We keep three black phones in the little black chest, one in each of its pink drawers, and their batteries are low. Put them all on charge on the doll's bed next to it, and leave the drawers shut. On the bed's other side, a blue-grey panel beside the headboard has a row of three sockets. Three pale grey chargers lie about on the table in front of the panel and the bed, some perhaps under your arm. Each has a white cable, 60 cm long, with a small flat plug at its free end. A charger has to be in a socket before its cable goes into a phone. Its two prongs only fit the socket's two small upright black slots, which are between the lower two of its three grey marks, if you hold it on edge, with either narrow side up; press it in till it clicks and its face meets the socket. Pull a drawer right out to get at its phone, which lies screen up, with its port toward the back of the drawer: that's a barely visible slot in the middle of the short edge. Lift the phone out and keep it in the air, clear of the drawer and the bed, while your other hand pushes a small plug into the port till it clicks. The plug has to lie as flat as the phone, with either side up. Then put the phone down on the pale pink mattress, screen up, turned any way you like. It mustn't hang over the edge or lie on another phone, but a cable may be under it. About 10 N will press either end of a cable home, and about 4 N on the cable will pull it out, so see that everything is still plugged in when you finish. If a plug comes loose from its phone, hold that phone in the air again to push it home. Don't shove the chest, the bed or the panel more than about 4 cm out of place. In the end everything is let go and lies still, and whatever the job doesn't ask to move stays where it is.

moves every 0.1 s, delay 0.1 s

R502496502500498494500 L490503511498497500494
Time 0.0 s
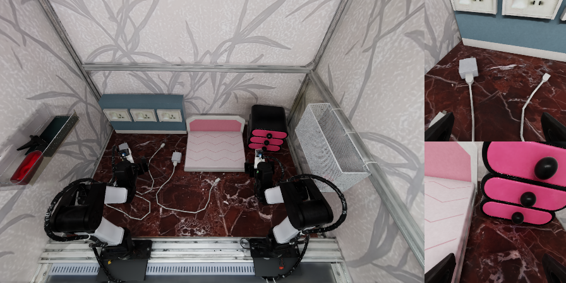C552 R561701380511540591598482497094 L401699377475535590596502526094

R504491505500497488500 L480506521496494499494
R505489506499496486500 L475506526496493499500
R506485509500495483500 L471504530496492499489
R508480511501495481500 L470505530496491498489
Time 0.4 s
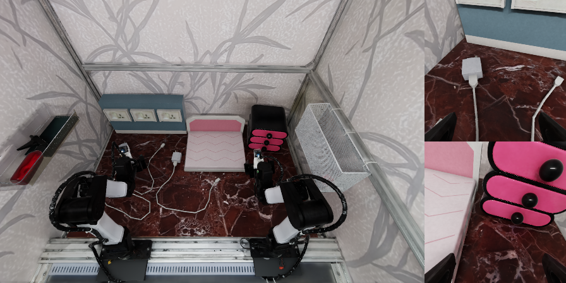C552 R562701381512541590596472501094 L395702383470539587595503531083

R507480510502495482500 L473506528496492498494
R506480510501494481500 L472508527495491498491
R507480510501494480500 L470509528494490498492
R506480510501495482500 L471508526495490498500
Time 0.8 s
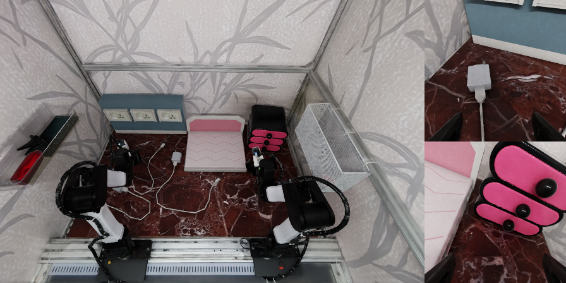C552 R564698383514539591590457505094 L389704391466543583593503537072

R506480510501494481500 L469508526495489498500
R506481510501494480500 L467511525494489498500
R506482510501495482500 L470510524494490498500
R507482511502494480500 L478507514496492498500
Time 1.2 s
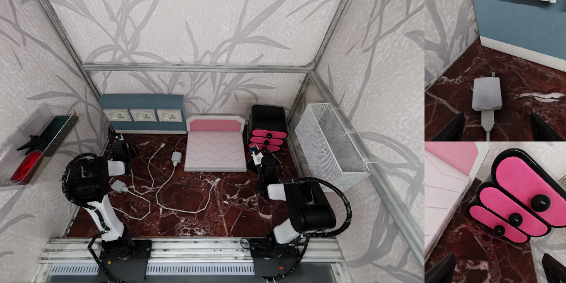C552 R566695385516537591579440511094 L379707402459548577589504545070

R508482512502493478500 L488505504497495499500
R509482513501492475500 L493503500499496499500
R509482514501492473500 L494501501500497499500
R508485515501491472500 L494499502500497500500
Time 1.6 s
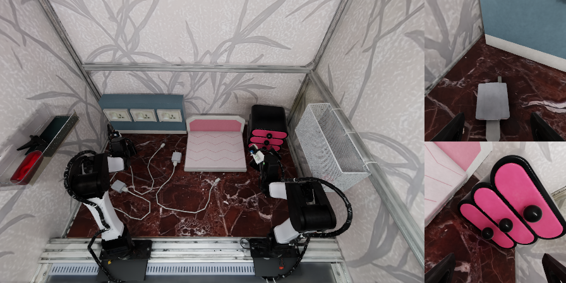C552 R569692388518534593563424515094 L377708402458551575588505547070

R508488515501491472500 L494499502500497500500
R508491515501491472500 L494499502
R508489515502491472500 L495499501
R507488515503492474500 L497499500
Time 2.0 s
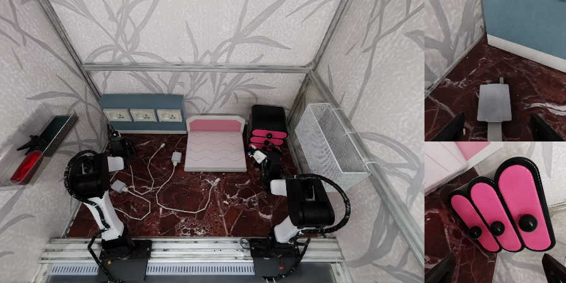C552 R572693390518531593540411522094 L376708403456551574587505549070

R506488514503492476500
R505488513503493479500
R505488513503494480500
R505489513503494481500
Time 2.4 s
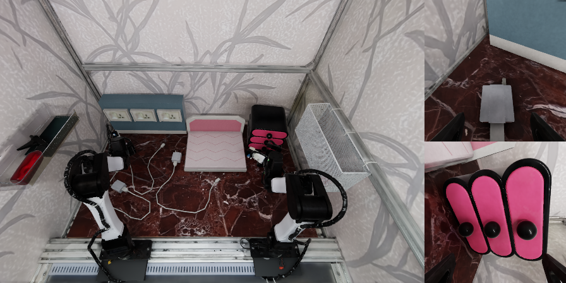C552 R574693393518528594519405524094 L376708403456551574587505549070

R506490512503494481500
R504491510503495486500
R502490508504497491500
R500489507504498495500
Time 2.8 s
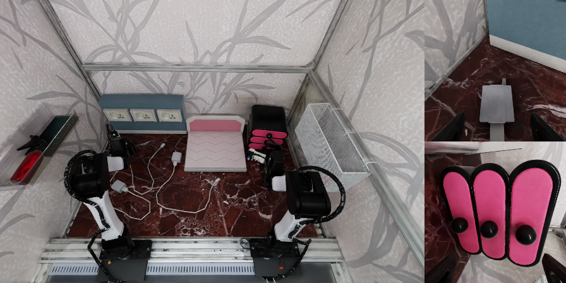C552 R575693394517526595504403525094 L376708403456551574587505549070

R500489506504499498500
R501490506503499499500
R501491506503499499500
R501492504503500499500
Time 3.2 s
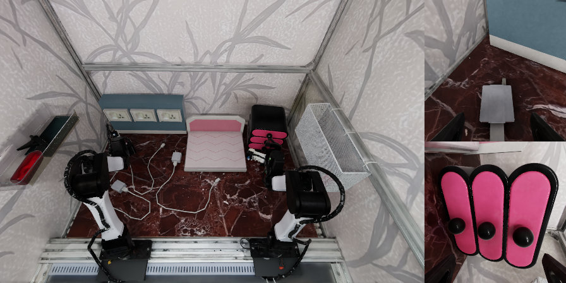C552 R575691395516524596502403523094 L376708403456551574587505549070

R501496502
hold
hold
hold
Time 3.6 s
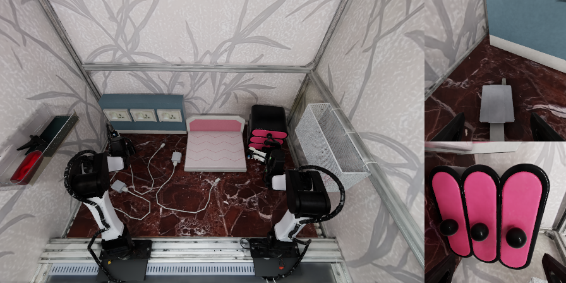C552 R575690396516522596502402522094 L376708403456551574587505549070

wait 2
R504503511 L497507508
R506505523 L493514515
R507505526 L491520515
R505504521 L492522511
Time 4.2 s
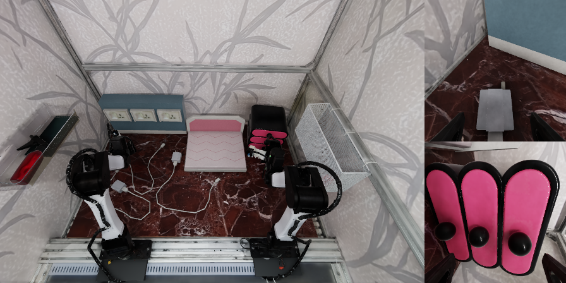C552 R577692402518522596502402522094 L374712406455552573587505550070

R502502515 L495519506
R501503514 L498514506503502500500
R500503509 L500506506504502501500
R500503504 L499501505504502501500
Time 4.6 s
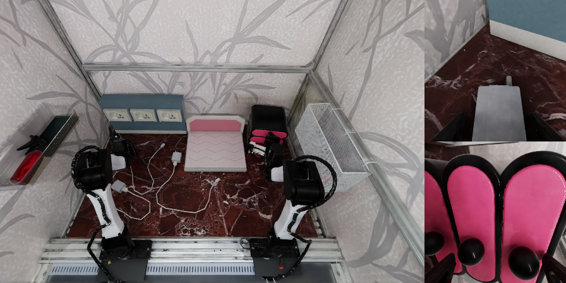C552 R577692407518521596502402521094 L373719406455553572586505550070

R500503501 L499497504503502501500
R500503501 L500498503502502501500
R500503501
R499503501
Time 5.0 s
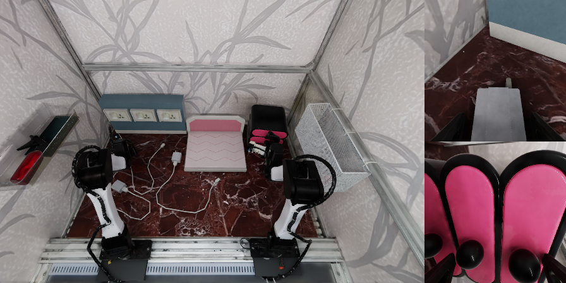C552 R577692407517521596502402521094 L373718407455552573587505550070

R499503501 L500500501501501500460
R499502501 L500501500501501500460
R499503500 L500502499500500500460
R500503500 L500502499500500500460
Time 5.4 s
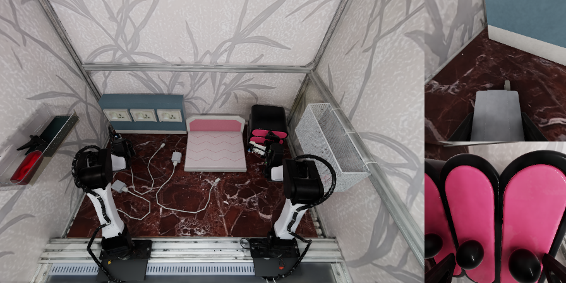C552 R577692407517521596502402521094 L373718408456550574587504549047

R500502500 L500502499500500500460
R499502500 L500502498500500500460
R500502500 L500502498
R500502500 L501502498
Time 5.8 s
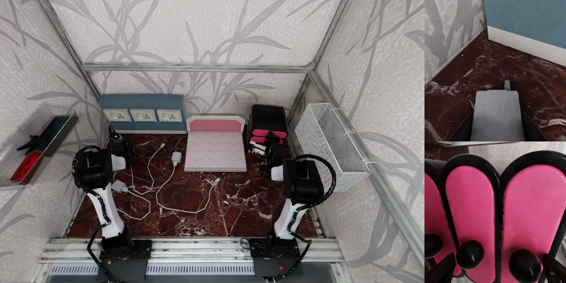C552 R577692407517521596502402521094 L373718408456550574587504549047

R500502500 L501502498
R500502500 L500502498
R500502500 L500488498
L501475499
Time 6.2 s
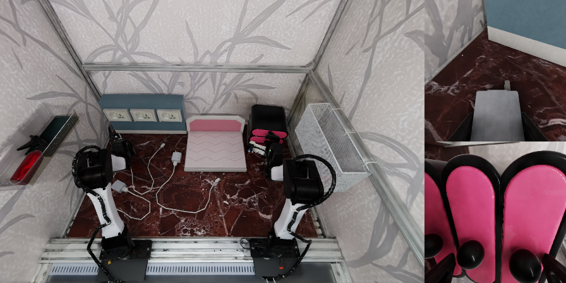C552 R577692407517521596502402521094 L373718408456550575587504549047

L500468499497501505490
R500502499 L500461500497502511490
R500502499 L499458504497504518490
L498458507498505523490
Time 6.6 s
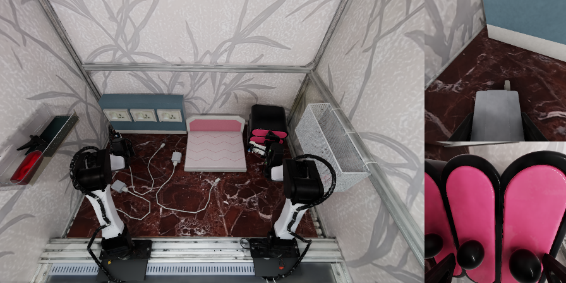C552 R577692407517521596502402521094 L373715406455552572588512546047

L497458507498505526490
L499456509498506527490
L498452510499506528490
L497449510501506529490
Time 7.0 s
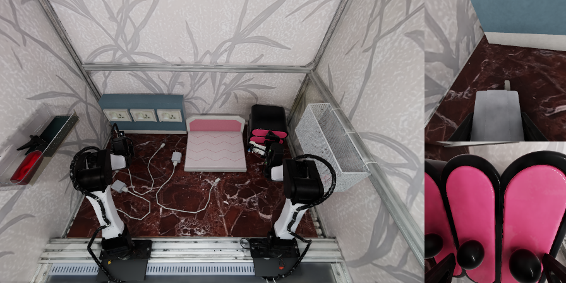C552 R577692407517521596502402521094 L373713406451550571587532537047

L497447511502506529490
L497447510502506529490
L498448509502506529490
L499448508502506529490
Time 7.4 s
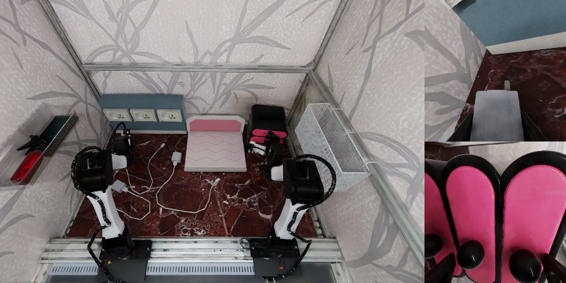C552 R577692407517521596502402521094 L372708408446542573578558525047

L499448508502506529490
L500447508502506529490
L500448508502506529490
L501448507503506528490
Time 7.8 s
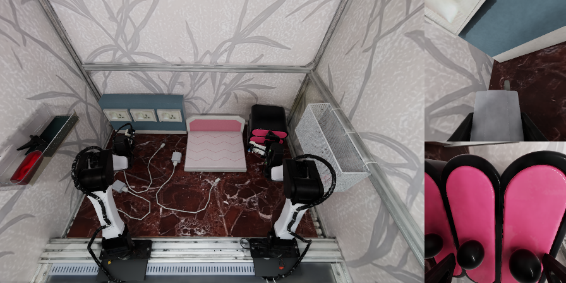C552 R577692407517521596502402521094 L372704409443534575564575515047

L501449507503506528490
L501449507502506528490
L502450507502506528490
L502451506502506528490
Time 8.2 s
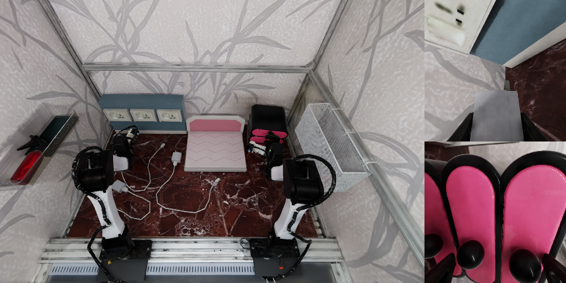C552 R577692407517521596502402521094 L372697410443523579542591504047

L502452506502506528490
L502453506502507528490
L503455506502507527490
L505457507501508526490
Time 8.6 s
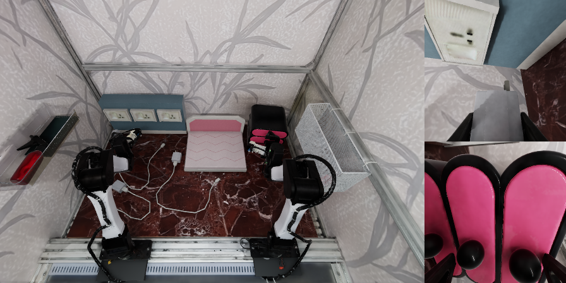C552 R577692407517521596502402521094 L372691411444514582518598496047

L504461510502506521490
L503465513503505517490
L502468512505504512490
L502470514507503507490
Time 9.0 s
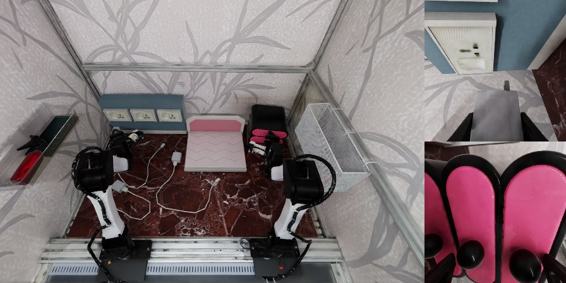C552 R577692407517521596502402521094 L373688413447509585500599489047

L501473515507502504490
L501475516507501502490
L501476516507501502490
L502479515506501501490
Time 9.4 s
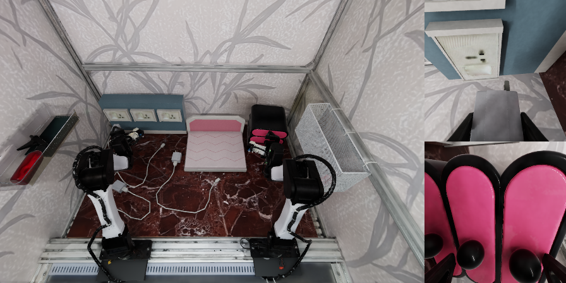C552 R577692407517521596502402521094 L373686416448506585497600491047

L503482512506501501490
L503483509505501500490
L503483507505501500490
L503482507505501500490
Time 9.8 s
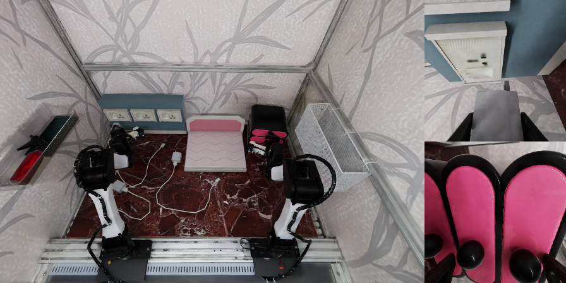C552 R577692407517521596502402521094 L373686417448506585497600491047

L503481507505501500490
L503481507505501500490
L502483506505501500490
L502488503504500500490
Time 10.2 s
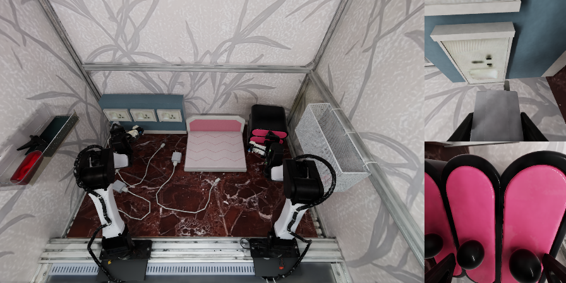C552 R577692407517521596502402521094 L373684418448504585496600493047

L501493501
L501495500
L501495500
L501495500
L501495500
L501495500
L500495500
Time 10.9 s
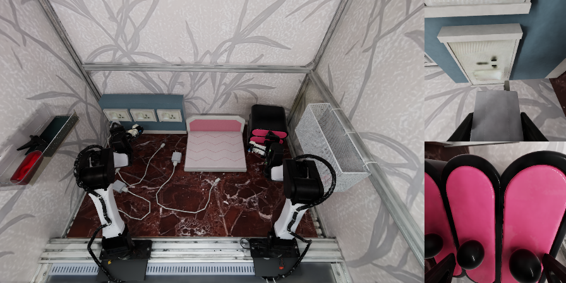C552 R577692407517521596502402521094 L373683419448503585496600494047

L500495500
L499496500
R500502499 L500497500
hold
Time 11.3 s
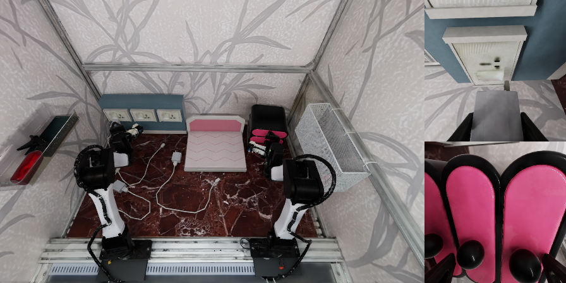C552 R577692407517521596502402521094 L373682419448502585496600496047

hold
hold
R500502499499501500479 L502497502501501500490
R500502499499501500479 L504494505502501500490
R500499499503500500487 L506492507503501500490
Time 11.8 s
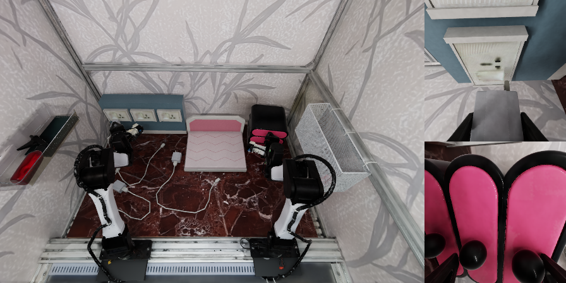C552 R577693407517522596502403522087 L373681419448501586496600497047

R500499498506500499487 L507492509504500500490
R499499497509500499487 L505498507
R499499495511500499490 L501504506
R499499493512500499490 L499511505
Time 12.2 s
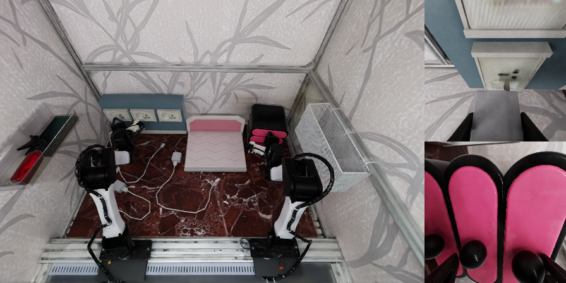C552 R577693408517517597501401517086 L376676422450495586496600503047

R499499492512500499490 L497515505497499500490
R499499493509500499490 L498517506496499500490
R499500494506500500490 L499518506496499500490
R499500495503500500514 L499518506496499500490
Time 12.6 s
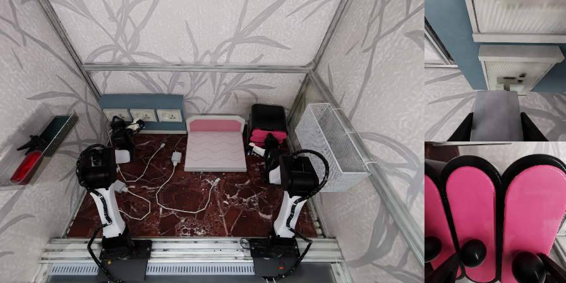C552 R577693407517508598500400508086 L375675424449494586495600504047

R500500495502500500508 L499518506495500500490
R498498481501500500507 L499519505495500500490
R496493469 L499519503495500499490
R496493470 L499521502494499499490
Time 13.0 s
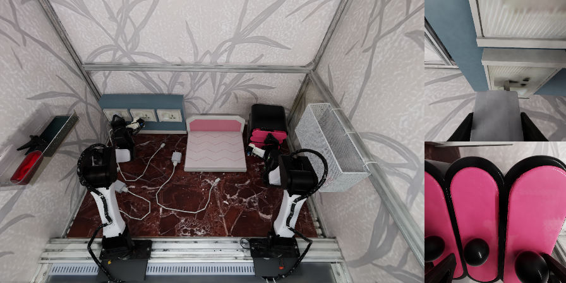C552 R577694404516508598500400508093 L375674425449493586495600505047

R497492472501502504500 L499522502494499499490
R498490475501504508500 L499522502494500500490
R499490478500507515493 L499522502494500500490
R499489485499509521493 L499520501494500500490
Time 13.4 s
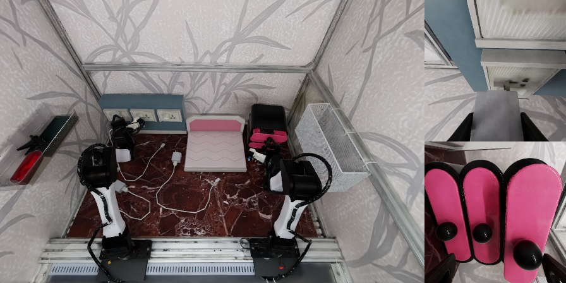C552 R576693397517510598503401510092 L375675425449494586495600505047

R500488491499510525491 L499514501495500500490
R502491491498511527495 L499506500
R502493492497512528492 L499502500
R501492493497512529494
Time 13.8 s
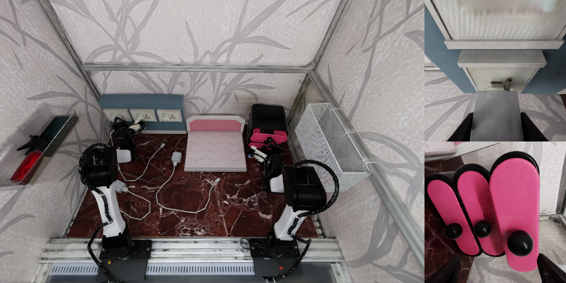C552 R576692395521518596525404512081 L375679425449498586496600500047

R501491494498512529492
R502492493498513529495
R501493493497513529492
R500493493497513529494
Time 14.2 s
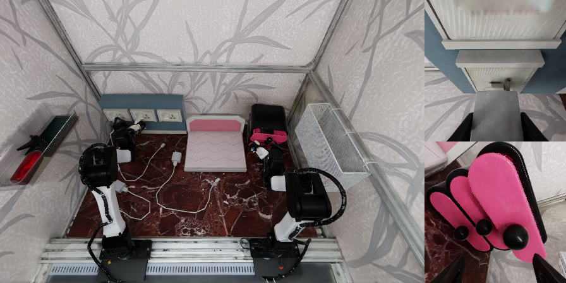C552 R576690394525529593551415513072 L375680425449498586496600500047

R500491494498512528494
R500491494498512528500
R500491494497512528500
R500490495497512529500
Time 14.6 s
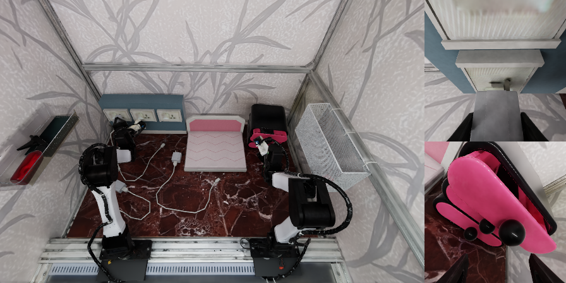C552 R576690394525540588572432511065 L375680425449498586496600500047

R500489496498512529500
R500490496498512529500
R499490496498511529495
R500489496498511529495
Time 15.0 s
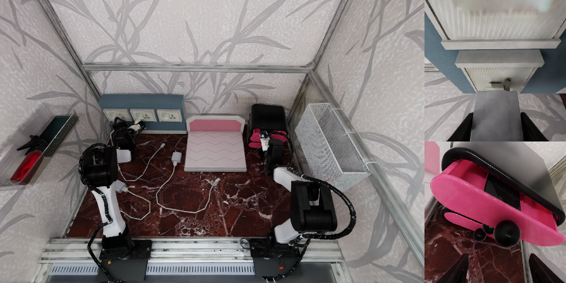C552 R575688394522551583588453505064 L375680425449498586496600500047

R500487496498512529495
R499486496499511529500
R498485496499511529500
R498486496499511528500
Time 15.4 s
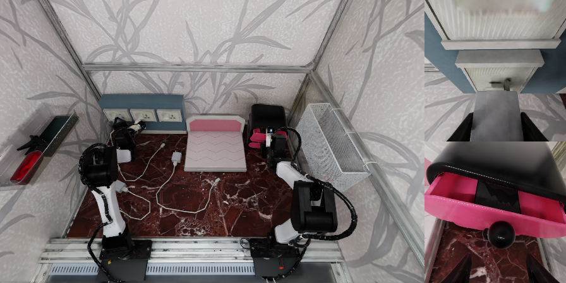C552 R576687394515562577598482496058 L375680425449498586496600500047

R498487496500508521500
R497488496501505513500
R498491496501503507500
R499489498502502504500
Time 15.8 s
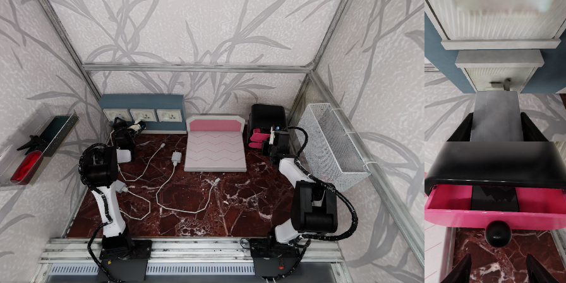C552 R575687394509567574599498490058 L375680425449498586496600500047

R500486500504502502500
R501485501504502501500
R501486500504501500500
R501488500504501500500
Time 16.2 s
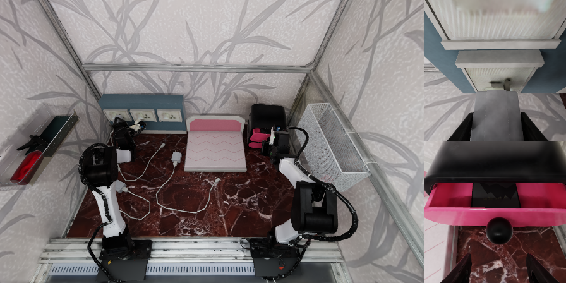C552 R575686393509566575599500489058 L375680425449498586496600500047

R501492501
R501498501
hold
hold
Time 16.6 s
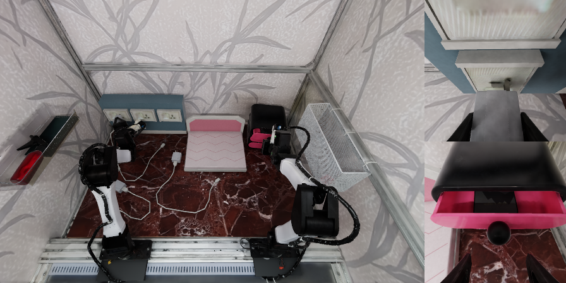C552 R575683393509565576599500488058 L375680425449498586496600500047

R501503512 L499500500
R502506523501502499500 L498501500
R504508529
R505512528
R504510516 L500500502
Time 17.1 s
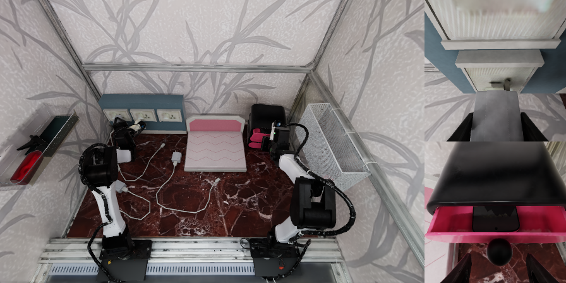C552 R575684400509564577599500488058 L375680425449498586496600500047

R502506509 L500501504
R501505504 L500500505
R502505503 L499501506
R502506502498501499460 L499504506
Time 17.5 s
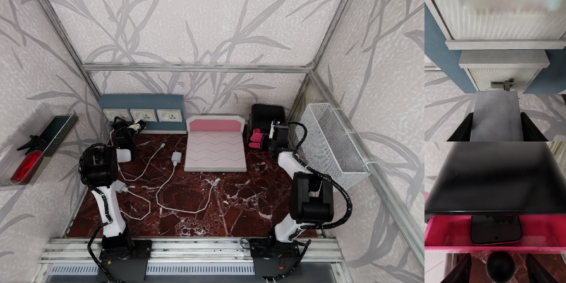C552 R576684402509563577599501487058 L375678425448497585496600501047

R502506502498501499460 L500504508
R501506501498501500462 L502504512
R500506500498500500471 L504503517
R500513495495500500471 L515498523501508500490
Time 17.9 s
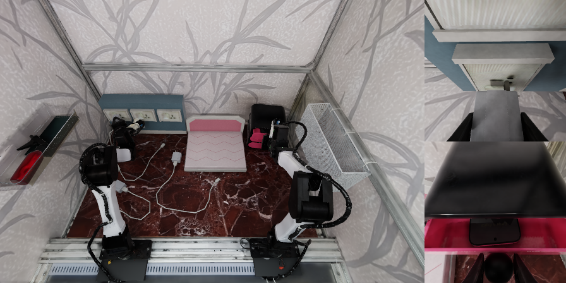C552 R576684403510563577599500487030 L373679426445498583496600500047

R499519490493500500471 L524493529503514500490
R499519490493500500490 L525492529503516500490
R498518480492500501490 L527492527503517500490
R497517472491501501490 L527492526503518500490
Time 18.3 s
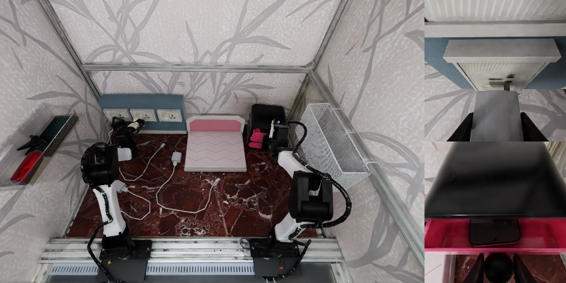C552 R576684403510563577599500487030 L372679426441498581496600500047

R497517467490501501490 L527492526503518500490
R497517469490501501490 L523494523502516500490
R498517474490501501490 L520495521501514500490
R499517478490501501490 L518496519501513500490
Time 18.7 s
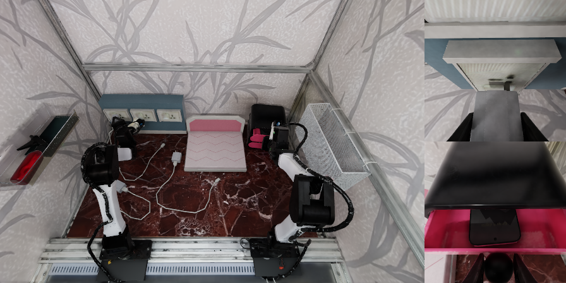C552 R576684400510564576599500487030 L372679426441498581496600500047

R499517479491501501490 L516497518501512500490
R499517479491501501490 L513498516500511500490
R499517480491501501490 L511499515500510500490
R499516482491501500490 L509501513500509500490
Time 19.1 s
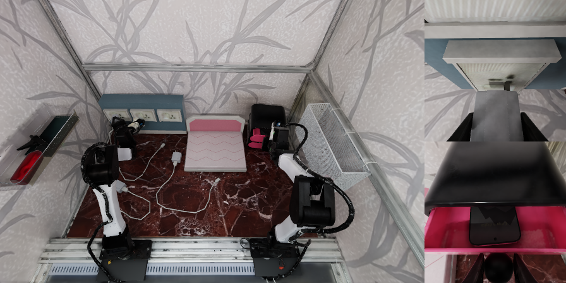C552 R576684399510564576599500487030 L372679426441498581496600500047

R499516485492500500490 L509501513500509500490
R500516488493500500490 L510501513500509500490
R500515491493500500490 L512501514500510500490
R500514493494500500490 L512501514500510500490
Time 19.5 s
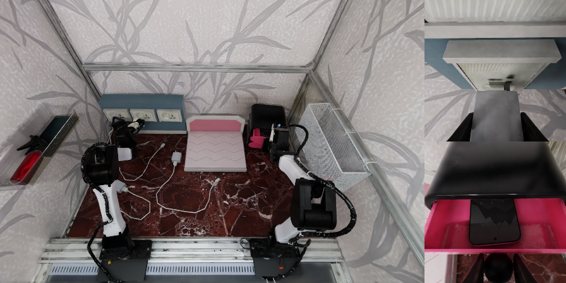C552 R575684397510565575599500487030 L372679426441498581496600500047

R501514493494500500490 L512501514500510500490
R501514494494500500490 L512500514500510500490
R501514494494500500490 L512500514500510500490
R500513494494500500490 L512501514500510500490
R500513494494500500490 L512501514500510500490
R500513494494500500490 L512501514500510500490
R500513494494500500490 L512501514500510500490
R500513494495500500490 L512501514500510500490
R500513494495500500490 L512501514500510500490
R500513494495500500490 L512500514500510500490
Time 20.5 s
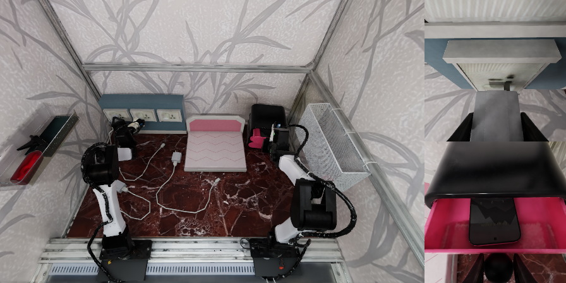C552 R575684396510565575599500487030 L372679426441498581496600500047

R500513494495500500490 L512500514500510500490
R500513494495500500490 L512501514500510500490
R500513494495500500490 L512500514500510500490
R499521484492500500490 L512501506500510500490
R497529474489500500490 L513501499500510500490
R495526460490500500490 L513502493500510500490
R494524450492500500490 L513502489499509500490
R494522449492500500490 L510495487501507500490
R494520450493500500490 L507483492504504500490
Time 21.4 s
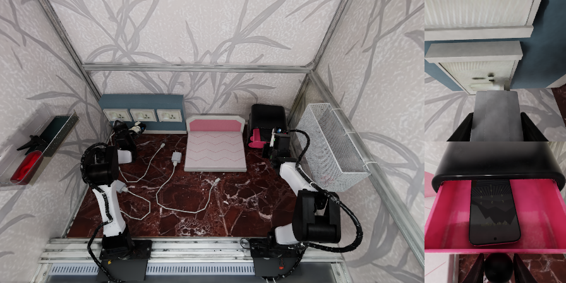C552 R574684387510565575599500487030 L374685424446502584496600495047

R493517451494500499490 L505477497506503500490
R494516453495500499490 L504478499506502500490
R495512463496500499490 L503480501506502500490
R497508475498500499490 L503480503505502500490
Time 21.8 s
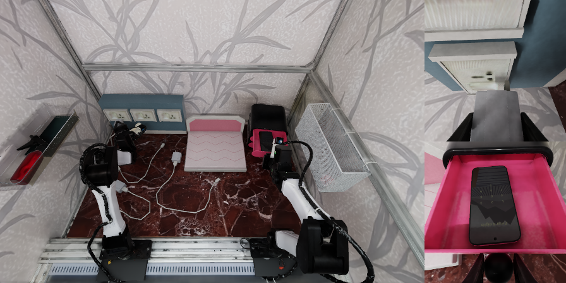C552 R572685372510565576599500487030 L375685423447502585496600495047

R498503489500500499490 L503480505505502500490
R500497498502500499490 L503480507505502500490
R500497502502500499527 L503483506505501500490
R500497502502500499527 L502488503503501500490
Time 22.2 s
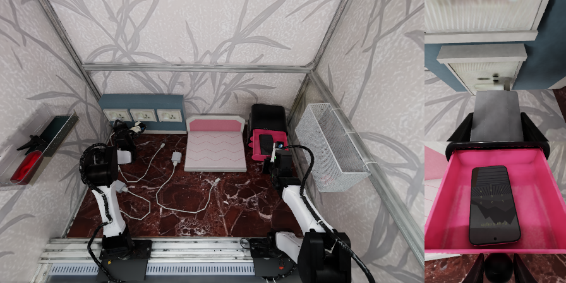C552 R572685369510565575599500486032 L375682425448500585496600498047

R500497502502500499523 L502492502
R498475516512499500500 L501493501
R497458528520499500500 L501493501
R497454532523498501500 L501493501
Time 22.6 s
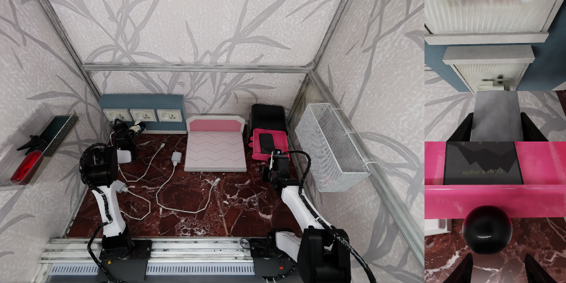C552 R573697361513578562599496485055 L375682425448499585496600498047

R494447520522498501500 L501493501
R492442507520498501500 L501493501
R492434504513498502500 L501495500
R495437504505499502500 L501495500
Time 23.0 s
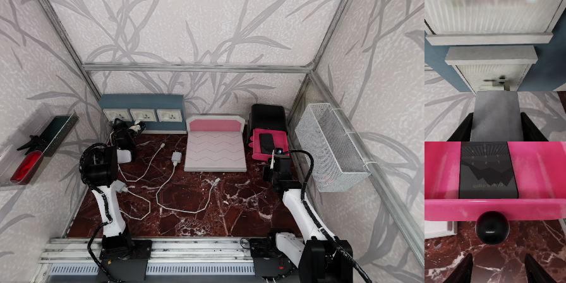C552 R572689360512573567599497486055 L375681425448499585496600499047

R497453508 L501496500
R498465510499500502510 L500496500
R498476510497499502510 L500496500
R498472515498499503505 L500496499
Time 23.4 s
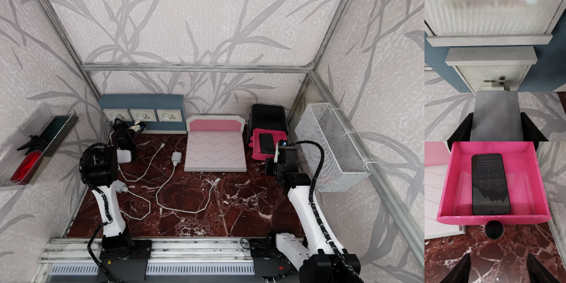C552 R571676359511578562599497485065 L375681425448499585496600499047

R498469517502499503500 L500496499
R498473519503499503523 L500497500
R498478519504499502523
R499480521504499502512
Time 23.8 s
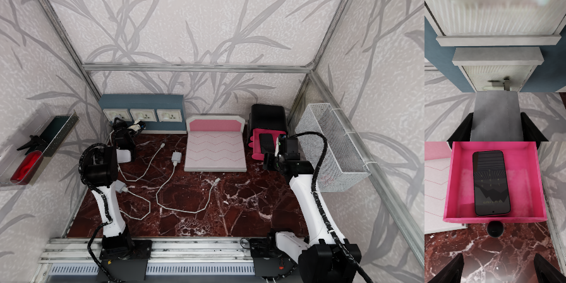C552 R571672360510583556599497486087 L375680425448498586496600500047

R500479522506499502500
R500477524507500503500
R501477524507500502500
R500479523508499502500
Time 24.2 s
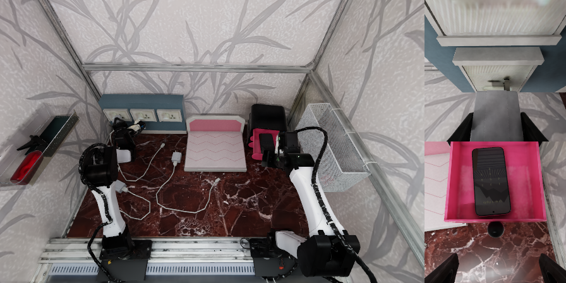C552 R571670362510585551599497486087 L375680425448498586496600500047

R500482521509499502500
R500484519510499502500
R500483520511499502500
R500483521511499501500
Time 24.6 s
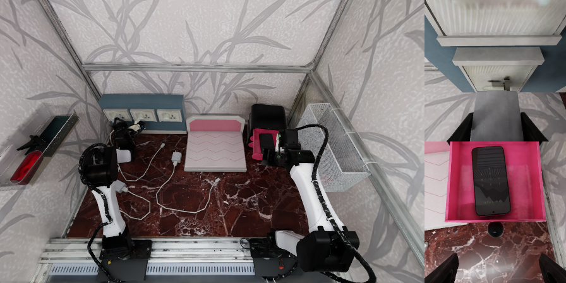C552 R571670362509587549599497486087 L375680425448498586496600500047

R500482522512499501500
R500483521511499501500
R500485519511500501500
R500488516509500500500
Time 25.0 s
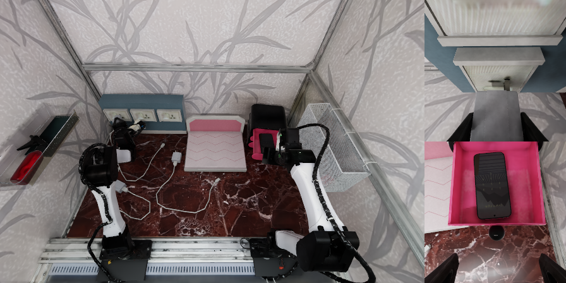C552 R571668363508585552599499486087 L375680425448498586496600500047

R500491512507500500500
R500494508504500500500
R500497504
R500499502
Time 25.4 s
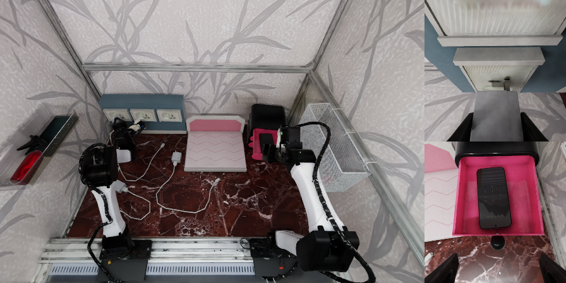C552 R571666367508581558599500486087 L375680425448498586496600500047

hold
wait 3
L500502501
L500502503
L500502505
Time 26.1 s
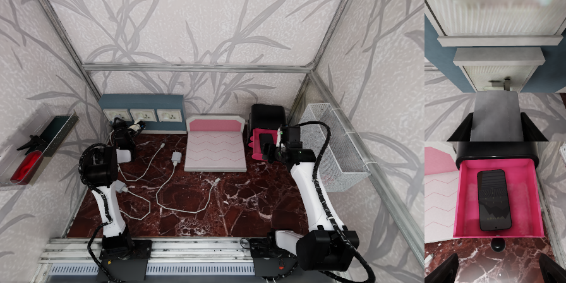C552 R571665367508581558599500486087 L375679425448498586496600500047

L499503505
L500506506
L500506507
L501506512
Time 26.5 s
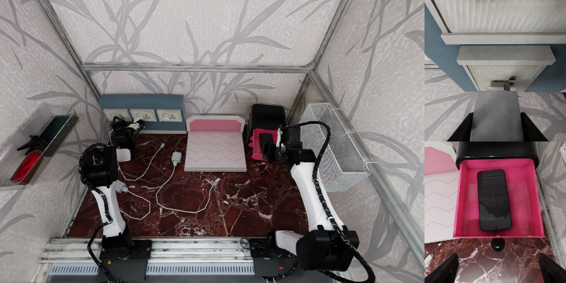C552 R571665367508581558599500486087 L373678426446498584496600500047

L503507516500503500490
L513504521501507500490
L520501526502512500490
L526499529502516501490
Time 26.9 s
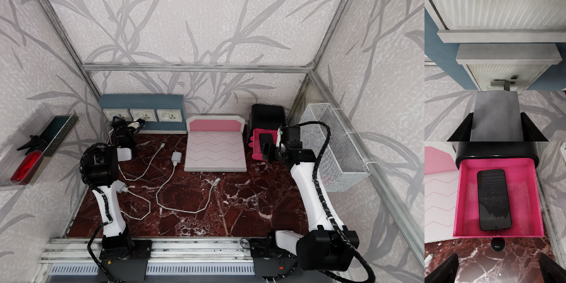C552 R571665367508581558599500486087 L373678426443497582496600500047

L524498529502517501490
L523499529502517501490
L523499528502517501490
L519500526501516501490
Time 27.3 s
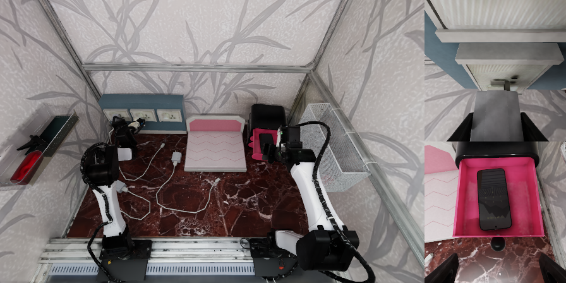C552 R571666367508581558599500486087 L373678426441497581496600501047

L517502523501514501490
L515503522500514501490
L513504520500513501490
L512505519499512501490
L511507517499511501490
L510508516499510500490
L510508516499510500490
L510508516499510500490
L510508516499510500490
L510508516499510500490
L510508516499510500490
L510508516499510500490
L510508516499510500490
L510508516499510501490
L510508516499510500490
L510508516499510500490
L510508516499510500490
L510508516499510500490
L510508516499510500490
L510508516499510500490
L510508509499510500490
L510508502499510500490
L510509502499510500490
L510509496498510500490
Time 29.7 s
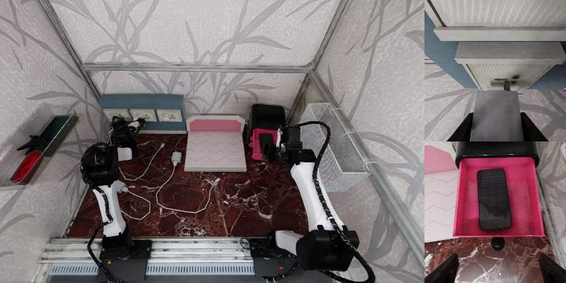C552 R571666367508581558599500486087 L373678426442496581496600502047

L510509492498509500490
L510508490498508500490
L506500489500505500490
L502491493503502501490
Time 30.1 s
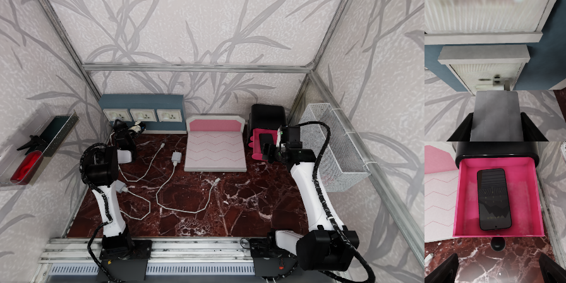C552 R571666367508581558599500486087 L375684424448501585497600496047

L501487497504501501490
L500487500504501501490
L500488502503501501490
L500488504503500501490
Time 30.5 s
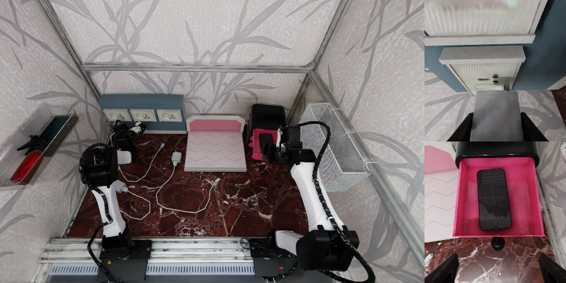C552 R571666367508581558599500486087 L375683424449501586497600497047

L500489505503500501490
L500493504
L500498501
hold
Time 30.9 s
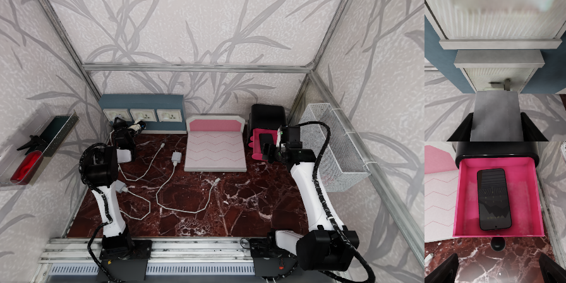C552 R571666367508581558599500486087 L375680425449498586496600500047

L500503500
L500502500
L500502500
L500502500
L499502500
L499502500
L500502500
L500502500
L500502500
L500502500
L498503500
L497504500
L497504501
L497504501
L497504502
L497503503
L496502503
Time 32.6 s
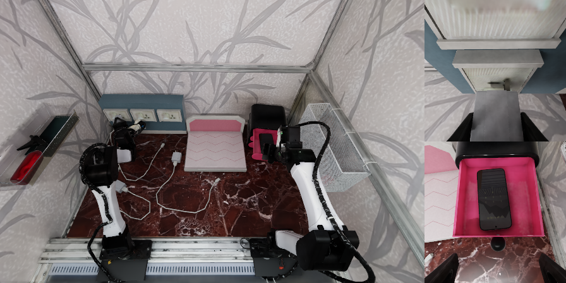C552 R571666367508581558599500486087 L375680426448498586496600500047

L497502502
L497503502
L496502502
L496502502
L496502502
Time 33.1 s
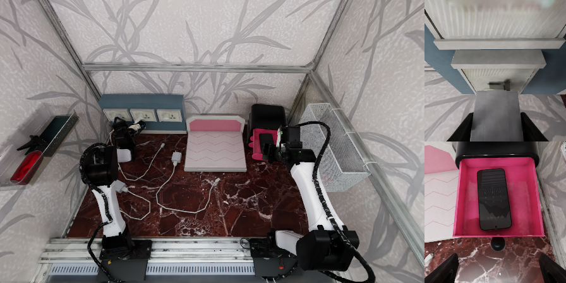C552 R571666367508581558599500486087 L375680426448498586496600500047

L496502502
L496502503
L496502504
L496502504
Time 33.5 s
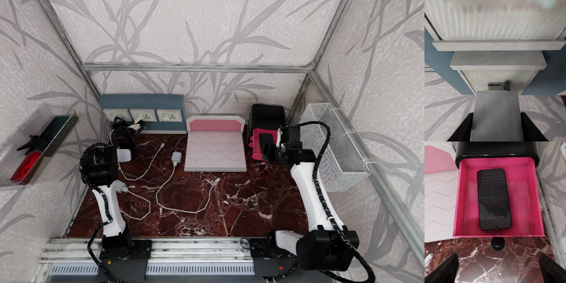C552 R571666367508581558599500486087 L375680427449498586496600500047

L496502503
L496502501
L496502501
L496503501
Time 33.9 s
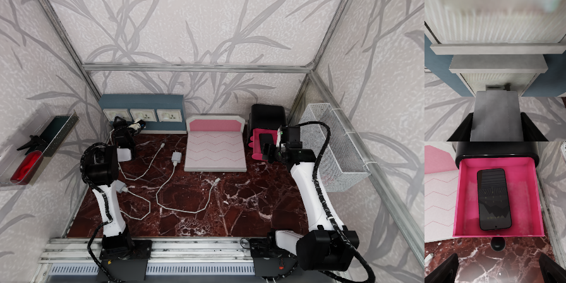C552 R571666367508581558599500486087 L374680427449498586496600500047

L496502501
L496502500
L496502499
L496502499
L497502499
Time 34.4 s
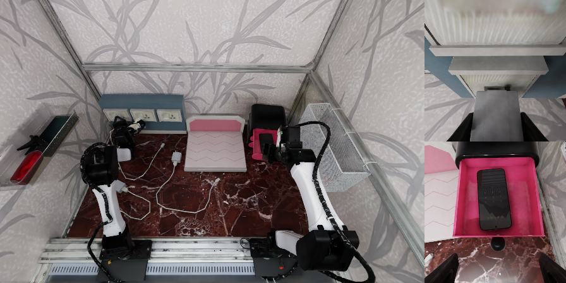C552 R571666367508581558599500486087 L374680428450497587496600500047

L497502499
L497502499
L497502499
L498502499
L498502499
L498502499
L498502499
L498502499
L498502499
L498502499
L498502499
L498502499
L498502499
L499502499
L499501499
L510497509501505500490
L521492519503510500490
L521491519503510500490
L532486523504515500490
L544480528505521501490
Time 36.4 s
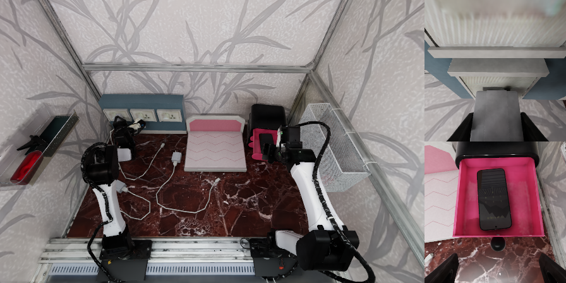C552 R571666367508581558599500486087 L374680428450496586495600501047

L544480527505521501490
L542480523505520501490
L542480523505520501490
L531485519503516500490
L523488515502512500490
L519491513502509500490
L519491513502509500490
L514493510501507500490
L510495508500506500490
L508496507500504500490
L506497505500503500490
L503498504499502500490
L501499503499501499490
L498500501499500499490
L497501500498499499490
L497501501
L498501501
L498501501
L498501501
L498501501
L498501501
L498501501
L498501501
L498501501
L498501501
L498501501
L498501501
L498501501
L498501501498500499520
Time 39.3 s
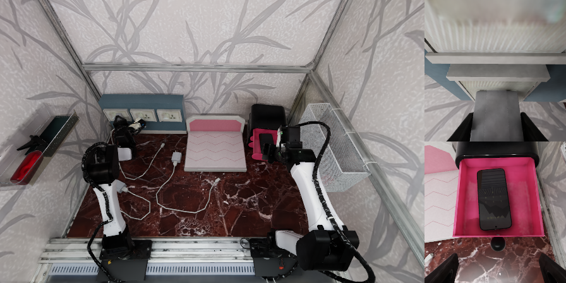C552 R571665367508581558599500486087 L375680429450496587495600502047

L498501501498500499520
L498501501498500499518
L506501503
L515501505499503499500
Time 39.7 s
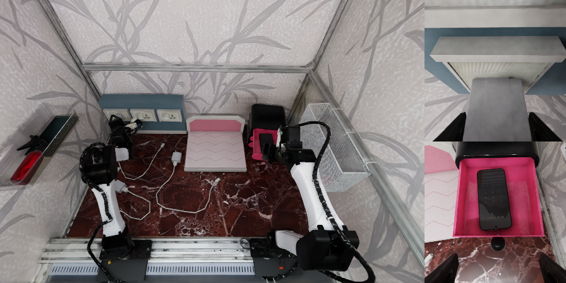C552 R571665367508581558599500486087 L369680428447497585496600501066

L514500505
L512499504
L506498502
L510498491
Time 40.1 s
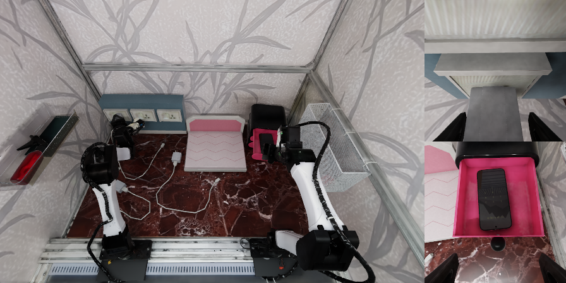C552 R571665367508581558599500486087 L373681429449498586496600500066

L518499482
L527500472
L532495466501500499500
L524494472
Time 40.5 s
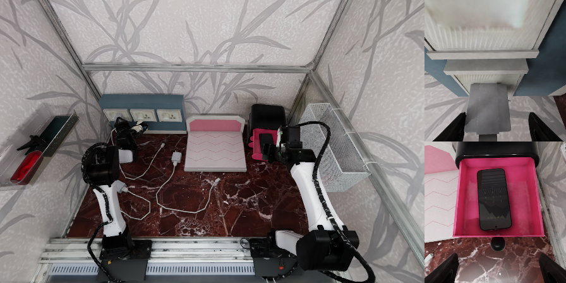C552 R571665367508581558599500486087 L380683424450500587497600498066

L520497479501500493500
L517496484503501487500
L518500486502502481495
L518505488500504477495
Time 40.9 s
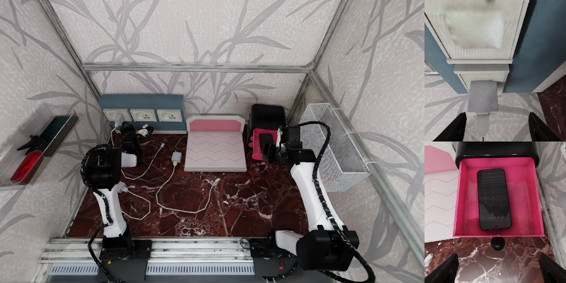C552 R571665367508581558599500486087 L387685419452506588506600497064

L521511491498505474494
L521517491496506473500
L523520492495507473500
L525521492494508473500
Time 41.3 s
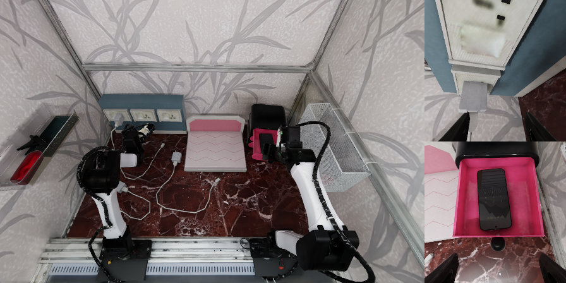C552 R571665367508581558599500486087 L392687418458518589529595495058

L526521492494508472492
L527520491495508472492
L528519491495508472490
L528518491495509472494
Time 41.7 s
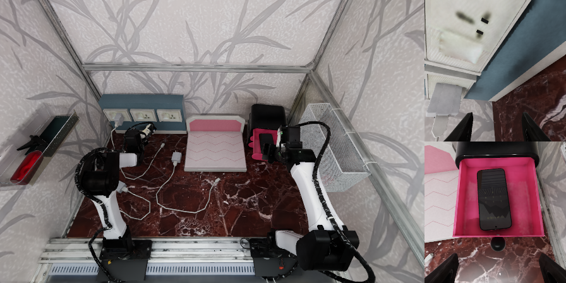C552 R571665367508581558599500486087 L399694418470531590553584489048

L529518491495509472492
L529516491496509472495
L529516491496508472492
L529515491496509472494
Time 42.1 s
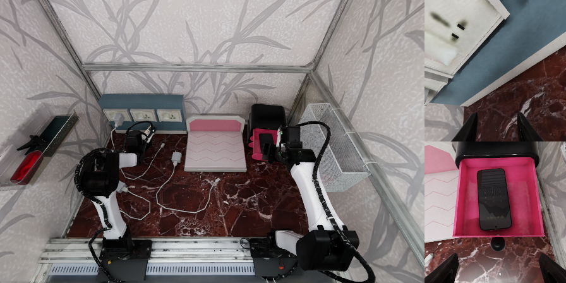C552 R571665367508581558599500486087 L406699417485541590572567482038

L529516491496509472500
L529518490495509472500
L529520490494509472500
L529524489493509472500
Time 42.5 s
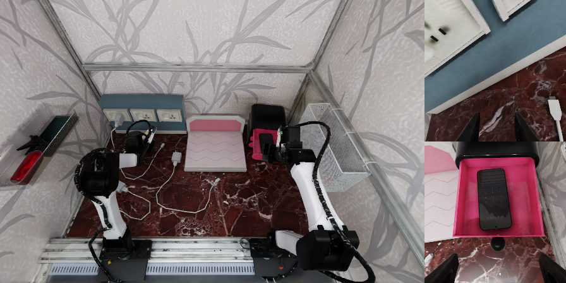C552 R571665367508581558599500486087 L412701416500543590584549476035

L522523490494507479500
L520525490494507481500
L518521491495506482500
L517518492496506483500
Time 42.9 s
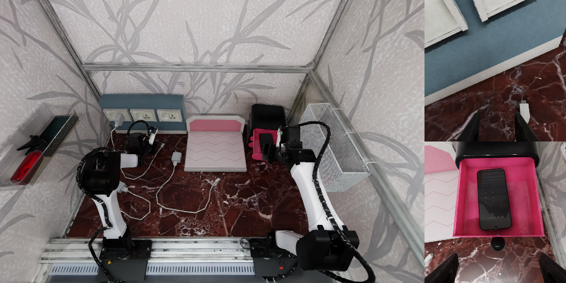C552 R571665367508581558599500486087 L419706415516546587591526469035

L512514493498505487500
L510512493498504489500
L508511494499504490500
L508511494499504490500
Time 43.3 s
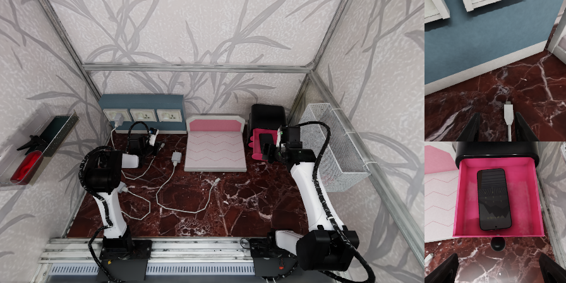C552 R571665367508581558599500486087 L423709415524545586593516466035

L508512494499504490500
L507512493498504490500
L506511493499503491500
L503509494499503494500
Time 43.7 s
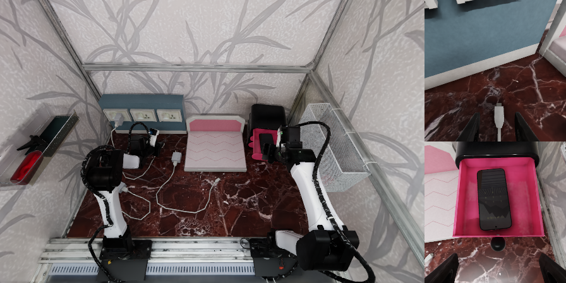C552 R571665367508581558599500486087 L425711415530544585593506464035

L501508494500502496500
L500507494
L499506495
L499507494
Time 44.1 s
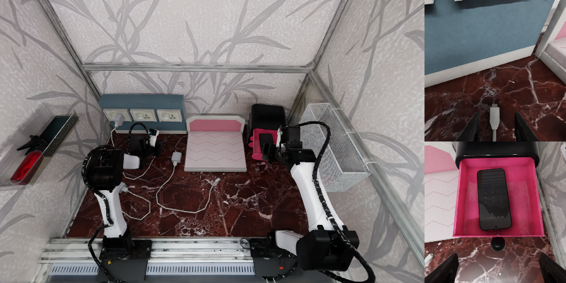C552 R571665367508581558599500486087 L426711415532543585593503463035

L498508494
L498507495
L499504498
hold
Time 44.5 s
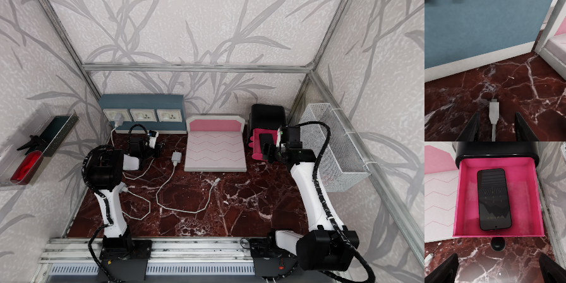C552 R571665367508581558599500486087 L426713413533543584593502463035

hold
hold
hold
hold
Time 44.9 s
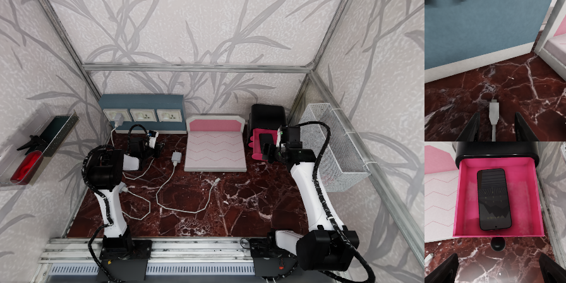C552 R571665367508581558599500486087 L426712413533542584593502462035

R501504514500499500500 L502509507
R502509528499499500500 L503517515
R502508528 L503515516
R503507533500498500500 L502509513
R504503536501498500500 L501501509503500501500
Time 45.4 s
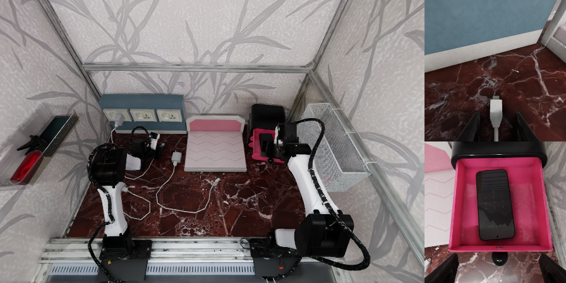C552 R571670374507584554599500487087 L426720415533545583593500462035

R504500531 L501498508503500501500
R503505534501498499500 L502498507
R503508534500497499500 L502498506
R503505529 L502498506
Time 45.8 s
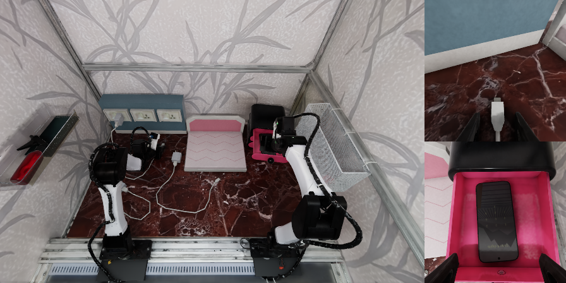C552 R572672385507584554599500488087 L426720416533543584593501462035

R503512526 L501498505
R503516521 L501498505
R502513518501499500505 L501498504
R502517515501499500505 L500498503
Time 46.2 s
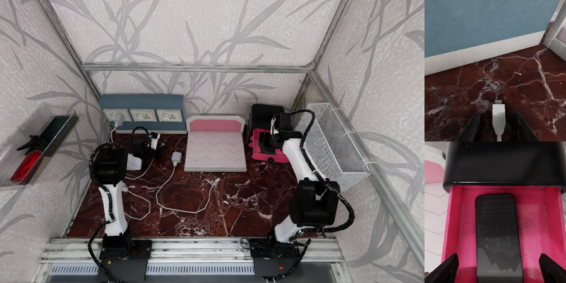C552 R572677391506584553599500489089 L426720417533543584593502462035

R502516511
R502517510
R502520506
R502521503
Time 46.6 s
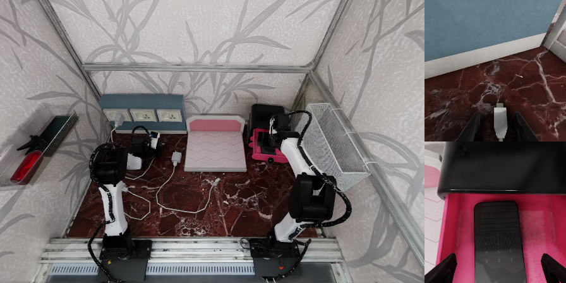C552 R572680395506583555599500490092 L425720417533543584593502463035

R502519501
R502518500
R502518500
R501519499
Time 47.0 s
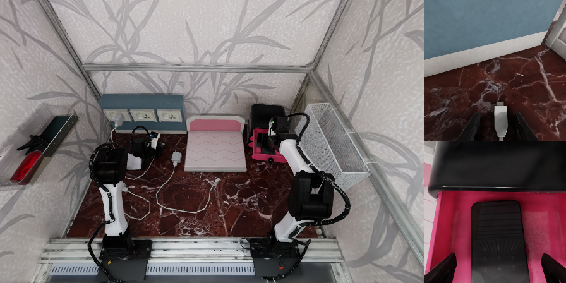C552 R572683395506583556599500490092 L425720417533543584593502463035

R501518499
R502515499
R501512499
R501510498
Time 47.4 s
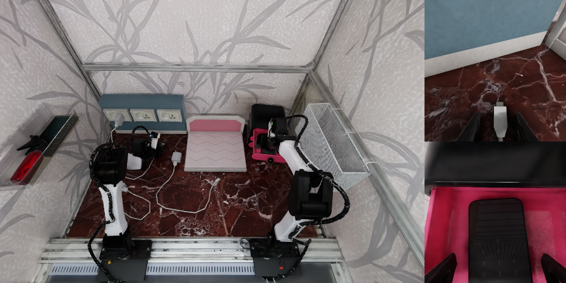C552 R572685396506583556599500490092 L425720417533543584593502463035

R501511497
R501511497
R501511497
R501509497
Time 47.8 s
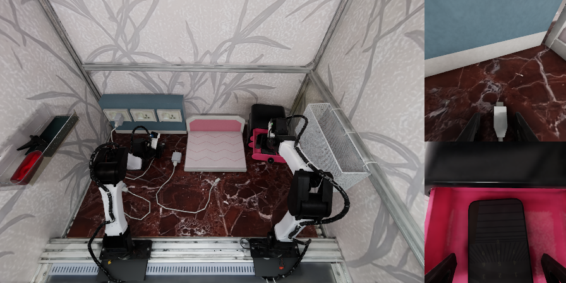C552 R572686395506583555599500490092 L425720417533543584593502463035

R501506498
R501502499
hold
hold
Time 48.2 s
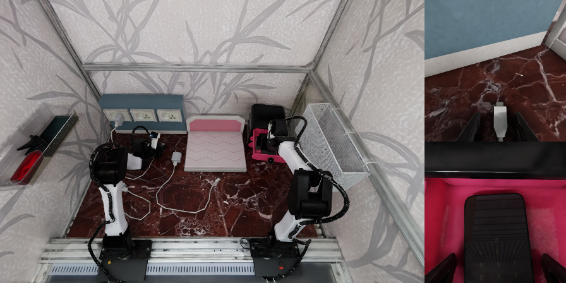C552 R573688395506584554599500490092 L425720417533543584593502463035

hold
R500500500500500500460 L500499500500500500465
R500500500500500500460 L500499500500500500465
R500500500500500500460 L500499500500500500487
R500500500500500500460 L500499500500500500488
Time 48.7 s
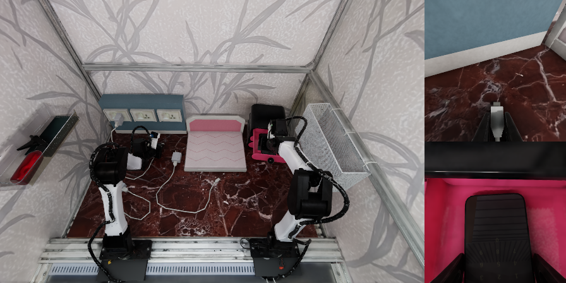C552 R573688395505584555600500490072 L425720417533543584593502463013

R500500500500500500460 L500499500500500500488
R500500500500500500460 L500499500500500500488
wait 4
R497493502499500499490 L502486499
R494486504498500499490 L503472499500501500490
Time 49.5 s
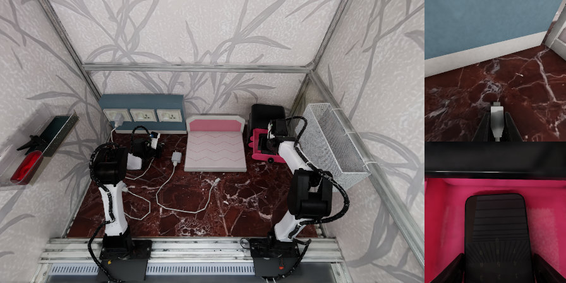C552 R573688395506584554600500490072 L425720417533544584593502463013

R494478502495500499490 L509462488501505500490
R494471500494501500490 L513455479502508500490
R494467497494501500490 L519463467502513500490
R494467495495501500490 L523479457499516499490
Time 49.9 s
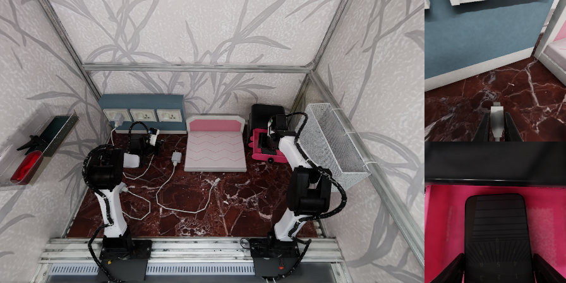C552 R572683396505587549600499491072 L428706414536541584591504459013

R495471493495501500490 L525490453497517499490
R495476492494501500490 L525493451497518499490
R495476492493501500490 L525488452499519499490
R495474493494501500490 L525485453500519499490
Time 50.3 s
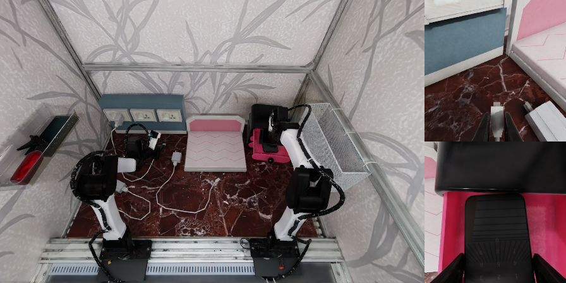C552 R572677394505590543600499491072 L434702401548543576584503446013

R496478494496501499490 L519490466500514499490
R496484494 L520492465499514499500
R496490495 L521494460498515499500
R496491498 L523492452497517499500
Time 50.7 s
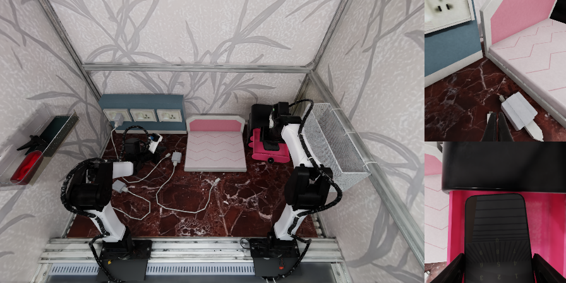C552 R571674393505592539600499491072 L438698394556542571577504437000

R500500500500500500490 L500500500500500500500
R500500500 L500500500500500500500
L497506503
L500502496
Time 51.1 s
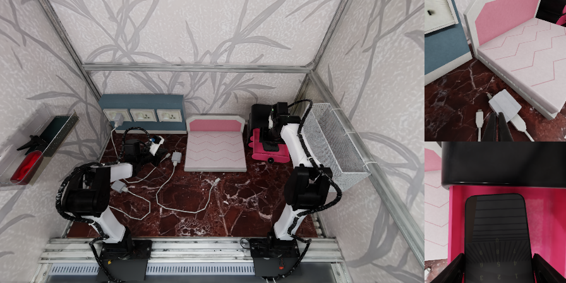C552 R571674392505593537600498491072 L441696390560542568573505432000

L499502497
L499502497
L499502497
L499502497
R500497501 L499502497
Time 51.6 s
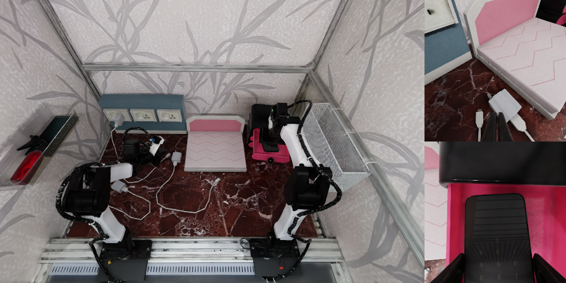C552 R571675392505593537600498491072 L441696390560542568573504432000

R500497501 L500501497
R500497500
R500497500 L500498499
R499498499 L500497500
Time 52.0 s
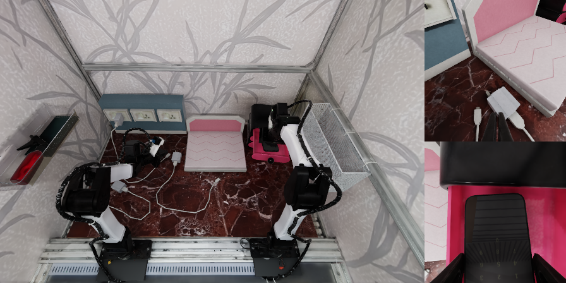C552 R571675393505593537600498491072 L441697389560543567573504432000

R499498499 L500497501
R500497499 L501497501
R500497499
R500497500
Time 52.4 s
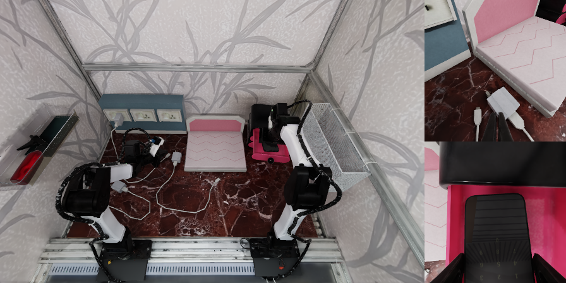C552 R571675392505593537600498491072 L441697389560543568574504432000

R500497500
R500497500
R500497500
R496491496502500500490 L497510508500498499514
R493485493504500501490 L494521516499495499514
R484483488508500501490 L492532523498493499525
R475485486511500501490 L490540527497491499514
R464489487512500501490 L489535527499491499514
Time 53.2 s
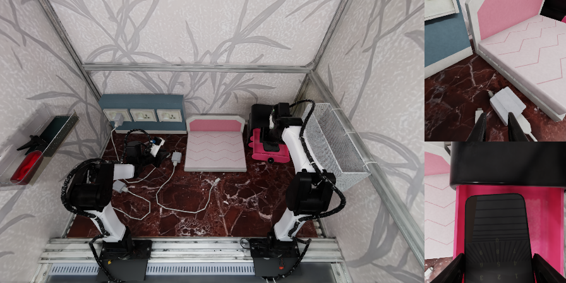C552 R568670388504590544600500492072 L440705392558544569576501435027

R460489493512501501490 L490528525501492499507
R473492501509502500490 L492517520502494500500
R473494503506503500490 L493515514502496500500
R471497502503504499490 L494515511502497501500
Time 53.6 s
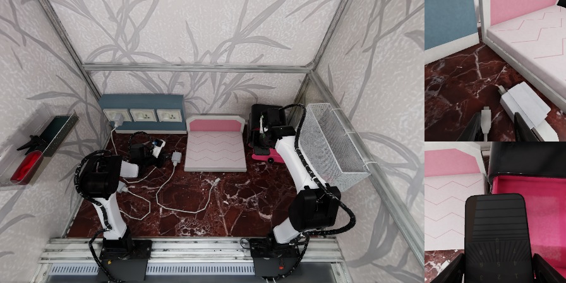C552 R556667384501586551600502495072 L439711397555543571579500439034

R463498499502504499490 L495520508
R473499500502503499490 L495519507
R476500496501501499490 L495519506
R475500492501498499490 L495520505
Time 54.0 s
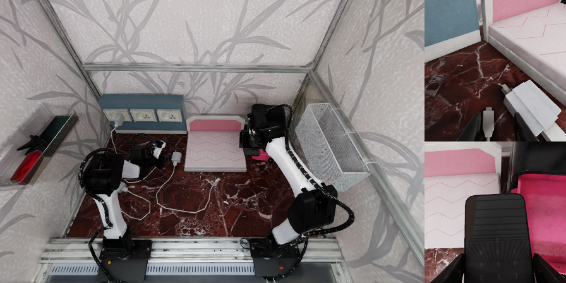C552 R545666382499585552600503497072 L439714397555542572579500439034

R477501491501497498490 L495520505
R473504482500490498490 L495518504
R476507476500486498490 L495513504
R484507481500489498490 L496510504
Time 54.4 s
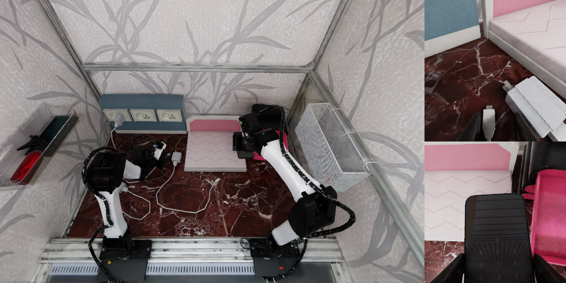C552 R536667376495585552600502506072 L439717398555541572579501439034

R479506480501484499490 L496510503
R474507479502480499490 L496511503
R478508483501483499490 L496510502
R474507481501480500490 L497506502
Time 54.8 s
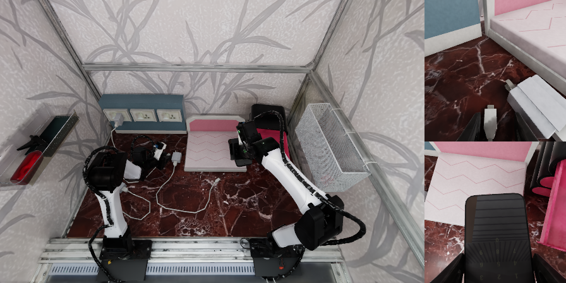C552 R530669367487585550597502522072 L438719398554542573580501440034

R472507480501478500490 L497501502
R476507484501482500490 L498499502
R474507480501480500490
R471507478501478500490
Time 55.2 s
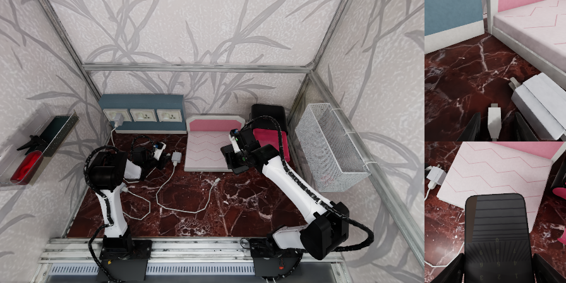C552 R525670361478585548592502539072 L438719399553542573580501441034

R476507482501483500490
R473507479501480500490
R472508477501478500490
R477507482501482500490
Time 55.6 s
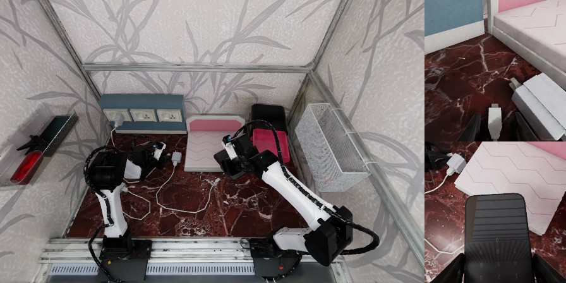C552 R518672353470585543583501556072 L438719399553542573580501441034

R474508478501480500490
R471508475501478500490
R476508480501482500490
R474508477500480501490
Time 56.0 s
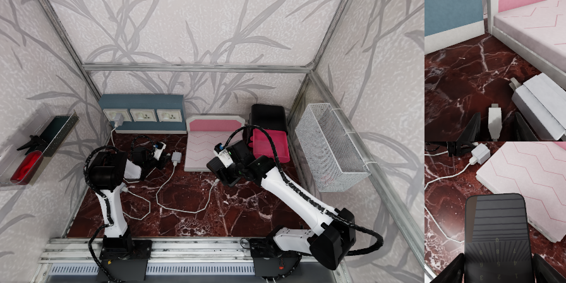C552 R513673346463585537572501569072 L438719399553542573580501441034

R472508476501479501490
R476507480500482501490
R475507478500481501490
R477507480500483501490
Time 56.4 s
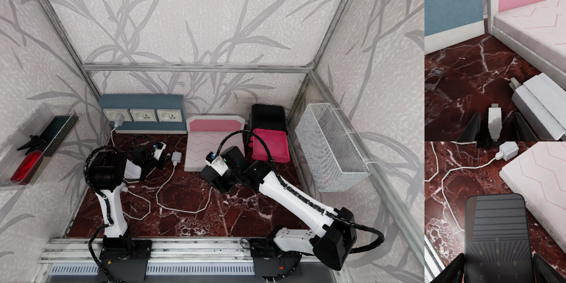C552 R507675339457585530559501581072 L438719399553542573580501441034

R476508478500482500490
R481507484500486500490
R484506487500488501490
R485507489500489500490
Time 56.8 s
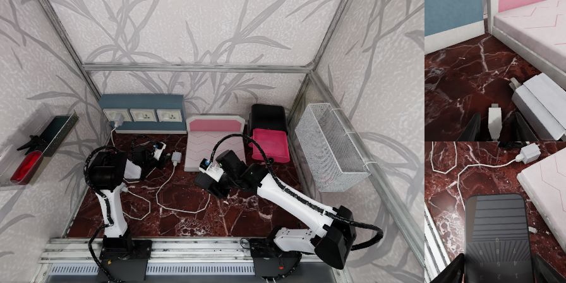C552 R502676333453585524546500589072 L438719399553542573580501441034

R485508488499489500490
R485508488499490500490
R486508490498491500490
R487509491498492500490
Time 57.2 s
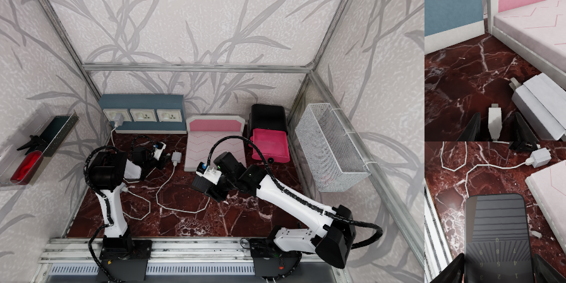C552 R499676330451584521539500592072 L438719399553543573580501441034

R487510491498492500490
R487511491498492499490
R488511492498493499490
R490511495498495499490
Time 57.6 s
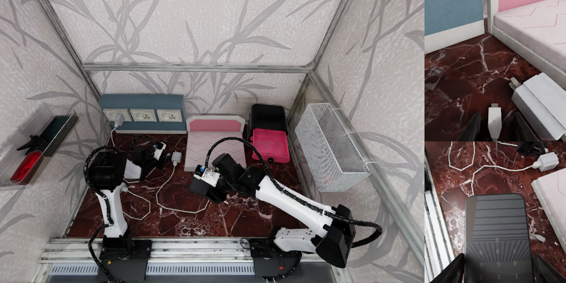C552 R498676328449584519534499594072 L438720399553543573580501441034

R492510497498496499490
R493510498498497499490
R493510498498497499490
R493510498497497499490
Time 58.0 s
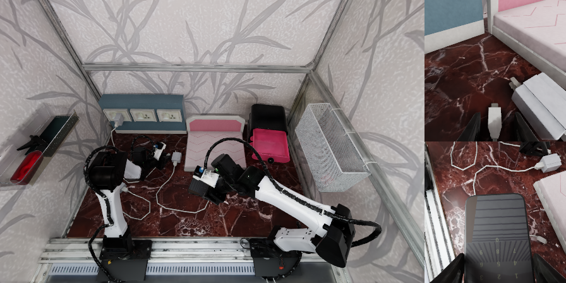C552 R497676328449584518533499594072 L438720399553543573580501441034

R494508498498498499490
R497505498
R498501498
hold
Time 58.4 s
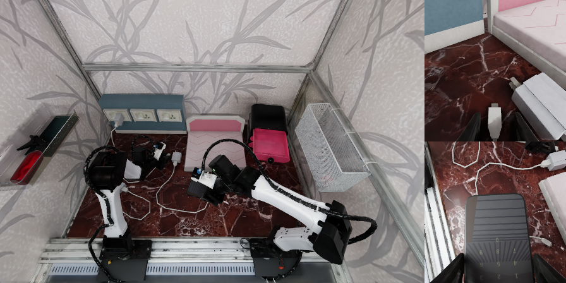C552 R496679327450585516531501595072 L438720399553543573580501441034

hold
hold
hold
L501500499500500500466
L500500499500500500466
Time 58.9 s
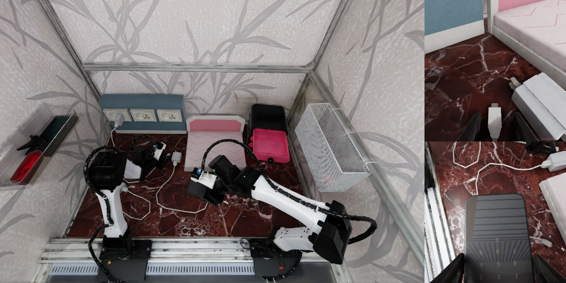C552 R496679327450585516531501595072 L438720399553543573580501441013

L500501499500500500487
L500500499500500500488
L500500499500500500488
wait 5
L500487500
L499473500
L502464493500504500490
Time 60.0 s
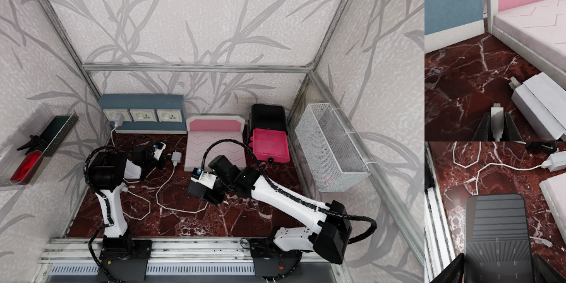C552 R496679327450585516531501595072 L438719398553544572580500441013

L504457487502508500490
L509464475501514500490
L513474463499520500490
L512487468498517500490
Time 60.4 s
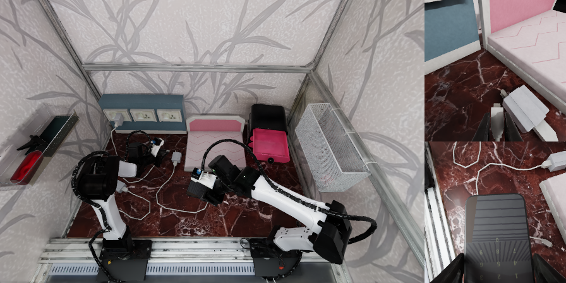C552 R496679327450585516531501595072 L439706394560541568574502433013

L514487465498519500490
L515485462499521500490
L513485467500518500490
L513481465501520499490
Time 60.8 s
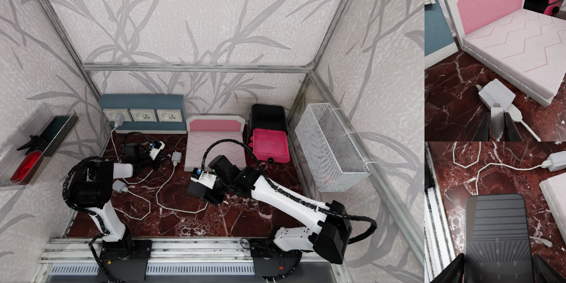C552 R496679327450585516531501595072 L442702385571542557562502421013

L515482460500522499490
L512485466499519499490
L514480464500520499490
L514476463501522499490
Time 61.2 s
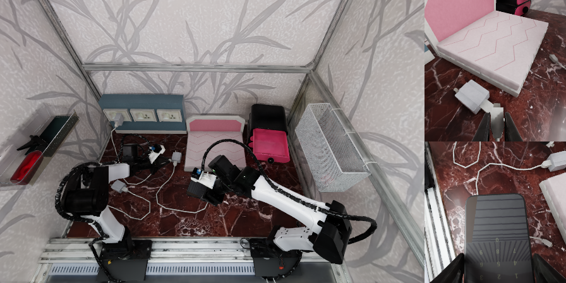C552 R496679327450585516531501595072 L446699376580543543547500412013

L512477470501518499490
L513475466501520498490
L514476460500522498490
L513478465500519497490
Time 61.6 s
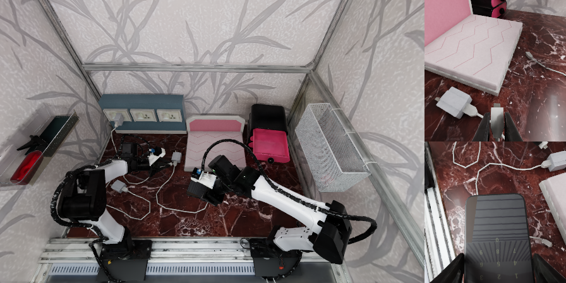C552 R496679327450585516531501595072 L449695368586543529531502405013

L514475461500520497490
L515473457500522497490
L514475463500519497490
L515473459499520496490
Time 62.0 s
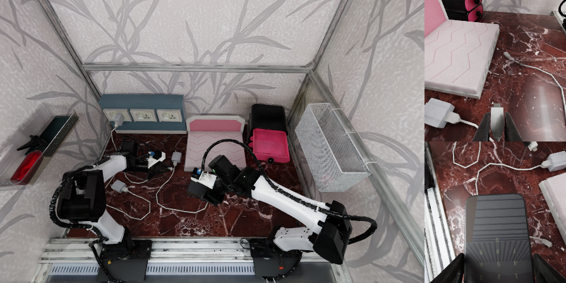C552 R496679327450585516531501595072 L451690360589543513513503401013

L516474454498522497490
L514476462498518497490
L514475460497519496490
L513477459496519496490
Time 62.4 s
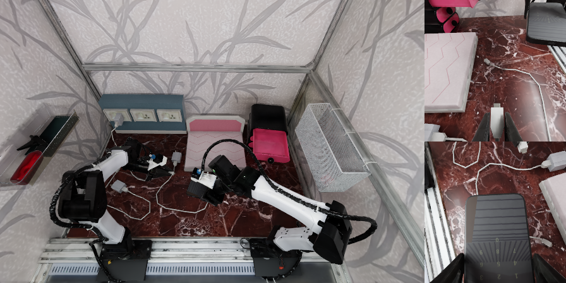C552 R496679327450585516531501595072 L455685351590543498495506400013

L512477462495517497490
L513481466494514497490
L513484470494511498490
L513485474494509498490
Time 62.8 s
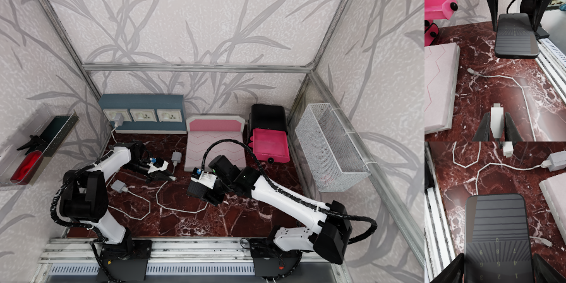C552 R496679327450585516531501595072 L459681343589542484480507402013

L511486480495507498490
L510486485495504498490
L510487488496502499490
L511487490496501499490
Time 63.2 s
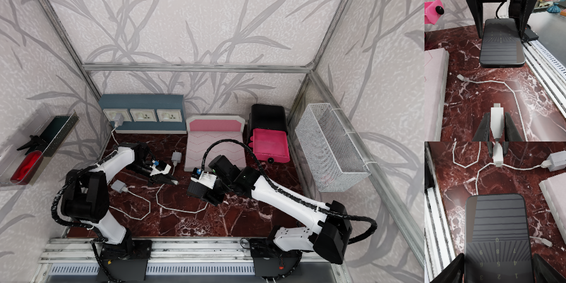C552 R496679327450585516531501595072 L462681339588542479474506404013

L512487491496500499490
L511489491496499498490
L511490491496499498490
L508491492495499498490
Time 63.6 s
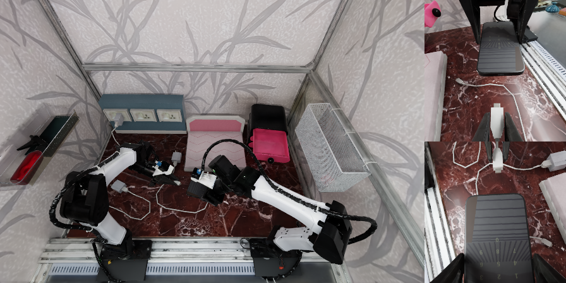C552 R496679327450585516531501595072 L464680338588543478473506404013

L506491493495499498490
L504491493495499498490
L504491493495499498490
L503490492495500498490
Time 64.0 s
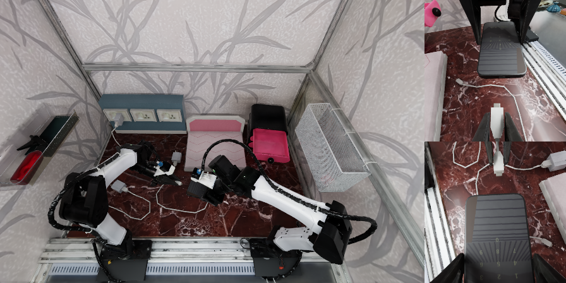C552 R496679327450585516531501595072 L465680338588543479473506404013

L503490492495500498490
L502491492496500498490
L502493494496500498490
L501496496497500499490
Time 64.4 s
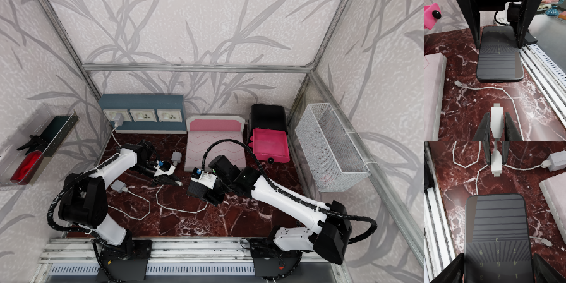C552 R496679327450585516531501595072 L466678337589541478474505404013

L500499498
hold
hold
hold
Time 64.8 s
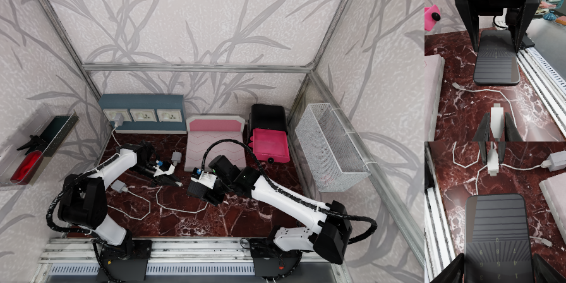C552 R496679327450585516531501595072 L466677336589540477474502404013

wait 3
L503501501501500499490
L506501500500500498490
L509501499500500497490
L511502498500500496490
L508502499500499497490
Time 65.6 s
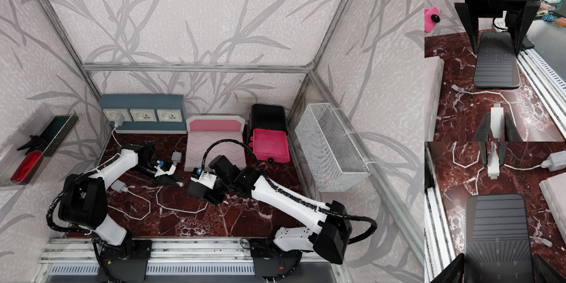C552 R496679327450585516531501595072 L468678336589538476473502404013

L506501500
L506499500
L506498499
L507499499
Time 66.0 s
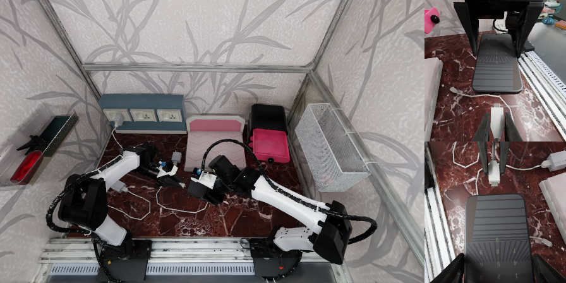C552 R496679327450585516531501595072 L470678335590537476473501404013

L507499499
L507500499
L505499500
L503499501
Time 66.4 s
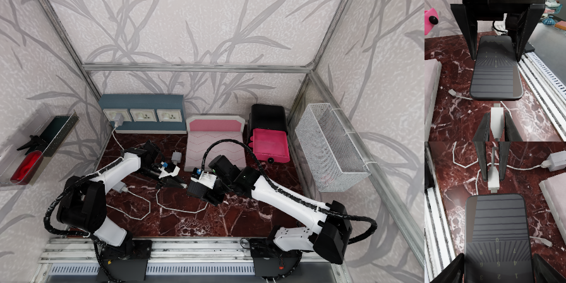C552 R496679327450585516531501595072 L472678335590537476473501404013

hold
hold
hold
hold
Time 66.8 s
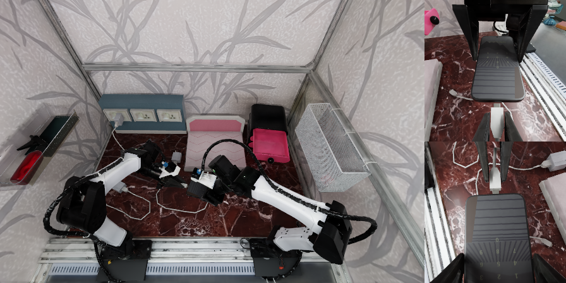C552 R496679327450585516531501595072 L472678335590537476474501403013

hold
hold
hold
hold
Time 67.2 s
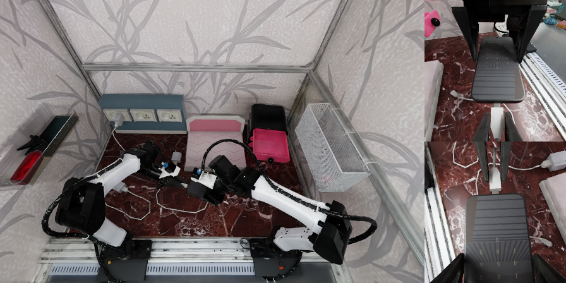C552 R496679327450585516531501595072 L472678335590537477474503403013

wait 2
L499500499
L499499498
L501499497
L502499497
L504500498
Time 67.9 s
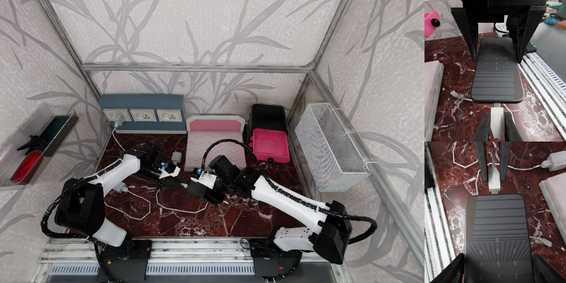C552 R496679327450585516531501595072 L473678334590537477474503404013

L504500500
L503500500
L502500500
hold
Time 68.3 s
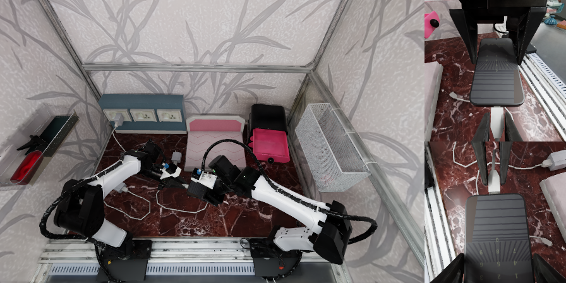C552 R496679327450585515531501595072 L473678334590537477474503403013

hold
hold
R489489506503498507490 L504496496500502497490
R478479511506497512490 L508491493500504495490
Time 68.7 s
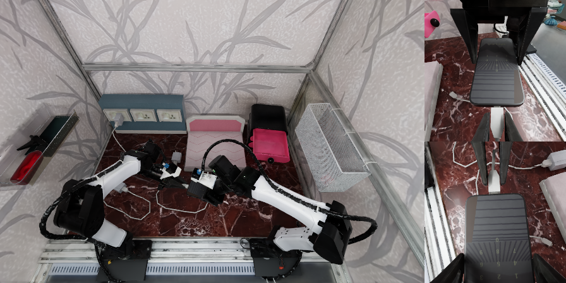C552 R496679327450585515531501595072 L474678334590537477474503403013

R477478511507497513490 L508491493500504494490
R467467515510496519490 L511487490499506492490
R457456519513495524490 L514483487499507489490
R456455519513495525490 L514483486498507489490
R448443522517493530490 L517479483497509487490
R448443522517493530490 L517479483497509487490
R449443522517493530490 L515480485497508488490
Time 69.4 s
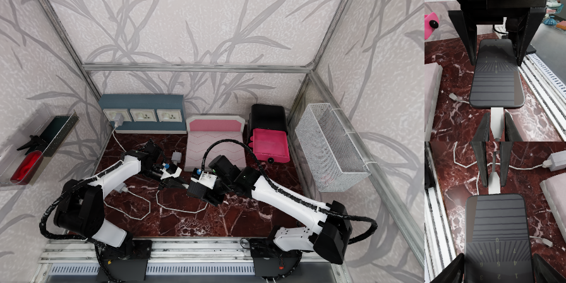C552 R496679326450585515531501595072 L474678334590536477473504404013

R449444522517493530490 L515480485497508488490
R449443522517493530490 L516480485497508488490
R449444523517494530490 L516480485497508488490
R449444523517494530490 L515480485497508488490
R449444523517494530490 L515480485497508488490
R449444522517493530490 L516480485497508488490
R449444522517493530490 L516480485496508488490
R449444523517493530490 L515480485496508488490
R449444523517494530490 L515480485496508488490
R449444523517494530490 L516480485496508488490
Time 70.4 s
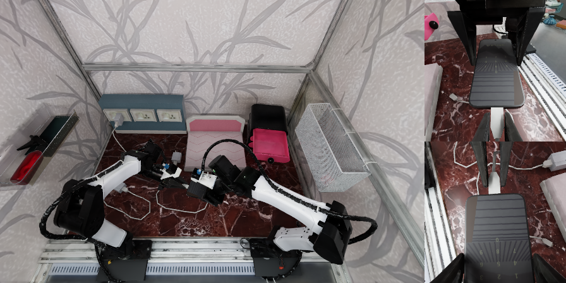C552 R496679326450585515530501595072 L474678334590536476473505404013

R449444523517494530490 L516480485496507488490
R500500500500500500490 L500500500500500500490
hold
R498499501
R498498501 L501499499
R498498501 L508491492498504494490
R498498501 L515482485496507489490
R497498501 L514483486496507490490
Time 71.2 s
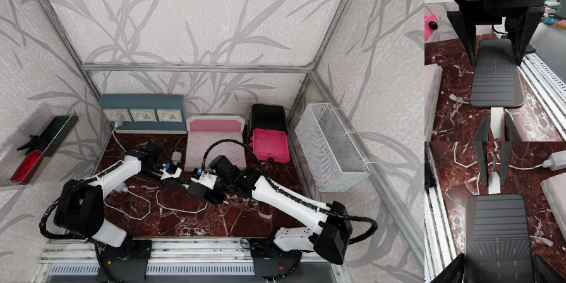C552 R496679326450585514530502595072 L475677333590536475472505404013

R495499503 L511483489496505490490
R493499506 L506487494496503492490
R493499506 L504490497497501494490
R493499506502500502490 L502492499497500495490
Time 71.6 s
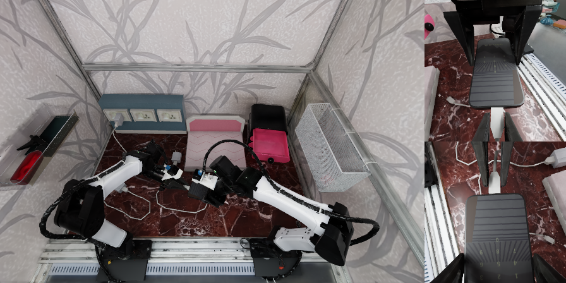C552 R497678325450586514530502595072 L475677332590536474471505405013

R493499506 L502492499497500495490
R493499506 L501494500497500496490
R495498504 L500496500498500498490
R495498504 L499497501498499499490
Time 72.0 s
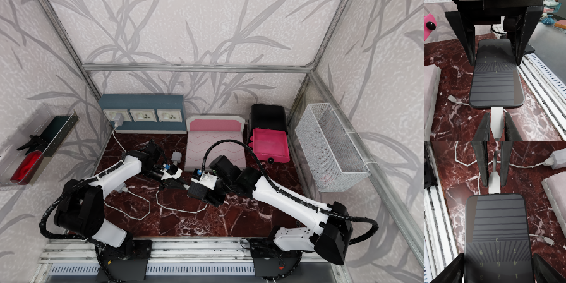C552 R496679326450585514530502595072 L475678333590536475472505404013

R496498503 L498499502498499500490
R497498502 L498500502
R498497501
R499497500
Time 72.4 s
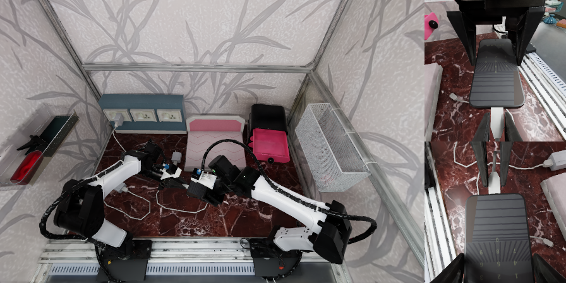C552 R496679326450585515530501595072 L474678334590537477473505404013

R499497500
R499497500
R499497500
R499497500
R499497500
R499498500
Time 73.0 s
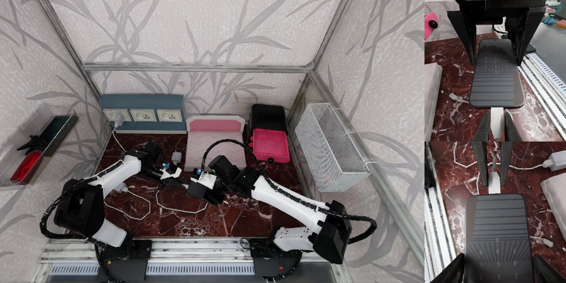C552 R496679326450585515530501595072 L474678334590536476473504404013

R499498500
R499498500
R499498500
R499498500
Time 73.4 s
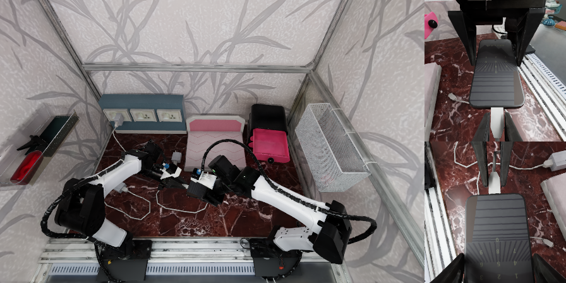C552 R496679326450585515530501595072 L474678334590536476473503404013

R499498500
R499498500 L501499500500499500522
R499498500 L501499500500499500522
R500498500 L501499500501500500518
R504503496 L499502501
R504503496 L499502501
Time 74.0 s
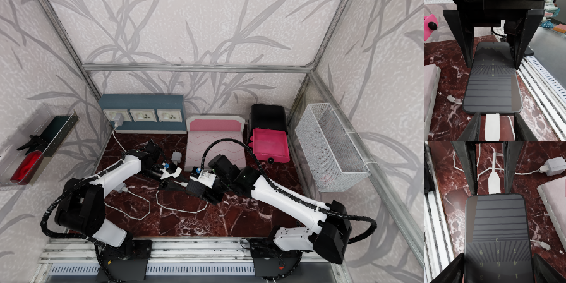C552 R494678328448584517531500595072 L474677333590534475473502404034

R504503496 L499502501
R504503496 L499502501
R503503496 L499502501
R503503496 L489491504
R503503496 L478481507
R502505509498506499490 L470471510
R501509522499512498490 L465470509499499502500
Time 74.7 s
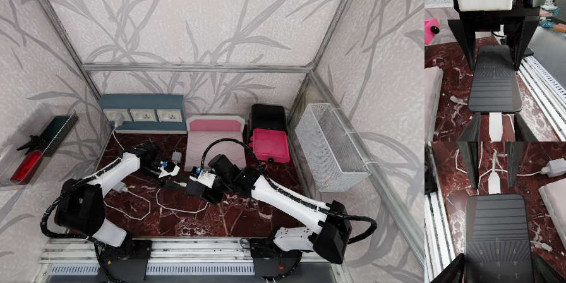C552 R494677327447583516530501595072 L472672335591534476473506404034

R501511529499516498490 L468477502496501503500
R500515540499522497490 L470485499494498504500
R501517547499526497490 L471491501494494504500
R502515541499523497490 L477497501494494504500
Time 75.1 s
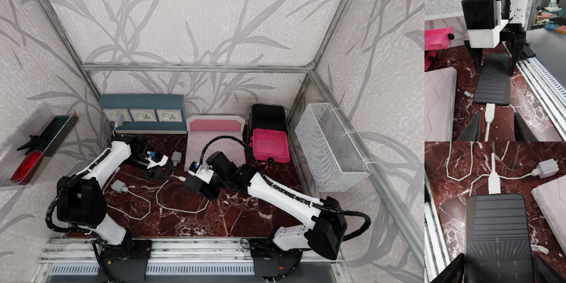C552 R491678335448583522542502591072 L462663339592534481478506403034

R502514543500524497490 L481503505496490504505
R502514545500526497490 L484508507497486504505
R503513540500523497490 L487510507497486504500
R505515543500524497490 L487512512497483504500
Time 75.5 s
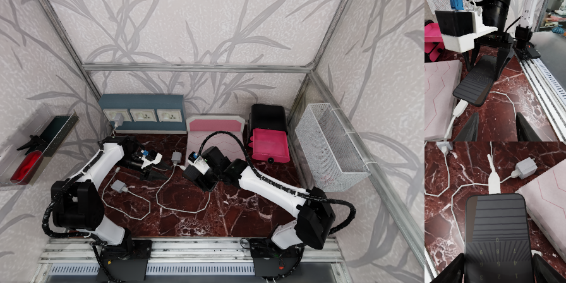C552 R488680346452582530558503581072 L457664340593535491489504401038

R506515545500526497490 L486515518497480504500
R506514539500523497490 L487514517497483504500
R506515542500525497490 L486513520498481504507
R507516545500527497490 L485514523498479504507
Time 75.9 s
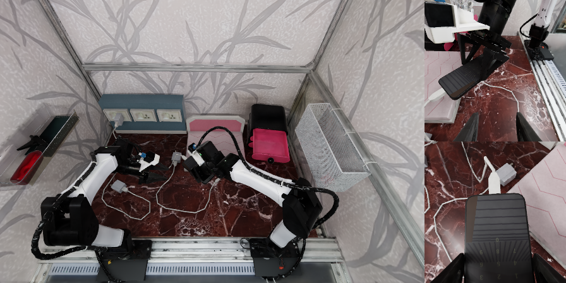C552 R486682355457582537570504571072 L455667342593536504503502400040

R508515540500524496490 L485515520498481504500
R509516542501526496490 L484513523498480505507
R510517543500527496490 L483514526499478505507
R511516538500524496490 L484514522499481505500
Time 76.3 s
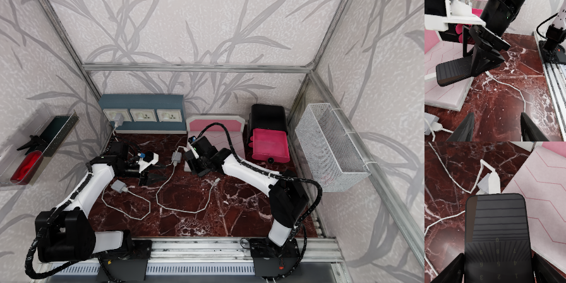C552 R482684368464582545583506555072 L452671345590538519522498402051

R513518541500526495490 L483513524499479505506
R515520542499528494490 L481512528500477505506
R514518536499524494490 L482512524500479504500
R516521537499526494490 L481512526501477504507
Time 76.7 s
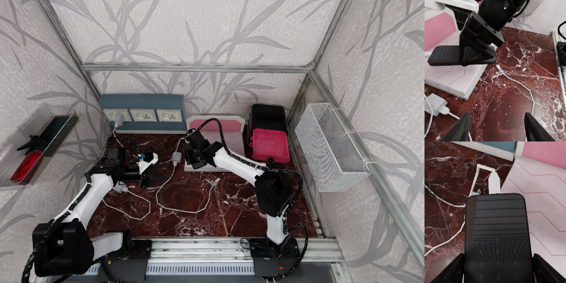C552 R479685380471581552592508539072 L449675347585541533538496407057

R519524537498528493490 L479511528501476505507
R519522532498525493490 L481510525501479505500
R521531531498522492490 L480509527502477505500
R524540528497520491490 L479510528502475505500
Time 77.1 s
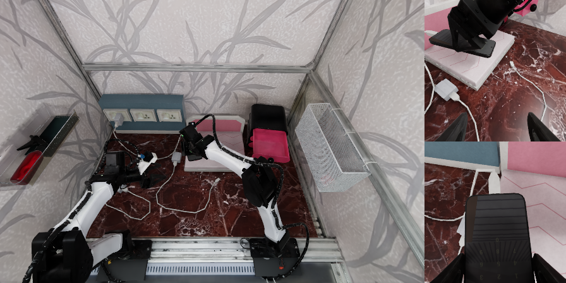C552 R477687390479581555597510523072 L446678351577544546553495415063

R523537523497517491490 L481508524502478504500
R522544519498513491490 L480506525503478504500
R522545513498510491490 L480505526503478505500
R520542513499508492490 L481506524503479505500
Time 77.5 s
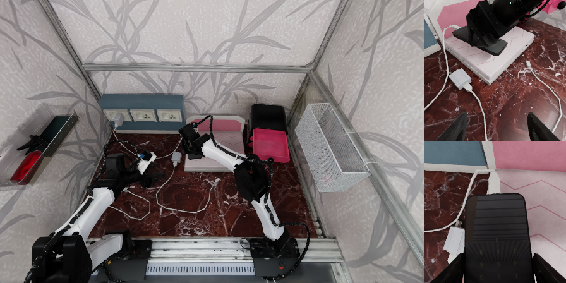C552 R477695396484582555598509515072 L442682355567547558567495426063

R519543511500508492490 L480506524503478505500
R520542508499508492490 L479505524504478504500
R521540504499507492490 L480504523504478504500
R521536503499507492490 L481501521505481504500
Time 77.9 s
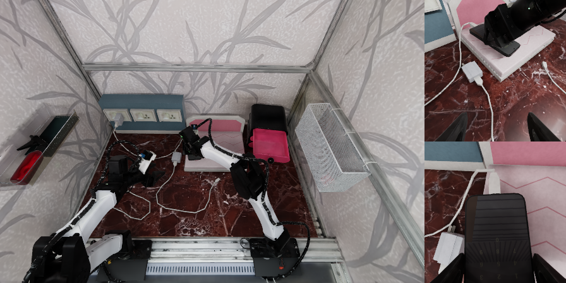C552 R476702398484582555599510514072 L439686358556551566578496438063

R522531502499507491490 L482499520505483504500
R522527502499507491490 L482498519505484504500
R522525502499507491490 L483499518505484503500
R523524501499507491490 L483500517504484503500
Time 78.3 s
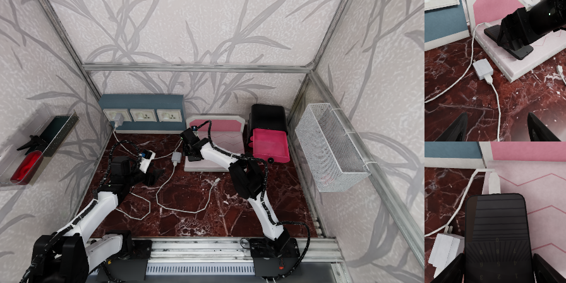C552 R476703398484581556599510514072 L438687360548551571584497445063

R523525501498507491490 L483502517504484503500
R523525500498507491490 L484500516504486503500
R521523500498506492490 L486499514504489503500
R517516500499505493490 L487498512504491503500
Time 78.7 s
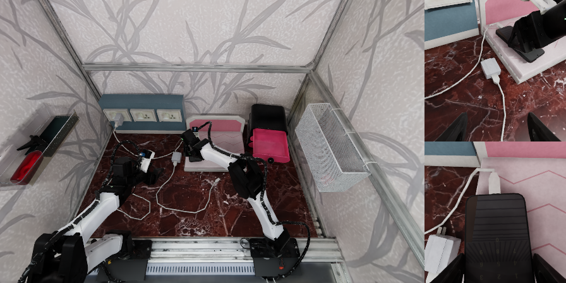C552 R479708399489583555599506511072 L436688361540552575589498454063

R510506500500503496490 L489498511504493503500
R505499500 L490498510504494502500
R503498499 L491498510504494502500
R501499499 L492498508503495502500
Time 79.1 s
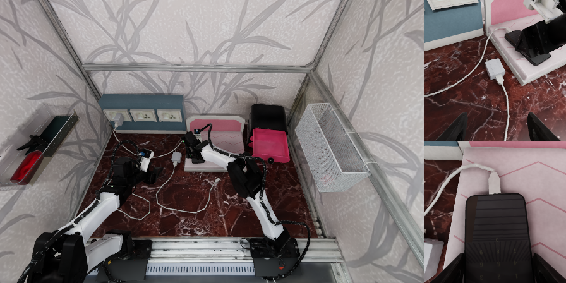C552 R482710399494583556600502508072 L434688363537551577590500457063

R500498499 L494497506502497501500
R500498499 L496498503
R500498499 L498498502
R500498499 L500499501
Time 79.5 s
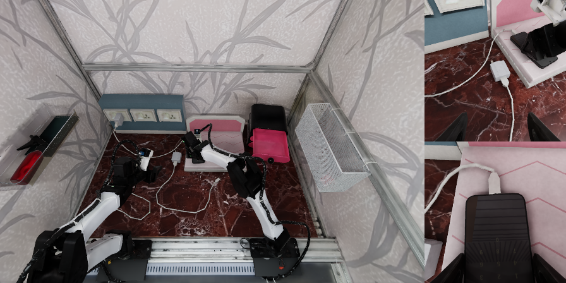C552 R482710399494583556600502508072 L433688364535550579591502459063

R500498499
R500498499
R500498499
R500498499
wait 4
R500498499500500500514
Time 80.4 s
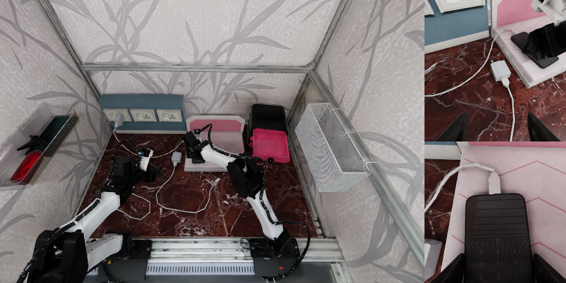C552 R482710399494583556600502508072 L433688364535551579591502459063

R500498499500500500512
R500498500500500500511
hold
hold
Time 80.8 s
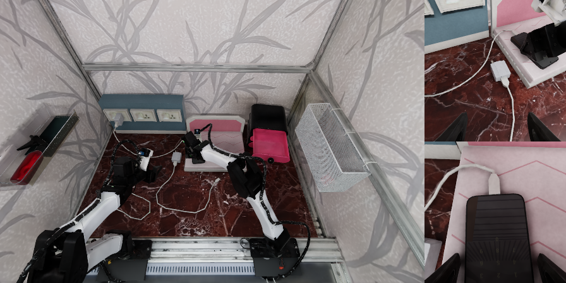C552 R482710399494583556600502508083 L433688364535551579591502459063

hold
hold
hold
R499485497
R500470493
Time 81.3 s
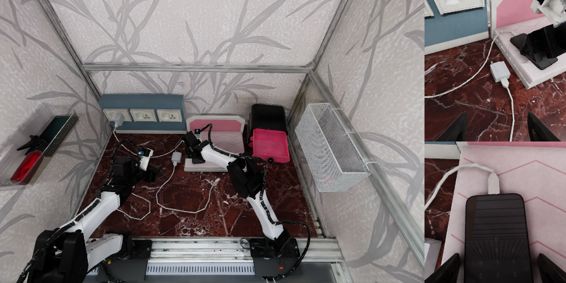C552 R482710399494583555600502508083 L434688364535550579591501458063

R499463492
R503456492501498499500
R508456491501496497500
R510467490500495495500
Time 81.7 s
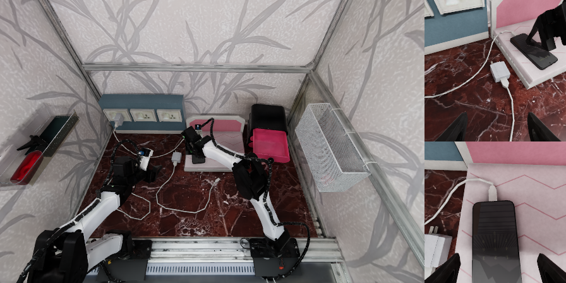C552 R484696397493582556600502508083 L434688364535550579591501458063

R517472489499492491488 L506507508500497501500
R522473490500489488488 L513514517500494501500
R526474490500487486494 L515517524501492501500
R531474490500486485491 L515513529504489500500
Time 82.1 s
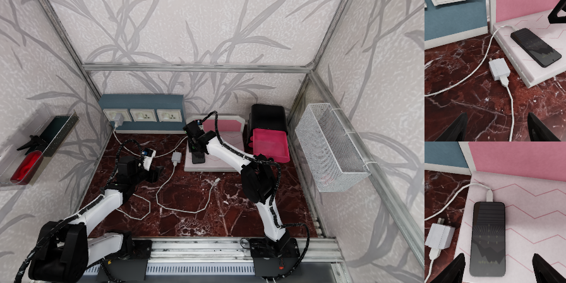C552 R489685394494582557598496517072 L437695366534555576591501459063

R533477489499485483491 L512506535507487499500
R531483488498485483495 L512502535508486499500
R532487487497484482489 L513502536508486499500
R534489486497483482489 L514503536508485499500
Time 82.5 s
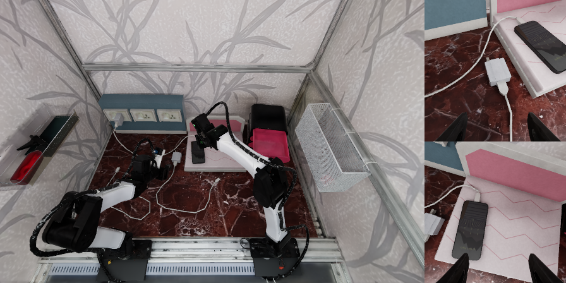C552 R498674392496581559595485527061 L442701373528556578594502465063

R532492487497484483495 L512504533507486498500
R533493486498483483483 L512507532507486498500
R533494485498482483483 L512508532507486498500
R530497485497483484491 L512507530506487499500
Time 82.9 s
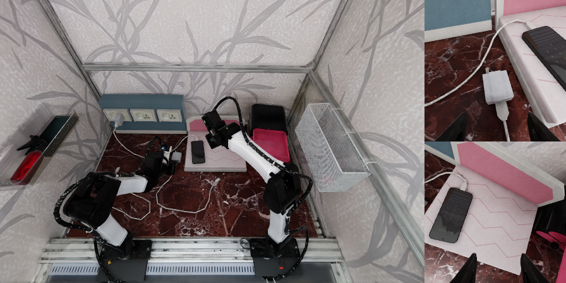C552 R511667388502580559586469540037 L448707384519555582597504475063

R531498486497483485483 L507502520505489499500
R532500486497483485483 L500495511505492499500
R531504486496483485491 L497493505505494499500
R532504486497483485486 L497495502504495499500
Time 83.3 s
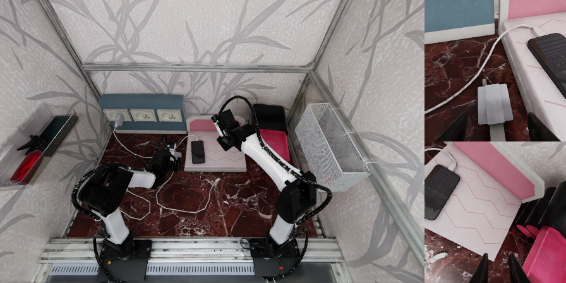C552 R524663384506580560575457550021 L451708388514553584598505480063

R532506487497482485486 L498497501503496499500
R530508487497482486494 L498498501502497499500
R530508490498482486500
R530510491498481486500
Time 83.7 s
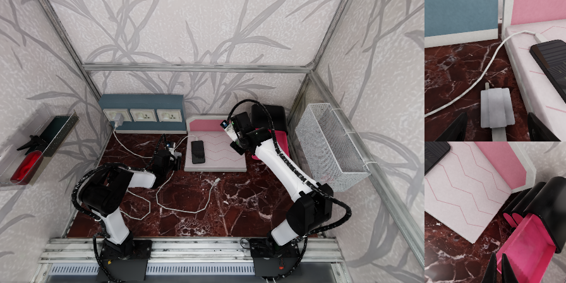C552 R537662379509579560561448559004 L450707389512550586598504483063

R529511492498482487500 L500502498
R529514493498482487500 L500504497
R529515493499481487500 L500504497
R529517493499481487500 L499504497
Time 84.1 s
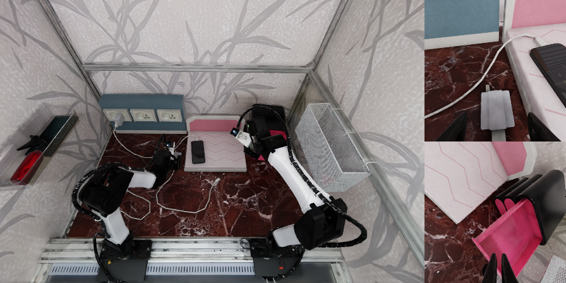C552 R551665374513578561546441567004 L450706389512549586599504484063

R530518494499481487500 L499504498
R529517496499480487500 L499503498
R525517498499481488500 L500503499
R522519499499482489500 L500502499
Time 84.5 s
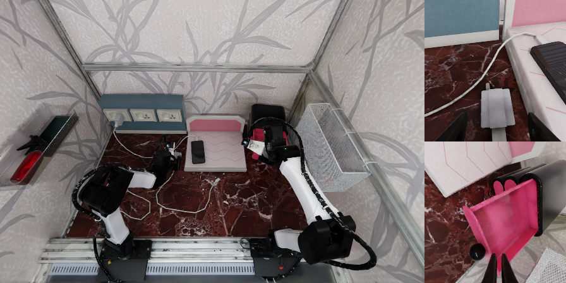C552 R565669370517577561529437572004 L450707389512550586599504484063

R518520501500482491500
R510517503500485494500
R503516506500488496500
R498516509500490498500
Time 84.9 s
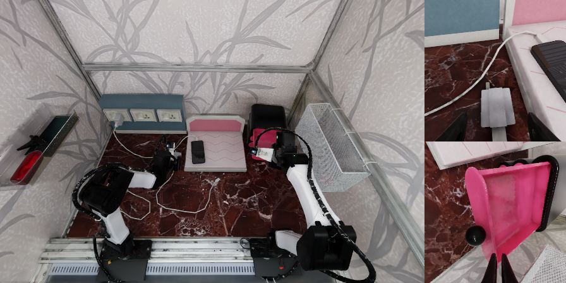C552 R573673369518576563516435574004 L450707389512550586599504484063

R496520509500492499500
R495522509500494500500
R495518509500495501500
R495515511499496502500
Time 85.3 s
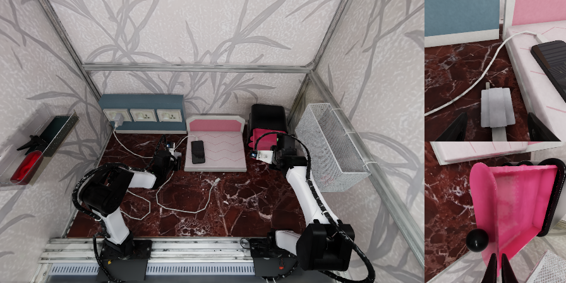C552 R573677369517575564512434575004 L450707389512550586599504484063

R496514512498496502500
R496517513496497502500
R496517513496497502500
R496514514496497502500
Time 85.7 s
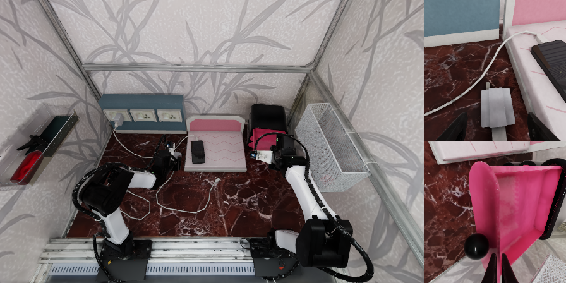C552 R573678371516576563511435575004 L450707389512550586599504484063

R495513512497497502500
R495513510497497503500
R495513507497497503500
R494513506496497503500
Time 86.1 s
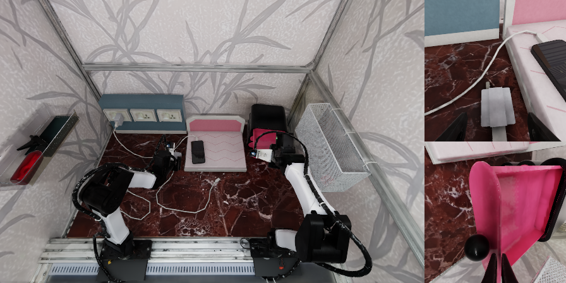C552 R573678373516576563511435575004 L450707389512551586599504484063

R494513506496497502500
R494513506496497502500
R494513503497497502500
R494513499496497502500
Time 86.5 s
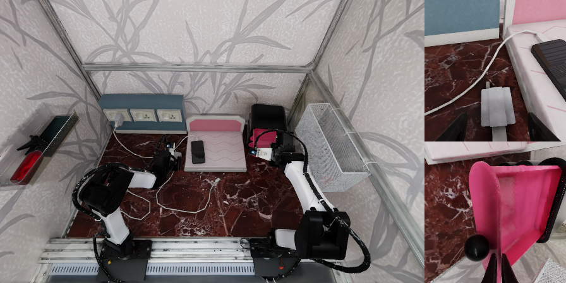C552 R574678375516575564512434574004 L450707389512551585599504484063

R495512495495497502500
R495512494495498502500
R495512493495498502500
R495512493495498502500
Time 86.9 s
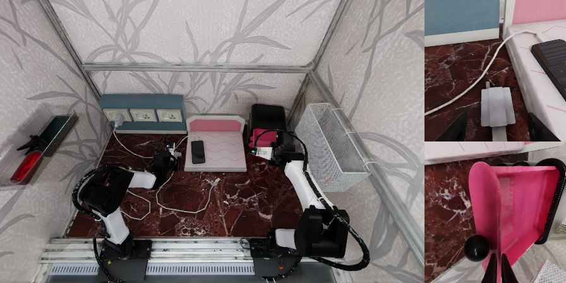C552 R574678376516575565511433574004 L450707389512551585599504484063

R495511493495498502500
R495511493495498502500
R495511493495498502500
R495511493495498502500
R495511493495498502500
R495505493498499501500 L501507509
R496500493501500501500 L502515517
R494506492499499501500 L503520521
R493513491497499501500 L504516521503502499500
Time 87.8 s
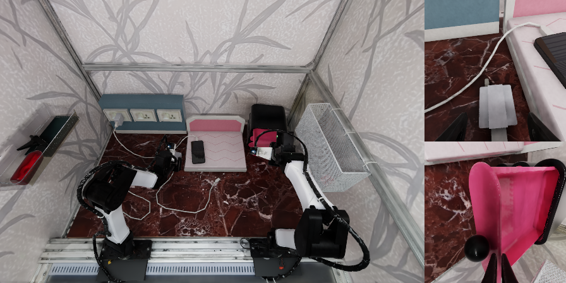C552 R574679376515574566511433573004 L451714390511554583598505484063

R494512492496499501496 L503508518505501498500
R498504496 L502504515506501498500
R499506498497501500500 L503498513506501498500
R499508501496501500500 L502493511506501498500
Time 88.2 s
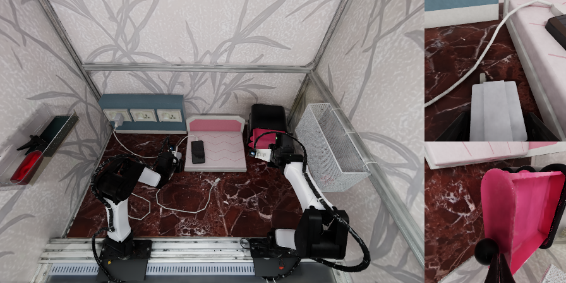C552 R572681375513575564511434575000 L451720392512555583598505483063

R502509515496500500500 L502491510505500498500
R504510528495500500500 L501491510505500499500
R504511527495501500500 L500493509504500499500
R505513529498500500500 L500493509504500499500
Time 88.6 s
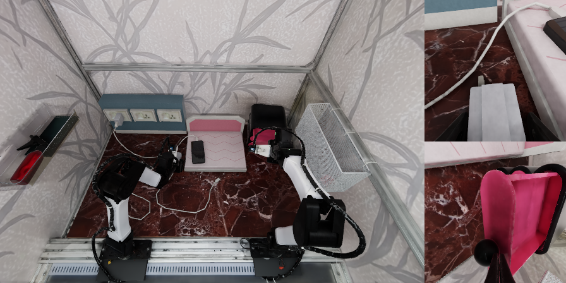C552 R573681384514575564511434575000 L451719393513553584598504482063

R505516529500500499500 L500494507503500499500
R504517525 L500496504
R505522527504500499500 L501498502501500500460
R505528528507500498500 L500500501500500500460
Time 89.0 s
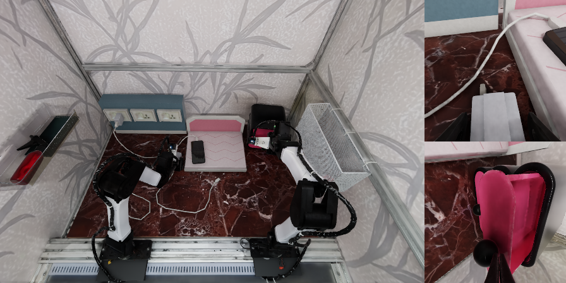C552 R575681396514570570510429570000 L451718395513550585598504483049

R504528519505500498500 L500501500500500500460
R504535518503501498500 L500501500500500500460
R504542516501501498500 L500501500500500500460
R504542512497501499500
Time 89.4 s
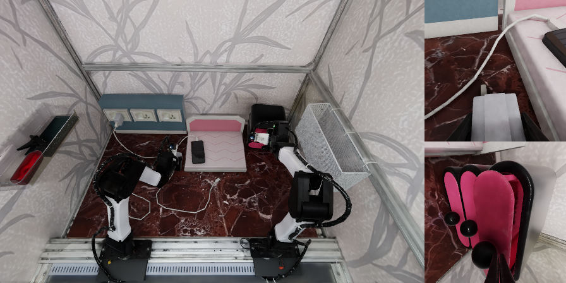C552 R576681407515556581508417556000 L451718395513550586598504483049

R503542506492501500500
R502539498488501500500 L499487500
R503535494487502500500 L499473500500500501490
R503522497493502500500 L493467502500499507490
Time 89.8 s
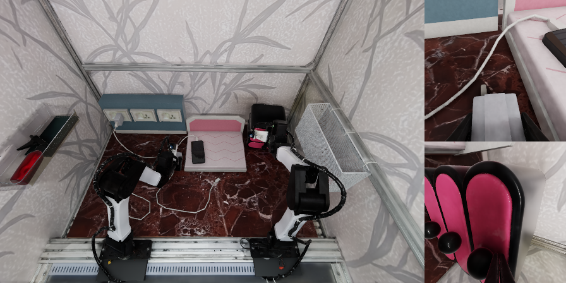C552 R576681411515552584507415552000 L451718395513551585598504482049

R504509500498502500500 L488462505501499513490
R496498501500503499500 L482464510503499519490
R488489502502503499500 L475472511502497524490
R477489501502503499500 L470478509502497527490
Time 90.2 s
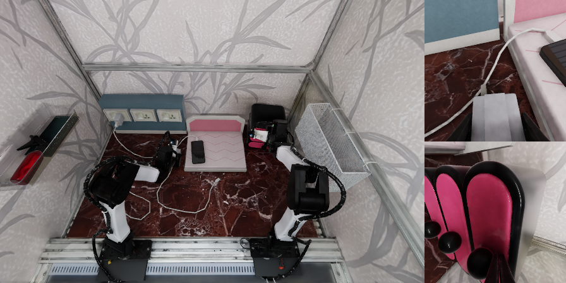C552 R576681412515552584507415552000 L449710397507552585597518481049

R466489501502502500500 L469478509502497529490
R477488491505505500500 L469474510503497530490
R496482483510508499500 L470470512504496530490
R510479475514510498500 L470468512505496529490
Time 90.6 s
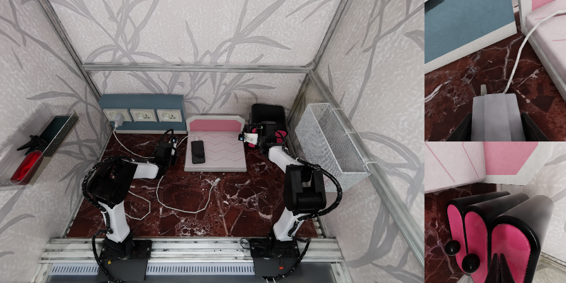C552 R563688408509559580504419559000 L442708399494553584589540480049

R513465476520509498500 L469469512504496529490
R517459483528508498514 L469472511504496528490
R523463488532508498506 L470473510504496528490
R525466495530508498500 L477477508503497522490
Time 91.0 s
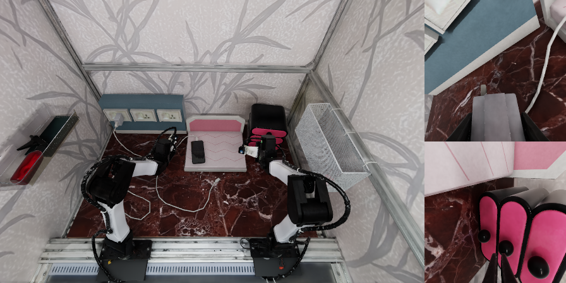C552 R564696393511557581504418557008 L434702403479548585573566481049

R530465516533507497500 L478478509504497522490
R534459536538507496500 L478477511505497522490
R530459540536506496500 L480479510505496519490
R521458529529505496500 L478477511505496520490
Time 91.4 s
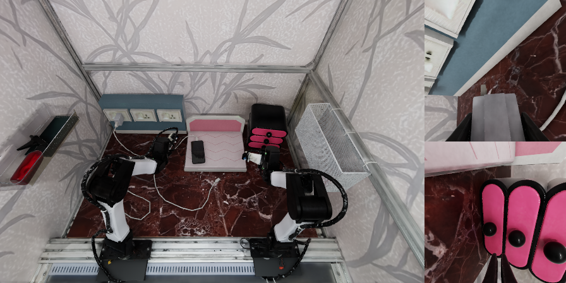C552 R572703395514546588505411546003 L429700405470543585557580481049

R513447520525504497500 L476474512506496523490
R510443517523504497500 L474471514506496526490
R511451513519505498500 L472471514506496527490
R512455511517506498500 L472469514507496528490
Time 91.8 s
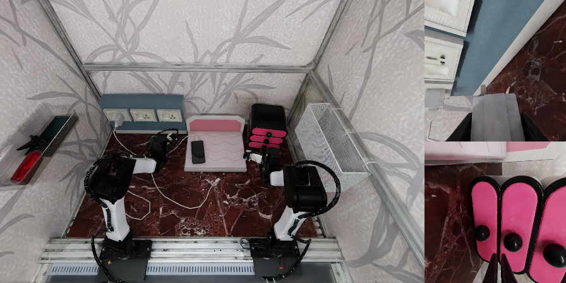C552 R572701397513539591504408538003 L423698408462536585540589481049

R512458510515506498500 L473468514507496528490
R511461509514506498500 L474467514507496528490
R510466507512505499500 L476466514507497526490
R507474506509504499500 L483469510508497519490
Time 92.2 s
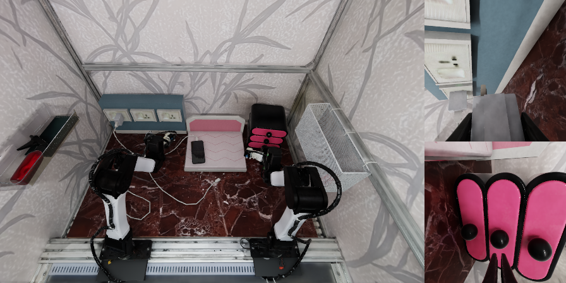C552 R573696399515532594504405531003 L416695412454524585514597481049

R504484505506502500500 L487471511508498514490
R502493503 L491474512507498510490
L492477512507498508490
R500503500 L493480511506498505490
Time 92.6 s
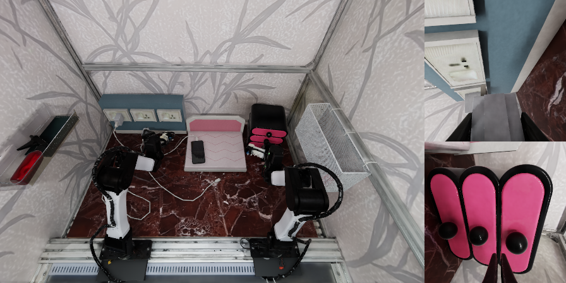C552 R575690400518524595504403524003 L412691416450514586497598483049

R499503500 L496484510505498503490
R499503500 L498486510505499501490
R499503500 L498487510505499500490
R499503500 L497488509505499499490
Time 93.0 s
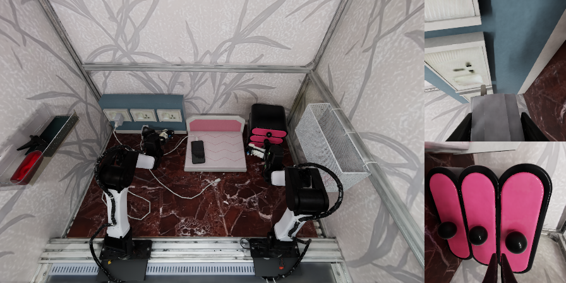C552 R575690400518524595504403524003 L411690419450511586494598483049

R499503500 L498489507504499499490
R499503500 L499489505504499498490
R499503500 L500490502504499499490
R499503500 L499492501503499499490
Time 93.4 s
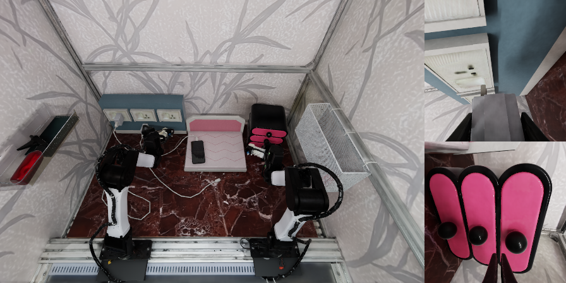C552 R575690400518524595504403524003 L410689420449510586494599485049

R499503500 L500493501503499499490
R499503500 L500492501503499498490
R500503500 L500492501503499498490
R500503500 L500493501503499499490
R500502500 L500495500
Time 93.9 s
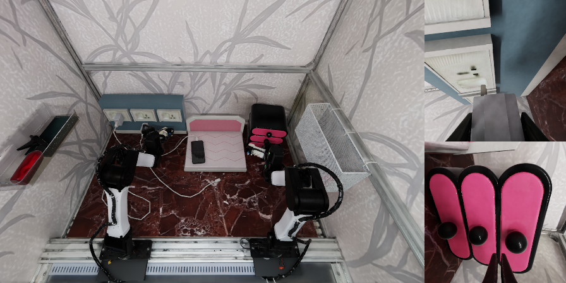C552 R575690400518524595504403524003 L410689421449509586494599486049

R500502500 L500496499
R500502500 L500496499
R500502500 L500497500
R500502500 L501497500
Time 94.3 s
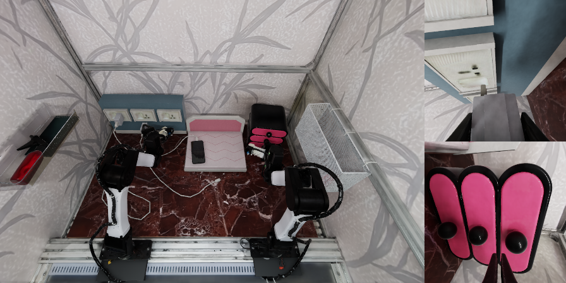C552 R575690400518524595504403524003 L410688421448509585494599486049

L501498500
hold
hold
hold
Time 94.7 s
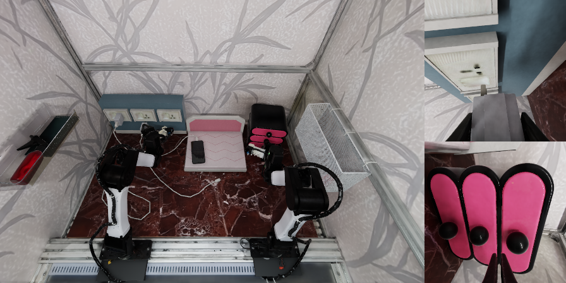C552 R575690400518525595504403524003 L410688421448508585495599487049

hold
R503503510499500499500 L502498502501501499490
R506506519499500498500 L502497505
R506506518 L503497505502501499490
R505506515 L504497507503501499490
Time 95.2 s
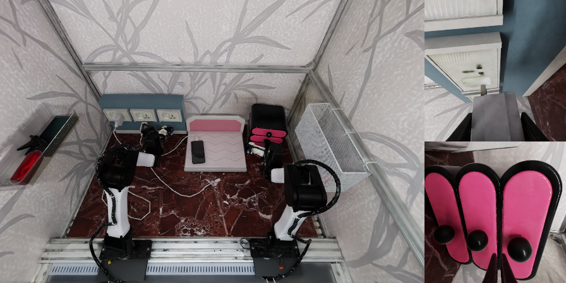C552 R576692405519525595504403525003 L410686422448507585496599490049

R502504513 L504501506
R501502511 L503503506
R501502511 L502505505
R501503509 L501506504
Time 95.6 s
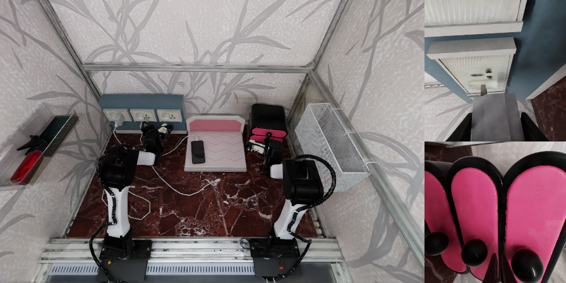C552 R577693409519525595504403525003 L410684423448505585496600492049

R501503509 L501507504
R501503506 L501508503
R500502503 L501508504
R500502501 L501509505
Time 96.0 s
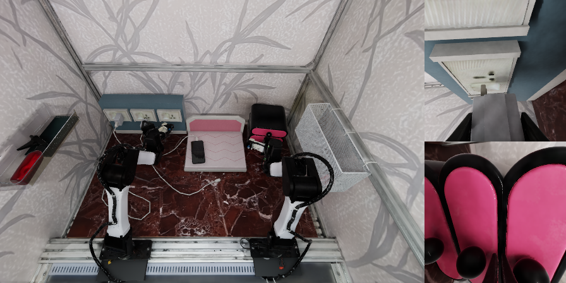C552 R577693411519525595504403525003 L410684424448504585496600493049

L501509506
L501510506
L501510506
L501511506497501500490
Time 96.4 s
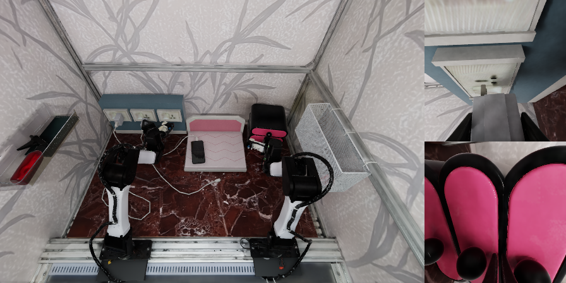C552 R577694411518526595504403525003 L411683425448503586497600495049

L502512505496501500490
L502512503496501501490
L502512502496501501490
L501512502496501501490
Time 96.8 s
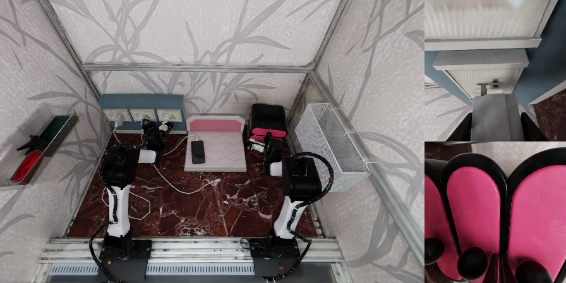C552 R577694411518526595503403526003 L411683426448502586497600495049

L501512502496501501490
L501511501496501501490
L501507501497501501490
L501503500
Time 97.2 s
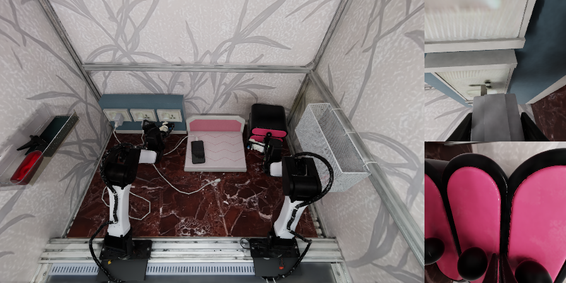C552 R577694411518526595503403526003 L411686426448505585497600493049

hold
hold
hold
R500499500500500500521 L501501500
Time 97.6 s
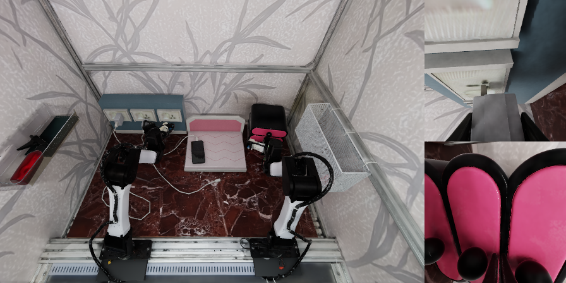C552 R577694411518526595503403526003 L411686426448505585497600492049

R500499500500500500521 L501502500
R500499499496499501511 L500502502
R500499497492499501509 L500502504
R499499495487499502509 L499501504
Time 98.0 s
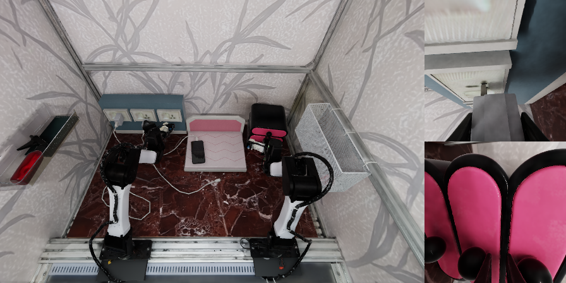C552 R577694411518526595503404526014 L411687427449505586497600492049

R499499492483500502509 L498499503
R499500490481500503508 L498499502
R498500488481500503508 L497499502
R498500490486500502507 L497499503
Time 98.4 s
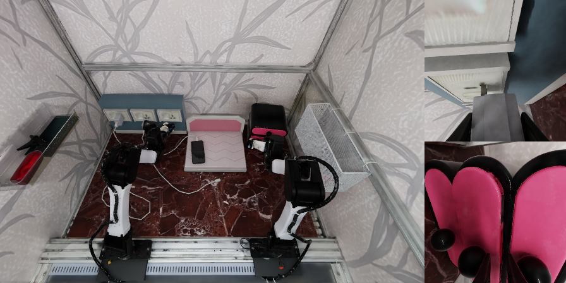C552 R577694410517542589505409542017 L411687427449505586497600492049

R499500492491500501506 L496500502
R499500494495500500500 L496500502
R499499495497500500500 L496500501
R499499496497500500486 L496500502
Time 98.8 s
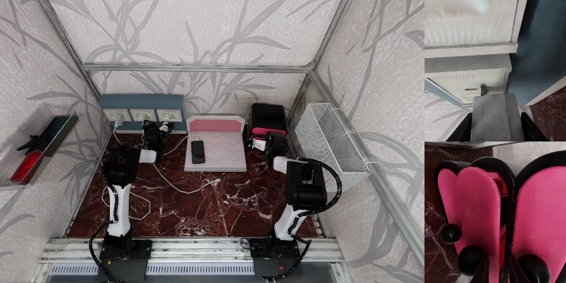C552 R577694409516546587505411546019 L411687428449505586497600492049

R499499496497500500486 L496500503
R497493483499501501494 L496500503
R495490472499501502500 L496500503
R496490471 L496500502
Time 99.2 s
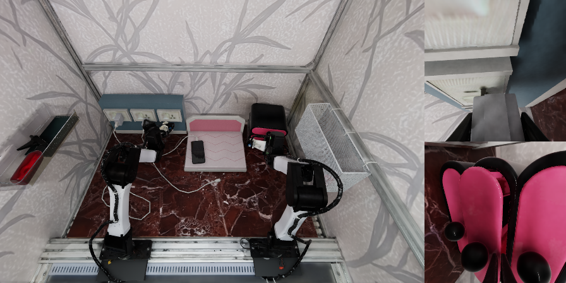C552 R577693405516549586505413549002 L411687429450505586497600492048

R498493479502505508505 L496500501
R498500487503508515505 L496501500
R498507489503511520506 L496500500
R498506490504513524505 L496500500
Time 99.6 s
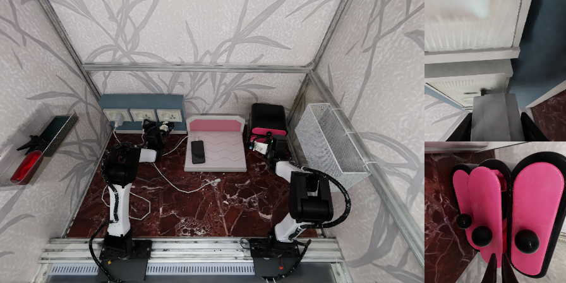C552 R577692399516550585516414548006 L411686429450505586496600492048

R498501492506514525505 L496500500
R498498494508515526500 L496501499
R498497495509515526505 L497501499
R498497496509515527500 L497500499
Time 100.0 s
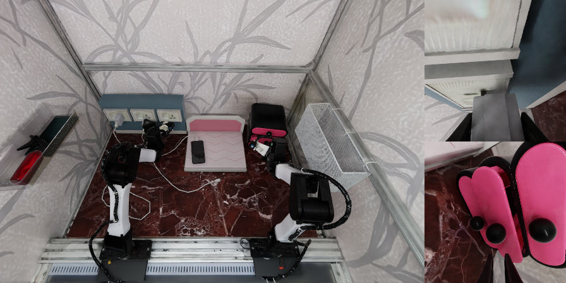C552 R576695396516553583542420543012 L411686429450505587496600492048

R498496497510515527505 L498501499
R498494498510515527500 L498501499
R498494498510515526507 L498501499
R498493499510515526506 L498500499
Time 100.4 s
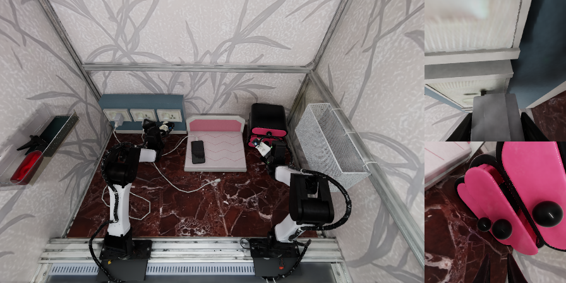C552 R576696395515555582565432533019 L410686429450505587496600492048

R499494500510515526510 L498500499
R498495501510515527507 L498501499
R498495502510514527511 L498501499
R498497503510514527508 L498500499
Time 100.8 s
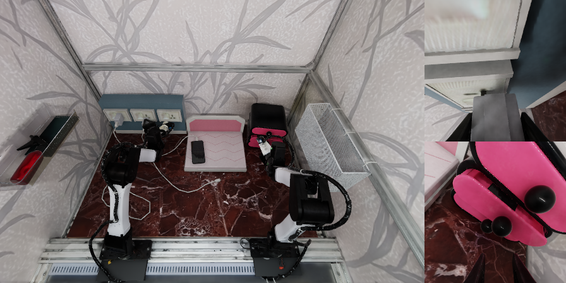C552 R576697394514554583584449519032 L410686429450505587496600492048

R499498503509514527511 L498500499
R499501503509515527507 L498501499
R499504503508515527510 L498501499
R499506502507514527507 L498501499
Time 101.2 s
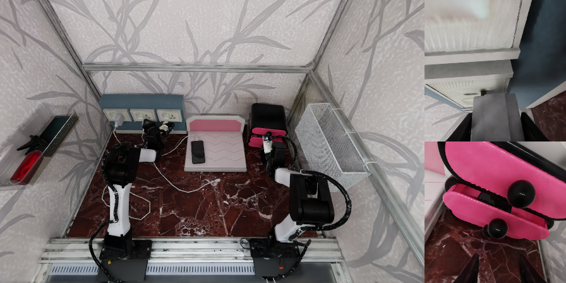C552 R576696395513552584595470504045 L410686429450505587496600492048

R499507502507514527511
R499507502507514527508
R499506502506511520500
R499504501505507512500
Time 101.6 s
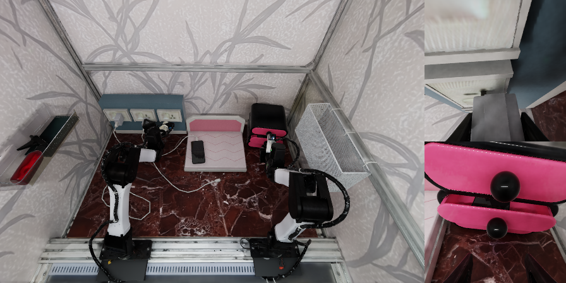C552 R576697395512553584599493491055 L410686429450505587496600492048

R498502501504504507500
R499502501503502504500
R499502501503501502500
R499502501
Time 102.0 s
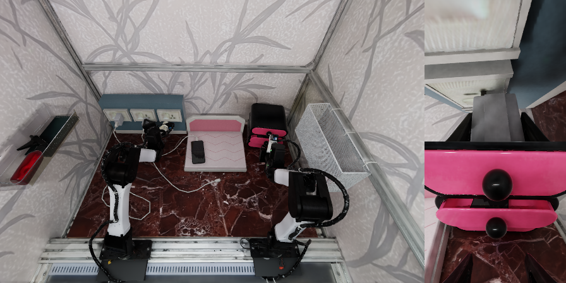C552 R576697396511552585599498488055 L410686429450505587496600492048

R499502501
hold
R499498501
hold
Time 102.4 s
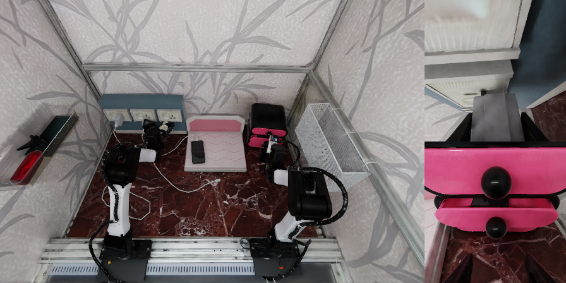C552 R576698396511550586599499487055 L410686429450505587496600492048

hold
hold
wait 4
R501503509 L506496509501504500490
R502505519500501500500 L513492517502508500490
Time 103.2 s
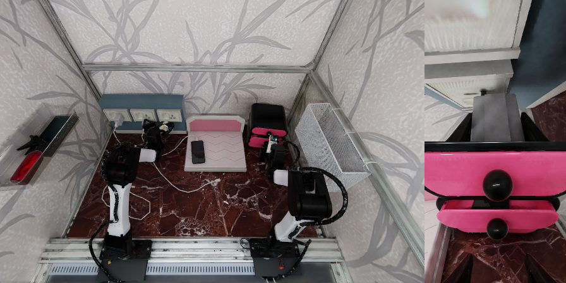C552 R575698396511550586599499488055 L410686429450505587496600492048

R503505527 L520488522503513500490
R503499532 L526484525503517500490
R504493530503501500500 L525484523503517500490
R504492528503501500500 L525484521502516500490
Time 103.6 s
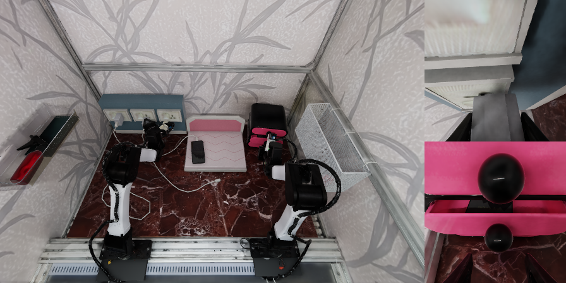C552 R576702403511552585599499487055 L411686431451504587496600493048

R503493519 L517489514501511500490
R503496511 L510493509500506500490
R502497505 L504497504499502500490
R502497505 L497501499498497500490
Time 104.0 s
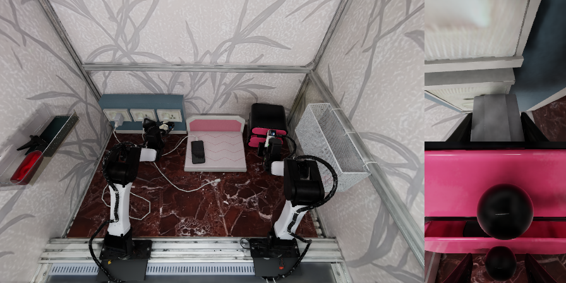C552 R576701407511551585599499487055 L411686431451504587496600493048

R502498504500501500460
R502498504500501500460
R502498504500501500464
R501498504500500500471
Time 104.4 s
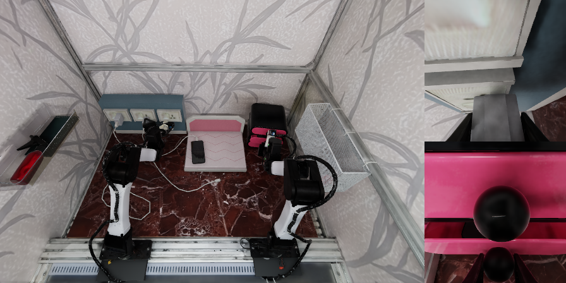C552 R576701407512551585599499487030 L411686431451504587496600493048

R501498503500500500471
R500498502501500500471
hold
hold
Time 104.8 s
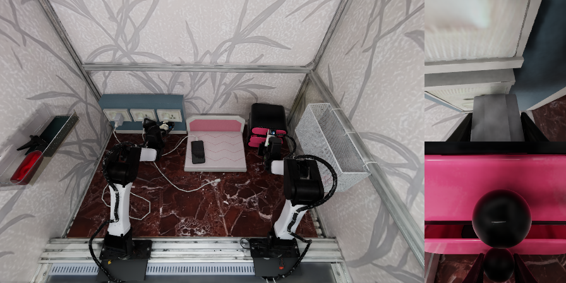C552 R576701407512551585599499487030 L411686431450504586496600493048

R500505496498500500490
R500511493496500501490
R499513492495500501490
R499512487495500501490
R498512483494500501490
R498512481494500501490
R497512478493500501490
R497511475493500501490
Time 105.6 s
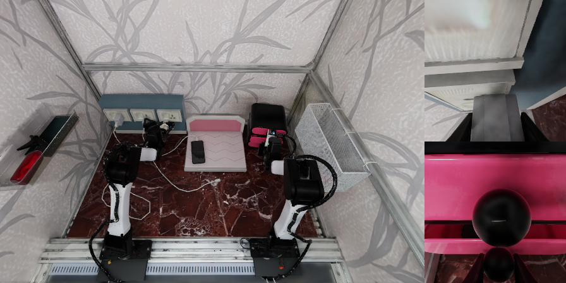C552 R576701407512551585599499487030 L411686431449505586496600492048

R497511474493500501490
R497511474493500501490
R497511478493500501490
R498510481493500501490
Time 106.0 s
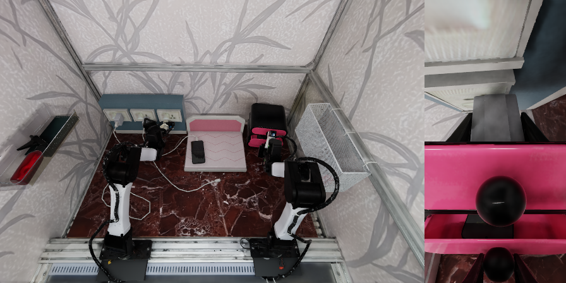C552 R576701404512552584599499486030 L411686431449505586496600492048

R498510483493500501490
R498510484494500501490
R498510484494500501490
R498510484494500501490
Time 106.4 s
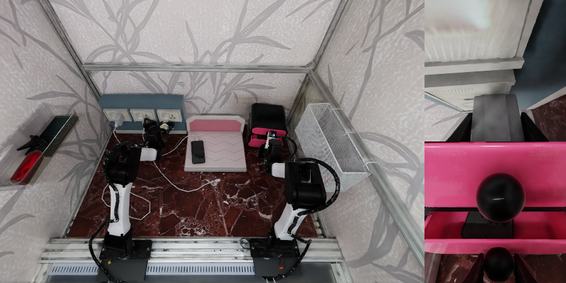C552 R576701403512553584599499486030 L411686431449505586496600492048

R499510486494500501490
R499510490495500500490
R500510494496500500490
R500509495497500500490
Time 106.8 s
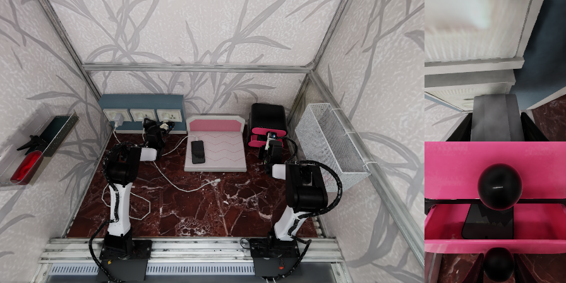C552 R576701401512554583599499486030 L411686431449505586496600492048

R500509496497500500490
R500509496497500500490
R500509496497500500490
R500509496497500500490
R500508497
R500507497
R500507497
R500507497
R500507497
R500507498
R500507498
R500507498
R500507498
R500506498
R500506498
R500506498
R500506498
R500506498
R499516486492500500490 L499501500500501500520
R497525474487500501490 L499501500500501500520
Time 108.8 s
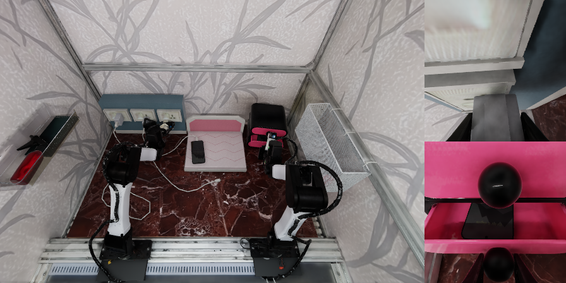C552 R575701401512554583599499486030 L410686431449505586496600492049

R497528470485500501490 L500501500500501500518
R495526459486500501490 L512496503502505499500
R493523450487500501490 L523495505503508499500
R494522454488500501490 L523495505503508499500
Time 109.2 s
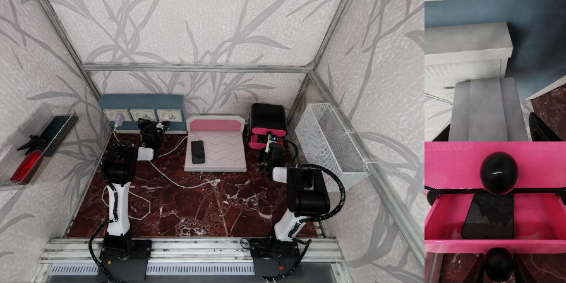C552 R575701395512555583599500486030 L403688429443507582496599489067

R494519454490500500490 L528495496503507499500
R494518453490500500490 L529496487503505499500
R495517459490500500490 L522496486503503499500
R495514459491500500490 L522493479
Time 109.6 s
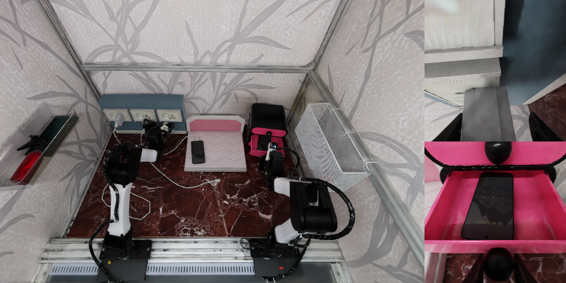C552 R573701381511556582599500486030 L412689428448507585496599490067

R495514460492500500490 L525494473501501499500
R495513460493500500490 L524493471
R496509469494500500490 L524491468499503495500
R497505479496500500490 L521486467498504491500
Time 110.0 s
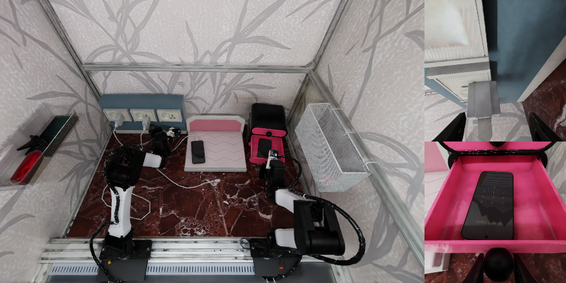C552 R572701372511557582599500486030 L422691420452510587496599487067

R498503485497500499490 L517483467498504489500
R499498492499500499490 L519484467496505487500
R499494498501500499490 L523493465493507486500
R500491502502500499490 L522502466491508487500
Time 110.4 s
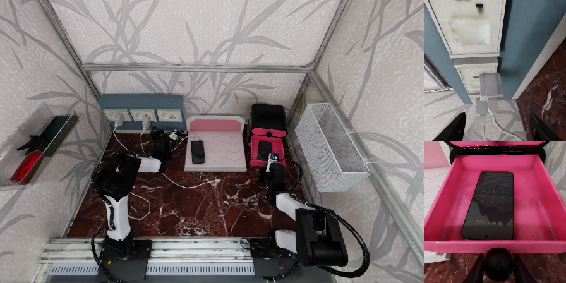C552 R571701370511557581599500486030 L428685411457515589506599486067

R500491502502500499527 L523504465490509487493
R500491502502500499527 L524505464489509486493
R500490502503500499523 L524505465489509487500
R498464507511500500500 L526504464489510487500
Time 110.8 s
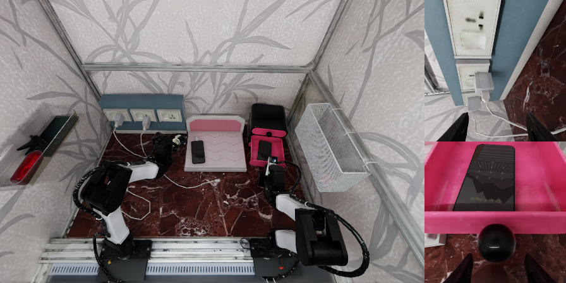C552 R571710363512568572599497486055 L437683399470528591518595476061

R496448506515500500500 L526507463488510486500
R496447502515500500500 L522509466488509488500
R497447503507500501500 L524510465488510487494
R499447505500501502500 L526511464487511486494
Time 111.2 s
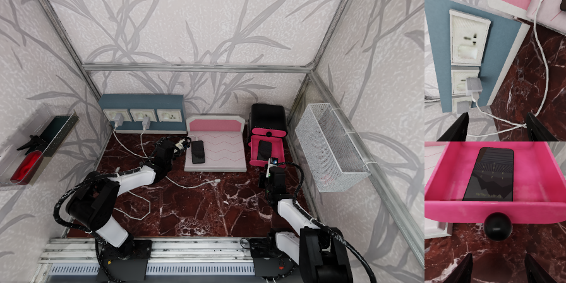C552 R570702360511566574599497487055 L445682389484539591528590467058

R499449509499501503500 L523511469488509488500
R499447513497501503510 L526511470488510487495
R500452513492501504510 L528514469487511485495
R500459514495500504505 L522513474489509488500
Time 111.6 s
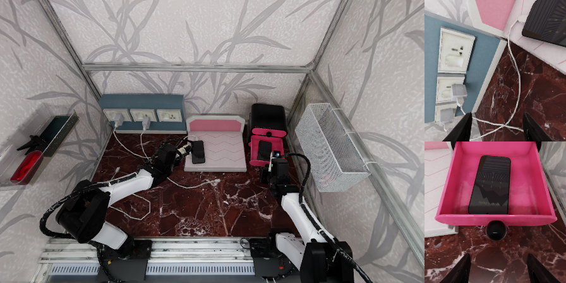C552 R570691361512575565599496487065 L454684381499549587536582455051

R500462519496500504523 L525513473488510487495
R501469519494500504523 L529513473488512485495
R501471521498500504512 L523511477490510488500
R500472519505500503500 L526511475489511487495
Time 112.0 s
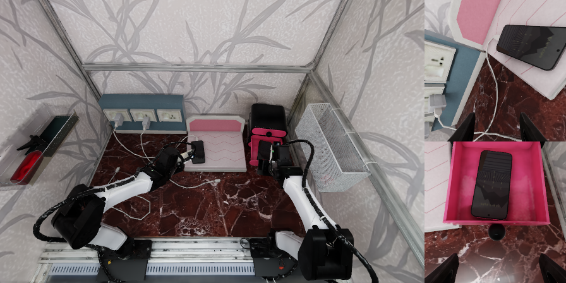C552 R570686364510585552599496487087 L462687375515556582541571444046

R500477513509500503500 L530511474489512485495
R500478515510500502500 L524508478491510488500
R500475518512500502500 L527510477490511486495
R500474520513501502500 L531510477489512484495
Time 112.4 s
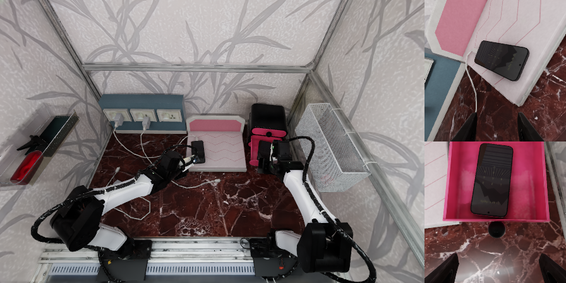C552 R570687362509587549599496488087 L469690369529560574544561434039

R500474520513501502500 L537514476488514482495
R500476519512501501500 L542516478487515480500
R500482515510500501500 L544519483487516479500
R500489510507500500500 L545523486487516479500
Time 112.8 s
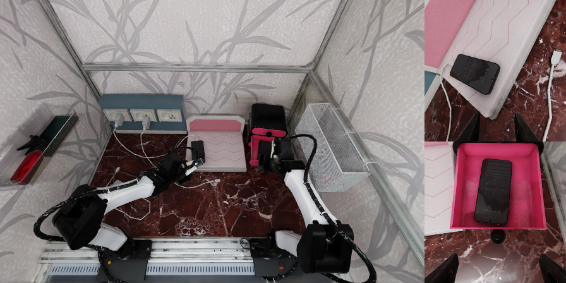C552 R570681366508582556599499487087 L479695364548562562545544422035

R500495505503500500500 L545523488487517478500
R500499502 L546520490488517477500
L533509493493513482500
L531505494494512482500
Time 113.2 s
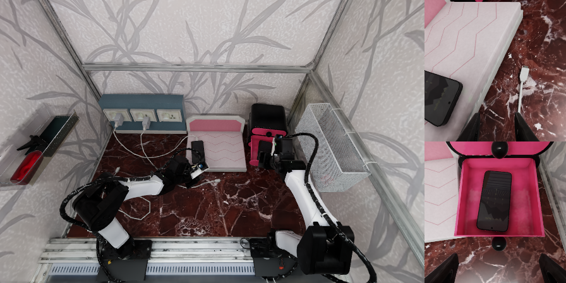C552 R570680367508581559599499487087 L490706361566561545540523411035

L531500496496511483500
L530504497495511484500
L523501499497509488500
L521495501499508488500
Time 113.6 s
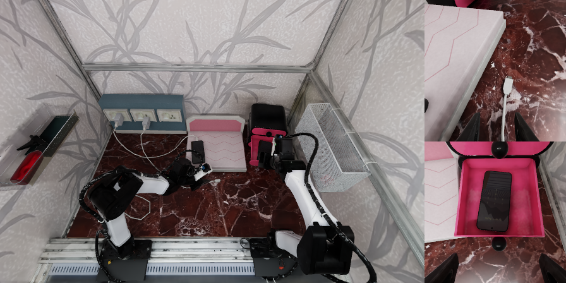C552 R570680367508581559599499487087 L497711359575555535535511407035

L520492502500507488500
L519495501499507489500
L516498500499506491500
L515497500499506492500
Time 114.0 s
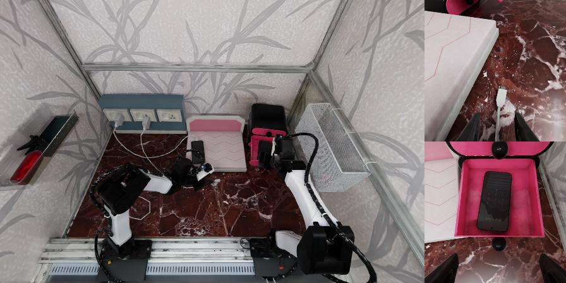C552 R570680367508580559599499487087 L501712360581550531532507406035

L514497501500506493500
L513498502500506493500
L512499501500506493500
L509498500500504494500
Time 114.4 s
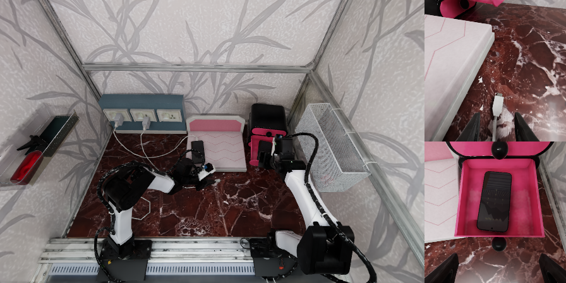C552 R570680367508581559599499487087 L504713360585546527529503404035

L507496500501503496500
L505494501501503497500
L504495501502503497500
L504496501502503497500
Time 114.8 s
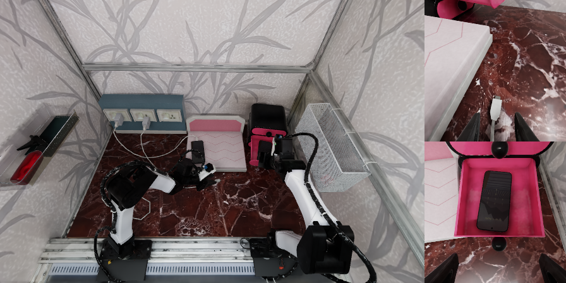C552 R570680367508581558599499487087 L505713360586545526528501404035

L504496501502502498500
L503498501
L502499501
hold
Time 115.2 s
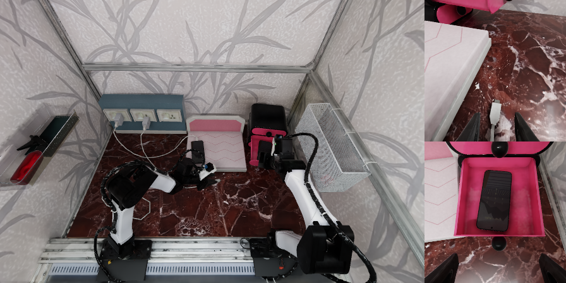C552 R570680367508581558599499487087 L505712360587543525527502404035

hold
hold
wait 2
R501505514498500500500 L506508502500506500500
R502510528496500501500 L513516504500511500500
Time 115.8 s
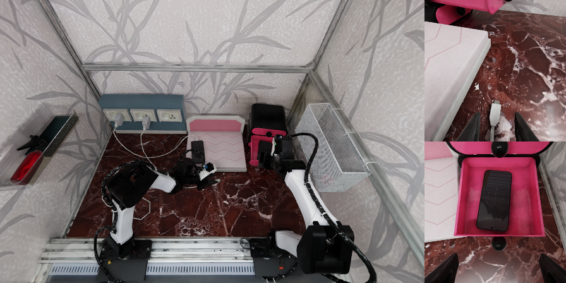C552 R570680368508581558599499487087 L506712360587542524526502403035

R502509525497500501500 L511515502500510500500
R503509529498500501500 L504518497499508501500
R502507533498500501500 L498518495498505502500
R501503529 L498514498498503502500
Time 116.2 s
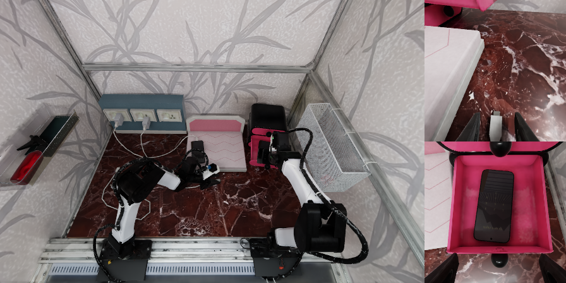C552 R571685377509585552599498486087 L510717361590541516517503401035

R501508530499499502500 L497510499
R501510530498499502500 L497503500
R502517533498499502505 L497502500
R501523529498499502505 L497502500
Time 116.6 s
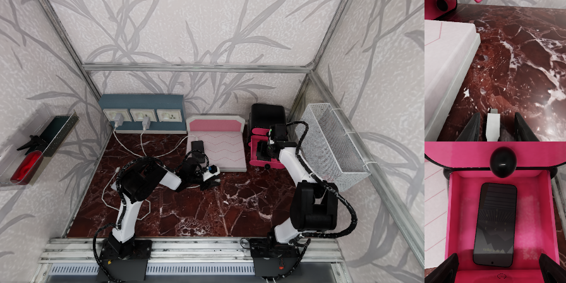C552 R572688387509587549599498485089 L510719360590542515515502401035

R500519515 L497502500
R500516511 L497502500
R500512511503499501500 L497502500
R501515510503499501500 L498502499
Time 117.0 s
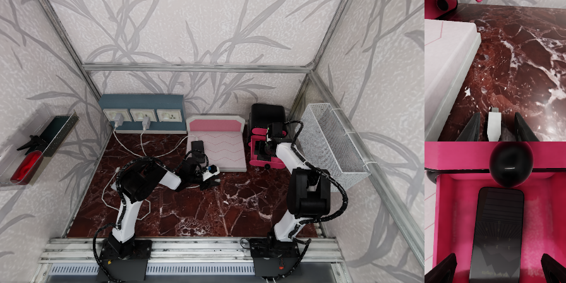C552 R572694391508588547599498485092 L510719361589542515515502401035

R500518507
R500519502
R499518499
R499518498
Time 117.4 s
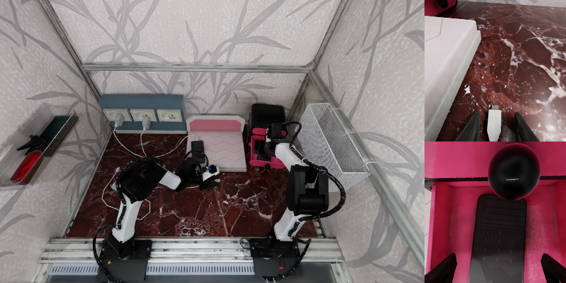C552 R572697393509587549599499485092 L510719361589543514515501401035

R499518498
R499519498
R499518498
R499514498
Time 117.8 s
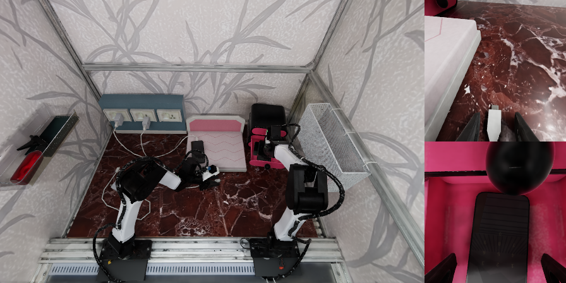C552 R572700393509587549599499485092 L510719361589543514515501401035

R499511498
R499510497
R499510496
R499510496
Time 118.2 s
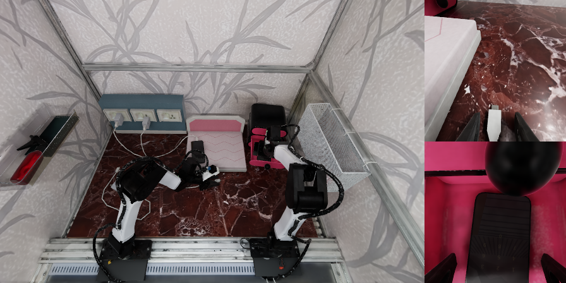C552 R573701394509586550599499485092 L510719361589543514515501401035

R499509496
R499505498
R499502499
hold
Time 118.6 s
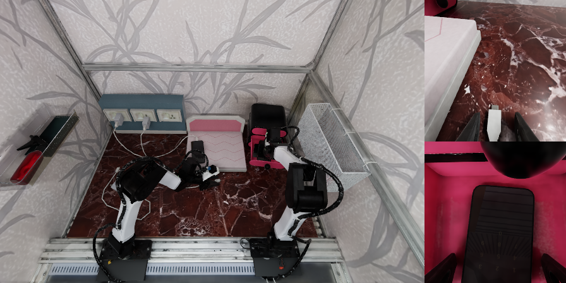C552 R572703393508587548599499486092 L510719361589543514515501401035

hold
hold
hold
R500500500500500500460 L500500500500500500466
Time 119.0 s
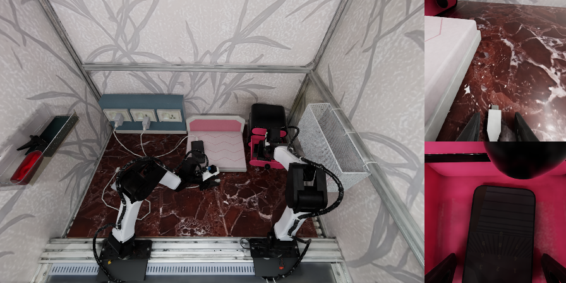C552 R572703393507587548599499486092 L510719360589543514515501401035

R500500500500500500460 L500500500500500500466
R500500500500500500460 L500500500500500500487
R500500500500500500460 L500500500500500500488
R500500500500500500460 L500500500500500500488
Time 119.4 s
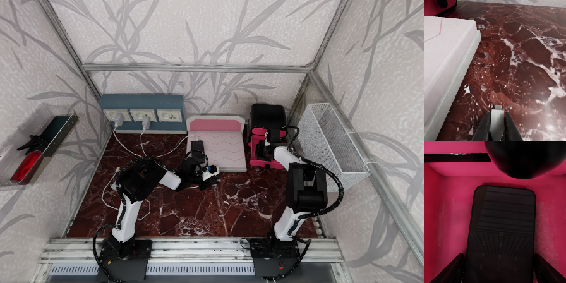C552 R572703393507587549599499486074 L510719360589543514515501401013

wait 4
R499490500496500502490 L499486501
R497481500491500504490 L498472501500499500490
R497471498487500504490 L494456499
R497464495485500503490 L491445498
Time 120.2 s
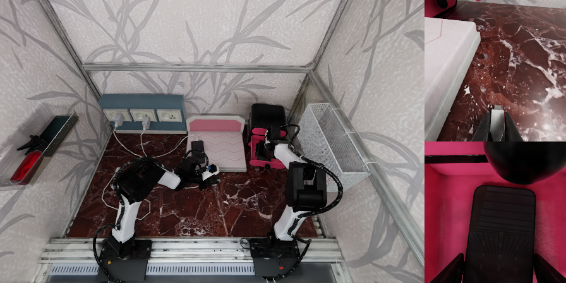C552 R572700393505591542599500487074 L509714360589543514515501401013

R497464491486500503490 L486448494500500500490
R497469487485501502490 L482458490498501501490
R497476484485501502490 L481468487497502503490
R498485485488501501490 L479472483496503503490
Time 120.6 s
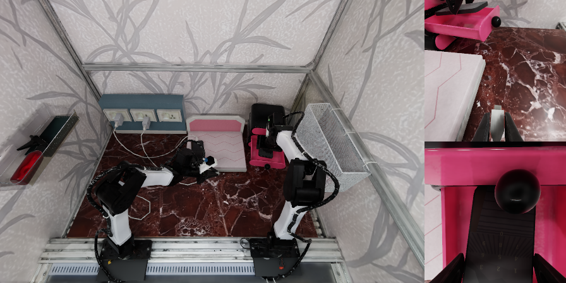C552 R572691394504594533599500487074 L507697360590540516515504401013

R498490488492501501490 L478471480497503503490
R498493491496501501490 L477470478497504502490
R499492497 L474474474497504502490
R499490501 L472479471497504502490
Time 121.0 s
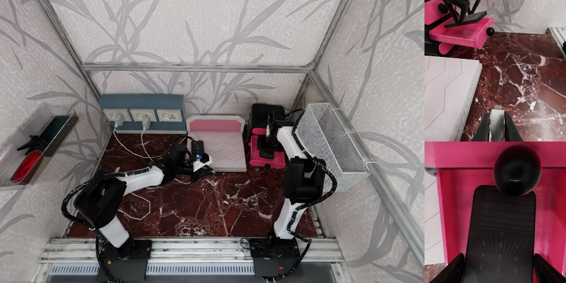C552 R571690390504597523599499487074 L500684354591540513513505401013

R499490503 L472485470497504502490
R491487496506501499490 L479489471497504502490
R482487489509501499490 L486493473497504501490
R475485481512501498490 L502498480497503501490
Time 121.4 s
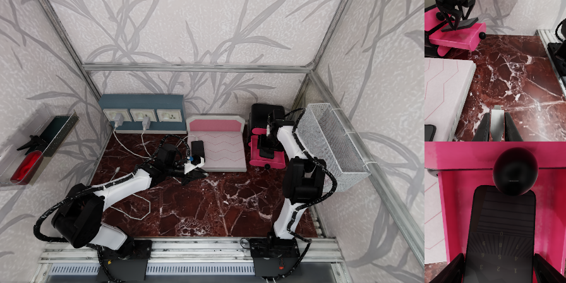C552 R570690389503597524599500486074 L493678346591541510510504401013

R470479480515500497490 L514501488497502501490
R467476487516501497490 L515502495
R466478491515502497490 L510502500
R475484497512503497490 L505499507
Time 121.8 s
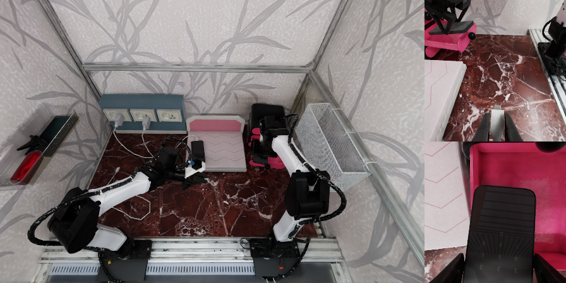C552 R558686381504594533599500489074 L495679341591542506506501400013

R473488497508503498490 L503497508500497500490
R471489497507503498490 L503497508
R465488496506502498490 L503497508
R464487493506497499490 L503496507
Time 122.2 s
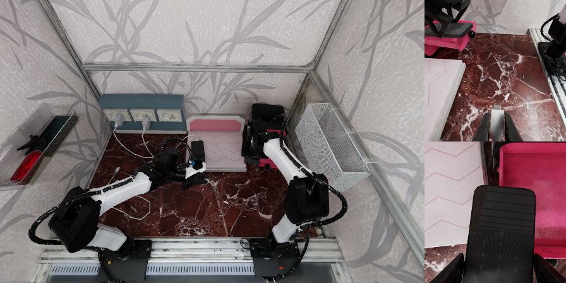C552 R547685379504593536600500490074 L495679342590542507507501400013

R469486491505494499490 L503496506
R481486489505488499490 L502497503
R489486487506482500490
R493486484506477500490
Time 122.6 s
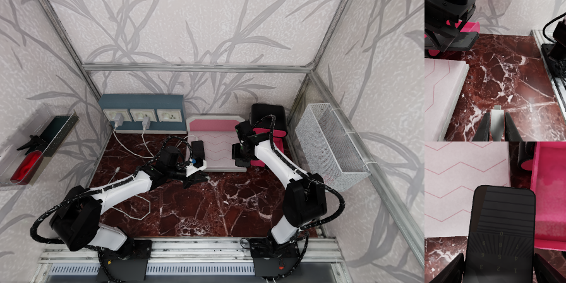C552 R539684375500593537600500500074 L496678344590542509509501400013

R493489483505473501490
R490491485505471501490
R490493486505470502490
R490493485506470502490
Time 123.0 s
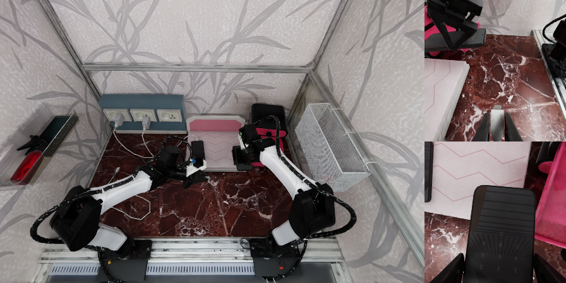C552 R537683369489593536597501525074 L496678344590542509509501400013

R490492485506469502490
R489491484506468502490
R488491484506468503490
R488493481505468502490
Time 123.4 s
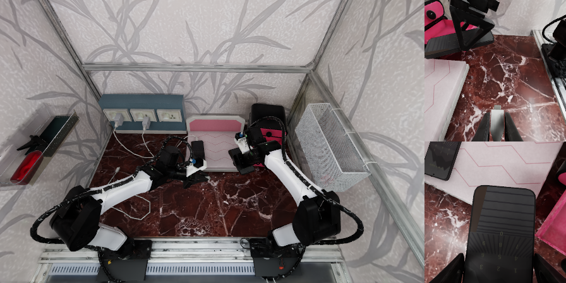C552 R536681365480592534588502547074 L496678343590542508509501400013

R489495478504468502490
R489496477503468502490
R489496476503468503490
R489496475502468503490
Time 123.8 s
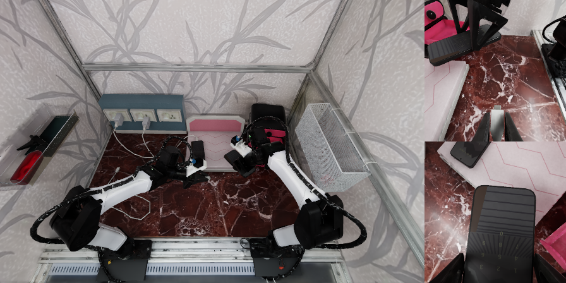C552 R534681360469591527569502572074 L496678343590542508509501400013

R488495474502467504490
R488494474503467504490
R487493475503467504490
R487492476503467505490
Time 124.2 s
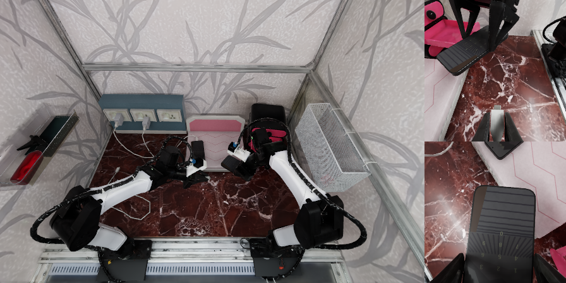C552 R532681354462591517546503589074 L496678343590542508509501400013

R487491476502468505490
R488493478502469505490
R489495478500472505490
R490496479500476504490
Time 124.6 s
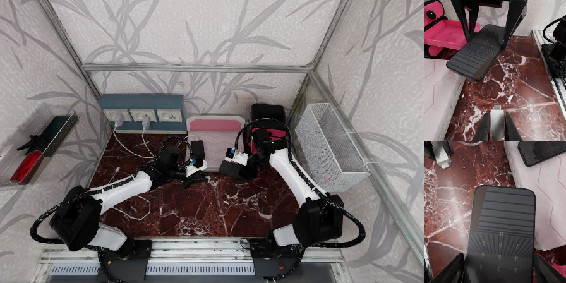C552 R530679349457590508520501598074 L496678343590542508509501400013

R492496484499483504490
R492496485499485505490
R492496485499485505490
R491496483498483505490
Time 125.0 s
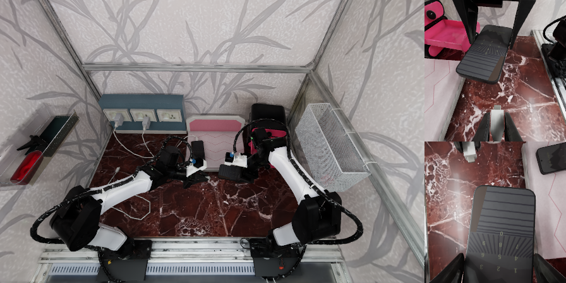C552 R530679347456590503506499600074 L496678343590542508509501400013

R491495482498483505490
R492495485498487505490
R493496487498491504490
R493496488497494504490
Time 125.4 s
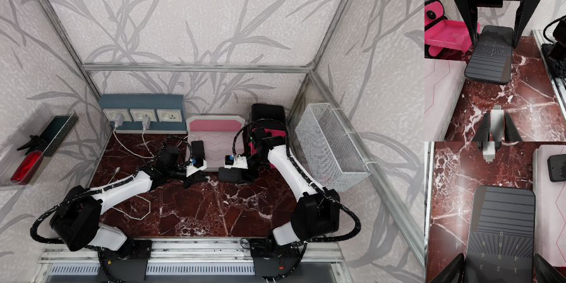C552 R529679345456590499495499600074 L496678343590542508509501400013

R493496490497496504490
R493496490497497504490
R493497490497497504490
R493497491497497504490
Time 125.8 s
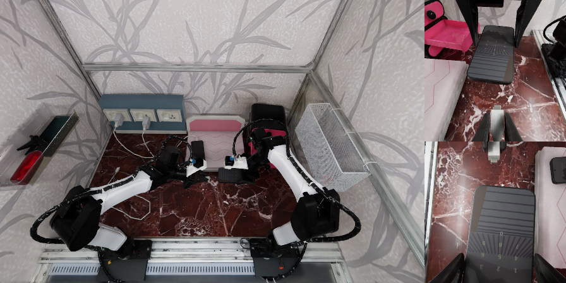C552 R529679344455589498494499600074 L496678343590542508509501400013

R495498493498498503490
R497499496
R499500498
hold
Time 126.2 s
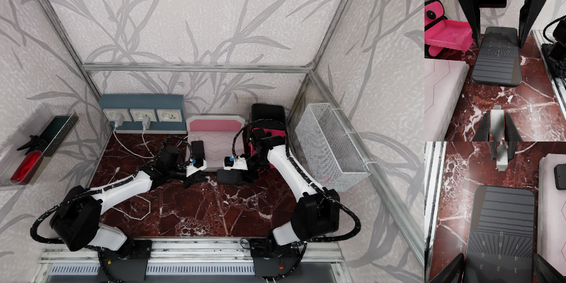C552 R528678343452588495492501600074 L496678343590542508509501400013

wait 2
L502498501501502499490
L505497503501504498490
L508495504501506497490
L509493504502507496490
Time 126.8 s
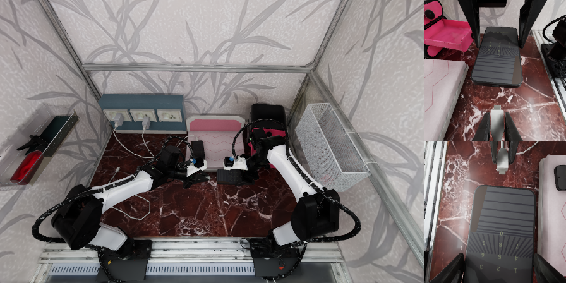C552 R528678343452588495492501600074 L497679344591542507507501400013

L506492502502505497490
L505493500502504497490
L505494500501502498490
L506496501
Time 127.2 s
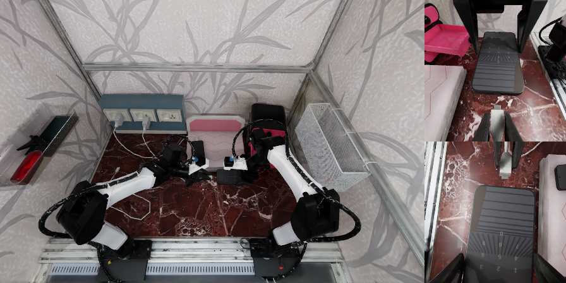C552 R528678343452588495492501600074 L499678345592540504503501400013

L507496501
L508496501
L508496501
L505496502
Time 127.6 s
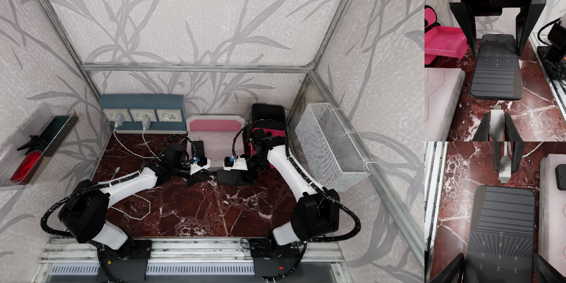C552 R528678343452588495492501600074 L501678344592539502501502400013

L503497503
L501497504
L501497504
L501498504
L501498504
L501498503
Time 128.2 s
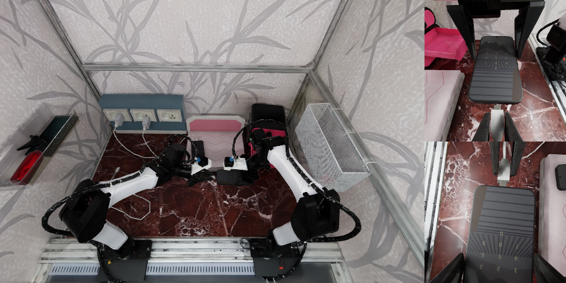C552 R528678343452588495492501600074 L502677344592539502501502400013

L500499503
L500499502
hold
hold
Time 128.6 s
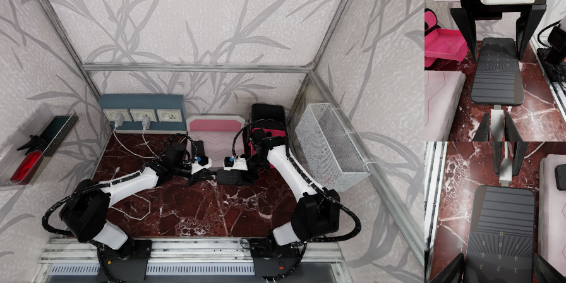C552 R528678343452588495492501600074 L502677345592539503502502400013

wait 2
L500501499
hold
L501501498
L503501498
L504501498
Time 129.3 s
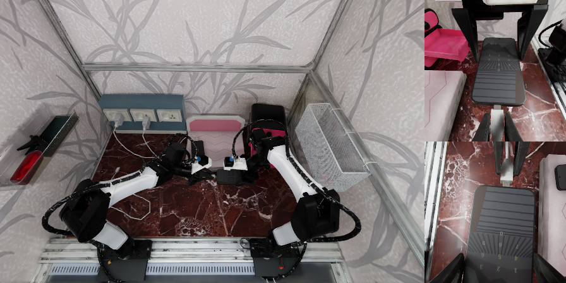C552 R528678343452588495492501600073 L502677345592539503503502400013

L505501498
L504501499
L503500499
L502500499
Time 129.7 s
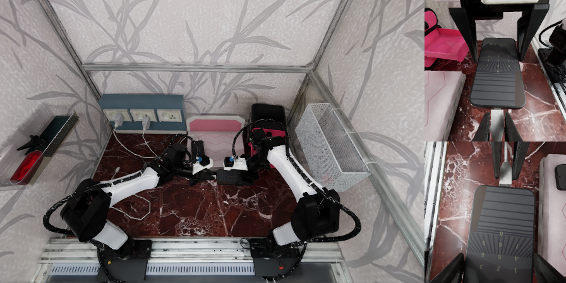C552 R528678343452588495492501600073 L503677345592539503503502400013

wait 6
R491495501501498505490 L507491496503504496490
R482490503502497510490 L513483492505506493490
R474485503502496515490 L518474489508509490490
R466480503503494520490 L523466485510511488490
R458475504504492525490 L527458481512514485490
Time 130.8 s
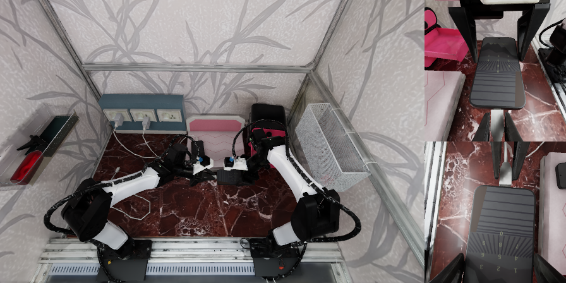C552 R528678343453588495492501600073 L503677345592539503503502400013

R451469504505490530490 L531450477514516482490
R459475504504493525490 L524459483512513485490
R468481504503495519490 L519468488509510488490
R474485504502496515490 L514474491507508490490
R479488503502497513490 L511479493506507492490
R483491503501498510490 L509483495505505494490
R483491503501497510490 L509483494505505494490
R486492502501498508490 L507486496504504495490
R489494502501499507490 L505489497503504496490
R491495501500499505490 L503491498503503497490
R493496501500499504490 L502493498502502498490
R496497500500500502490 L500496499501501498490
R498499500500500501490 L498498500501501499490
R499499501 L498499500500500500490
L498499500
L498499500
L498499500
L498499500
L498499500
L498499500
L498499500
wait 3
L500499498
hold
hold
L499499499500501500522
L499499499500501500522
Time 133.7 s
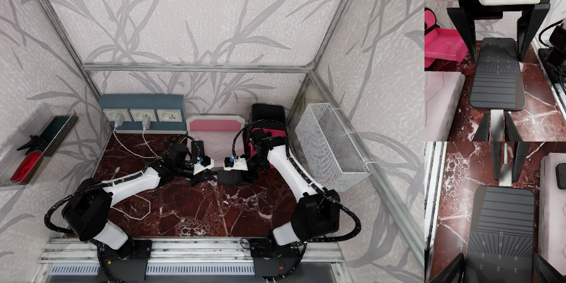C552 R528678343453588495491501600073 L504677344592539503502502400016

L499499499500501500517
R502501499 L500500500
R503502499
R503502499
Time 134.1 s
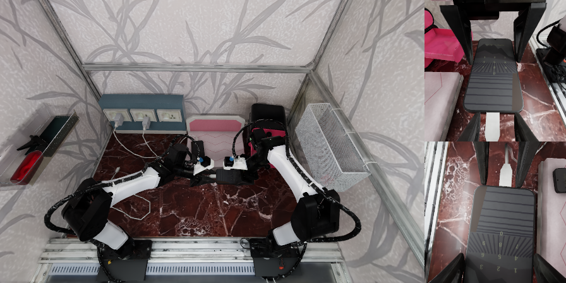C552 R527678343451587496491500600073 L504677344592539501501502400034

R502502499
R503502499
R503502499 L488490500
R503502499 L477480500
R502502499 L478480500
R493499507499506498490 L475476499
R485497515499512498490 L474480497498501501500
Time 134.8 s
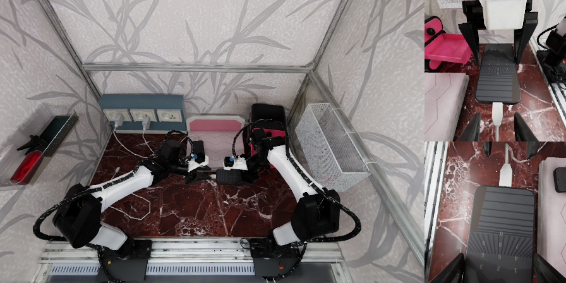C552 R527678343452587495492501600073 L498669345593537504502505400034

R478495522500515499490 L469481497497500502500
R471491533502520500490 L468487496496495501500
R467490541502523501490 L468495495496490501500
R473492537503521501490 L476505495495491501500
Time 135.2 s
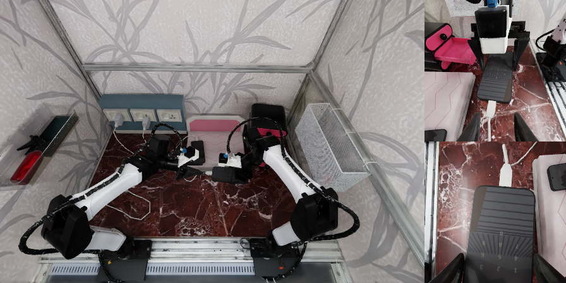C552 R520677347453588500506503600073 L488660345593536509507507401034

R472491539503522501490 L476517497493486502500
R470490541503524501490 L475526503492481503500
R472490538504520501490 L478525505492482503500
R470489541505522502490 L477519509495479501506
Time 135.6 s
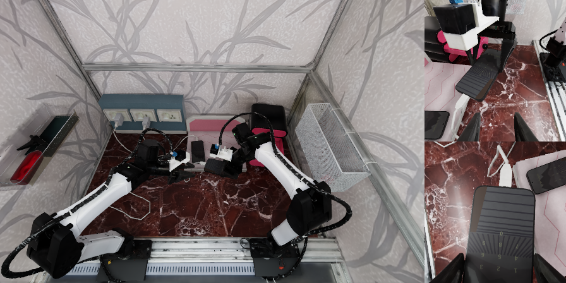C552 R512676354455589508525504597073 L481663342591538519519503402034

R469488542505524502490 L475518512496476501506
R472488539505521502490 L478518510497479501500
R470487542506522502490 L476517512497477500500
R469486544506524502490 L474518514497475500500
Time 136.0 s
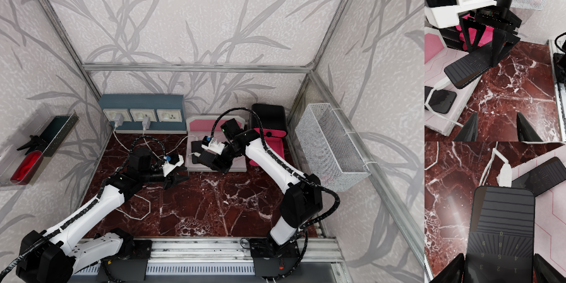C552 R505675361459590515542505591073 L475666342586538534535502407039

R472487540507520502490 L477519512496478500500
R474490541507522502490 L474518513497476500500
R479493542507525502490 L470519514497473500500
R488501545507529502490 L465523513496470500506
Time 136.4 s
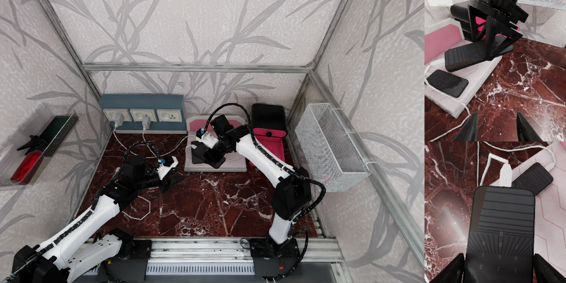C552 R498674368464591522559504581073 L467670342578539549553501415039

R497509545508530503490 L462522513496468500506
R507514544508531502490 L461522514496467500506
R512519543509531502490 L460524513496466500500
R514523544508532502490 L460526512496466500506
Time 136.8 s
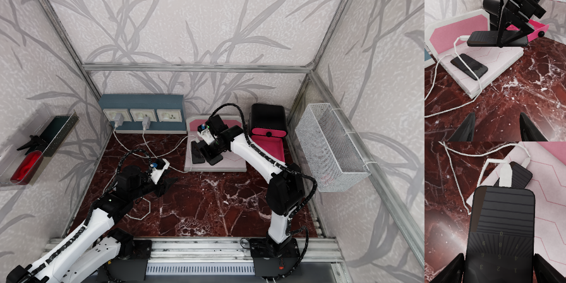C552 R498679375471591531577503563073 L457674343561540568574501433048

R516524545509532502490 L459527511495466500500
R518523547509532502490 L458527510495466500506
R518521547510532502490 L457527509495466500500
R514525547510527502490 L457528507495466501506
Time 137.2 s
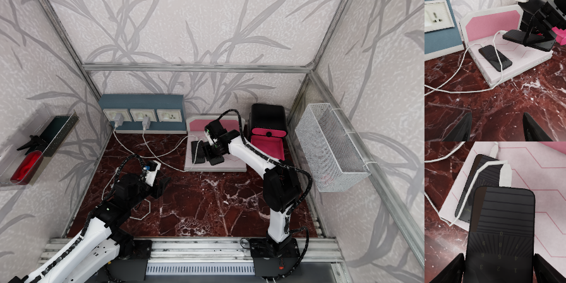C552 R504689383482591536592502540073 L447678344541540582590500456055

R511529545510523501490 L457528506495467501500
R507522538510516501490 L465523505496473501500
R504524535510511501490 L464524504496473501500
R501526534511508501490 L463524503496472501500
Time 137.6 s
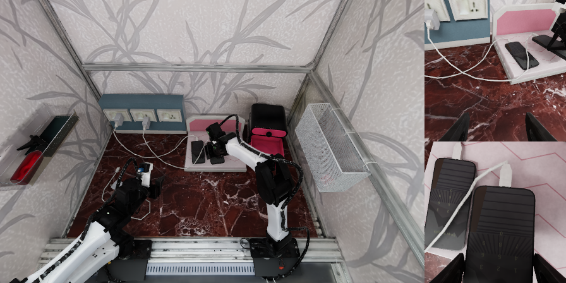C552 R506699389489592538597501526073 L439681345520542589598499479059

R499520532511506501490 L469522502497477501500
R500521528510505501490 L466523501496475501507
R500520524510505501490 L463525501496473501508
R500512522510504501490 L459527500496469501507
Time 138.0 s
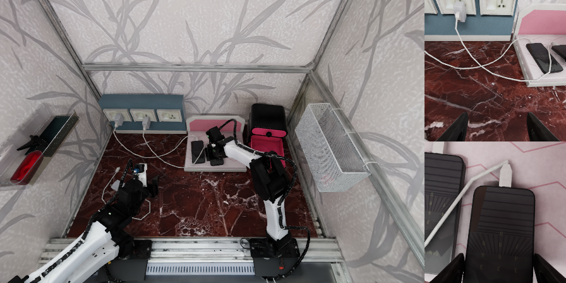C552 R506708391489591540597501525073 L431684346502543590600498499066

R500506521509504500490 L456529499496467502500
R502504518507504500490 L454527499497466502500
R503504517507504499490 L454525498498466502500
R503503516506504499490 L454523497499466501500
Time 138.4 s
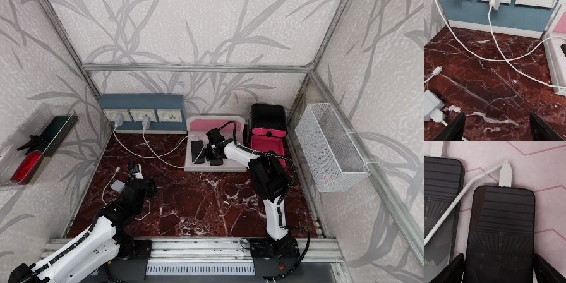C552 R505709393488590542597502524073 L422691346478548585597500525069

R503503516506504499490 L453521497501465501500
R503502513505504499490 L453518497502466501500
R503501510504503500490 L455515497503466502500
R503500506503502500490 L456513497503466502500
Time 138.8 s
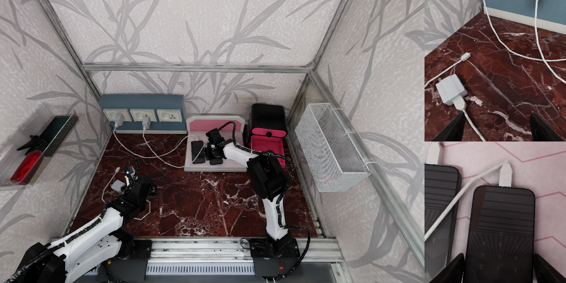C552 R505710395489588546597501523073 L412698345457552574587504548069

R502499503 L458509499505467502500
L469501500506475502500
R498498500 L471501498506477502500
R498499499 L473502497505478503500
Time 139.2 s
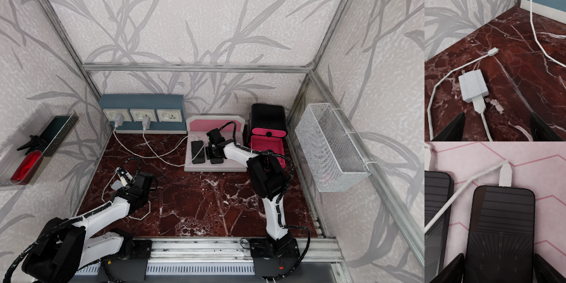C552 R507710397490588547598500521073 L403703345439553559572505569069

R497498499 L471505496503478504500
R497498499 L477504494502483504500
R498498499 L479503493502485504500
R499498500 L481502493501486505500
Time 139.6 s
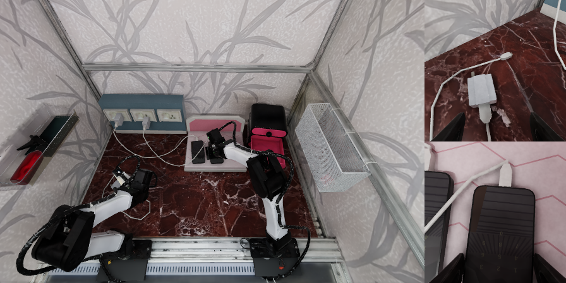C552 R507710397490587548598500521073 L398704346431552550560502580069

R499498500 L481504493500487506500
R498498499 L481504492499487506500
R498498500 L481504491499488506500
L481503491499488506500
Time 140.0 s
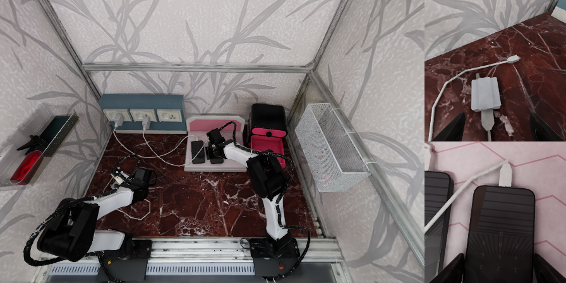C552 R507710397490587548598500521073 L395706347427552544553502585069

L482503490499488506500
L485502490498490506500
L488501490498492506500
L489501490498494506500
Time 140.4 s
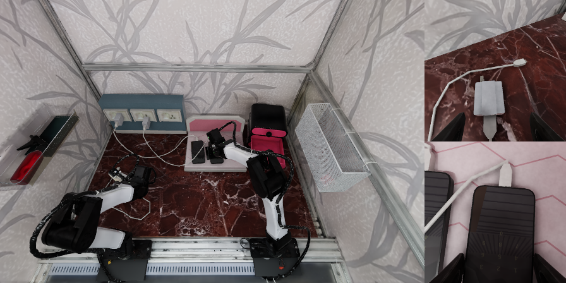C552 R507710397490587548598500521073 L393706347425553540548501588069

L490501489498495506500
L490501490497495506500
L490501490497495506500
L491501490497496506500
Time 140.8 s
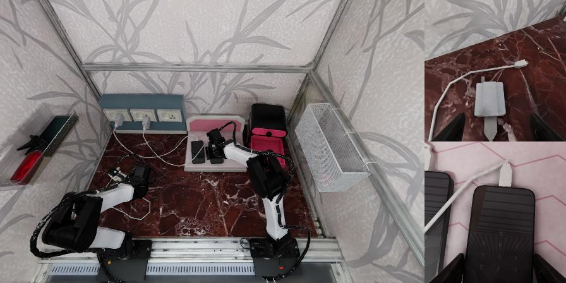C552 R507710397490587548598500521073 L392706346423552538546503589069

L494500493499497504500
L496500495499498503500
L498501496
L499502497
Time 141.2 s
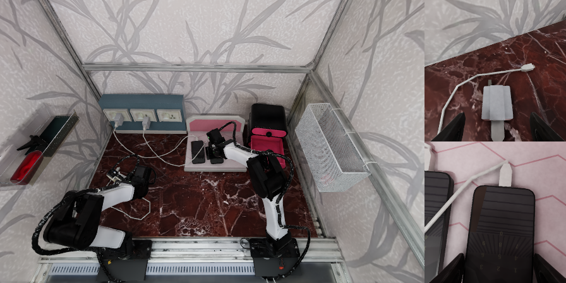C552 R507710397490587548598500521073 L391706345420549535543505590069

L500502498
L500502499
hold
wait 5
R500499500500500500514 L494510506
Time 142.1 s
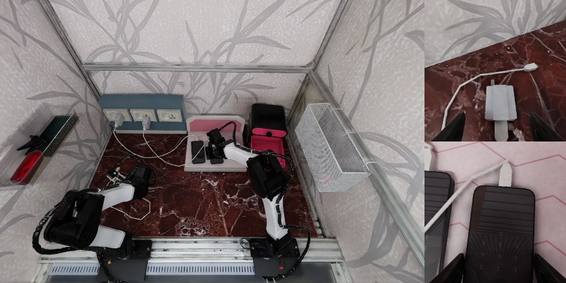C552 R506710397490587547598500521073 L391706344420549535543506590069

R500499500500501500511 L487519511
R500499500500501500510 L485524514
R502501499 L490523519503502498500
R504489494 L498517521506503498500
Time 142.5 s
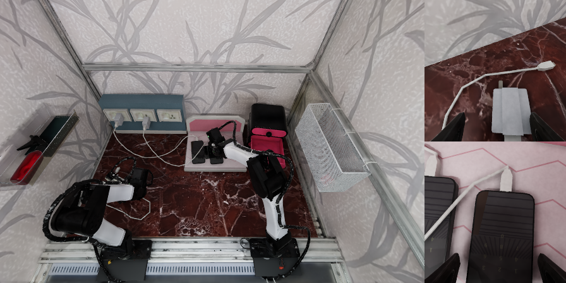C552 R506709398489587548598501521084 L385713345418548530539509592069

R504475490 L501518515504504497500
R503470489 L503516508501504497500
R507462487500499497500 L504506510503503497500
R511463482499497495500 L504500511504502498500
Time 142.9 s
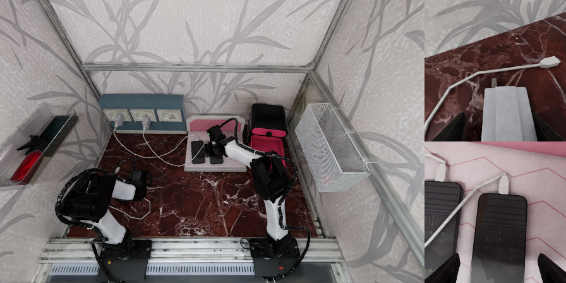C552 R506700397488586550598502521084 L384719346419549531540508591069

R511477481497497494500 L504499509503502498500
R519483477498493490488 L504499508502502498500
R527488473498490486488 L504499507502502498500
R530493472498489485494 L503499507502502498500
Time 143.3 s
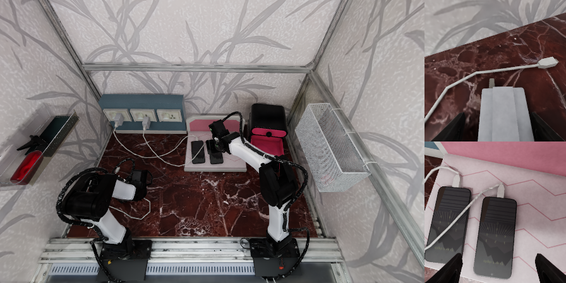C552 R509690392488585551596498526073 L384719346419549532540508591069

R535494470498488483491 L503499507502502498500
R538495471498487481491 L503499506
R536500474497488482495 L502499505
R538499474498487481490 L501499504501501500460
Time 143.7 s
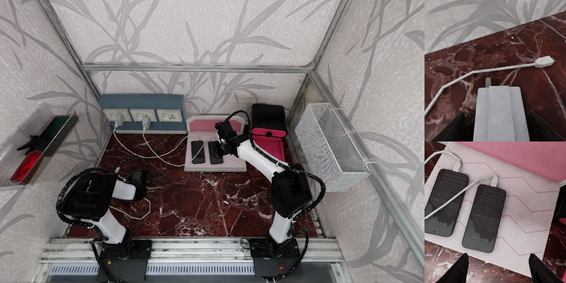C552 R518683385492585552592486538064 L385719347420550533542506591069

R539500473498485480490 L501498503501500500460
R534504475497488482494 L500499501501500500460
R536503476497487481482 L500499501500500500460
R539505476498485480482 L499499500500500501460
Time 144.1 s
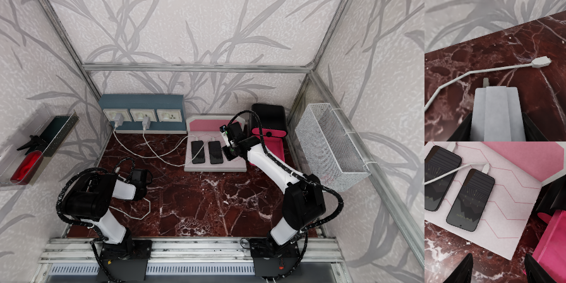C552 R527679380496584554584473548046 L385719348420550534542505590047

R533509479497488483491 L500499500500500501460
R535509480497486482483
R536509481498484480483
R543513479497482478477 L499485500
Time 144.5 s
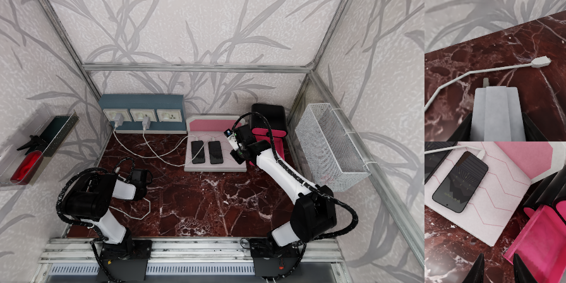C552 R536677375501583555574462556026 L385719348420550534542506590047

R545512480498481477485 L500471501
R543514484499480477487 L507466508497503506490
R541518486499478477500 L513468513494505510490
R540522489499478478500 L520481515488508516490
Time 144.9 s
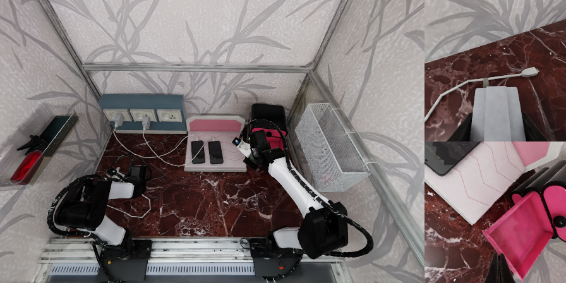C552 R552679369510581558553447566000 L388710353421548538545504589047

R538523493499477478500 L521486515484508520490
R534524496499477480500 L520488517483509523490
R531525498500477481500 L520485519484509525490
R524524499500480484500 L520482520486509526490
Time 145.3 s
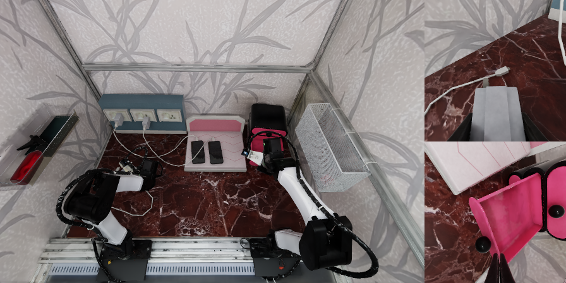C552 R566684368515578561530438573000 L397707361419540543554525580047

R518523500500482487500 L521482522486509526490
R509522503500486491500 L521481523486509526490
R504522504499490495500 L522480525487509525490
R500524503498493497500 L523479526488509525490
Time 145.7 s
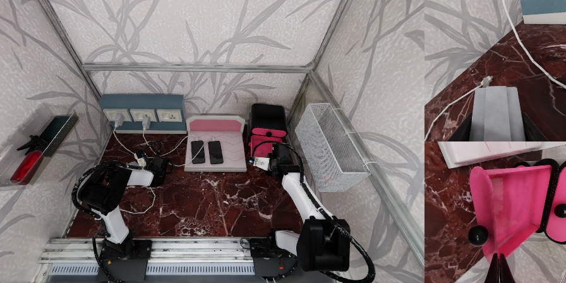C552 R572688368516575564515434574000 L404705369418530548557545569047

R499527503497495499500 L524479526489510525490
R499527504496497500500 L524479527489510525490
R500525506495498500500 L526478529489510524490
R501521508495498500500 L527476531490510523490
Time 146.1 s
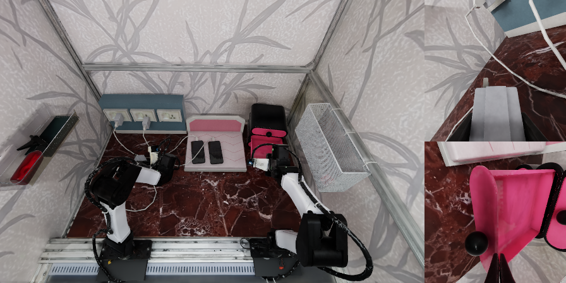C552 R572692371515574565510433574000 L413702378420518557551570550047

R501519509494499500500 L529475532491510522490
R501514507496499501500 L529475531491510522490
R500513503496499501500 L529476531491510521490
R500513500496499501500 L529475531491511521490
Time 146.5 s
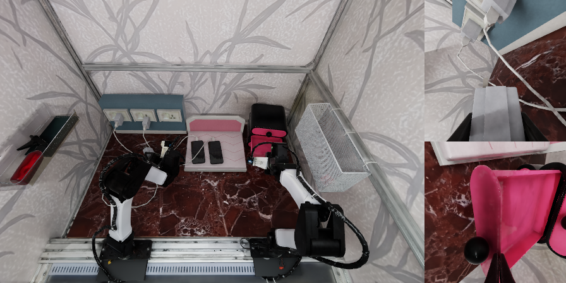C552 R572693373515575564510434575000 L422698389424509565539586533047

R500513499496499501500 L530475531491512520490
R499513499496499501500 L532477531491513520490
R500513499496499500500 L534479532490514519490
R499513498496499500500 L535481533490515519490
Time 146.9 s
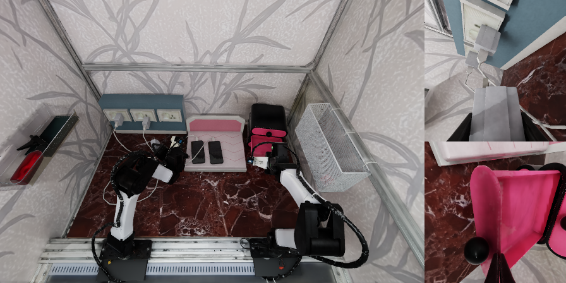C552 R573693374514575565510434574000 L430694398430503571523596518047

R499513495495500500500 L535482533489516520490
R499513493495500501500 L534484532489516519490
R498513492494500501500 L532486530490515518490
R498512491494500501500 L527490524492513514490
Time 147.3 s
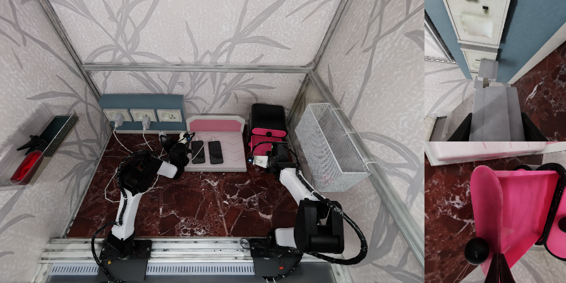C552 R573694376515574565510433574000 L438689407438500579506600505047

R499512491494500501500 L523494522494511511490
R499509491495500500500 L519498520495510508490
R499503494 L517498519496509506490
R500503494 L514498516497507505490
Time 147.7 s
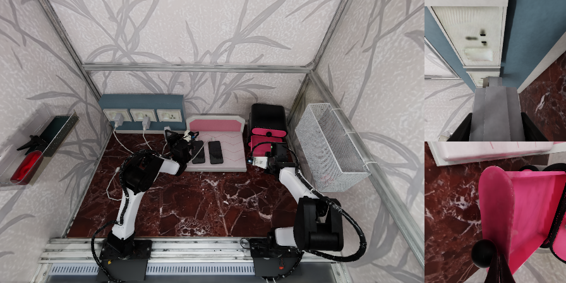C552 R572696375514576563510435576000 L443688413444500583496600497047

R500503494 L511498514499506503490
R500503494 L509499513500505501490
R500503494 L507500513501505500490
R501503494 L507499514501504499490
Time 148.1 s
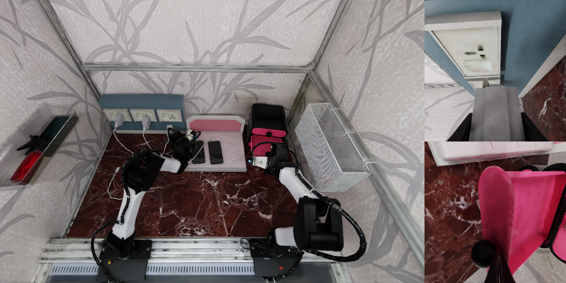C552 R572695375514576563510435576000 L445688415445500584493600495047

R501503495 L506498514502504499490
R501503496 L504497512502504499490
R501503497 L502498509502503498490
R501503497 L502498507502503498490
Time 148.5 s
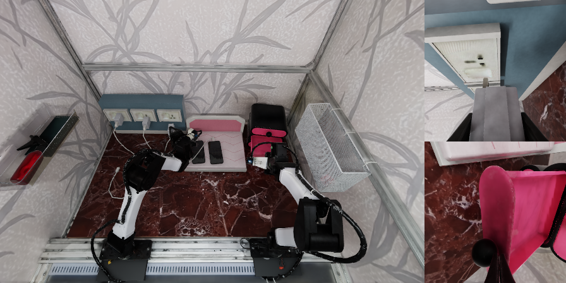C552 R572695374514576563510436576000 L446688418446501584492600494047

R501503497 L502498506502503498490
R501503498 L502498506502503498490
R500503498 L502497505503503498490
R500503498 L502498505503502498490
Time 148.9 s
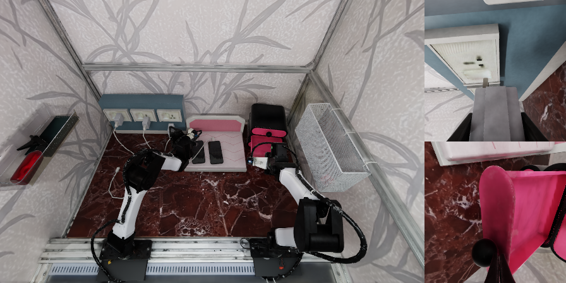C552 R572695374514576563510436576000 L446688419447501585492600494047

R500503498 L502498503502502498490
R500503498 L501497502502501498490
R500503498 L500496500502501498490
R500503498 L500496500
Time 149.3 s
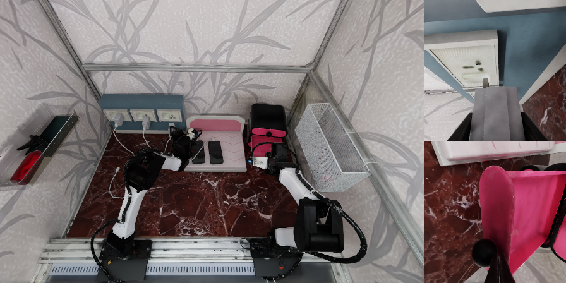C552 R572696374514576563510436576000 L446689419449501586493600495047

R500502499 L499496499
L499496499
L499496499
L499497499
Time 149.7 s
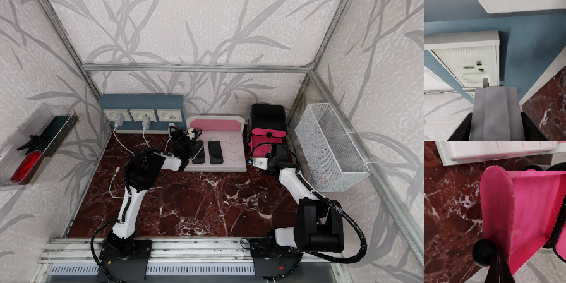C552 R572696373514577562510437577000 L446688420449501586494600495047

L500497499
L499497499
L499498499
L500498499
L500498499
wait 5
R500498502
R500498502
R500498502
R501498502 L500498499
R501498502
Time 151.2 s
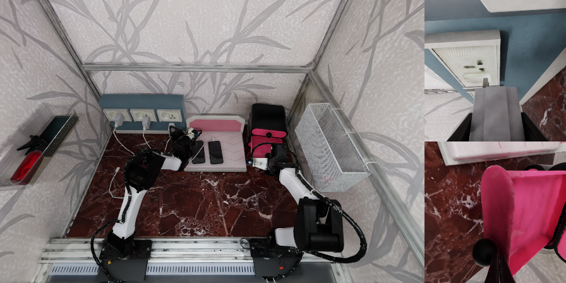C552 R572697373514578561510437577000 L446688419449501586494600496047

R500498502
R500498502
R500498502
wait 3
R500499500 L501497505501499499490
L502494509502499498490
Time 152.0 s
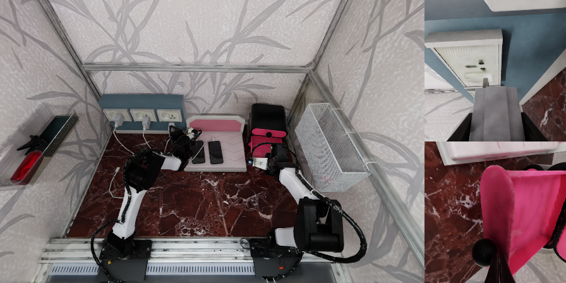C552 R572696373514577562510437577000 L446688419449500586494600496047

R503500514 L502494511
R505500529 L502496511
R505500534 L500503508
R506503538503499500500 L499508508
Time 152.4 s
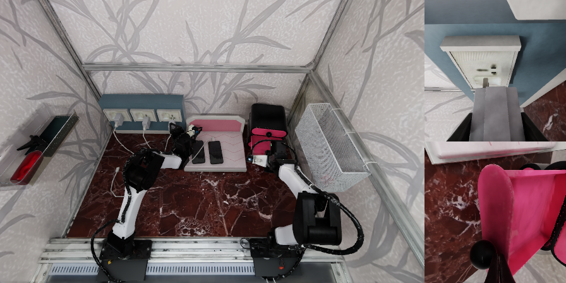C552 R573696380515577561510437577000 L447684421449498586496600500047

R506506539506499500500 L499509508
R505507536506499500500 L500508509
R505512537510498499500 L500510509
R506517538514498498500 L501511510
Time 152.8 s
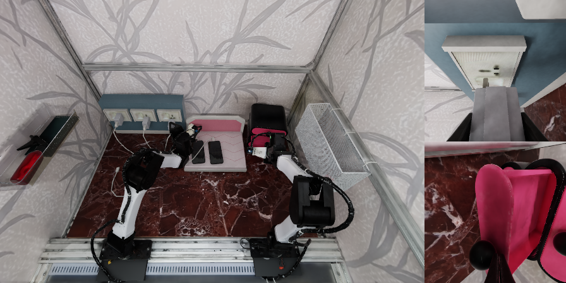C552 R575696392516572567510431572000 L447683422448498586497600500047

R504517527511498499500 L500513509497500501490
R503527521507498499500 L501515509497500501490
R503538515503498499500 L501517509496500502490
R502538513 L501517509496500502490
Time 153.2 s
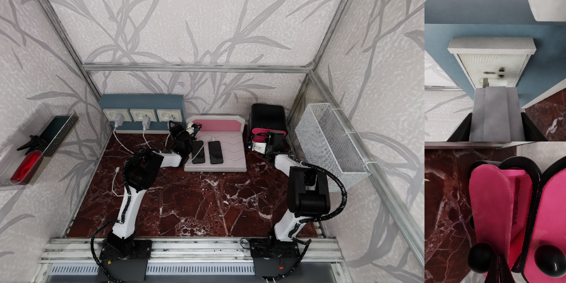C552 R577696404517559579508419558000 L446681423448497585497600501047

R501538507494498500500 L501519508496500502490
R500535499490498501500 L501521507496500502490
R499532495489498501500 L501522507495501502490
R499520494494498500500 L501521507495501502490
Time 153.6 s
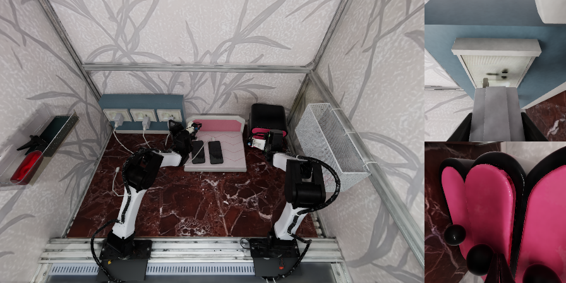C552 R578696410518553583507415552000 L446681424448497585497600502047

R499508497498498500500 L501518505496501502490
R491498499501498500500 L501511504
R483488501503498500500 L502503502
R473488500503499500500 L502498501
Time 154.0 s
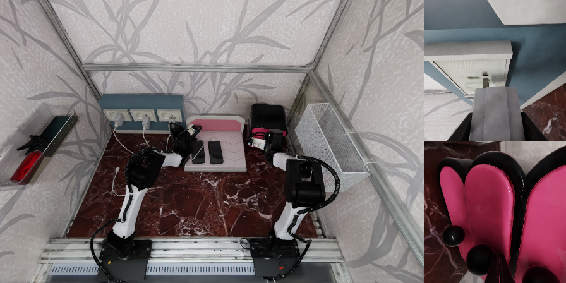C552 R578696410519553583507415552000 L446687425448500586495600497047

R462488499503498500500 L501497501
R464489489504497501500 L501498500
R474491478506498501500 L500498500
R492481475513500501500
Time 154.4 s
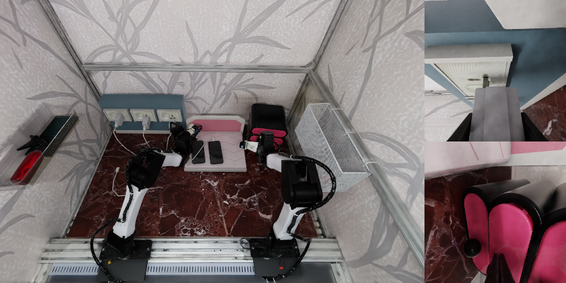C552 R567704403516561578504421561000 L447686425449500586496600498047

R498465481521501501500
R504461491528500501514
R508462498532500500506
R510463504532499500500
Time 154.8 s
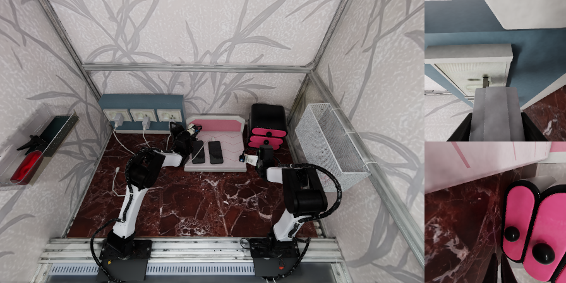C552 R569711389518560578505420560008 L447686425449500586496600498047

R508456513530499500500
R507453527530498499500
R505456533529497499500
R506463531527497498500
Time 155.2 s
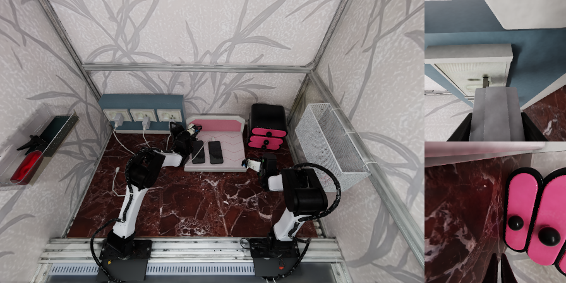C552 R573712389520550584506414550003 L447686425449500586496600498047

R505463528525497498500
R503460526524497498500
R502458525524497498500
R503459524523497498500
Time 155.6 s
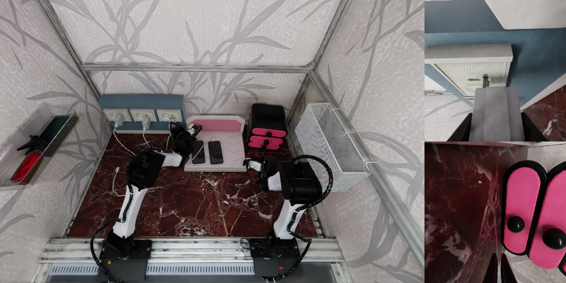C552 R575714392520544587505411544003 L447686425449500586496600498047

R503461523522497498500
R503460523522497498500
R501458522521497498500
R499456521520497498500
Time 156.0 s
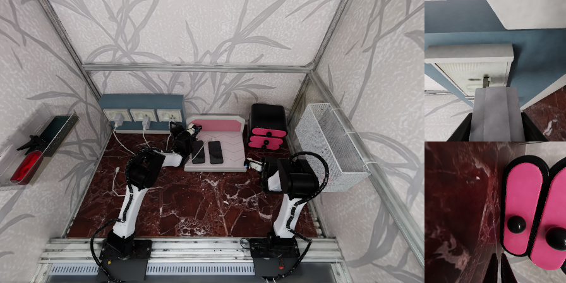C552 R576716393520542589505409542003 L447686425449500586496600498047

R498455520519497498500
R498456519518497498500
R499458518517497499500
R499458518517497499500
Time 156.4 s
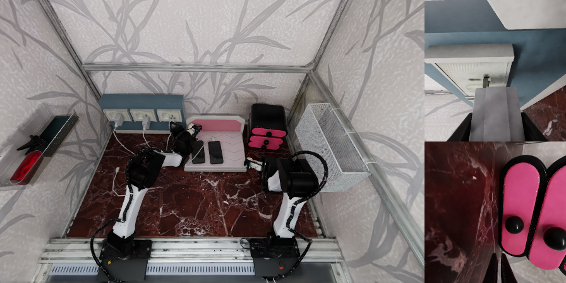C552 R576715393520540590504408540003 L447686425449500586496600498047

R499460517516498499500
R499465513514498499500
R499472509512499499500
R500479505509500499500
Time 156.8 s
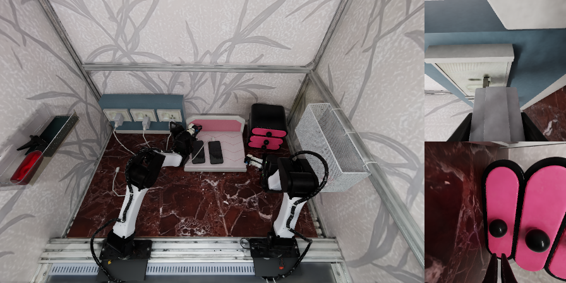C552 R576709397518531593503405531003 L447686425449500586496600498047

R501485503506500499500
R501491501503500500500
R500497500
hold
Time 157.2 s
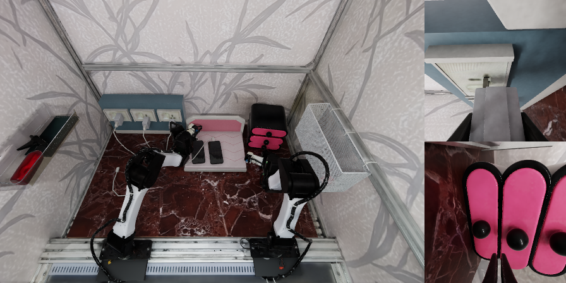C552 R576704398518525595502403525003 L447686425449500586496600498047

R500504499
R500504499
R500504499
R500504499
R500504499
R500504499
R500504499
R500504499
R500503499
R500503499
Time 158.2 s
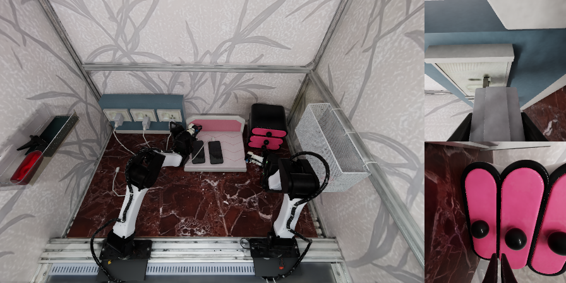C552 R576704398518525595502403525003 L447686425449500586496600498047

R500502499
hold
hold
R502504512
R504507523 L500501500
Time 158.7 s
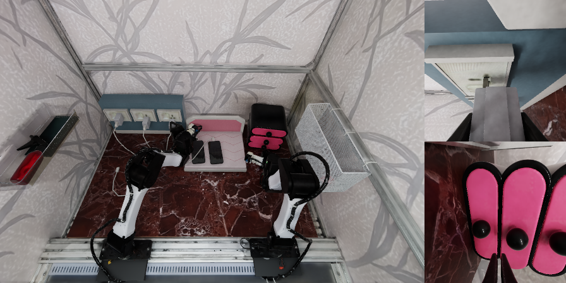C552 R576704398518526595503403526003 L447686425449500586496600498047

R504507524
R504510522 L500501501
R503511517 L500501502
R502511516 L500501503
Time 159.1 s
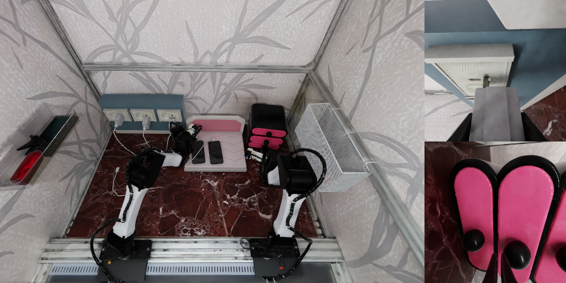C552 R577705406518525595503403524003 L446686425449500586496600498047

R502510514 L500501503
R502509513 L500500503
R502508512 L501500503
R501507511 L501501503
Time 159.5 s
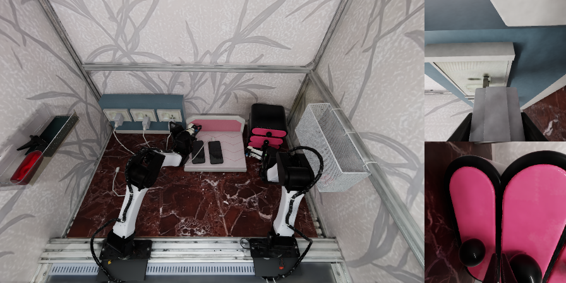C552 R577707410518526595503403526003 L446686425448500586496600498047

R501505508 L501500503
R500504506 L500501503
R500504505 L500501503
R500504504 L499501503
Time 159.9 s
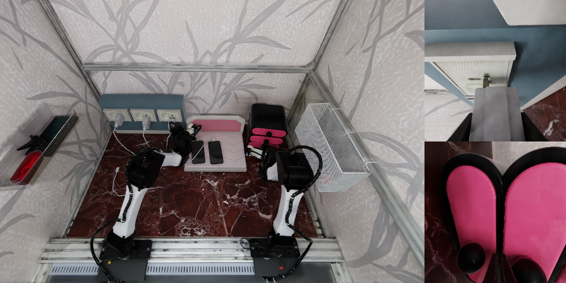C552 R577707411518526595503403526003 L446686425448499586496600498047

R500504504 L498501503
R500504504 L498501503
R500504503 L498501504
R500503501 L498501505
L497501506
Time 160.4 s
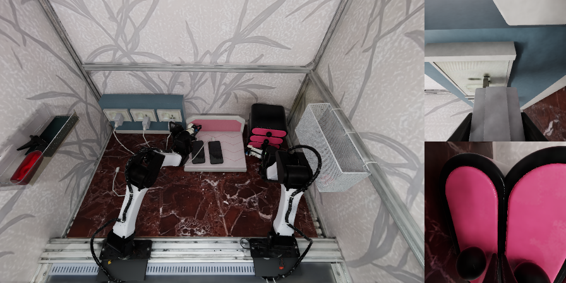C552 R577708412518526595503403526003 L446686425448499586496600498047

L497501507
L498501507
L498501507
L499502507
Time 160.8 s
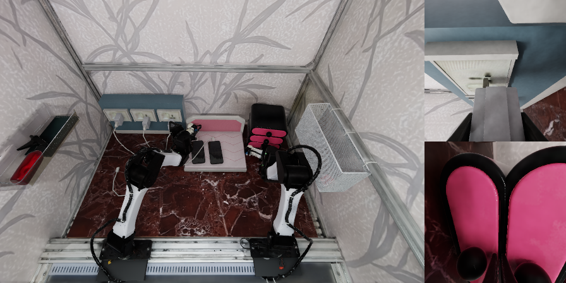C552 R577708412518526595503403526003 L445686425448499585496600498047

L499502507
L499502507
L499502507
L499502507
L499502507
L499502507
L499502507
L499502507
L499502507
L499502507
L499502507
L499502507
L499502507
R500500500500500500521 L502503502
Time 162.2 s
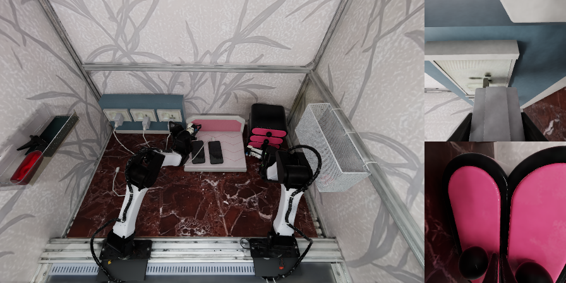C552 R577709412518526595503404526003 L445686425447499585496600499047

R500500500500500500521 L505503497
R500498500497500500512 L508503492
R500499500492500500509 L510503488
R500499498487500501509 L509503490
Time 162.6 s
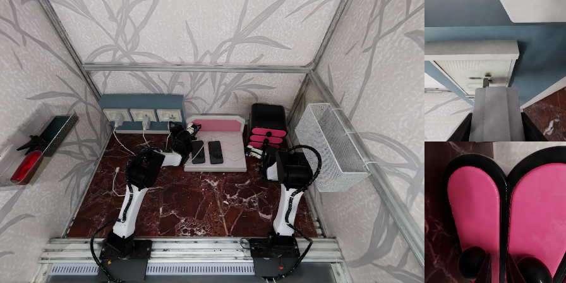C552 R577708411518526595504404526014 L445686425447499585496600498047

R500500497483500502509 L505501493
R499501496481499502508 L505498497
R499501494481500502507 L505498499
R499501495486500502506 L505497500
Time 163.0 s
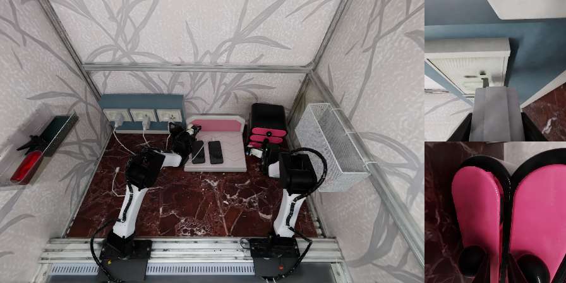C552 R577708410517539590504408539017 L445687425448500585496600497047

R499501497490500502505 L505497502
R500500499494500502505 L506498501
R500500499496500502500 L506500500
R500500499497500501487 L507503499
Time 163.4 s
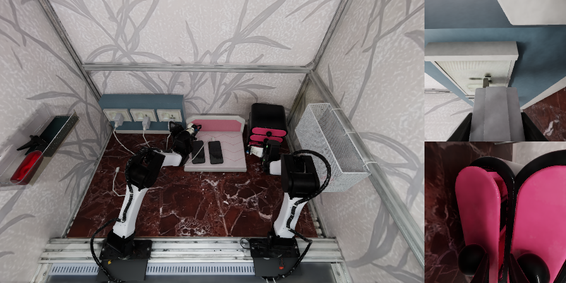C552 R577708409517546587504411546019 L446686425448499585496600499047

R500500499497500501487 L506503499
R499498500498500501493 L506503499
R499494503 L506503499
R499493502 L505502499
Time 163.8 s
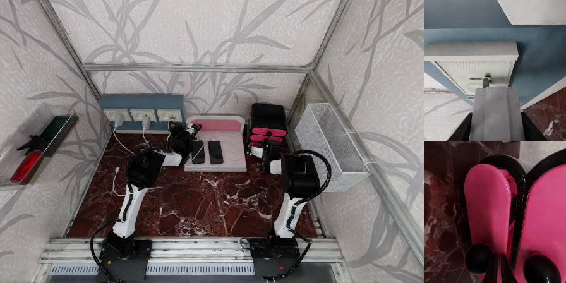C552 R577710408517550585505413550003 L446686425448499585496600499047

R499493502 L503502499
R496488488503501502500 L502502500
R495485477503501503500 L502502500
R495487474503501502500 L502502500
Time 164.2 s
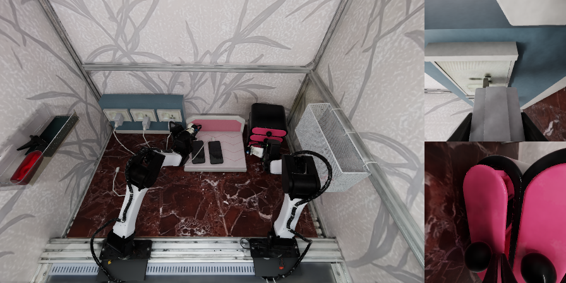C552 R577707406516549585506413549003 L446686425448499585496600499047

R497495480504503508505 L501502500
R497504487504506514505
R497508489506508520506
R497504491508509523500
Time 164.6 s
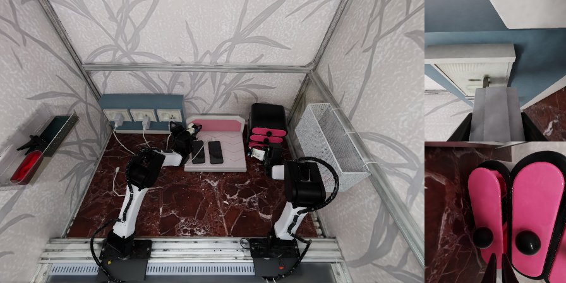C552 R576706400515549586515413547006 L446686425448499585496600498047

R498502493510510525505
R499501495511510526500
R499501495511510526505
R498503495511510526500
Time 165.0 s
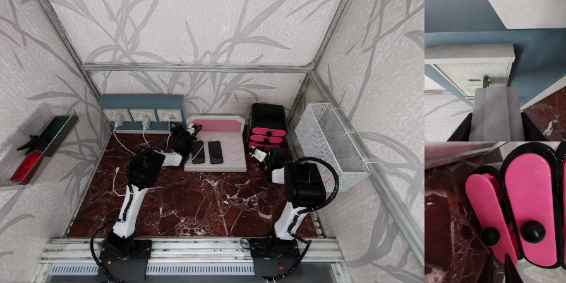C552 R576706398512546588542417537012 L446686425448500586496600498047

R498507494510510527505
R498509494509510527500
R499509494509510527507
R500507496509511527505
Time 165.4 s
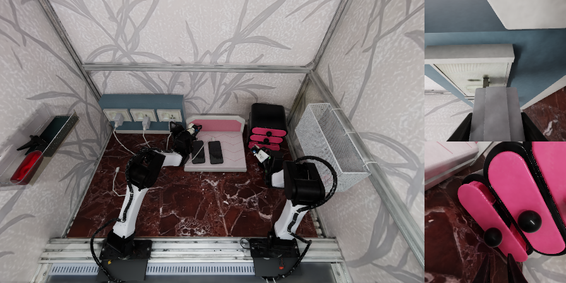C552 R575707397510542590563427527018 L446686425448500586496600498047

R500507497509511527510
R500507497509511527508
R501508497509511527511
R501508497509511527507
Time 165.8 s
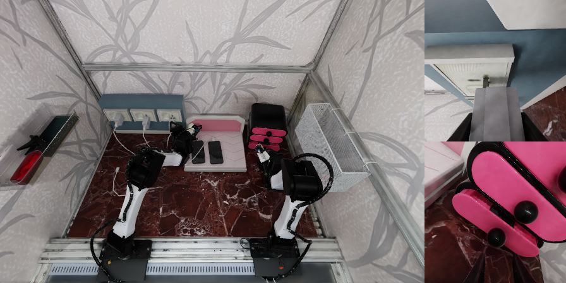C552 R575709396509539592582444515030 L446686425448500586496600498047

R501507498510511526510
R501506498510511526507
R502506497510512526511
R502506496509512526508
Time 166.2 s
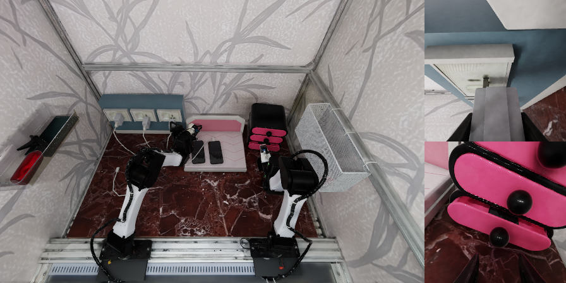C552 R575710397509534593594467503043 L446686425448500586496600498047

R501506496509512526511
R500506496509512526507
R499505496507509519500
R500504495505506511500
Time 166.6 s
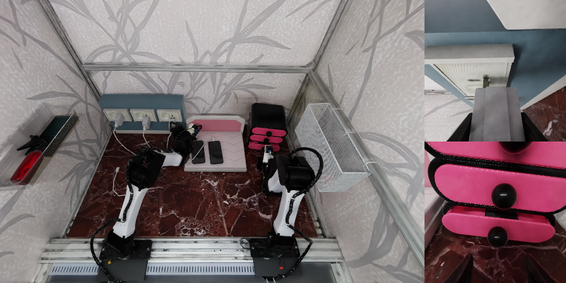C552 R575712397511530595599494491055 L446686425448500586496600498047

R500503495503504505500
R500504495502503502500
R499507494
R499508494
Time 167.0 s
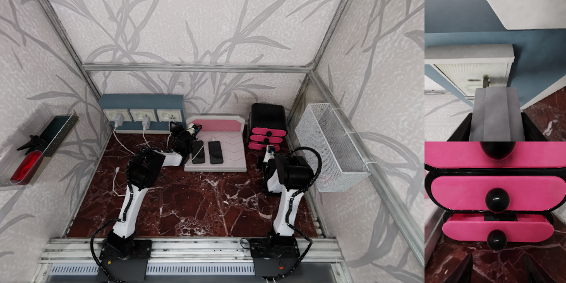C552 R576710397512527595599500488055 L446686425448500586496600498047

R499508495
R500503497
hold
hold
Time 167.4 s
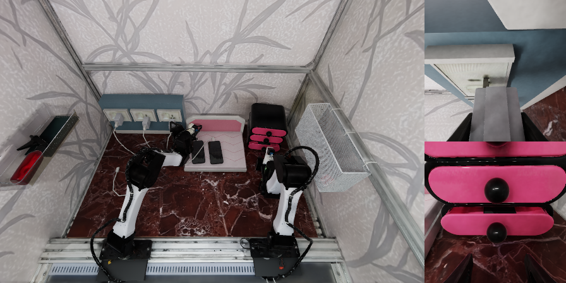C552 R576712396513528595599500487055 L446686425448499586496600498047

hold
hold
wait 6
R500504510 L500501500
R501506520 L500502500
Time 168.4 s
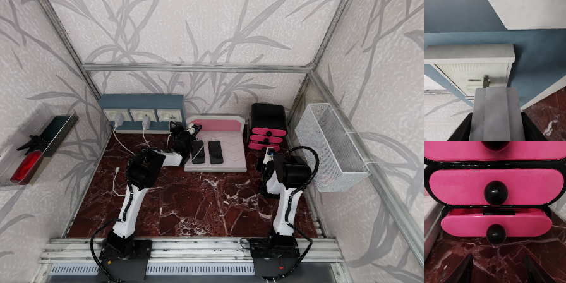C552 R576712396513527595599500487055 L446686425448499586496600498047

R502507528 L500502501
R503506530 L500502502
R503506525 L500501503
R503507521 L500500503
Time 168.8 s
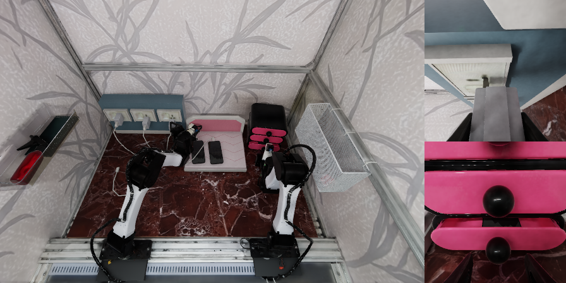C552 R576713404513526596599500487055 L446687425448499585496600498047

R503507513 L500499504
R502505508 L500499505
R502503504 L500499507
R502502503 L500500508
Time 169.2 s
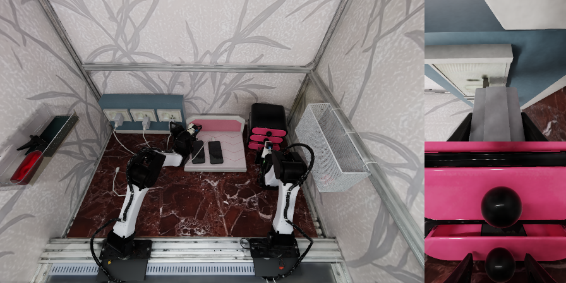C552 R576715407513527595599499487055 L446686426448499585496600499047

R502501504499500500460 L500500506
R502500504499500500460 L501500505
R502500503500500500464 L501500504
R501500502500500500471 L501501504
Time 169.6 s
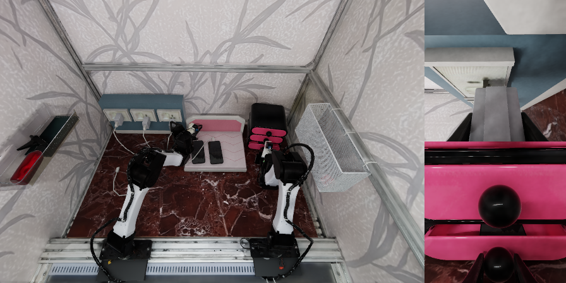C552 R577715408514528595599499486030 L447686426448499585497600499047

R500500502500500500471 L500500504
R500500501500500500471 L501500504
L501501503
L502501502
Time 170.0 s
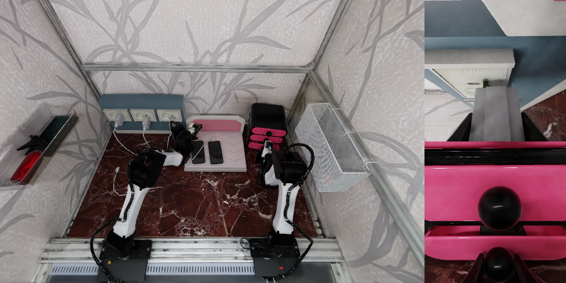C552 R577715408514528595599499486030 L447686427448499585496600499047

R499507496497500500490 L502501501
R499513493495500501490
R499515492494500501490
R499514488494500501490
R498513484493500501490
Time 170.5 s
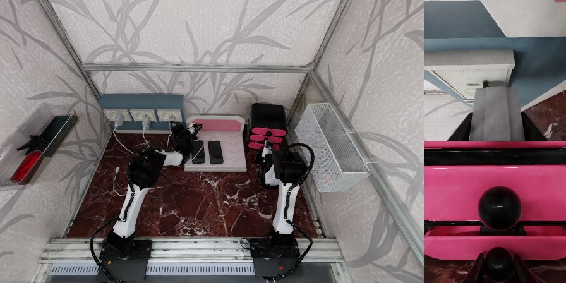C552 R577715408514528595599499486030 L447686427448499585496600498047

R498513481493500501490
R498513479492500501490
R498513479492500501490
R498512480492500501490
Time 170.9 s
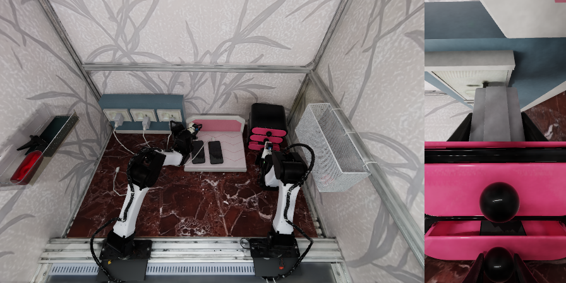C552 R576715406513528595599499486030 L447686427448499585496600498047

R498512480492500501490
R498512483492500501490
R498512485493501501490
R499512488493501500490
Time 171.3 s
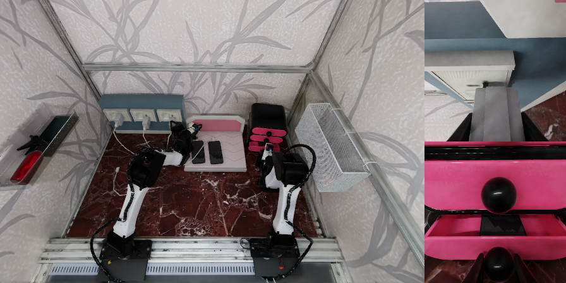C552 R576715403513530595599499486030 L447686427448499585496600498047

R499512488493501500490
R498512488493500501490
R498512488493500501490
R498512490493500501490
R499511493494500500490
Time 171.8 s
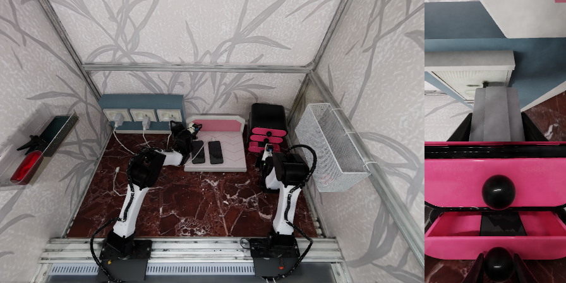C552 R576715402513531594599500486030 L447686427448499585496600498047

R499511495495500500490
R499511496496500500490
R499510497496500500490
R499509497496500500490
R499509497496500500490
R499509497497500500490
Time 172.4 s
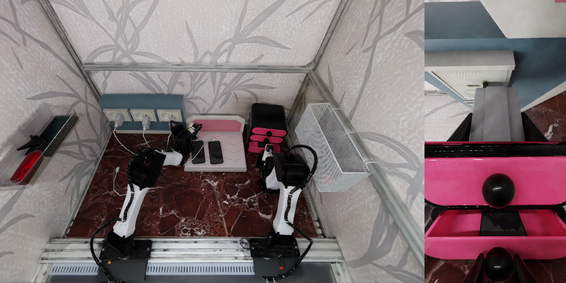C552 R576715401513532594599500486030 L447686427448499585496600498047

R499509497497500500490
R499509497497500500490
R500509497497500500490
R500509497497500500490
R499508497
R500508497497500500490
R500508498
R500508498
R500508497
R500508497 L501498510500503500490
R500508497 L503497518500507501490
R500508498 L505497518500507501490
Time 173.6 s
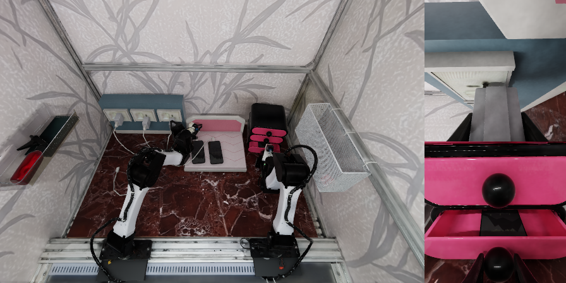C552 R576715401513532594599500486030 L447686428448499585496600499047

R500508498 L509495521500511501490
R500508498 L511493526500515502490
R500508497 L511493525500516502490
R500508497 L511493525500516502490
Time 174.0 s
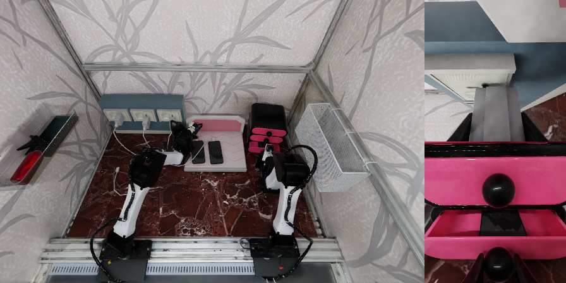C552 R576715401513532594599500486030 L447686428447499585496600499047

R500508497 L509494520499513502490
R500508498 L508495517499510501490
R500508498 L507497514499509501490
R500508497 L506497512499507501490
R499508497 L505498509499505501490
R500508497 L504499506499503501490
R500508498 L503500504499502501490
R500508498 L503500504
R500508498 L503500504
R500508497 L503500504
R499508497 L502500504
R500508497 L503500504
R500508498 L503500504
R500508498 L503500504
R500508498 L503500504
R500508497 L503500504
R500508497 L503500504
R500508497 L503500504
R500508498 L503500504
R500508498 L503500504
R500508497 L503500504
R500508497 L505498512499507501490
R500508497 L508495521499512502490
R500508498 L512492527499517502490
R500508498 L515490534500522503490
R500508498 L515490533500522503490
R500508497 L515490531500522502490
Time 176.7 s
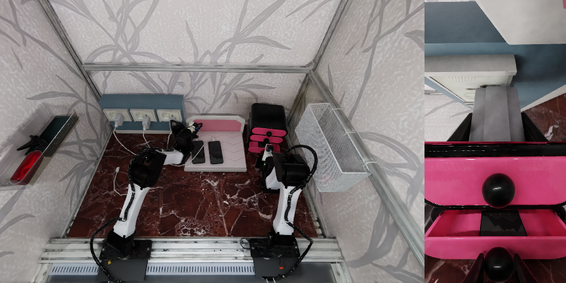C552 R576715401513532594599500486030 L446686429447499585496600498047

R500508497 L500500500500500500490
R500508497 L500500500
R500508498
R500508498
R498519486490500501490 L500500501500501500520
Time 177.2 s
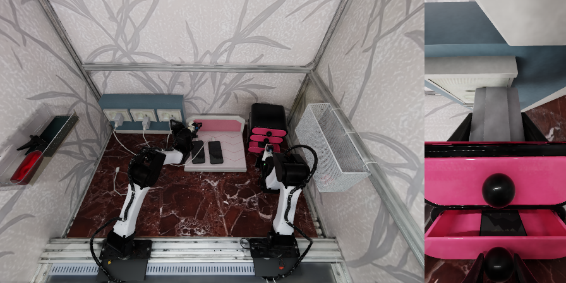C552 R576715401513532594599500486030 L446686429447499585496600498047

R497529475483500501490 L500500501500501500520
R497529476483500501490 L500500501500501500518
R495526466482500501490 L497497500
R494524457482500501490 L496495499502498499500
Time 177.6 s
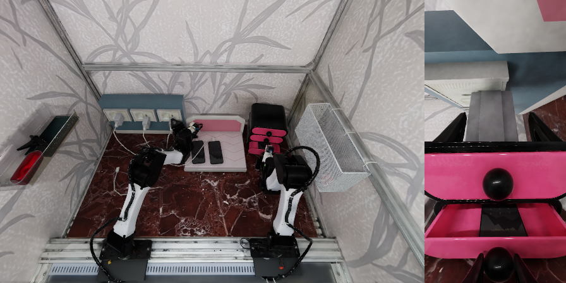C552 R575715398513536592599500486030 L447688430450501586495600497066

R494524459483500501490 L496495499502498499500
R494521457483499501490 L505495490502498499500
R493520456482499501490 L514495482502498499500
R494519461484499501490 L515496481
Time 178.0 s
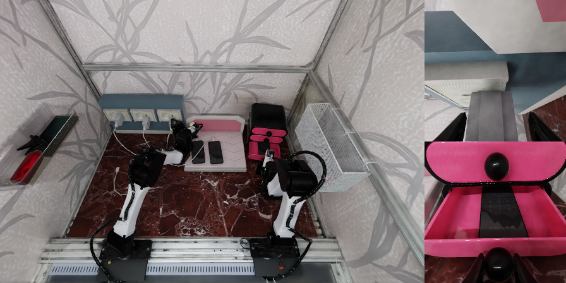C552 R574715386513545588599500485030 L447687429449500586495600497066

R494517459484499501490 L519496471
R494516459484498501490 L522492463502499497500
R494515462485498500490 L518489464502498497500
R495511471489498500490 L509484459503498492500
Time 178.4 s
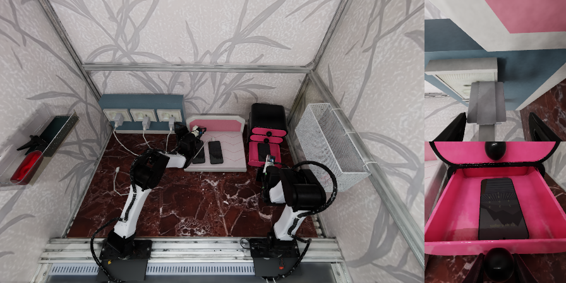C552 R572715375512553584599501485030 L454691422450502586494600495066

R497509481492498499490 L496476456505497487500
R497505486494498499490 L487471452506496484500
R498501492497498499490 L483468453506496482495
R498497498499498499490 L483473453505496481495
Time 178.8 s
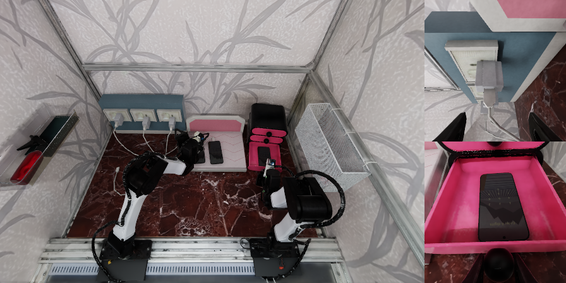C552 R572715371512556582599501485030 L453685409449505586504600497064

R499494502501498498490 L484481451504497482500
R499494502 L489488462503498486500
R499495502502498498526 L488491462502498486500
R499495502502498498526 L486492459501497486500
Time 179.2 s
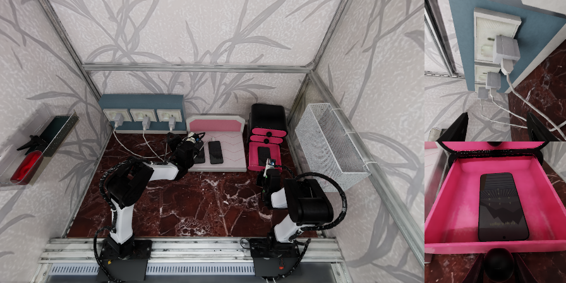C552 R572715371512557581599501485031 L450680399450509586518598500062

R499494503502498498523 L483490452501498484500
R500474519512499499500 L487489462502498487500
R499467512512499499500 L483492462502497486494
R497463502510499500500 L479499460501497485494
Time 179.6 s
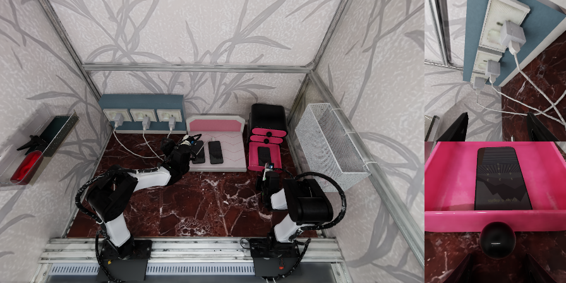C552 R571721366512565575599498486055 L446676387451515586533594502059

R497461496510500501500 L477501457500498485500
R498454499506501502500 L474500458501499482494
R499453503500501502500 L472502460501499480494
R500454508498501502500 L474507465500499482500
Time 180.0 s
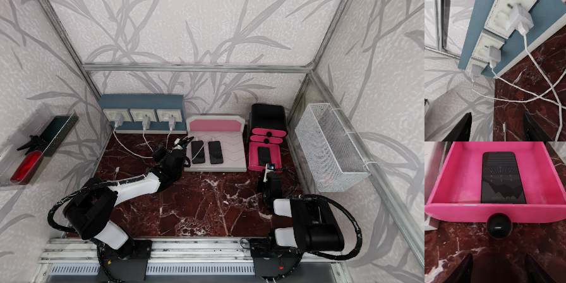C552 R570715361511567574599497488055 L440674377452521585546589504052

R501453514496502503510 L472512469500500481494
R501459514492502504510 L466516472500499480494
R501463515493502504505 L468516475499499483500
R502463520496502505523 L469515478500500481493
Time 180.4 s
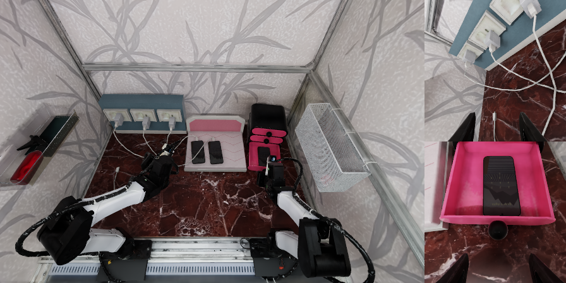C552 R570704362511577563599496488064 L428676367456530585564577506045

R503468522496502505523 L469517480500501480493
R503472523498502505512 L471518481500501482500
R503473522504503504500 L472520485500502482500
R503475520509502503500 L473523490500503481500
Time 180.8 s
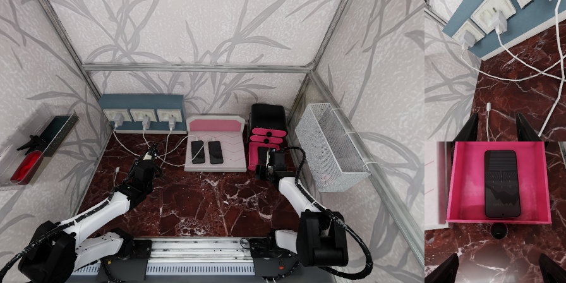C552 R570701363509586551599496489087 L417680362461536585577564509039

R503477520511503503500 L474523492500503482500
R503475524513503502500 L477522498502504482500
R503473526515503502500 L480520504504505481500
R503472528515503502500 L478520506505505482500
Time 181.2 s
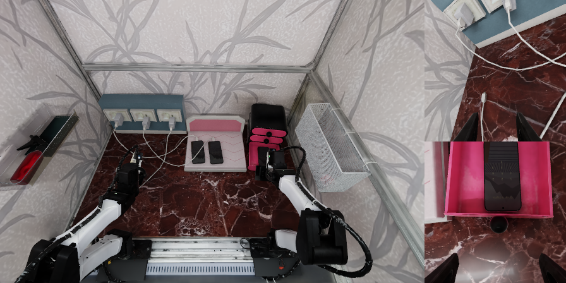C552 R570702361509587548599496489087 L404688359464544582586550511039

R503473527515502502500 L480521510505506482500
R502476524514502501500 L481521513506507483500
R501483518511501501500 L481519516507507484500
R500488513508500500500 L490510513508507488500
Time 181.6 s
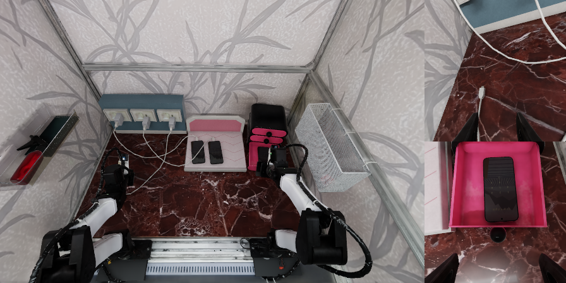C552 R571697366508584554599499487087 L392698361470551581593534513039

R500491509506500500500 L490507514509507489500
R500493506504500500500 L486507516509506488500
R500495503 L478512516507504487500
R500498501 L484504515508504490500
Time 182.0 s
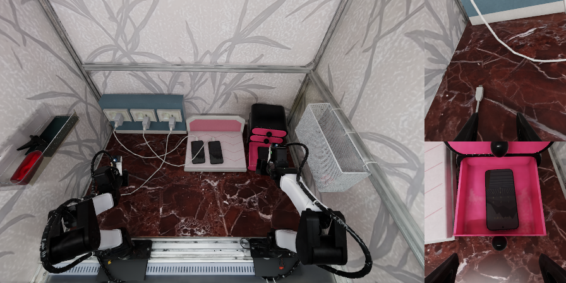C552 R570695368508581558599500487087 L385707363478555581597520513039

L487495518510505492500
L489492517510505494500
L488496515508503494500
L491497512507503495500
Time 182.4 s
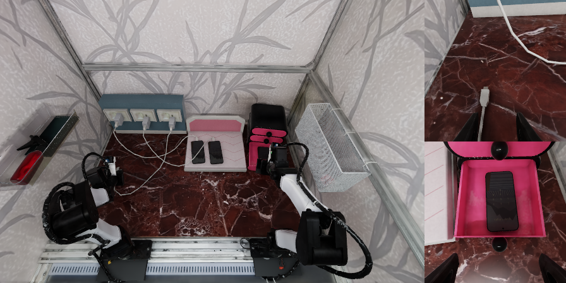C552 R570695368508581559599500487087 L379710367484553583599511512039

L494496510506503496500
L495495508506502497500
L496495507505502497500
L496496506505502498500
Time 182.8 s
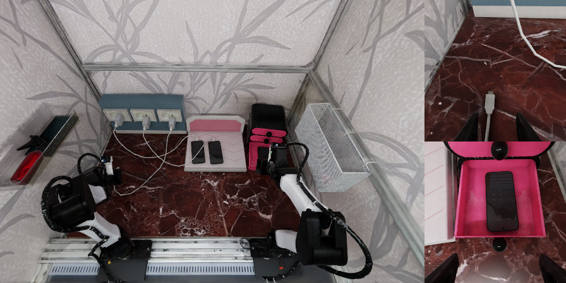C552 R570695368508581559599500487087 L376712369487552584599506512039

L495497506504502498500
L495497506504501498500
L497496505504501498500
L499494504504501499500
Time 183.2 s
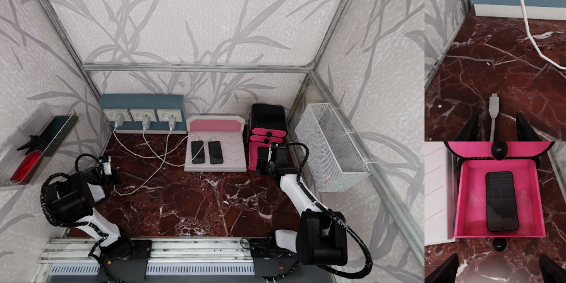C552 R570695368508581559599500487087 L374713370488552585599503512039

L501493503504501500500
L501493502503501500500
L501493502503501501500
L501494502503501500500
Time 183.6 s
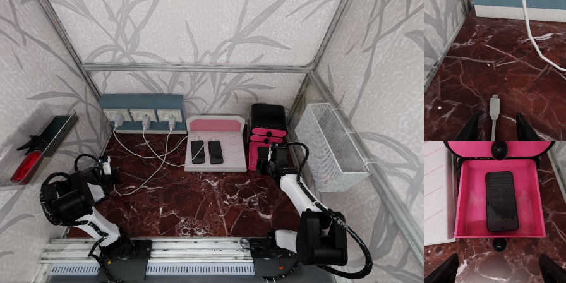C552 R570695368508581559599500487087 L374713370489551585599502511039

L501494502
L500495501
L500497500
hold
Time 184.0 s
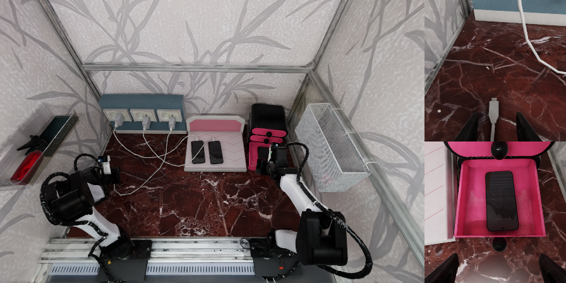C552 R570695368508581558599500487087 L374712371490549586599502511039

hold
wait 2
R504505513499500500500 L498508505500502501500
R507510527497499500500 L496516512500503501500
R508512530497499500500 L496519514499504501500
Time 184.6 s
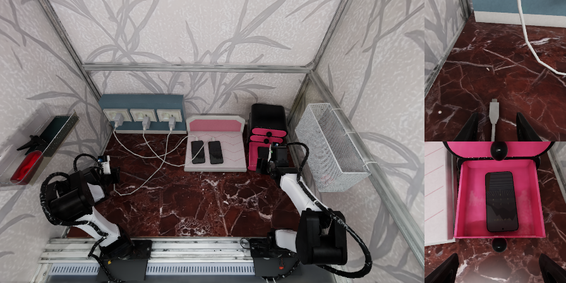C552 R572696371508582557599500486087 L373713372490548587599501510039

R508515535497498500500 L497519510499503501500
R508515536497498500500 L499514506500502502500
R507513534 L500511504501502503500
R506518534498498500505 L500509503
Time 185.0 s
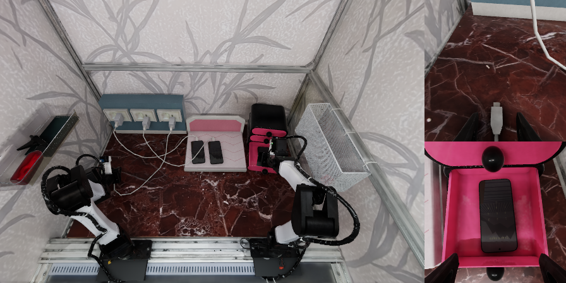C552 R575700382508584553599500485087 L373718374492549587600501509039

R505523530498498500505 L500505502
R504521525 L501504502
R503524517 L501505501
R501523512 L501506500
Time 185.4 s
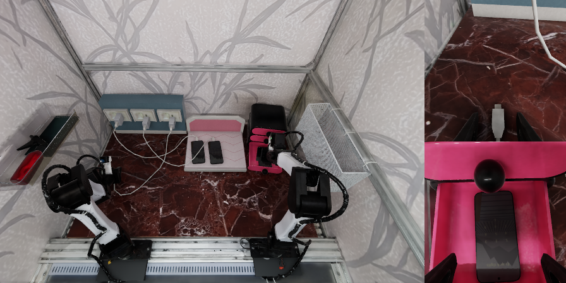C552 R576705389508585551599500486091 L372718374491548587600502509039

R501524512 L502507500
R500524510 L502506500
R500521507 L501504500
R500519504
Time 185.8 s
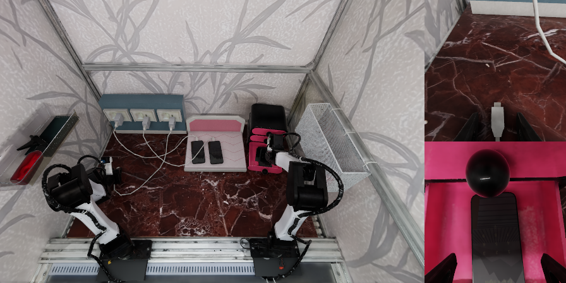C552 R576711392508585552599500486091 L373720374492549587600503508039

R500519502
R500521499
R500523498
R500523498
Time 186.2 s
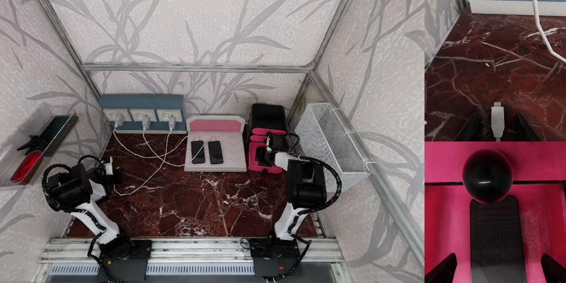C552 R577713394508584553599500486091 L372720374492549587600503508039

R499522497
R499519496
R499516495
R499515495
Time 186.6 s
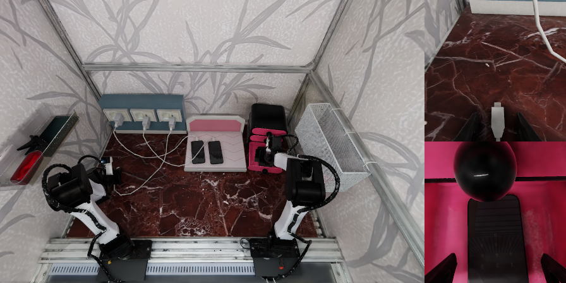C552 R577714394508584554599500486091 L372720374492549587600503508039

R499515495
R499515495497499500500
R499515495497499500500
R499514495497499500500
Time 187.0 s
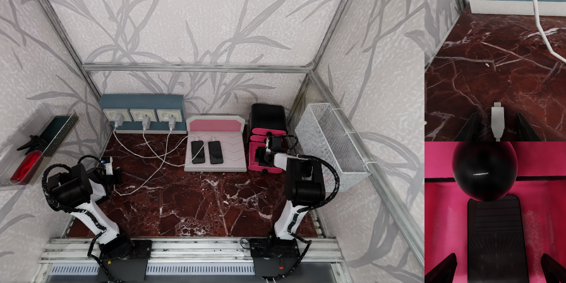C552 R577716394507584553599500486091 L372720374492549587600503508039

R499509495
R500504498
hold
hold
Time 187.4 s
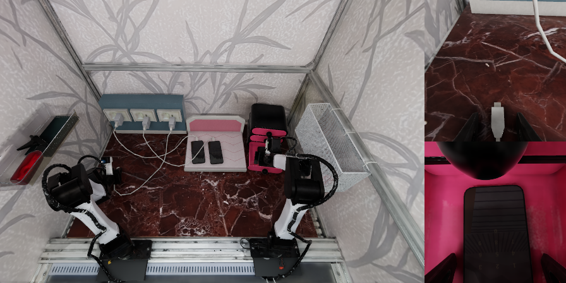C552 R576718393507585552599499487091 L372720374492549587600503508039

hold
hold
R500500499500500500460 L500500500500500500462
R500500499500500500460 L500500500500500500462
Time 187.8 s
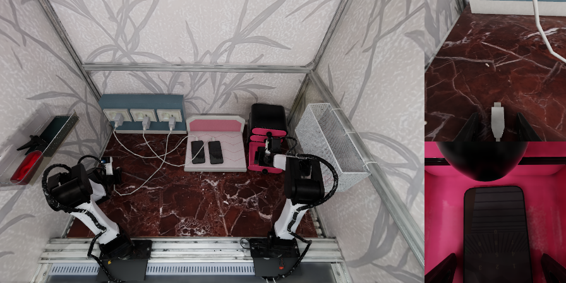C552 R576718393507585552599500487073 L372720374492549587600503508016

R500500499500500500460 L500500500500500500485
R500500499500500500460 L500500500500500499488
R500500499500500500460 L500500500500500500488
R500500499500501500460 L500500500500500500488
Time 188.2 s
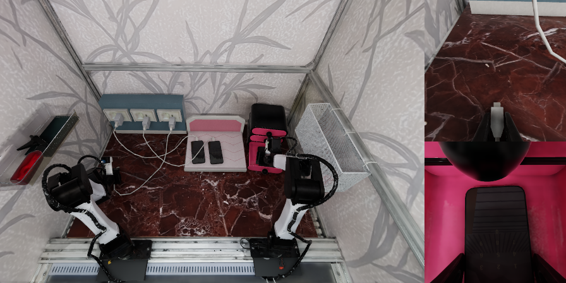C552 R576718393507585552599500488072 L372719374492549587600503507013

R500500499
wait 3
R496497500498500493490 L501487500
R493493501497500486490 L502473500
R492490501496501480490 L514465497500505500490
R489488501494501477490 L525462495500509500490
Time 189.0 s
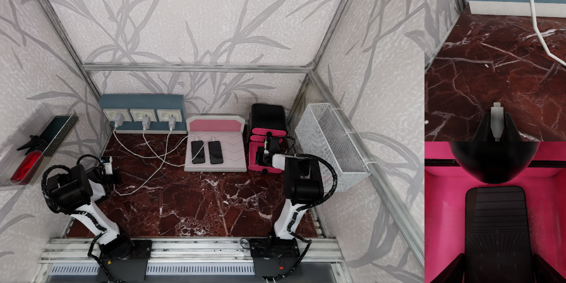C552 R575717393515585551599491487072 L373714374492548587600503507013

R492490501495500482490 L524478494498508499490
R496490502495501486490 L534493489496511498490
R501489503495502489490 L540502485494513498490
R499488504495502489490 L548500483495516499490
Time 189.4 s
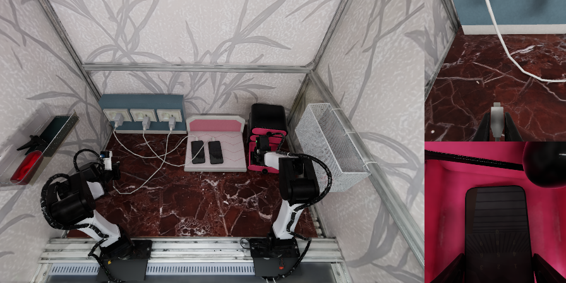C552 R571716393525584548597478489072 L380707374500547588600503498013

R497486503494502495490 L551495483497518500490
R496484503493502501490 L551494483497518500490
R494483503492503506490 L550496482497518500490
R492482504492503509490 L550497481496518500490
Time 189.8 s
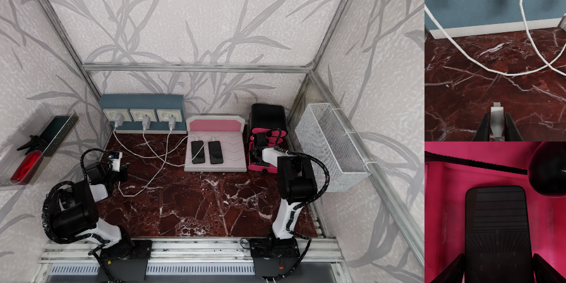C552 R570713393527587540596475490072 L395703372516547587598504480013

R491482504492503511490 L550498480496518500490
R491483502492503512490 L550498479496518500490
R495487500494503509490 L549498478496518499490
R497491500496503506490 L548498477496517499490
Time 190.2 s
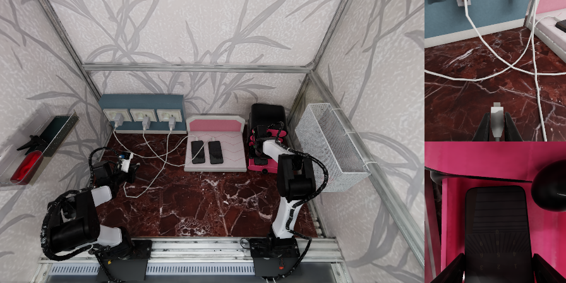C552 R568709394519593533598484490072 L410700369531548582592505462013

R498494500498502503490 L547498477496517499490
R498493503 L547498476496517500490
R499492505 L546498476496517500490
R499491505 L545498476496517500490
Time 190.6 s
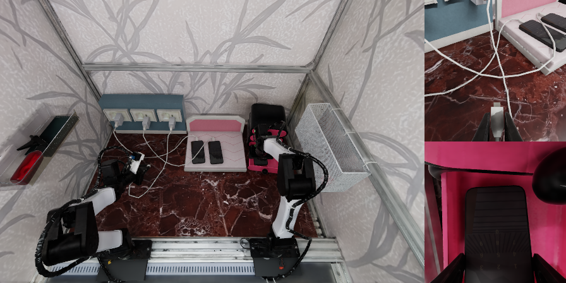C552 R567710393517594530598486489072 L425697365545548575584505446013

R496487500502501504490 L544496476497517500490
R493484495503501506490 L544495477497517500490
R490481489504500508490 L543492478498517500490
R489475485505500510490 L542489479499517500490
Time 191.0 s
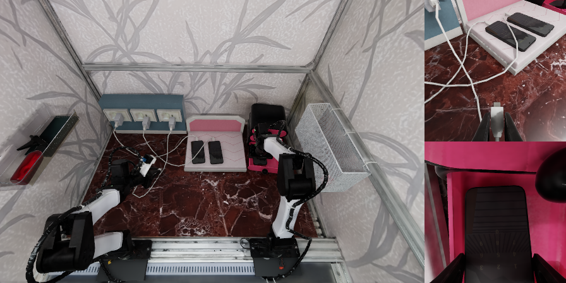C552 R566709392513595529599490488072 L439696359558550564573503431013

R489472483506500511490 L541485481499517500490
R489473484506500511490 L540484482500516500490
R488475483505501511490 L539484481500517500490
R487477481504500511490 L539485479500518500490
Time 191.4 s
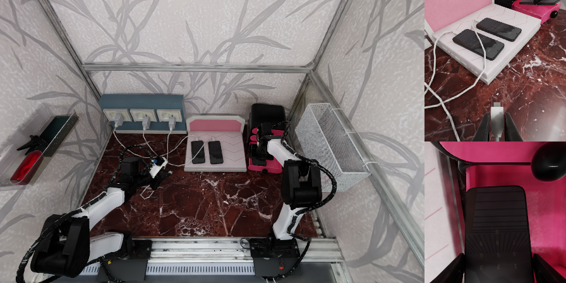C552 R563702387503595532599501488072 L453692355569550552559503419013

R487478482504500510490 L534486481500516500490
R481479483504500510490 L535485480500517500490
R474480483504500509490 L535486479499518500490
R474483486503500507490 L530489480498517500490
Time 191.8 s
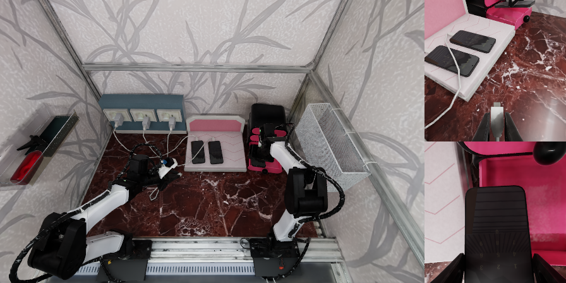C552 R560697383497594534599509486072 L464688351577549542546504411013

R464486487503499505490 L528490481498516500490
R458488489503498504490 L527491480498516500490
R455490489503499502490 L528489478499517500490
R460489487504496501490 L531486477499519500490
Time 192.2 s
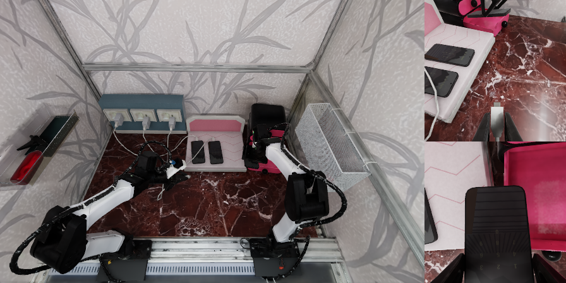C552 R546694379490594533598514489072 L475684347583549526528503404013

R467487486504493500490 L534485475499521500490
R480487489505494500490 L527488479498518500490
R489486487506489500490 L526491480498515500490
R493487483507483499490 L527493480498514500490
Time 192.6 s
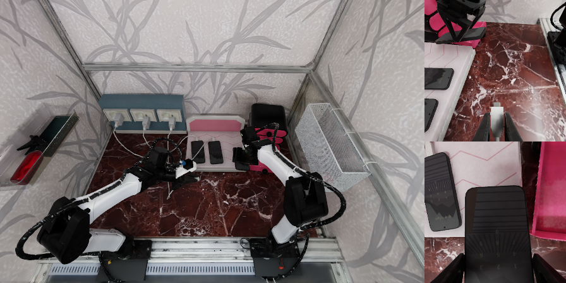C552 R538693375487593533599515496072 L485680343587548511511504401013

R493486480507476500490 L530495484498510500490
R490485480508472500490 L529496489499507500490
R489485480508469501490 L517498494
R489487479508468501490 L508496500
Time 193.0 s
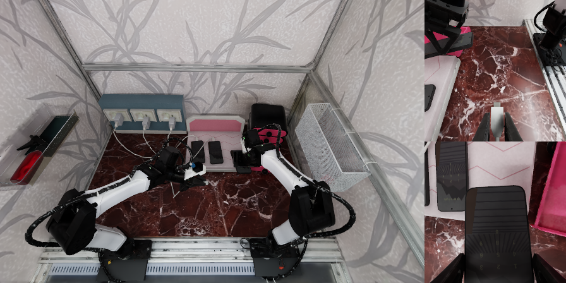C552 R536690368480592533597514518072 L495680338588548500499502400013

R490488478508468501490 L502495503
R490488477508468501490 L501495503
R489488476508467501490 L501496503
R489488476507467501490 L500496503
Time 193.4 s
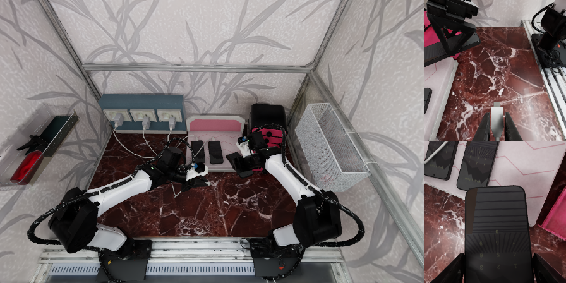C552 R535687362471591531589513544072 L495679338588548501500502400013

R489489475507467502490 L500497502
R489489474507467502490 L500497501
R488489473507467502490
R488489472507467503490 L500498500
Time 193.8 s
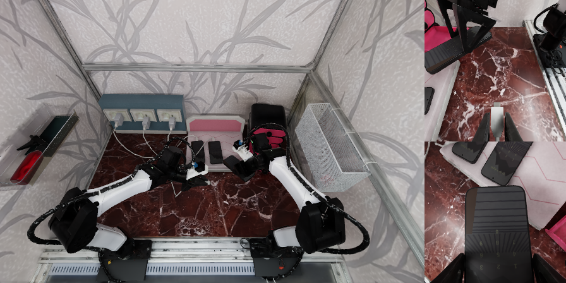C552 R533685356463590525573511568072 L495679339587548502501502400013

R488489472506467503490 L500498499
R488488472506467503490
R488487472506467503490
R488484473507467504490
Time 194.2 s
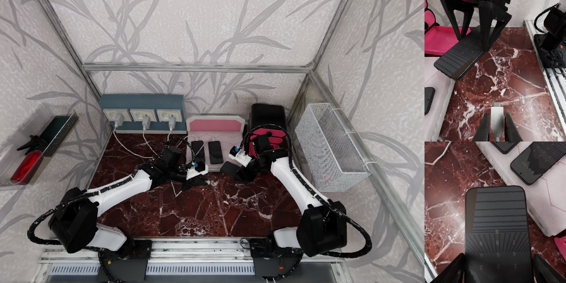C552 R532685349458589515551509586072 L496679339587548502501502400013

R489484480507475505490
R489484481507476505490
R490485481506478505490
R490484482505478505490
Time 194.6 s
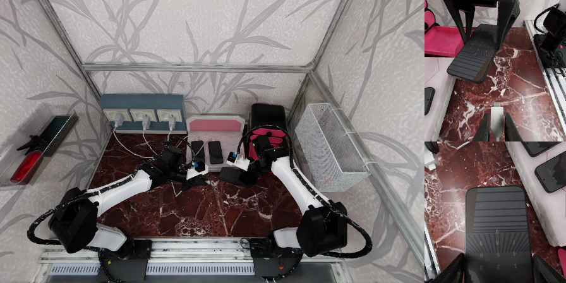C552 R531683344455589509531506595072 L496679339587548502501502400013

R491486485504483506490
R491487486504485506490
R491489485503486505490
R490489484503485505490
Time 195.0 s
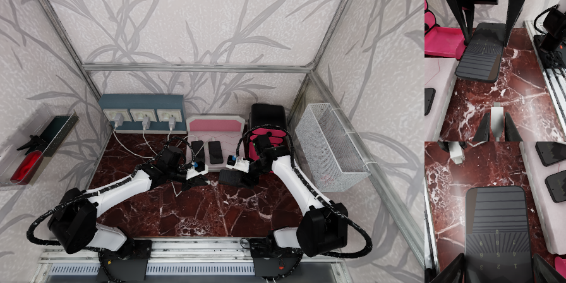C552 R531681342454588506518503598072 L496678339588548502501503400013

R491488484503485505490
R490488484502485505490
R490489487502488505490
R490490489501491506490
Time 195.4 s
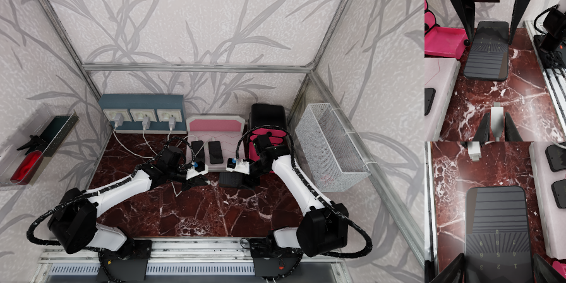C552 R530680340454589503509501600072 L496678339588548502501503400013

R491493490500493506490
R491493491500494505490
R492493492500495505490
R492493492500496505490
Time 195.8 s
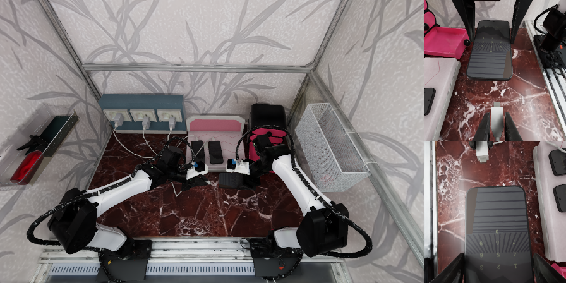C552 R530680340453588502506501600072 L496678339588548502501503400013

R493494493500497505490
R495495495500498504490
R497496497
R499498498
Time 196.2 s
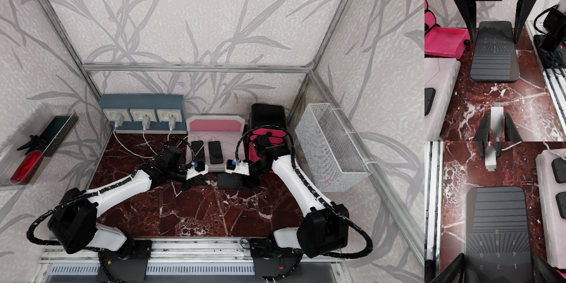C552 R528678338449586501503501600072 L496678339588548502501503400013

hold
hold
hold
hold
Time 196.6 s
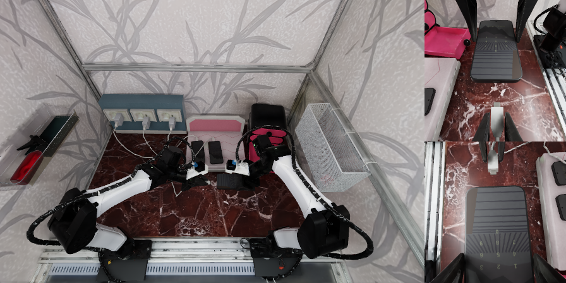C552 R528678338448586501503501600072 L496678339588548502501502400013

hold
L503498500500500499490
L506496500500500498490
L508493501500500496490
L509491502501500495490
L510492504502500495490
L510494503502500496490
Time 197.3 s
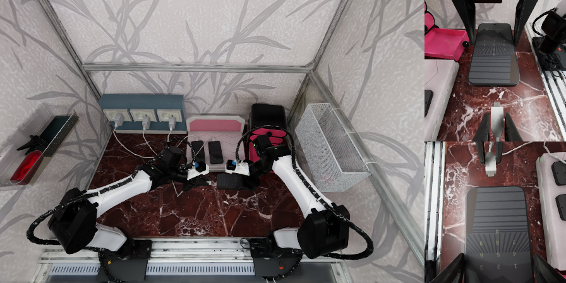C552 R528678338448586501503501600072 L497677338588547502501502400013

L510496503501500497490
L509498504
L509499505
L510499506
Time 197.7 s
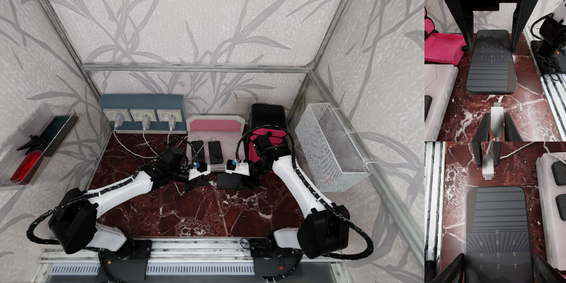C552 R528678338448586501503501600072 L499676337589545501500502400013

L509500507
L507500508
L505501508
L504501508
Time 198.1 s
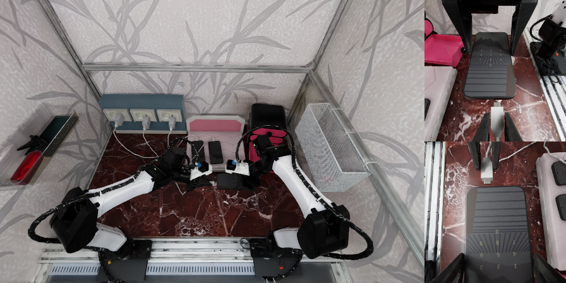C552 R528678338448586501503501600072 L500676337589545501500502400013

L504501508
L504501508
L503501506
L501500504
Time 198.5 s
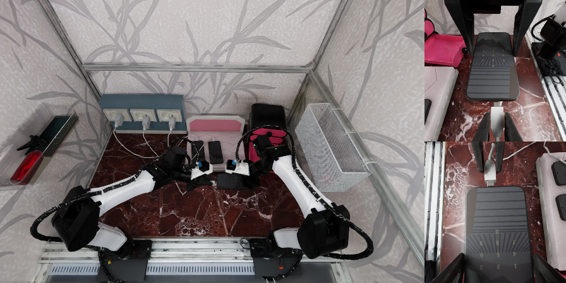C552 R528678338448586501503501600072 L501676338589545501501502400013

L501499502
hold
hold
hold
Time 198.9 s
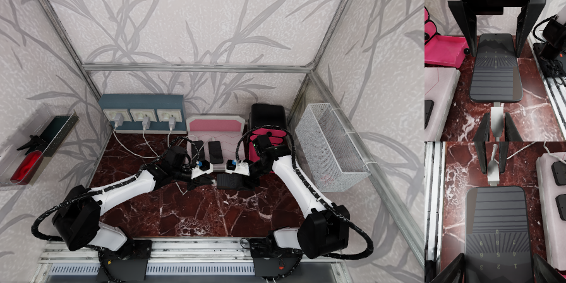C552 R528678338448586501503501600072 L501676339590544502501503400013

hold
L501501500
L502501500
L503501500
L504500500
L504500499
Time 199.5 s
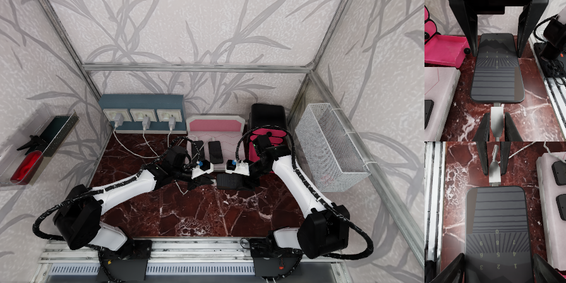C552 R528678338449586500503501600072 L502676339590544502501503400013

L502500499
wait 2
R491495500501498505490 L507491497503503496490
R483490501502496509490 L513483495506505493490
R476485500502494514490 L518474492508508490490
R469480500502493519490 L523466490510510487490
R462474499503491523490 L528458487512513483490
R455469499504489528490 L533449484515515480490
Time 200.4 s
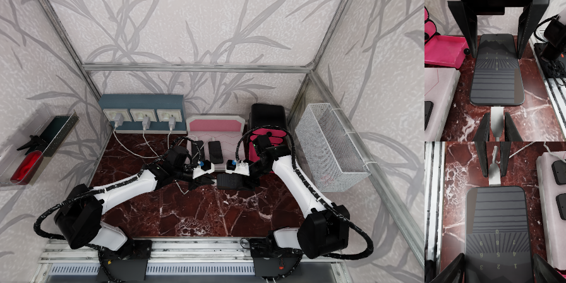C552 R528678338449586501503501600072 L503676339590544502501503400013

R463475499503491523490 L525458487512512484490
R471481500502493518490 L520467491509509487490
R477485500502494514490 L515474493508507490490
R481488500501496511490 L512479495506506492490
R485490500501497509490 L510483496505505493490
R485491500501497509490 L510484496505505493490
R488492500501497507490 L507487496504504495490
R490494499500498505490 L505490497503503496490
R492495499500498504490 L504492498502502497490
R495497499500499503490 L502494498502502498490
R497498499500499502490 L500496499501501499490
R499499499499500500490 L499499499
R500500499 L498500499500500500490
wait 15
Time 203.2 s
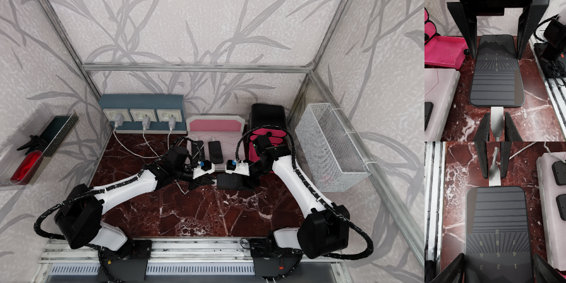C552 R528678338448586500503501600072 L503676339590544502501503400013

hold
L500501500500501500522
L500501499500500500522
L500501499500500500517
hold
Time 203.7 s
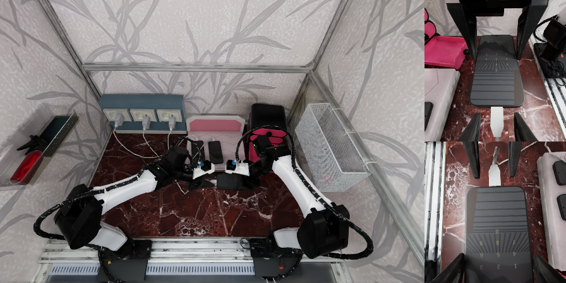C552 R528678338449586500503502600072 L503676339590544502501503400034

hold
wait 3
L490489501
L479478501
L481480499
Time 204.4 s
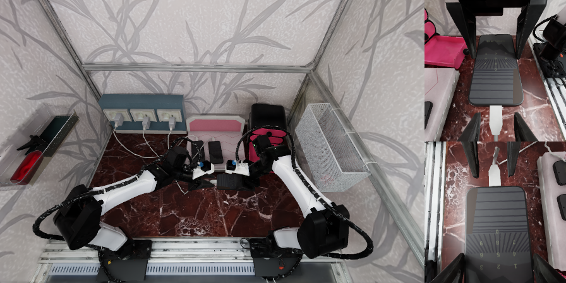C552 R528678338449586500503502600072 L501675339590544503501503400034

R491496512501505501490 L478476499
R482492524502510502490 L477475497498503501500
R475489533502514504490 L472471498498502501500
R472488540504517505490 L467473495498502501500
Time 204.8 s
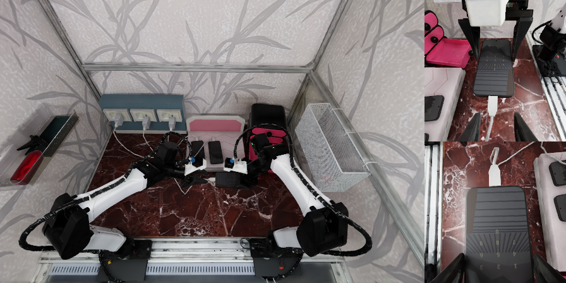C552 R524677341448585502508502600072 L493666340590543505503505400034

R471487542504519506490 L465480491498503501500
R471487543504519506490 L464487490497504502500
R471485545504520506490 L463494489496504502500
R471484547505521506490 L463496488497504501500
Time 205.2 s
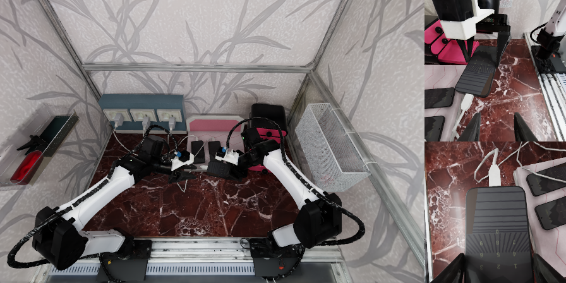C552 R517675350447584510522502598072 L483661340590543506504506400034

R471483547506520507490 L463498486497504501500
R470482547507520507490 L463497485497505500500
R470481548507521507490 L463497485497505500500
R470480549508521507490 L463497485497505499500
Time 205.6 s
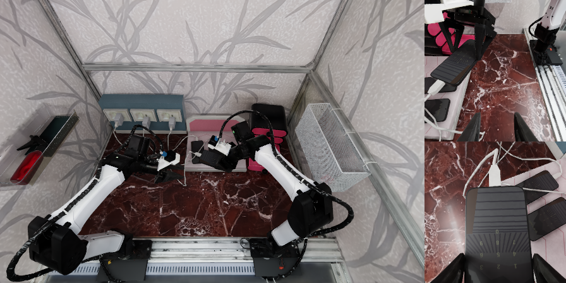C552 R507673362447582521540502592072 L469661340589545507505505400034

R470479550508521508490 L477497484497505499500
R471478551508521508490 L490497485496506498500
R471477550509521508490 L499498488496505498500
R472476551509522508490 L501497492496504498500
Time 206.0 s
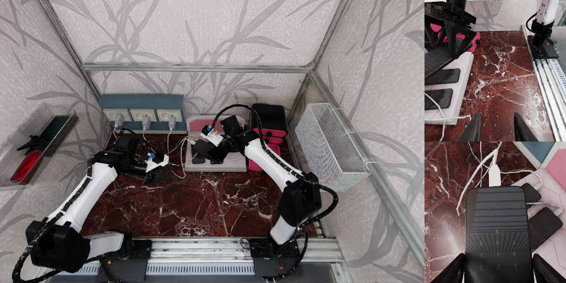C552 R499671372449580530553503584072 L462660337589545506503507400034

R472476552510523508490 L502497494496503498500
R478478546509521508490 L502497495495502498500
R493487541508523506490 L501497496496501498500
R508494535506525505490 L501498497497501499500
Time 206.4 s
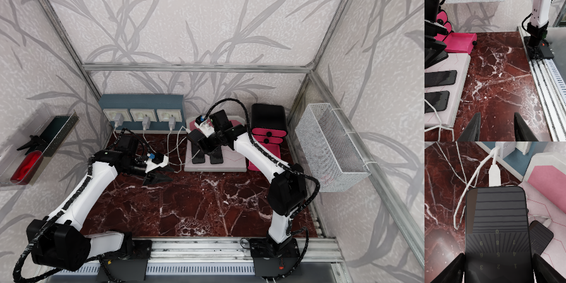C552 R491669384453578541569503572072 L463660336590544503501504400034

R522502529505525503490 L500499498
R531508524504524502490
R535513519503522501490
R541511516503522500490
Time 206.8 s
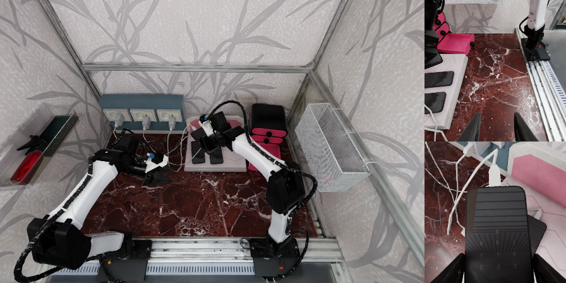C552 R497677387464582545582505557072 L463659335590543501500503400034

R541503517505522500490
R538496516507521501490
R539494516508521501490
R540496515507521501490
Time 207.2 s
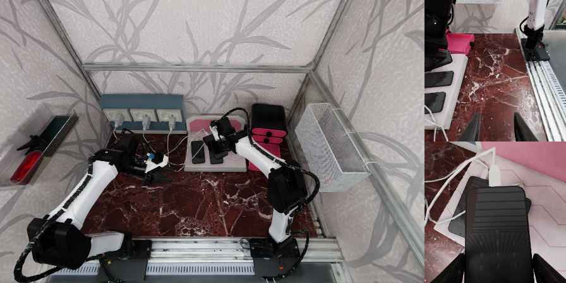C552 R508684388474586545590504544072 L463659335590543501500503400034

R539498515507520500490
R540501515507521499490
R541503514506521499490
R539502514506520499490
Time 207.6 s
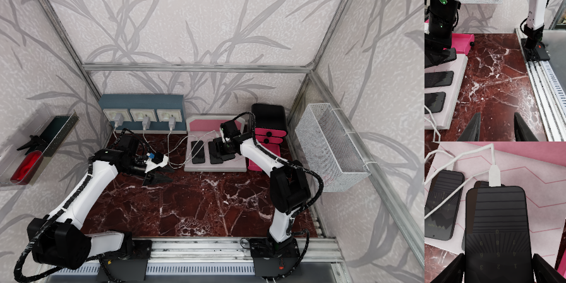C552 R520692388486589544597502526072 L463659335590543501500503400034

R534508518507518499490
R528514521508515499490
R521515521508512499490
R514520522507509499490
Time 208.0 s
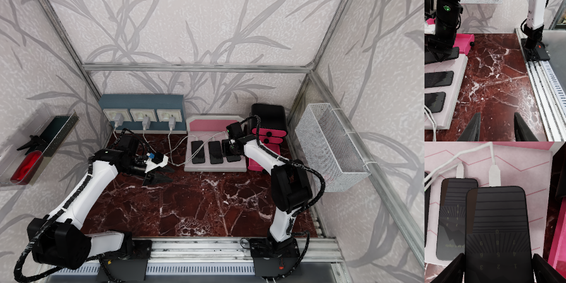C552 R528697390492589545599502513072 L463659335590543501500503400034

R509520521507506499490
R507519520508505499490
R507515519508504499490
R507508518508504499490
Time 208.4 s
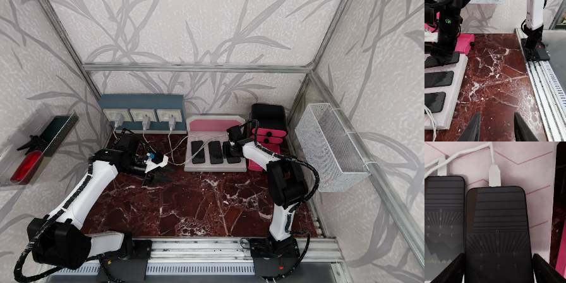C552 R528704393493589544599502512072 L463659335590543501500503400034

R507505516508504499490
R507505514508504499490
R507506512507504498490
R507508511506504498490
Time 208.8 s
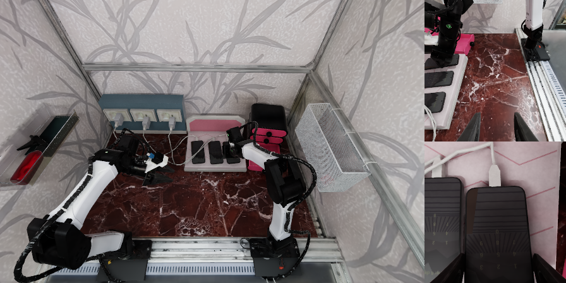C552 R528706394493588546599502511072 L463659335590543501500503400034

R507509510506504498490
R508509510506504498490
R508506510506504498490
R508505509506504498490
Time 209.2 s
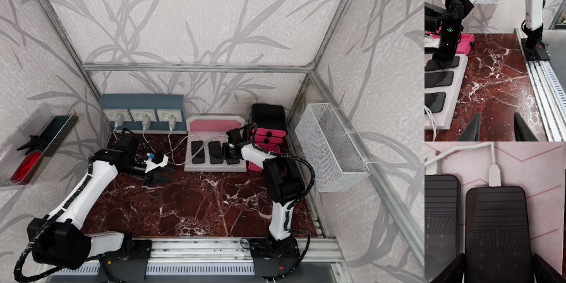C552 R528709395493588547599502511072 L463659335590543501500503400034

R508504508505504498490
R509504507505504498490
R509503507504504498490
R509503507504504498490
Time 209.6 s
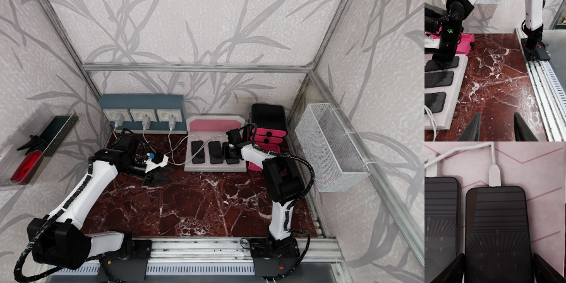C552 R528709395492588548599502511072 L463659336590543501500503400034

R508502506504504498490
R507502504503503498490
R505501503502502499490
R503500502
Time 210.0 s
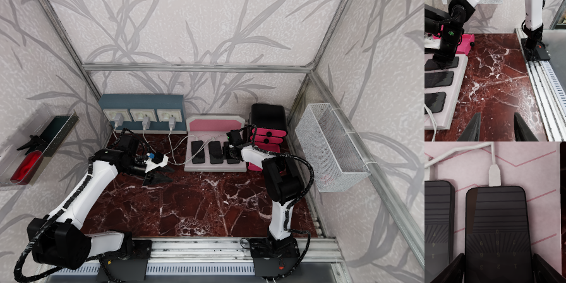C552 R529710397495586551600500509072 L463659336590543501500503400034

hold
hold
R498499499
R498499499
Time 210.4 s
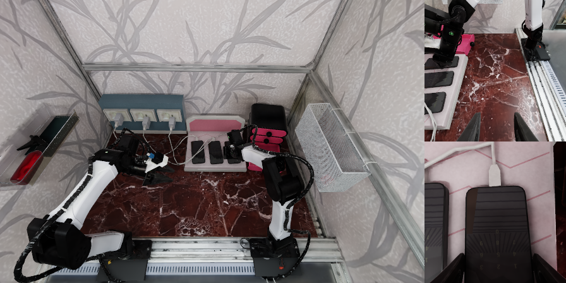C552 R530710397496586551600500507072 L463659336590543501500503400034

R498499499
R498499499
R498499499
R498499499
R498499499
hold
R499499500500500500514
R499499499499500500513
R499499500499500500511
hold
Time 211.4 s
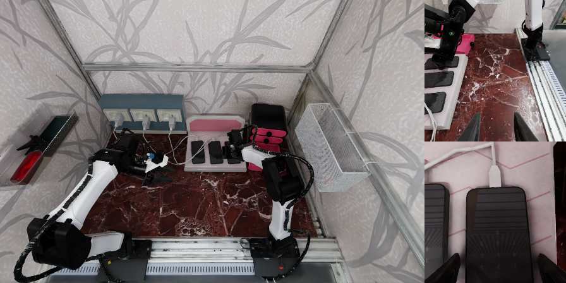C552 R530710397496586551600500507084 L463659336590543501500503400034

hold
hold
hold
hold
R501482495
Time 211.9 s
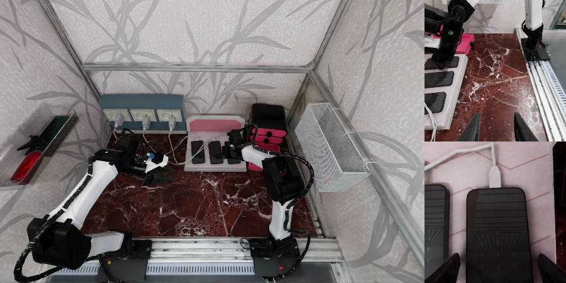C552 R530709397496586551600500507084 L463659336590543501500503400034

R501465490
R505455486500497498500
R508449485502495496500
R515463483502489491488
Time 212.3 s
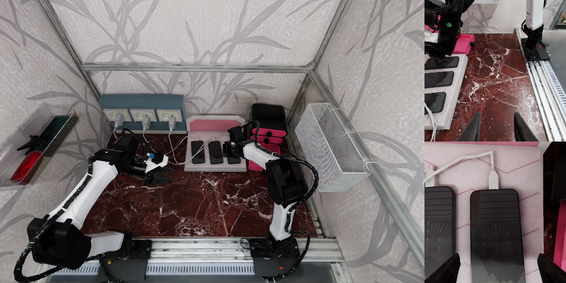C552 R531699395496586551600500508084 L463659336590543501500503400034

R521481481500484485488
R525495479499480481485
R530502477498479479491
R531503477499478478486
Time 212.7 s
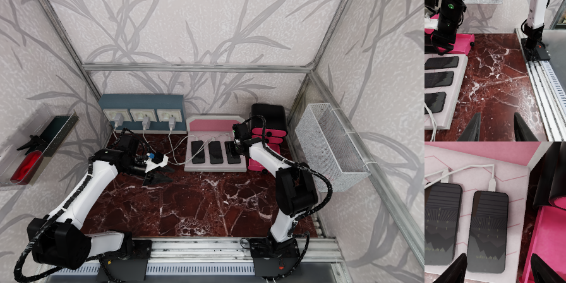C552 R537694390499586552596487523064 L463659336590543501500503400034

R530500479500477478490
R529500480501476478478
R528500482502476478483
R528502483502476478474
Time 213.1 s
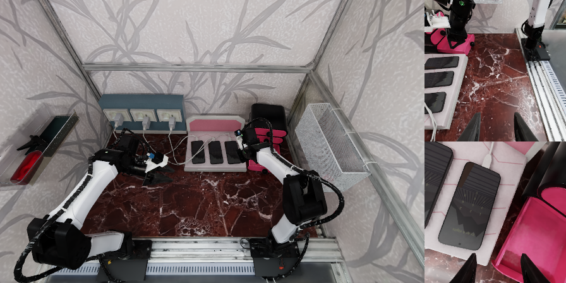C552 R546694384504586551585470543039 L463659336590543501500503400034

R527503485502476478482
R526503486503476479477
R526504486503475479486
R526506485503475479488
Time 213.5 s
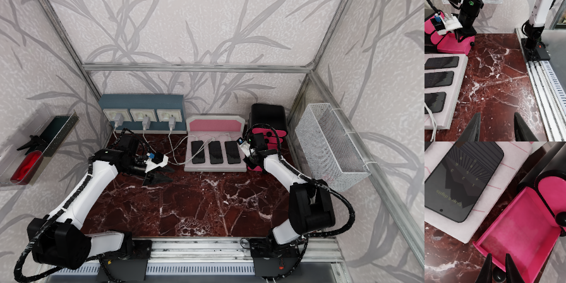C552 R555696378509584553567455559005 L463659336590543501500503400034

R525507486503475479495
R523509486503475480500
R522510487503474480500
R521511488503475481500
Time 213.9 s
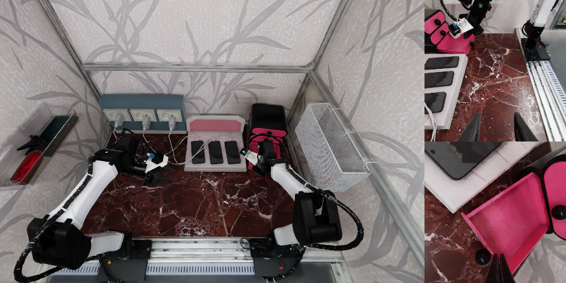C552 R564699373514581556544444570000 L463659336590543501500503400034

R519511489503475481500
R515512492503477484500
R511512495503480486500
R506512499503484490500
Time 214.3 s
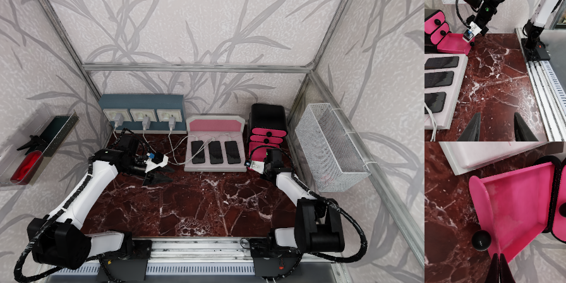C552 R572704369516579559521439576000 L463659336590543501500503400034

R502513502503488493500
R500514504503492496500
R499517505502494498500
R498516502501496500500
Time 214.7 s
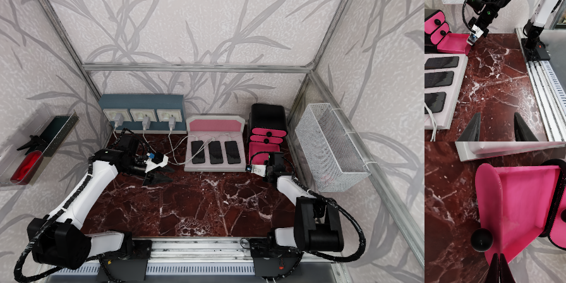C552 R573707370516576562511436576000 L463659336590543501500503400034

R499512504500497500500
R499508506
R499508507
R500505509
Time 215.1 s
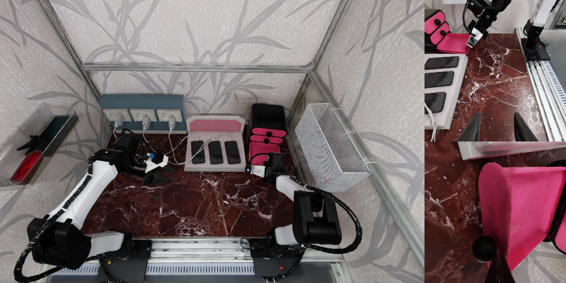C552 R573710371516577562511436576000 L463659336590543501500503400034

R500504510500497500500
R500503510
R500502508
R499503505
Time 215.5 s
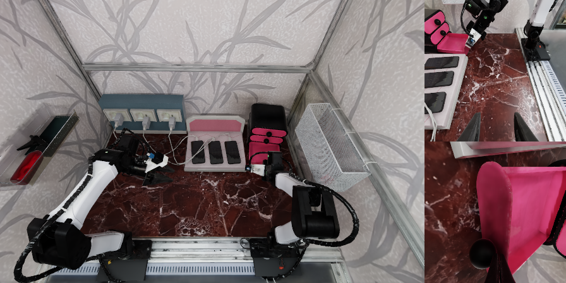C552 R573710374515577562510437577000 L463659336590543501500503400034

R499503504
R499502503
R499502503
R499503502
R499503502
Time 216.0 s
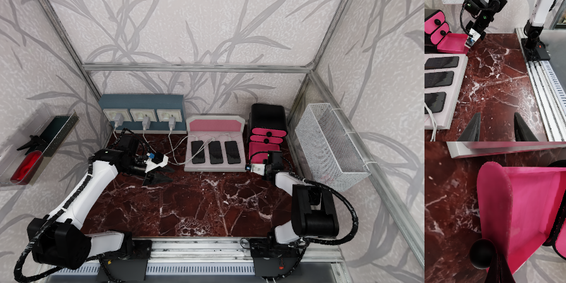C552 R573710374515577562510436577000 L463659336590543501500503400034

R498502502
R498502500
R498502499
R498502499
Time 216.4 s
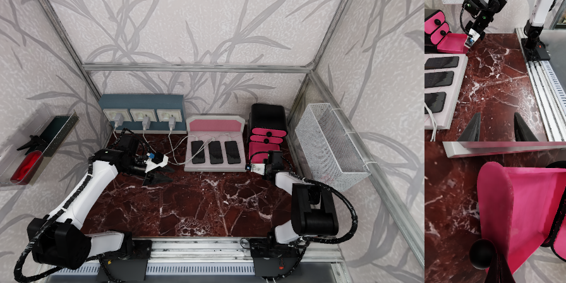C552 R573710375515576563509436576000 L463659336590543501500503400034

R498502499
R498502498
R498502498
R498502498
R498502498
R499502497
R501502512
R504502527
R504501529
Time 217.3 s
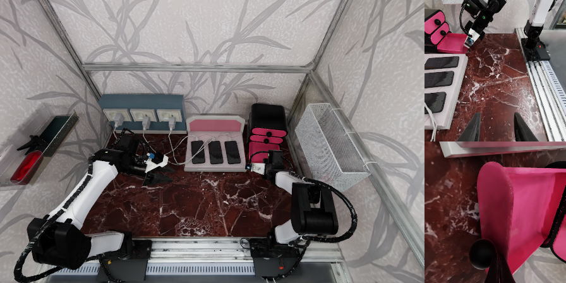C552 R574710378515576563509436576000 L463659336590543501500503400034

R504502531501500500500
R504503532502500500500
R504503528
R505505532508500499500
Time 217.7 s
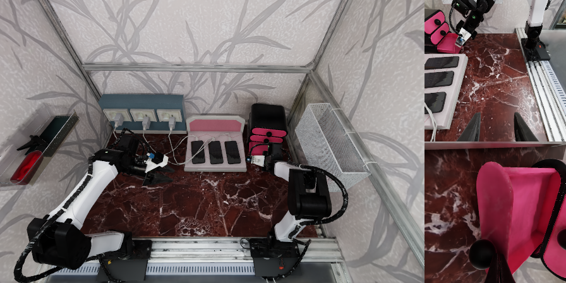C552 R575710390514575565509434574000 L463659336590543501500503400034

R505506533512500498500
R506513532513500498500
R505521526510500498500
R504532514504500498500
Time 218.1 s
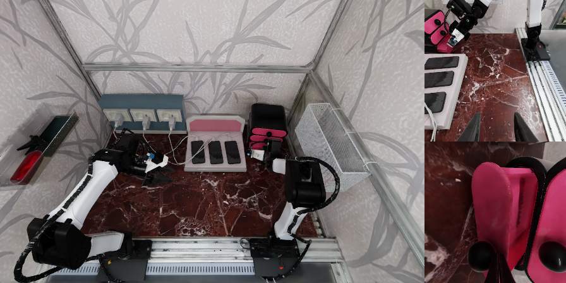C552 R577710402515563576508422562000 L463659336590543501500503400034

R503543504
R502543498492500499500
R502543494488500500500
R501540489485501500500
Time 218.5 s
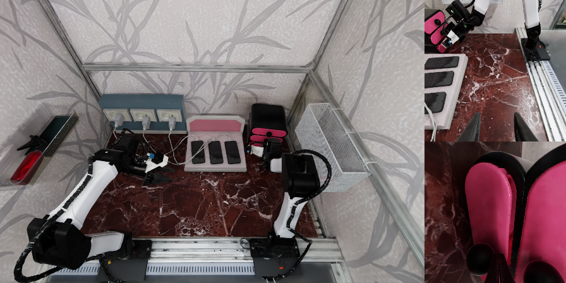C552 R578710411516552584506415552000 L463659336590543501500503400034

R500537487486501501500
R500524488491501500500
R500511492496501500500
R508501493498501500500
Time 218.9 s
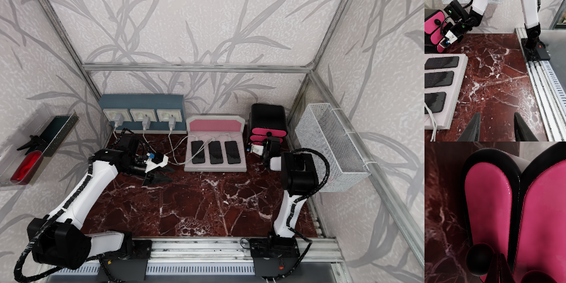C552 R578710412516552584506414551000 L463659336590543501500503400034

R516491493500501499500
R525491489
R535491485
R527492477502502498500
R512492473504502498500
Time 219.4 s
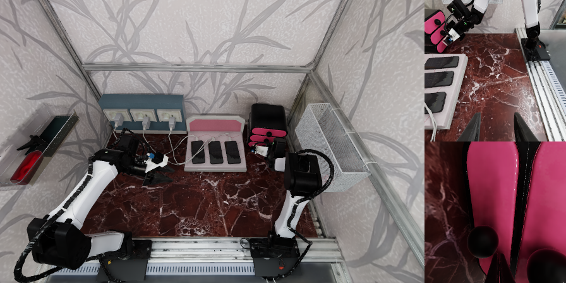C552 R587712408516554583508416554000 L463660336590543501500503400034

R499487472508501498500
R494480476511500497500
R489470480514501496500
R486463484515501496500
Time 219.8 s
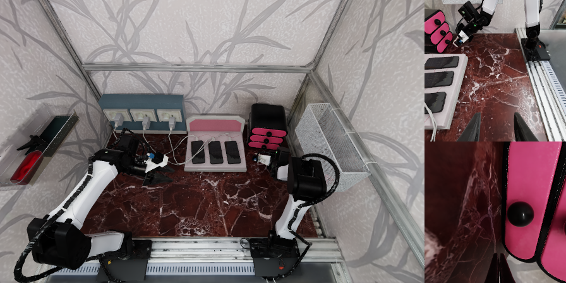C552 R586716397515555582508417555000 L463660336590543501500503400034

R485462489515502496500
R489463493514504497500
R493468494512505497500
R495472494510506498500
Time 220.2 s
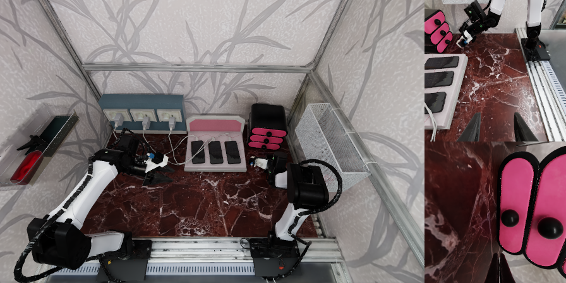C552 R578710392512548587504412548000 L463660336590543501500503400034

R497474494509506498500
R499476496509506499500
R500478496508506499500
R500479496508506499500
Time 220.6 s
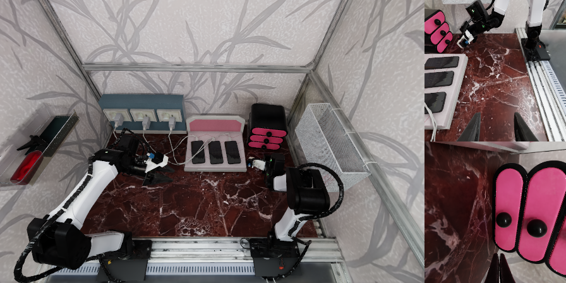C552 R576707389513546588503411546000 L463660336590543501500503400034

R500478496508505499500
R500478496508505499500
R502479498508505499500
R503481499507505499500
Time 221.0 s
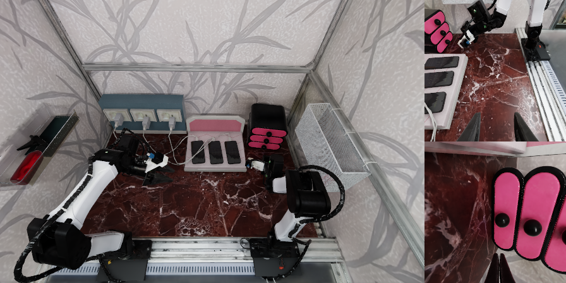C552 R574706388513544589503410544000 L463660336590543501500503400034

R505483500507506499500
R505483501506506500500
R505483501506505500500
R505483501506505500500
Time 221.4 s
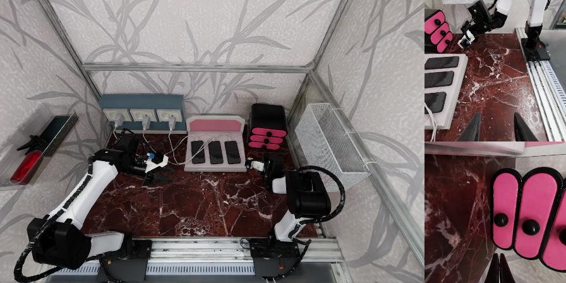C552 R574706388514544589503410544000 L463660336590543501500503400034

R504486501505504500500
R503491500504503500500
R502497500
hold
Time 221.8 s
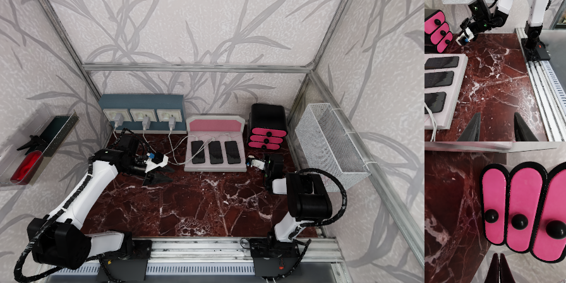C552 R575702388517539590505408539000 L463660336590543501500503400034

hold
hold
hold
hold
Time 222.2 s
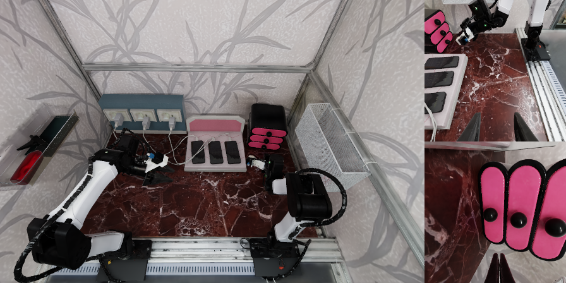C552 R575701388518539591505408538000 L463660336590543501500503400034

R499501500499499500540
R499501500499499500540
R499501500499500500532
R499501500499500499508
hold
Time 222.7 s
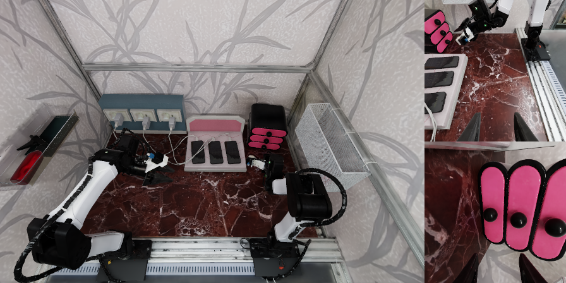C552 R575701388517539591505408538046 L463660336590543501500503400034

hold
hold
hold
hold
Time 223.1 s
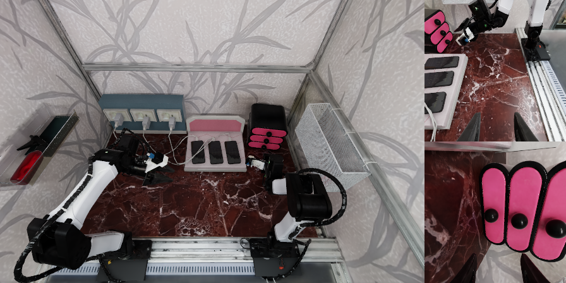C552 R575702388517539590505408539046 L463660336590543501500503400034

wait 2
R500498501
R500498501
R500498501
R500498501
R500498501
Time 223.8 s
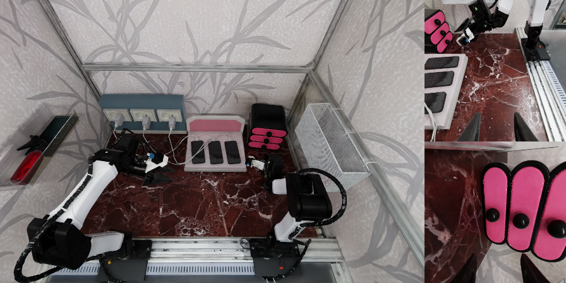C552 R575702388518539590504408539046 L463660336590543501500503400034

R500498501
R500498501
hold
hold
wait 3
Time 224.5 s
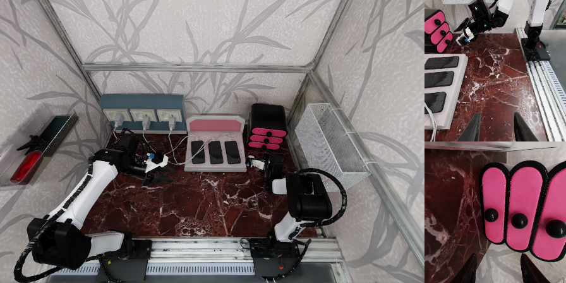C552 R575702388518539590504408539046 L463660336590543501500503400034

hold
hold
hold
hold
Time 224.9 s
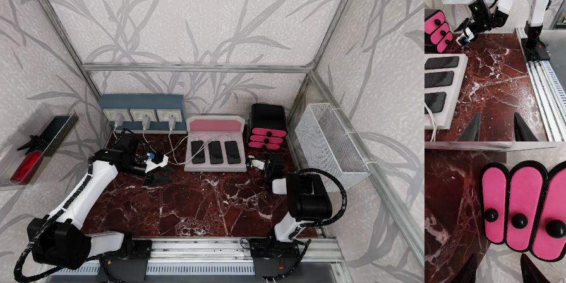C552 R575702388518539590504408539046 L463660336590543501500503400034

hold
hold
hold
hold
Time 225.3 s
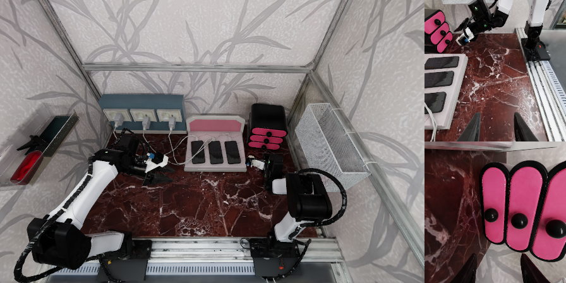C552 R575702388518539590504408539046 L463660336590543501500503400034

done
